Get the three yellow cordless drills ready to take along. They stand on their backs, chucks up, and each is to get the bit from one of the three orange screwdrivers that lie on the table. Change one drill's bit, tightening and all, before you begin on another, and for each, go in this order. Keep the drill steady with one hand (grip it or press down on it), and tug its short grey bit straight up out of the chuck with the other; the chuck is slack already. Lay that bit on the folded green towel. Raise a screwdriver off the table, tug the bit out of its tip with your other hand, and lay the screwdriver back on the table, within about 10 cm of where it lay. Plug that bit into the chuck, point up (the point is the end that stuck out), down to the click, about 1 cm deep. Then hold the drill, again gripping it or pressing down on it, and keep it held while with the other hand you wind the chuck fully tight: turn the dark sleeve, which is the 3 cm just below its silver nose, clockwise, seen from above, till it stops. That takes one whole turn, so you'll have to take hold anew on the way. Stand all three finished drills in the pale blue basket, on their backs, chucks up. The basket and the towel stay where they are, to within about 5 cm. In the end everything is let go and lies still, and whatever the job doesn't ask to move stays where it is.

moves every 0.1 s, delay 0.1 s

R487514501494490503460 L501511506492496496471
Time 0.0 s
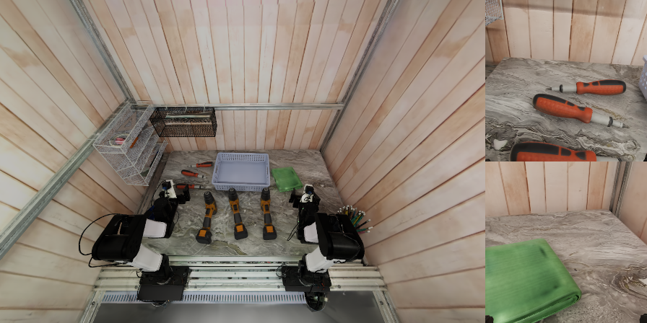C549 R575694368522515596598499478093 L408690375500515599600492501094

R474528501488480506460 L502522512483493492471
R464542497481470513460 L511517521478490489484
R458551493476465518468 L517509525477487488500
R463546494471467526478 L529490523478486488500
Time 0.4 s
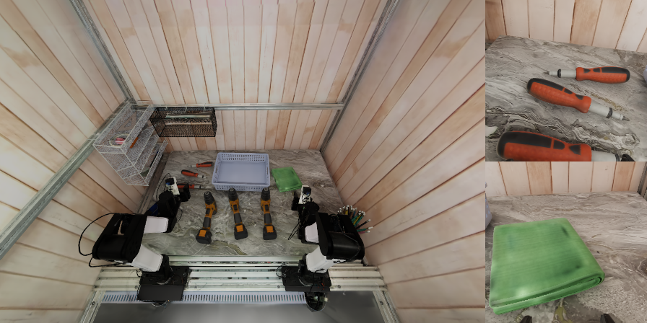C549 R570701367505527596600504494036 L412694380498529596599486506065

R467539496468470531493 L536478518478485489500
R477504514474480525500 L543466505479486490500
R482474528480487518500 L546460494481487492500
R477456527482493510500 L546463478481488494500
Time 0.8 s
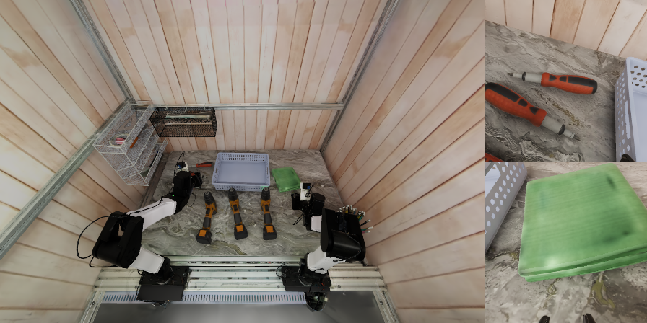C549 R566707372476547585596526512022 L429682390497543590596476515065

R472451520480496505500 L546465469481489496500
R462457502475498499500 L546473460481491498500
R461461490471501493500 L546480455481493500500
R463466476471502489500 L545498450480495504500
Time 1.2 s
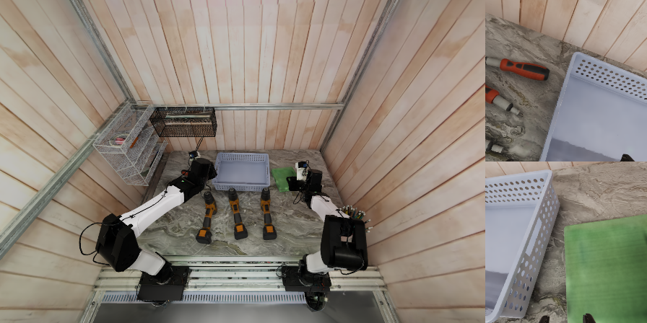C549 R556686384469555578594530517022 L452664384500554584593469520065

R469470466472503485500 L544508446479497508500
R480478459475503484500 L541516444481498511500
R487482457477503484500 L539517443483499513500
R494486460482503485500 L537521444486500514500
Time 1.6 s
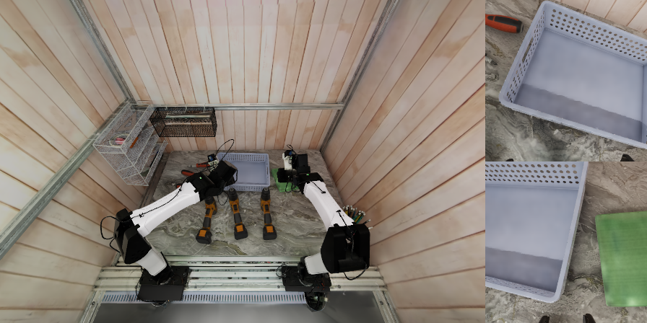C549 R542672379475572565597520515022 L474664368502568574595476520065

R497485466487502487500 L537522446489501515500
R499488474491502490500 L538525449492501516500
R500487481495501493500 L540526453494502516500
R501489488497501496500 L544528459498502514500
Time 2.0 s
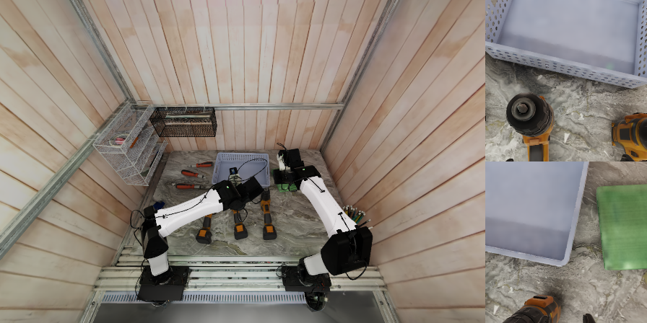C549 R538668371483582555598511514022 L493671351500576565598488514065

R502491493 L546530464500503512500
R502492495 L544531471502502510500
R501493497 L542531477504502508500
R500493498 L534529485505501506500
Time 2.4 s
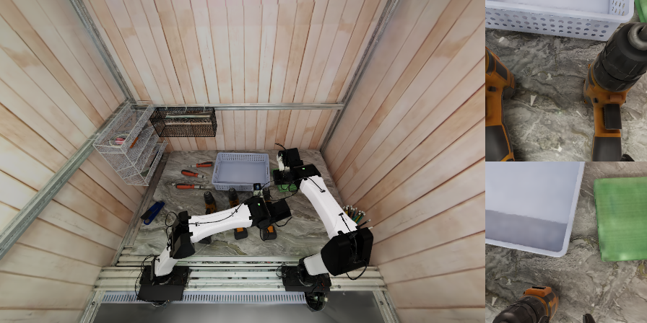C549 R539667369486583553599509513022 L514682338499578563600496506065

R500492499 L527527489505501505500
R500493499 L519523496505501504500
R500495499 L515521501505500503500
R500497499 L505516505504499504500
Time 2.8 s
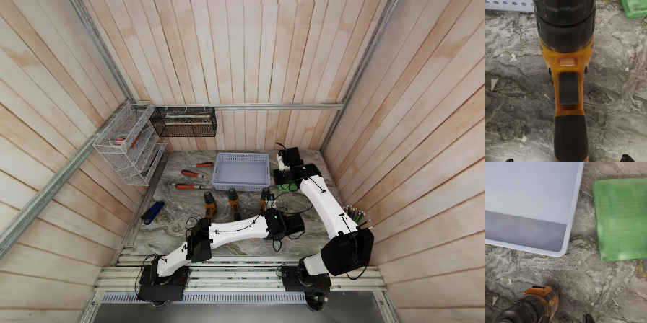C549 R539666369486583554599508513022 L525693333500577563600498502065

R500498499 L499512509504499504500
R500497499 L495506508504499504500
R500498500 L495502506504499503500
L494501505504499504500
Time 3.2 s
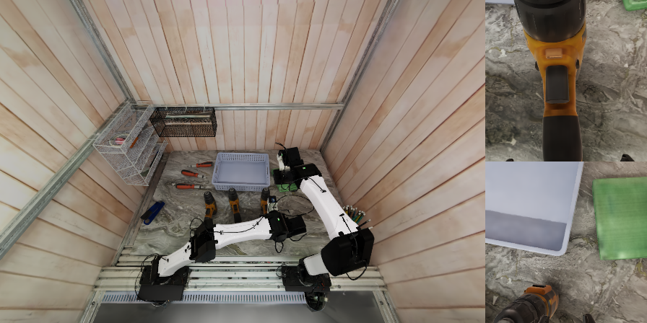C549 R539666369486583554599508513022 L527696333500577564600499502065

L493500505503499504500
L492500505503499505500
L492500504503499505500
L493500504503499504500
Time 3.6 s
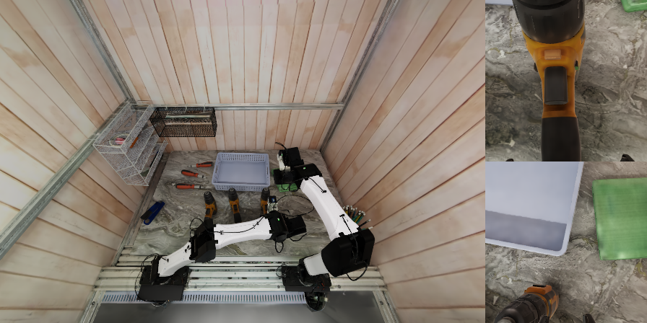C549 R539665369486583554599508513022 L527696334500577564600498502065

L495501503502499503500
L496502502501499503500
L497503501
L498502500
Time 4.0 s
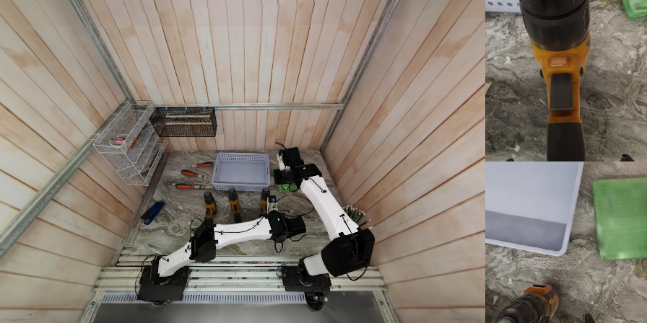C549 R539665369486583554599508513022 L526696334497575566600501503065

hold
L501496501
L502496501
L502497501
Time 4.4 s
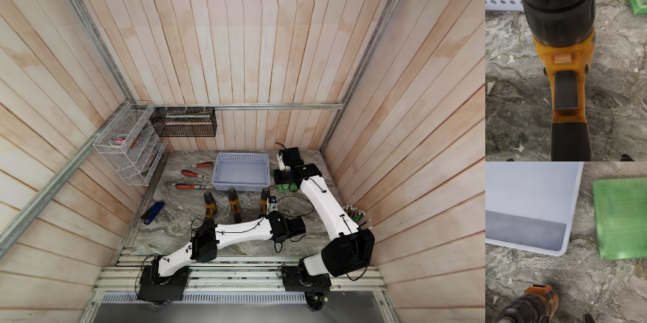C549 R539665369486583554599508513022 L525697334496575566600503503065

L501499500
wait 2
L503508506500500498500
L507516514500499496500
L505525520500499496500
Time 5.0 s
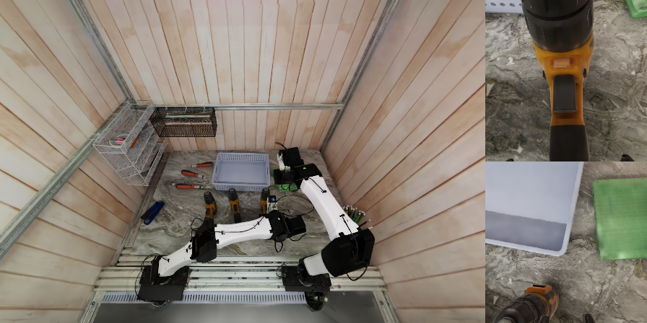C549 R539665369486583554599508513022 L525697335497575566600501504065

L504531522
L501535518500501500500
L502532514499501500500
L502526509
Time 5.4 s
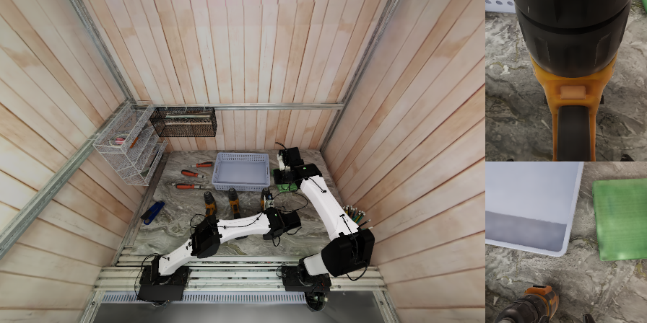C549 R539665369486583554599508513022 L524705342495575566600501507065

L501522506499502501500
L501516503499502501480
L503510500499502500480
L503508499499502501489
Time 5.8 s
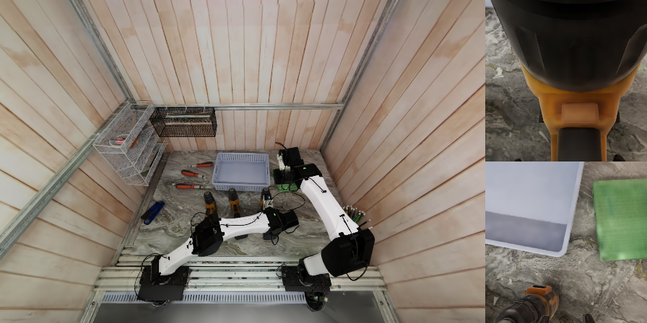C549 R539665369486583554599508513022 L523709345494574567600501507051

L502508498
L501508498
L502507498
R499505487491497495500 L502505498
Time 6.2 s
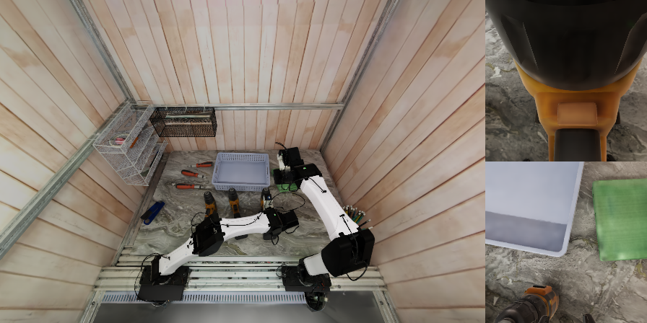C549 R539665369486583554599508513022 L523710345494574567600501507045

R498509475482494491500 L501505498
R491506468477488488500 L501504498499501500466
R486504465473485486500 L500503498499501500466
R479501467476482487500 L499502498499500500481
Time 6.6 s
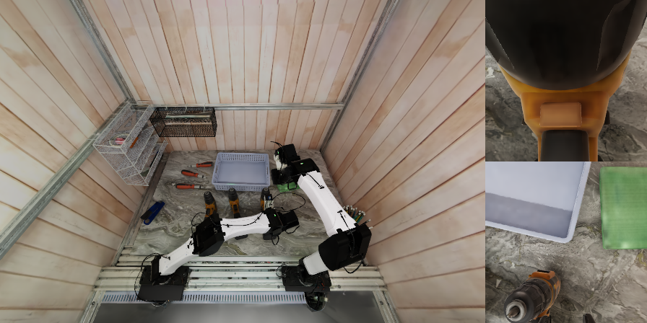C549 R536664365487589544598505519022 L525710345496574567600501506031

R475497470480482489500 L497502498498500501481
R478502477486485492500 L497503498498500501481
R481506484491488494500 L497502498
R492515487492493495500 L493516493494500504490
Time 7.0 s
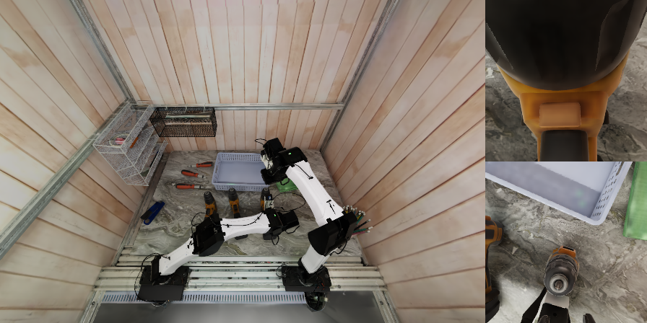C549 R525661361487594531593501536022 L525710345496574567600501505031

R499519490493496495500 L490530488490501507490
R504516492494498496500 L485545482486501509490
R505515493494499496500 L479560476481501513490
R504509495496499497500 L480559476482501513490
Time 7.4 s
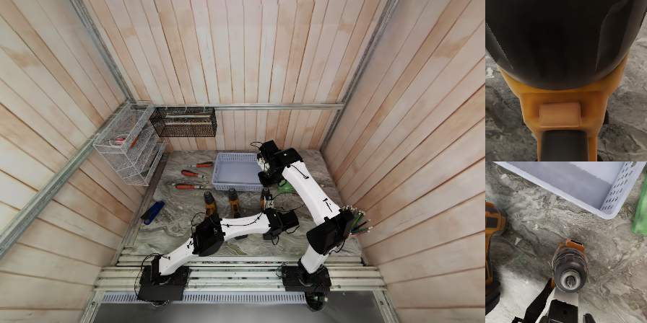C549 R523663359488596527592500539022 L525710345496574567600500505031

R503508496496499498500 L480558477482501513490
R503508496496499498500 L480558477482501513490
R503508496496499498500 L480558477482501513490
R503508496496500498500 L480558477482501513490
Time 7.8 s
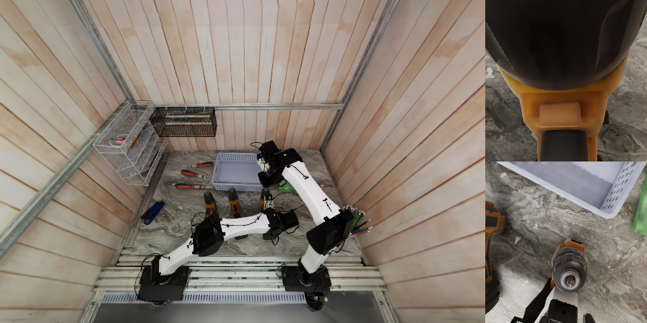C549 R524663359488596527592500540022 L525710345496574567600500505031

R503507496497500498500 L480558477482501513490
R503505497497500498500 L480558477482501513490
R502503498 L480558477482501513490
L480558477482501513490
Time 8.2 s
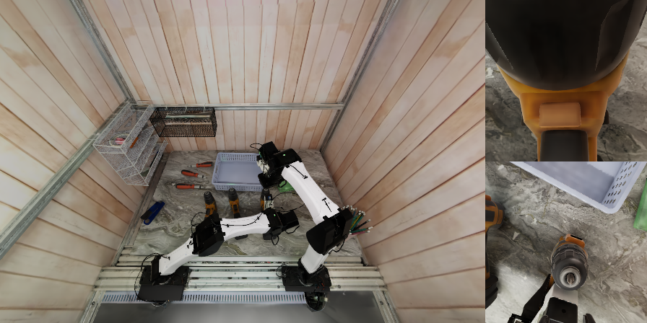C549 R524665358490596524591500540022 L525710345496574567600500505031

L480558477482501513490
R500497501 L480558477482501513490
R500497501 L480558477482501513490
R500497501 L480558477482501513490
R500497501 L480558477482501513490
R500497501 L480558477482501513490
R499497501 L480557477482501513490
R499497501 L480558477482501513490
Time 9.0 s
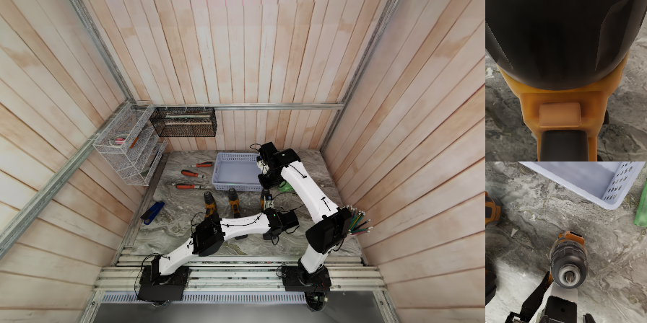C549 R524666358491597523591499540022 L525710345496574567600500505031

L480558477482501513490
L480558477482501513490
L480557477482501513490
L480557477482501513490
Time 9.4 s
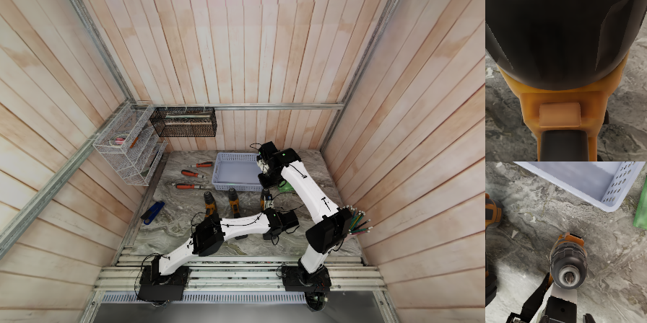C549 R524665358490597524592499540022 L525710345496574567600500505031

R498506507502501501500 L480558477482501513490
R496512515503501502500 L480558477482501513490
R496520515 L480558477482501513490
R496526512501501501500 L480558477482501513490
R499527507499501500500 L480558477482501513490
R500522504499500500500 L480558477482501513490
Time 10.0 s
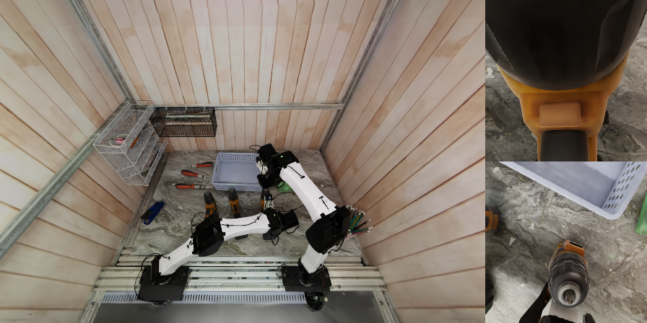C549 R523670360490596525592499540022 L525710345496574567600500505031

R500515503 L480557477482501513490
R499510503 L480558477482501513490
R499506503 L480558477482501513490
R499505502 L480558477482501513490
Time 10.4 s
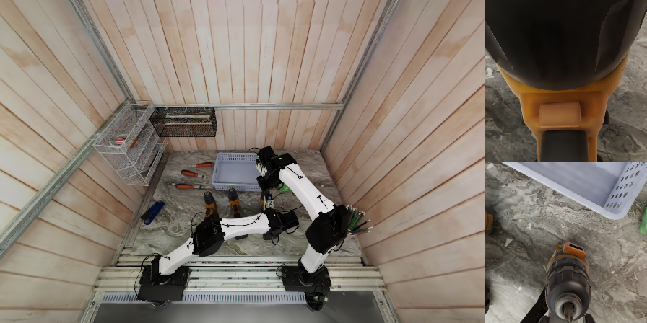C549 R523673360490597524592499540022 L525710345496574567600500505031

R500505501 L480558477482501513490
R500506501 L480558477482501513490
R500505501 L480558477482501513490
R500503501 L480558477482501513490
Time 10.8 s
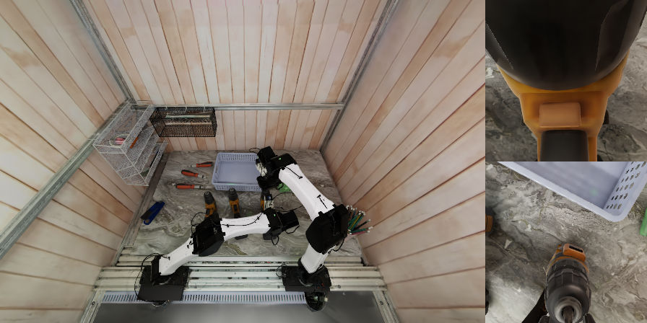C549 R523674361490597524592499540022 L525710345496574567600500505031

L480558477482501513490
L480558477482501513490
L480558477482501513490
L480558477482501513490
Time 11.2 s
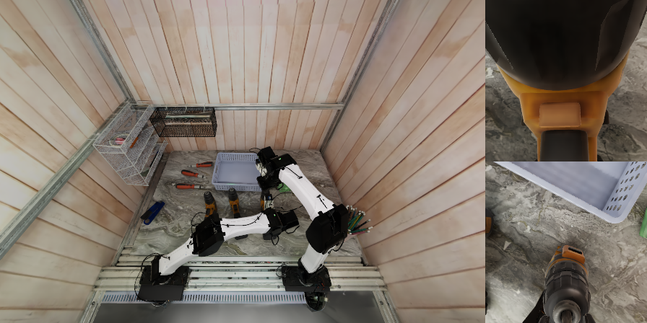C549 R523674361490596525592499540022 L525710345496574567600500505031

R500500499499500499486 L480557477482501513490
R500500499499500499487 L480558477482501513490
R500500499499500500494 L480558477482501513490
L480558477482501513490
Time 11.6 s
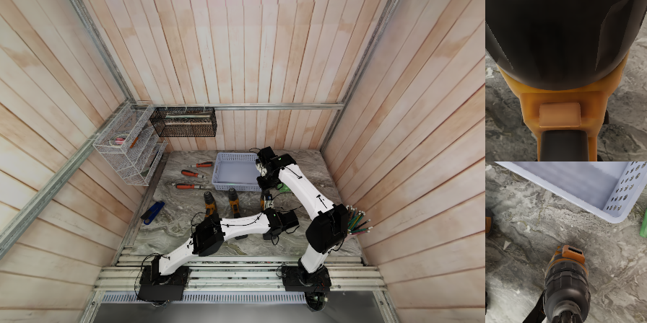C549 R523675361490596525592499540008 L525710345496574567600500505031

L480558477482501513490
L480558477482501513490
R501506499499501499500 L480558477482501513490
R501513498 L480558476482501513490
R502515498498501499500 L480558477482501513490
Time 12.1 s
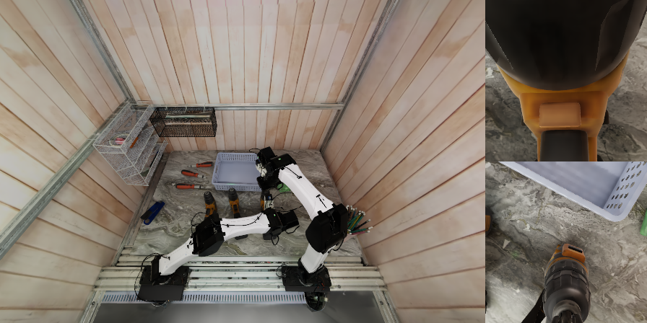C549 R524675361491597524592499540008 L525710345496574567600500505031

R501515497 L480558477482501513490
R500509499 L480558477482501513490
R501509499 L480558477482501513490
R500509499499500499492 L480558477482501513490
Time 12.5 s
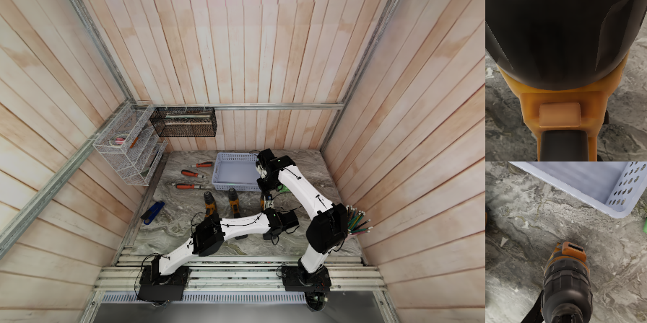C549 R524677360491597523592499540008 L525710345496574567600500505031

R501509499499500499492 L480558477482501513490
R501509499498501499495 L480558477482501513490
R500509499498500500495 L480558477482501513490
R500509499498500500495 L480558477482501513490
R499499501500500500495 L480558477482501513490
R499490504502500501495 L480558477482501513490
R498484506503501502495 L480558477482501513490
R497478507505500502495 L480558477482501513490
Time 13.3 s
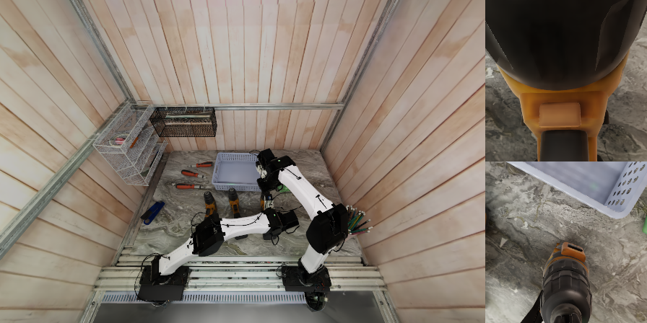C549 R524677360491597523592499540005 L525710345496574567600500505031

R496471510508501504495 L480558477482501513490
R494465513511501505495 L480557477482501513490
R493460515513501506495 L480558477482501513490
R492456518516500507495 L480558477482501513490
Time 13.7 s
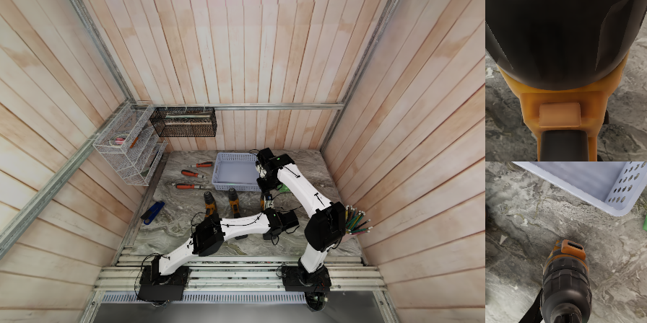C549 R524677360493598520592499540005 L525710345496574567600500505031

R492457518516500508495 L480558477482501513490
R492457517517500508495 L480557476482501513490
R492457517517501508495 L480558477482501513490
R492457518517501508495 L480558477482501513490
R492457517517501508495 L480558477482501513490
R492457517517500508495 L480558476482501513490
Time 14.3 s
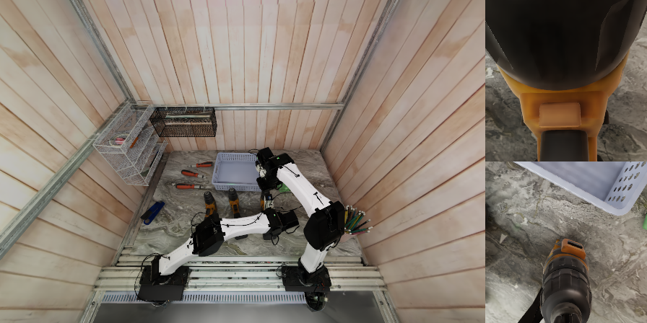C549 R524677360493598520592499540005 L525710345496574567600500505031

R492459517516500508495 L480558477482501513490
R495476511511500505495 L480558477482501513490
R500507499 L480558476482501513490
R502522496493500497495 L480558476482501513490
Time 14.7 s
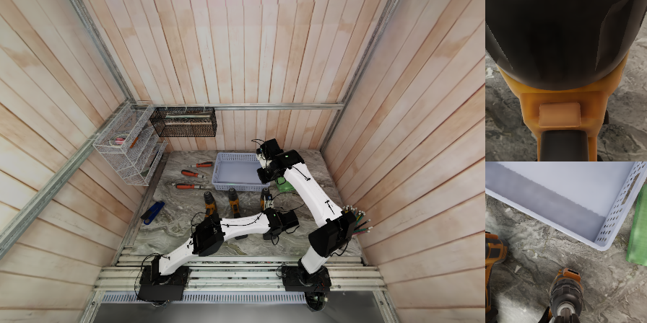C549 R521661366483590540592500540005 L525711345496574567600500505031

R502521496493500497495 L480558477482501513490
R501515497494500497495 L480558476482501513490
R501509497496500498495 L480558476482501513490
R502503497 L480558477482501513490
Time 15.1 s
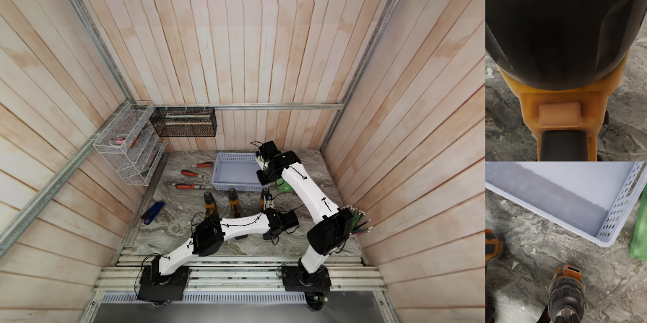C549 R521666366485592536592499540005 L525711345496574567600500505031

R502500497 L480558476482502513490
R501499497 L480558477482501513490
R501499498 L480558477482501513490
L480557477482501513490
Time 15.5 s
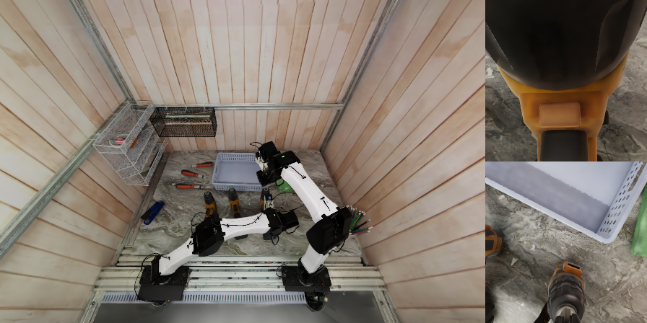C549 R522667365486593534592499540005 L525711345496574567600500505031

L480558476482501513490
R500498500 L480558476482501513490
R500498500 L480558476482501513490
R500498501 L480558476482501513490
R500498501 L480558476482501513490
R500498500 L480557476482502513490
R500498501 L480558477482502513490
R494493520510497506495 L485544482486501510490
R487488539518494513495 L492529489491501506490
R490486558527492517495 L495516493495501503490
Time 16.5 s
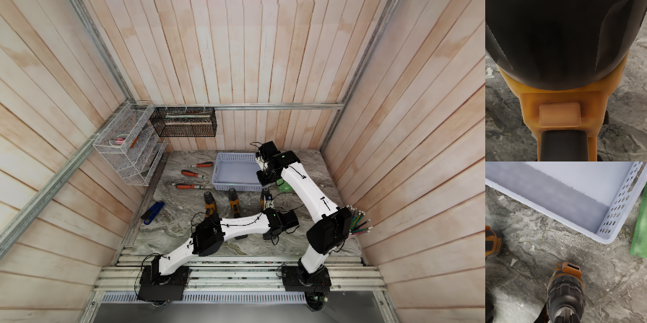C549 R522666367485592536592500540005 L525711345496574567600500505031

R494483567533490519495 L500502498499500500490
R506488571536490516495 L500503498
R516492572538490514495 L500504498
R527503568537491510495 L500504497498500500525
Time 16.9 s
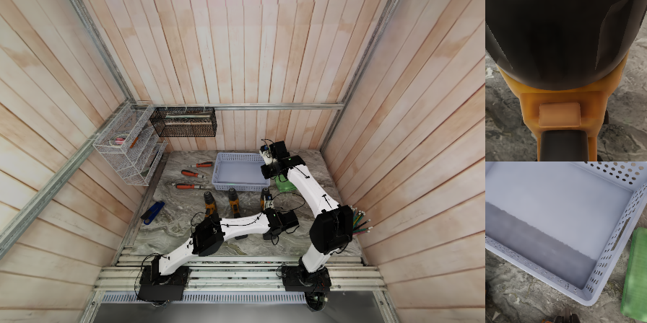C549 R525670384471579554590503543005 L525710345496574567600500505031

R533511563535492506495 L500504497498500500525
R539519556532493503495 L500504498499500500519
R542527550529495500495
R547533539524497498495 L495491492500499502500
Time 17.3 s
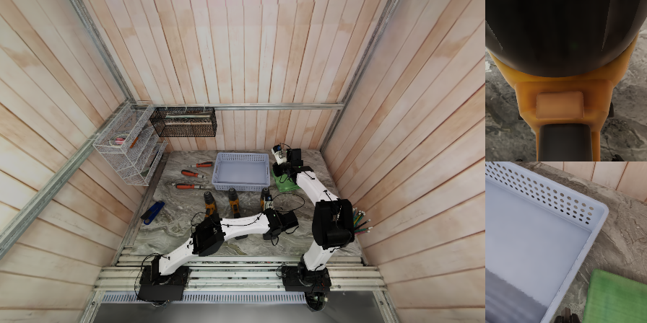C549 R541680400467562571590497544005 L524712344496576565600501505054

R549533531522498497495 L490483484500498505500
R546529522519499496495 L488466479499501506500
R543527516517500496495 L492449476498504505500
R534524510514500497495 L485432491497506504500
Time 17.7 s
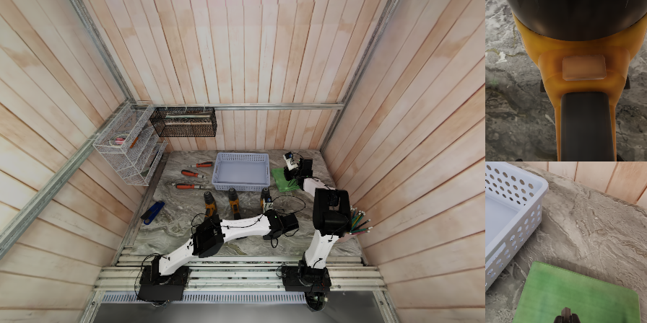C549 R559696407472554579591490539005 L522710340492577563600507504054

R528522507512500497495 L475416508496506503500
R517521504509499498495 L462408524496507503500
R509521502506498499495 L453406535496507503500
R501518501504497500495 L445414536495509505500
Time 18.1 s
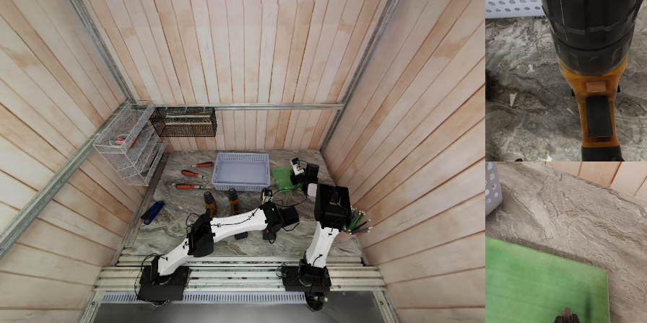C549 R570705408476550584593485535005 L517693342492580560599511499054

R498515500503497500495 L444423533494512506500
R497509500503497500495 L440434528492517509500
R497506500503497500495 L438439526490521510500
R497504500502497500495 L434449527488528511500
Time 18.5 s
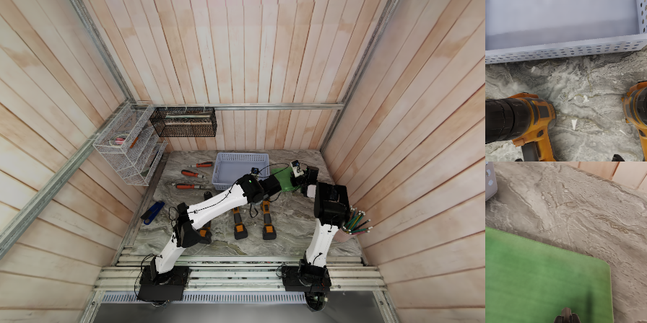C549 R570708408476549584592485535005 L499674355490584553598518490054

R497504499502498500495 L433457528486533512500
R497505499 L433475530483539513500
R498505499 L436490531481544514500
R498505499501498501515 L441505532480548511500
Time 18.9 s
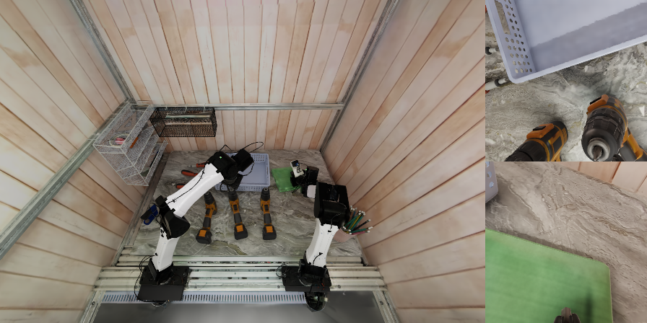C549 R570708408476548584592484536005 L476667367489592539589527462054

R498503499501498501515 L445512533480551507500
R499500500501499500512 L448520534482552503500
L450527535483553500500
L448529533487551496500
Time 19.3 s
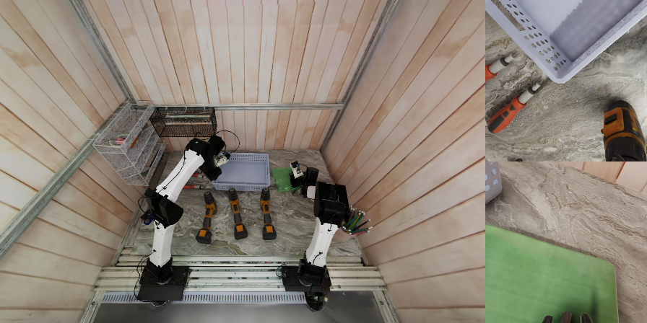C549 R570709408474547584592484537019 L453673379493598519565519426054

L447526532490550492500
L444524527494545489500
L443524525497542487500
L445523519499536487500
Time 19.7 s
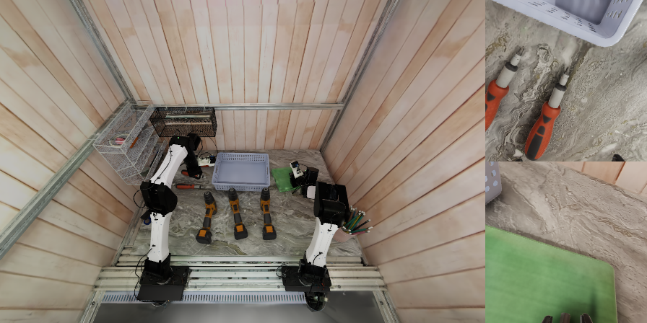C549 R570709408474547584591484537019 L430685389504600504532503405054

L449522517501532486500
L457518512502526487500
L463515507503522488500
L472512502502516490500
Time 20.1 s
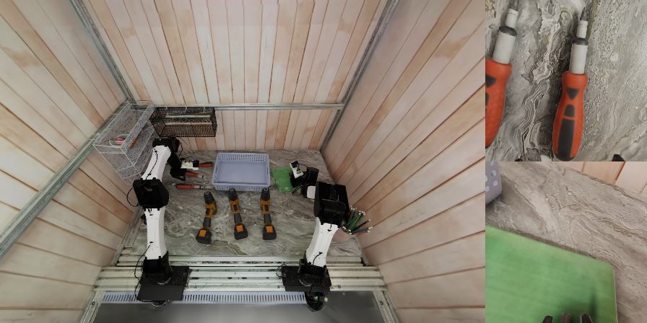C549 R570709408474547584591484537019 L410696394515599498509496400054

L478510501502511491500
L490509500501507493500
L498508498500505494500
L504503499500503495500
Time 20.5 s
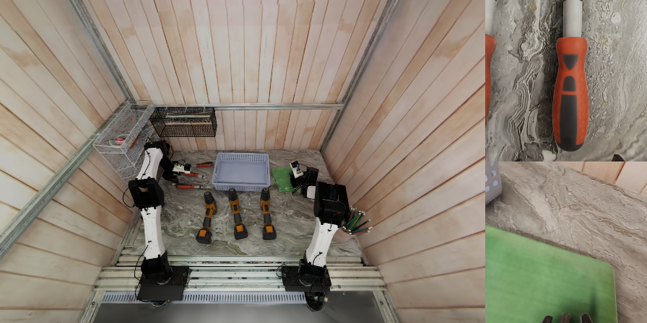C549 R570709408474547584591484537019 L401701393520598495500495400054

L505500501501502496500
L506497503502502497500
L505496503502501497500
L505496503502501497500
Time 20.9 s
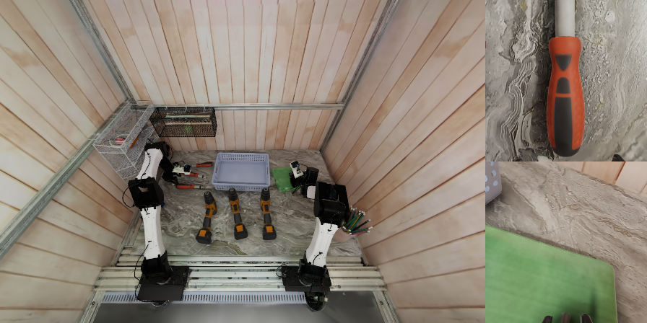C549 R570709408474547584591484537019 L401703392521597493498493400054

L505496503502501497500
L504496503502501497500
L503496502
L502497501
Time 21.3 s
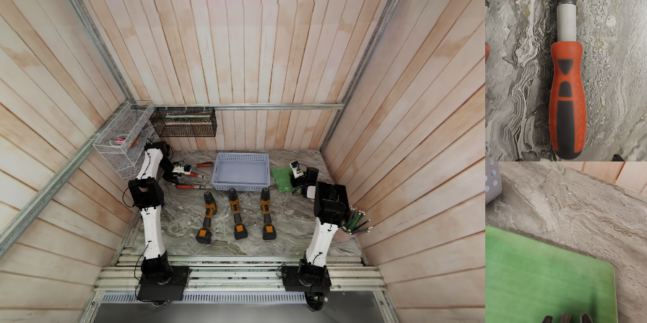C549 R570709408474547584591484537019 L402702393523597494497494400054

L501498500
hold
hold
hold
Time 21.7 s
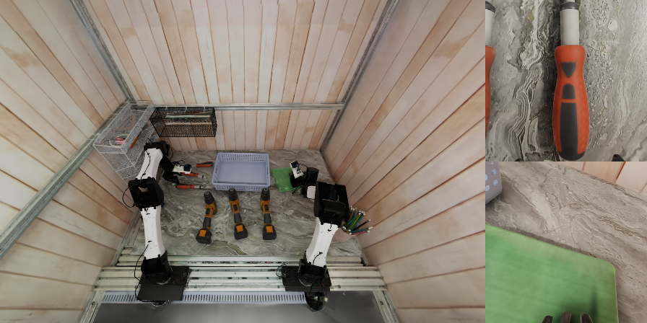C549 R570710408474547584591484537019 L402702393524597495497495400054

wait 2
L499511506503499502500
L499522513507499503500
L499532510506499504500
L499527510508499504500
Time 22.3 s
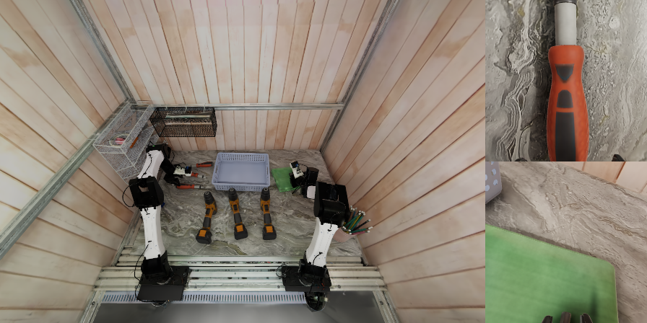C549 R570710408474547584592484537019 L403710392525596491497492400054

L500517509509499504500
L500511507508499504500
L498505506507498504500
L497502505506498504500
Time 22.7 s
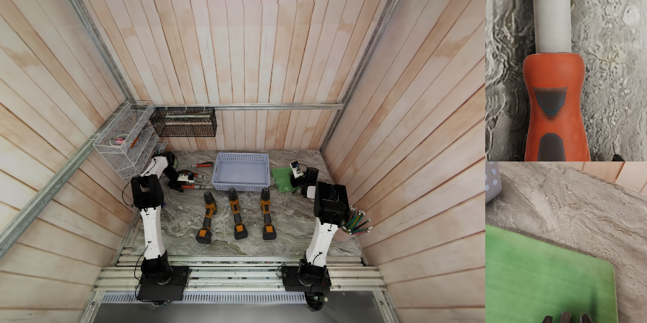C549 R570710408474547584592484537019 L404721390525596491497491400054

L497501503504498503500
L497504502502499503500
L497505501501499503488
L497506500501499503488
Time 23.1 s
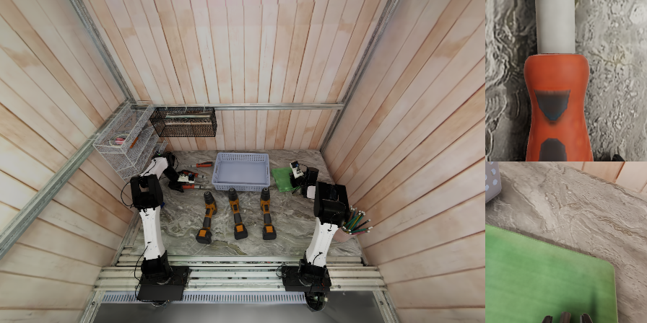C549 R570710408474547584592484537019 L404721391524597493497493400052

L497505499500499503466
L498505498499499503473
R496496495496498501500 L497489495499498504484
R493492491492497502500 L496472495499498505484
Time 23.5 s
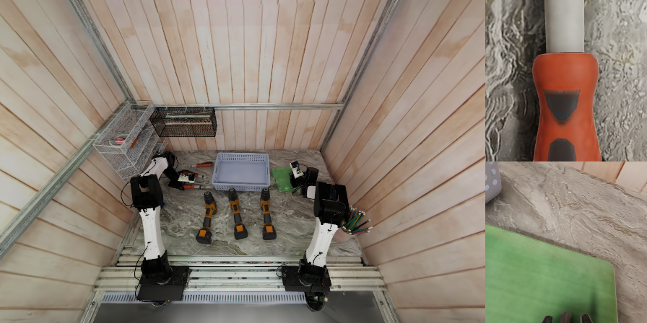C549 R570710408474548584592484537019 L404722391524597494497495400033

R477480487491490503500 L494455497502496511484
R463464488494483503500 L493439500506494516490
R444453484495475504500 L501423498513492523490
R429453477494469506500 L507408494518490529490
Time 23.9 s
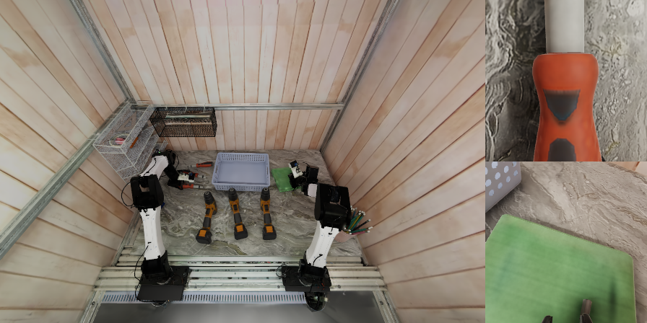C549 R565707404468555577589490545019 L403717390515599493499493400033

R424454467492466507500 L515400485525488532490
R426454459491465508500 L517403480530486532490
R432450452492466509511 L515411474536482529490
R437445448493467510511 L512415477542479527490
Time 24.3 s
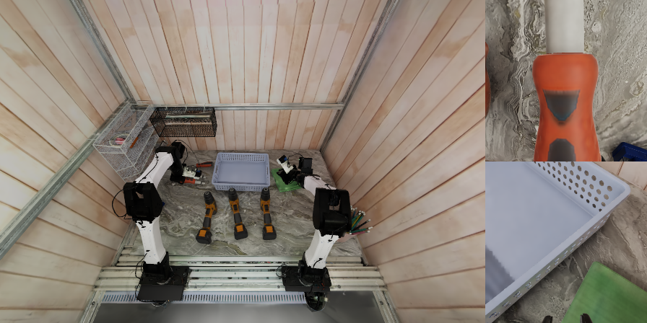C549 R544693398444556560571496570021 L412691383487599510502511401033

R442442442493469511506 L514417477551477520490
R445441439493470512500 L516415476559477514490
R448442433492471512500 L522420468564479503490
R450444430491471513500 L526423464568482495490
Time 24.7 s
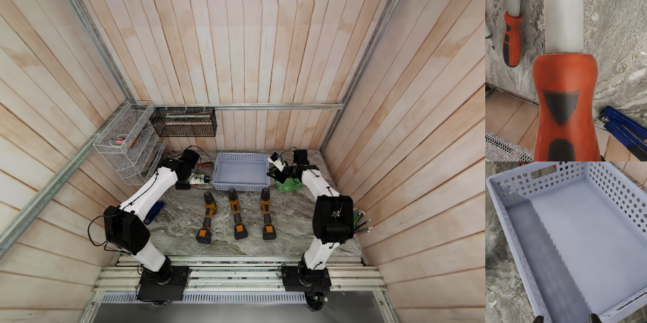C549 R527676385425554539548504588029 L423674368466585541504545411033

R453446426489472514500 L529435460566486485490
R456446424489473514500 L530445457563490477490
R459448423488475515500 L528458457556494470490
R461448422488476515500 L526466457551497465490
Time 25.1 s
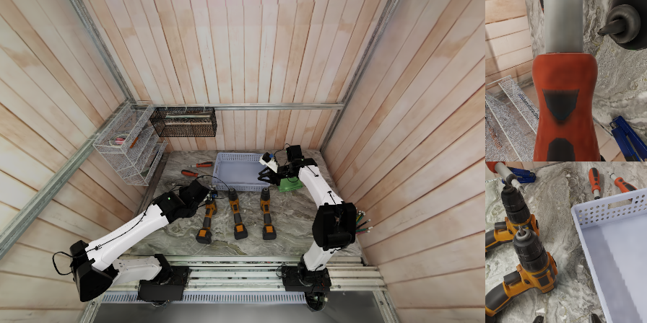C549 R513662367414548514523514596029 L437665349474559576505580440033

R465452427488478514500 L521472461543499463490
R469455432489480513500 L518475464537501461490
R473461444491484512500 L515475471530501461490
R475465453493487510500 L515476475525501462490
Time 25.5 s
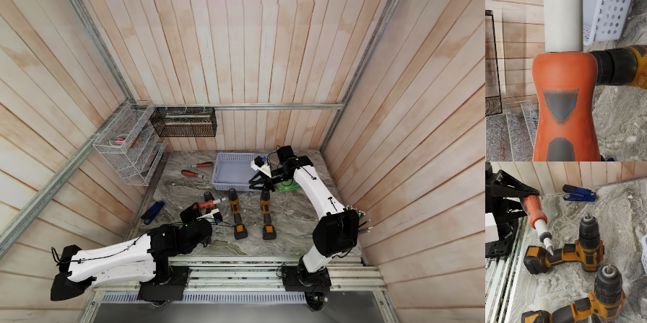C549 R501651348409540491500523597029 L447667332499539592514591462033

R477474463494491508500 L515473485519498468490
R478482469495493507500 L517473492514497473490
R484489476495495505500 L511470501511493477490
R488494481495496504500 L507471505510491480490
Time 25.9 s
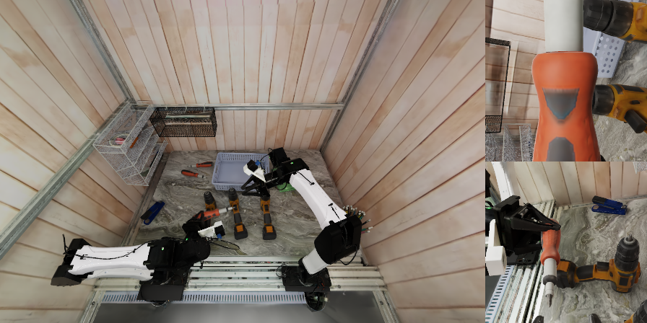C549 R494646338409536481490525596029 L455668325515529594524592468033

R493494488496498504500 L501472506509490482490
R496494490496498504500 L498471506508491482490
R498491492497499504500 L495470505508491482490
R499490492498498504500 L495469505508491481490
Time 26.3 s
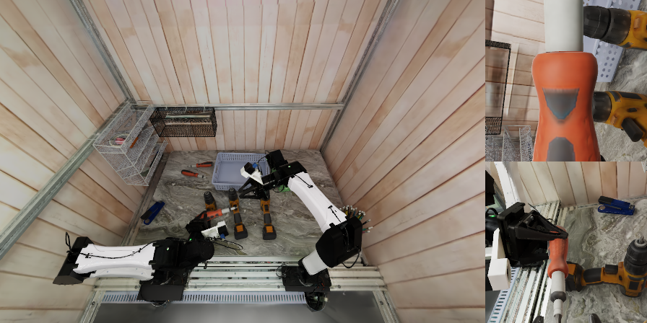C549 R492647336409535480489527596029 L457669325514529595523592469033

R499490491498498504500 L495468505508491481490
R499491491498498504500 L495469505508491481490
R499492491498498503500 L495470504508492483490
R499495494498498502500 L495475504507493486490
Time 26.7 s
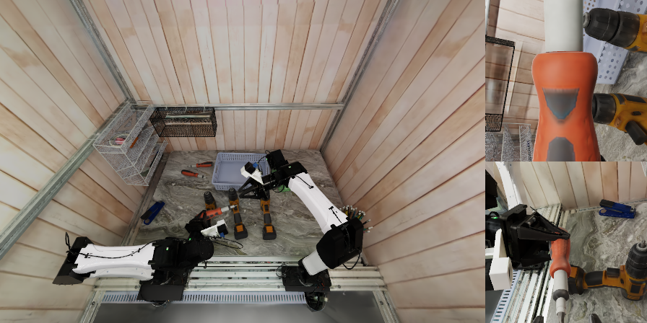C549 R492646335408533479488527595029 L457666326514526596529591471033

R500498497 L496483503505495490490
L498490502503497494490
L500496501502499498490
hold
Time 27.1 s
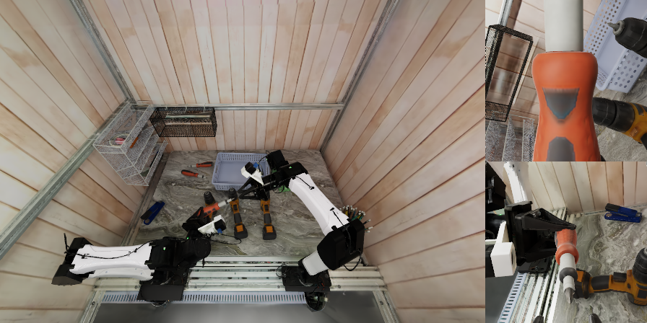C549 R492645334408531477486529595029 L456661327511519597540589478033

R500501502
R500501502 L500503499
R499501503 L500504499
R499501503 L500504499
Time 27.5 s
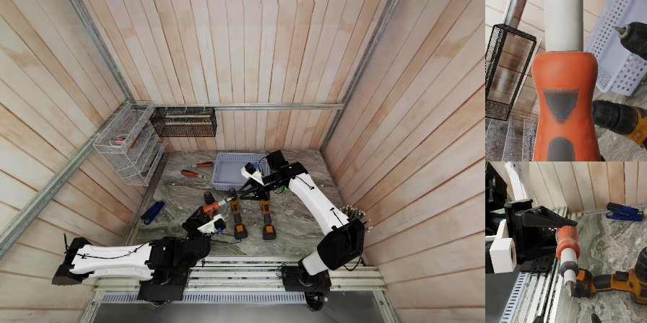C549 R492645333408531477486529595029 L456660327511518598542588479033

R499501503 L500504500
R500501502 L500504500
L500504500
L500504499
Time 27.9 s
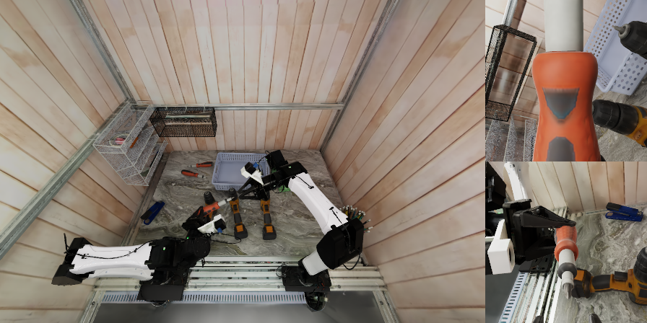C549 R492645334408531477486529595029 L456660327511518598541589479033

L500504499
L500504500
L500504500
L500503500
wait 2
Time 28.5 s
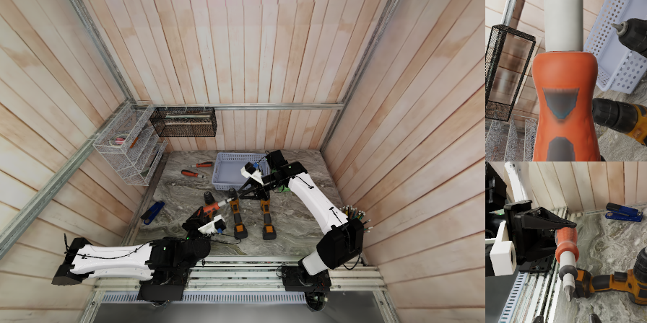C549 R492645334408531477486529595029 L456660327511518598540589479033

hold
R494503503500500502500
R489505505501500504500
R485510502499500503500
R484513496497499502500
R487509492497498502500
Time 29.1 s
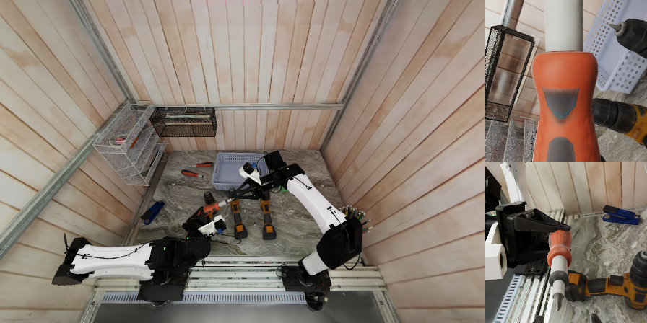C549 R489647335407530477486528595029 L456661327511519598540589478033

R490505492
R494501493
R497499494
R500496495
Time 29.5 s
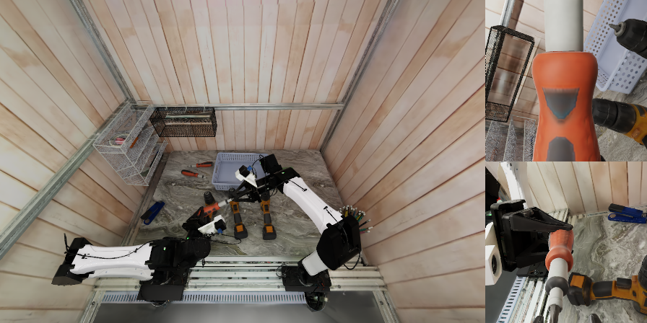C549 R486650334408529475484531594029 L456661327511519598540589478033

R500496494
R501497494
R501497494
R500497495
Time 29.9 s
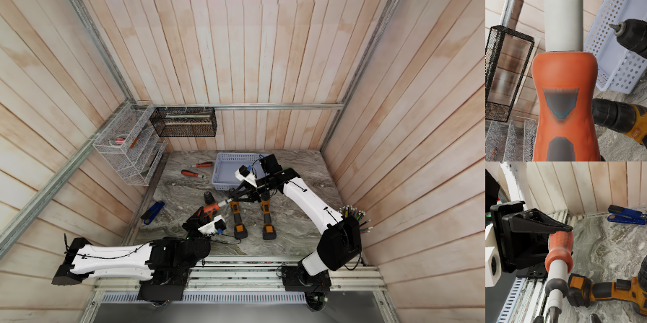C549 R486650334407529476484530594029 L456661327511519598540589478033

R500498496
hold
hold
hold
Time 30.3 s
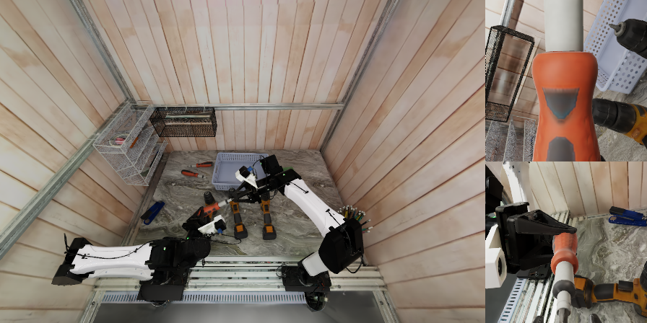C549 R486649333407528476484530594029 L456661327511519598540589478033

hold
hold
R500500499500499500479
R500500499500499500479
R500501499499499500489
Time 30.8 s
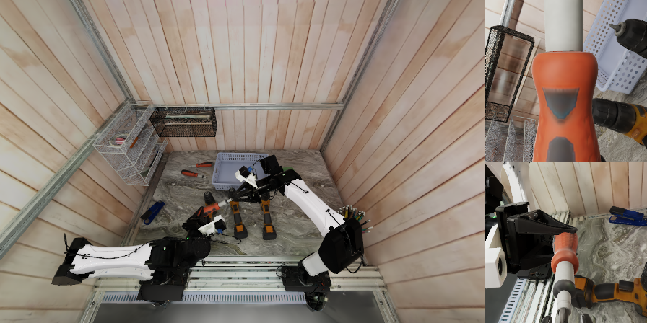C549 R486649333407528475484530594014 L456661327511519598540589478033

R499501499
R498502499
R496503499
R493506497499499499500
R490508495
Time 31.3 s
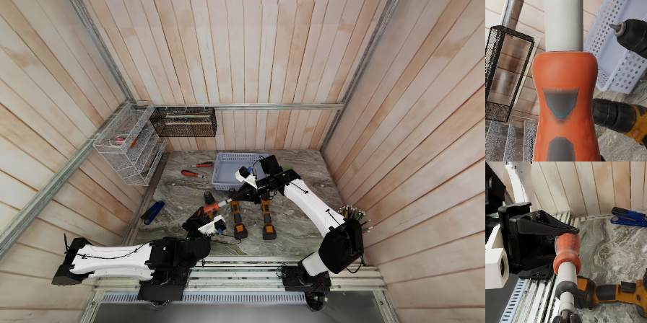C549 R485649332407528475483530594007 L456661327511519598540589478033

R491508496
R494506498
R495504498499500498493 L502499500
R496503498500499498493 L502499500
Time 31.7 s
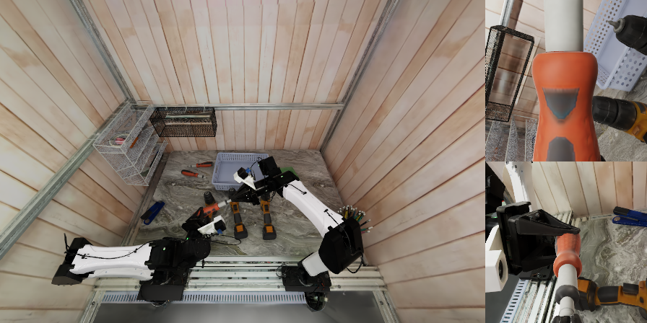C549 R484650332407527474483530594006 L456661327511519598538590478033

R496503497 L502499500
R496503497 L502499500
R496503497 L502498500
R503496502501501500496 L495501501501497502490
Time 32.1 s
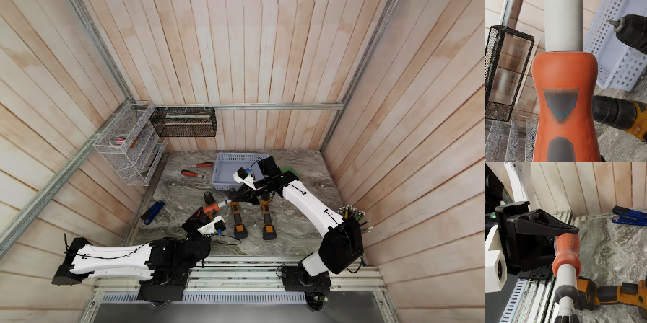C549 R484650332407528474483530594005 L456661327511519598538590478033

R509490507502502501496 L488503502502495506490
R511486509504503502496 L481505503504492511490
R514482512504504503496 L472506504505490516490
R516478513505505505496 L464507505507487522490
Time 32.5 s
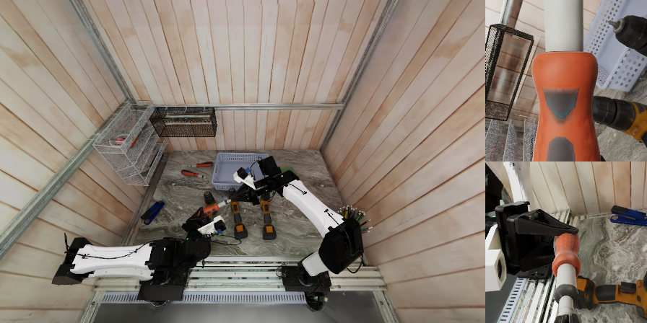C549 R484650332408529475483529594005 L456661326511519598540589478033

R518474515506506506496 L455508505509484528490
R517471512508505507496 L455508503509484530490
R516471511509505507496 L458503501510486529490
R512477510507504505496 L468500500508489522490
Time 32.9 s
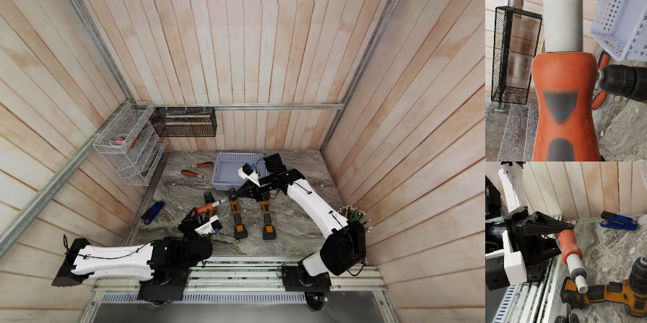C549 R488646335406527480487526596005 L447664328497515599525596486033

R508483508505503504496 L476496500507492516490
R505487507504502503496 L483495500506495512490
R505489506504501503496 L487493500505496510490
R505490506504501503496 L488491500506496508490
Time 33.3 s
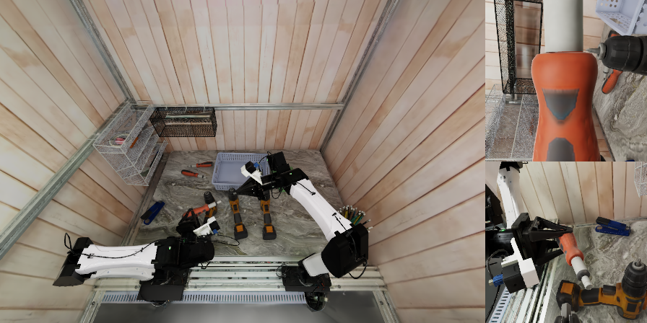C549 R490644336405526482488523597005 L443666328491513599516598489033

R505490506503502503496 L489490500506496508490
R504492505503501502496 L490491500505497507490
R503494503502501501496 L493491500505497506490
R501495501 L495491500505498504490
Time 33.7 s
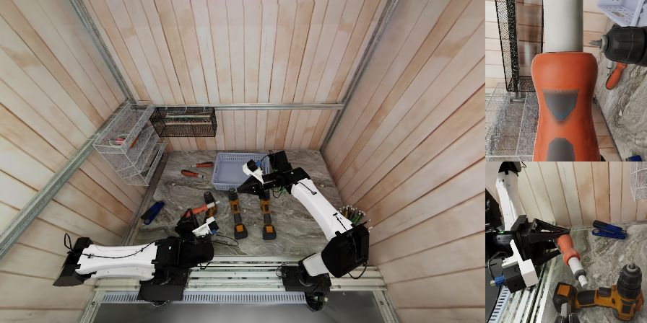C549 R491642337404524484489521597005 L441666328489511599512599490033

L496490500505498502490
L497490500505498501490
L497490500505498501490
L497491501505498500490
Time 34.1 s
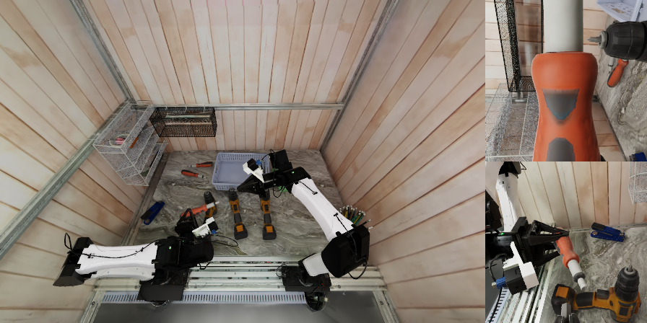C549 R491641338404524484489520597005 L441666328489511599509599490033

L497492500505498500490
L497493500505498500490
L497493500505498500490
L497493500505498500490
L497493500505498501490
L497493500505498501490
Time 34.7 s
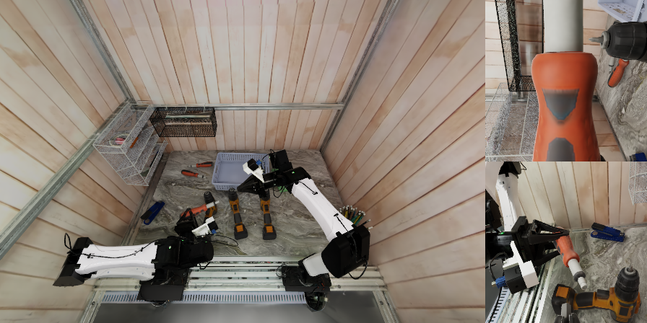C549 R491641338404524484489520597005 L441665328489511599510599490033

L497493500505498501490
L497492500505498501490
L497492500505498501490
L497492500505498501490
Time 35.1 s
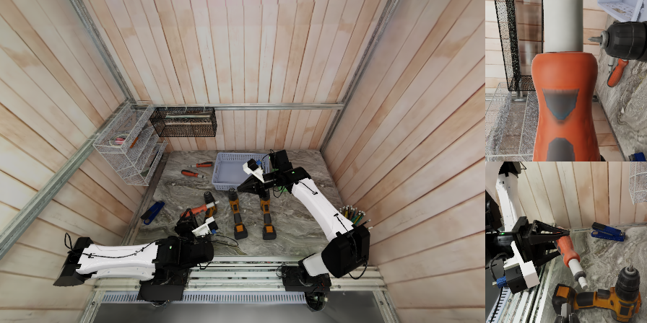C549 R491641337404524484489521597005 L440666328489511599510599490033

L497491500505498501490
L497491500505498501490
L498491501505499501490
L498492500505499501490
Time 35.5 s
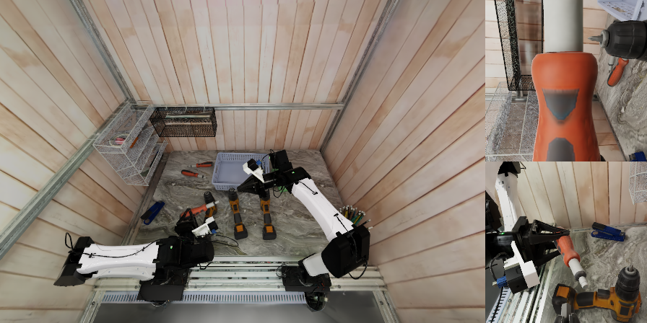C549 R491641337404524484489521597005 L440665328488512599510599490033

L497492500505499501490
L497493500505498501490
L497494500505498501490
L497495500505498501490
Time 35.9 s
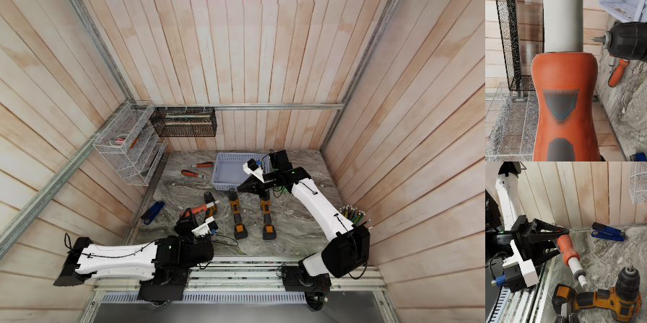C549 R491641337404524484489521597005 L440665328489511599510599490033

L497495500505498501490
L497494500505498501490
L497494500505498502490
L496493500505498502490
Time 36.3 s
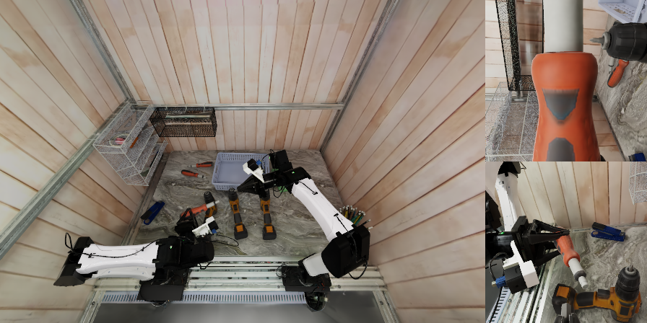C549 R491641337404524484489521597005 L441665328489511599510599490033

L496492500505498501490
L496491500505499501490
L497491501505499501490
L497491501505499501490
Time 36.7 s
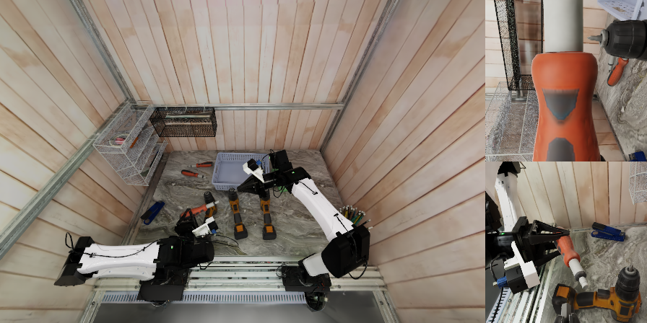C549 R491641337404524484489521597005 L440666328488512599510599490033

L497492501505498500490
L498493501505498501490
L498494501505498501490
R502510506494506492496 L499494508497498507490
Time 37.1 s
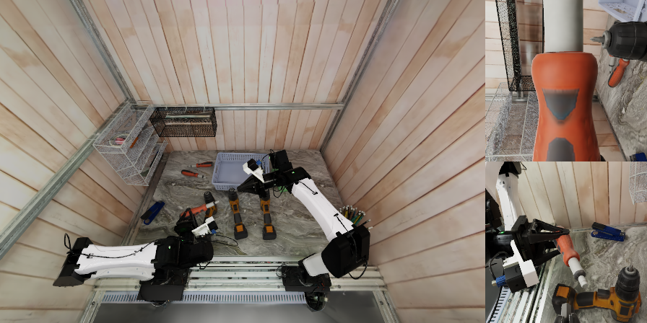C549 R491641337404524484489521597005 L440665328489511599510599490033

R504519511487513483496 L500495515490497513490
R507524516482519475496 L499491526480495516490
R510528520478522470496 L504491532470497516490
R514532522477524468496 L506494542459498512490
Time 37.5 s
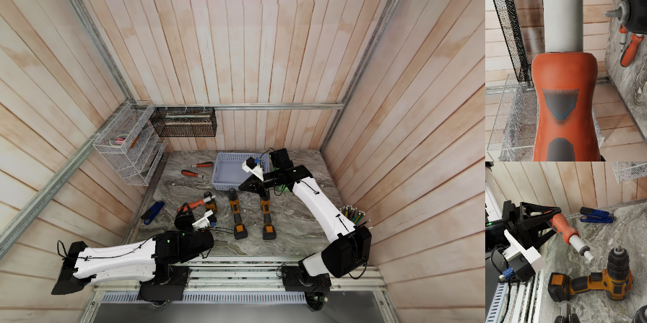C549 R493642341407536494504528596005 L436660334475512596497599487033

R517538520476525466496 L504504547450501510490
R522541518477527464496 L499518550443505506490
R527539517479527464496 L496528550439508501490
R533537517481528463496 L494544547437513493490
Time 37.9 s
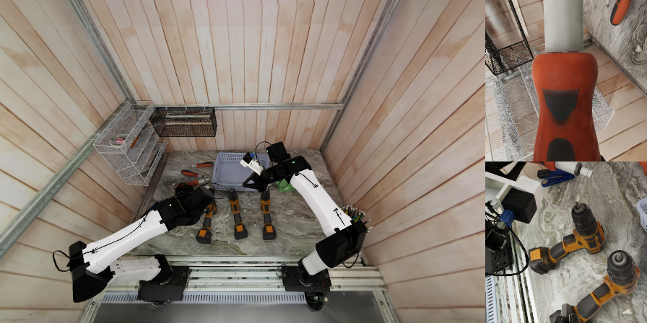C549 R497648347422562506537538585005 L429653352453538580490587453033

R538537517483528463496 L494554545436515487490
R542536516485528462496 L498568538439518478490
R546535516487528462496 L504575533442519470490
R547532517490527463496 L511580526449520461490
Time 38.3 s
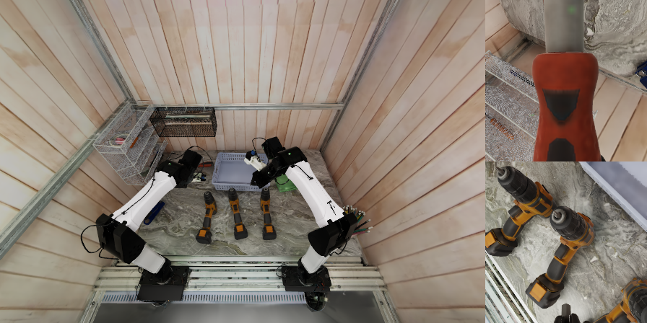C549 R507655353450585514569530566005 L414664372448572546494550414033

R548530518492525465496 L517580523455519454490
R539528520495521471496 L519577521464517449490
R531526521498517476496 L521573522472514445490
R522527513498511483496 L521565521481510446490
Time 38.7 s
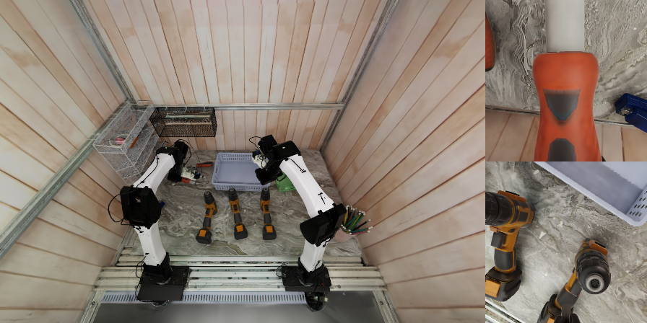C549 R519661359481597518588509546005 L404689385469594512498512401033

R515528506497507489496 L521557521488507448490
R510527500496504493496 L524547515494504455490
R506524499496502495496 L528539513498502460490
R503514501498501497496 L535529506500502466490
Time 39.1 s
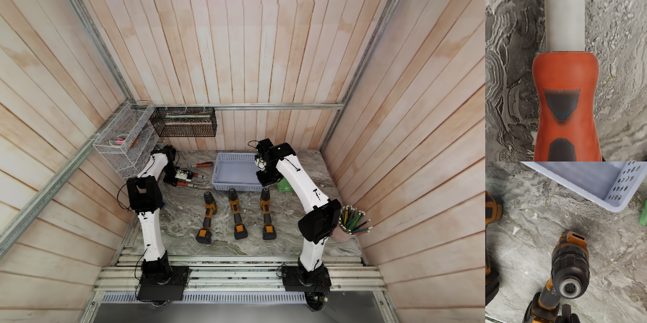C549 R523668360492599515591501541005 L394711391493600499500499400033

R502507502 L540523503500502469490
R502506501 L543517499499502472490
R502506501 L542518495497501474490
R502506501 L541515494497501475490
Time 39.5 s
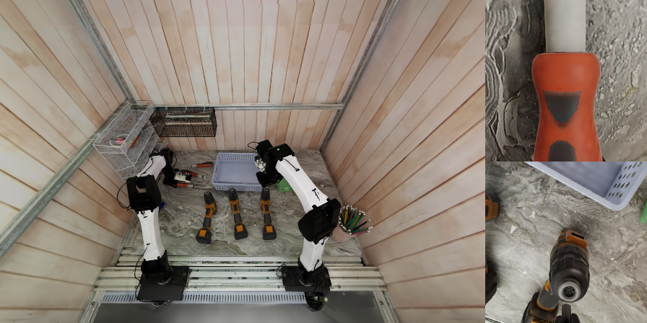C549 R523669360493599514591501541005 L393716393500600500499500400033

R502506501 L540513493496501475490
R501506500 L539511493496501476490
R501504500 L539510493496501476490
R500503500 L539510493496500476521
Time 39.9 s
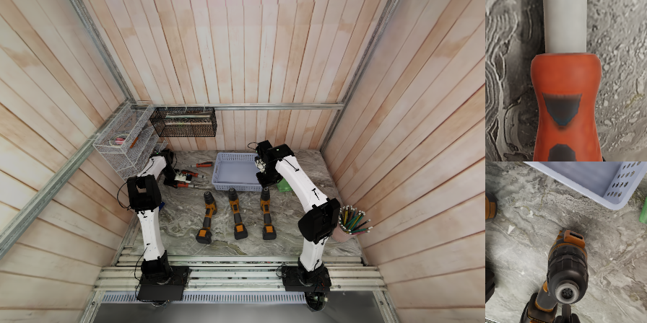C549 R524670360494599514591500540005 L394717393500600500499500400033

L539510492496501476520
L538508493496500476516
L537503495498500477500
L534498497499500479500
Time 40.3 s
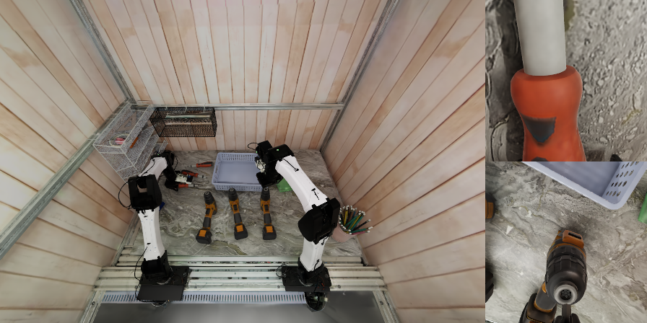C549 R524670360494599514592499540005 L395721392504600497498497400052

L530495499500500481500
L527495500501500484500
L523495502501500486500
L519496502502500488500
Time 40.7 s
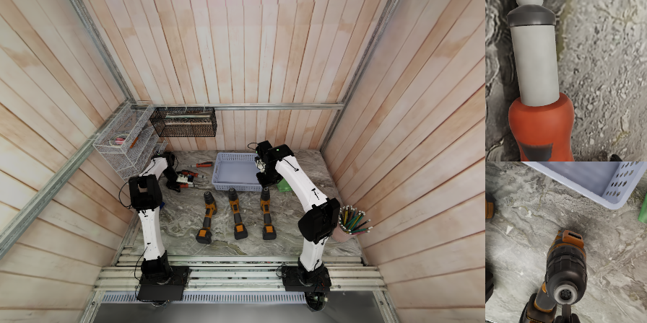C549 R524670360494599514592499540005 L399721390512599496498496400052

L515496502502499490500
L511497503502499492500
L507497503502499495500
L504497503502500497500
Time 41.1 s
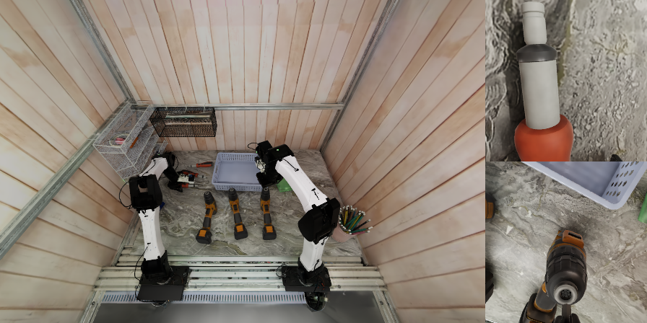C549 R524670360494599514592499540005 L403720390519598496498496400052

L501498502
L499498502
L499498502
L499497503
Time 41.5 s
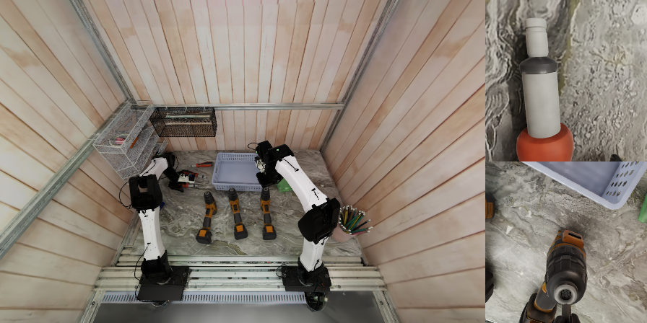C549 R524670360494599514592499540005 L404720390522598496498496400052

L499498502
L498497502
L499498501
L499497501
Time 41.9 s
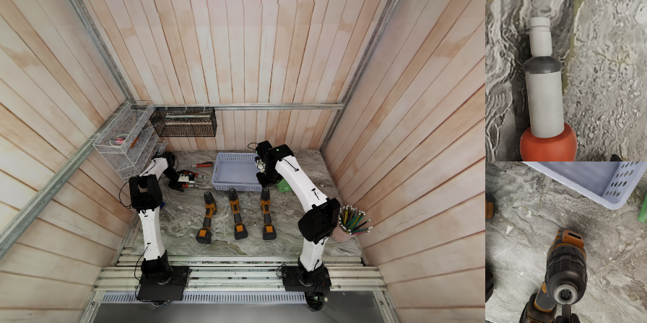C549 R524670360494599514592499540005 L404720391522598497498497400052

L499498501
L499498500
L499498500
L499498500
L499498500
L499498500
L499498500
L499498500
L499498500
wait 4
L500496502
L500492503502500500500
L501479499500499500500
L502467493498499500500
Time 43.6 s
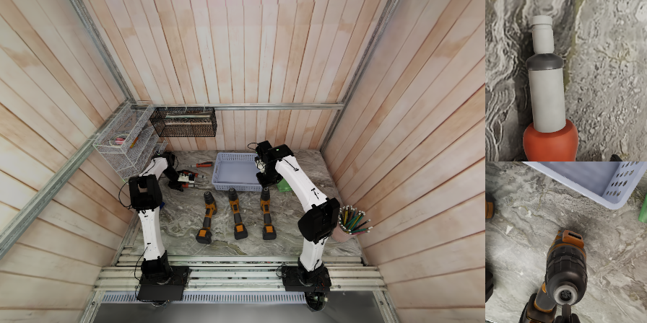C549 R524670360494599514592499540005 L403719391521598497498498400052

L509453497500499501500
L514445502502498501500
L532443503505499502500
L547446501506500502500
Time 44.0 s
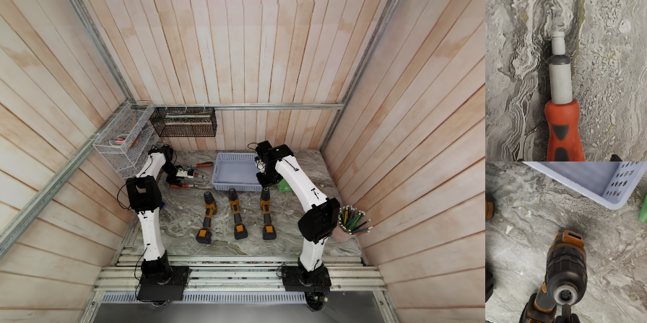C549 R524670360494599514592499540005 L406706393520598502497502400052

L560452494506501501500
L564454493507500500500
R500502501 L563456489507499499463
R499505501 L561456487508498499463
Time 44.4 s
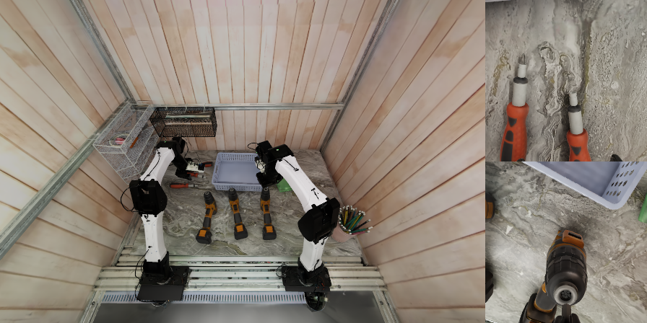C549 R524670360494599514592499540005 L426690392519598509491511401044

R499505501 L560455482508497498479
R499503502 L560454478509496496500
R498500504 L559454472508494494500
R498499504 L557456468507493493500
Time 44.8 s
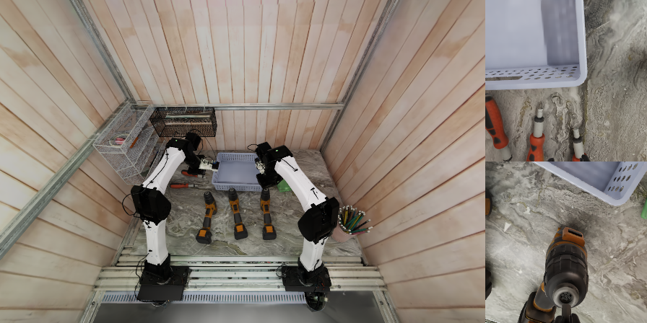C549 R524672360495599512592499540005 L447675385521596518487520403015

R498500503 L554464461504492492500
R499500503 L553470457502491492500
R499500502 L551478452499490491500
R499499502 L551481450498489491500
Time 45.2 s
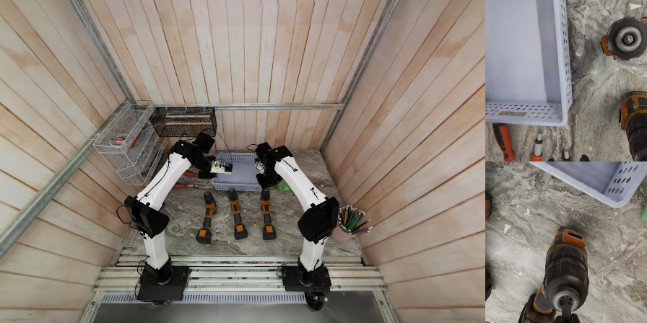C549 R524673360495599513592499540005 L466662369527593523490527404015

R499499502 L549492447494487491500
R500499502 L549499446492486492500
R500500501 L549512447489485494500
L550520449487483495500
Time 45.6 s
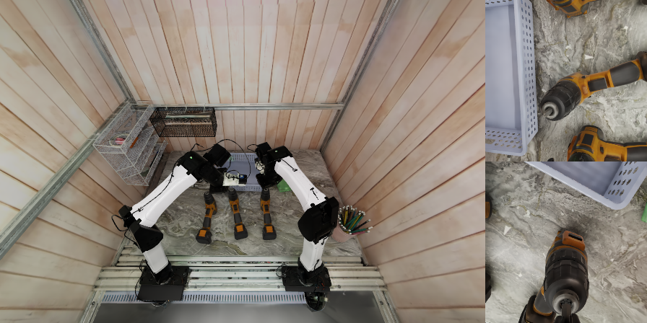C549 R524673361495599513592499540005 L482659348531593519495521402015

R500501500 L554528455487481496500
R500502500 L558533460488479496500
R500502499 L566538472491478494500
R500502499 L573547481492478494500
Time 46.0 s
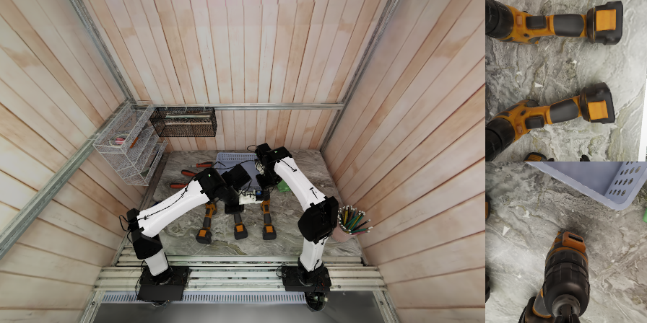C549 R524674361495599513592499540005 L497665328532594510506509401015

R500504499499500500496 L575551492493478493500
R501506499 L574549498495479491500
R502510497496500498496 L567545503497482490500
R502514495494500497496 L561541505499485489500
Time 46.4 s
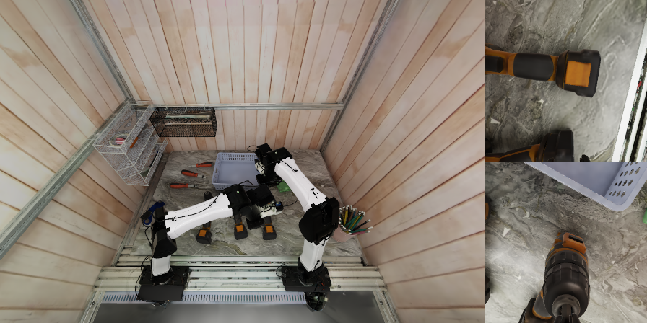C549 R524674361495599514592499540005 L516680321532594508521501402015

R503515492493500496496 L548541506500488491500
R504516490492500496496 L536545505500491493500
R506517487490517497496 L523547505500494497500
R507517485488534498496 L516546505500495498500
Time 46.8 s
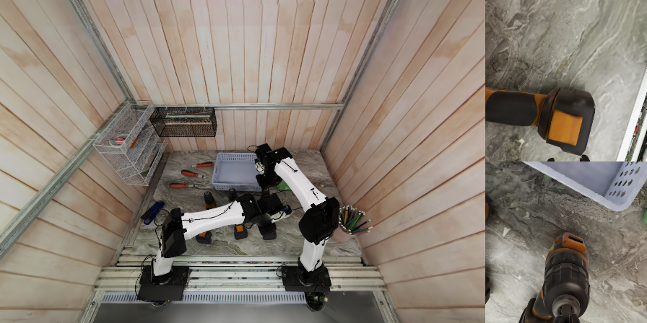C549 R524674361495599514592500539005 L526691320537593509529498404015

R508517484488514496496 L513539505501496499500
R508517482489487493496 L510534505501497499500
R508517483490463491496 L510528504
R507517483490450490496 L508526504501498500500
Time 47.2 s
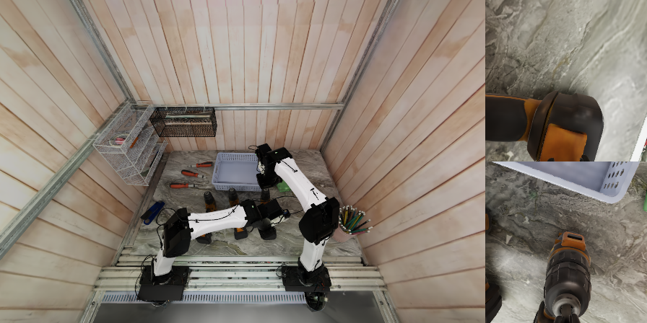C549 R524674360495599513595501531005 L526700320536593509531497405015

R507516485490477493496 L508521504
R506513487491508497496 L509517504
R506513487490516498496 L506522503500498502500
R505513487491513497496 L503528502499498504500
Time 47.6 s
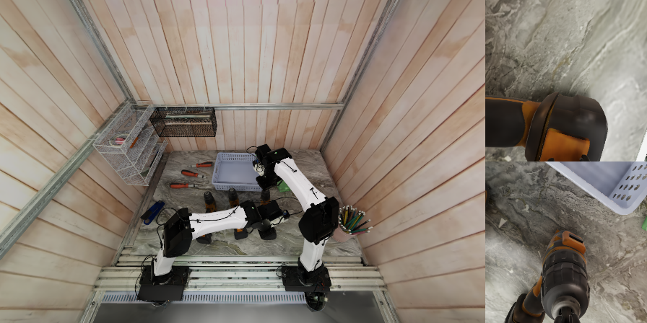C549 R524675360495599513588498548005 L526701320536593510531498405015

R505513487491507496496 L496537499498498508500
R506513487491504496496 L489544497497498511500
R506513487491502496496 L477550493495498516500
R506513487491501496496 L465559489493498522500
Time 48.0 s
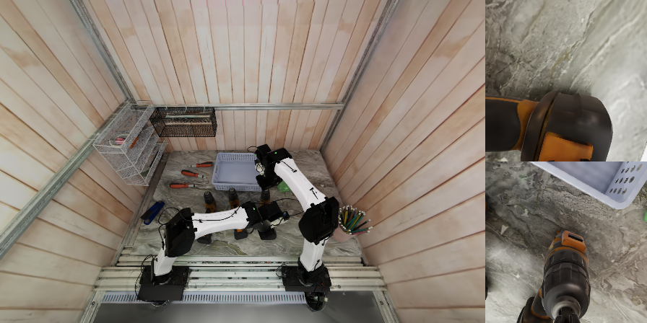C549 R524675360495599513591499540005 L526704320534594509531498405015

R506513487491500496496 L465558489493498522500
R506513487491500496496 L467556489494498521500
R505513487491500496496 L467556490494498521500
R505513487491500496496 L468556490494498521500
R506513487491500496496 L468556490494498521500
R506513487491500496496 L468556490494498521500
R506513487491500496496 L468556490494498521500
R506513487491500496496 L468556490494498521500
R505520489488500495496 L468556490494498521500
R504526491486500494496 L468556490494498521500
R505537488479500491496 L468556490494498521500
R506548485474500488496 L467556490494498521500
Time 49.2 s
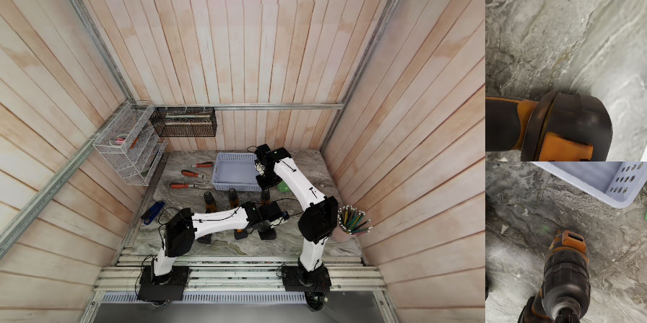C549 R524676360496599511592499540005 L526704320534594509531498405015

R507558482471500487496 L468557490494498521500
R509567478469500486496 L468556490494498521500
R500500500500500500496 L468556490494498521500
R500500500500500500496 L468556490494498521500
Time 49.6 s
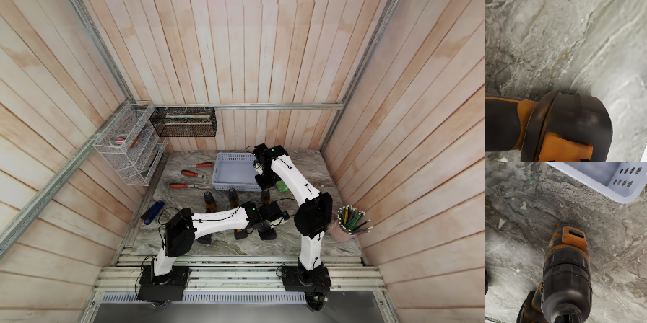C549 R524677360499600505592499540005 L526704320534594509531498405015

R500500499 L467556490494498521500
R501502498 L468556490494498521500
R501502498 L468557490494498521500
R500500498 L468556490494498521500
R501498498 L468556490494498521500
R501497499499489499540 L468556490494498521500
R501497499500478498540 L468556490494498521500
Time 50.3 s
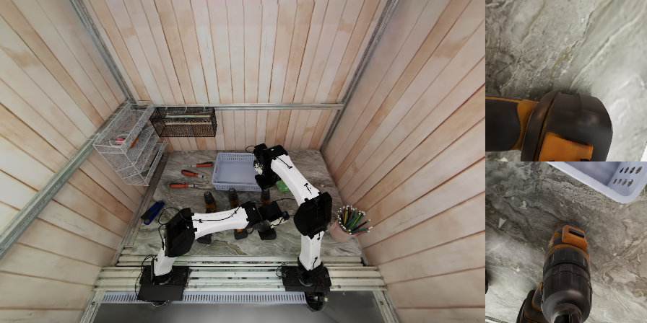C549 R524677360499600505591499541012 L526704320534594509531498405015

R501495500501460497538 L468556490494498521500
R501494501501446496513 L468556490494498521500
R503491502502432496506 L468556490494498521500
R503489502503423495500 L468556490494498521500
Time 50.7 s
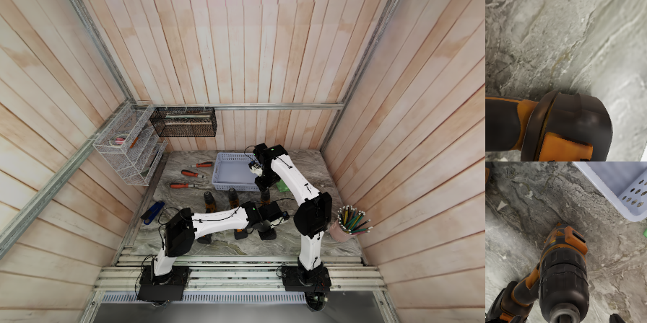C549 R524676361498600506572497570055 L526704320534594509531497405015

R504489501503417494500 L468556490494498521500
R505488501503415493500 L468556490494498521500
R506487501503416492500 L468556490494498521500
R506487500503417492500 L468556490494498521500
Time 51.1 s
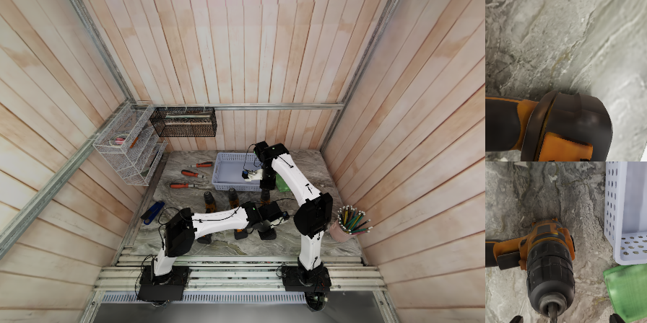C549 R523674363498600509504491600055 L526704320534594509531498405015

R505491498501440494500 L468556490494498521500
R504495497499462495500 L468556490494498521500
R504497496498480497500 L468556490494498521500
R503498496498489498500 L468556490494498521500
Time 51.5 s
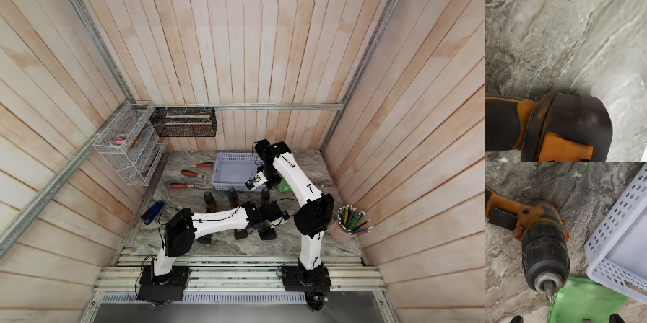C549 R524671364497599511450489586055 L526704320534594509531498405015

R503499495498494499500 L468556490494498521500
R503499495498496499500 L468556490494498521500
R502499496498498499500 L468556490494498521500
R502499497 L468556489494498521500
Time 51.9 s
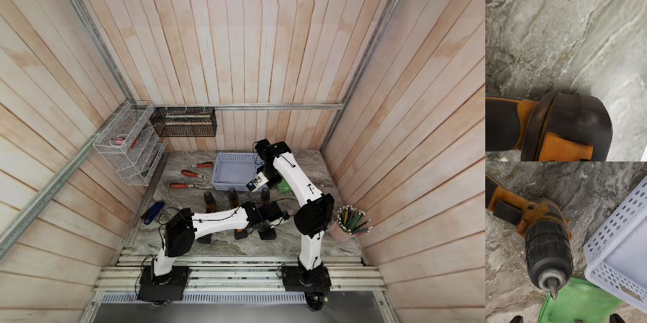C549 R524671363498599510444491582055 L526704320534594509531498405015

R501499498 L468556490494498521500
L468556490494498521500
L468556490494498521500
L468556490494498521500
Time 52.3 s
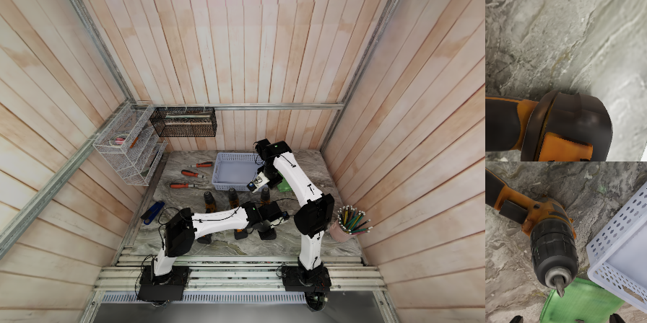C549 R524671363498600509443492582055 L526704320534594509531498405015

L468556490494498521500
R496509498496500499500 L468556490494498521500
R493518495492499498500 L468556490494498521500
R493527494489499497500 L468556490494498521500
R495529494489500497500 L468556490494498521500
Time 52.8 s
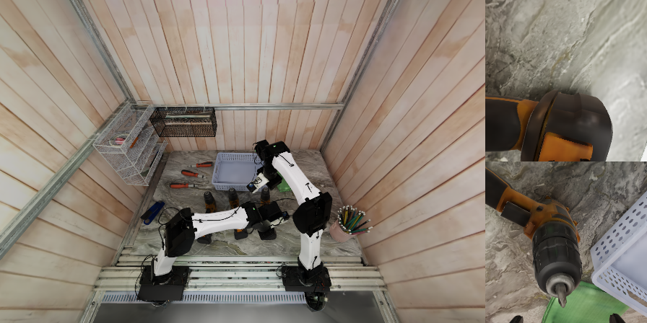C549 R524674363500600505443496582055 L526704320534594509531498405015

R496527493490500497500 L468556490494498521500
R497526491490500497500 L468556490494498521500
R497521492493500499500 L468556490494498521500
R497518493495500500500 L468556490494498521500
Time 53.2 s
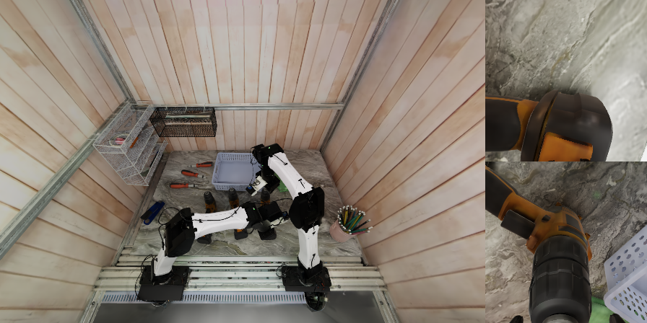C549 R525682362504600495443506582055 L526704320534594509531498405015

R496512495497498501491 L468556490494498521500
R495507498499496502492 L468556490494498521500
R495504498500496502482 L468556490494498521500
R495504497499496502486 L468556490494498521500
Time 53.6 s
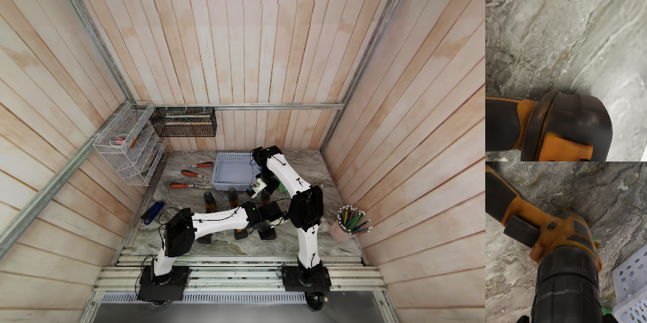C549 R525685361505600493443509581045 L526704320534594509531498405015

R496507496499523499493 L468556490494498521500
R496509496499549496500 L468556490494498521500
R496509496501571495500 L468556490494498521500
R496509496502582494500 L468556490494498521500
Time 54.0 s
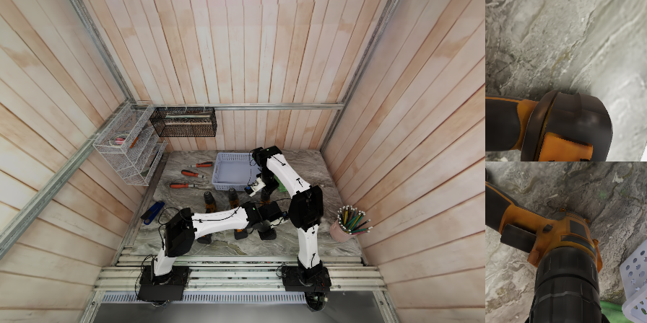C549 R525685361505600492463509592038 L526704320534594509531498405015

R495509498503588493506 L468556490494498521500
R495509499503591493500 L468556490494498521500
R495510501504592493500 L468556490494498521500
R495510503505593492500 L468556490494498521500
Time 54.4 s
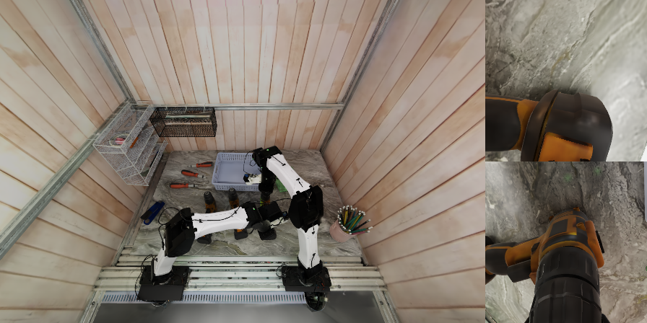C549 R526685359505599490542507591038 L526704320534594509531498405015

R496510504505593491500 L468556490494498521500
R497510504506594491500 L468556490494498521500
R497509505506595490500 L468556490494498521500
R499510506506595489500 L468556490494498521500
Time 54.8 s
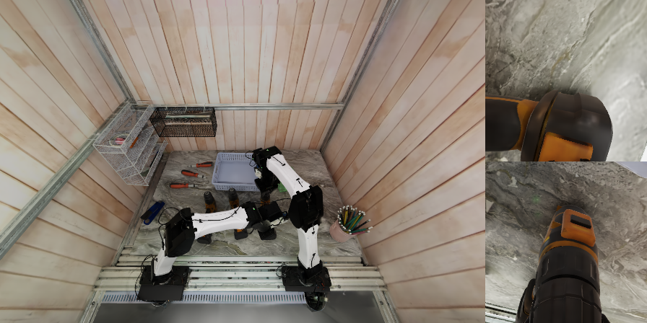C549 R525685357503599488596500527038 L526704320534594509531497405015

R500509506506596488500 L468556490494498521500
R502509507506597488500 L468556490494498521500
R502509507506597487500 L468556490494498521500
R503509506505598487500 L468556490494498521500
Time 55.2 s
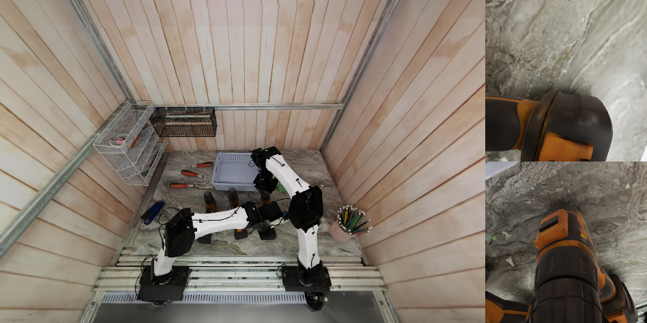C549 R523685357502599489583492445038 L526704320534594509531497405015

R504506506505576490500 L468556490494498521500
R505502505504553492500 L468556490494498521500
R506502504503531493516 L468556490494498521500
R507502503503517494516 L468556490494498521500
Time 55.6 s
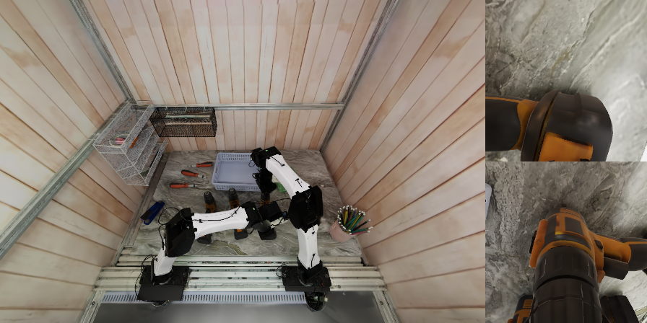C549 R522685358501600490530490405041 L526704320534594509531497405015

R506502503502509495510 L468556490494498521500
R505502502502505496500 L468556490494498521500
R504502502501503497500 L468556490494498521500
R504502502501502497500 L468556490494498521500
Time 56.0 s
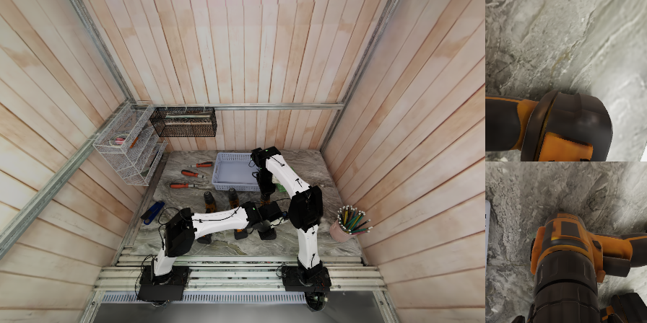C549 R522685358502600491520491403053 L526704320534594509531497405015

R503502501500477500500 L468556490494498521500
R502502501499452502500 L468556490494498521500
R501502500498432504500 L468556490494498521500
R501502500498421505500 L468556490494498521500
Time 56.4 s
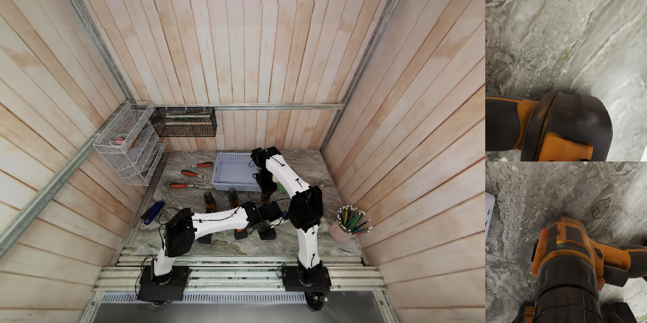C549 R523685359504600492541491409053 L526704320534594509531497405015

R500502500498415506500 L468556490494498521500
R500500501498412507500 L468556490494498521500
R499498502498411507500 L468556490494498521500
R499498502498411508500 L468556490494498521500
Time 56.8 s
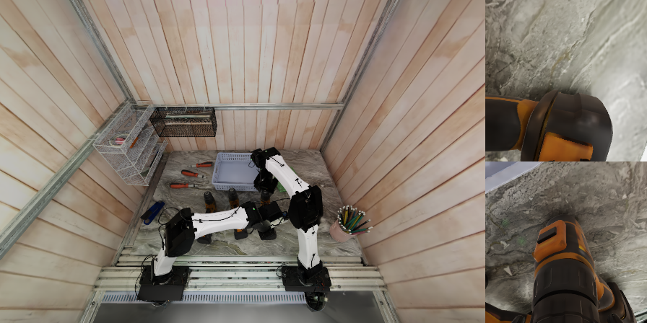C549 R524687359505599491593492464053 L526704320534594509531497405015

R498498502498410508500 L468556490494498521500
R498498502497410508500 L468556490494498521500
R498498502497410508500 L468556490494498521500
R498498501497410508500 L468556490494498521500
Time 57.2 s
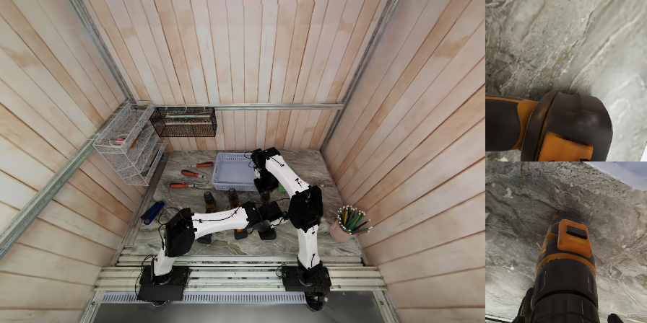C549 R524687359505600492589499545053 L526704320534594509531497405015

R497498501497410509500 L468556490494498521500
R497498501497410509500 L468556489494498521500
R497498501497432507494 L468556490494498521500
R497498501498453506494 L468556490494498521500
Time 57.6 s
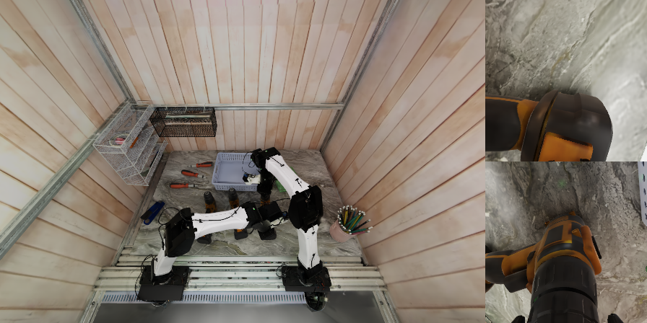C549 R525687360506599492528506596052 L526704320534594509531497405015

R496498501499473505483 L468556490494498521500
R496498501500485504486 L468556490494498521500
R497503499499516500493 L468556490494498521500
R497509499499543497500 L468556490494498521500
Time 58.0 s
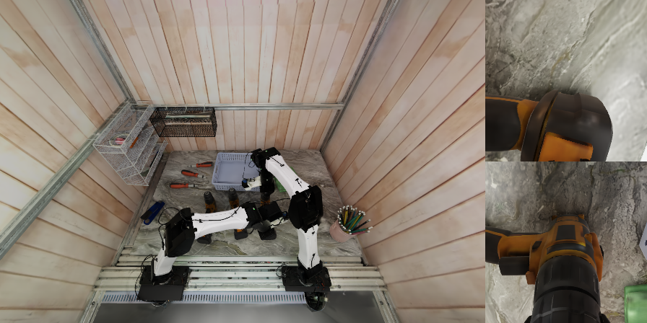C549 R525687360506599492502508600039 L526704320534594509531497405015

R497508499501565495500 L468556490494498521500
R497508499502576494500 L468556490494498521500
R497508500502582493506 L468556490494498521500
R497508500503586493500 L468556489494498521500
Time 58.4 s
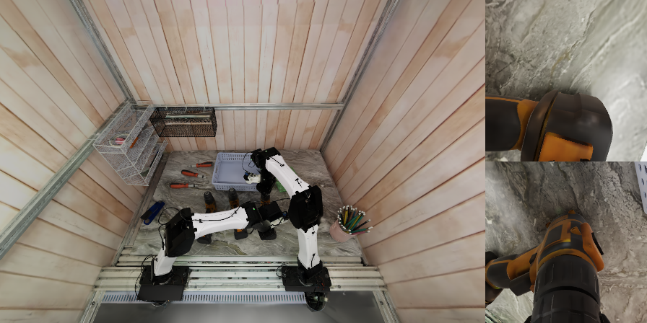C549 R525687359506599491555504584039 L526704320534594509531497405015

R497508501503587493500 L468556490494498521500
R498508501503588492500 L468556490494498521500
R498508501503588491500 L468556490494498521500
R499508502503588491500 L468556490494498521500
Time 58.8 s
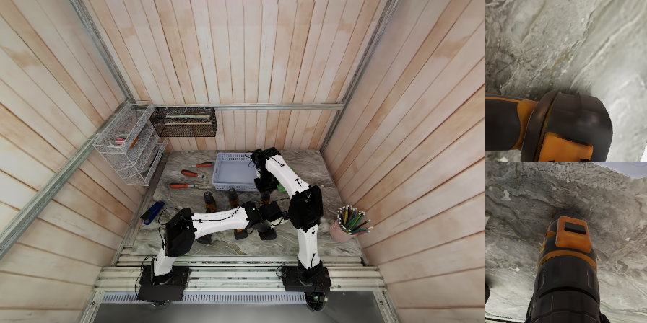C549 R524687358505599490599497516039 L526704320534594509531497405015

R500508502503588490500 L468556490494498521500
R501508502503589490500 L468556490494498521500
R501508502503582490500 L468556490494498521500
R502508501502575490500 L468556490494498521500
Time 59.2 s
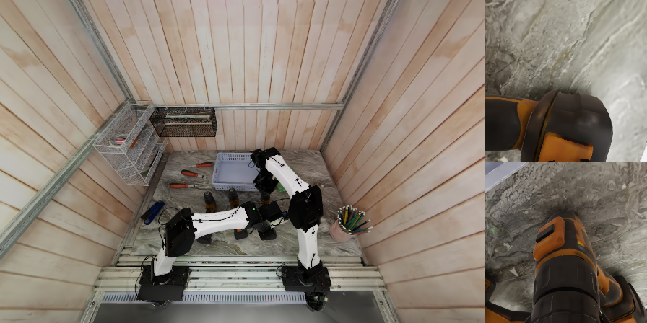C549 R523687358503599490578491438039 L526704320534594509532497405015

R503508501501560491500 L468556490494498521500
R504508500500548492500 L468556490494498521500
R504508500500531494500 L468556490494498521500
R504508499499518495500 L468556490494498521500
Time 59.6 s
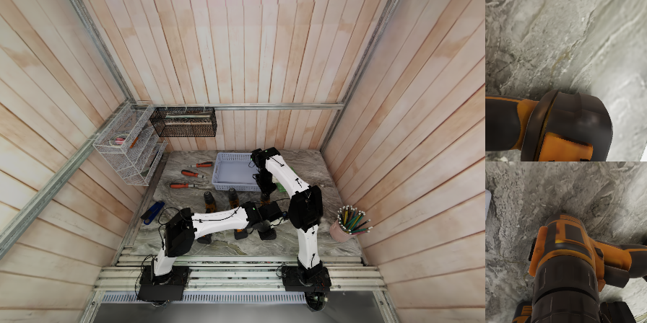C549 R523687358503600490531490405039 L525704320534594509532498405015

R504508499498509496500 L468556490494498521500
R504508499498505496500 L468556490494498521500
R504507499498504496500 L468556490494498521500
R504507499498503496500 L468556490494498521500
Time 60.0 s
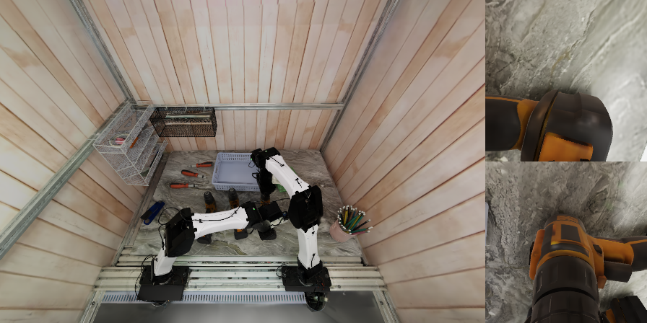C549 R522687358503600491521490403039 L525704320534594509532498405015

R504507499498503496500 L468556490494498521500
R504507499498502497500 L468556490494498521500
R503502500500502498522 L468556490494498521500
R502496502502502499522 L468556490494498521500
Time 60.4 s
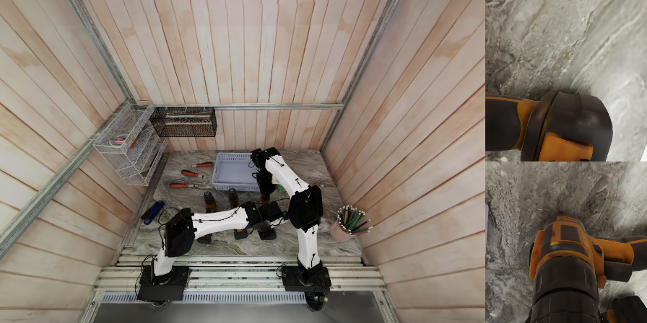C549 R523687358504599491520490402043 L525704320534594509532497405015

R501494502502500500513 L480535493496499513500
R499491502503499502500 L492513497498499505500
R498491501502498502500 L496504498499499503500
R498491501502498502500 L499496499499500501500
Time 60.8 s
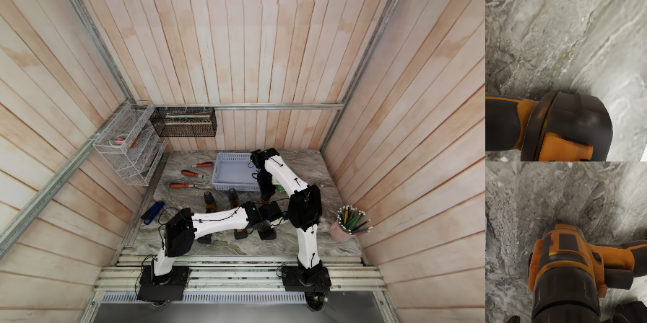C549 R524688359506599490516489402059 L525704320534594509532497405015

R498491501502498503500 L492488497498500503508
R497491501502497503500 L487480496496499506508
R497491501502497503500 L474474500495497506505
R497492500502498503500 L465469503493495505500
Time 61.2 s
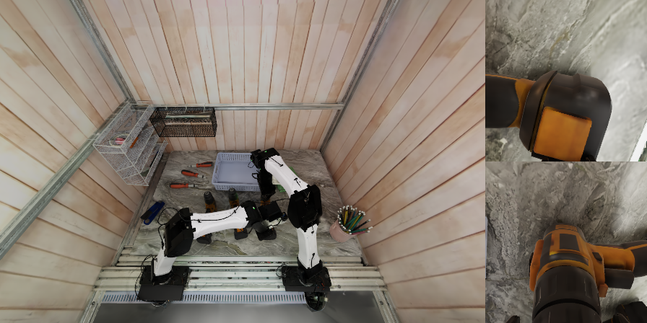C549 R524688359507599491516490402059 L522702318528596506532497405022

R498483500504497503500 L444474505491490507500
R498474500506497504500 L430481507489487509500
R493459506517489505500 L420489502489482510500
R488449511526482506500 L420491499489478510500
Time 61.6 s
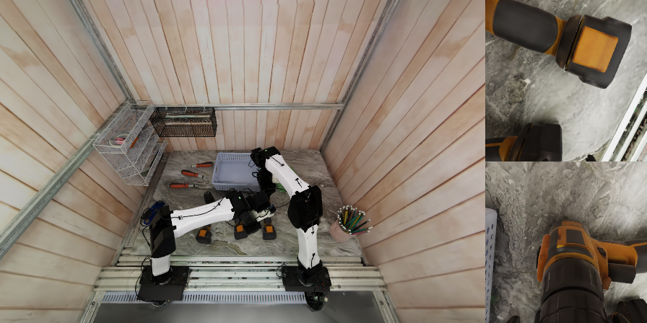C549 R523684360505600495519494402059 L504692320523597502541492409022

R486455499530471502500 L430484506498466504500
R484466487532462497500 L441477516507454498500
R495492473526459489500 L463481525515448495500
R505506472524460485500 L480489533520446494500
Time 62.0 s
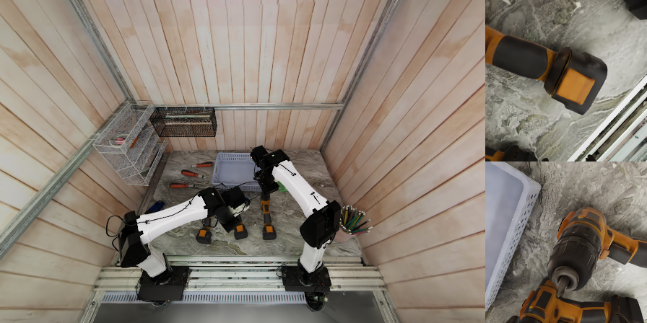C549 R521672354499598520546518413059 L481686321518598506567492426022

R518520474523463481500 L497501537521449493500
R523527476522464479500 L503509536520452494500
R524531479523465478500 L505507532519459492500
R523533482524465477500 L507505531518463492500
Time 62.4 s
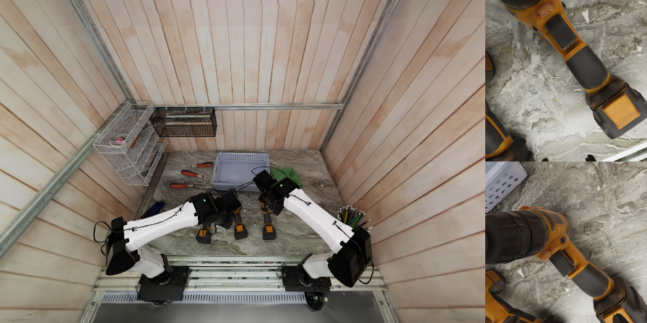C549 R529680339506593535578517441059 L476685327513594531593499462022

R510529489524465479500 L506507526515470493540
R498523495523466482500 L506507522513476495540
R481511505523469487500 L505509516510482497524
R472504509522473491500 L505509513508487498500
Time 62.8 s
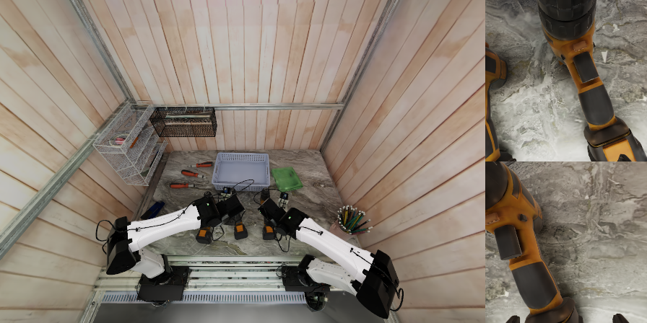C549 R534692329508585552597506476059 L477685332509589545599496487062

R471501512518479496500 L504509511506491499500
R473502513515484499500 L503508509505494500500
R484505514510491500500 L504507508504496501500
R492508513507496500500 L504506508503497501500
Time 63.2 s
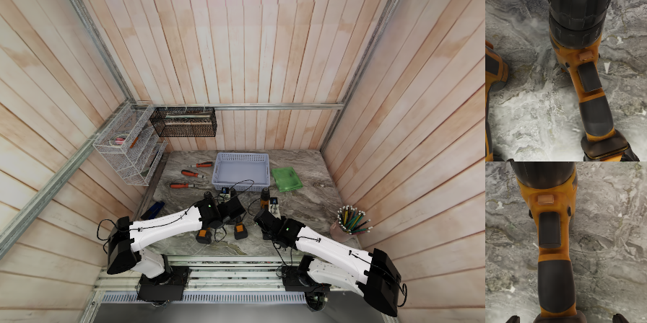C549 R528695330500578563600500500059 L477686333508587549600495493064

R495505511505499501500 L504506507503497502500
R496503509504500501500 L503505506502497501500
R496500507504500502500 L502502504
R496500506504500502500 L502498503
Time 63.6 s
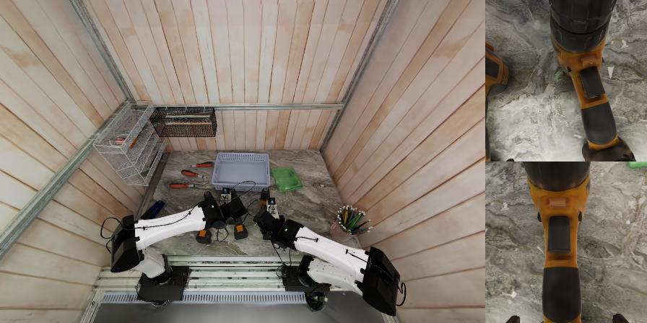C549 R527697331499576564600499503059 L478688334505586550600497496064

R497501506504501502500 L501498502
R497501505504501502500 L501498501
R497500505503501501500
R498499504
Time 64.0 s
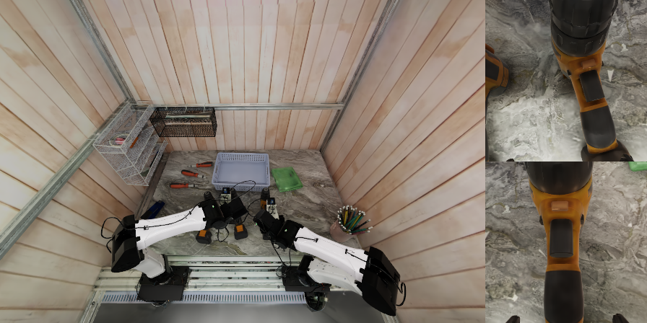C549 R527697332499575566600499503059 L478688335505586551600496497064

R498499502
hold
hold
hold
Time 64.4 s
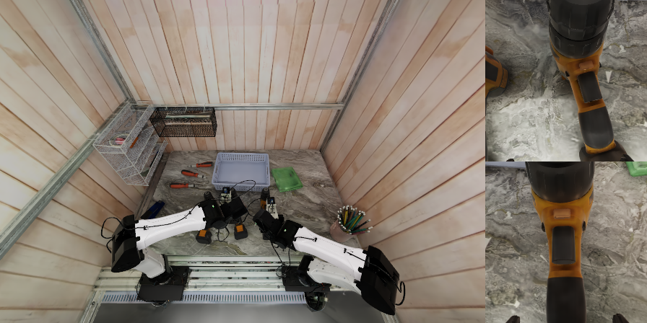C549 R526697333499574567600500502059 L478687335505586551600496497064

hold
R494504511501498502500
R487508522503497504500
R487516528503497504500
R487521528502497504500
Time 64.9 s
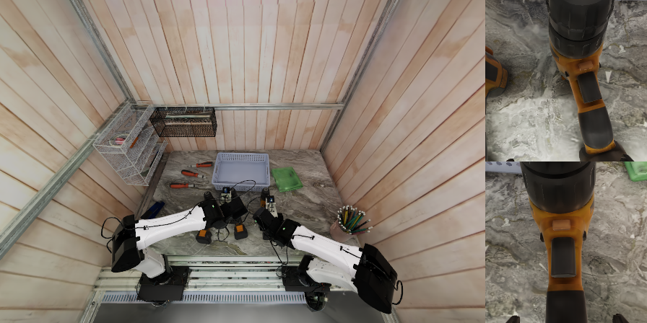C549 R526699337499573568600500501059 L478687335505586551600496497064

R491523523501497504500
R494524518500497503500
R495520511499497502500
R496516507499497501500
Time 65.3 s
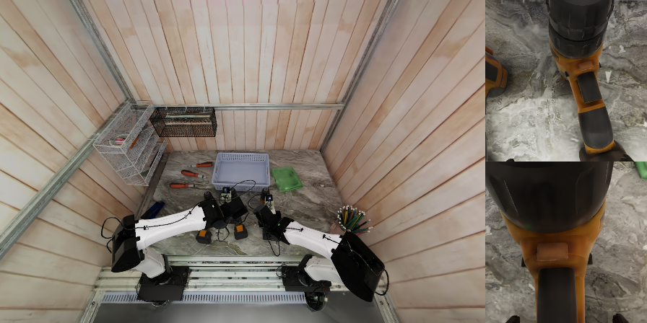C549 R527708343501574567600498500059 L478687335505586551600496497064

R494508505499497502484
R495504503500498503484
R494501501500498503491
R495501500499498502500
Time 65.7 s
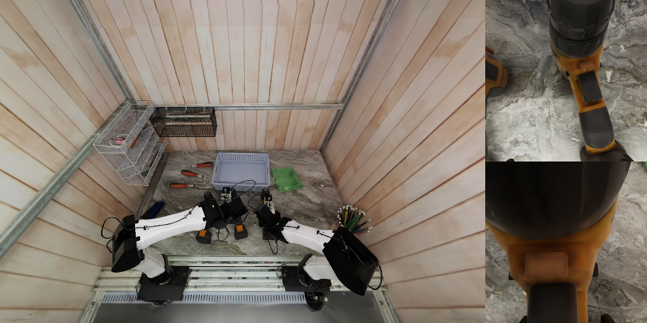C549 R527711344501574568600498501044 L478687335505586551600496497064

R496501499499498502500
R496501499499498502500
R496501499499498501466
R497501500499499501466
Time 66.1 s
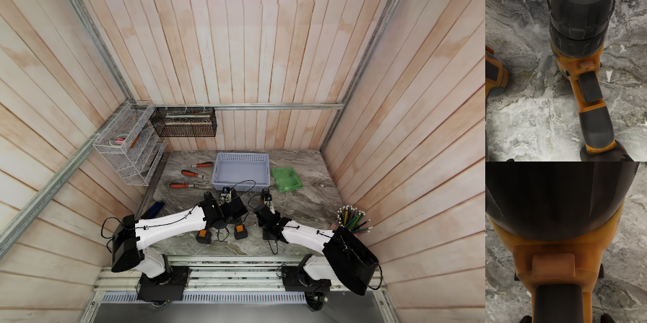C549 R526711344500574567600499501037 L478687335505586551600496497064

R499501500499499501481
R499501500499499501480
R499501500499500501480
R498480507504502501490
R497459514508503502490
R498438515509504503490
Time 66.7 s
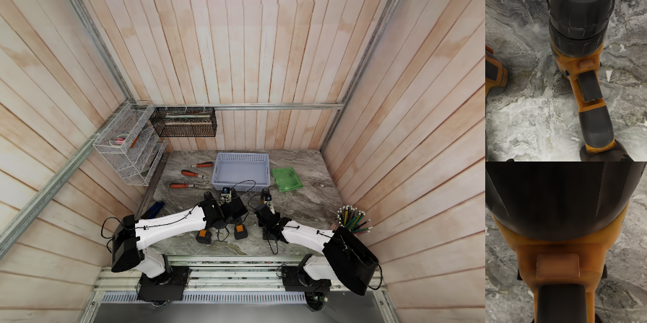C549 R526711344499574567600499502031 L478687335505586551600496497064

R499418518512505504490
R506399529517509508490
R511384542522513512490
R532395551524520511490
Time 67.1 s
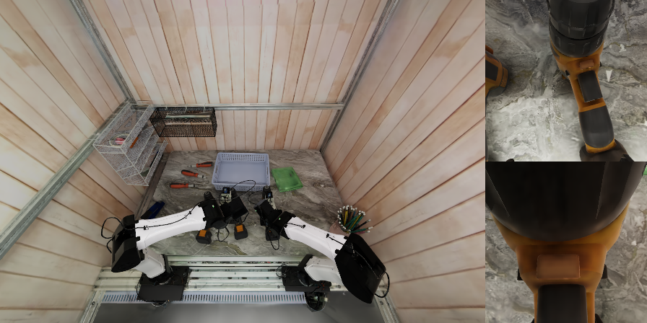C549 R529701343503579561600495501031 L478687335505586551600496496064

R550412553522524508490
R560425554521525505490
R559427556521523502490
R525418563525512502490
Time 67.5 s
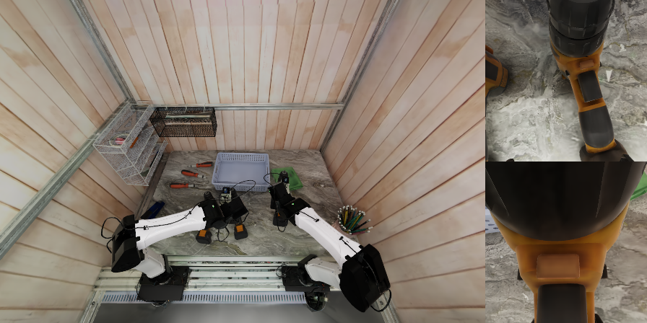C549 R546688353516577562597498477031 L478687335505586551600496496064

R494406571530503502490
R466401573533495502490
R456398571535493502490
R450400566535493503490
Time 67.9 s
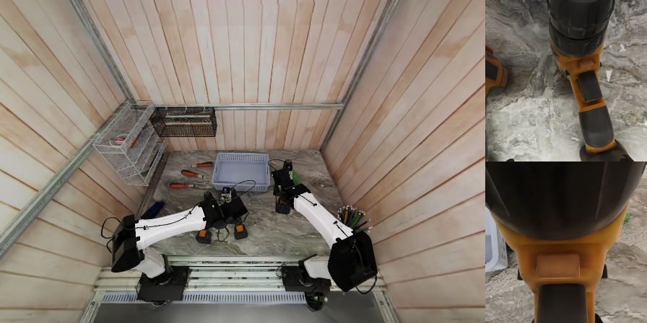C549 R547681366520575563597495476031 L478687335505586551600496496064

R449400562535494503490
R448399560536495504490
R448396558537496505490
R451397559537496507490
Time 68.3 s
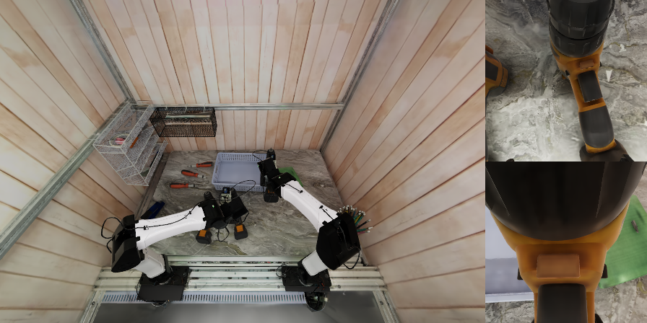C549 R529674378511571569599494491031 L478687335505586551600496496064

R455399560536497509490
R470409563533500510490
R481419565530503510490
R491426560528504510490
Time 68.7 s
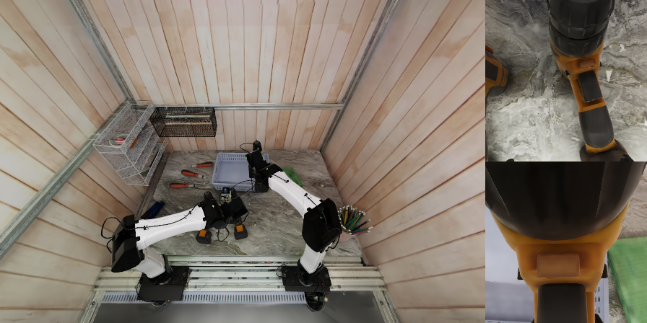C549 R516671390506568573600492500031 L478687335505586551600496496064

R497430555526505510490
R501428547526505510490
R500424542526505511490
R497417534528504511490
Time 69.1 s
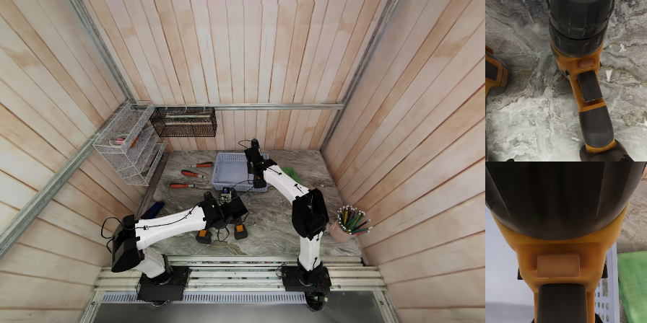C549 R516678399508570571599489500031 L478687335505586551600496496064

R494413529528504511490
R494411527529504511490
R494411527529504511490
R495412526529504511490
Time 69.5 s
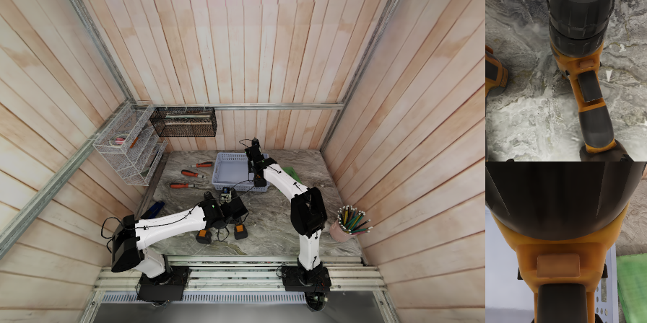C549 R517679401508570571599489500031 L478687335505586551600496496064

R495413526529504511490
R496416525528504511490
R497422523526504511490
R497432519523504510490
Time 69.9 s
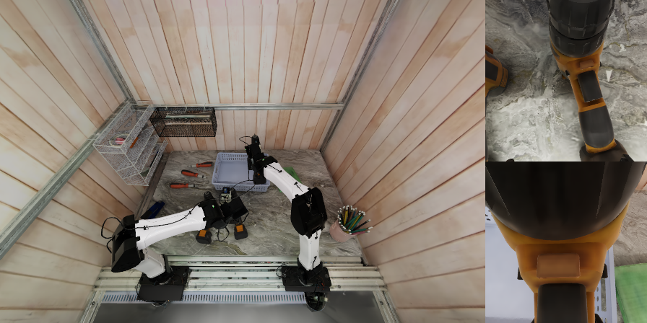C549 R516673404507566574600491499031 L478687335505586551600496496064

R497444514520503508490
R497458511516502507490
R496474510511501506490
R494488509507500504490
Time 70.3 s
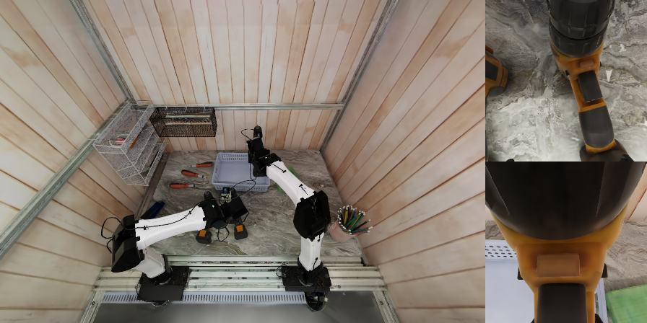C549 R517659406507555583600496494031 L478687335505586551600496496064

R494498508503499503490
R494503505
R495505504
R495505504
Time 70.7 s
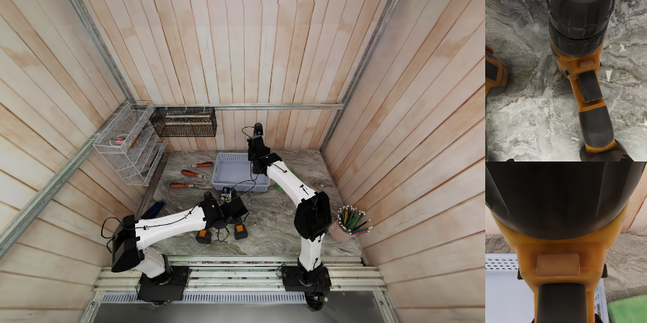C549 R517656407506552585600498494031 L478687335505586551600496496064

R495505504
R494512509502499502490 L496499503505490502500
R492518515504499503490 L491497505509479503500
R493531518503499503490 L502497505514474503500
R494548518 L512498504517473502500
R495562514496498500490 L521507497515482502500
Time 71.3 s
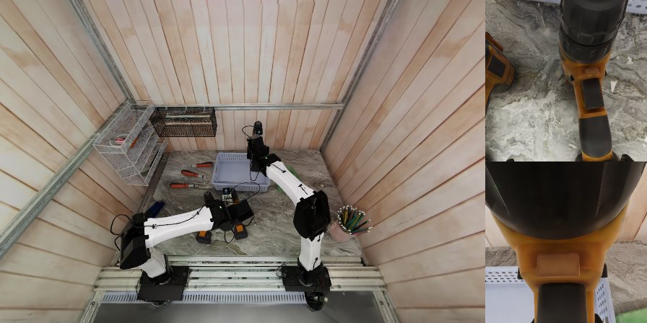C549 R515656410505546589600502494031 L480687335496583556599498511064

R498568512494498499490 L523515490511490503500
R500568510494498499490 L513519493507496504500
R501563509495499499490 L507519499505498504500
R501560507493499500490 L497513506504498503500
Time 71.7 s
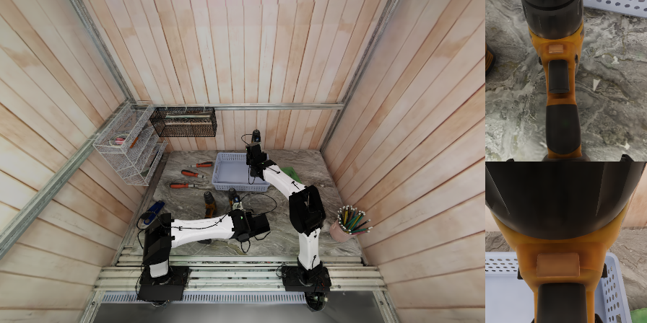C549 R515673413505551586600501494031 L489693331490578562598499518064

R500559505492499500490 L493511510504498503500
R501562500487498500490 L491508508503498503500
R502567494482499500490 L491506507503498503500
R503566491479499500490 L492504505503499503500
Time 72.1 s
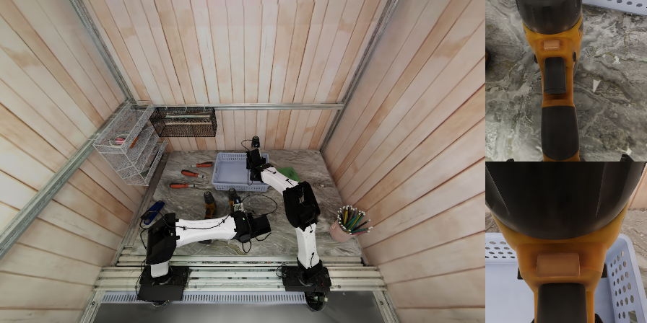C549 R515686416504556583600500494031 L490696332489577563598498519064

R504563490476499499490 L492504504503499504500
R503549494479499499490 L492504504502499504500
R502536498482499500490 L492504504502499504500
R502527498487500500490 L493504503502499504500
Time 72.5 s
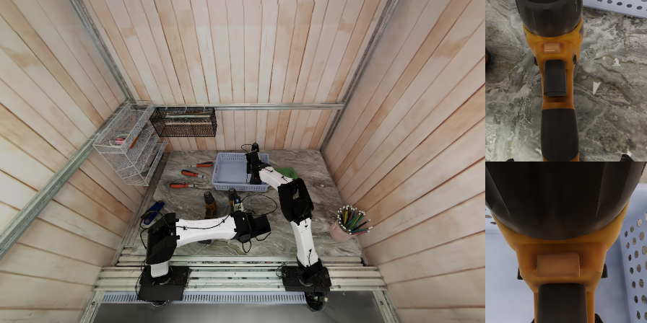C549 R515701416504569572600500495031 L489696333489576564598498519064

R503525497490500500490 L494503502501499503500
R504528492491500499490 L497501501
R505532488490499498490
R506535486488499497490
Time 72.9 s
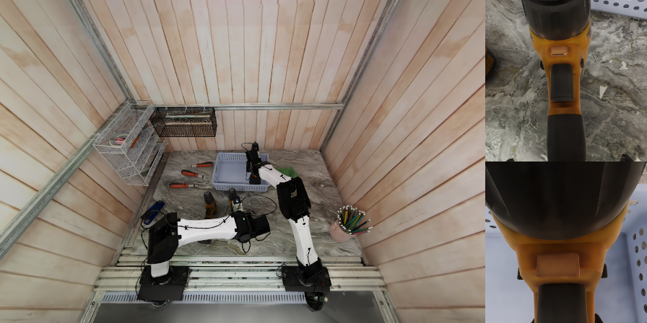C549 R514702418503571571600502494031 L488697334486575565598501520064

R507537484488499496490
R508542479485499496490
R509547475483499495490
R511554469480498494490
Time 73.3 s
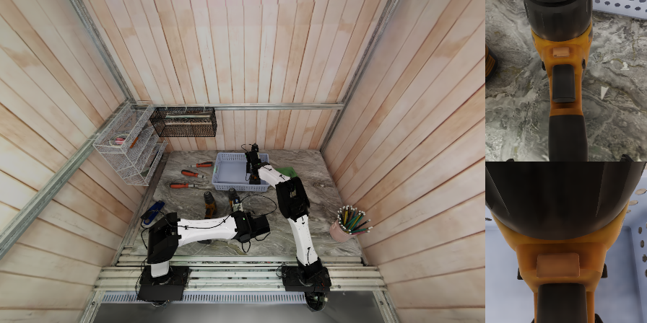C549 R514705418503572569600502494031 L488697334486575565598501520064

R513560465477498493490
R513554467479498493490
R513547469482499494490
R512543471483499494490
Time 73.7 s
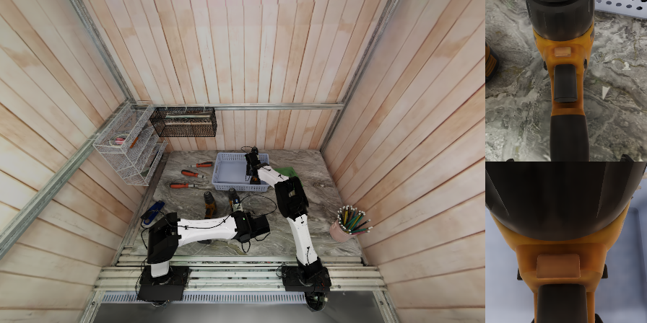C549 R514709416503576565600500495031 L488697334485575565598501520064

R513543471483499494490
R512542471483499494490
R513543471483499494490
R512542471483499494490
R512541472483499494490
R512540471483499494490
R512539471483499494490
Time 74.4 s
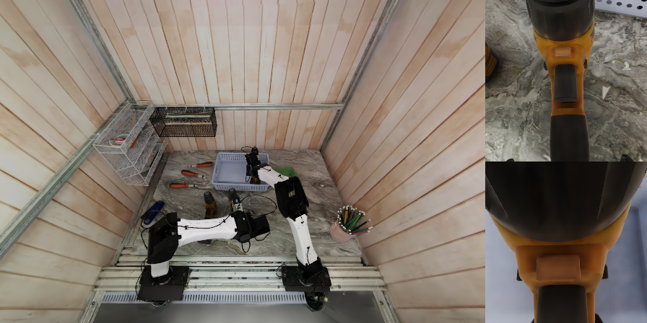C549 R514710416503575566600501495031 L488697334485575565598501520064

R512538472483499494490
R511537472483499494490
R506519486492500497490 L504507509501501498500
R500501500500500501490 L506513519501501496500
R500500500500500500524 L504523525501501496500
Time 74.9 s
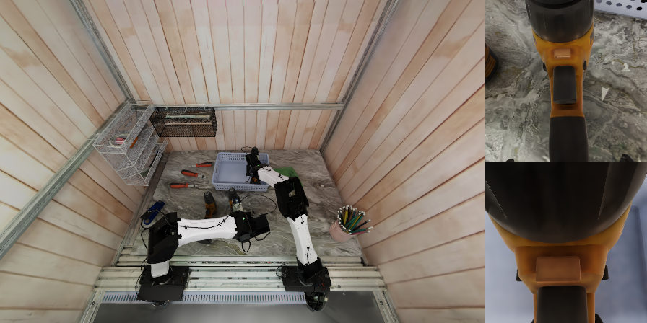C549 R514710416503575566600501495031 L488697335486575565598500521064

R500501499499500500524 L501530526
R500502498499500500519 L499532520500502500500
R501503497 L499531516
R500502497 L500525510499502500500
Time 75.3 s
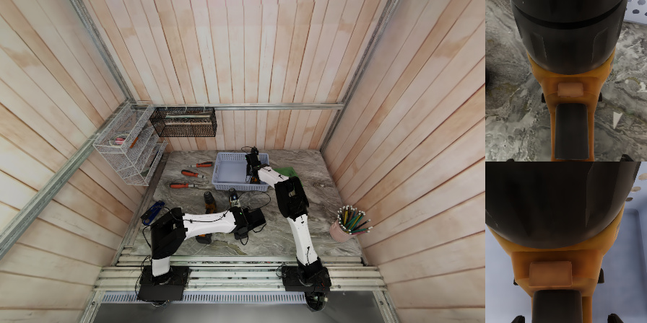C549 R514710417502574567600502495053 L485705343484575565597501523064

R501502496 L500520507
R501502496497500499500 L503512503499502500480
R501502496 L503508500499502499480
R501502496 L503505499499502500489
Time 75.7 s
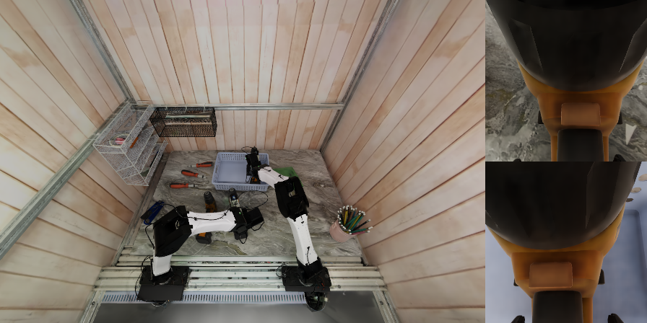C549 R514710417502574567600502495053 L483710345483574565597502524051

R500501497 L503505499
R498500498 L503505499
R497498500 L503505499
R497498500 L502504499499502500466
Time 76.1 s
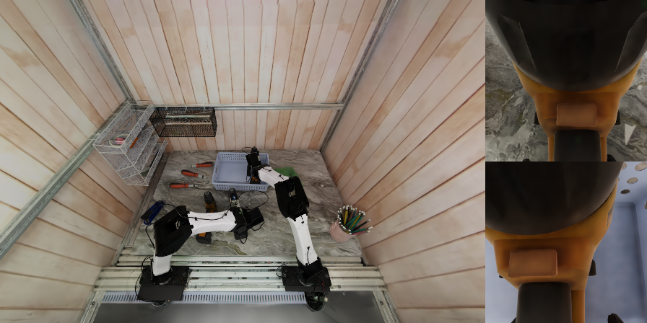C549 R515711416503576565600500495053 L484710345483574565597502523045

R497499501 L501503499499501499466
R498500500 L499502499499501500481
L498502498499500500481
L497502497499500500481
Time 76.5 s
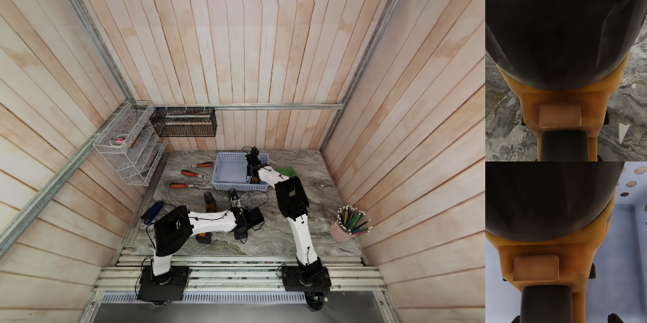C549 R515710416503576565600501494053 L485710346485575565598501521031

L497482503504499500490
L497462509509498500490
R501494492 L495447510511497500490
R502487483498501499500 L493432511513496500490
R502473473 L501426508512495500490
R501457465499500499500 L511421506513494499490
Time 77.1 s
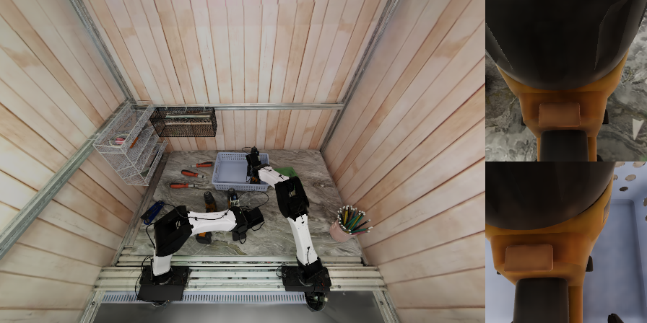C549 R516711414504577564600500494053 L482709344480576562597508521031

R500437468503498500500 L531427505514494497490
R502428473506498500500 L541443501514494498490
R507429478506498500500 L545460497514494498490
R510436479505497499500 L543466497515494497490
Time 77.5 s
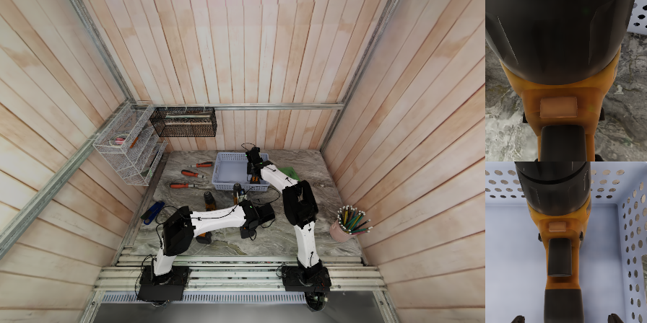C549 R515692407500575566600503496053 L494699343480576562597506525031

R511442476502495497500 L540464500516495492490
R510441474501493496500 L541459503518496487490
R506445461496488495500 L527464506517497488490
R502451448491483494500 L515471508516497492490
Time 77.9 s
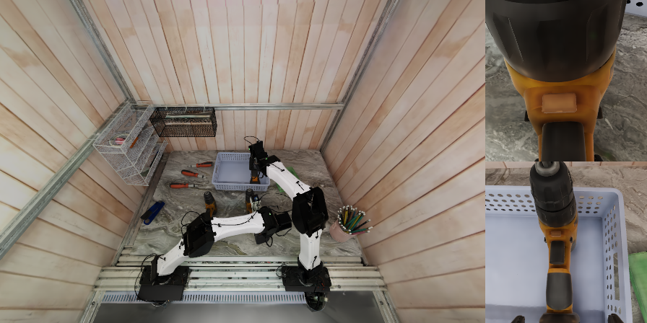C549 R517676401499573568600502500053 L509704339481576562596502527030

R495468435484479492469 L504477511515497495490
R488484427480475490469 L501480512514497497490
R485497422477473490483 L499480513513498497490
R487503420475473489500 L498480512512498498490
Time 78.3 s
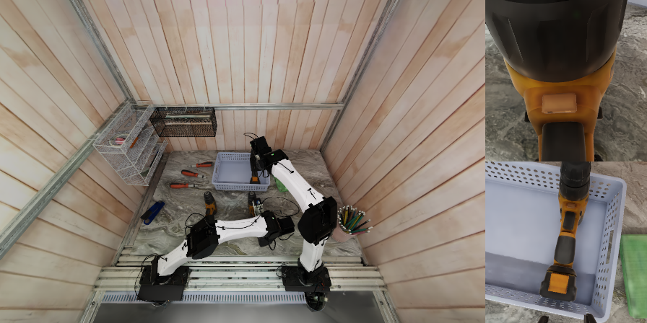C549 R515664386492581559598498517023 L512707337482575563596500527030

R490500422477474491500 L497493507507498500490
R492495424479476492500 L497504501501498501490
R494494431482478494500 L496513498498498501490
R495494438485480495500 L495522495495498502490
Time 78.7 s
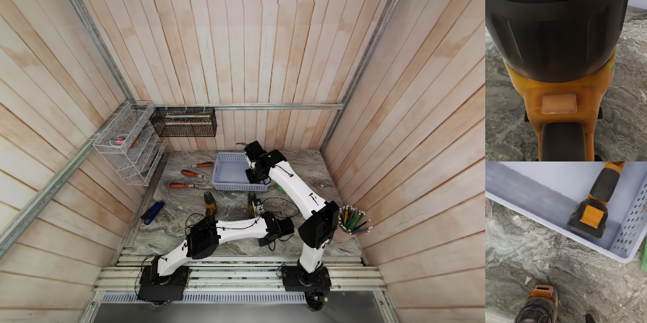C549 R510665366488592537591496541023 L512708337482574565596500527031

R496498453489484497500 L493528492492498503490
R496501465493487498500 L491532490490497504490
R499506476495491499500 L489538487487497505490
R503511481495494498500 L486548483484497507490
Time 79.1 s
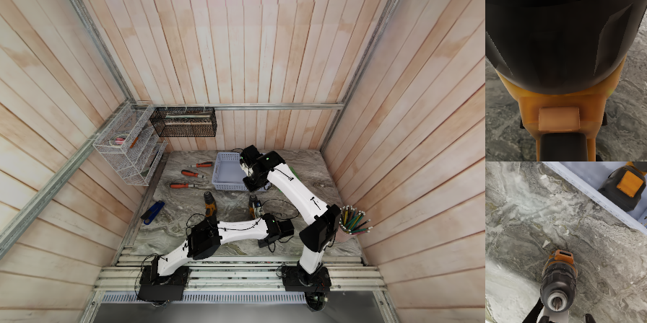C549 R507665355486596526585498553023 L512710336482575564596500527030

R504509485496496498500 L486547483484497507490
R502504489498497499500 L486547483484497507490
R501500491499497500500 L486547483484497507490
R501499491500497500500 L486547483484497507490
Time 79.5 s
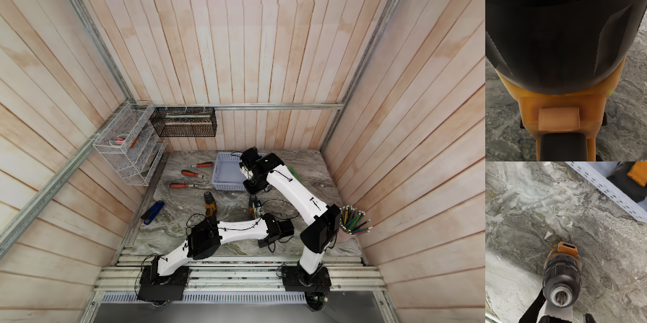C549 R508667353487597522584499555023 L512710336482575564596500527030

R501499491500497500500 L486547483484497507490
R501499491500497500500 L486547483484497507490
R501498494 L486547483484497507490
R501498497 L486547483484497507490
L486547483484497507490
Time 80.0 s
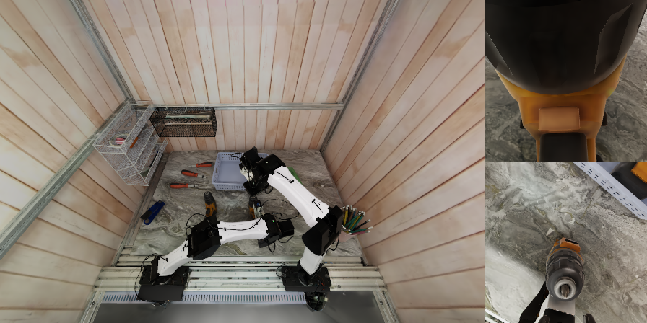C549 R508667351487597522582499557023 L512710336482575564596500527030

L486547483484497507490
L486547483484497507490
L486547483484497507490
L486547483484497507490
R497506504501500501500 L486547483484497507490
R494512507 L486547483484497507490
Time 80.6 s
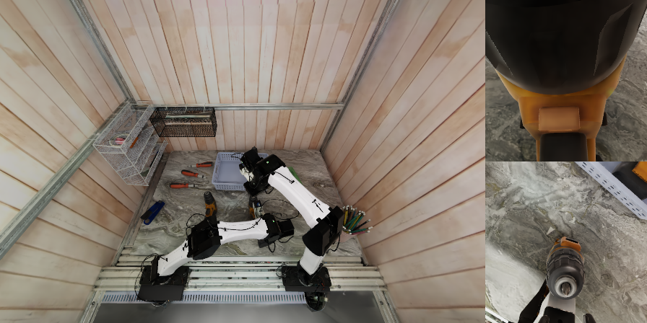C549 R508667351486597522582499557023 L512710336482575564596500527030

R494517506 L486547483484497507490
R495518505 L486547483484497507490
R497516503501500500500 L486547483484497507490
R498511502501500501500 L486547483484497506490
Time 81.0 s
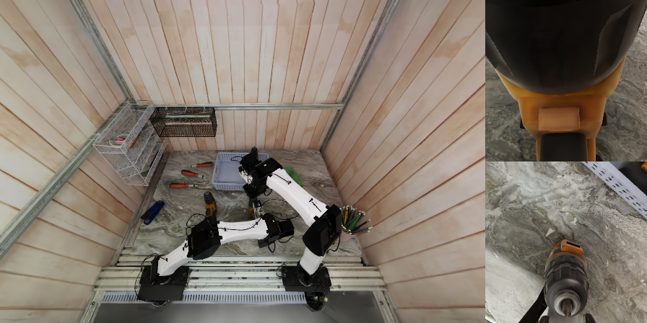C549 R508674351487597520582499557023 L512710336482575564596500527030

R498502503 L486546483484497507490
R498499503 L486547483484497507490
R498497503 L486547483484497507490
R499497502 L486547483484497507490
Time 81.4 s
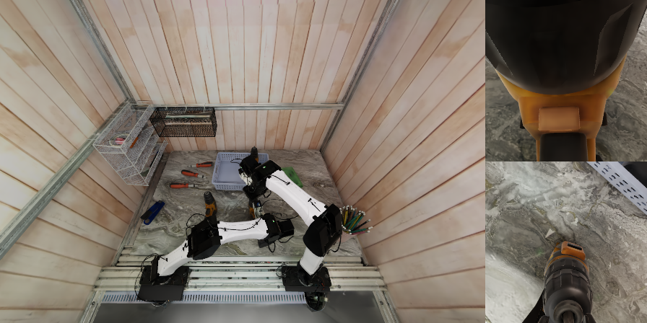C549 R507676351487597521582499557023 L512710336482575564596500527030

R500498501 L486547483484497507490
R500498501 L486547483484497507490
R500498501 L486547483484497507490
L486547483484497507490
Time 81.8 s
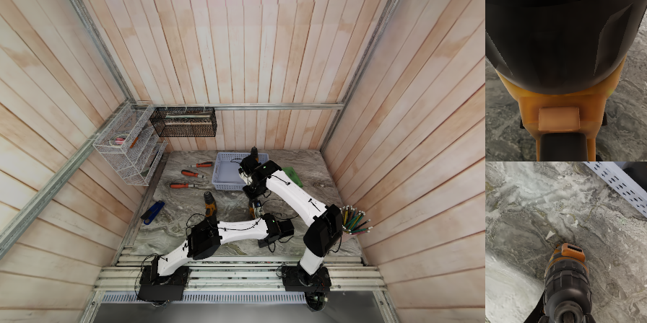C549 R507676351486597521582499557023 L512710336482575564596500527030

L486547483484497507490
L486547483484497507490
R500499501500500500486 L486547483484497507490
R500500501500500500486 L486547483484497507490
R500500501500500500493 L486547483484497507490
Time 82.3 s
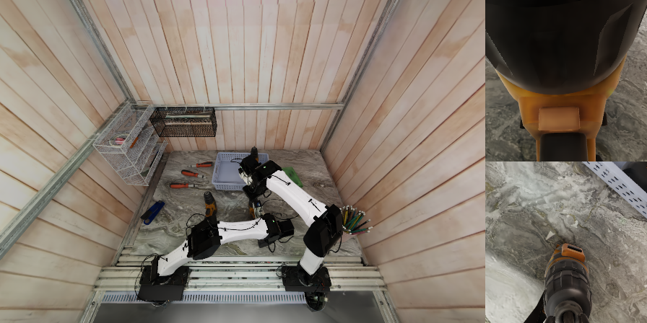C549 R507675351486597522582499557012 L512710336482575564596500527030

L486547483484497507490
L486547483484497507490
L486547483484497507490
R500505499499500499500 L486547483484497507490
R501511499498500499500 L486547483484497507490
R501514498 L486547483484497507490
R502516497497500498500 L486547483484497507490
R502512497 L486546483484497507490
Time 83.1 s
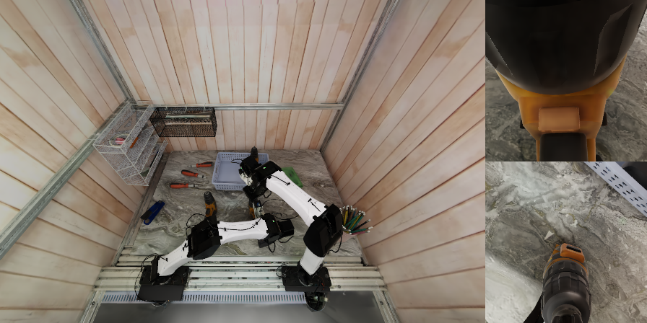C549 R508677351487597521582499557008 L512710336482575564596500527030

R501509498 L486547483484497507490
R501509498498500498492 L486547483484497507490
R501509498498500498492 L486546483484497507490
R501509498498500498495 L486547483484497507490
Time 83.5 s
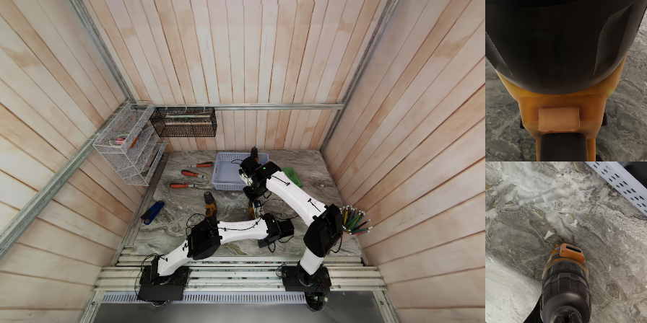C549 R508677351487597521582499557006 L512710336482575564596500527030

R501509498498500498495 L486547483484497507490
R501509498498500498495 L486547483484497507490
R500499500499500500495 L486546483484497507490
R498490501501500501495 L486547483484497507490
R497484503502500502495 L486547483484497507490
R496478505503500502495 L486547483484497507490
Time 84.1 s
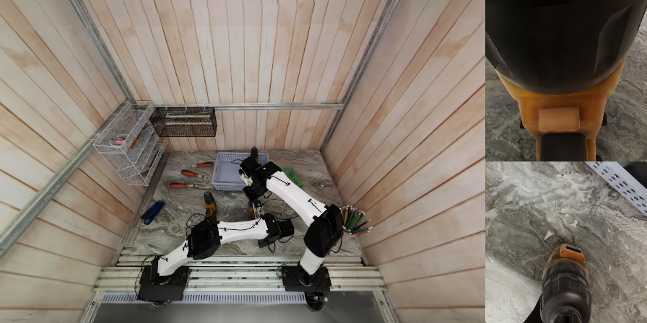C549 R508677351487597521582499557005 L512710336482575564596500527030

R494472507505500504495 L486547483484497507490
R492465509508500506495 L486547483484497507490
R491461512511500508495 L486547483484497507490
R489457514513500510495 L486547483484497507490
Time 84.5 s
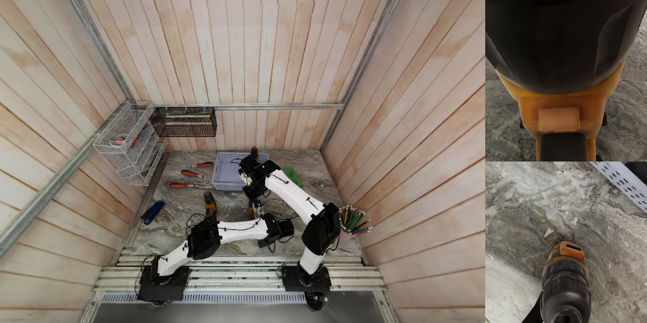C549 R508677351488597519582499557005 L512710336482575564596500527030

R489458514513500510495 L486547483484497507490
R490461513512500509495 L486547483484497507490
R494475509508500506495 L486546483484497507490
R497488504504500503495 L486546483484497507490
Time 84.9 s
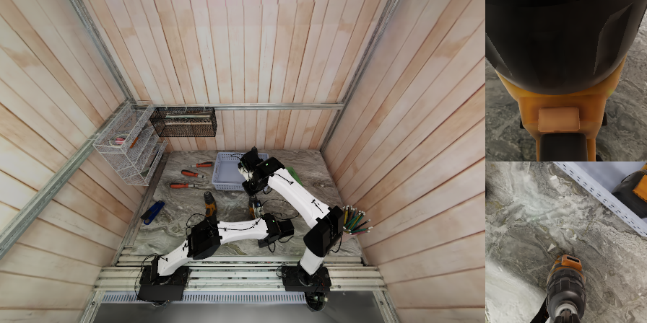C549 R505669354482594527582499557006 L512710336482575564596500527030

R498491503503500502495 L486547483484497507490
R498491503503500502495 L486546483484497507490
R498491502503500502495 L486547483484497507490
R498492502 L486547483484497507490
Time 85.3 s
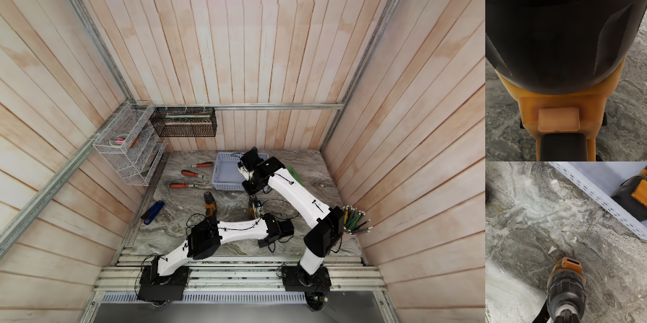C549 R505668355481594528582499557006 L512710336482575564596500527030

R499494501 L486546483484497507490
R500496500 L486546483484497507490
R500498500 L486546483484497507490
L486547483484497507490
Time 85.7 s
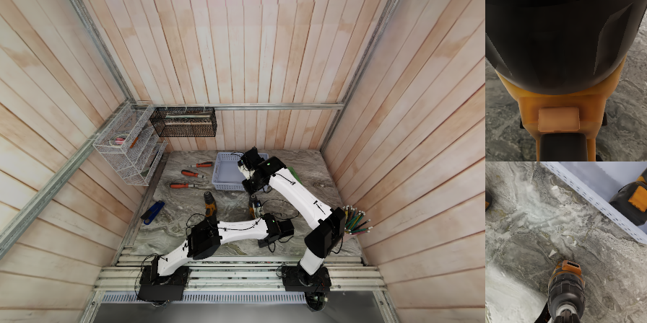C549 R505666355479593530582500557006 L512710336482575564596500527030

L486547483484497507490
L487546483484497507490
R493497516505497507495 L490535487488498505490
R486492532511493514495 L494524491492499503490
R490491548517491520495 L497513495496499501490
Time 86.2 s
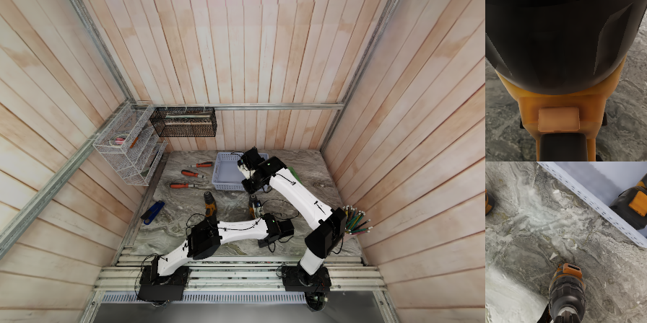C549 R503665357476592532581501559006 L512710336482575564596500527030

R498492558521491521495 L500502499500500500490
R512498565524491520495 L500502499
R519499569527490518495 L500503498
R531508568527491514495 L499504498499500500525
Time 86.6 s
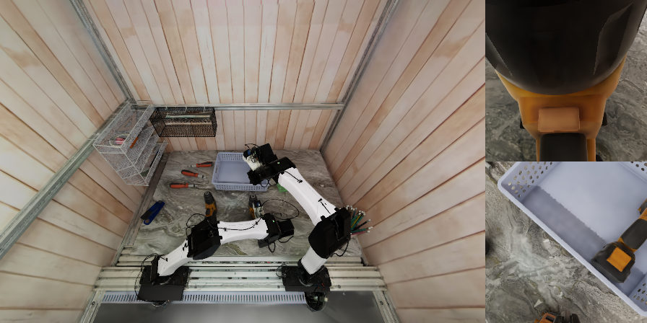C549 R507666373459579546578505563006 L512710336482575564596500527030

R537513565527492511495 L499504498499500500525
R542522558525493508495 L500503498499500500520
R545530554523494505495
R550539546520496503495 L496490491499499502500
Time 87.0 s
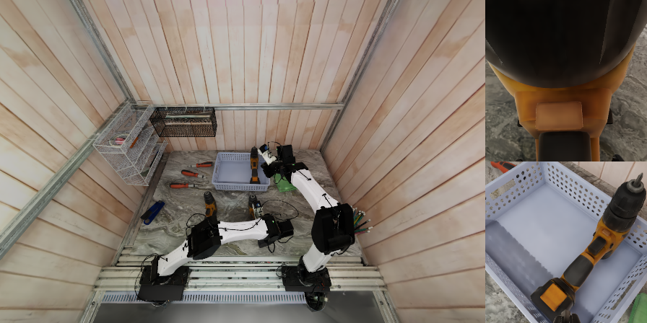C549 R523670392451562561577497564006 L511712336482575563596501527054

R553543540519497501495 L492481483498498506500
R555546530516498500495 L495465478496501506500
R554548523514499499495 L501454473495505506500
R549548514511499499495 L499443487493509504500
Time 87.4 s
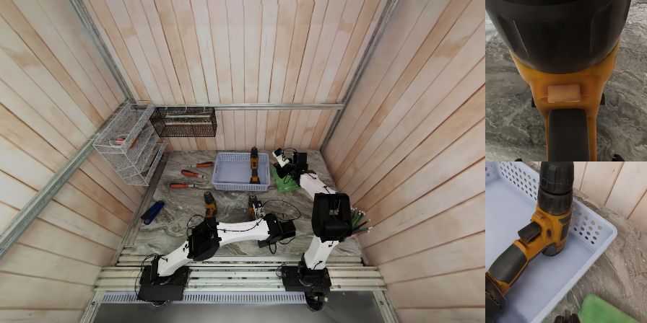C549 R542684404452552571578489561006 L512706332481576562596503526054

R544548508509500499495 L494433503491512503500
R535545502506500499495 L483428521490515503500
R529543499504500499495 L474419534490517501500
R518539497 L465416540491521501500
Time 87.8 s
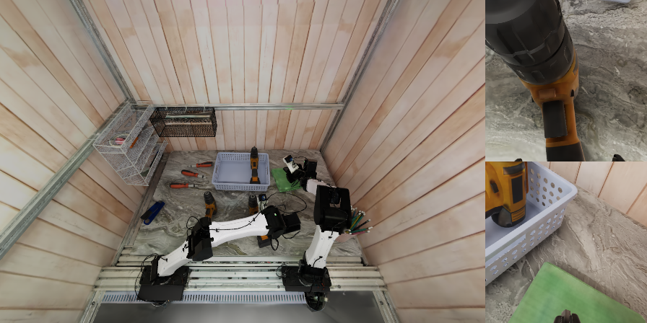C549 R558697406455547576580483558006 L514691334487581557599505515054

R511538495500499501495 L462418540491526502500
R504534494498499502495 L458432540491534506500
R501531493497499502495 L455444541491540510500
R501525493497499502495 L450464544490546515500
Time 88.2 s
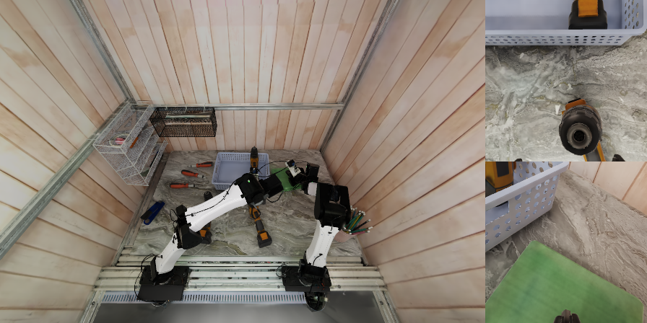C549 R561704407456546577580481557006 L502670350497587550600507494054

R501521493497499502495 L450476547490549516500
R501520493496499502495 L450492547489552516500
R501520493496499503495 L451501546489553514500
R501520493496499503495 L453513544490554512500
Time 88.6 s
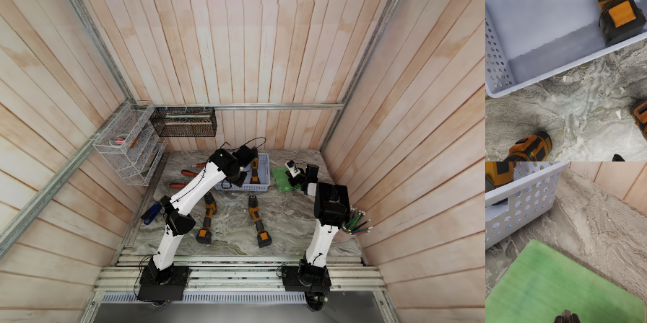C549 R561705407456545577580480557006 L483665369500592538588518455054

R501520493496500503495 L456522544491555511500
R500518493496500502515 L456528544493555508500
R499511495497500501515 L457529546495554505500
R499502499499500501512 L454526546499551501500
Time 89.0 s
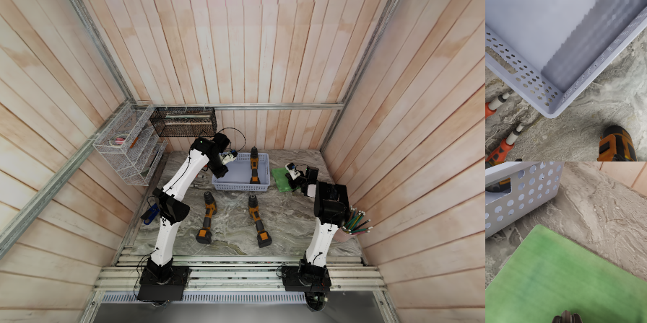C549 R561709405455547576580483558013 L463673384504597524557518419054

L453523545502549498500
L450521541505546496500
L449522540507544495500
L447522538509540495500
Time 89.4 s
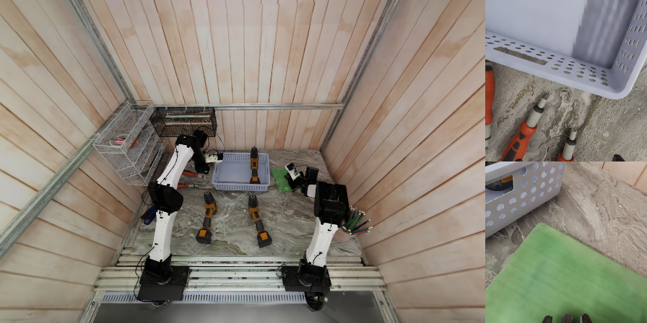C549 R561710405454547575580484558019 L442683398512598516520514403054

L446523536511537495500
L448521530511532495500
L451518526512528495500
L458515521512523495500
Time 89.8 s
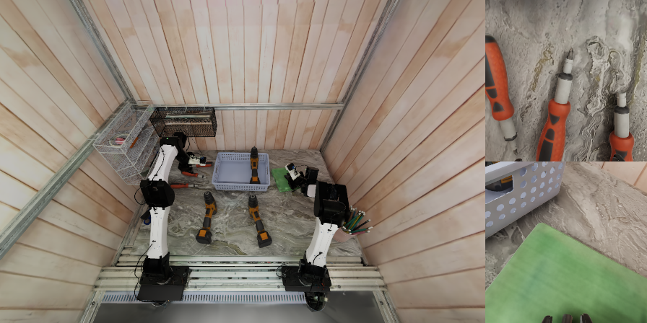C549 R561710405454547575580484558019 L420694407519597515492517402054

L464513518511520495500
L473513513508515496500
L480514510506511496500
L491512507503507496500
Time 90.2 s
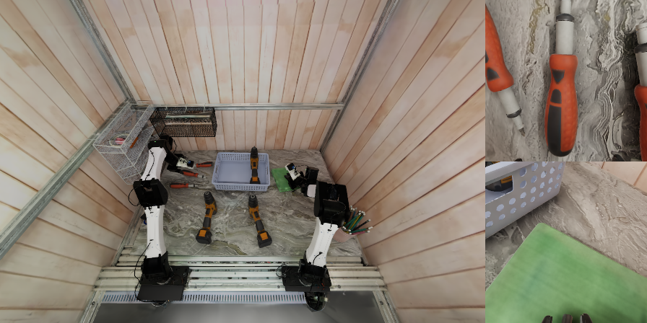C549 R561710405454547575580484558019 L405700410523595518478524405054

L498509505502505496500
L503506505502503496500
L505501503502502496500
L505497503502501496500
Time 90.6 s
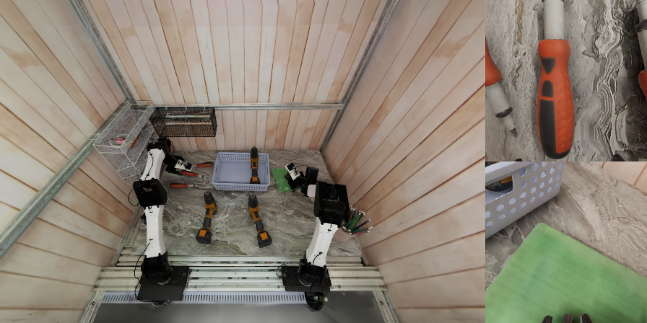C549 R561710405454547575580484558019 L402705411525595517474524406054

L505494503502501496500
L505493503503501496500
L505493504503501496500
L504496502501500497500
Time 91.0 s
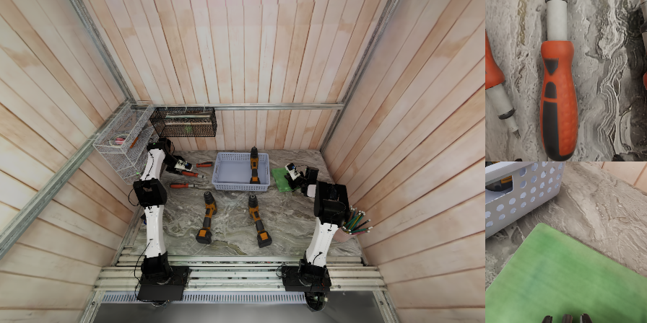C549 R561710405454547575580484558019 L403705412526595518474525407054

L502494501
L500496501
L500502498
L499503497
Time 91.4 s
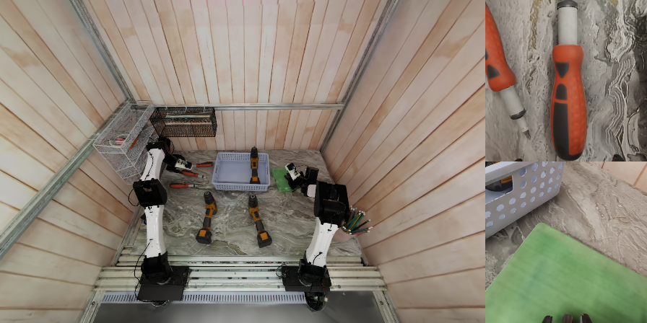C549 R561710405454547575580484558019 L404703413528594521474528408054

L500503498
L500503498
L500502499
hold
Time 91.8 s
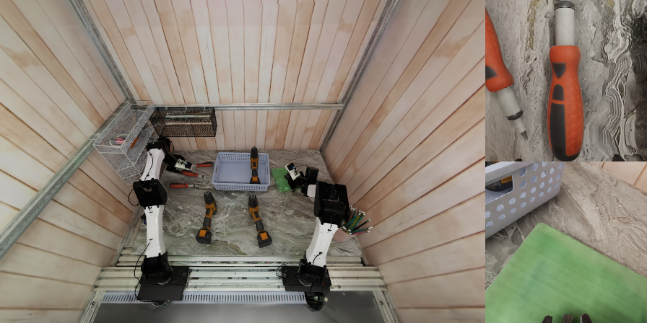C549 R561710405454547575580484558019 L404703412528594520474527407054

hold
hold
hold
hold
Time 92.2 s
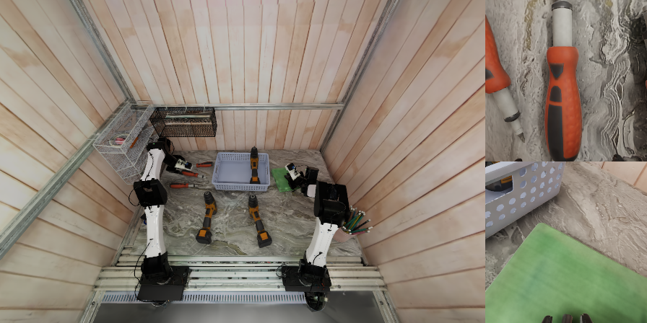C549 R561710405454547575580484558019 L404704412528594519474526407054

hold
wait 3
L499509508502499502500
L498518516504499504500
L499529518504499505500
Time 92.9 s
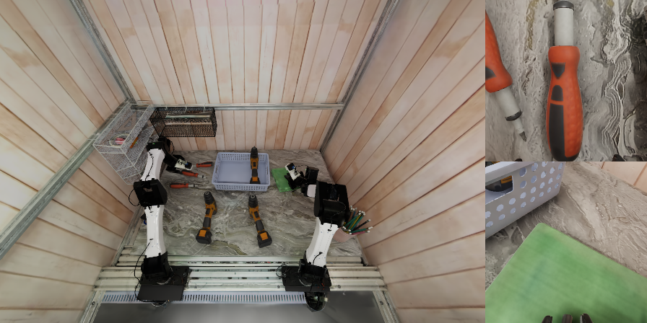C549 R561710405454547575580484558019 L404704413528594520475527407054

L500535518503499505500
L503537514501499503500
L505532512501500502500
L504526508
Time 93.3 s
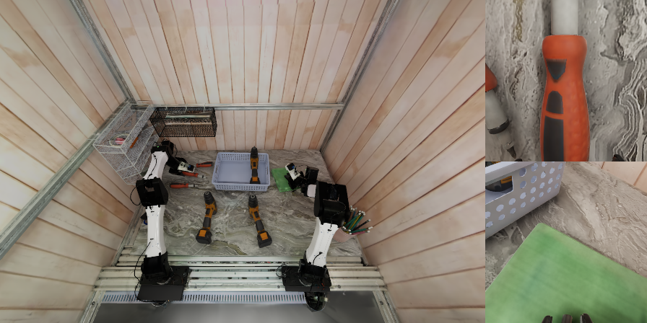C549 R561710405454547575580484558019 L403713416525595520475526407054

L503521505500500502500
L502518502499500501500
L502518501498500501500
L502517499498500501488
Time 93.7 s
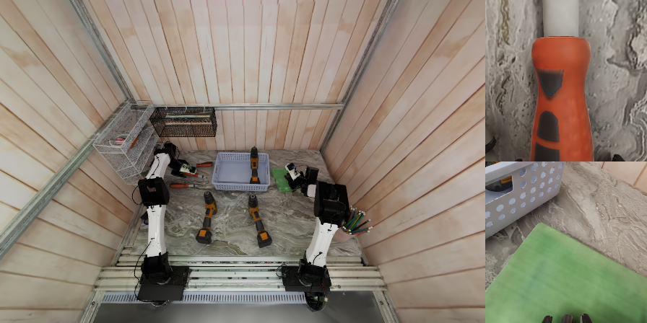C549 R561710405454547575580484558019 L404719416525595519475525407054

L502515499498500501488
L502514499498501501466
L502513499498501501472
R497495494497498500500 L501492499500500502483
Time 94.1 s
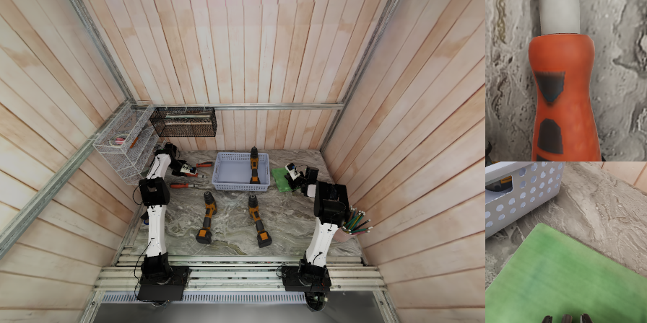C549 R561710405455547575580484558019 L404720417525595520475526407033

R494490489493496501500 L500472500503499503483
R479477480492489501500 L499453500505496506483
R466464473493483501500 L498436501507492510490
R450456461493475502500 L502415496510488515490
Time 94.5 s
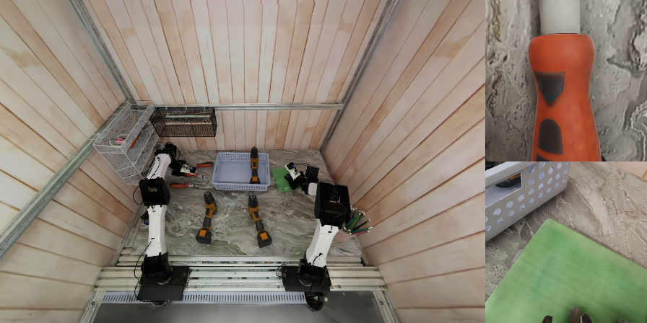C549 R560707402452552571578488561019 L403720416522596518477523405033

R436457450492469504500 L507396492513485518490
R433460439491467505500 L515386483516483519490
R436462431489466507500 L518390476517481519490
R443460426489468508511 L521405467517480518490
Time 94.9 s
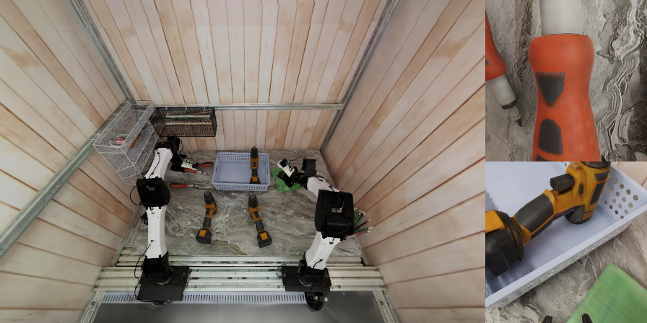C549 R543691392436554554559491580019 L407699411502597522484522404034

R448455424490469509511 L521418464519479518490
R452453421491470511506 L523426461522478517490
R454451420491471512500 L525426461527479515490
R458450420491473513500 L529425461534480512490
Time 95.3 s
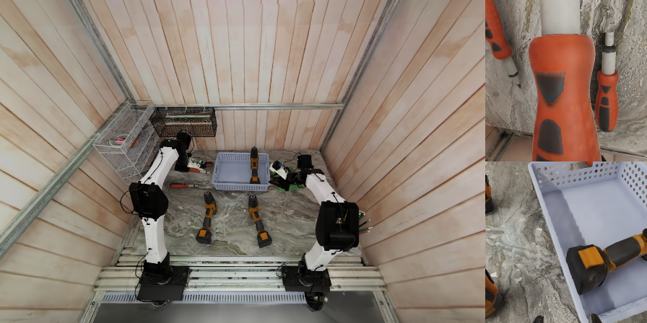C549 R529677373421553530534498594029 L418681396481594528492527404034

R460448420491475514500 L530424459539481509490
R464446421492476515500 L530429455544482504490
R467444423493478515500 L529433454547483500490
R471447428494480515500 L528441451550484494490
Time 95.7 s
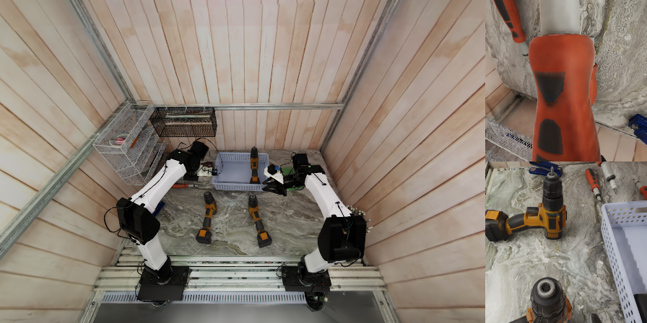C549 R517661353412546508510502599029 L432668377468583546495547412034

R474450432495482514500 L527445450552485488490
R476457445496486513500 L525453447553488480490
R477463457498490511500 L524458444554491474490
R478476467497492509500 L521466444551495468490
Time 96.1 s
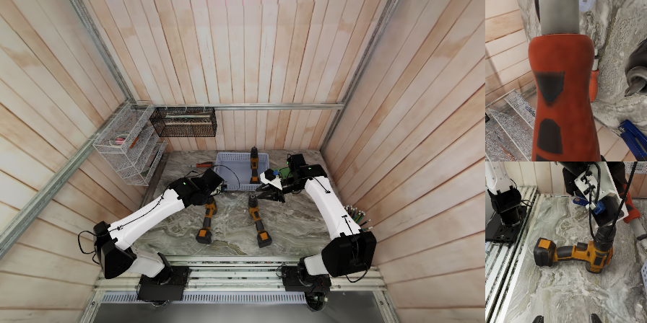C549 R509647335408538493493501600029 L445663355471564571498574433034

R479487473496494507500 L520471444547499463490
R484498480494495505500 L516476451540501461490
R488505485493497503500 L513479455535503460490
R493504491494498503500 L512479464529503461490
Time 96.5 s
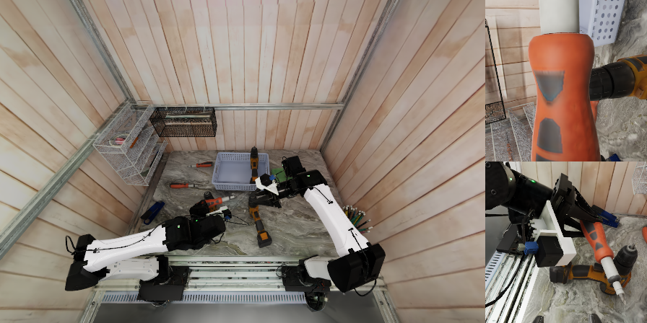C549 R503643328407534488487499599029 L455665333495543590508590457034

R496502493495498503500 L511479468524503462490
R497500494496498503500 L513476479518501469490
R498500494496498503500 L515474488514500474490
R498500494496498503500 L511472499512496479490
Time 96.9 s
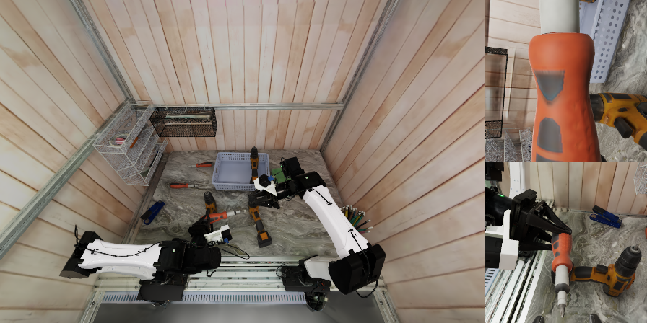C549 R502644327407534487487501599030 L462667321516531594521592466034

R498501493496498502500 L507473504511493484490
R498500494496498502500 L502474505510493487490
R499500495497499502500 L498474504509493488490
R500499497 L496472504509493486490
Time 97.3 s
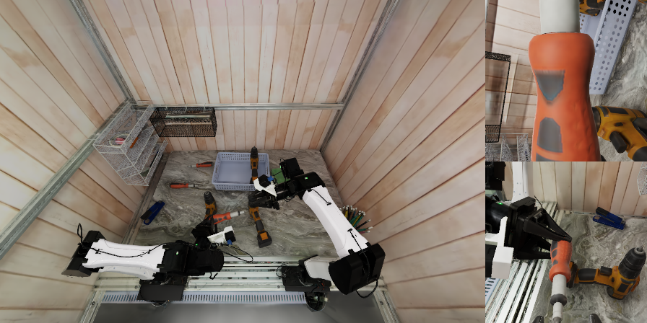C549 R501644326406532485485503599030 L465667320518528594525591468034

L495472504509493486490
L495472504509493486490
L495472504508493486490
L495474504508494488490
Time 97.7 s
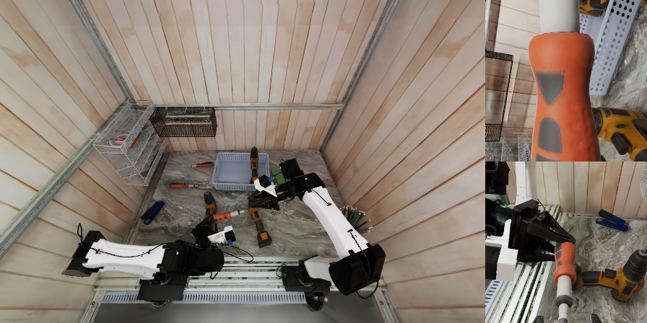C549 R501644325406530484485505599030 L465666321517527595527591470034

L496478503506495489490
L497482502505496492490
L498489501504497496490
L499495501
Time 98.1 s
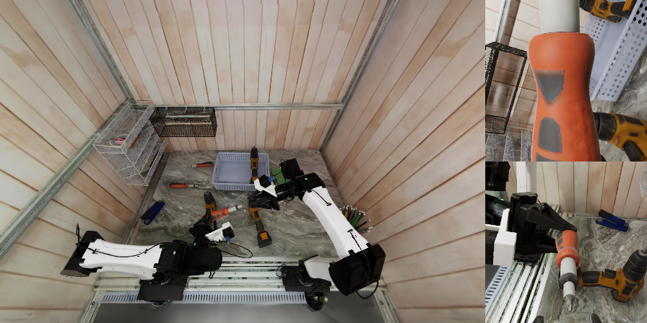C549 R501644325406530484485504599030 L464660321516520597536590476034

hold
L500502500
L500503500
L500503500
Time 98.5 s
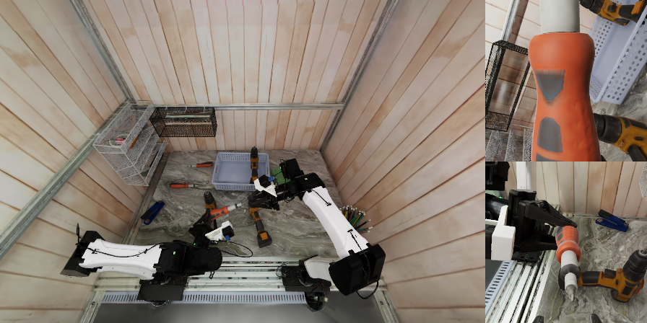C549 R501644325406530484485504599030 L464659322515518597539589478034

L500503500
L500503500
L500503500
L500503500
L500503500
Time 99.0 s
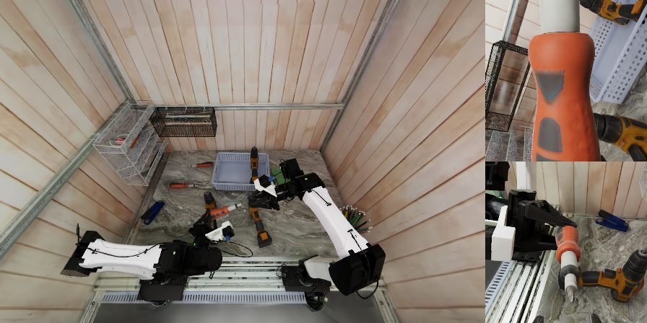C549 R501644325406530484485504599030 L464659322515518597538590478034

L500503500
L500503499
L500503499
L500503500
L500503500
R493502503500499499500 L500503500
R487503506 L500503500
R485505503 L500503500
R487508501499499498500 L500502500
R492510502
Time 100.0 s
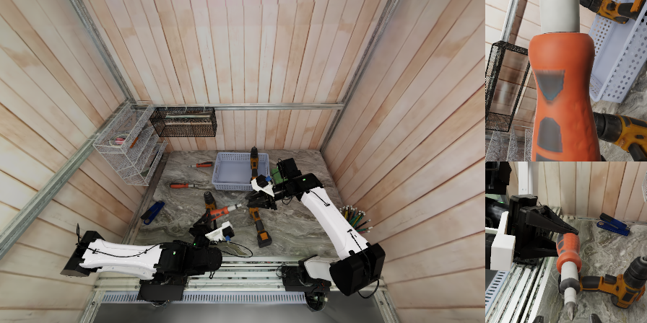C549 R498643325406530483483503599030 L464660321515518597537590478034

R496509502498500498500
R498508502
R498509502
R498509502
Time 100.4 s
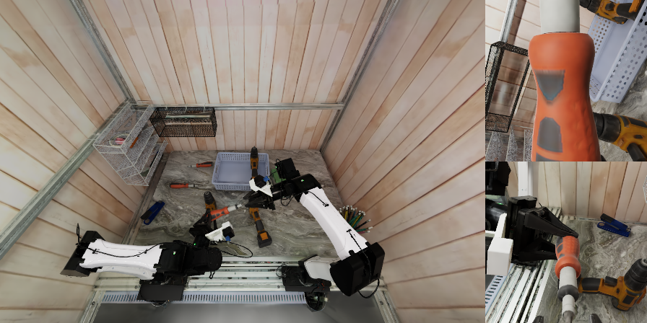C549 R497643325406530483483503598030 L464660321515518597537590477034

R498509501498500498500
R498508501
R499506502
R499504502
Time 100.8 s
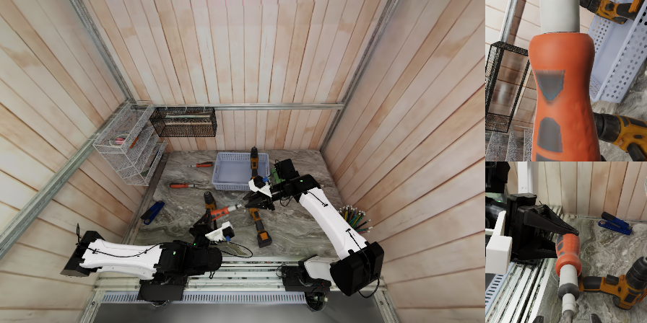C549 R497645325406531482483504598030 L464660321515518597537590477034

R500502501
hold
hold
hold
R500502499500500500479
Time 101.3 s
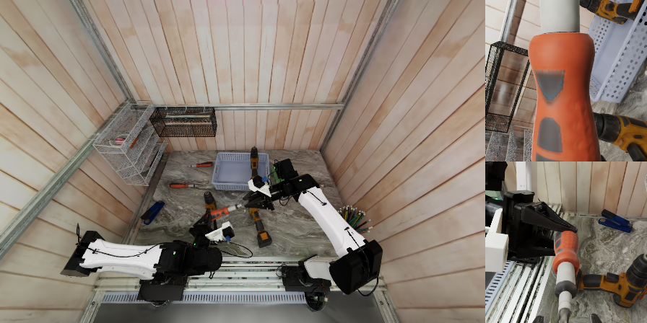C549 R497645326407531482483505598030 L464660321515518597537590477034

R499504499500500499479
R499504499500500500489
hold
R497500500
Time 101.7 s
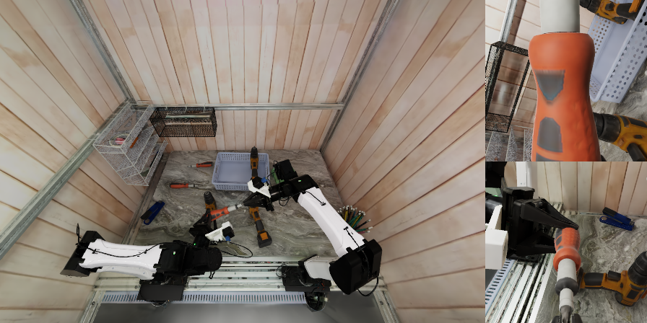C549 R497647325407532482483506598008 L464660321515518597537590477034

R496499499
R493501498
R492502497501500500500
R494500498
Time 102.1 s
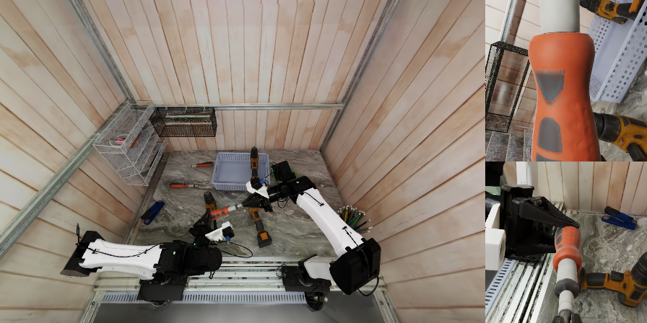C549 R495649325407532481483507598008 L464660321515518597537590477034

R496497498
R497496498502499501492 L502498500
R498496497502499501492 L502499500
R498496497502499501495 L503499499
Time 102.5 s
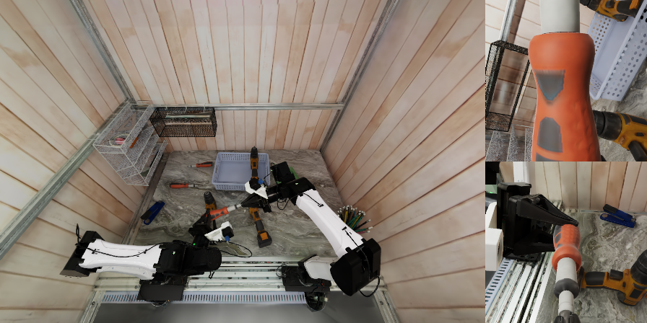C549 R494649325407533482484508598006 L463660322515518597536590477034

R498496497502499501495 L503499499
R498496497502499501495 L502499500
R503490500503500502495 L496501501501499503490
R508484502504501504495 L491504502502497508490
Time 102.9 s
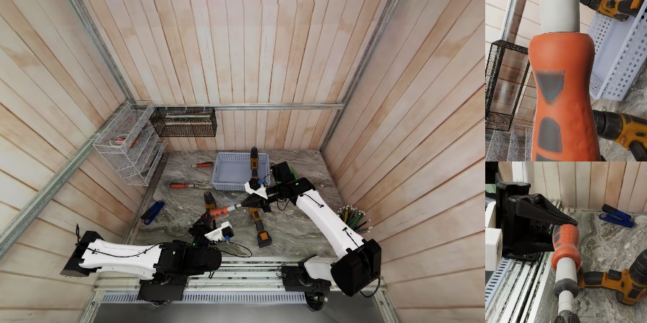C549 R494649326407533483484506598006 L463660322514518597536590478034

R510481504505501504495 L484507504503496513490
R512477504506502505495 L477509505505494518490
R512472505507503507495 L470510506507493524490
R513469506508503508495 L463512507508492530490
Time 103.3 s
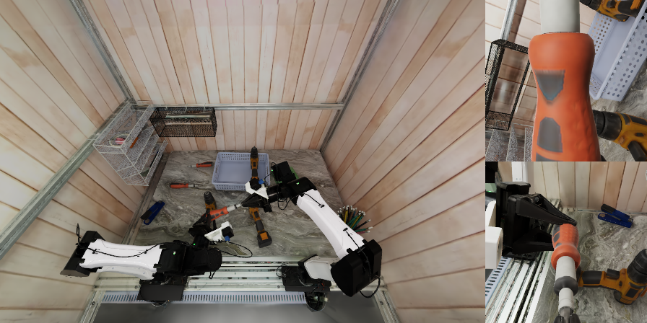C549 R495649326407534484485505599006 L463660322513517598536591479034

R512467503508502508495 L462514507508492533490
R511468504508502508495 L461510507509492532490
R509478504505502506495 L470504505509493525490
R507485503503501504495 L477501503507495518490
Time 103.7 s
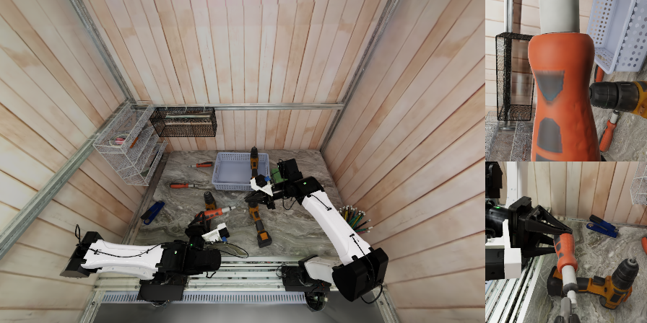C549 R498642327405529489487498599006 L455664323505516599515597484034

R505488503502501503495 L483498502506496512490
R505489503502501503495 L486497502506497509490
R505490503502501503495 L488495502506497508490
R505490503502501503495 L489495502506497507490
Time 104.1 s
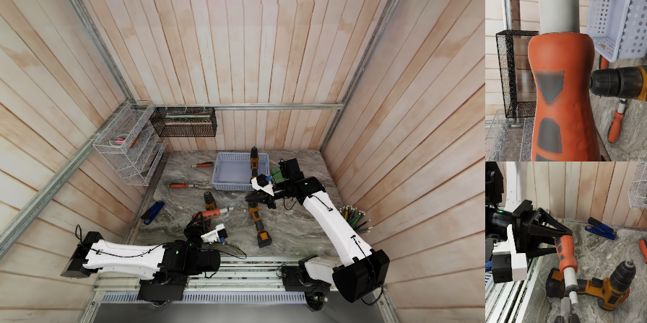C549 R498641327405529489488497599006 L453665323502515599509599485034

R504491502502500502495 L489496502505497507490
R502493500 L491498502504498506490
R501497499 L494498501503499504490
R500502499 L496498500503499502490
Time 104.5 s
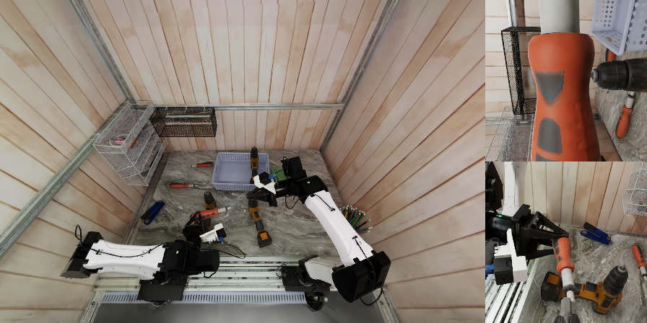C549 R499638328404526490488493599006 L451665324500512599504599488034

R500503500 L498495500
R500503500 L499494500
R500503500 L500494500
R500502501 L501494500
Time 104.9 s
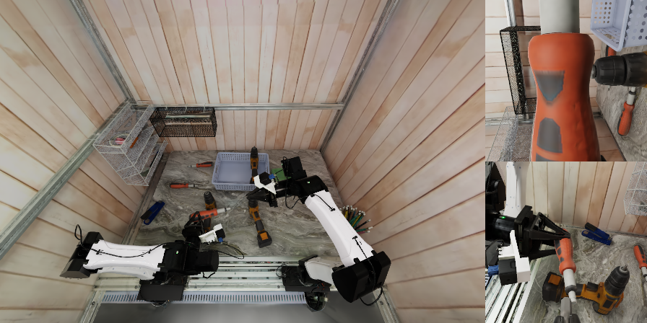C549 R499638328404526490488494599006 L450665324500512599502599488034

R500502501 L501494500
R500502501 L501493500
R500502501 L501493500
R500502501 L501493500
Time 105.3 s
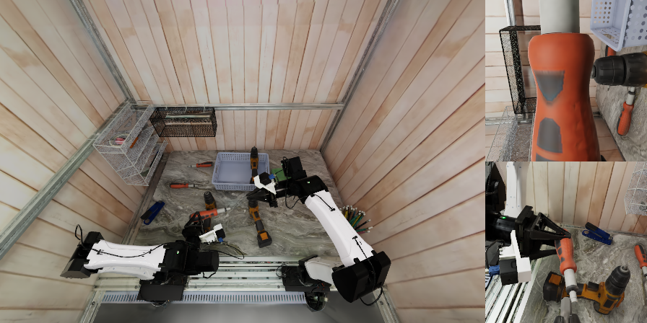C549 R499638328404526490488494599006 L450665324499512599502599488034

R500502501 L500494501
R500502501 L499495501
L499495501
L498495500
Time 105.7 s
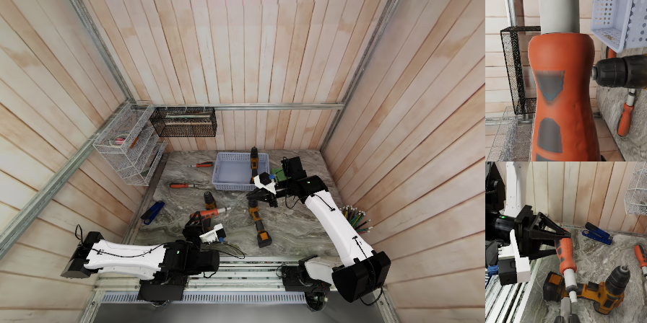C549 R499638328404526490488494599006 L451665324500512599503599488034

L498496500
L498497500
L498497500
R500509505492506492495 L501499507495499512490
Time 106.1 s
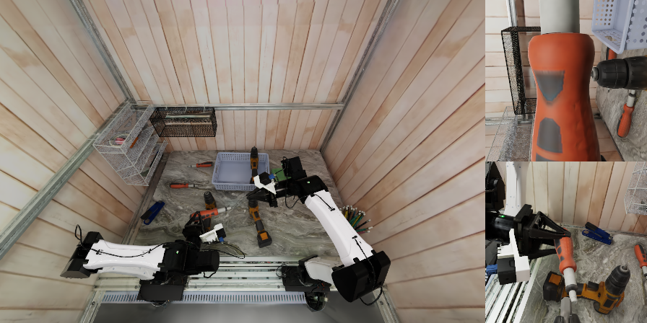C549 R499638328404527490488495599006 L451665324500512599504599488034

R501517510483512484495 L505501514487498523490
R501522514477517476495 L511500526476497531490
R501522516475520472495 L519504533465498535490
R503521515475522469495 L520512547453500533490
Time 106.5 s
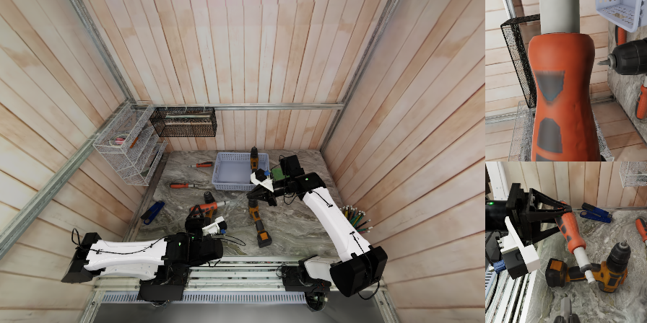C549 R500643331408538494498510600006 L450659330487514598486598484034

R506523515475524467495 L518518557445502531490
R510525516477526466495 L510524565443504522490
R513526515479527465495 L506527566444507513490
R517527516482529464495 L498534562447510504490
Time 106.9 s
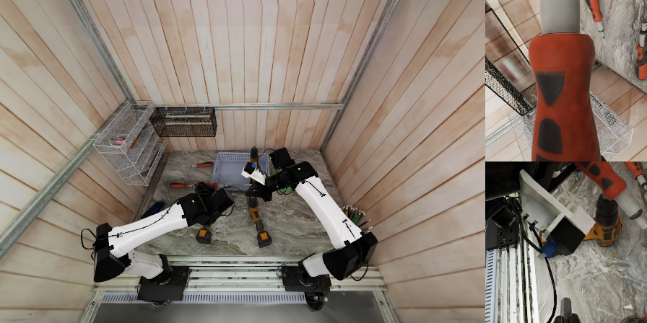C549 R499648337423563500523528593006 L449654354462541583468578447034

R519526517485529463495 L494537559451512496490
R522526519489530463495 L489539556456514489490
R524525520491531462495 L487538554461515483490
R524524522496529464495 L485539552466516477490
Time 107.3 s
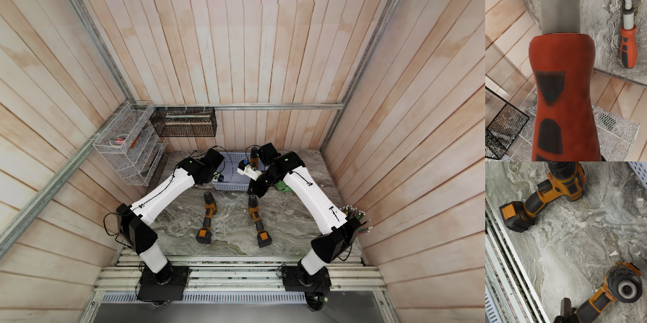C549 R502655342449586505554528579006 L436658379453564561469553421034

R522522524499527465495 L485540550471517472490
R515521525503522472495 L486546547475518468490
R508520526506518478495 L489550546478520465490
R507520516505512484495 L496559544481521462490
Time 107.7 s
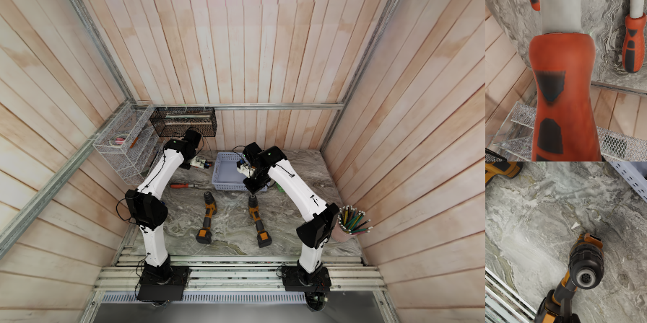C549 R505663349479597510576510564006 L417666398460580544477537410034

R506518508504508489495 L502565542484522459490
R506514502503505493495 L510573536486522457490
R506513500502503495495 L516576531488521456490
R503504501503502498495 L522572525492520458490
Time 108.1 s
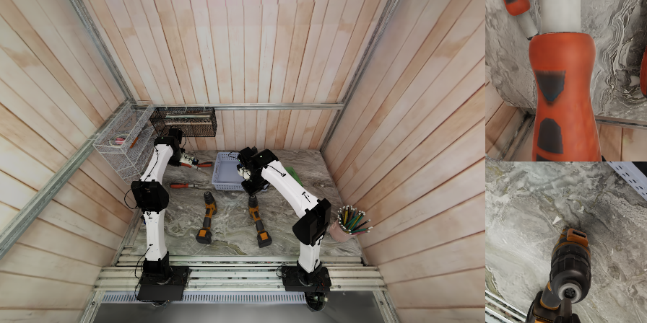C549 R507671351490599509581502559006 L401686411478592532480527406034

R501497502505501499495 L526566521495518459490
R501493503505501500495 L531554517499515463490
R501492502505501500495 L532543519503513466490
R502492501505501499495 L536532514504511469490
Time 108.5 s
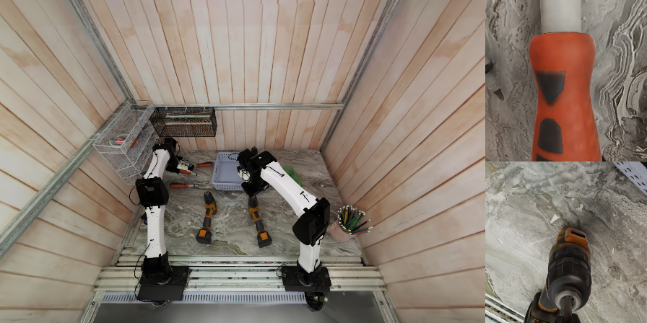C549 R507673351491599509581502558006 L394709415495597522480520404034

R502492501505501499495 L539529507503510471490
R501493500504501500495 L541525500501510473490
R501495500 L541521496499509475490
R501498500 L539511496499509477490
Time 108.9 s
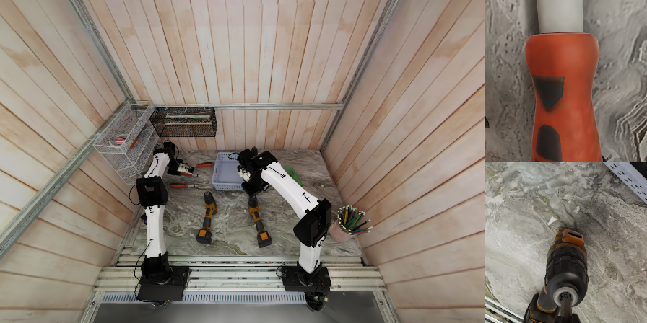C549 R507671351492599512582500558006 L394718417502597523481523405034

L537505496499508478490
L537504496500508478490
L537504496500508478490
L537504496500508478520
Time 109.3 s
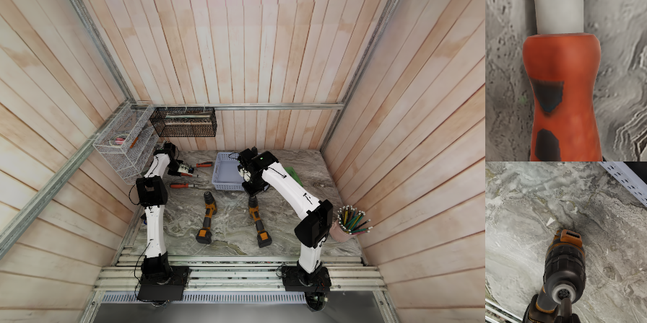C549 R508670351492599513582499557006 L394719417502597523481523405033

L537502495499508478520
L536501495499508478516
L535499497500507479500
L533499497500506480500
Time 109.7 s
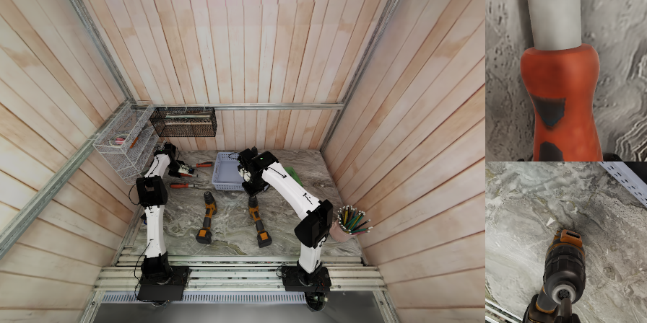C549 R508671351492599513582499557006 L395720417505597523479524405052

L530499498500505482500
L527499498500504483500
L524499498500504485500
L522499498500503487500
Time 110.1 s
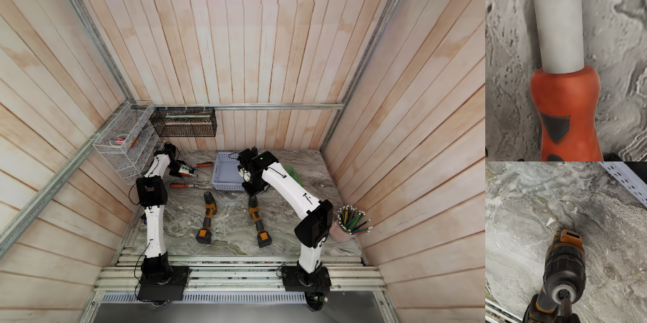C549 R508671351492599513582499557006 L398720417511597524478525406052

L519499498500503488500
L518499498500502489500
L516499499500502490500
L514500499500502491500
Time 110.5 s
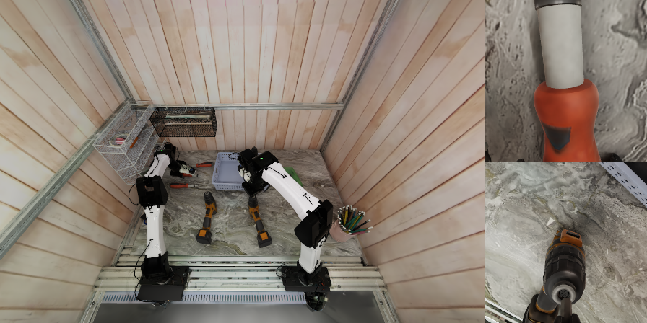C549 R508671351492599513582499557006 L400720417515596523478526406052

L513500500500502492500
L511500500500501493500
L508500501500501495500
L505500501500501497500
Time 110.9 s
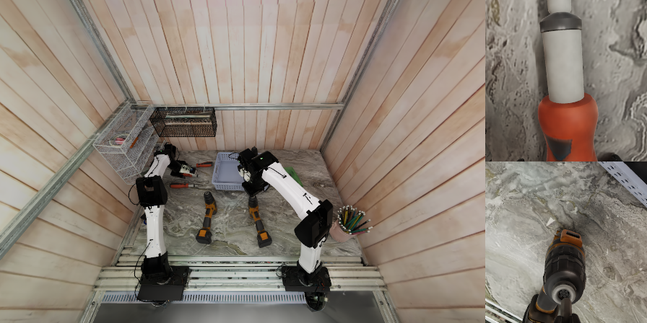C549 R508671351492599513582499557006 L402720416520595523479527406052

L503500502
L501500502
L499500503
L499501503
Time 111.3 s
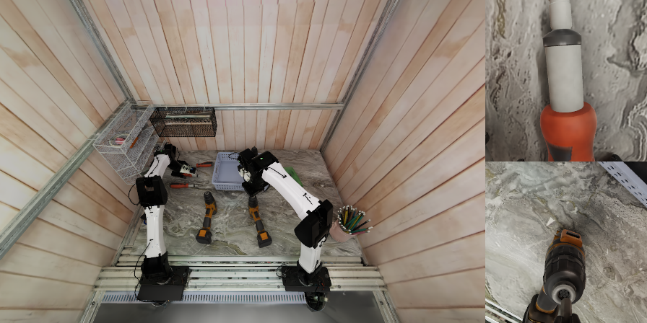C549 R508671351492599513582499557006 L403719416523595522479527406052

L499502502
L499503501
L499502500
hold
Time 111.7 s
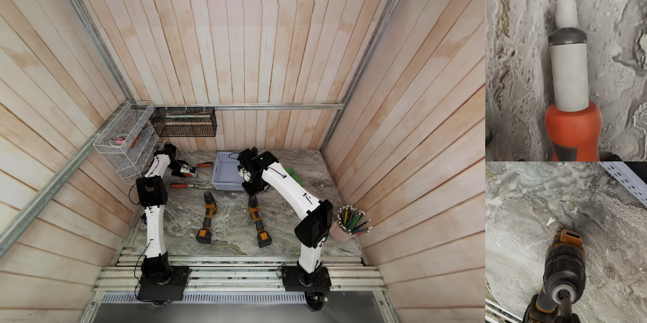C549 R508671351492599513582499557006 L403720417523595523479528406052

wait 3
L499494502502500501500
L498488504503500501500
L499476497501499501500
L500464490499499500500
L505450486499499501500
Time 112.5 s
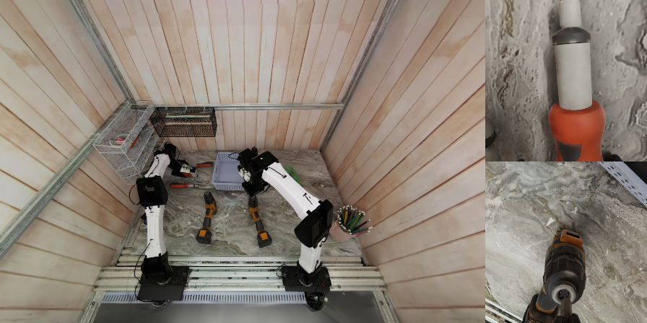C549 R508671351492599513582499557006 L403718417523595523479528406052

L511438485500498502500
L524429480501499503500
L536423476501499503500
L544424468501499503500
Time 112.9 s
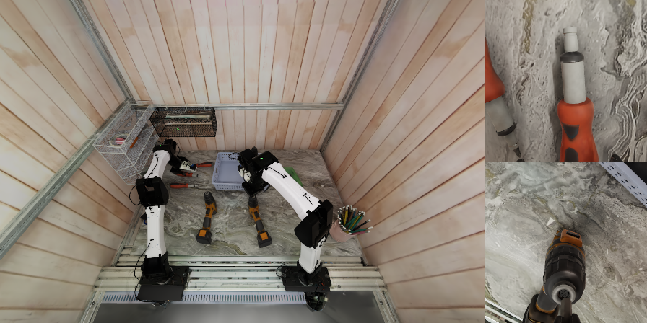C549 R508671351492599513582499557006 L408707413522595520478525406052

L546429463500499504500
L544436455499498504463
L541442451498497504463
R499502499 L539446445498496503479
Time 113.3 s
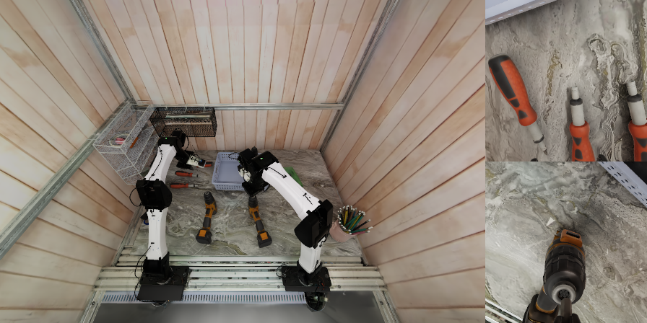C549 R508671351492599513582499557006 L426687404520596521473525407026

R499503498500499499495 L537447443499495503500
R499503498 L535449438500494503500
R499501499 L533450436501494503500
L531456433500493502500
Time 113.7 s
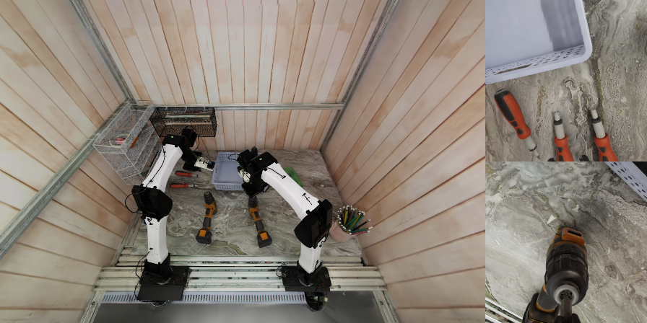C549 R508672350493599512582499558006 L442673387517597519471523407015

R500500501 L528461431500491501500
L526470428499489500500
R500500500 L525476427498488500500
L527484427498486498500
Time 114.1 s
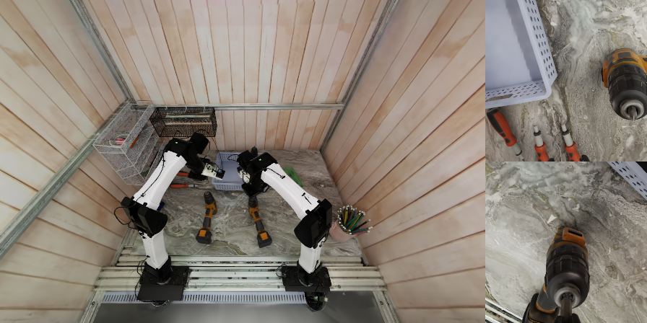C549 R508673350493599511582499558006 L455662365515597517471521406015

L528490429498485497500
R500497501 L532502432496484496500
R500497500 L537508438497483495500
R500498500 L544517446496482493500
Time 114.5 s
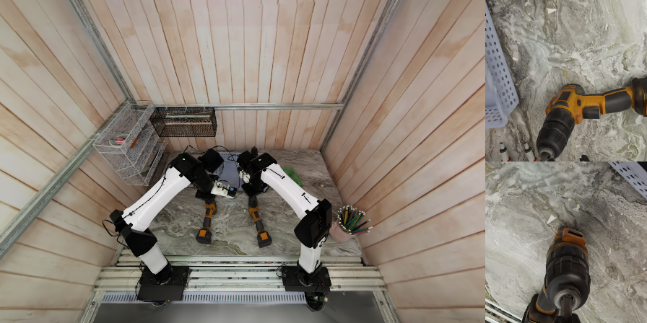C549 R507673350493599511582499558006 L468661339514598512476515404015

L550522451496480491500
R500499500 L558524460497478488500
R501501499 L564524466498476485500
R501502499 L571524477498474482500
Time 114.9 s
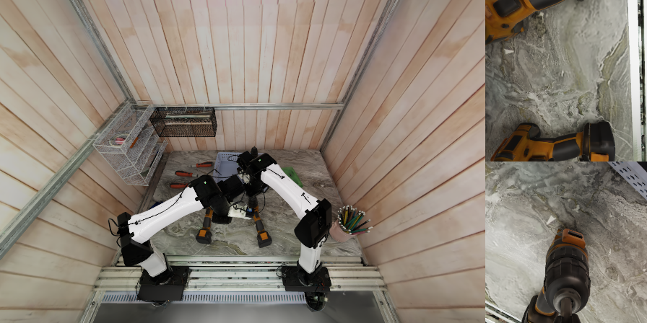C549 R507674350493599512581499558006 L484670320516598507487509401015

R500502499500500500495 L576528486497473481500
R500502500 L576529498496473480500
R500504499499500499495 L574526504496474479500
R502508498497500498495 L566523509497477479500
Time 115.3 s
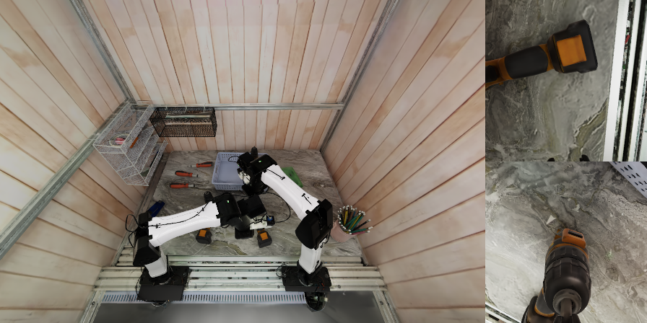C549 R508675350493599512581499558006 L505681312526596507508505400015

R503512496495500497495 L561522510498481480500
R505514494494500496495 L545526508499486484500
R506515491493500495495 L532531507499490488500
R508515489491517496495 L518531505500493492500
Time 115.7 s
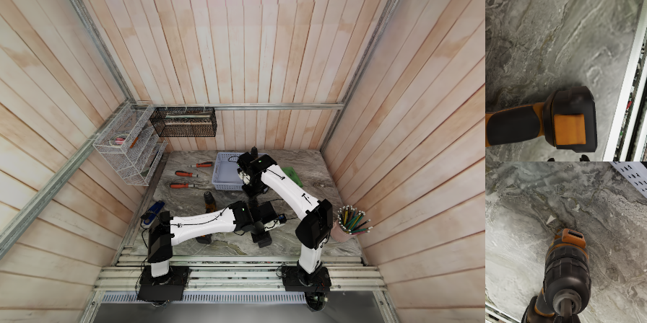C549 R508675350493599512581499558006 L519692313536593509524500403015

R510515487489534496495 L512528505500495494500
R511515486489514494495 L508521504501497495500
R511515485490488492495 L506517503501497496500
R510514486492464491495 L504512503501498496500
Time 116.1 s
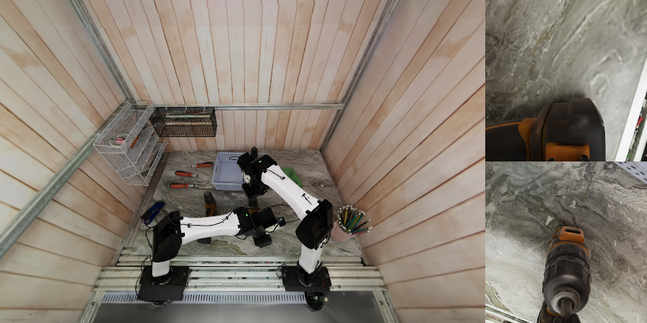C549 R508675349494599511589500545006 L521702313537593509527499404015

R510514486493450490495 L503510502501498497500
R509513487492478492495 L502506503501498497500
R508512489492509495495 L501506502501498498500
R508512489491517496495 L497511501500498500500
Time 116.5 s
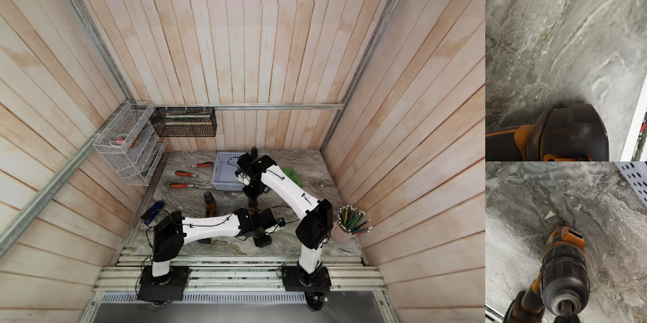C549 R508675350494599512573496569006 L521704314538592509528498404015

R508512489491514496495 L494517500500498502500
R508512489491508495495 L486526498499498507500
R508512489492504495495 L478534495497499511500
R508512489492503495495 L465545491495499518500
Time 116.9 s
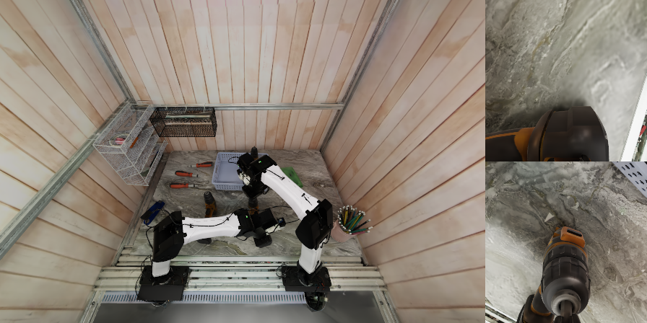C549 R508675350494599512580498560006 L522704314539592510528498404015

R508512489492502494495 L451556487493498524500
R508511489492501495495 L452555487493498524500
R508511489492500495495 L454554488494499523500
R508511490492500495495 L454553488494499523500
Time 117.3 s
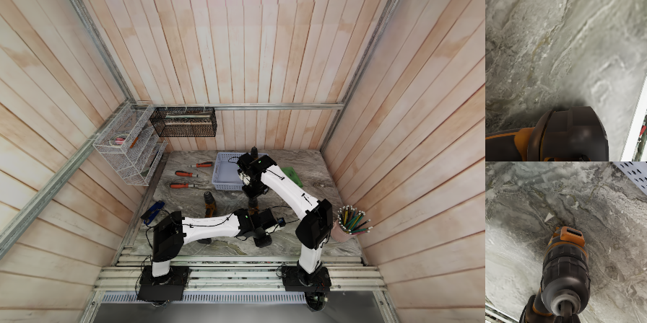C549 R508675350494599511581498558006 L522704314539592510528498404015

R508511490492500495495 L454554488494498523500
R508510490492500495495 L454553488494499523500
R507511489492500495495 L455552488494499523500
R507510490492500495495 L455552488494499523500
R508510490493500495495 L454553488494499523500
R508510490493500495495 L454554488494499523500
R507517490491500493495 L454553488494498523500
R506524491489500492495 L455552488494499523500
R506528491485500490495 L455552488494499523500
R507532490482500487495 L454553488494499523500
R508537489481499486495 L454554488494499523500
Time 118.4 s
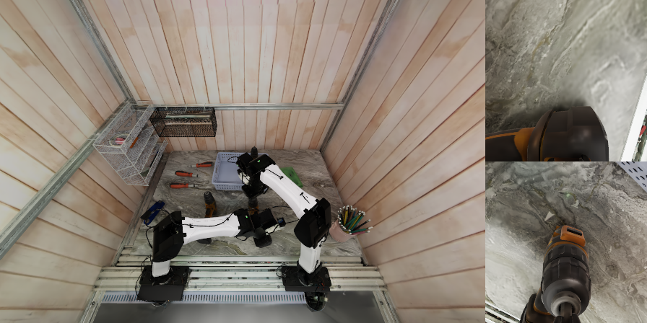C549 R508676350496600509582498558006 L522704314539591510528498404015

R508541488481499486495 L454554488494498523500
R509543487482500487495 L455553488494499523500
R510545485481500487495 L455552488494499523500
R512550483480500486495 L455552488494499523500
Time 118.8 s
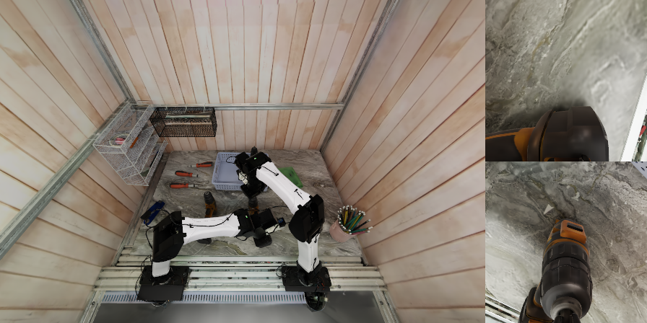C549 R508677350499600504582498558006 L522704314539591510528498404015

R513552481479499485495 L454554488494499523500
R513551481479499486495 L454554488494499523500
R513551481479499486495 L454554488494499523500
R508527489488499492495 L455552488494499523500
R503504497497500498495 L455552488494498523500
R502505497497500498495 L454553488494498523500
R503511496495499497495 L454554488494499523500
R503511496495499497495 L454553488494499523500
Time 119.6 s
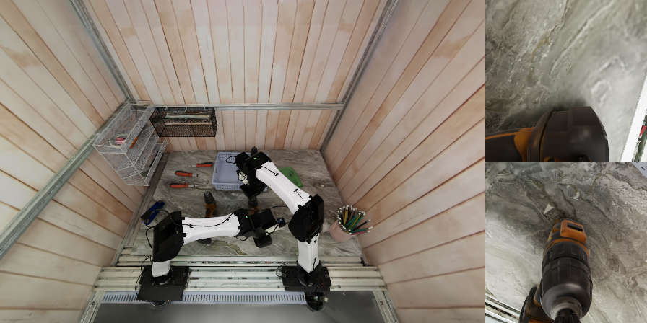C549 R508677350499600504582498558006 L522704314539591510528498404015

R503511496495499497495 L455552488494499523500
R503511496495499497495 L455552488494499523500
R503511496495499497495 L454553488494499523500
R503511496495499497495 L454554488494498523500
R503511496495499497495 L454554488494498523500
R503511496495499497495 L455553488494499523500
R502505498498500498495 L455552488494499523500
R500498500500500500495 L455553488494499523500
R500499500500488499540 L454554488494499524500
R500500500499477499540 L454554488494498524500
R499503502499458498537 L454554488494499523500
R496504506500444500512 L454554488493499523500
R495506508500431501506 L454554488493499523500
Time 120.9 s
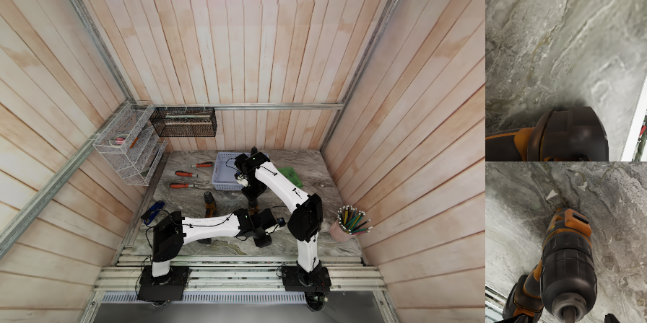C549 R509679348503600499567499574052 L522704314539591510528498404015

R494507509499422502500 L454553488494499523500
R494509509498416502500 L454553488494499523500
R494511509497413503500 L454553488494499523500
R494510509496414504500 L455553488494499523500
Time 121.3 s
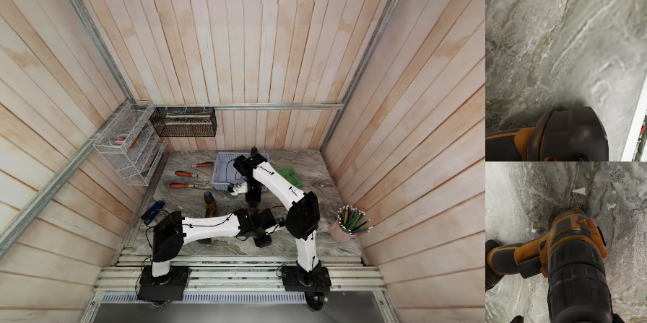C549 R509682348506600495502505600055 L522704314539591510528498404015

R494509509496415505500 L455553488494499523500
R495506508496436505492 L454553488494499523500
R495503507498456505492 L454554488494499524500
R495499506500475504482 L454553488494499523500
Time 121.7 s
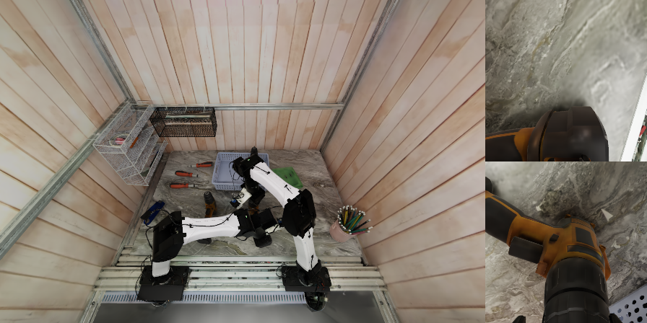C549 R508686349508599493437511577050 L522704314539591510528498404015

R496497504501486504486 L454553488494499523500
R498500502501517500493 L454554488494499524500
R500503500501546497495 L454553488494499523500
R500502500503569495495 L454554488494499524500
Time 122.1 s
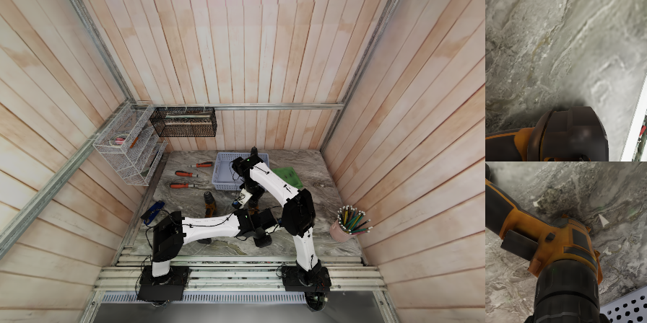C549 R507687350507600494433510573039 L522704314539591510528498404015

R500502500504581495495 L454554488494499524500
R500502500504587494506 L454554488494499523500
R500502500504590494500 L454554488494499524500
R500502500504592494500 L454554488493499524500
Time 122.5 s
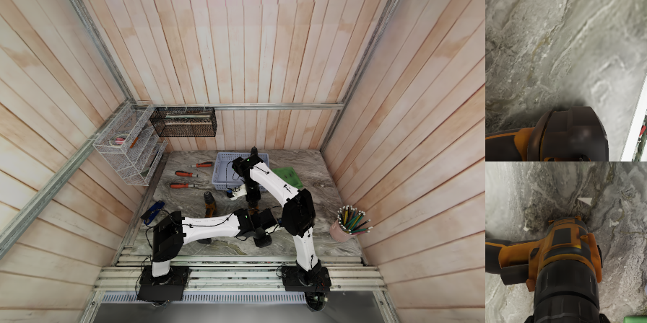C549 R508687350507600494500506600039 L522704314539591510528498404015

R499502500504592494500 L454554488494499523500
R499502500505593494500 L454554488494499523500
R499502500504593494500 L454554488494499524500
R500502500505594493500 L455553488494499523500
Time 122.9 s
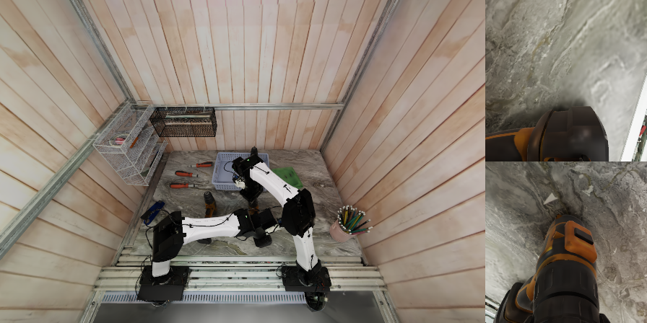C549 R508687350507600494576498564039 L522704314539591510528498404015

R500502500505594493500 L454553488494499523500
R500502500505594493500 L454554488494499524500
R500502500505593493500 L454554488494498523500
R500502500504593493500 L454554488494499524500
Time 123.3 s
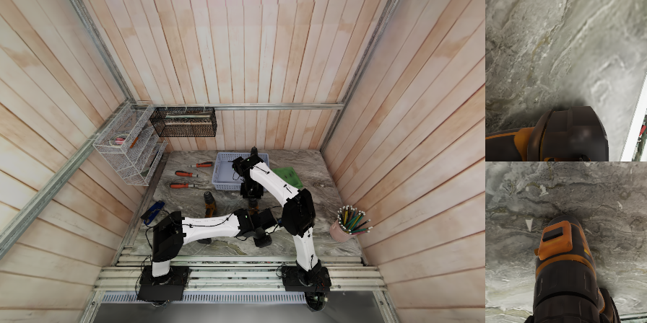C549 R508687349507600493598492481039 L522704314539591510528498404015

R500502500504593493500 L454554488494499523500
R500499501504570496500 L454554488493499523500
R500495502503548498500 L454554488494499523500
R500496502502527499516 L455553488494499523500
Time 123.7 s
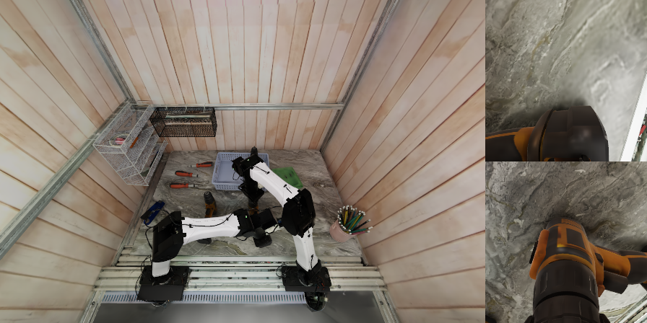C549 R507687349507600493555490417039 L522704314539591510528498404015

R500496502501514500516 L455553488494499523500
R499496503502507501510 L454553488494499524500
R498495505503504502500 L454554488494499524500
R497495506503502502500 L454554488494499524500
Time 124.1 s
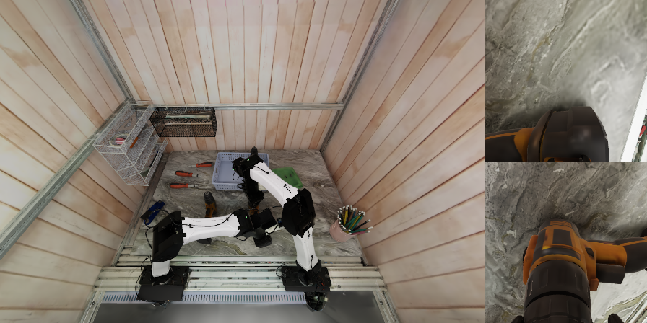C549 R508687348508599491541488409054 L522704314540591510528498404015

R497495506503501502500 L454554488493499524500
R497496506501476504500 L454554488493499524500
R497495506500451506500 L454554488494499524500
R497496505498431507500 L454554488494499524500
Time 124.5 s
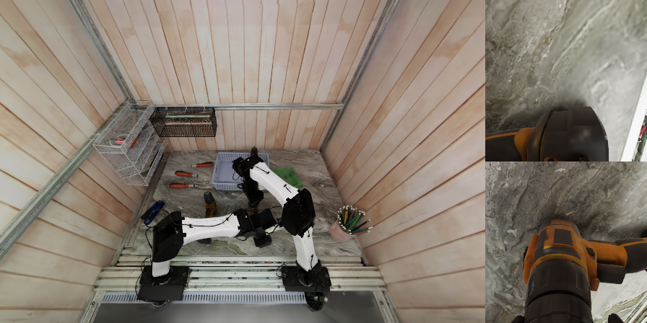C549 R508687348508599491548488413054 L522704314540591510528498404015

R497496504497420507500 L454554488494498524500
R497496504497414508500 L454554488493499524500
R497497504497411508500 L454554488493499524500
R497497504497410507500 L454554488493499524500
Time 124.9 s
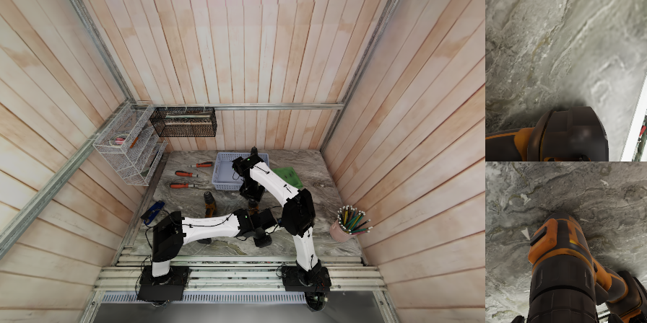C549 R508686348507599492594490466054 L522704314540591510528498404015

R497497504497410507500 L454554488494499524500
R498497504497409507500 L454554488494499524500
R498497505497409507500 L454554488494499524500
R498498505497409507500 L454554488493499524500
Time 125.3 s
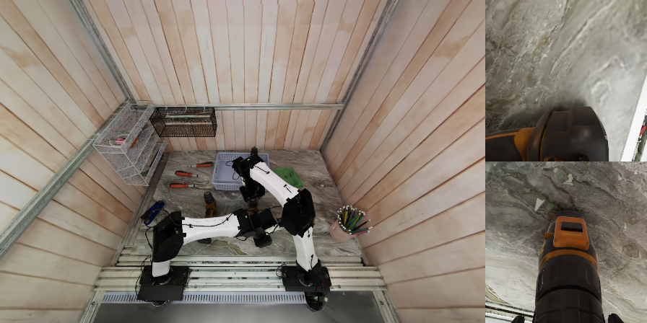C549 R508686349507599492588498547054 L522704314540591510528498404015

R498498505497409507500 L454554488493499524500
R498497505497409507500 L454554488494499524500
R498497505497409507500 L454554488494499524500
R498497504498431506493 L454554488494499524500
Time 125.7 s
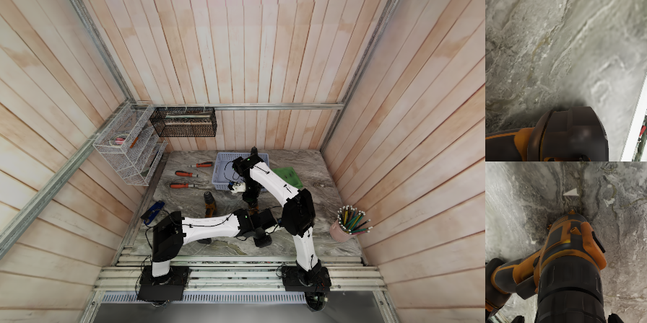C549 R508686350507599492523506597054 L522704314540591510528498404015

R498497504499453505493 L454554488493499524500
R497497504500473503483 L454554488493499524500
R497498504501484503486 L454554488494499524500
R498503501501515499493 L454554488494499524500
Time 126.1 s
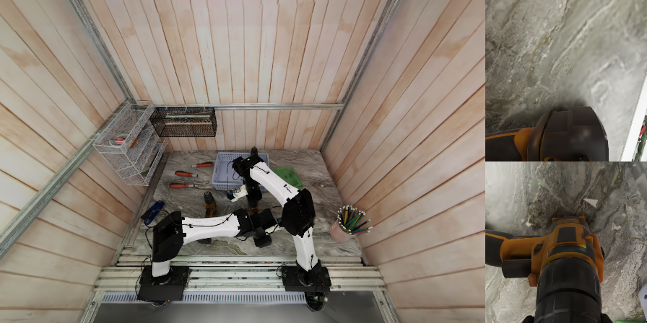C549 R508686350507599493478508597040 L522704314540591510528498404015

R500508499500543496500 L454554488494499524500
R500508499502565494500 L454554488494499524500
R500508499503577493500 L454554488493499524500
R499508499503583492506 L454554488493499524500
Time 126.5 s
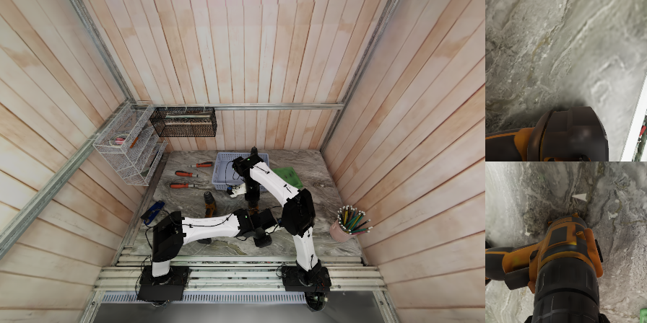C549 R508686350507600493514506599039 L522704314540591510528498404015

R499508499504587492500 L454554488494499524500
R499508499504588492500 L454554488494499524500
R500508499504589492500 L454554488494499524500
R500508500504589492500 L454554488493499524500
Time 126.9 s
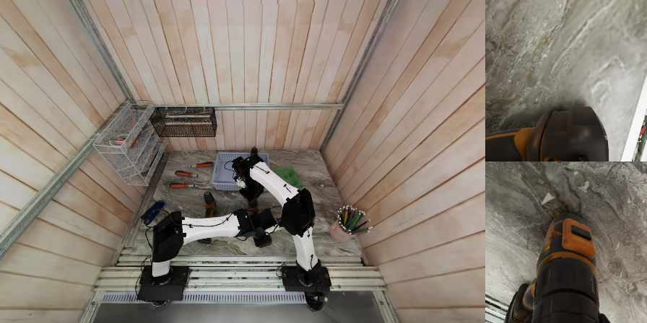C549 R508686350507599493582498558039 L522704314540591510528498404015

R500508500504590492500 L454554488493499524500
R500508499504590491500 L454554488494499524500
R500507499504590491500 L454554488494499524500
R500508499504582492500 L454554488494499524500
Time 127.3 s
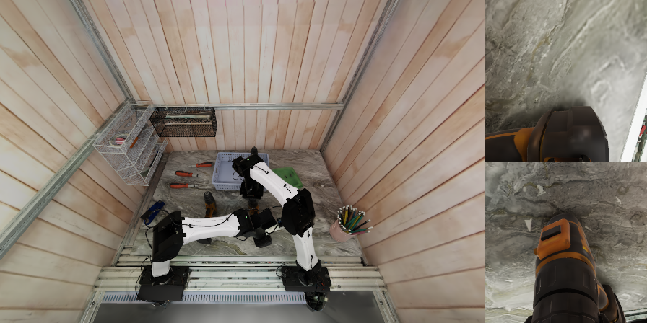C549 R508686349507599492597492476039 L522704314539591510528498404015

R501507499503575492500 L454554488494499524500
R501508499502560493500 L454554488493499524500
R502507499501549494500 L454554488493499524500
R502507499500532495500 L454554488494499524500
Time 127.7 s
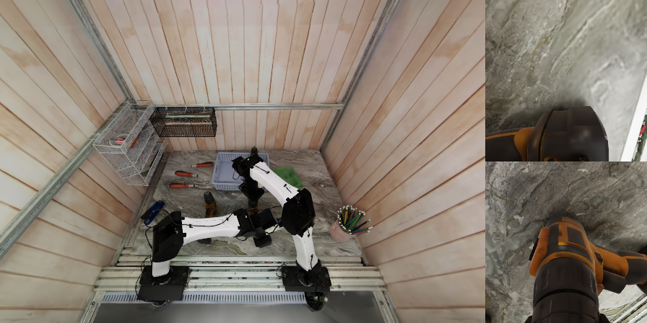C549 R507686349506599492559490420039 L522704314539591510528498404015

R502507499499519496500 L454554488494499524500
R502507499499509497500 L454554488494499524500
R502507499499506497500 L454554488494499524500
R502507499498505497500 L454553488494499524500
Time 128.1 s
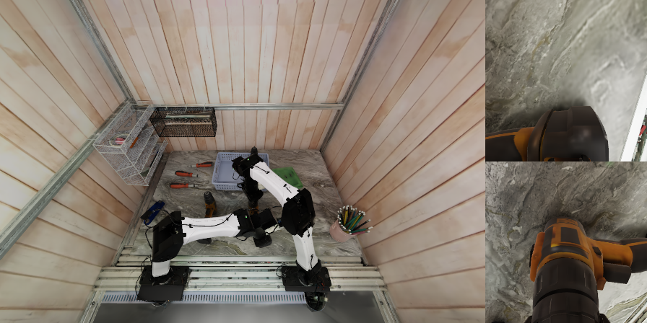C549 R507687349506599492544490411039 L522704314539591510528498404015

R502507499498505498500 L454554488493499524500
R502507499498505498500 L454554488493499524500
R502507499498503498500 L454554488494499524500
R501507499498503498500 L454554488494499524500
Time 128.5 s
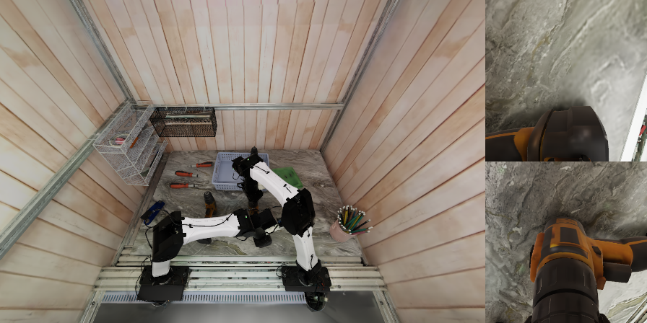C549 R507687349506599492542490410039 L522704314539591510528498404015

R501507499498502498500 L454554488494499524500
R501507499 L454554488494499524500
R501501500500501499522 L454554488494499524500
R500496501502501501522 L454554488493499524500
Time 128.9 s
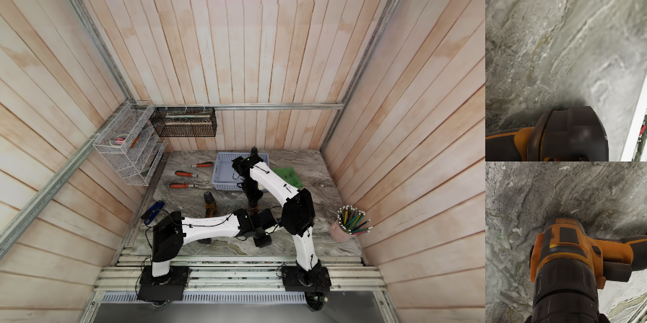C549 R507687349507599491539490409043 L522704314539591510528498404015

R500494502502499501513 L471534492496499515500
R499490502503497502500 L488514497498500506500
R499490502504496503500 L494505498499500504500
R499490503503495503500 L499496499499500501500
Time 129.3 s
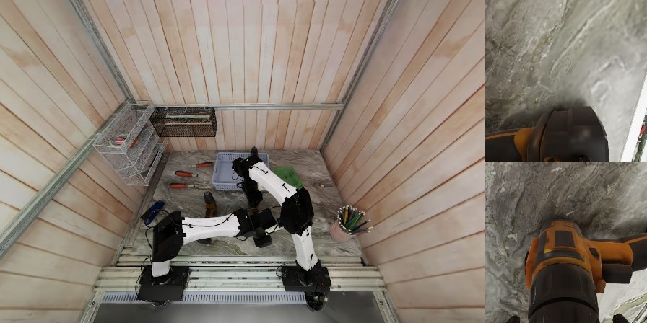C549 R507688348508599490535488407060 L522704314539591510528498404015

R499490503503495503500 L492488498498499503508
R499490503504494503500 L486481496497498505508
R498490502504494503500 L471480498495494505505
R499490503504495503500 L459480501494491505500
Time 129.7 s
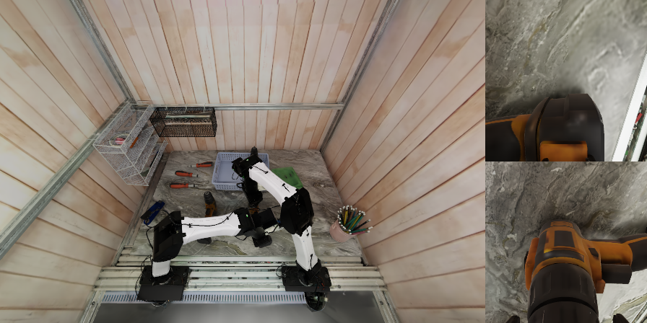C549 R507688348508599490536488408060 L519703312534594507528497404022

R499479504506496504500 L439485501493486506500
R498469505509496505500 L425488502493482507500
R491458509519487507500 L418491504496475506500
R487450511527477508500 L417493505499471505500
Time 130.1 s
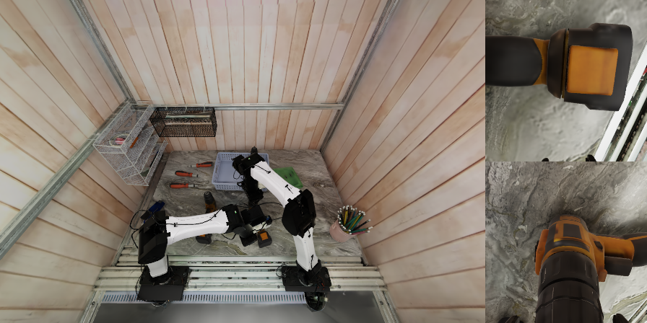C549 R507683350504600496541495409060 L501701312525597503540493408022

R485458500531464504500 L421485514509463498540
R485472490533456499500 L425476524519457492540
R493495481532452491500 L435469533526454486524
R498507481533451487500 L446465541530452481500
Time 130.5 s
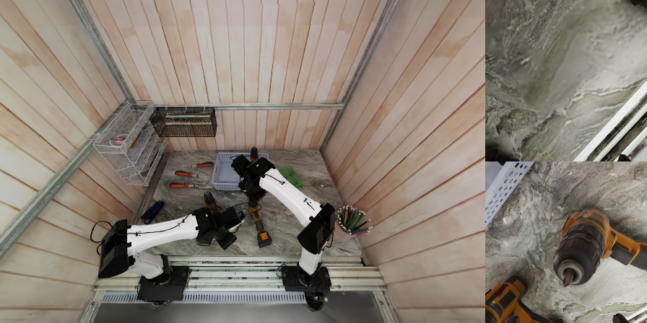C549 R505671344495597523570519431060 L476697312521597516567498425062

R503516482534452485500 L453472542529454482500
R506518482535454484500 L454480540527455483500
R507521483533458486500 L457491534524461487500
R507522484531461487500 L459499530521465489500
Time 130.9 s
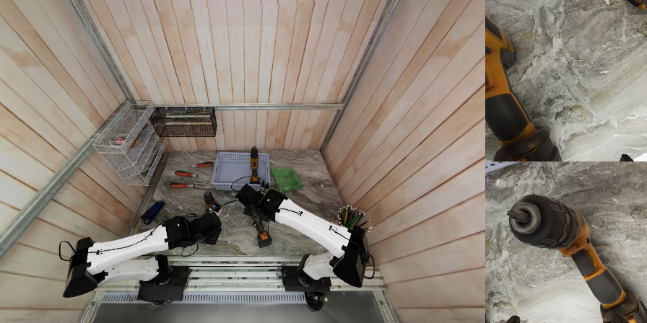C549 R511679331493590544597517480060 L460691320521586547590501457064

R505523489527467490500 L469505526516474492500
R503523491525472492500 L478508524513482493500
R498521498519479496500 L485507521510488495500
R494520502515485498500 L489506518508491497500
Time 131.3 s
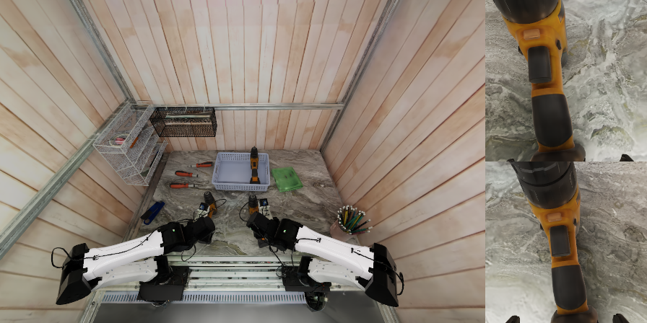C549 R517690323486580558598504519060 L451696325512580559597502477064

R492515509510492500500 L494499515507493497500
R493513512506497500500 L496496512507495497500
R492504512505499502500 L496496509506496498500
R492501510504500503500 L496496508506496498500
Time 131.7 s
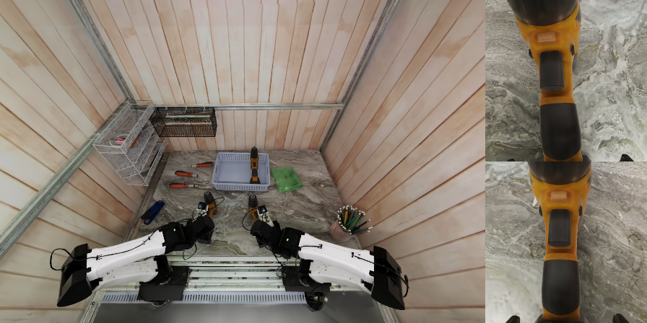C549 R518697323483577562596498529060 L450697327511579560598501481064

R493500507503501503500 L495496507506496498500
R494500505502501503500 L495497507506496499500
R495501505502501502500 L495496506505497499500
R495501505502501502500 L497495505504498498500
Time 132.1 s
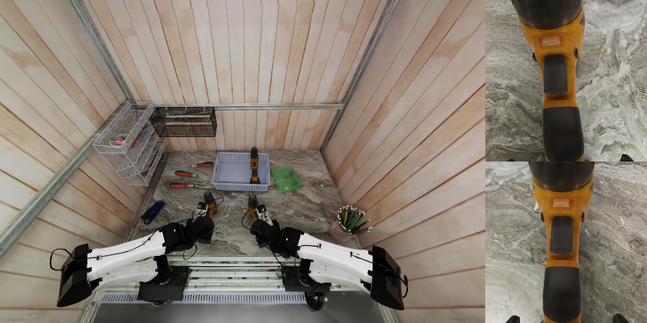C549 R517696323482576563596498530060 L449698328510578562598502482064

R496501504502501502500 L499496503502498498500
R498500503
R499499502
hold
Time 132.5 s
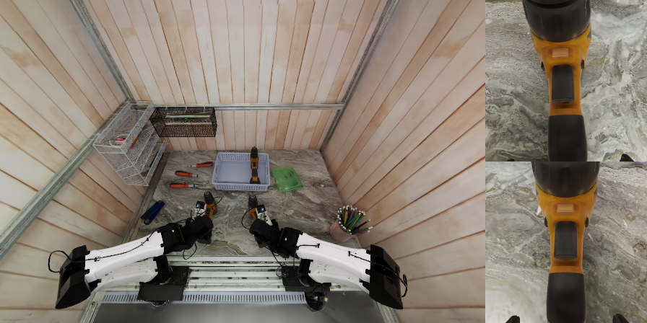C549 R516697324481575564596499529060 L449696329510575565599501485064

hold
hold
hold
hold
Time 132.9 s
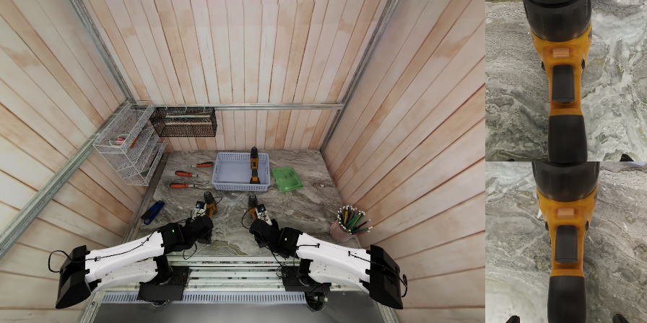C549 R516697325481574564596500529060 L449696329510575565599501485064

hold
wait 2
R492503510501500502500
R483506521503500505500
R481515527503500505500
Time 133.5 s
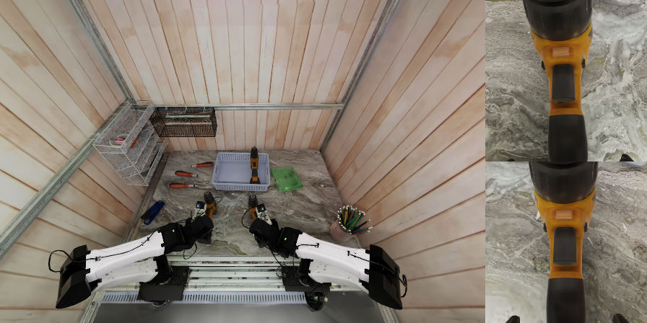C549 R516697326482574565596499527060 L449697329509576565599501485064

R480519526503498505500
R485521521501497504500
R488522517500497503500
R491519511499497502500
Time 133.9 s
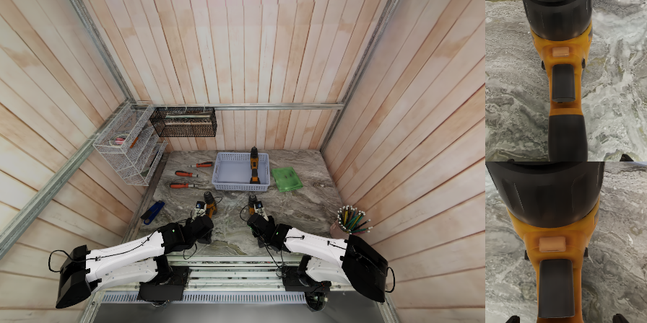C549 R515706334485574566597498524060 L449697329509576565599501485064

R492516507499497502500
R492507503500497503484
R492501502500497503484
R491499501500497503491
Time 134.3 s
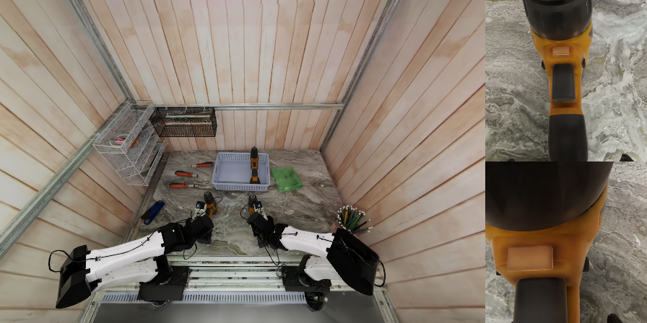C549 R515711336486575565597497524049 L449697329509576565599501485064

R492499500500498502500
R493499500499498502500
R494500500
R494499500499498502466
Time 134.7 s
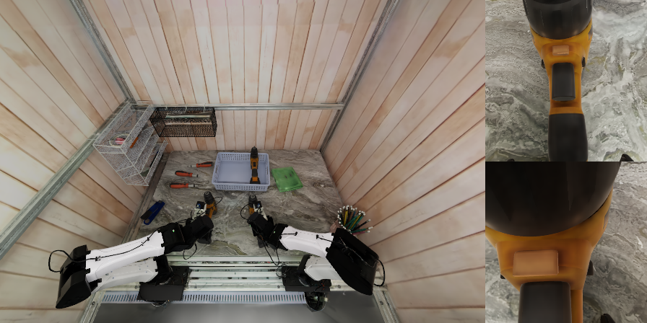C549 R515711336485575565597498525044 L449697329509576564599501485064

R495498500500498502466
R498498501500500500480
R498498501500500500480
R498498501500500500480
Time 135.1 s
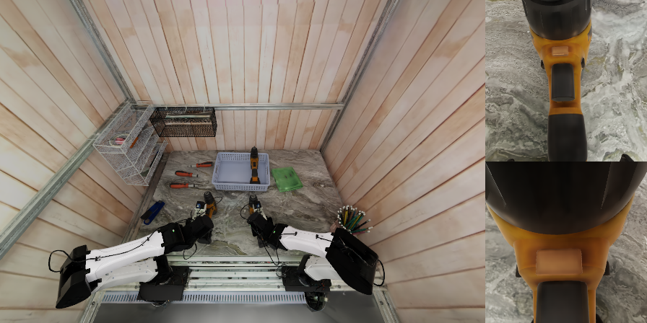C549 R514712336483575564597499526031 L449697329509576564599501485064

R495476508505502503490
R491455516509503505490
R491434518511504507490
R490413522514505510490
R487391528519507513490
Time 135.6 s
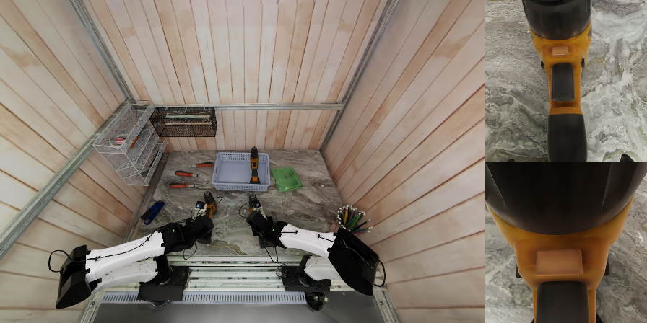C549 R515709334488579560596495527031 L449696329509576564599501485064

R484375535523508516490
R481373549526512516490
R482377559528515514490
R484395568526518510490
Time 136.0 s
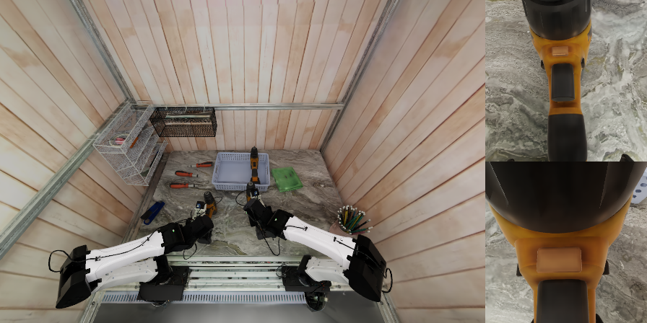C549 R510686340484575565597499525031 L449696329509576564599501485064

R484412572525519507490
R485423572524519506490
R485424571524518506490
R483419571526517509490
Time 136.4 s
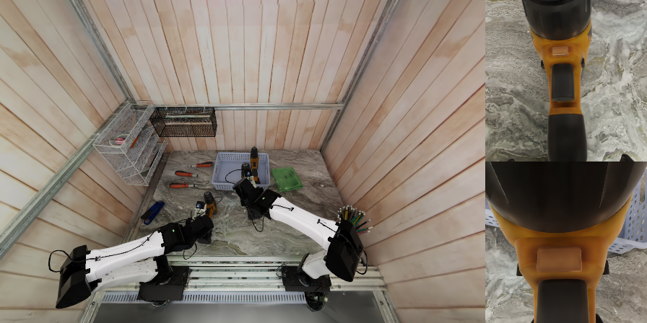C549 R503674357495571570599494514031 L449696329509576564599501485064

R483413573529516511490
R483410573531515513490
R483409572531514513490
R486415570530512513490
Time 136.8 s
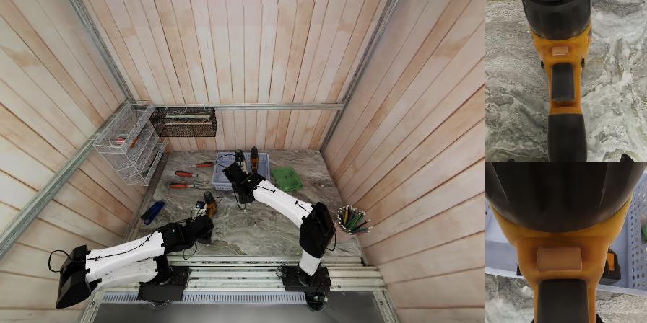C549 R495670375501567574599492506031 L449696329509576564599501485064

R489420568528511513490
R497431563525509511490
R502437561523509510490
R506441552521508510490
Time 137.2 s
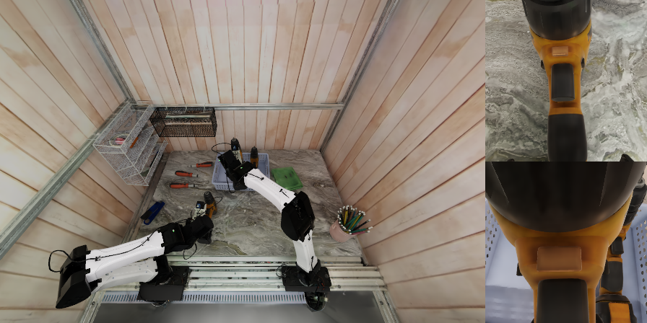C549 R491669392504564577600491502031 L449696329509576564599501485064

R505441545520506510490
R503439535519505511490
R500436530520504511490
R498429524522504512490
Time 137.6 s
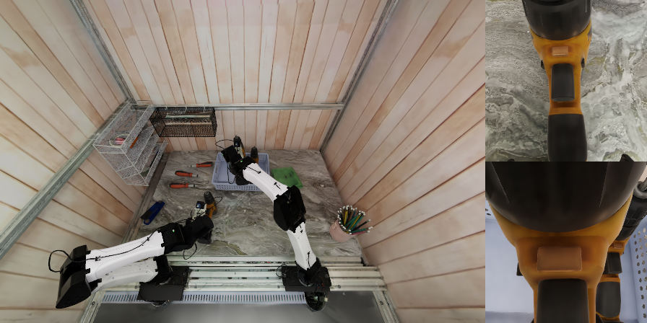C549 R494676402508566574599488500031 L449696329509576564599501485064

R496425520523504512490
R496422518524505513490
R496420518524505513490
R496420518524505513490
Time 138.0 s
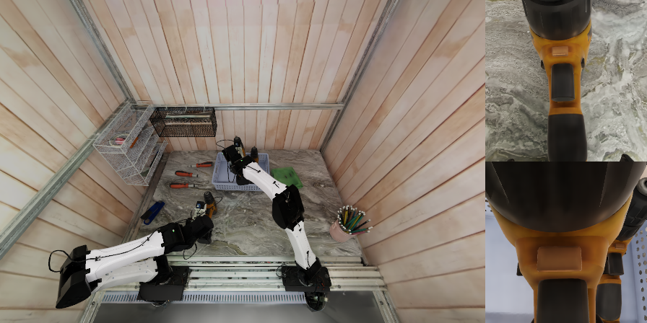C549 R494677403509568573599487501031 L449696329509576564599501485064

R497421518524505513490
R497426518524505513490
R499437515521505511490
R500446511518504510490
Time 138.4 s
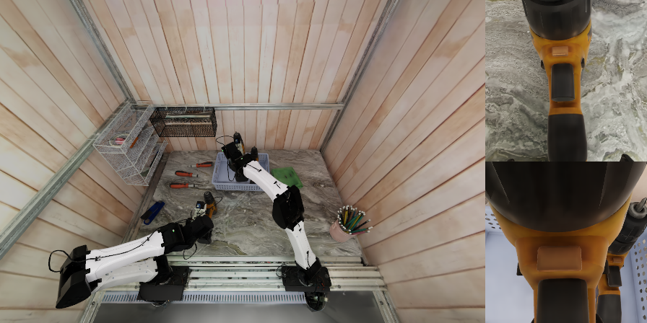C549 R493671406507563577599490499031 L449696329509576564599501485064

R499451509515503509490
R498458508514502508490
R496468508511501507490
R495483506507500505490
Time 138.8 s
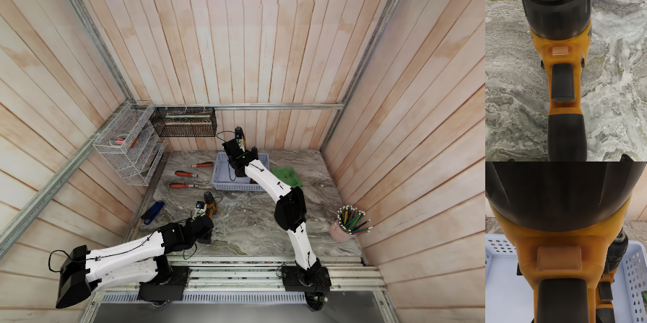C549 R494661407507555583600494495031 L449696329509576564599501485064

R494497505503500503490
R493508504
R494511502
R494511502
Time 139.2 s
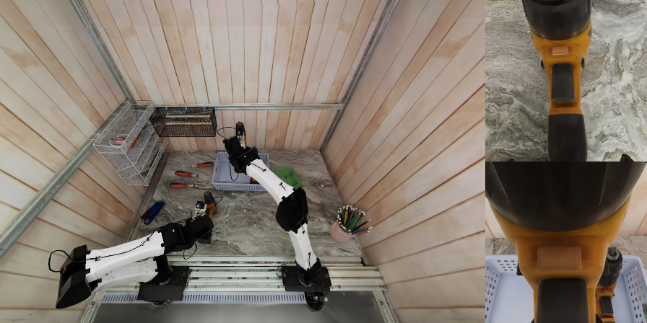C549 R494655408506550586600498494031 L449696329509576564599501485064

R492519507498498501490
R490527512499497502490
R491539516498497502490
R492553518496497501490
R494568518493497499490
R496577517491497497490
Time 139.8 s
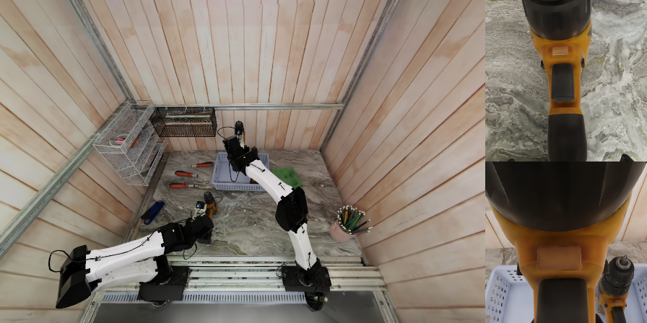C549 R492656411503546589600503495031 L449696329509576564599501485064

R499581515489497497490
R500579512489497497490
R501576508488497498490
R501574505487498498490
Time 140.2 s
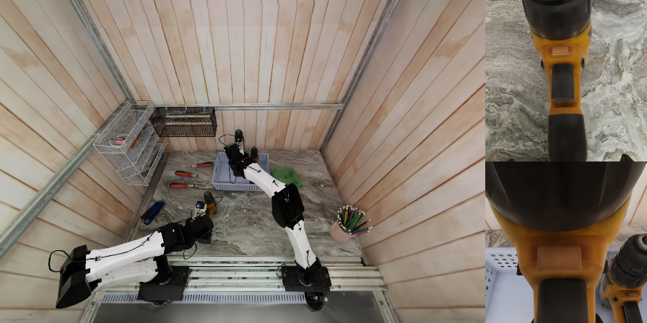C549 R492673414504552585600500495031 L449696329509576564599501485064

R502575500482498498490
R503577495478498498490
R504573493475498499490
R506566492474498498490
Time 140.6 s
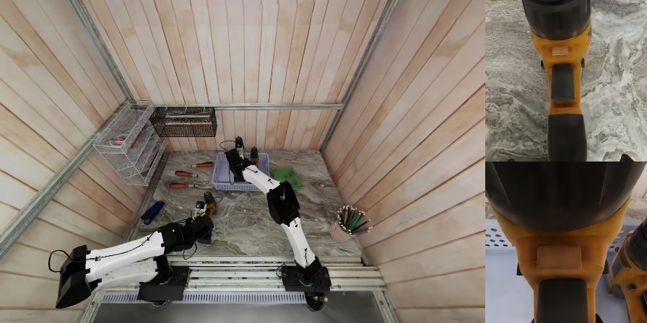C549 R492689415504561579600499496031 L449696329509576564599501485064

R505552496478499500490
R505541499481500500490
R505536498485500500490
R506536496487500499490
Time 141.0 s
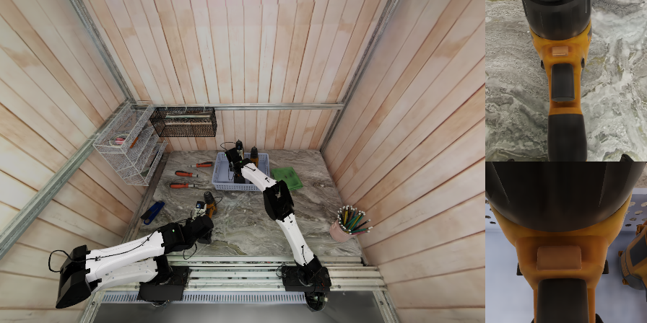C549 R491698418502570571600501496031 L449696329509576564599501485064

R508540490487499498490
R509543488487499496490
R509545486486499496490
R510547484485499495490
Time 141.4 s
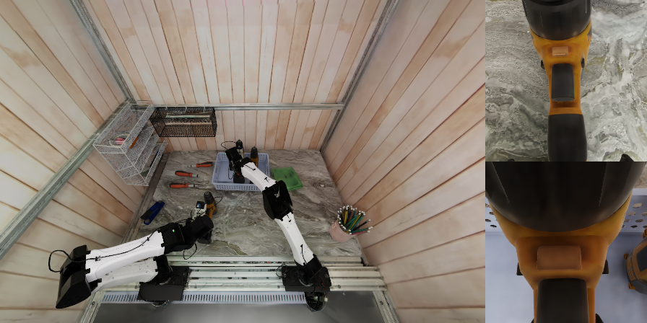C549 R490699419501571570600502495031 L449696329509576564599501485064

R512554480483498494490
R513560476480498493490
R516567471478498491490
R518574467475498490490
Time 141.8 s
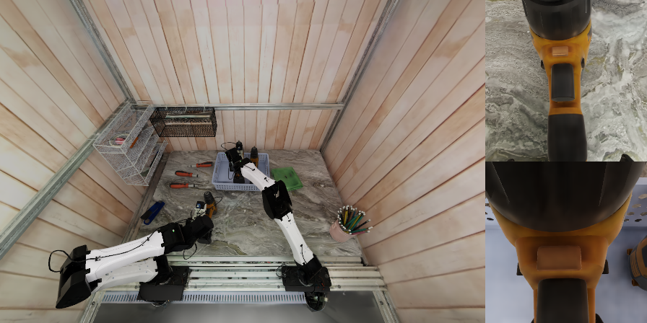C549 R490702418501573568600502496031 L449696329509576564599501485064

R518568469477498491490
R517560472479499492490
R516550475482499493490
R515544477484499494490
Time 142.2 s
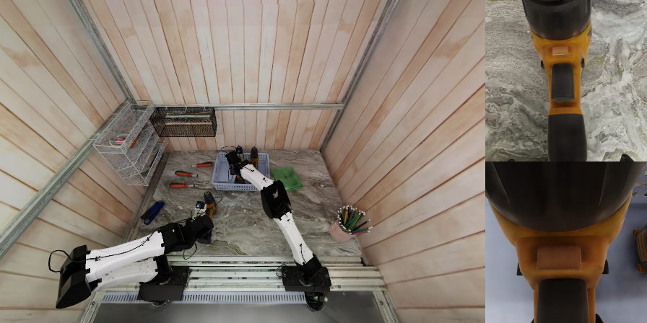C549 R491709416503578563600499497031 L449696329509576564599501485064

R514542477484499494490
R514542477484499494490
R514541477484499494490
R513540477485499494490
R513540477485499494490
R513538477485499494490
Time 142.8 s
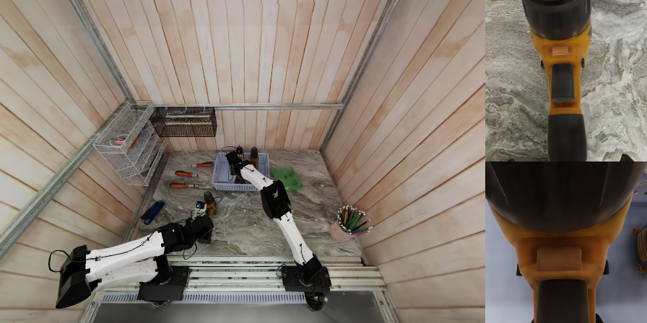C549 R491710416503578563600499497031 L449696329509576564599501485064

R513534478485499494490
R514533478485499493490
R514532478486499493490
R507516489493500497490 L507504511502501498500
R500500500500500500490 L514507523504502495500
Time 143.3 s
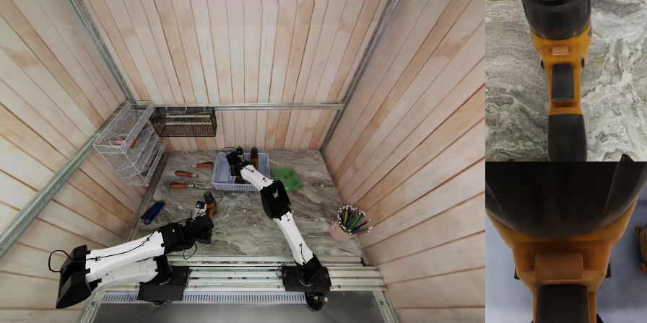C549 R491710416503578563600499497031 L449697329510576565599501485064

R501501499499500500524 L514516529504501495500
R501501498499500499524 L511523529503501496500
R501501498499500499519 L505529522501502499500
R501501497 L501530518500501500500
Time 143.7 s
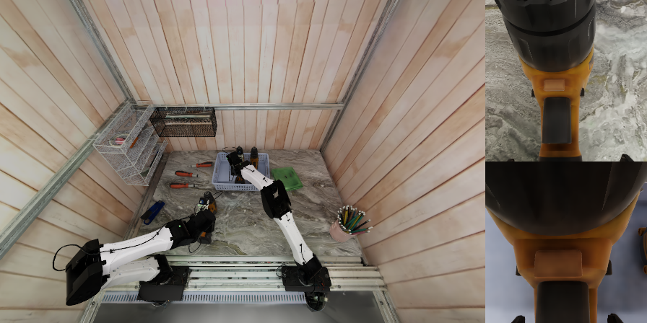C549 R491711416501578563600501497053 L451702337509575566599499487064

R501501497 L499526511500501501500
R501502497 L498522506499501501500
R501501497 L499513503500501500480
R501501497 L499507501500501499480
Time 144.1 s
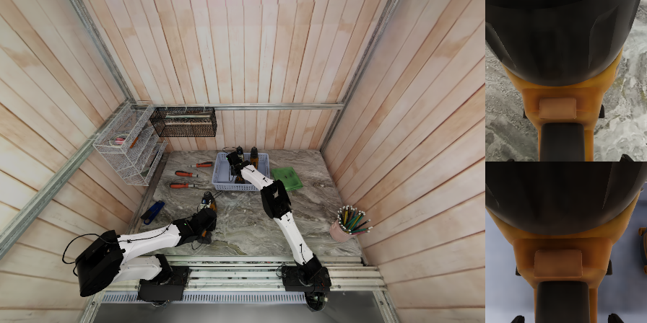C549 R491711416501578563600501497054 L450709340507576565599501488060

R501501497 L499505500500501499489
R501501497 L498506499
R501501497 L497506498
R501501497 L496506498
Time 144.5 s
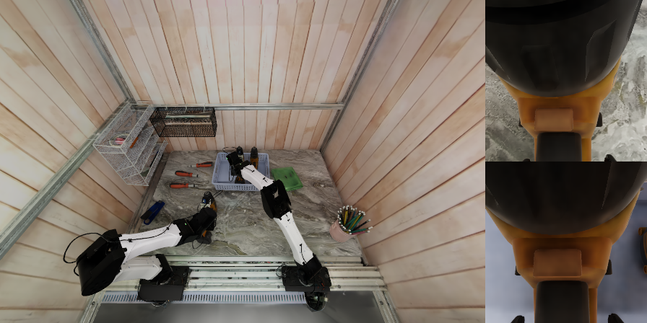C549 R491711416501578563600501497054 L450710341508575565599500487045

R501501498 L497505498499501501466
L499502499500501500466
L500500500501501500481
L499500500500500500480
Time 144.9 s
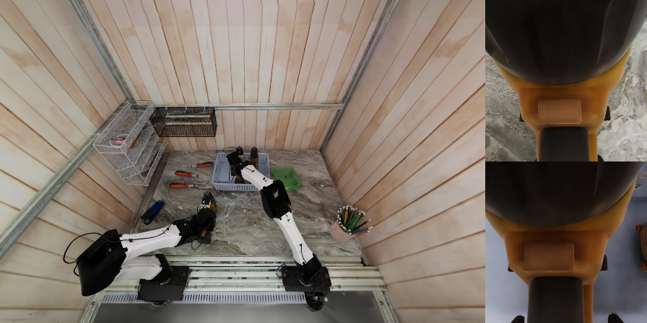C549 R492711416502578562600500497054 L450711340509576564599500486031

L499500500500500500480
L503482508505498498490
L506463516510496495490
R500491492499500499500 L506448518512495494490
R501483484 L507435520513493493490
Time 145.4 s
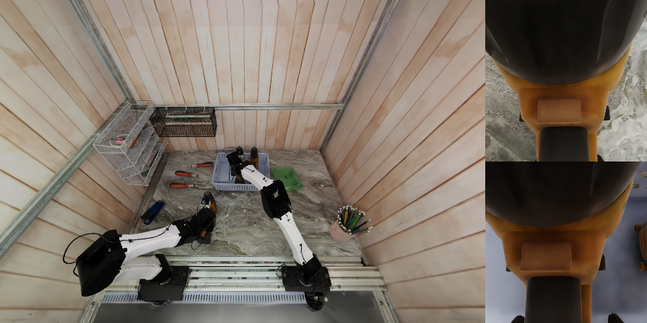C549 R492711416503578562600499496054 L449711340508576564599501486031

R502469478 L515428520511491492490
R499451475 L524423523511488490490
R499436478504499503500 L538429524510486491490
R501433481505498504500 L546441521507484495490
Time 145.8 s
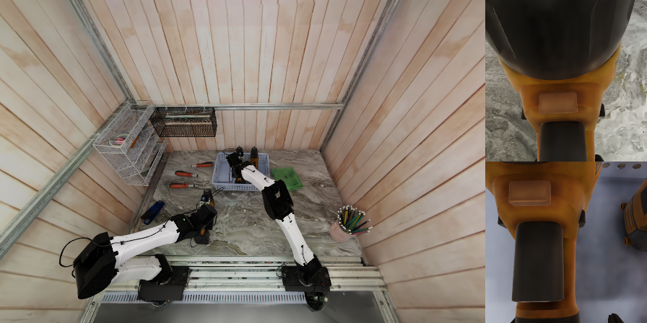C549 R494707410505580559600497496054 L451703339504580560599503489031

R506438484505498504500 L550456518506482500490
R509443485504498503500 L549462515506481502490
R511448485503498503500 L547463515511479503490
R513449485503497503500 L545462516514479503490
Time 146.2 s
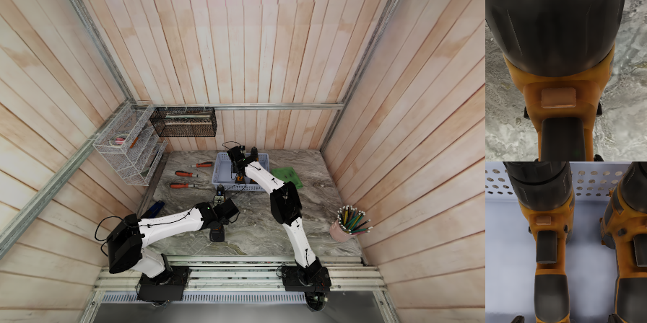C549 R496689405502577564600500497054 L468699339494585552600508497031

R515449483503496503500 L545461516518479502490
R516448483503495503500 L545461515521480502490
R518448482503495503500 L544462513523482500490
R517450480503494503500 L543463511524484499490
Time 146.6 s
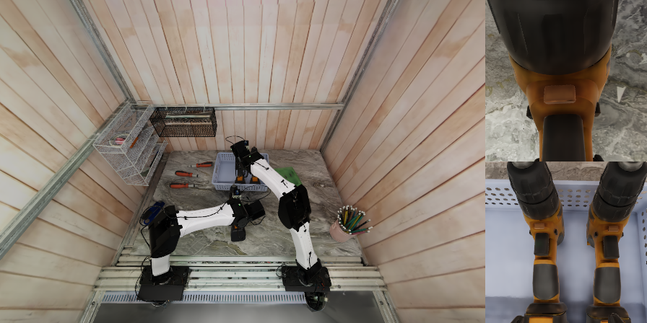C549 R500675401499575566600502499054 L487700340484584551599511512031

R517454475502493503500 L539463509525486496490
R516457472501492502500 L535463508525487495490
R515460467500490501500 L530467509524490494490
R514463464498488500500 L529470509523492493490
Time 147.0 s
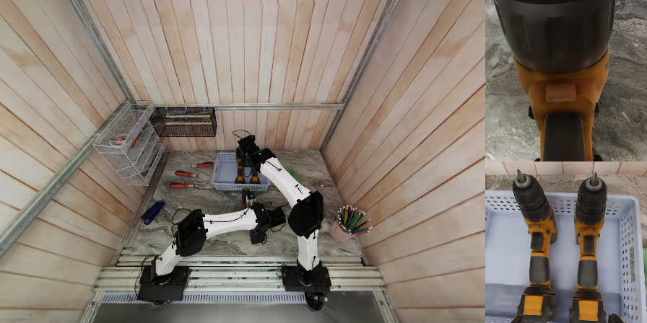C549 R506661394495573568600504502054 L505703338483581556597504524031

R512469457495486498500 L517476511521495496490
R509474452493484497500 L511484510518496498490
R505484447490481495468 L503489510514497499490
R501491443488479494468 L501495510512498500490
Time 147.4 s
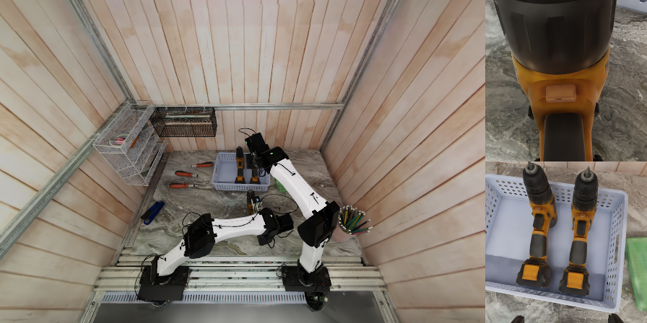C549 R511652383490576565599502513046 L511704337483577562596499527031

R498501443485478493483 L500498508509499501490
R493508442483476492500 L498502507508499502490
R490517445481476492500 L496513502502498503490
R489521447480476492500 L495524497497498504490
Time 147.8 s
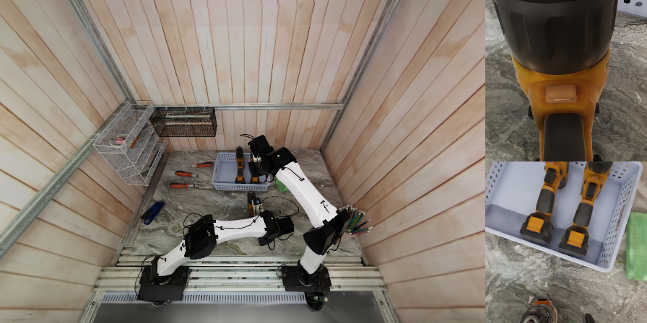C549 R513651368487584552595496530022 L511705337483574565596498527031

R489523453481477493500 L494530494494498505490
R488527458482479494500 L492535492492498506490
R489529468484483495500 L490537491490498506490
R489529476487486497500 L489534490490498507490
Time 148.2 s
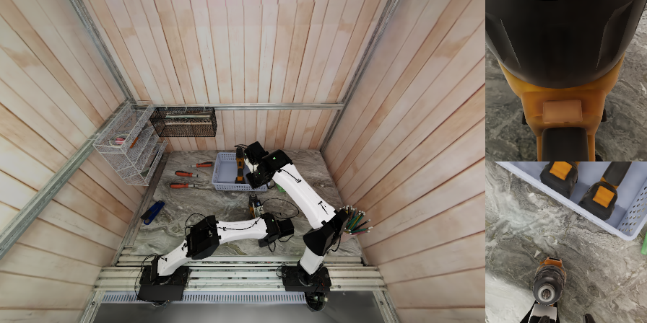C549 R510659356487593534587495548022 L512710336483575564596498527031

R491524484490490498500 L486540487488497508490
R493522488492493499500 L484549483485497509490
R492513492495495500500 L484548483485497509490
R492508494496496501500 L484547483485497509490
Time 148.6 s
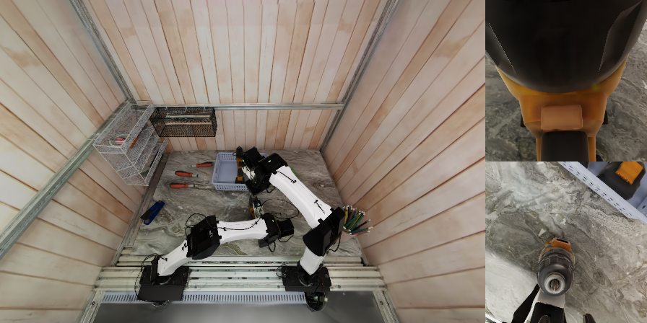C549 R510666352489596524584496554022 L512710336483575563596499527031

R491503497498496502500 L484547483485497509490
R491503497498497503500 L484548483485497509490
R491503497498497503500 L484547483485497509490
R491503497498497503500 L484547483485497509490
R493502498498497502500 L484547483485497509490
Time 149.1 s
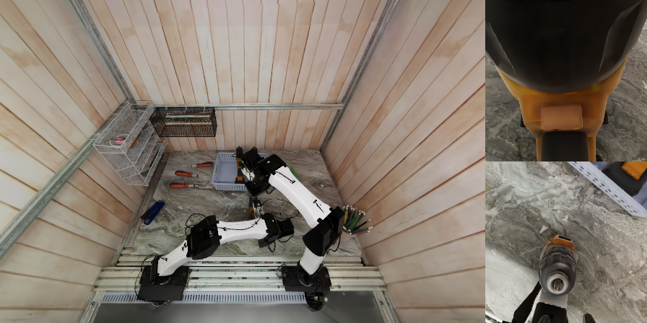C549 R510667351489597523583496555022 L512710336483575563596499527031

R495502499 L484547483485497509490
R497501500 L484547483485497509490
L484547483485497509490
R499498500 L484547483485497509490
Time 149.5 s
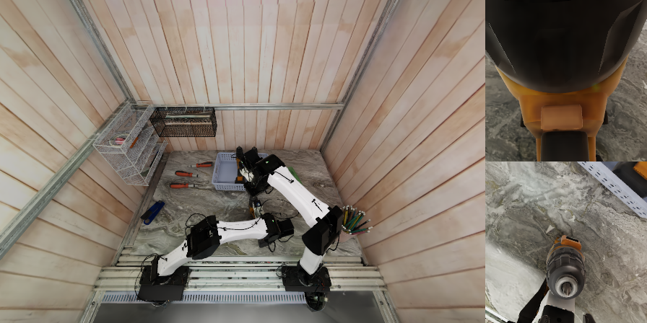C549 R508668350487597521582499557022 L512710336483575563596499527031

R500497500 L484547483485497509490
R500497501 L484547483485497509490
R500497501 L484547483485497509490
R501498501 L484547483485497509490
R501499500 L484547483485497509490
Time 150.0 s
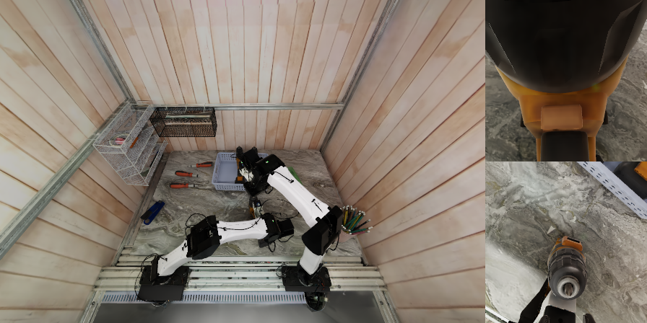C549 R508667350487597521582499558022 L512710336483575563596499527031

L484547483485497509490
L484547484485497509490
R499506504501500501500 L484547483485497509490
R496511508503501501500 L484547483485497509490
R496518507 L484547483485497509490
R499521504501501500500 L484547483485497509490
R500518502 L484547483485497509490
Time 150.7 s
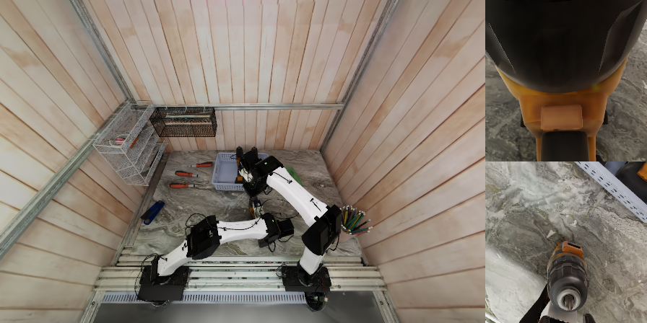C549 R507671351487597521582499558022 L512710336483575563596499527031

R501512501501501500500 L484547483485497509490
R501506501 L484547483485497509490
R502501501 L484547483485497509490
R502500501 L484547483485497509490
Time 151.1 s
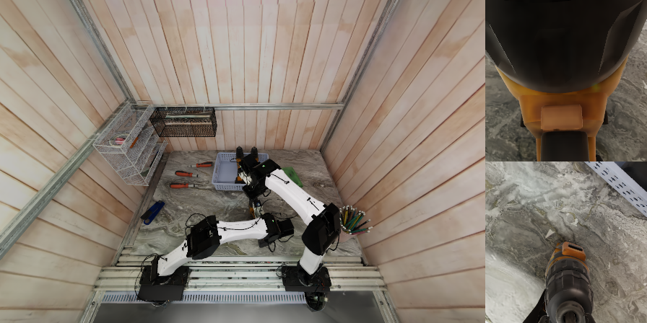C549 R507675351487597520582499558022 L512710336483575563596499527031

R502500500 L484547483485497509490
R503500500 L484547483485497509490
R503500499 L484547483485497509490
R503499499 L484548484485497509490
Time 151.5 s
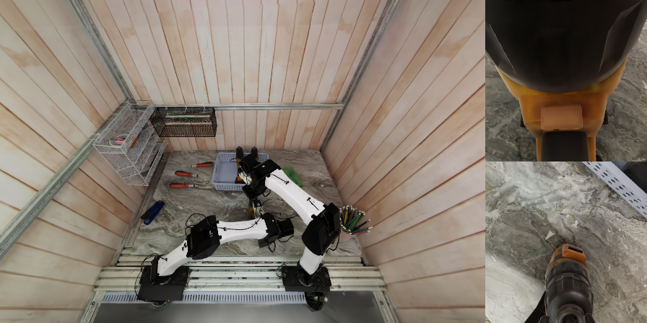C549 R507676352487597520582499558022 L512710336483575563596499527031

R502497500 L484547483485497509490
R501496501 L484547483485497509490
R501497501 L484547483485497509490
L484547483485497509490
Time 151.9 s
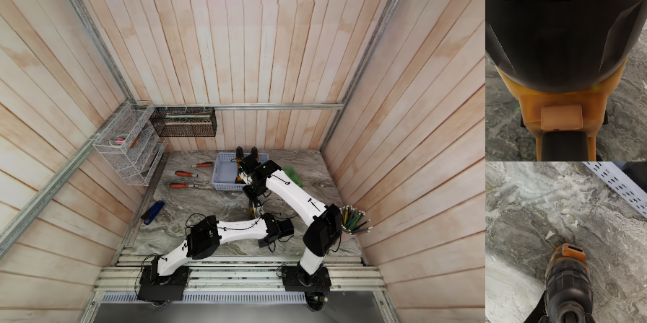C549 R507675351486597521582499558022 L512710336483575563596499527031

L484547483485497509490
L484547483485497509490
R500500500500500500486 L484547483485497509490
R500500500500500500486 L484547483485497509490
R500500500500500500494 L484547483485497509490
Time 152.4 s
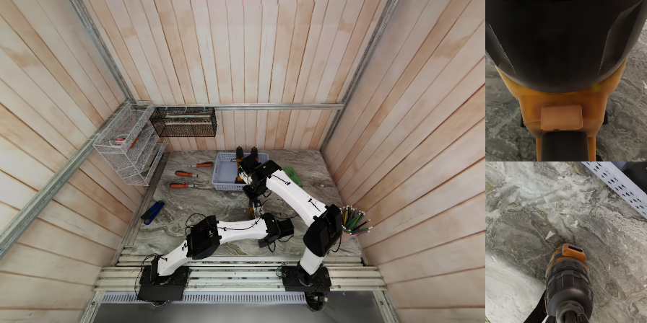C549 R507675352487597522582498558011 L512710336483575563596499527031

L484547483485497509490
L484547483485497509490
L484547483485497509490
R501505500499500500500 L484547483485497509490
R502511499498500499500 L484547483485497509490
R502513498 L484547483485497509490
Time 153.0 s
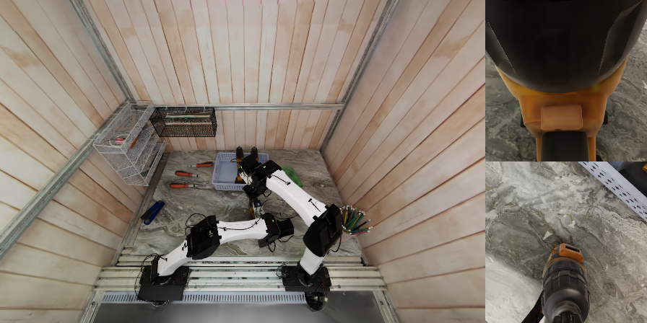C549 R508676352488597522582498557008 L512710336483575563596499527031

R502513498497500499500 L484547483485497509490
R501508499 L484547483485497509490
R501508499 L484547483485497509490
R501508499498500499492 L484547483485497509490
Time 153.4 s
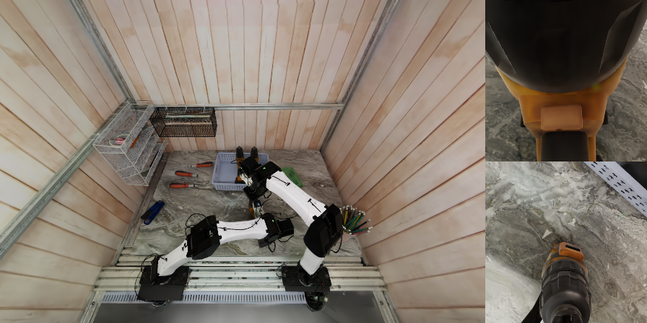C549 R508677351488597521582498557008 L512710336483576563596499527031

R501508499498500499492 L484547483485497509490
R501508499498500499495 L484547483485497509490
R501508499498500499495 L484547483485497509490
R501508499498500498495 L484547483485497509490
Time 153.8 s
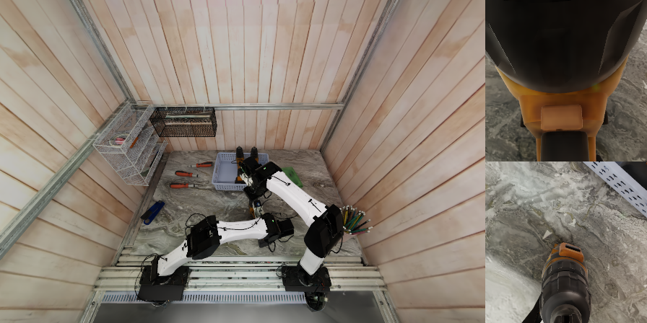C549 R508677351487597522582498557005 L512710336483576563596499527031

R499498501499500499495 L484547484485497509490
R498489503501500501495 L484547483485497509490
R497483504 L484547483485497509490
R496477506503500502495 L484547483485497509490
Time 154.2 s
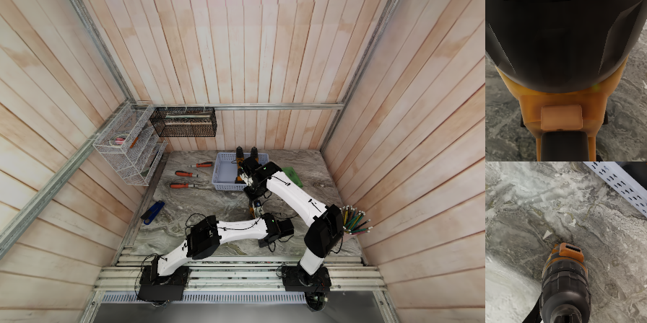C549 R508677351487597521582498557005 L512710336483576563596499527031

R494470508506500504495 L484547483485497509490
R492464511509500506495 L484547483485497509490
R491460513511500508495 L484548483485497509490
R489456515514500510495 L484547483485497509490
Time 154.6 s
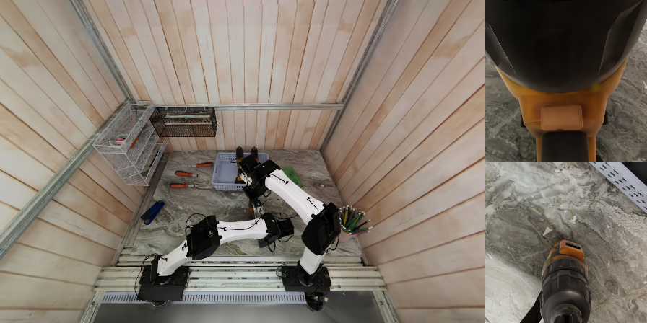C549 R508677351489598519582498557005 L512710336483576563596499527031

R489456515514500510495 L484547483485497509490
R489457515514500510495 L484547483485497509490
R489457515514500510495 L484547483485497509490
R489457515514500510495 L484547483485497509490
R489457515514500510495 L484547483485497509490
R489457515514500510495 L484547483485497509490
R490463514513500509495 L484547483485497509490
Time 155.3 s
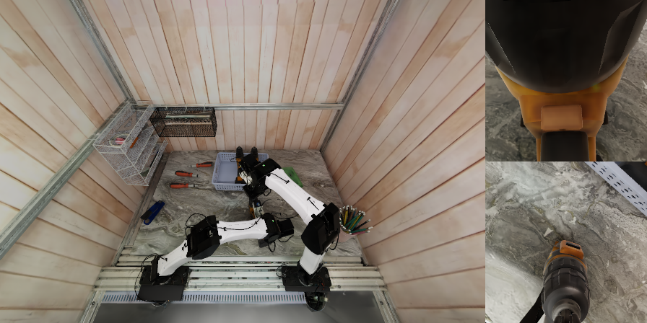C549 R507672353485596523582499557006 L512710336483576563596499527031

R497489505505500503495 L484547483485497509490
R502514498496500497495 L484547483485497509490
R502522497493500495495 L484547483485497509490
R502521497494500495495 L484547483485497509490
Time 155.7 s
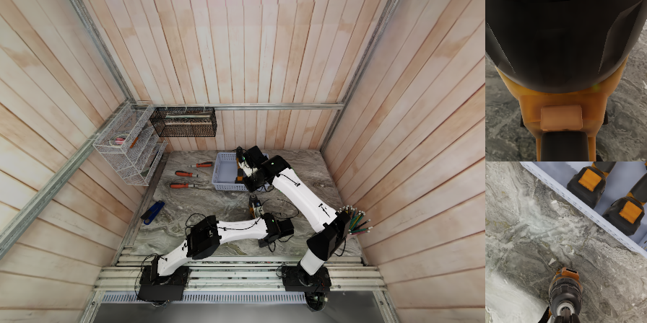C549 R505661356476591535582499557006 L512710336483576563596499527031

R502516497495500496495 L484547483485497509490
R503509496497500497495 L484547483485497509490
R503502497 L484547483485497509490
R502500498 L484547483485497509490
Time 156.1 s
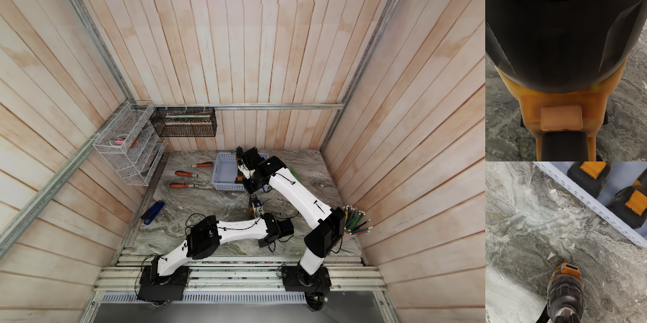C549 R505666356480593531582499557006 L512710336483576563596499527031

R502499499 L484547483485497509490
L484547483485497509490
L484547483485497509490
L484547483485497509490
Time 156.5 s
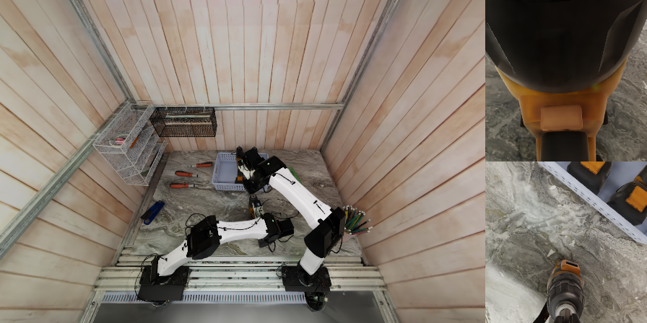C549 R505666355480593530582499557006 L512710336483576563596499527031

L484547483485497509490
L484547483485497509490
R499498500 L484547483485497509490
R499498500 L484547483485497509490
L484547483485497509490
L484547483485497509490
R494496518506499506495 L489536488489498507490
R489493536512498512495 L493525492493499504490
R490494556518497516495 L496513496496500502490
R495497567522497518495 L499502499500500500490
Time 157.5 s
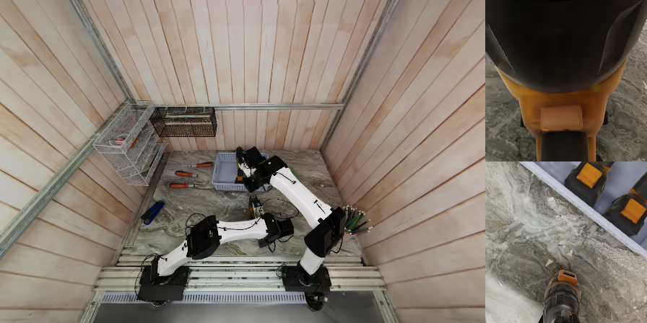C549 R505665360476591535583500556006 L512710336483576563596499527031

R505502575525496517495 L498503499
R512504580527496517495 L498504498
R522507579529495515495 L498504498498500501525
R529511578530495513495 L498504498498500501525
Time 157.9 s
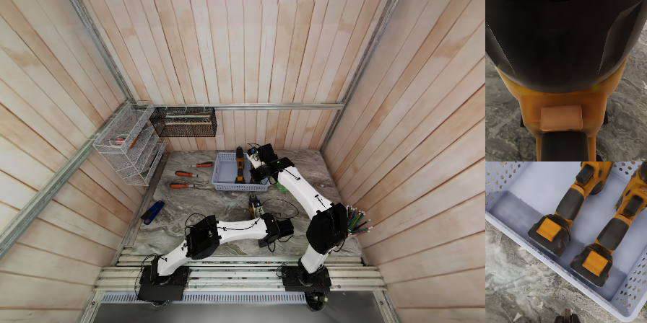C549 R512670381466579551584501554006 L512710336484576563596498527033

R536514570533493510495 L498504498498500502519
R541511565536492509495 L495502498499500504500
R549518549534493506495 L490493490499499506500
R555523537531495503495 L485484482498498509500
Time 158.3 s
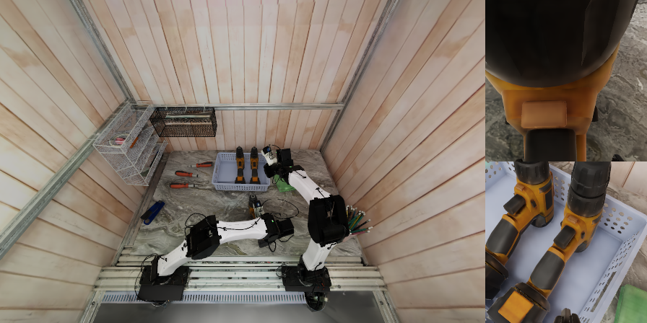C549 R529681400461562568585497552006 L513711336485577563596496527054

R550531520524496501495 L491467477498497505500
R542535510518496500495 L499454473498497500500
R530531502513496500495 L499441487499494493500
R523529499511496500495 L493432502499491487500
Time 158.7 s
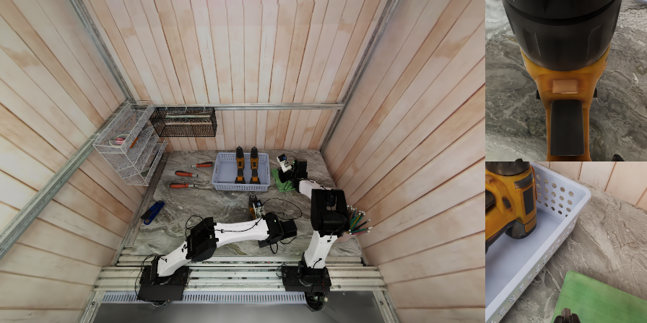C549 R549697405462552577587491549006 L514702331484577561596497529054

R513524497508496500495 L481426519499487483500
R506524497506497501495 L472418532499485479500
R501518498504497501495 L465417539500484477500
R498515498503497501495 L462421540500484476500
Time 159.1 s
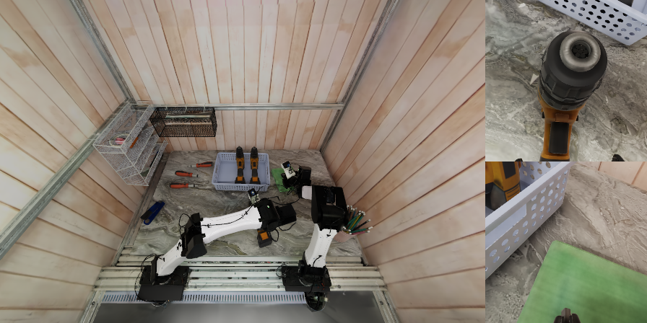C549 R555707403462550578587490549005 L510683338490580559590481540054

R497507499503497501495 L459435541500483476500
R497503499503497500495 L459445544499483476500
R497502499503497500495 L458463551499481478500
R497503498502497500495 L458477558498480479500
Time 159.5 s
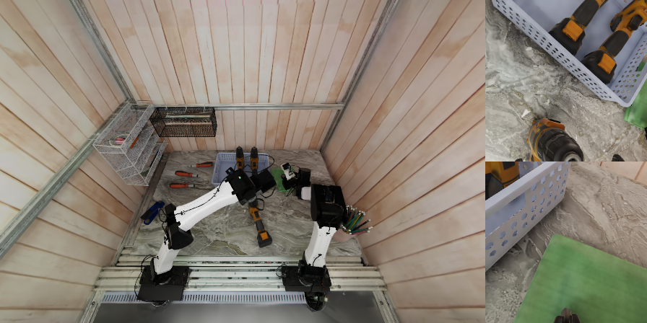C549 R555709403462549578587489549005 L496664355496582558574463557054

R497503498502498501495 L462493562498480481500
R497503498 L465502563499481482500
R498503498501498501515 L468508563500482483500
R499502499501499501515 L470516564501483484500
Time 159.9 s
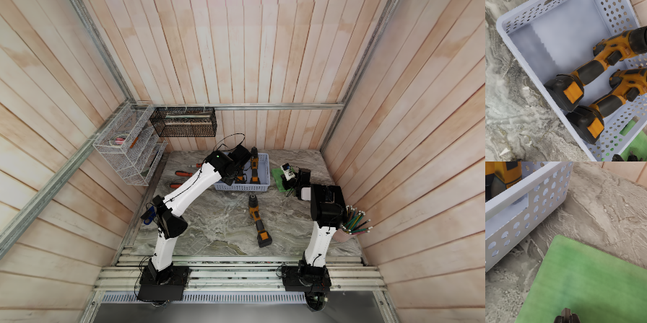C549 R554709403461548578586489550007 L478663375495584554551456574054

R500500500501499500512 L470524566501483485500
L469527566502484485500
L467529565503485485500
L466528563504485485500
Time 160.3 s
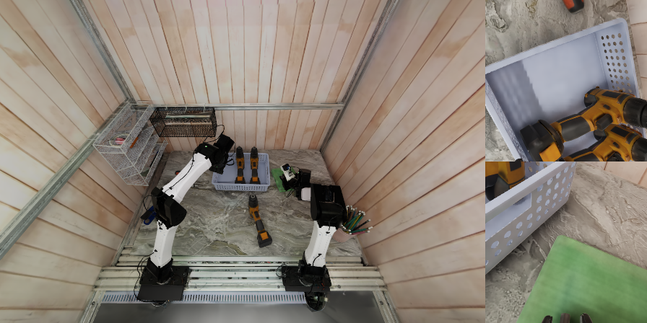C549 R554709403460547579585489551019 L463672395493585552529452583054

L465533560504486486500
L465539557503487487500
L467541551503489488500
L469541545503490490500
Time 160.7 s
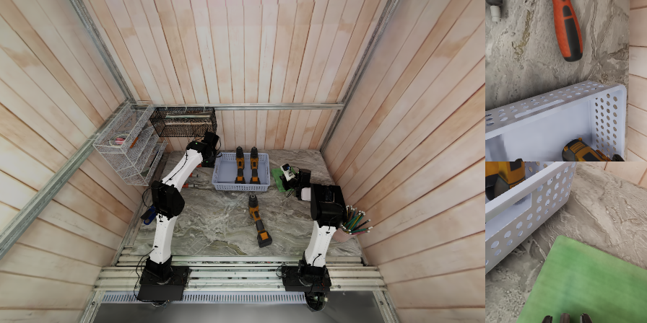C549 R554709403460547579585489551019 L447685412493586550510450586054

L475537537503492491500
L479536531502493492500
L485534524502495494500
L488531519502496495500
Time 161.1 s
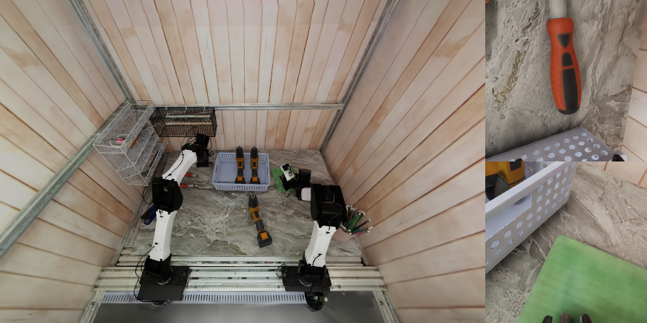C549 R554709403460547579585489551019 L435697422494587550498450587054

L494525512501497497500
L499521507501498497500
L503515505
L504511504
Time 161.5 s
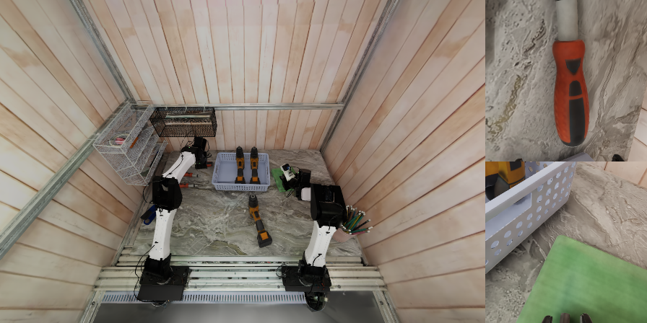C549 R554709403460547579585489551019 L432704424494587548494451587054

L504503506
L504501506
L504501505
L503502504
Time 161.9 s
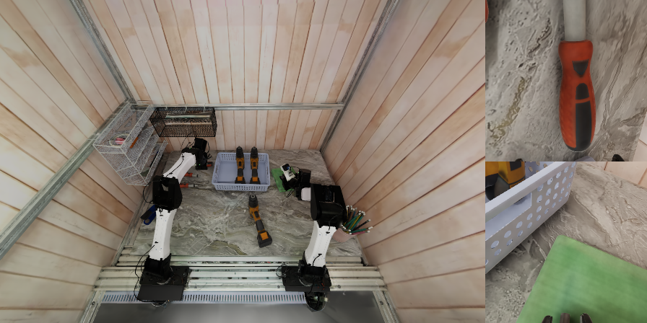C549 R554709403460547579585489551019 L432705424494587549494451587054

L503502503
L502503502
L502503501
L501504500
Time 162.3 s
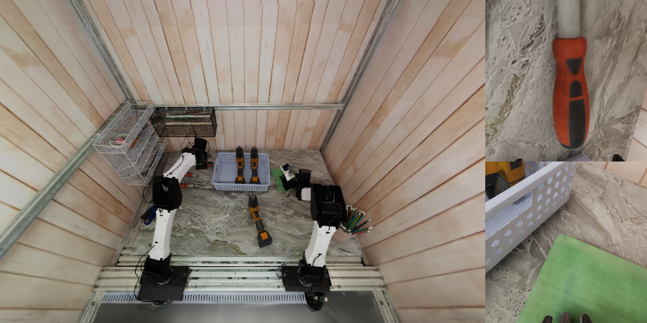C549 R554709403459547578585489551019 L432705425495586550493450586054

L501503499
hold
hold
hold
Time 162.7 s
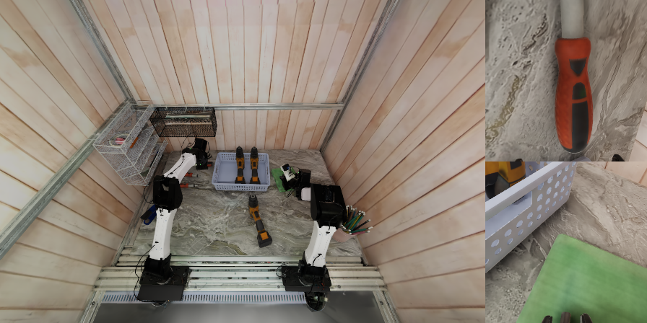C549 R554709403459547578585489551019 L432706425495587550492450586054

L503506507500502496500
L506512513500503492500
L506520519500503492500
L501523521501502493500
L498519519501501495500
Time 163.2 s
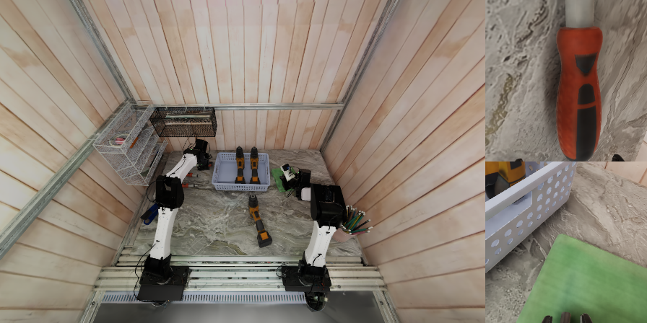C549 R554709403459547578585489551019 L434712428501588548491452587054

L498514517502501497500
L499506516503501498500
L500502512503501499500
L499506506501500500500
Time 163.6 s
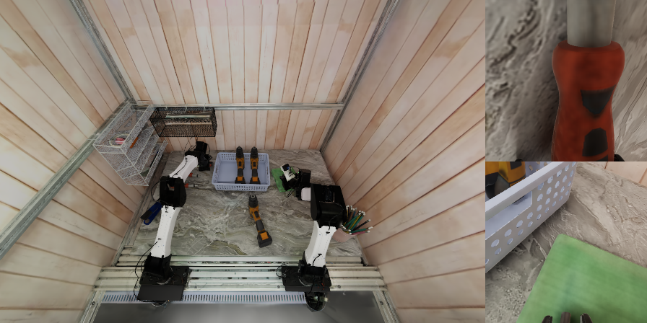C549 R554709403459547578585489551019 L434719432504587548490452587054

L497513501498500501500
L497517500497500501489
L496521499496500501489
L496520497495500501466
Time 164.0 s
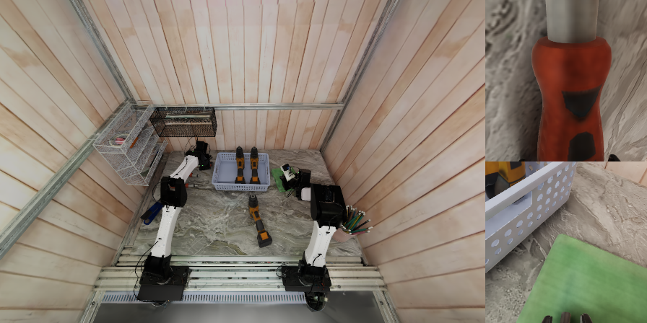C549 R554709403459547578585489551019 L435719434505586550490450586047

L496519495495500501472
R497494496497499501500 L494493493497501503483
R495488491494498502500 L492470493500502505483
R482472484494492504500 L487457482498507514483
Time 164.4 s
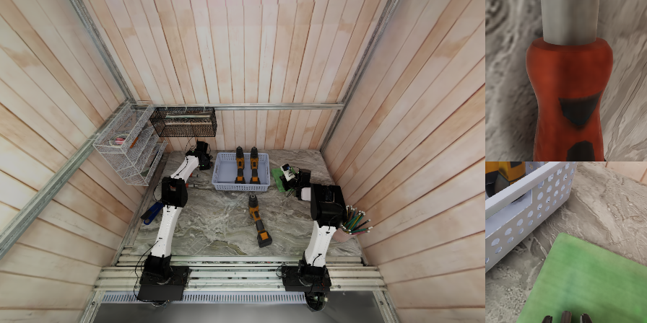C549 R554710402459549577585490551019 L435720435505586550490450586033

R470453479496486505500 L482444471496512523490
R455438469498479508500 L477442451491519533490
R444434459498474510500 L475439438489524539490
R437441445495471512500 L478438430488531543490
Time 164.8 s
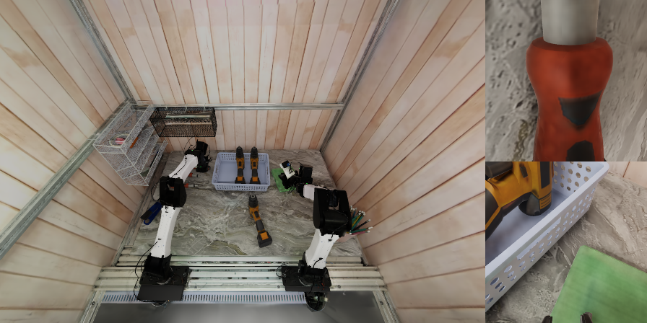C549 R548698398450550571580496559019 L430718423494592538509463592033

R437448436493470513500 L480438430488536544490
R441451430491470514511 L483435436491540544490
R444451426491470515511 L483435441493543545490
R447450424492471515506 L488429449497544544490
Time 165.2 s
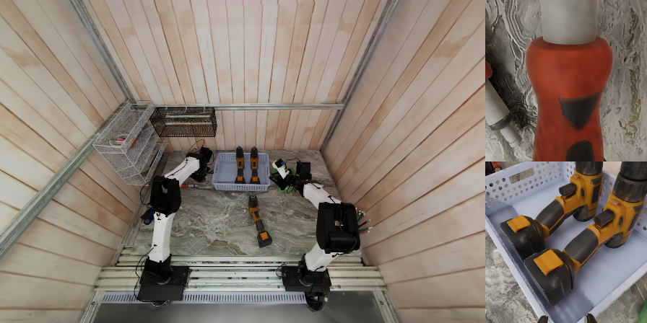C549 R531682382429547553562506578027 L428710398472593525552493585033

R450450421492471516500 L494424457502546544490
R453450420492472516500 L501419465507546542490
R457450420492472516500 L506417468511546542490
R461452424493474515500 L510418468513545542490
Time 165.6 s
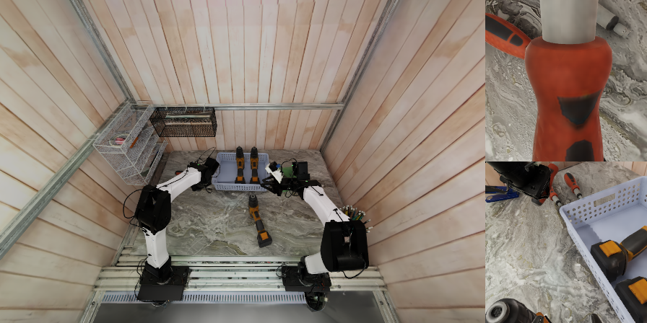C549 R517669362413539529538518591029 L430698379456582537584524548033

R465455428494476514500 L512421467515543542490
R470460438496479512500 L513427464516541543490
R473464447497483510500 L514431461518539543490
R475474459498487508500 L515436457520536542490
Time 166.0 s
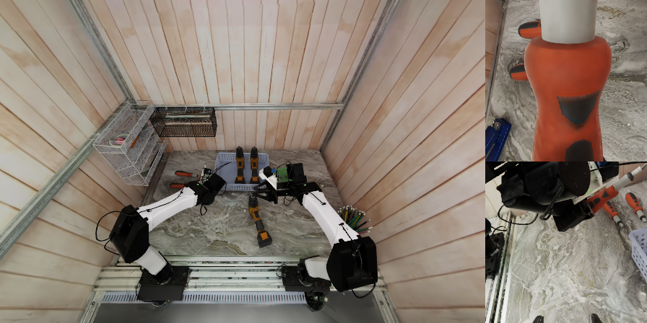C549 R506657344405530508516523596029 L438684364457564564584554502033

R476482467498490506500 L516440453522535539490
R480492475498493505500 L516446452524531534490
R485500480497494503500 L514451452524528530490
R492501486497496502500 L512457458524522522490
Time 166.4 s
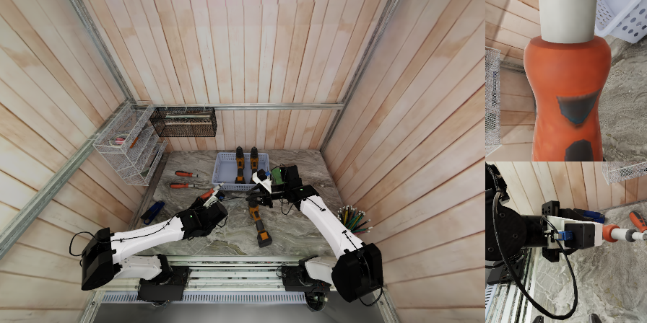C549 R498653336403526499505524597029 L447677345475543587551582474033

R496499490499498502500 L510462463523518516490
R498499491 L512465475519511508490
R498499491 L514466484516506502490
R499498491 L514466495513500497490
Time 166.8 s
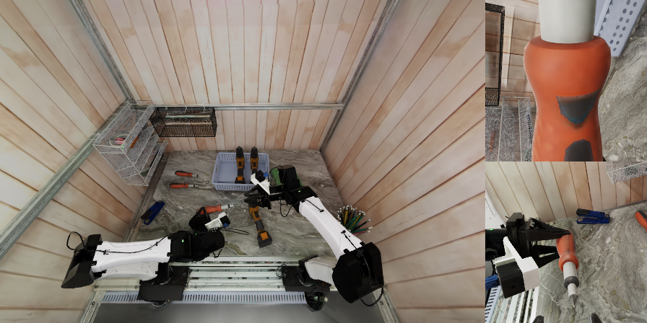C549 R497653335403525498504526597029 L454674332495529595524593473033

R499498491 L512467501511496494490
R499498492 L507467504510495492490
R499499494 L503466504510494490490
R500499497 L498468503510494490490
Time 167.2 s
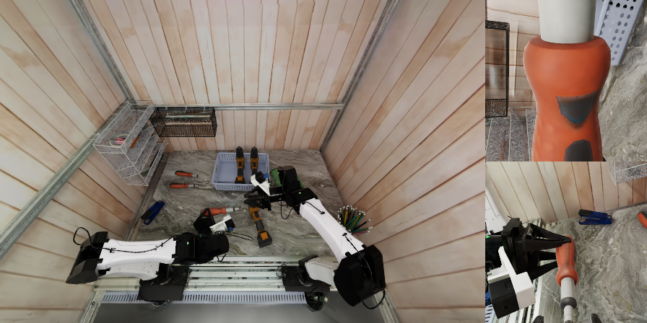C549 R497653333403524497504525597029 L458673331497528596519595473033

L497469502510494490490
L497470502510495491490
L497470502510495491490
L497473503509495491490
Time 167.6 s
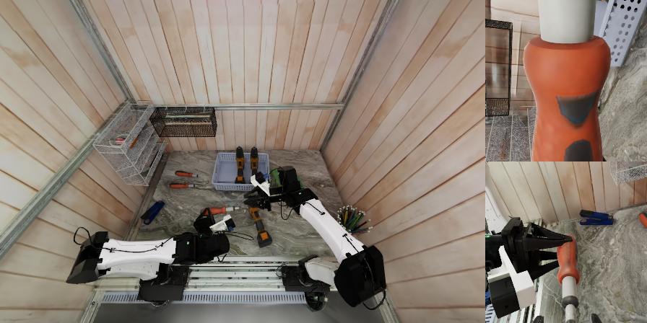C549 R497653333403524497503525597029 L458672331496526597520595475033

L497477502508496492490
L497485501505497495490
L497492501503498498490
L499498500
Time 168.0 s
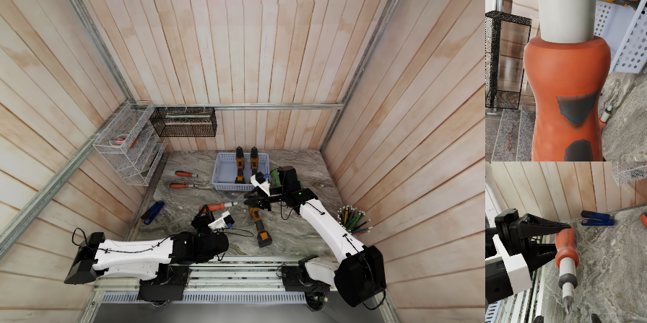C549 R497653333403524496503526597029 L458666332495519598528594483033

hold
L500503500
L501503500
L501503500
L501503500
L500503500
L500503500
L500503500
L500503500
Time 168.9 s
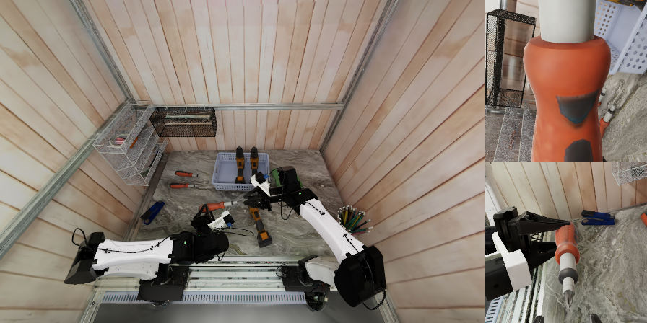C549 R497653333403524496503526596029 L458665332494518598528595484033

L500502500
L500502500
L501502500
L501502500
L500502500
R493503502500500502500 L501502500
R487506505501501504500 L501502500
R485508503500500504500 L501502500
R485506501500499503500
R489501504
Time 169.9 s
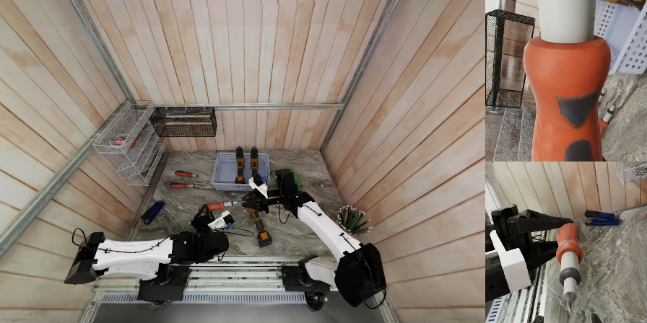C549 R494656332402521494500528596029 L458665332494519598528594484033

R493500505
R496500505
R497501505
R498502504
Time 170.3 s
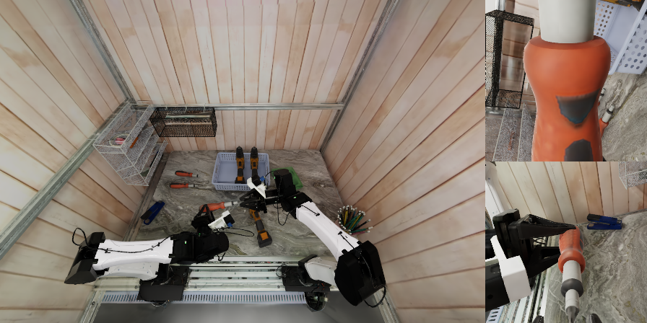C549 R493655332402520493499527596029 L458665332494519598528595483033

R498502504
R499502503
R499501502
hold
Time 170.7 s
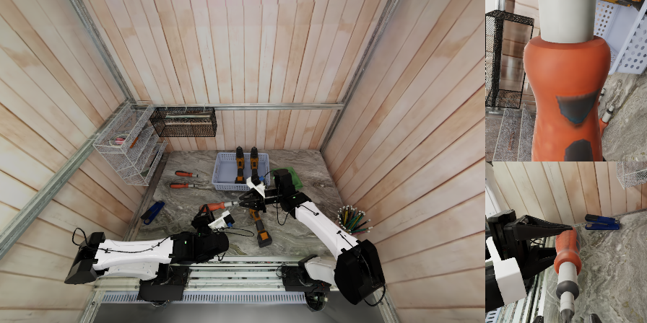C549 R492656333402520495500527596029 L458665332494519598528595483033

hold
hold
hold
R500501499500500500479
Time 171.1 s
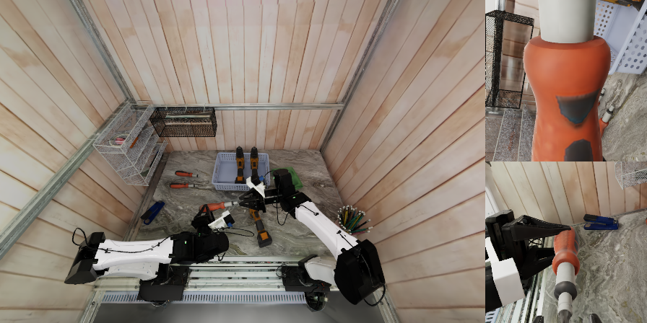C549 R492656333402520495501527596030 L458665332494519598528595483033

R501503499500500499479
R500503499500500500489
R500502499
R498502499
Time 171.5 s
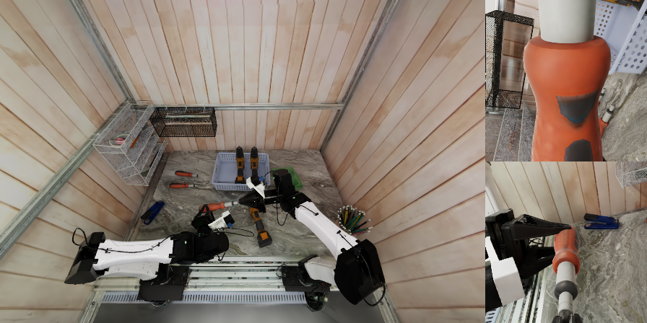C549 R492656333402520495501527596008 L458665332494519598528595483033

R496501500
R493502499
R491504498500499499500
R493503498
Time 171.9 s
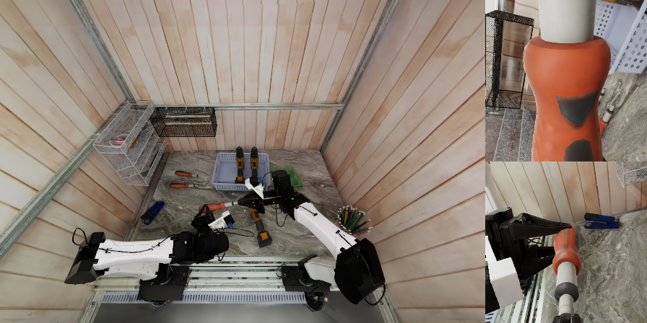C549 R491657332402521495501527596008 L458666332494519598527595483033

R495501498
R496499497500499500493 L501498499
R497498497500499501493 L502497499
R497498497500499501495 L502497500
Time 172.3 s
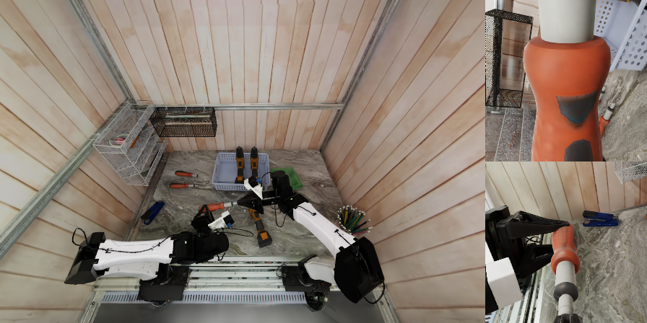C549 R490658333402522496502528596006 L457666332493519598526595483033

R497498497500498501495 L502497500
R498498497500498501495 L502498500
R503493500502500501495 L495499500501499503490
R509488503504501502495 L488500501502497507490
R511485506505502503495 L479501502503495513490
R513482507506503503495 L472502502504493518490
R515478509507504504495 L464502502506491524490
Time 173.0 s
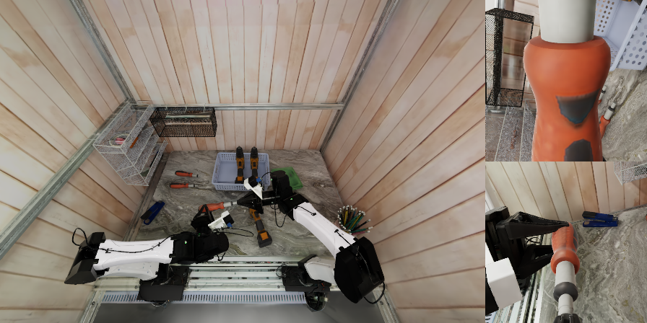C549 R490658333402521496502528596006 L457666332493518598526595484033

R517473511509505505495 L456502502507489529490
R516470510511504505495 L455501501506489532490
R514469507511503505495 L458497500506490531490
R510474505510502504495 L469493499506492523490
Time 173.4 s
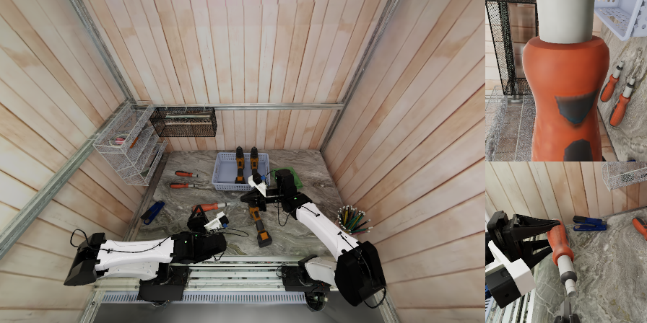C549 R494655336402520502507525597006 L448668332483513598508599488033

R508479503508501504495 L476492499506494517490
R505482501507500503495 L483490499506496513490
R505484501506500503495 L485489499507496510490
R505485501505500503495 L486489499507496509490
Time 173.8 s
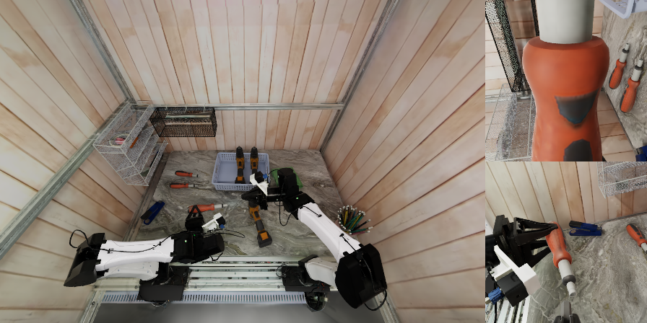C549 R494653337402519503507522597006 L445669332480512597498599487033

R505485501505500503495 L487488500507496508490
R504486500505500502495 L488488500507496507490
R503489500504500501495 L490488500508496506490
R501495500 L492487499508497504490
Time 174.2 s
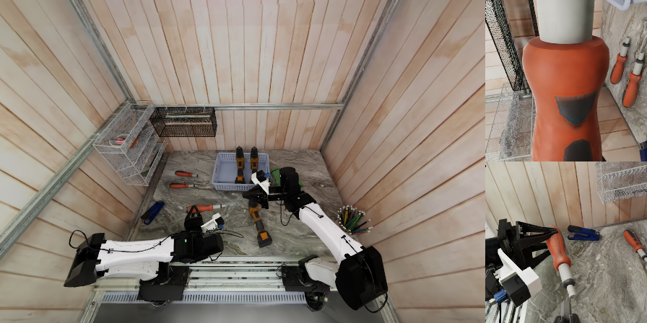C549 R495650337401516504507518598006 L443669332478512597494599486033

L494487499508498503490
R500504500 L496486500509498503490
R500504500 L497486500509498502490
R500504500 L497486500509498502490
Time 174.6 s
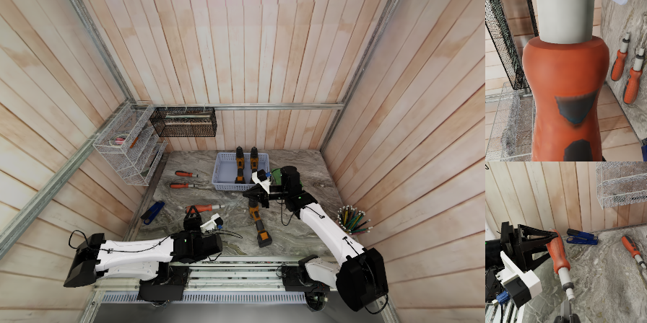C549 R496648337401516504507516599006 L442669332478512597492599486033

R500504500 L497486500509498502490
R500503500 L498486500509498502490
R500503501 L498485500509498502490
R500502501 L498485500509498502490
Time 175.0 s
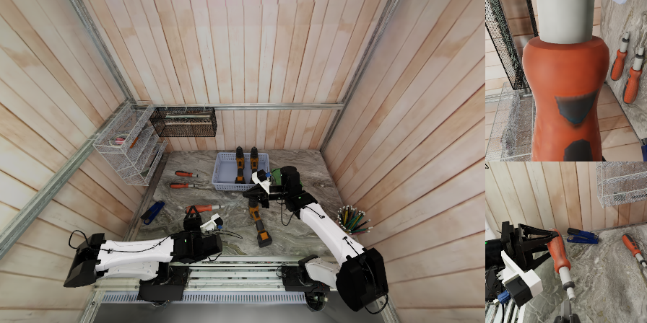C549 R496649337401516504507516598006 L442670332478512597492599486033

R500502501 L498485500509498502490
L497485500509498502490
L497485500509498502490
L496485500509497502490
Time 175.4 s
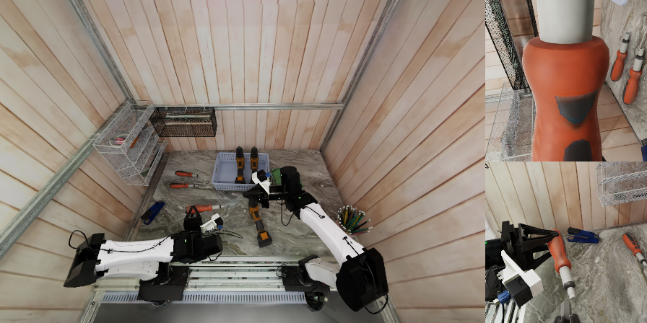C549 R496649337401516504507517598006 L442669332478512597493599486033

L496486500509497502490
L496486500509497502490
L496486500509498502490
L496486500509498502490
R500512508488506492495 L494493505504494493490
R500523515478513485495 L491501511499490484490
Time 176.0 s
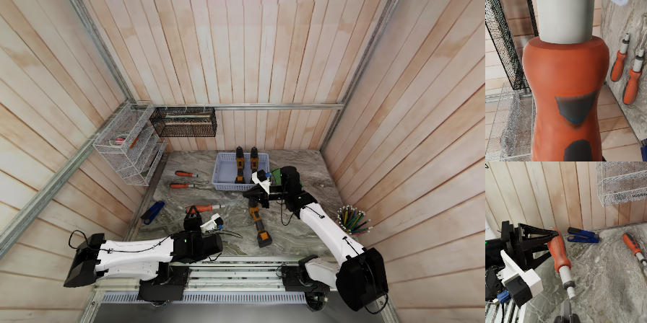C549 R496650337402517504507518598006 L442669332478512597494599486033

R499526519471518477495 L487507518494482475490
R500526519469521472495 L488514521489478468490
R503525514470521467495 L487523522486472460490
R508527510470521464495 L485535521482468454490
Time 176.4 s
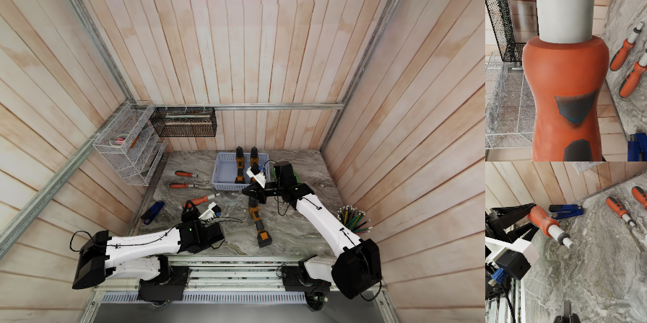C549 R495654344408538513527536589006 L437667339461514591515598492033

R516530505473521460495 L483543518481463451490
R522531500475520458495 L483547515482460450490
R530529497479519455495 L486549511485457450490
R536525496482518454495 L489549508487455451490
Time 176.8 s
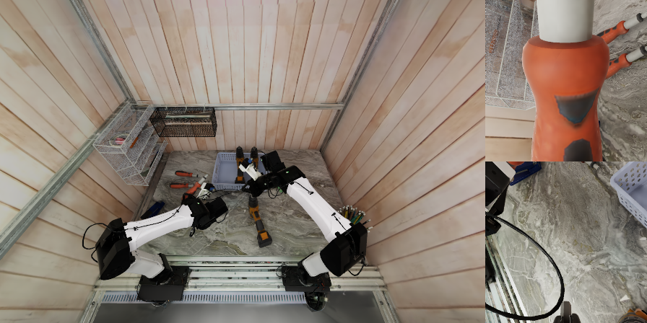C549 R496659349431571516556539573006 L430671350440536572555584504033

R538520497486516454495 L494550507490453452490
R538516498490514455495 L499550507491452452490
R530514502495511461495 L504551511494451452490
R523512507499508468495 L510552514496450452490
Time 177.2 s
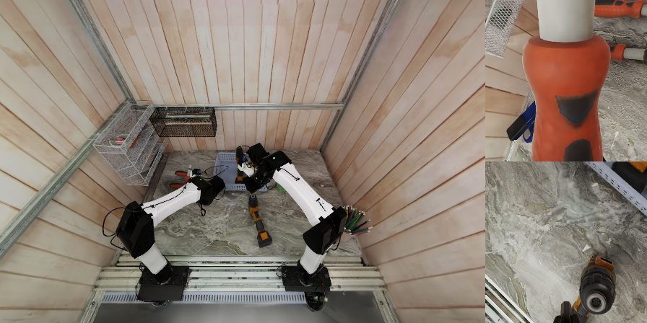C549 R502663352467593515577518561006 L424680360432558544573557538033

R517516503499505477495 L517554524498451451490
R513520498499503485495 L524555531501453450490
R511519493498502490495 L530553544504457449490
R509517491497502493495 L535550555507461448490
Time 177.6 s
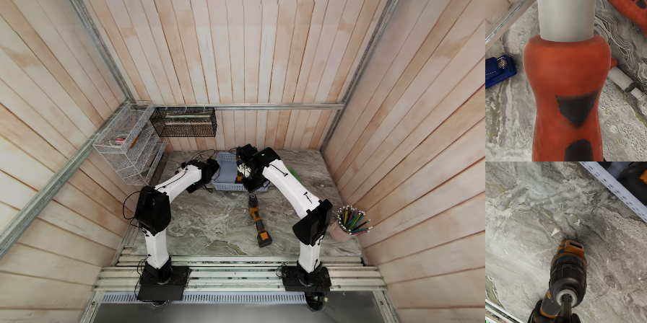C549 R506668353488598514581502558006 L422691374441578523560524576033

R505506494500501497495 L539544566511467447490
R502500496 L540540572514472448490
R501497497 L539533574515478449490
R500495497 L539527577517482450490
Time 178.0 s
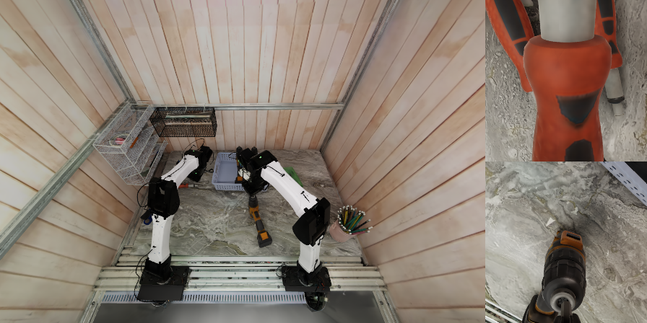C549 R508672352492599511581500558006 L423702398463590523531489594033

R501495496 L536521574518488452490
R501495496 L534516571518492455490
R501496497 L531514561517498460490
R501498499 L530514556516501465490
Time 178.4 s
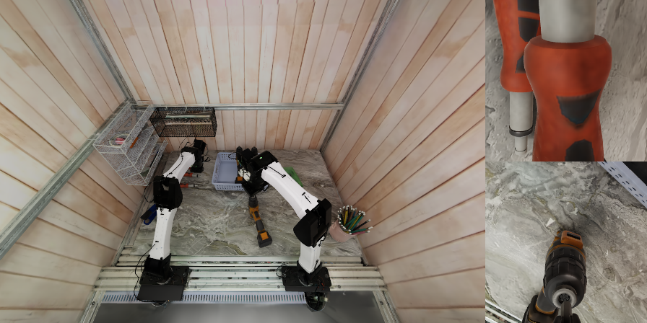C549 R508671351492599513581499558006 L422710420481591537504463593033

L530519536510505471490
L532522522506508476490
L533519510502510479490
L533517504500511481490
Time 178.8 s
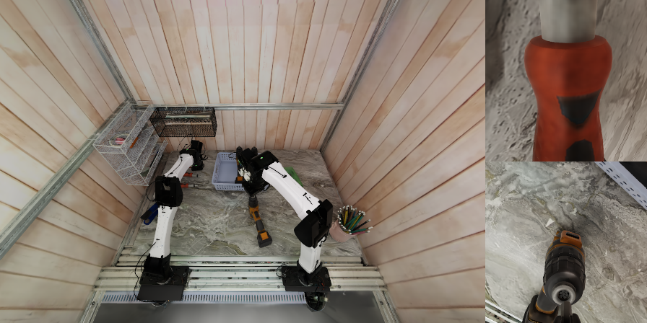C549 R508670351492599513582499558006 L421717429488589545493454589033

L533510504500511481490
L532508504501511482490
L532507504500511482490
L532506503500512482490
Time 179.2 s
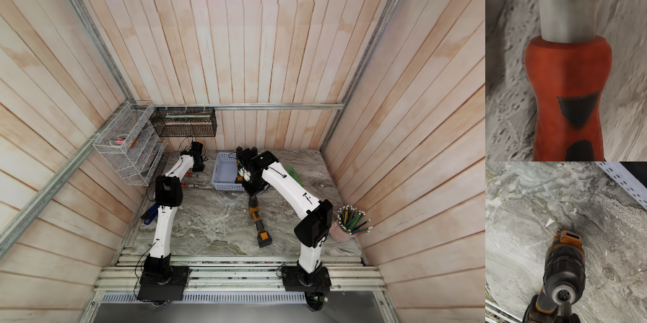C549 R508670351492599513582499558006 L421719429489589545492454589033

L532502504500512482490
L532502504500512482490
L531502504500511483490
L528502503500510485490
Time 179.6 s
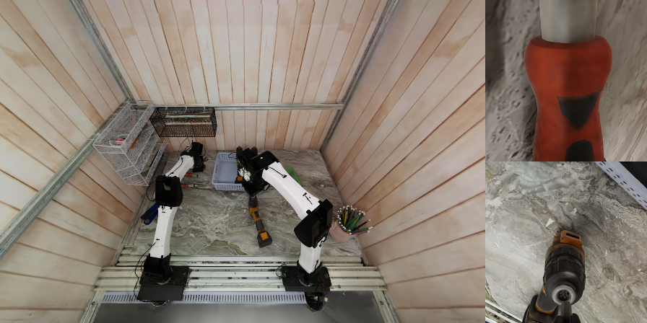C549 R508670351492599513582499558006 L423720429492589545492454589033

L525501502500509486490
L522500501500508488490
L519500499499507489490
L516500499499505491490
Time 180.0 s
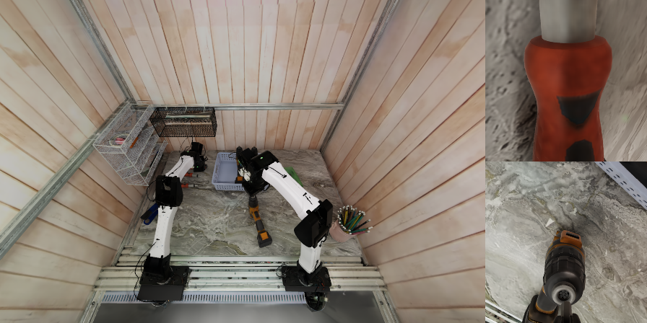C549 R508670351492599513582499558006 L426720430499589546493454588033

L513500498499504493490
L510500499499503495490
L507500499499502496490
L504500499
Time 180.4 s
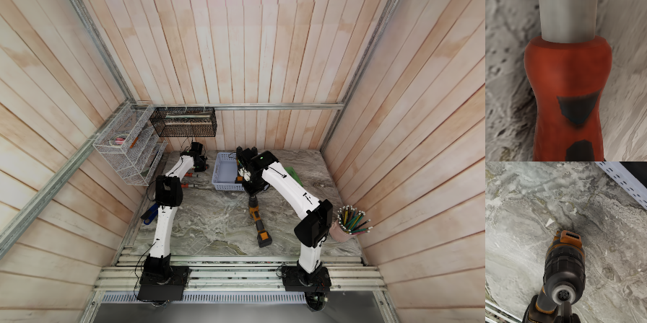C549 R508670351492599513582499558006 L429720430505589546493455589033

L502500498
hold
hold
L499501498
L499500498
L499501498
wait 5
L499501499500499501514
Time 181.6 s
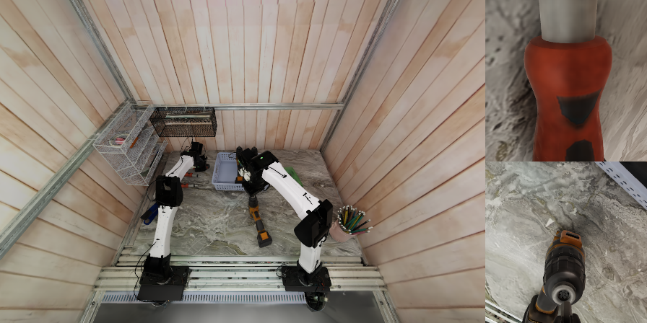C549 R508670351492599513582499558006 L429720430508589545493455589033

hold
hold
L499502497499499501489
L499502497499499501489
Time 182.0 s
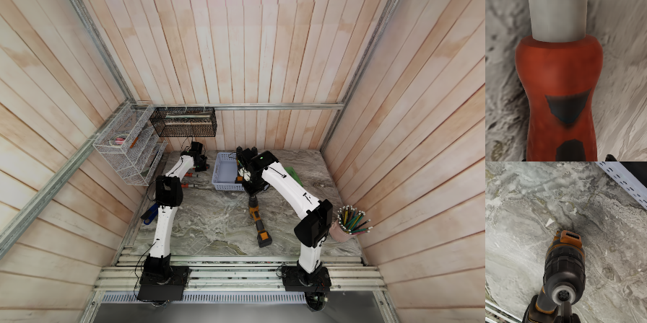C549 R508670351492599513582499558006 L429720431508588546493454589044

L499502497499500500493
L500502497
L500501498
hold
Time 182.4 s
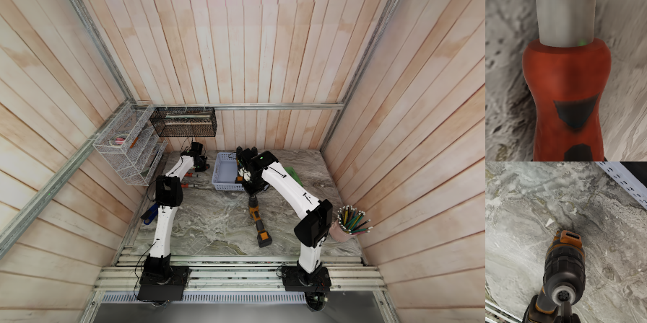C549 R508671351492599513582499558006 L429720430507589546493455589035

L500500499499500500516
L500500499499500500516
L500501498499500500509
L500503497
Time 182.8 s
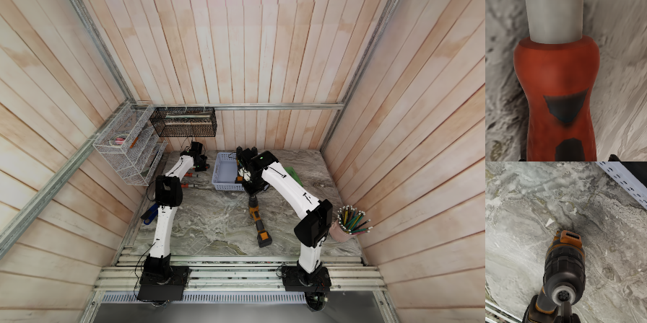C549 R508671351492599513582499558006 L429719431507588547493454588050

L500503497
L500503497
L500495499500500500500
L501487501502500500500
L500475496501500500500
L500463491500501501500
L504447485501504502500
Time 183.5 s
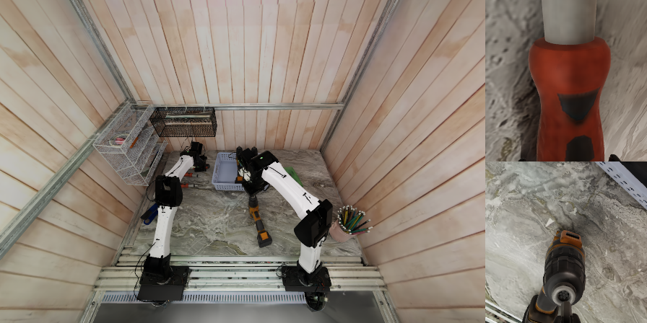C549 R508671351492599513582499558006 L429719429507590544493456590050

L509434483503507503500
L518430473503512505500
L528435463501517507500
L535448449498522509500
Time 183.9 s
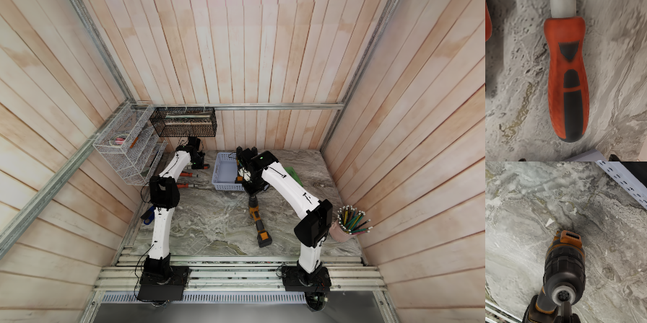C549 R508671351492599513582499558006 L430703422507590542499458591050

L536459441495525510500
L532468435494526511465
L528468434494527511465
R499502499 L525469431495529511481
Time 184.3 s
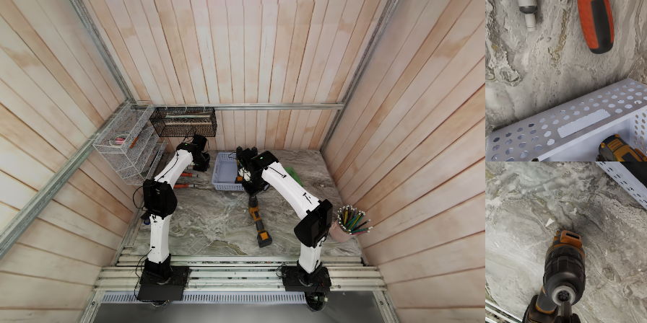C549 R508671351492599513582499558006 L442690402509593534524464590025

R499504498 L525470429496532511500
R499504498 L523476426496535511500
L522481425496537511500
R497498502 L521489425496539511500
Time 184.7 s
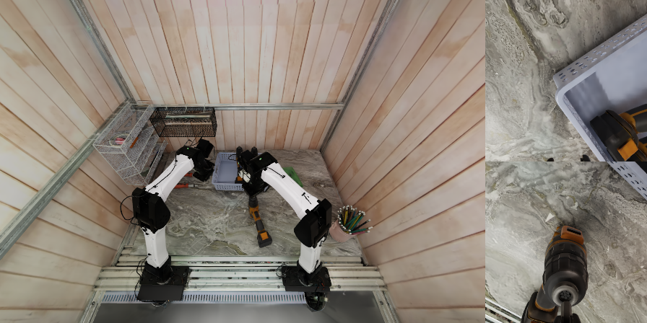C549 R508673350494599511581499558006 L451681378509596525555474580016

R498497503 L520495424495542511500
R498498502 L518501425495545511500
R498497502 L517505426495548510500
R499498501 L517510427495552509500
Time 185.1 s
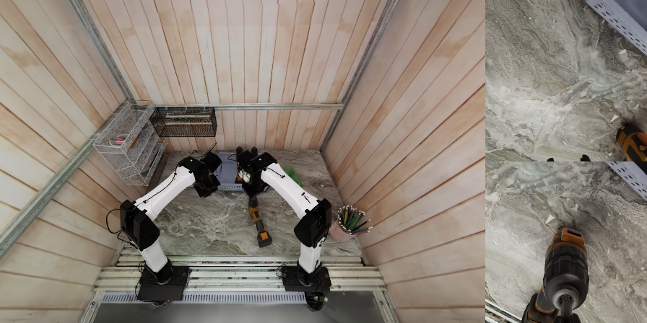C549 R508673351493599511581499558006 L458679353508599514585486550016

R499497501 L519513429495555509500
R500497500 L522515434496557507500
R500496500 L525517439496558505500
R500497500 L532517447498558501500
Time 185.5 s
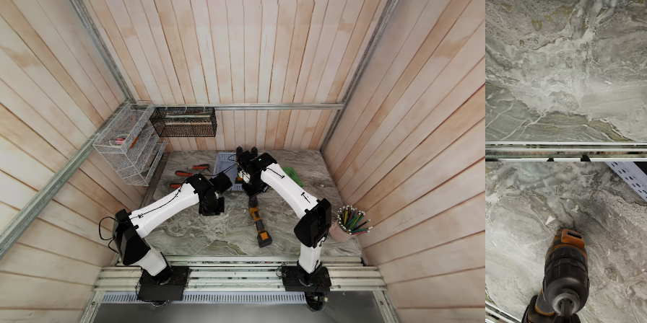C549 R508674351493599511581499558006 L465684329503600504600497498016

R500496500 L539516454500558498500
R500498500 L556513465504558492500
R500499500 L570511473507557487500
R500500499 L583509487509550484500
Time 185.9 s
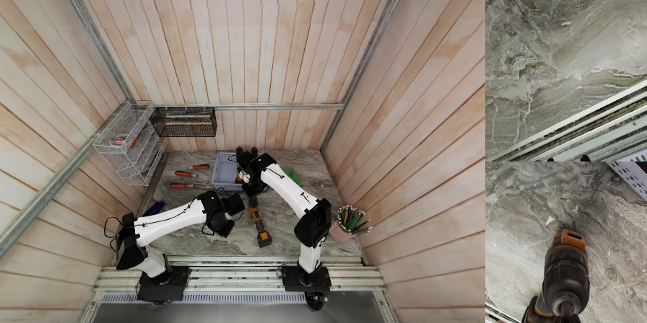C549 R508674351493599511582499558006 L475688312502600501582498442016

R500502499500500500495 L591505497511543481500
R501504499 L594497508513535477500
R501506499498500499495 L592492512513529476500
R502509497497500497495 L586492515513524476500
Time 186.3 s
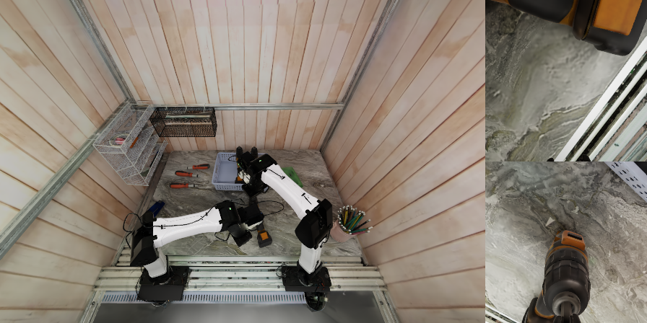C549 R508674351492599512582499558006 L497691310517598505551496414016

R504513495495500496495 L583494515513520476500
R505515493494500495495 L567507511510516481500
R507516491493500494495 L556516507508512484500
R508516489491517495495 L540522504505508489500
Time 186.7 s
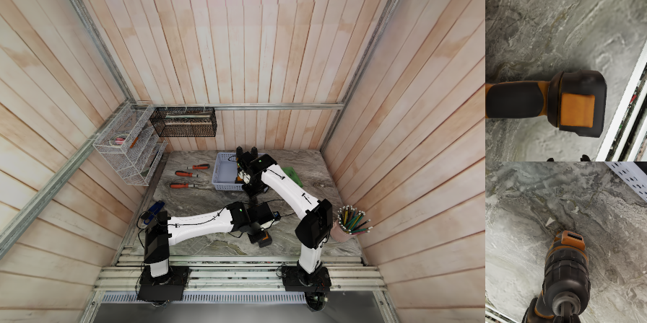C549 R508674351493599512582499558006 L515693314533594510535498406016

R510516487489534496495 L527528501503506492500
R511516486489514494495 L518527499502504495500
R512516485490487492495 L514524499501504496500
R511514485492463490495 L514517499501503495500
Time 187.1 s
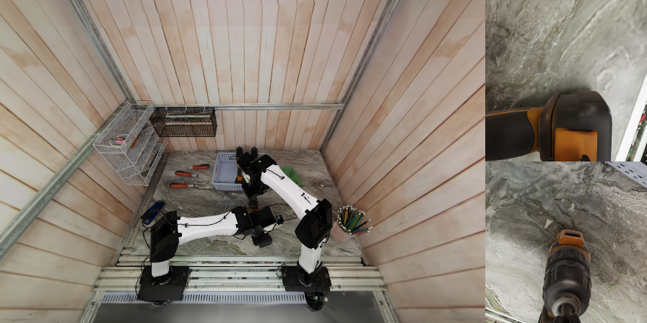C549 R508675350494599512590500544006 L519701314536593511531499405016

R511513485493450489495 L513514499501503495500
R510513487492478492495 L513510499501503496500
R509513488491508495495 L514505499501503496500
R509513488491517495495 L511511498500503498500
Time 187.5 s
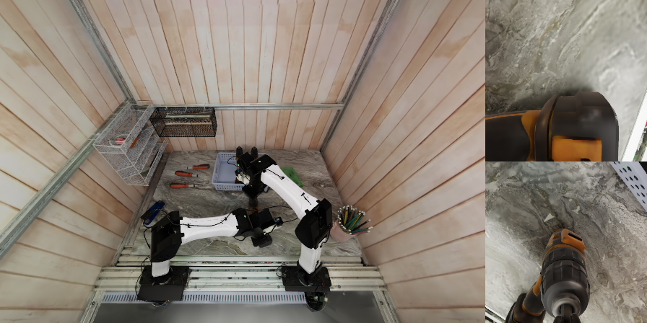C549 R508675351494599512573496568006 L518704314536593511531499405016

R509513488491514495495 L508516497499502499500
R509513488491507495495 L501525495498502503500
R509513488491504494495 L494534493497502508500
R509513488492502494495 L480545489494502514500
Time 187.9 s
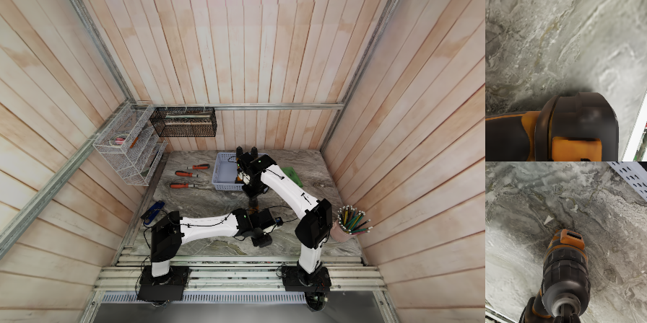C549 R508675351494599512581498559006 L519704314536593511531499405016

R509513488492501494495 L466555485492502521500
R509513488492500494495 L467555485492502521500
R509512489492500494495 L469554485493502520500
R509512489492500494495 L469553486493502519500
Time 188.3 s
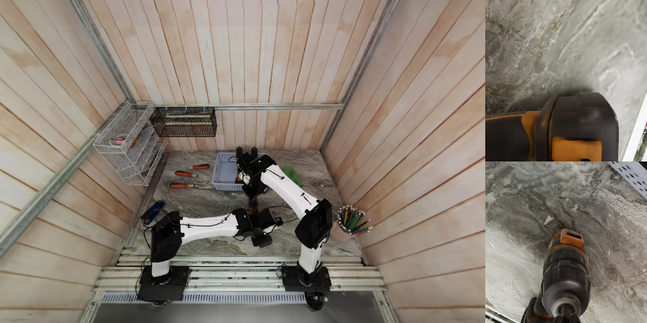C549 R508675350494599512582498557006 L519704314536593511531499405016

R509512489492500494495 L469553486493502519500
R509512489492500494495 L469554485493502520500
R509512489492500494495 L469554485493502520500
R509512489492499494495 L469553486493502519500
R509512489492499494495 L469553486493502519500
R508518490490499493495 L469553486493502520500
R506524492488499492495 L469553486493502520500
R506529492485499489495 L469553486493502520500
R506532491482499487495 L469553485493502520500
R507537490481499487495 L469553486493502520500
R508541489481499487495 L469553486493502520500
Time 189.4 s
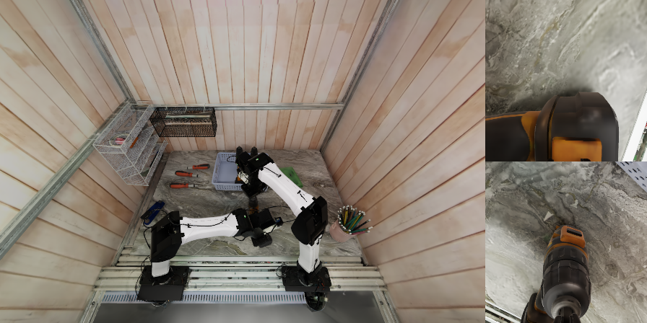C549 R508676351497600507582498557006 L519704314536593511531499405016

R509542487482499487495 L469554486493502520500
R510546486481499487495 L469553486493502520500
R511550485480499486495 L469553486493502520500
R512554483479499485495 L469553485493502520500
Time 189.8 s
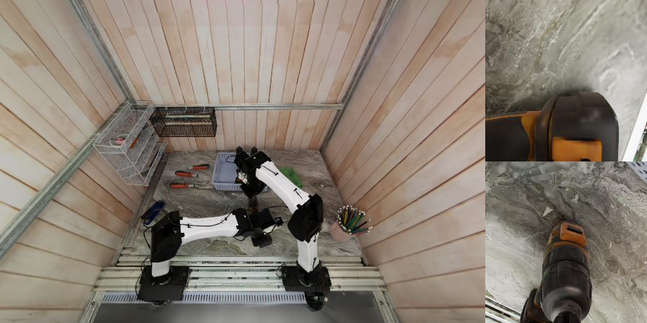C549 R508677351499600504582498557006 L519704314536593511531499405016

R512551482480499486495 L469553486493502520500
R512551483480500486495 L469553486493502519500
R507528490488499492495 L469553486493502520500
R502504497497499498495 L469553486493502520500
R502506497497500498495 L469553485493502520500
R503511497495499497495 L469553486493502520500
R503511497495499497495 L469553486493502520500
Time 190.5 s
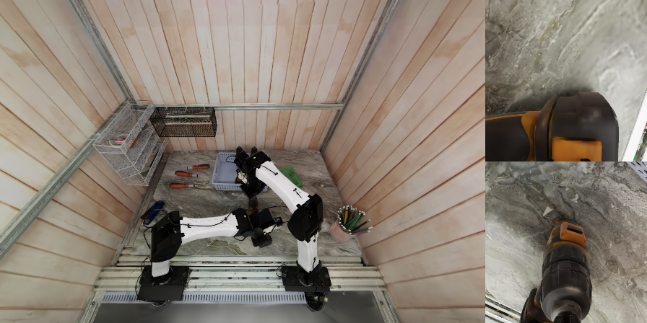C549 R508677351500600504582498557006 L519704314536593511531499405016

R503511497495499497495 L469553486493502520500
R503511497495499497495 L469553486493502520500
R503511497495500497495 L469553486493502520500
R503511497495500497495 L469553486493502519500
R503511497495499497495 L469553486493502520500
R501505498498500498495 L469554485493502520500
R500498500500500500495 L469553485493502520500
R500499500500489499540 L469553486493502519500
R500500500499477498540 L469554486493502520500
R500503501499458498537 L469553486493502520500
R498505503499444498512 L469553486493502520500
R498507505499430499506 L469553486493502520500
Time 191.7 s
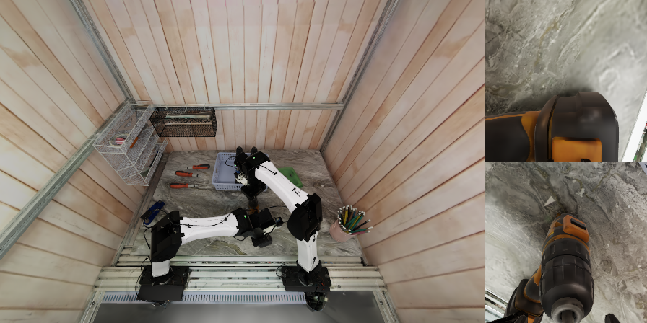C549 R508678350502600501568498574052 L518704314536593511531499405016

R498510504497421499500 L469553486493502520500
R498513504496416499500 L469553486493502520500
R498514505495413500500 L469553485493502520500
R498514505495414502500 L469553486493502520500
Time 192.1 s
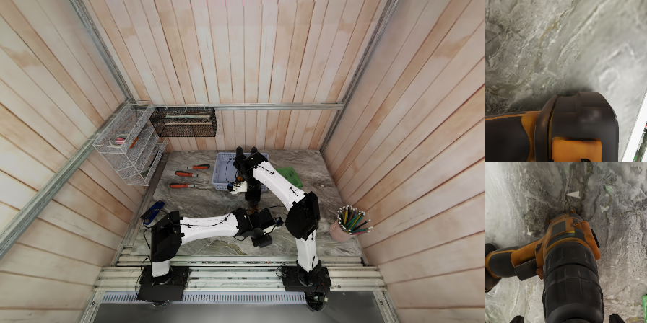C549 R508681349504600497503503600055 L518704314536593511531499405016

R498512506494415503500 L469553486493502519500
R497509506496436503492 L469553486493502519500
R496505507498456503492 L469553486493502520500
R497502506500475503482 L469554486493502520500
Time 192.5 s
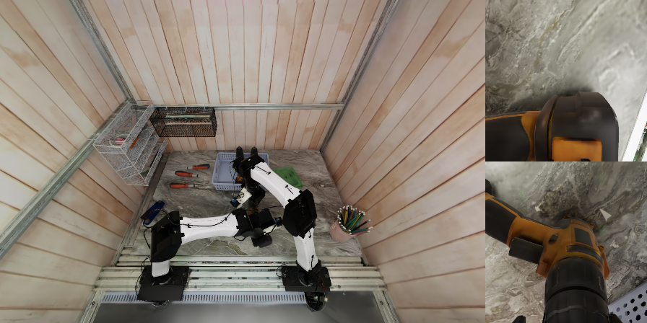C549 R508686349507600493437510577050 L518704314536593511531499405016

R499499505500486502486 L469553486493502520500
R501502502500518499493 L469553486493502519500
R502505500500546496500 L469553486493502520500
R502505500502569495500 L469554486493502520500
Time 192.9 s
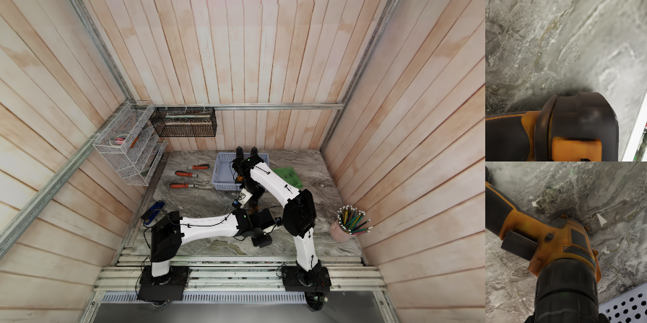C549 R507686350506600494433508574039 L518704314536593511531499405016

R502505500503581494500 L469553486493502519500
R502505500503587493506 L469553486493502520500
R502505500503590493500 L469553486493502520500
R502505500503592493500 L469553486493502519500
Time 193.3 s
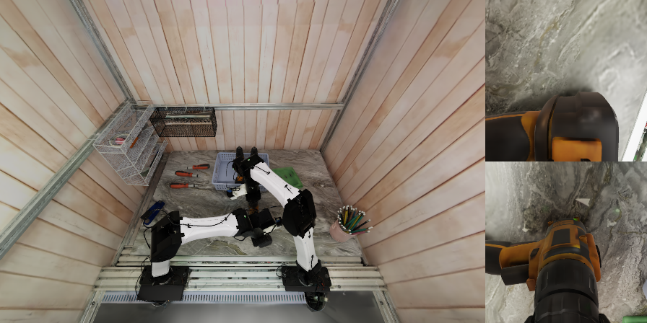C549 R507686351506600495500505600039 L518704314536593511531499405016

R502505500503593493500 L469553486493502519500
R502505499503593493500 L469553486493502520500
R502505499503593493500 L469553486493502520500
R502505499503594493500 L469553486493502519500
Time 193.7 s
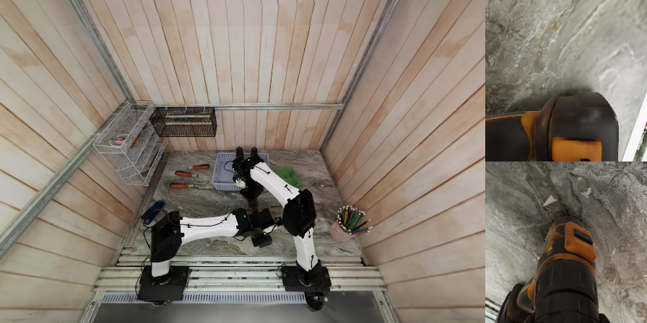C549 R508686350507600495577498564039 L518704314536593511531499405016

R502505499503594493500 L469553486493502519500
R502505499503594493500 L469553486493502520500
R501505499503594493500 L470553486493502519500
R502505499503594493500 L470553486493502519500
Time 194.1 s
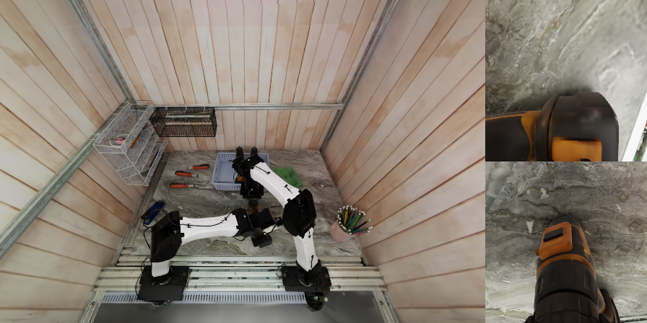C549 R508686350507600495598492481039 L518704314536593511531499405016

R502505499503594493500 L470553486493502519500
R501502500502571496500 L469553486493502520500
R501498501501547498500 L470553486493502519500
R501498501500526499516 L470553486493502519500
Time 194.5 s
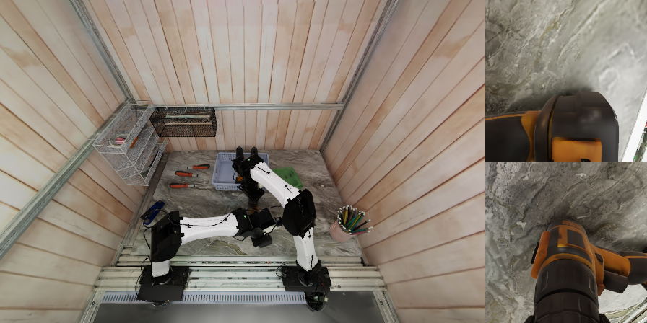C549 R508686349507600495555492417039 L518704314536593511531499405016

R500499500500514500516 L469553486493502520500
R499498501500507500510 L469553486493502519500
R500498503501504501500 L469553486493502519500
R500498504 L469553486493502520500
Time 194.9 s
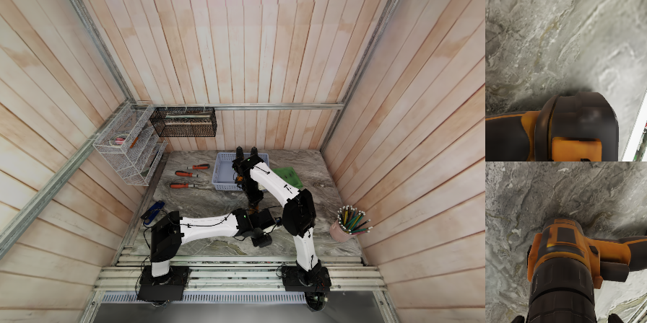C549 R507686348507599493540490409054 L518704314536593511531499405016

R500498504 L469553486493502520500
R499498503499476502500 L469553486493502520500
R500498503498451504500 L469553486493502520500
R500497503497431505500 L469553486493502520500
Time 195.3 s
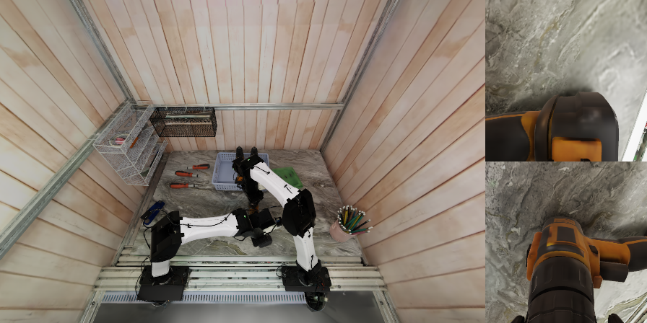C549 R507686348507599492548490413054 L518704314536593511531499405016

R500497503496420506500 L469553486493502520500
R500497503496415506500 L469553486493502520500
R499497504496412506500 L469553486493502520500
R499498504496411507500 L469553486493502520500
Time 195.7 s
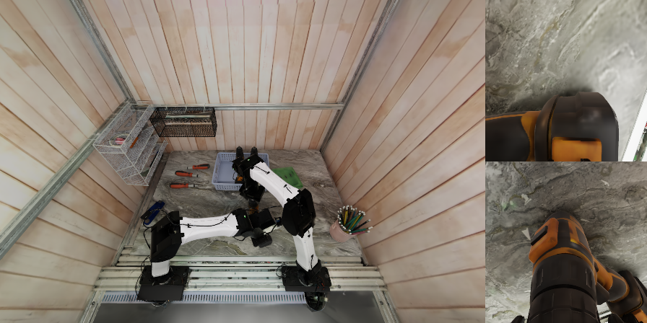C549 R508686348507599492594491466054 L518704314536593511531499405016

R499498504496410507500 L469553486493502520500
R499498504497409507500 L469553486493502520500
R499498504497409507500 L469553486493502520500
R499498504497409507500 L469553486493502520500
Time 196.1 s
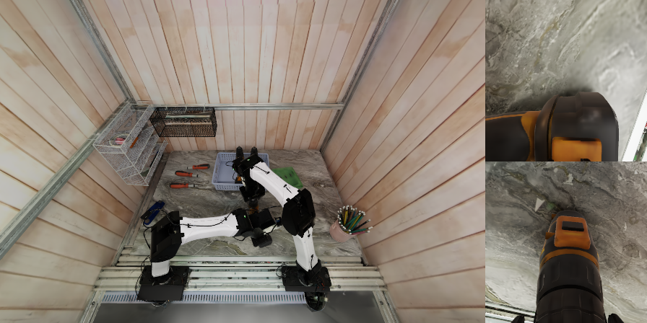C549 R508686349507599492588498547054 L518704314536593511531499405016

R499498504497409507500 L469553486493502520500
R499498504497409507500 L469553486493502520500
R499498504497409507500 L469553486493502520500
R498497504498431506493 L469553486493502520500
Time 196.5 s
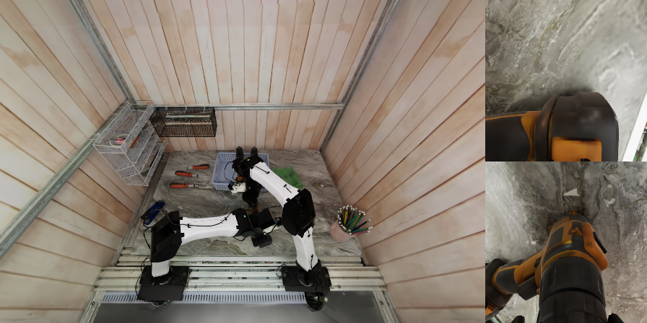C549 R508686350507599492523506597054 L518704314536593511531499405016

R498497504499453505493 L469553486493502520500
R498497504501473503483 L469553486493502520500
R498498504501484503487 L469553486493502520500
R499503500501515499493 L469553486493502520500
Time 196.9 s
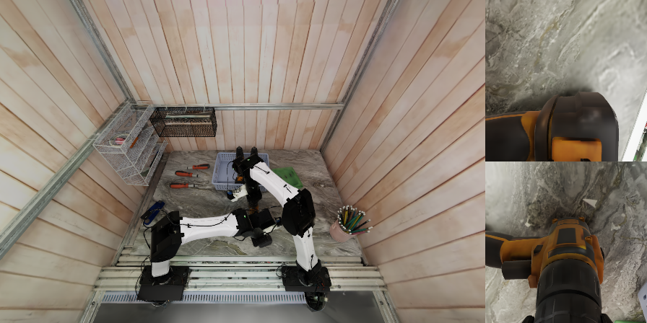C549 R508687350507600493478508597040 L518704314536593511531499405016

R501508498500543495500 L469553486493502520500
R501508498502565494500 L469553486493502520500
R501508498503578493500 L469553486493502520500
R501508498503584492506 L469553486493502520500
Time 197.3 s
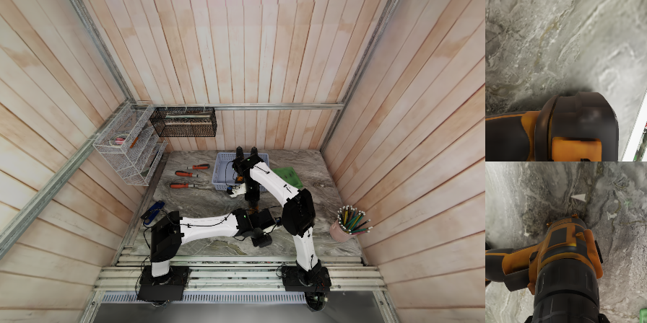C549 R508687351507600494514505599039 L518704314536593511531499405016

R501508498503587492500 L469553486493502520500
R501507498504588492500 L469553486493502520500
R501507498504589492500 L469553486493502520500
R501507498504589492500 L469553486493502520500
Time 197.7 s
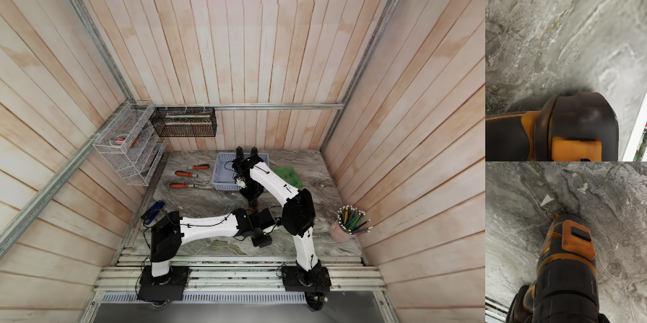C549 R508687350507600494582498557039 L518704314536593511531499405016

R501507498504589492500 L469553486493502520500
R501507498503590492500 L470553486493502519500
R501507498503590492500 L470553486493502519500
R502507498503582492500 L470553486493502519500
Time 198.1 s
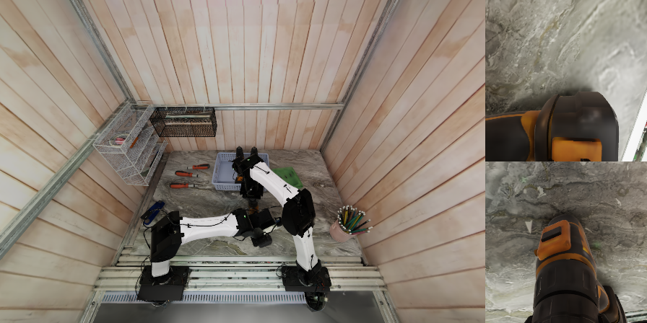C549 R508687349507600493597492476038 L518704314536593511531499405016

R502507498502575492500 L470553486493502519500
R502507498501560493500 L470553486493502519500
R502507498501549494500 L470553486493502519500
R502507498499532495500 L470553486493502519500
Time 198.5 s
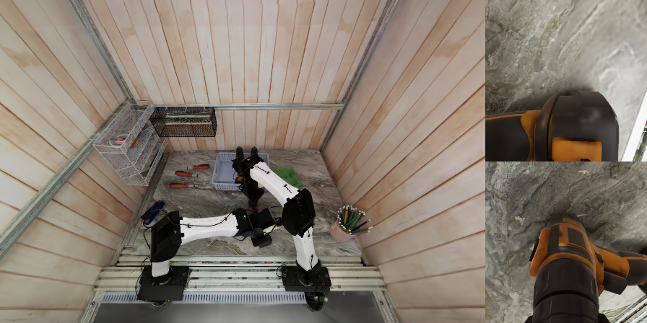C549 R507687349506600493559490420038 L518704314536593511531499405016

R502507498498519496500 L470553486493502519500
R502507498498510497500 L470553486493502519500
R502507498498506498500 L470553486493502519500
R502507498498506498500 L470553486493502519500
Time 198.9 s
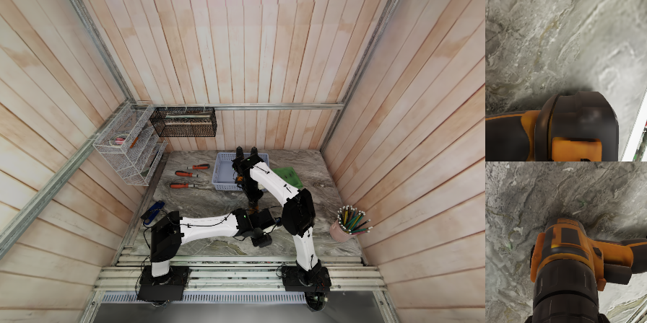C549 R507687349506600493544491411039 L518704314536593511531499405016

R502507498498505498500 L470553486493502519500
R502507498498505498500 L470553486493502519500
R502507498498504498500 L470553486493502519500
R502507498498502498500 L470553486493502519500
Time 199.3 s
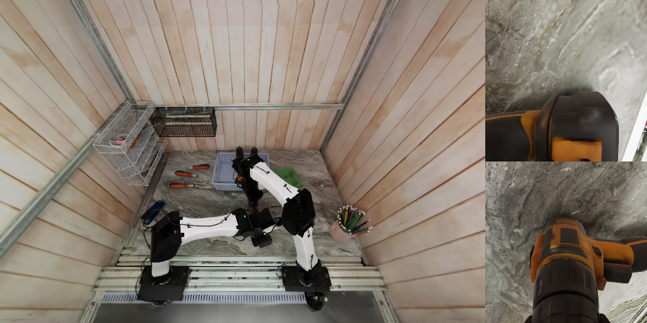C549 R507687349506600493541491409039 L518704314536593511531499405016

R502507498498501498500 L470553486493502519500
R502507498498501498500 L470553486493502519500
R501501499499501499522 L470553486493502519500
R500496500501500501522 L470553486493502519500
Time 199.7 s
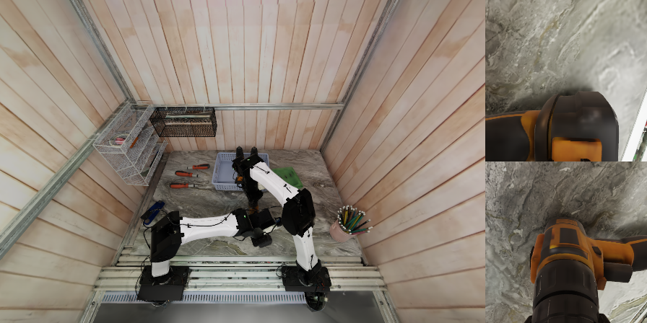C549 R507687349507599492539490408043 L518704314536593511531499405016

R500493501502498501513 L481533491495502512500
R499489502503496503500 L493513497498501505500
R500477502505494504510 L496504498499501503500
R500466502508493506510 L500496498500501501500
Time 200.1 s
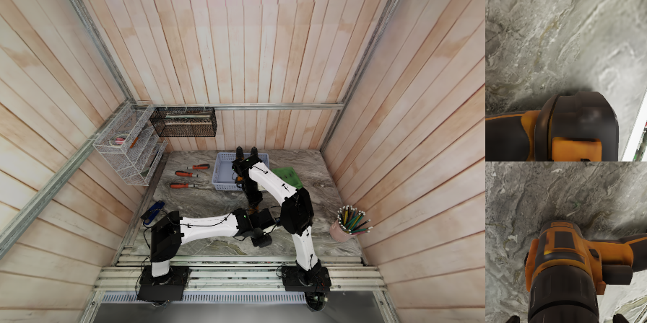C549 R507689349508599490535488407062 L518704314536593511531499405016

R507449506513485509506 L500496498
R514436510519477512500 L500497499
R537429512524466512500 L493489498498499504507
R555430512528459509500 L485481496497497507507
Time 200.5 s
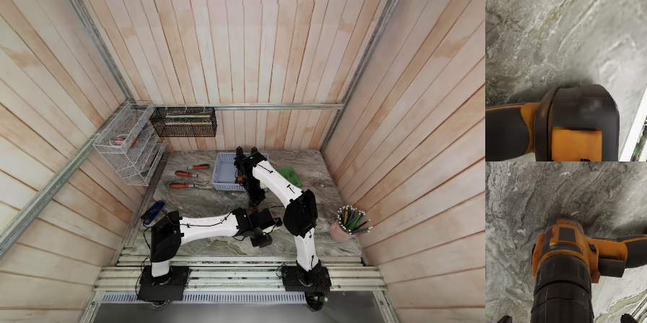C549 R510681350503600496542495409069 L516704314533594510531499405017

R571445511531451502500 L488469502498482507500
R575460513534445496500 L495460509501468505500
R571472514537442488500 L499469514505454505500
R565477516540441482500 L497489514506446507500
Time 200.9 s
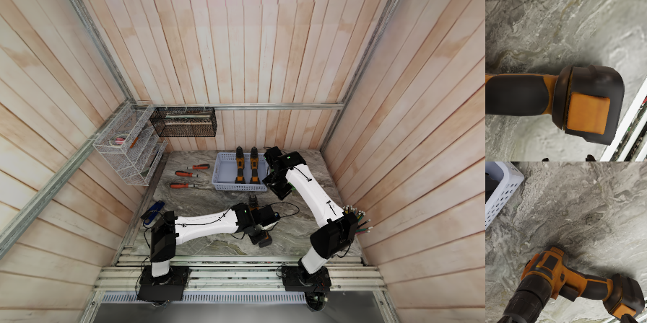C549 R534668349495599516569515429069 L513694315524596514547501412022

R553478515540445478500 L492511512508441508500
R546476516539449475500 L489518513511438507500
R536475516536457475500 L491509514518438501540
R530475516533463475500 L496500516524440495540
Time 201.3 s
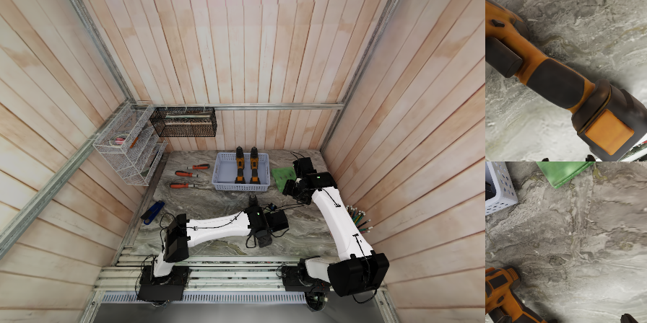C549 R554670346497592538593516468069 L513694318505595530585512449031

R522476515528469477500 L499497515526446491524
R518476514525475480500 L500498515527451490500
R512476513522481484500 L501501514526460490500
R509477511519485487500 L502502512525466490500
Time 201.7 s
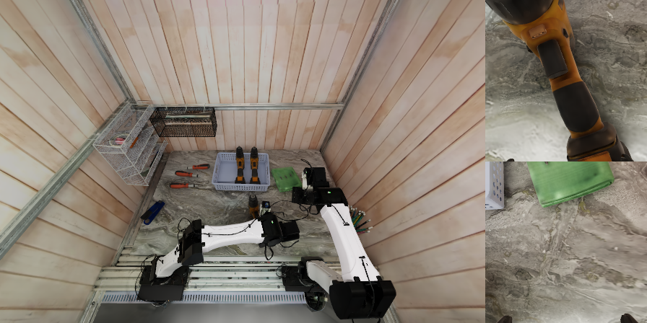C549 R562671346501586551600504491069 L514693320491586550599510500064

R505475512517488490500 L503507511520476493500
R503475513515491492500 L505511512515484495500
R501475513514492494500 L501514513510490499500
R500476512514493495500 L497515513506494502500
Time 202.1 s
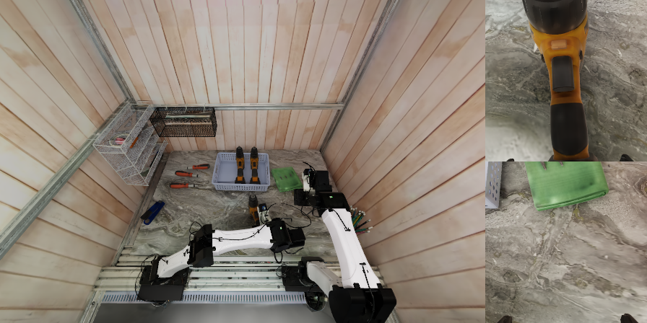C549 R564671346502584555600499497069 L516695323484578561597501524064

R501476512513493495500 L498511509504497503500
R501476511513494495500 L498509508504498503500
R500479510512495496500 L499508506503499503500
R499483509509496497500 L500508505503500503500
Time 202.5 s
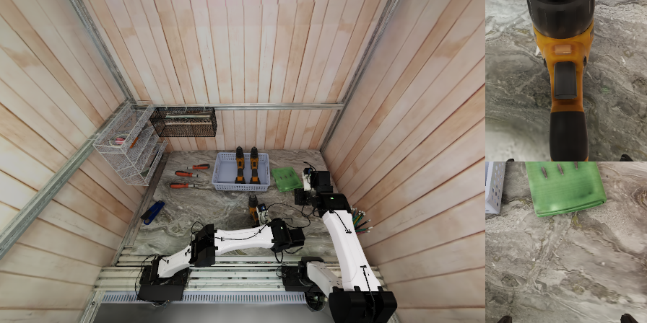C549 R564668347503581559600497500069 L515696324482576562596500528064

R499490507506497498500 L500508505502500503500
R499496505502498499500 L500508504502500503500
R500498502 L500507504502500502500
L500504503
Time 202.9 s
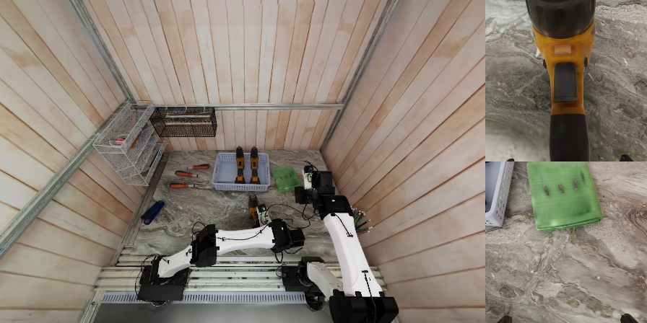C549 R564665349503577564600494503069 L515698325481575563596501528064

L500500502
hold
hold
hold
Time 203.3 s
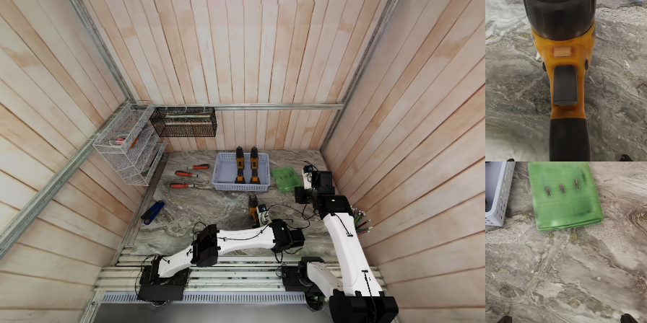C549 R564665349502577564600494503069 L515698325480574564596502528064

hold
hold
L501498500
L501497499
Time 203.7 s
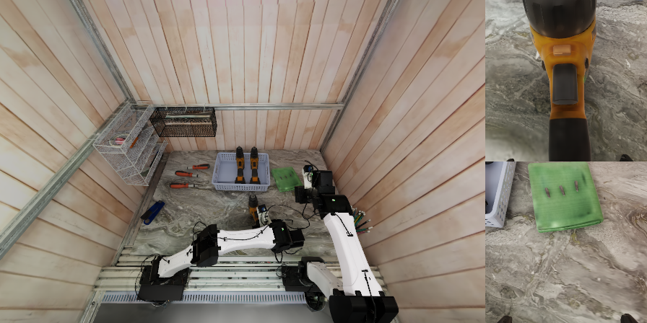C549 R564664349502576564600495503069 L515699325480574564596502528064

L500497499
L503504509500500498500
L506511517501501495500
L502519523501500496500
L500521525501500497500
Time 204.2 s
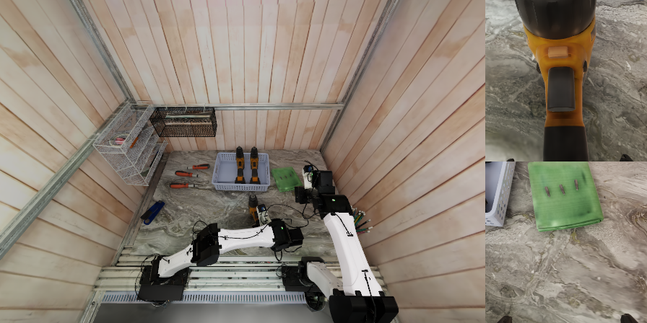C549 R564665349502577564600495503069 L515703328480574564596502528064

L500514521501501496500
L499511517501501497500
L498507511
L500501508501502498500
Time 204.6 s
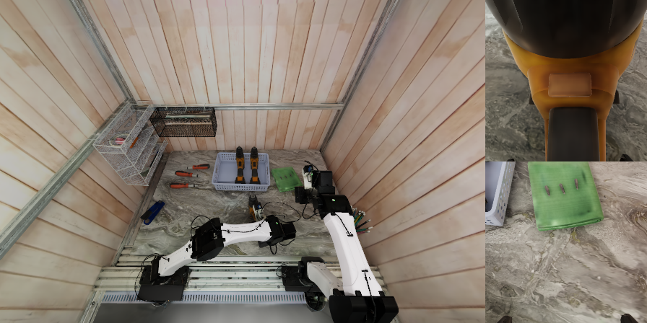C549 R564665349502577564600495503069 L511712334477575563595504530064

L502495504501502497480
L505491502501502497480
L505490501500502497489
L504490500
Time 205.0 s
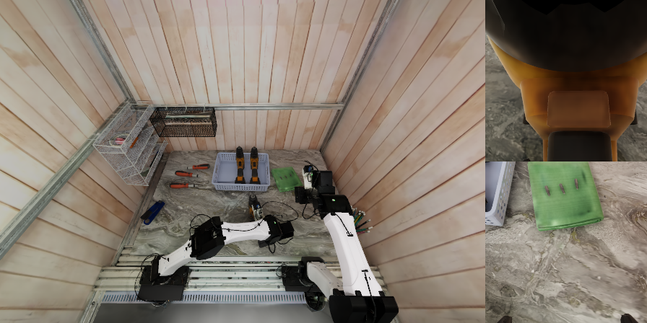C549 R564665349502577564600495503069 L510714336477574563595503530045

L503490500
L503490500
L502491500500501498466
L502494500500500499466
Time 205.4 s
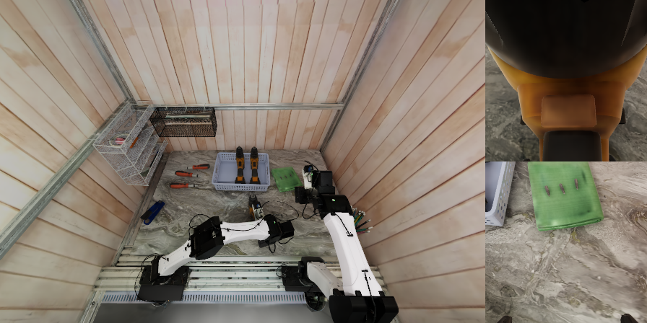C549 R564665349502577564600495503069 L511713336479574564596502529038

L499498499499500501481
L499498499500500501481
L499498499500500500481
L496473504504500501490
L493448508509500502490
L490426510511501502490
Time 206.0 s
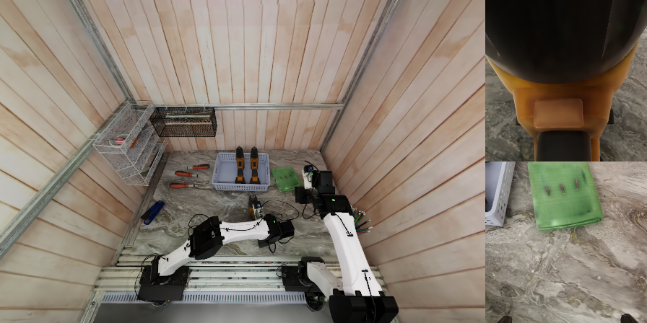C549 R564665349502577564600495503069 L511712336480575563596502529031

L489406512514501501490
L496393515515506498490
L500383517515510496490
L497380527515516494490
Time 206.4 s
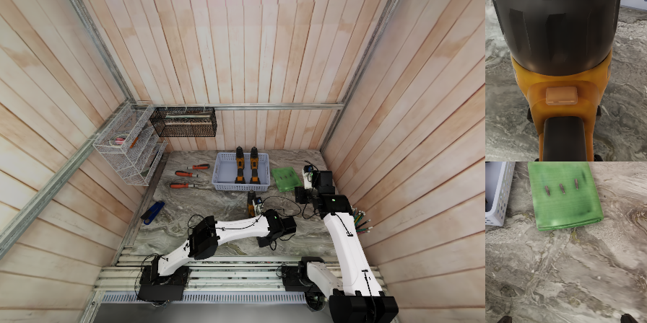C549 R564665349502577564600495503069 L511700336479575562596505526031

L492383537516519492490
L478397554517517492490
L472412568518513491490
L471429574519510491490
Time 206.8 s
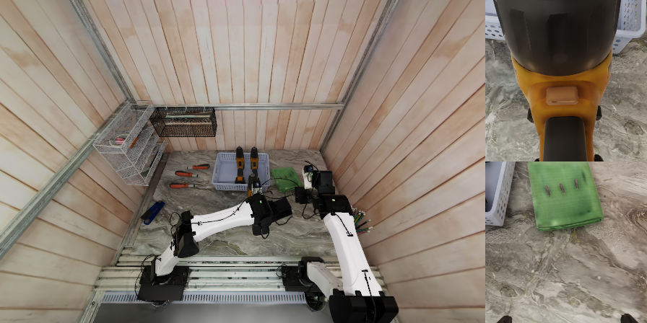C549 R564665349502577564600495503069 L506676344493575566600501509030

L478438576520510489490
L483440572522511488490
L486434569525511486490
L484424567529510484490
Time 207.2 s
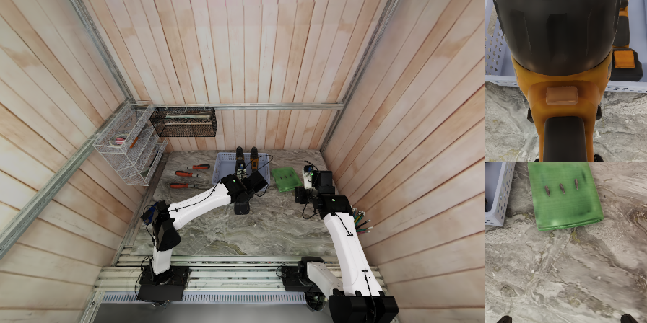C549 R564665349502577564600495503069 L491673363495575566600506501030

L481415567533509483490
L477410567535506484490
L475407568537505484490
L478412567535503485490
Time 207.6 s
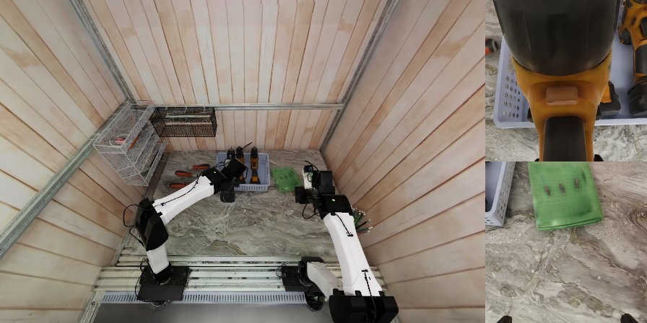C549 R564665349502577564600495503069 L477671378499572570599508493030

L482418565533502486490
L494427563530501486490
L505434563528501486490
L515441561526501486490
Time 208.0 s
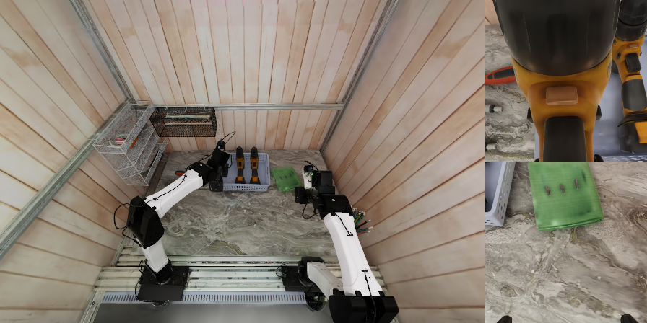C549 R564665349502577564600495503070 L464669391498569572599511493030

L522446561525501486490
L523445554525501486490
L522440548526500485490
L520431542527500485490
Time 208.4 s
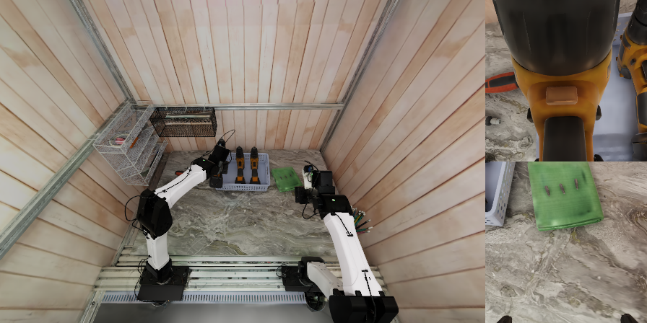C549 R564665349502577564600495503070 L464676399497572569599513491030

L517425538528499484490
L516423536529498484490
L516424534529498485490
L516426533528498485490
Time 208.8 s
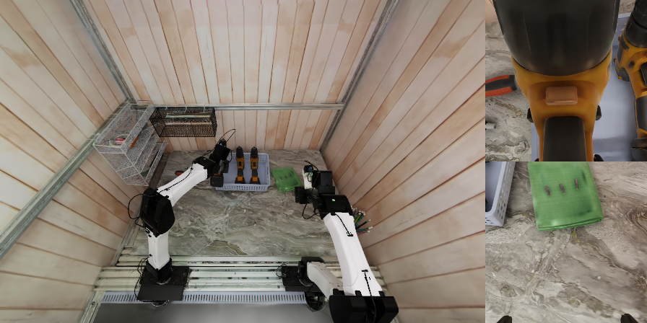C549 R564665349502577564600495503070 L464677401498573569599512490030

L517426533528498485490
L516428532528498485490
L514436530526498486490
L512448526523498488490
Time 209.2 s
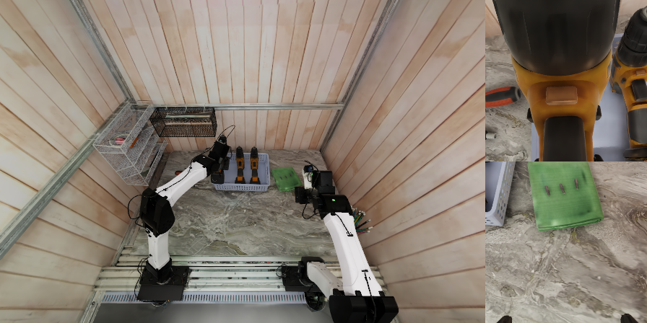C549 R564665349502577564600495503070 L466671403500568573599509491030

L510456521519498490490
L510461518517499490490
L510464516516500491490
L510468515514500491490
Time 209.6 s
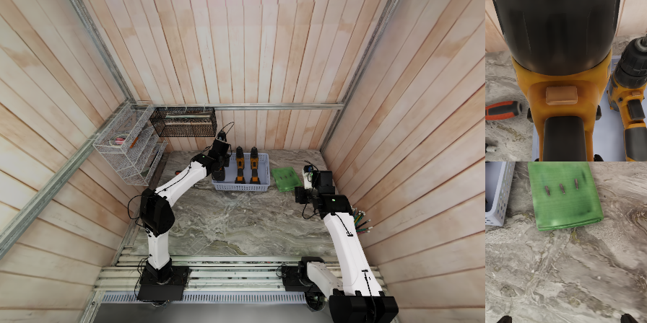C549 R564665349502577564600495503070 L466667406500563577599508493030

L509471512512500492490
L508475510510501493490
L506478508509501494490
L505481506507501495490
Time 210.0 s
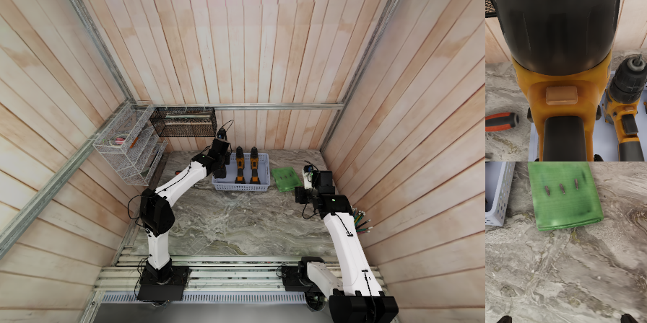C549 R564665349502577564600495503070 L467664408502559581600505494030

L504484504506501496490
L503489502504501497490
L503493502503501498490
L502497502
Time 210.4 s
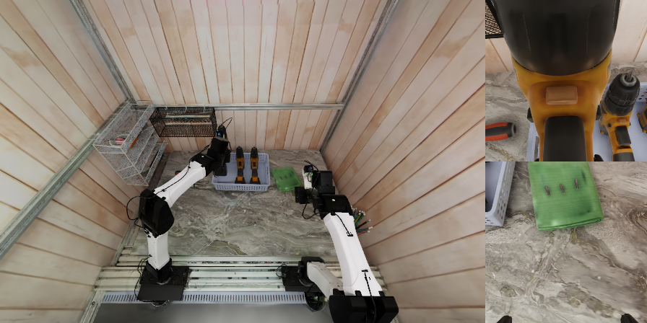C549 R564665349502577564600495503070 L468660409504555584600502494030

L502500502
L502502502
L502502501
L506499512509501497490
L509497523518501495490
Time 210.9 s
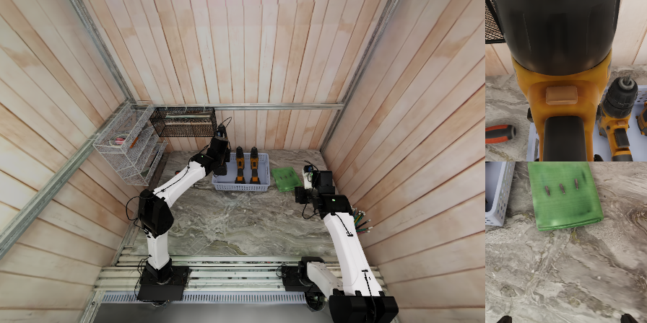C549 R564665349502577564600495503070 L468659409504553584600502494030

L506510525520501495490
L501522522518500497490
L496535517513499499490
L493542514509499500490
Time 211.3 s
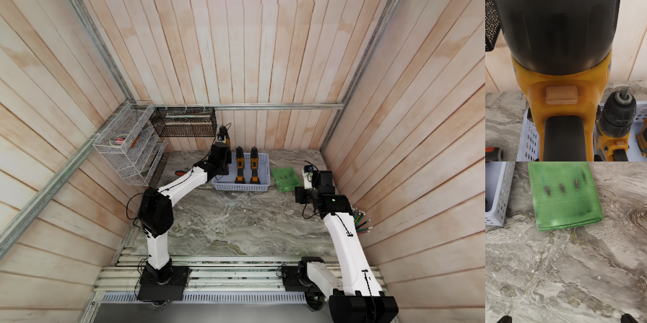C549 R564665349502577564600495503070 L470665414507542590600501491030

L495546514506499499490
L499550514502499499490
L502559514497500500490
L503569512492500501490
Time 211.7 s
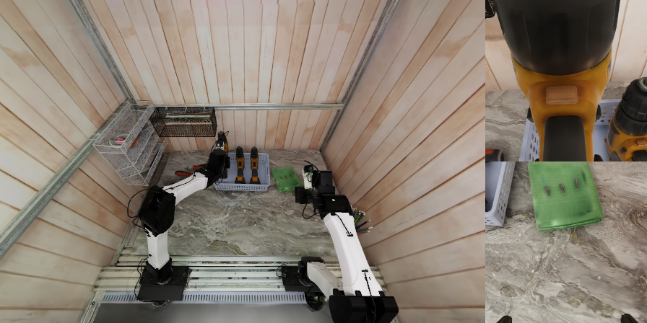C549 R564665349502577564600495503070 L467673415506538592600501493030

L502578506486501502490
L501584502481501502490
L501579500478501502490
L501572498476501502490
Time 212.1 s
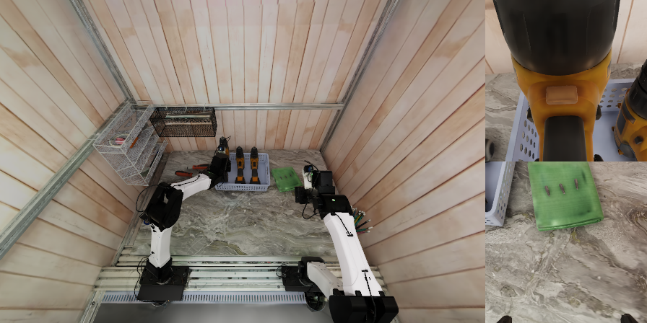C549 R564665349502577564600495503070 L467687417505546589600503493030

L503558502479501501490
L504545505483500499490
L504541504487500499490
L503541502490500499490
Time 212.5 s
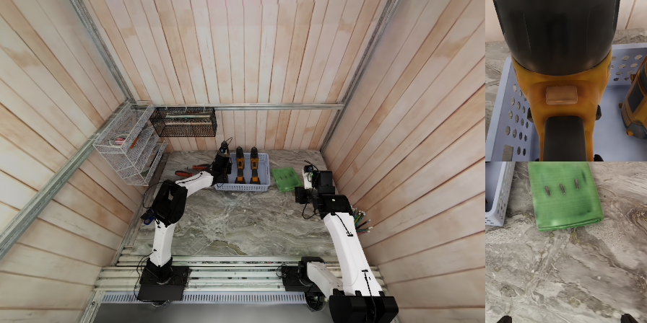C549 R564665349502577564600495503070 L467696419505557582600502493030

L500545499490500501490
L499547497490500502490
L498549495489500502490
L497549493488500503490
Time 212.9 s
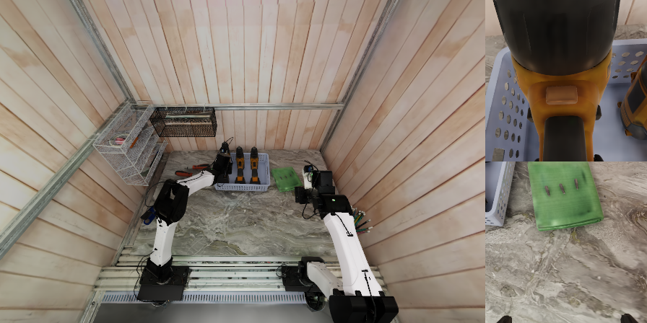C549 R564665349502577564600495503070 L467699419505559580600501492030

L495555489486500504490
L494561485484500505490
L491570480481501506490
L489577475478501507490
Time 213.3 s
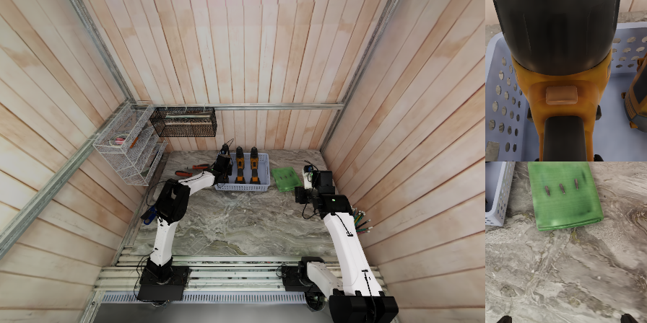C549 R564665349502577564600495503070 L467703418505562579600502492030

L490573475479501507490
L492569475480501507490
L493565475481501507490
L492562476481501507490
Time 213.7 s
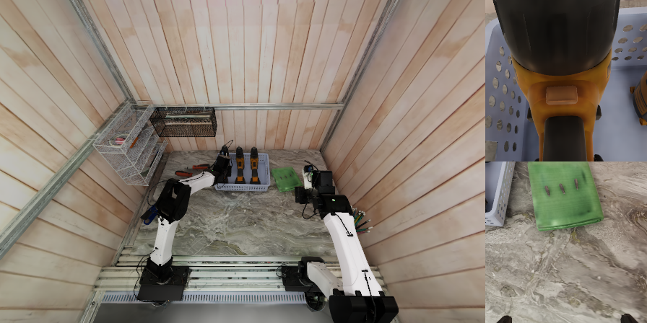C549 R564665349502577564600495503070 L466706418504564577600502493030

L492561476482501507490
L492561476482501507490
L493558476482501507490
L492556477483501507490
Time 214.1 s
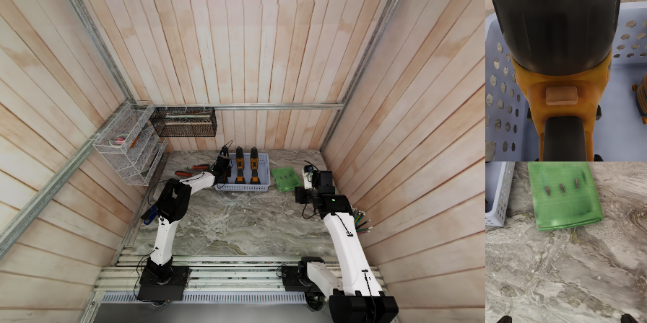C549 R564665349502577564600495503070 L466707418504564576600502493030

L492554477483501507490
L492552477483501507490
L491545478484501506490
L491543478485501506490
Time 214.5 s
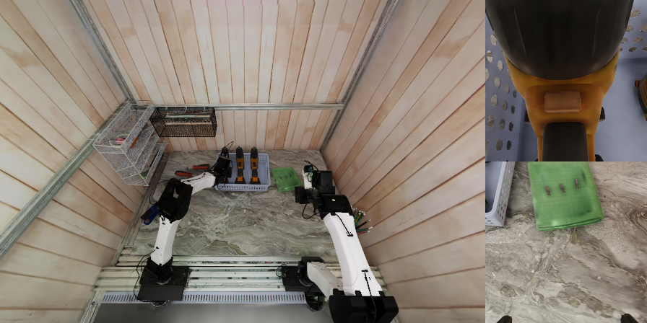C549 R564665349502577564600495503070 L466709418504565576600503493030

L491543478485501506490
L495522489492501503490
L500501500500500500490
L500502499500500500525
L500503499499501500525
L500504498499501500519
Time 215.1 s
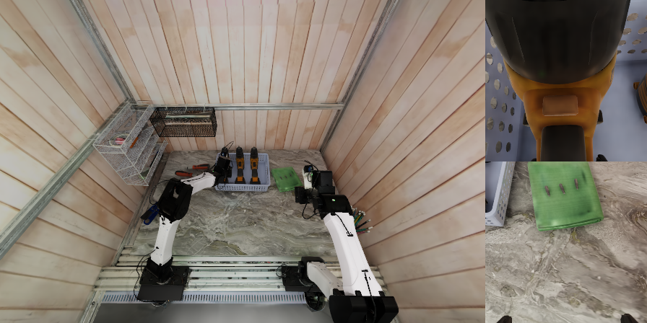C549 R564665349502577564600495503070 L466708419504564577600502493044

L497509494496501502500
L496511493495500503500
L495513492494500503500
L494506483493499504500
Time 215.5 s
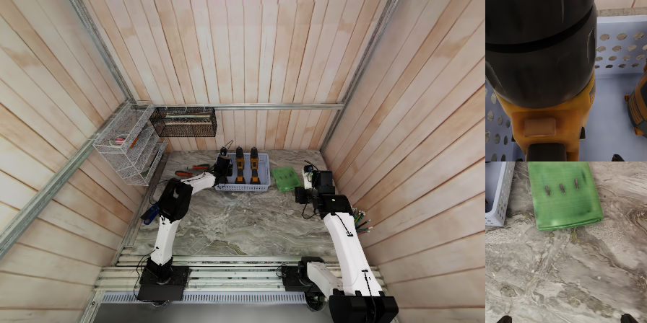C549 R564665349502577564600495503070 L467707420506561579600500492054

L493499475493499504500
L494485463494498504500
L495465455497498502500
L496454444497498502500
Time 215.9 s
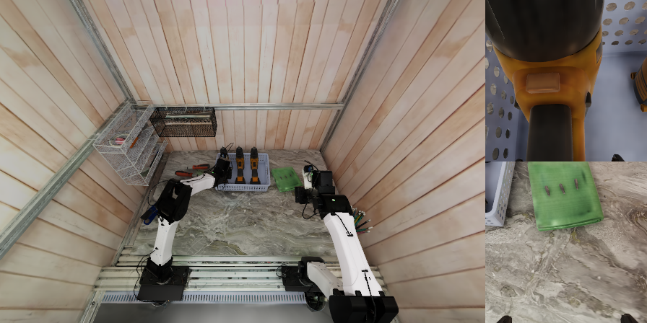C549 R564665349502577564600495503070 L466708414504566575600502493054

L495446441500497501500
L491448441501497501500
L488454440501496501500
L486465444500496502527
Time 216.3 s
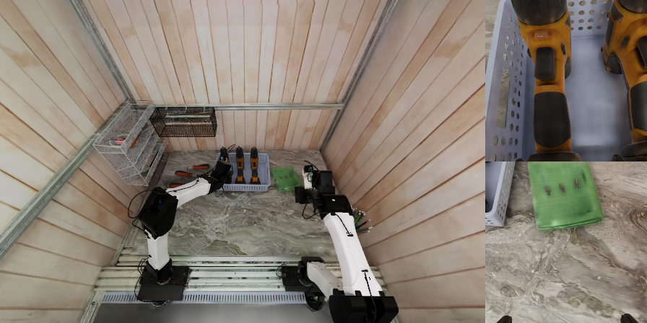C549 R564665349502577564600495503070 L468693396506566575600501491054

L485472448500497502527
L485479457500497502514
L485484463500497502500
L487487473500497502500
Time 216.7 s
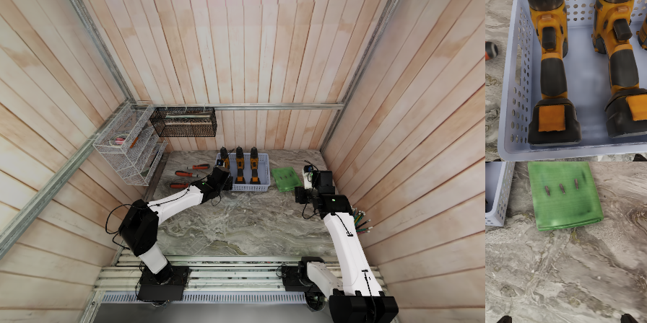C549 R564665349502577564600495503070 L467685381507565576600501490080

L488490478500498502500
L489492486500498502500
L489494490500497502500
L491494493500497502500
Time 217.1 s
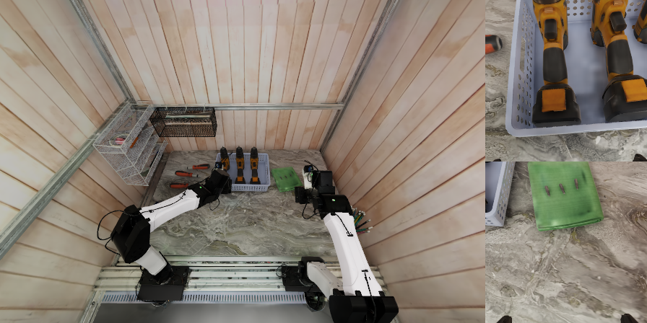C549 R564665349502577564600495503070 L467683376507565575600501490080

L491494494501498502500
L492494494
L492494495
L493494496
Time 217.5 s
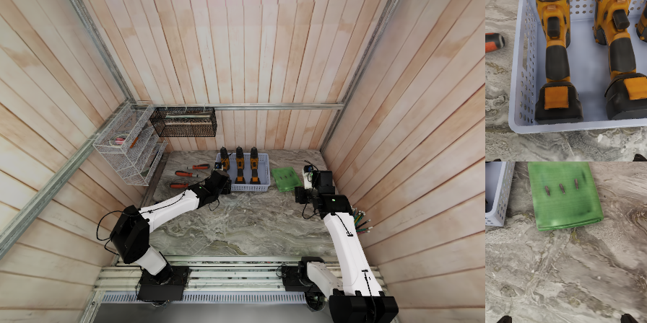C549 R564665349502577564600495503070 L466683376506565575600502491080

L495496497
L497500498
L499502499
hold
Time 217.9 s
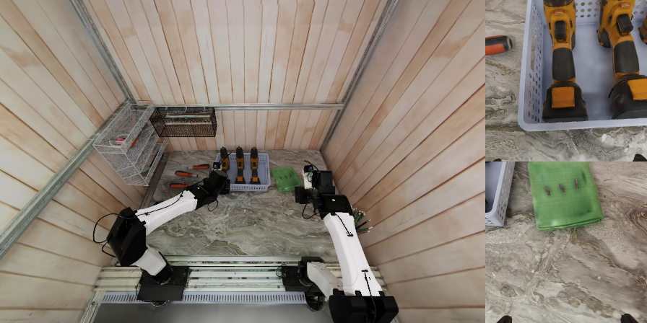C549 R564665349502577564600495503070 L464681375504565576600502492080

hold
hold
hold
hold
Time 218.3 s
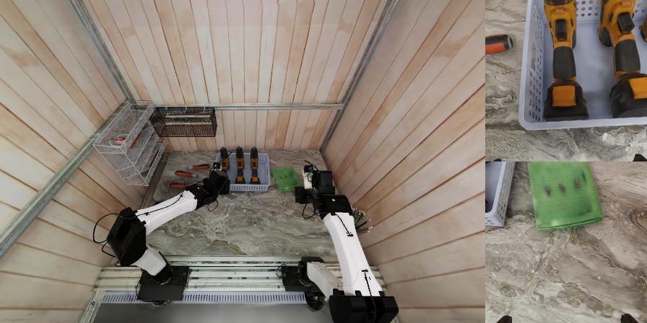C549 R564665349502577564600495503070 L464681375504565576600503492080

hold
hold
hold
hold
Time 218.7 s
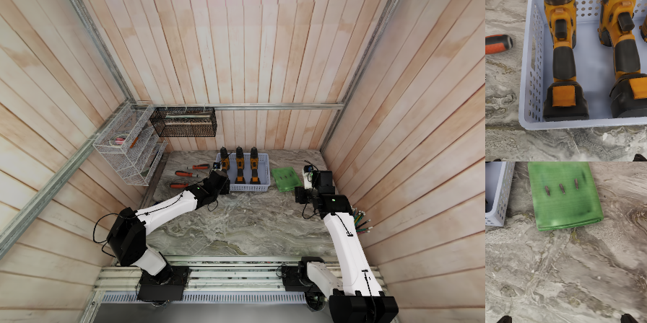C549 R564665349502577564600495503070 L464681375504565576600503492080

hold
hold
hold
hold
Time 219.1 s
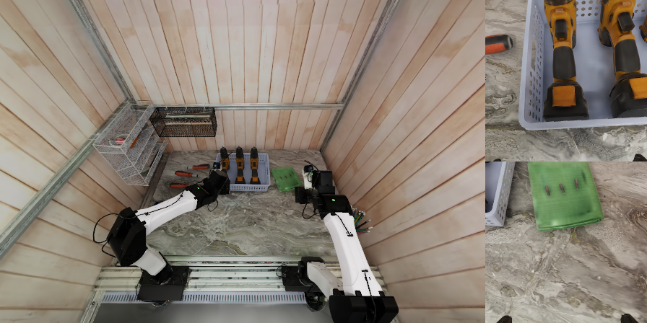C549 R564665349502577564600495503070 L464681375504565576600503492080

done
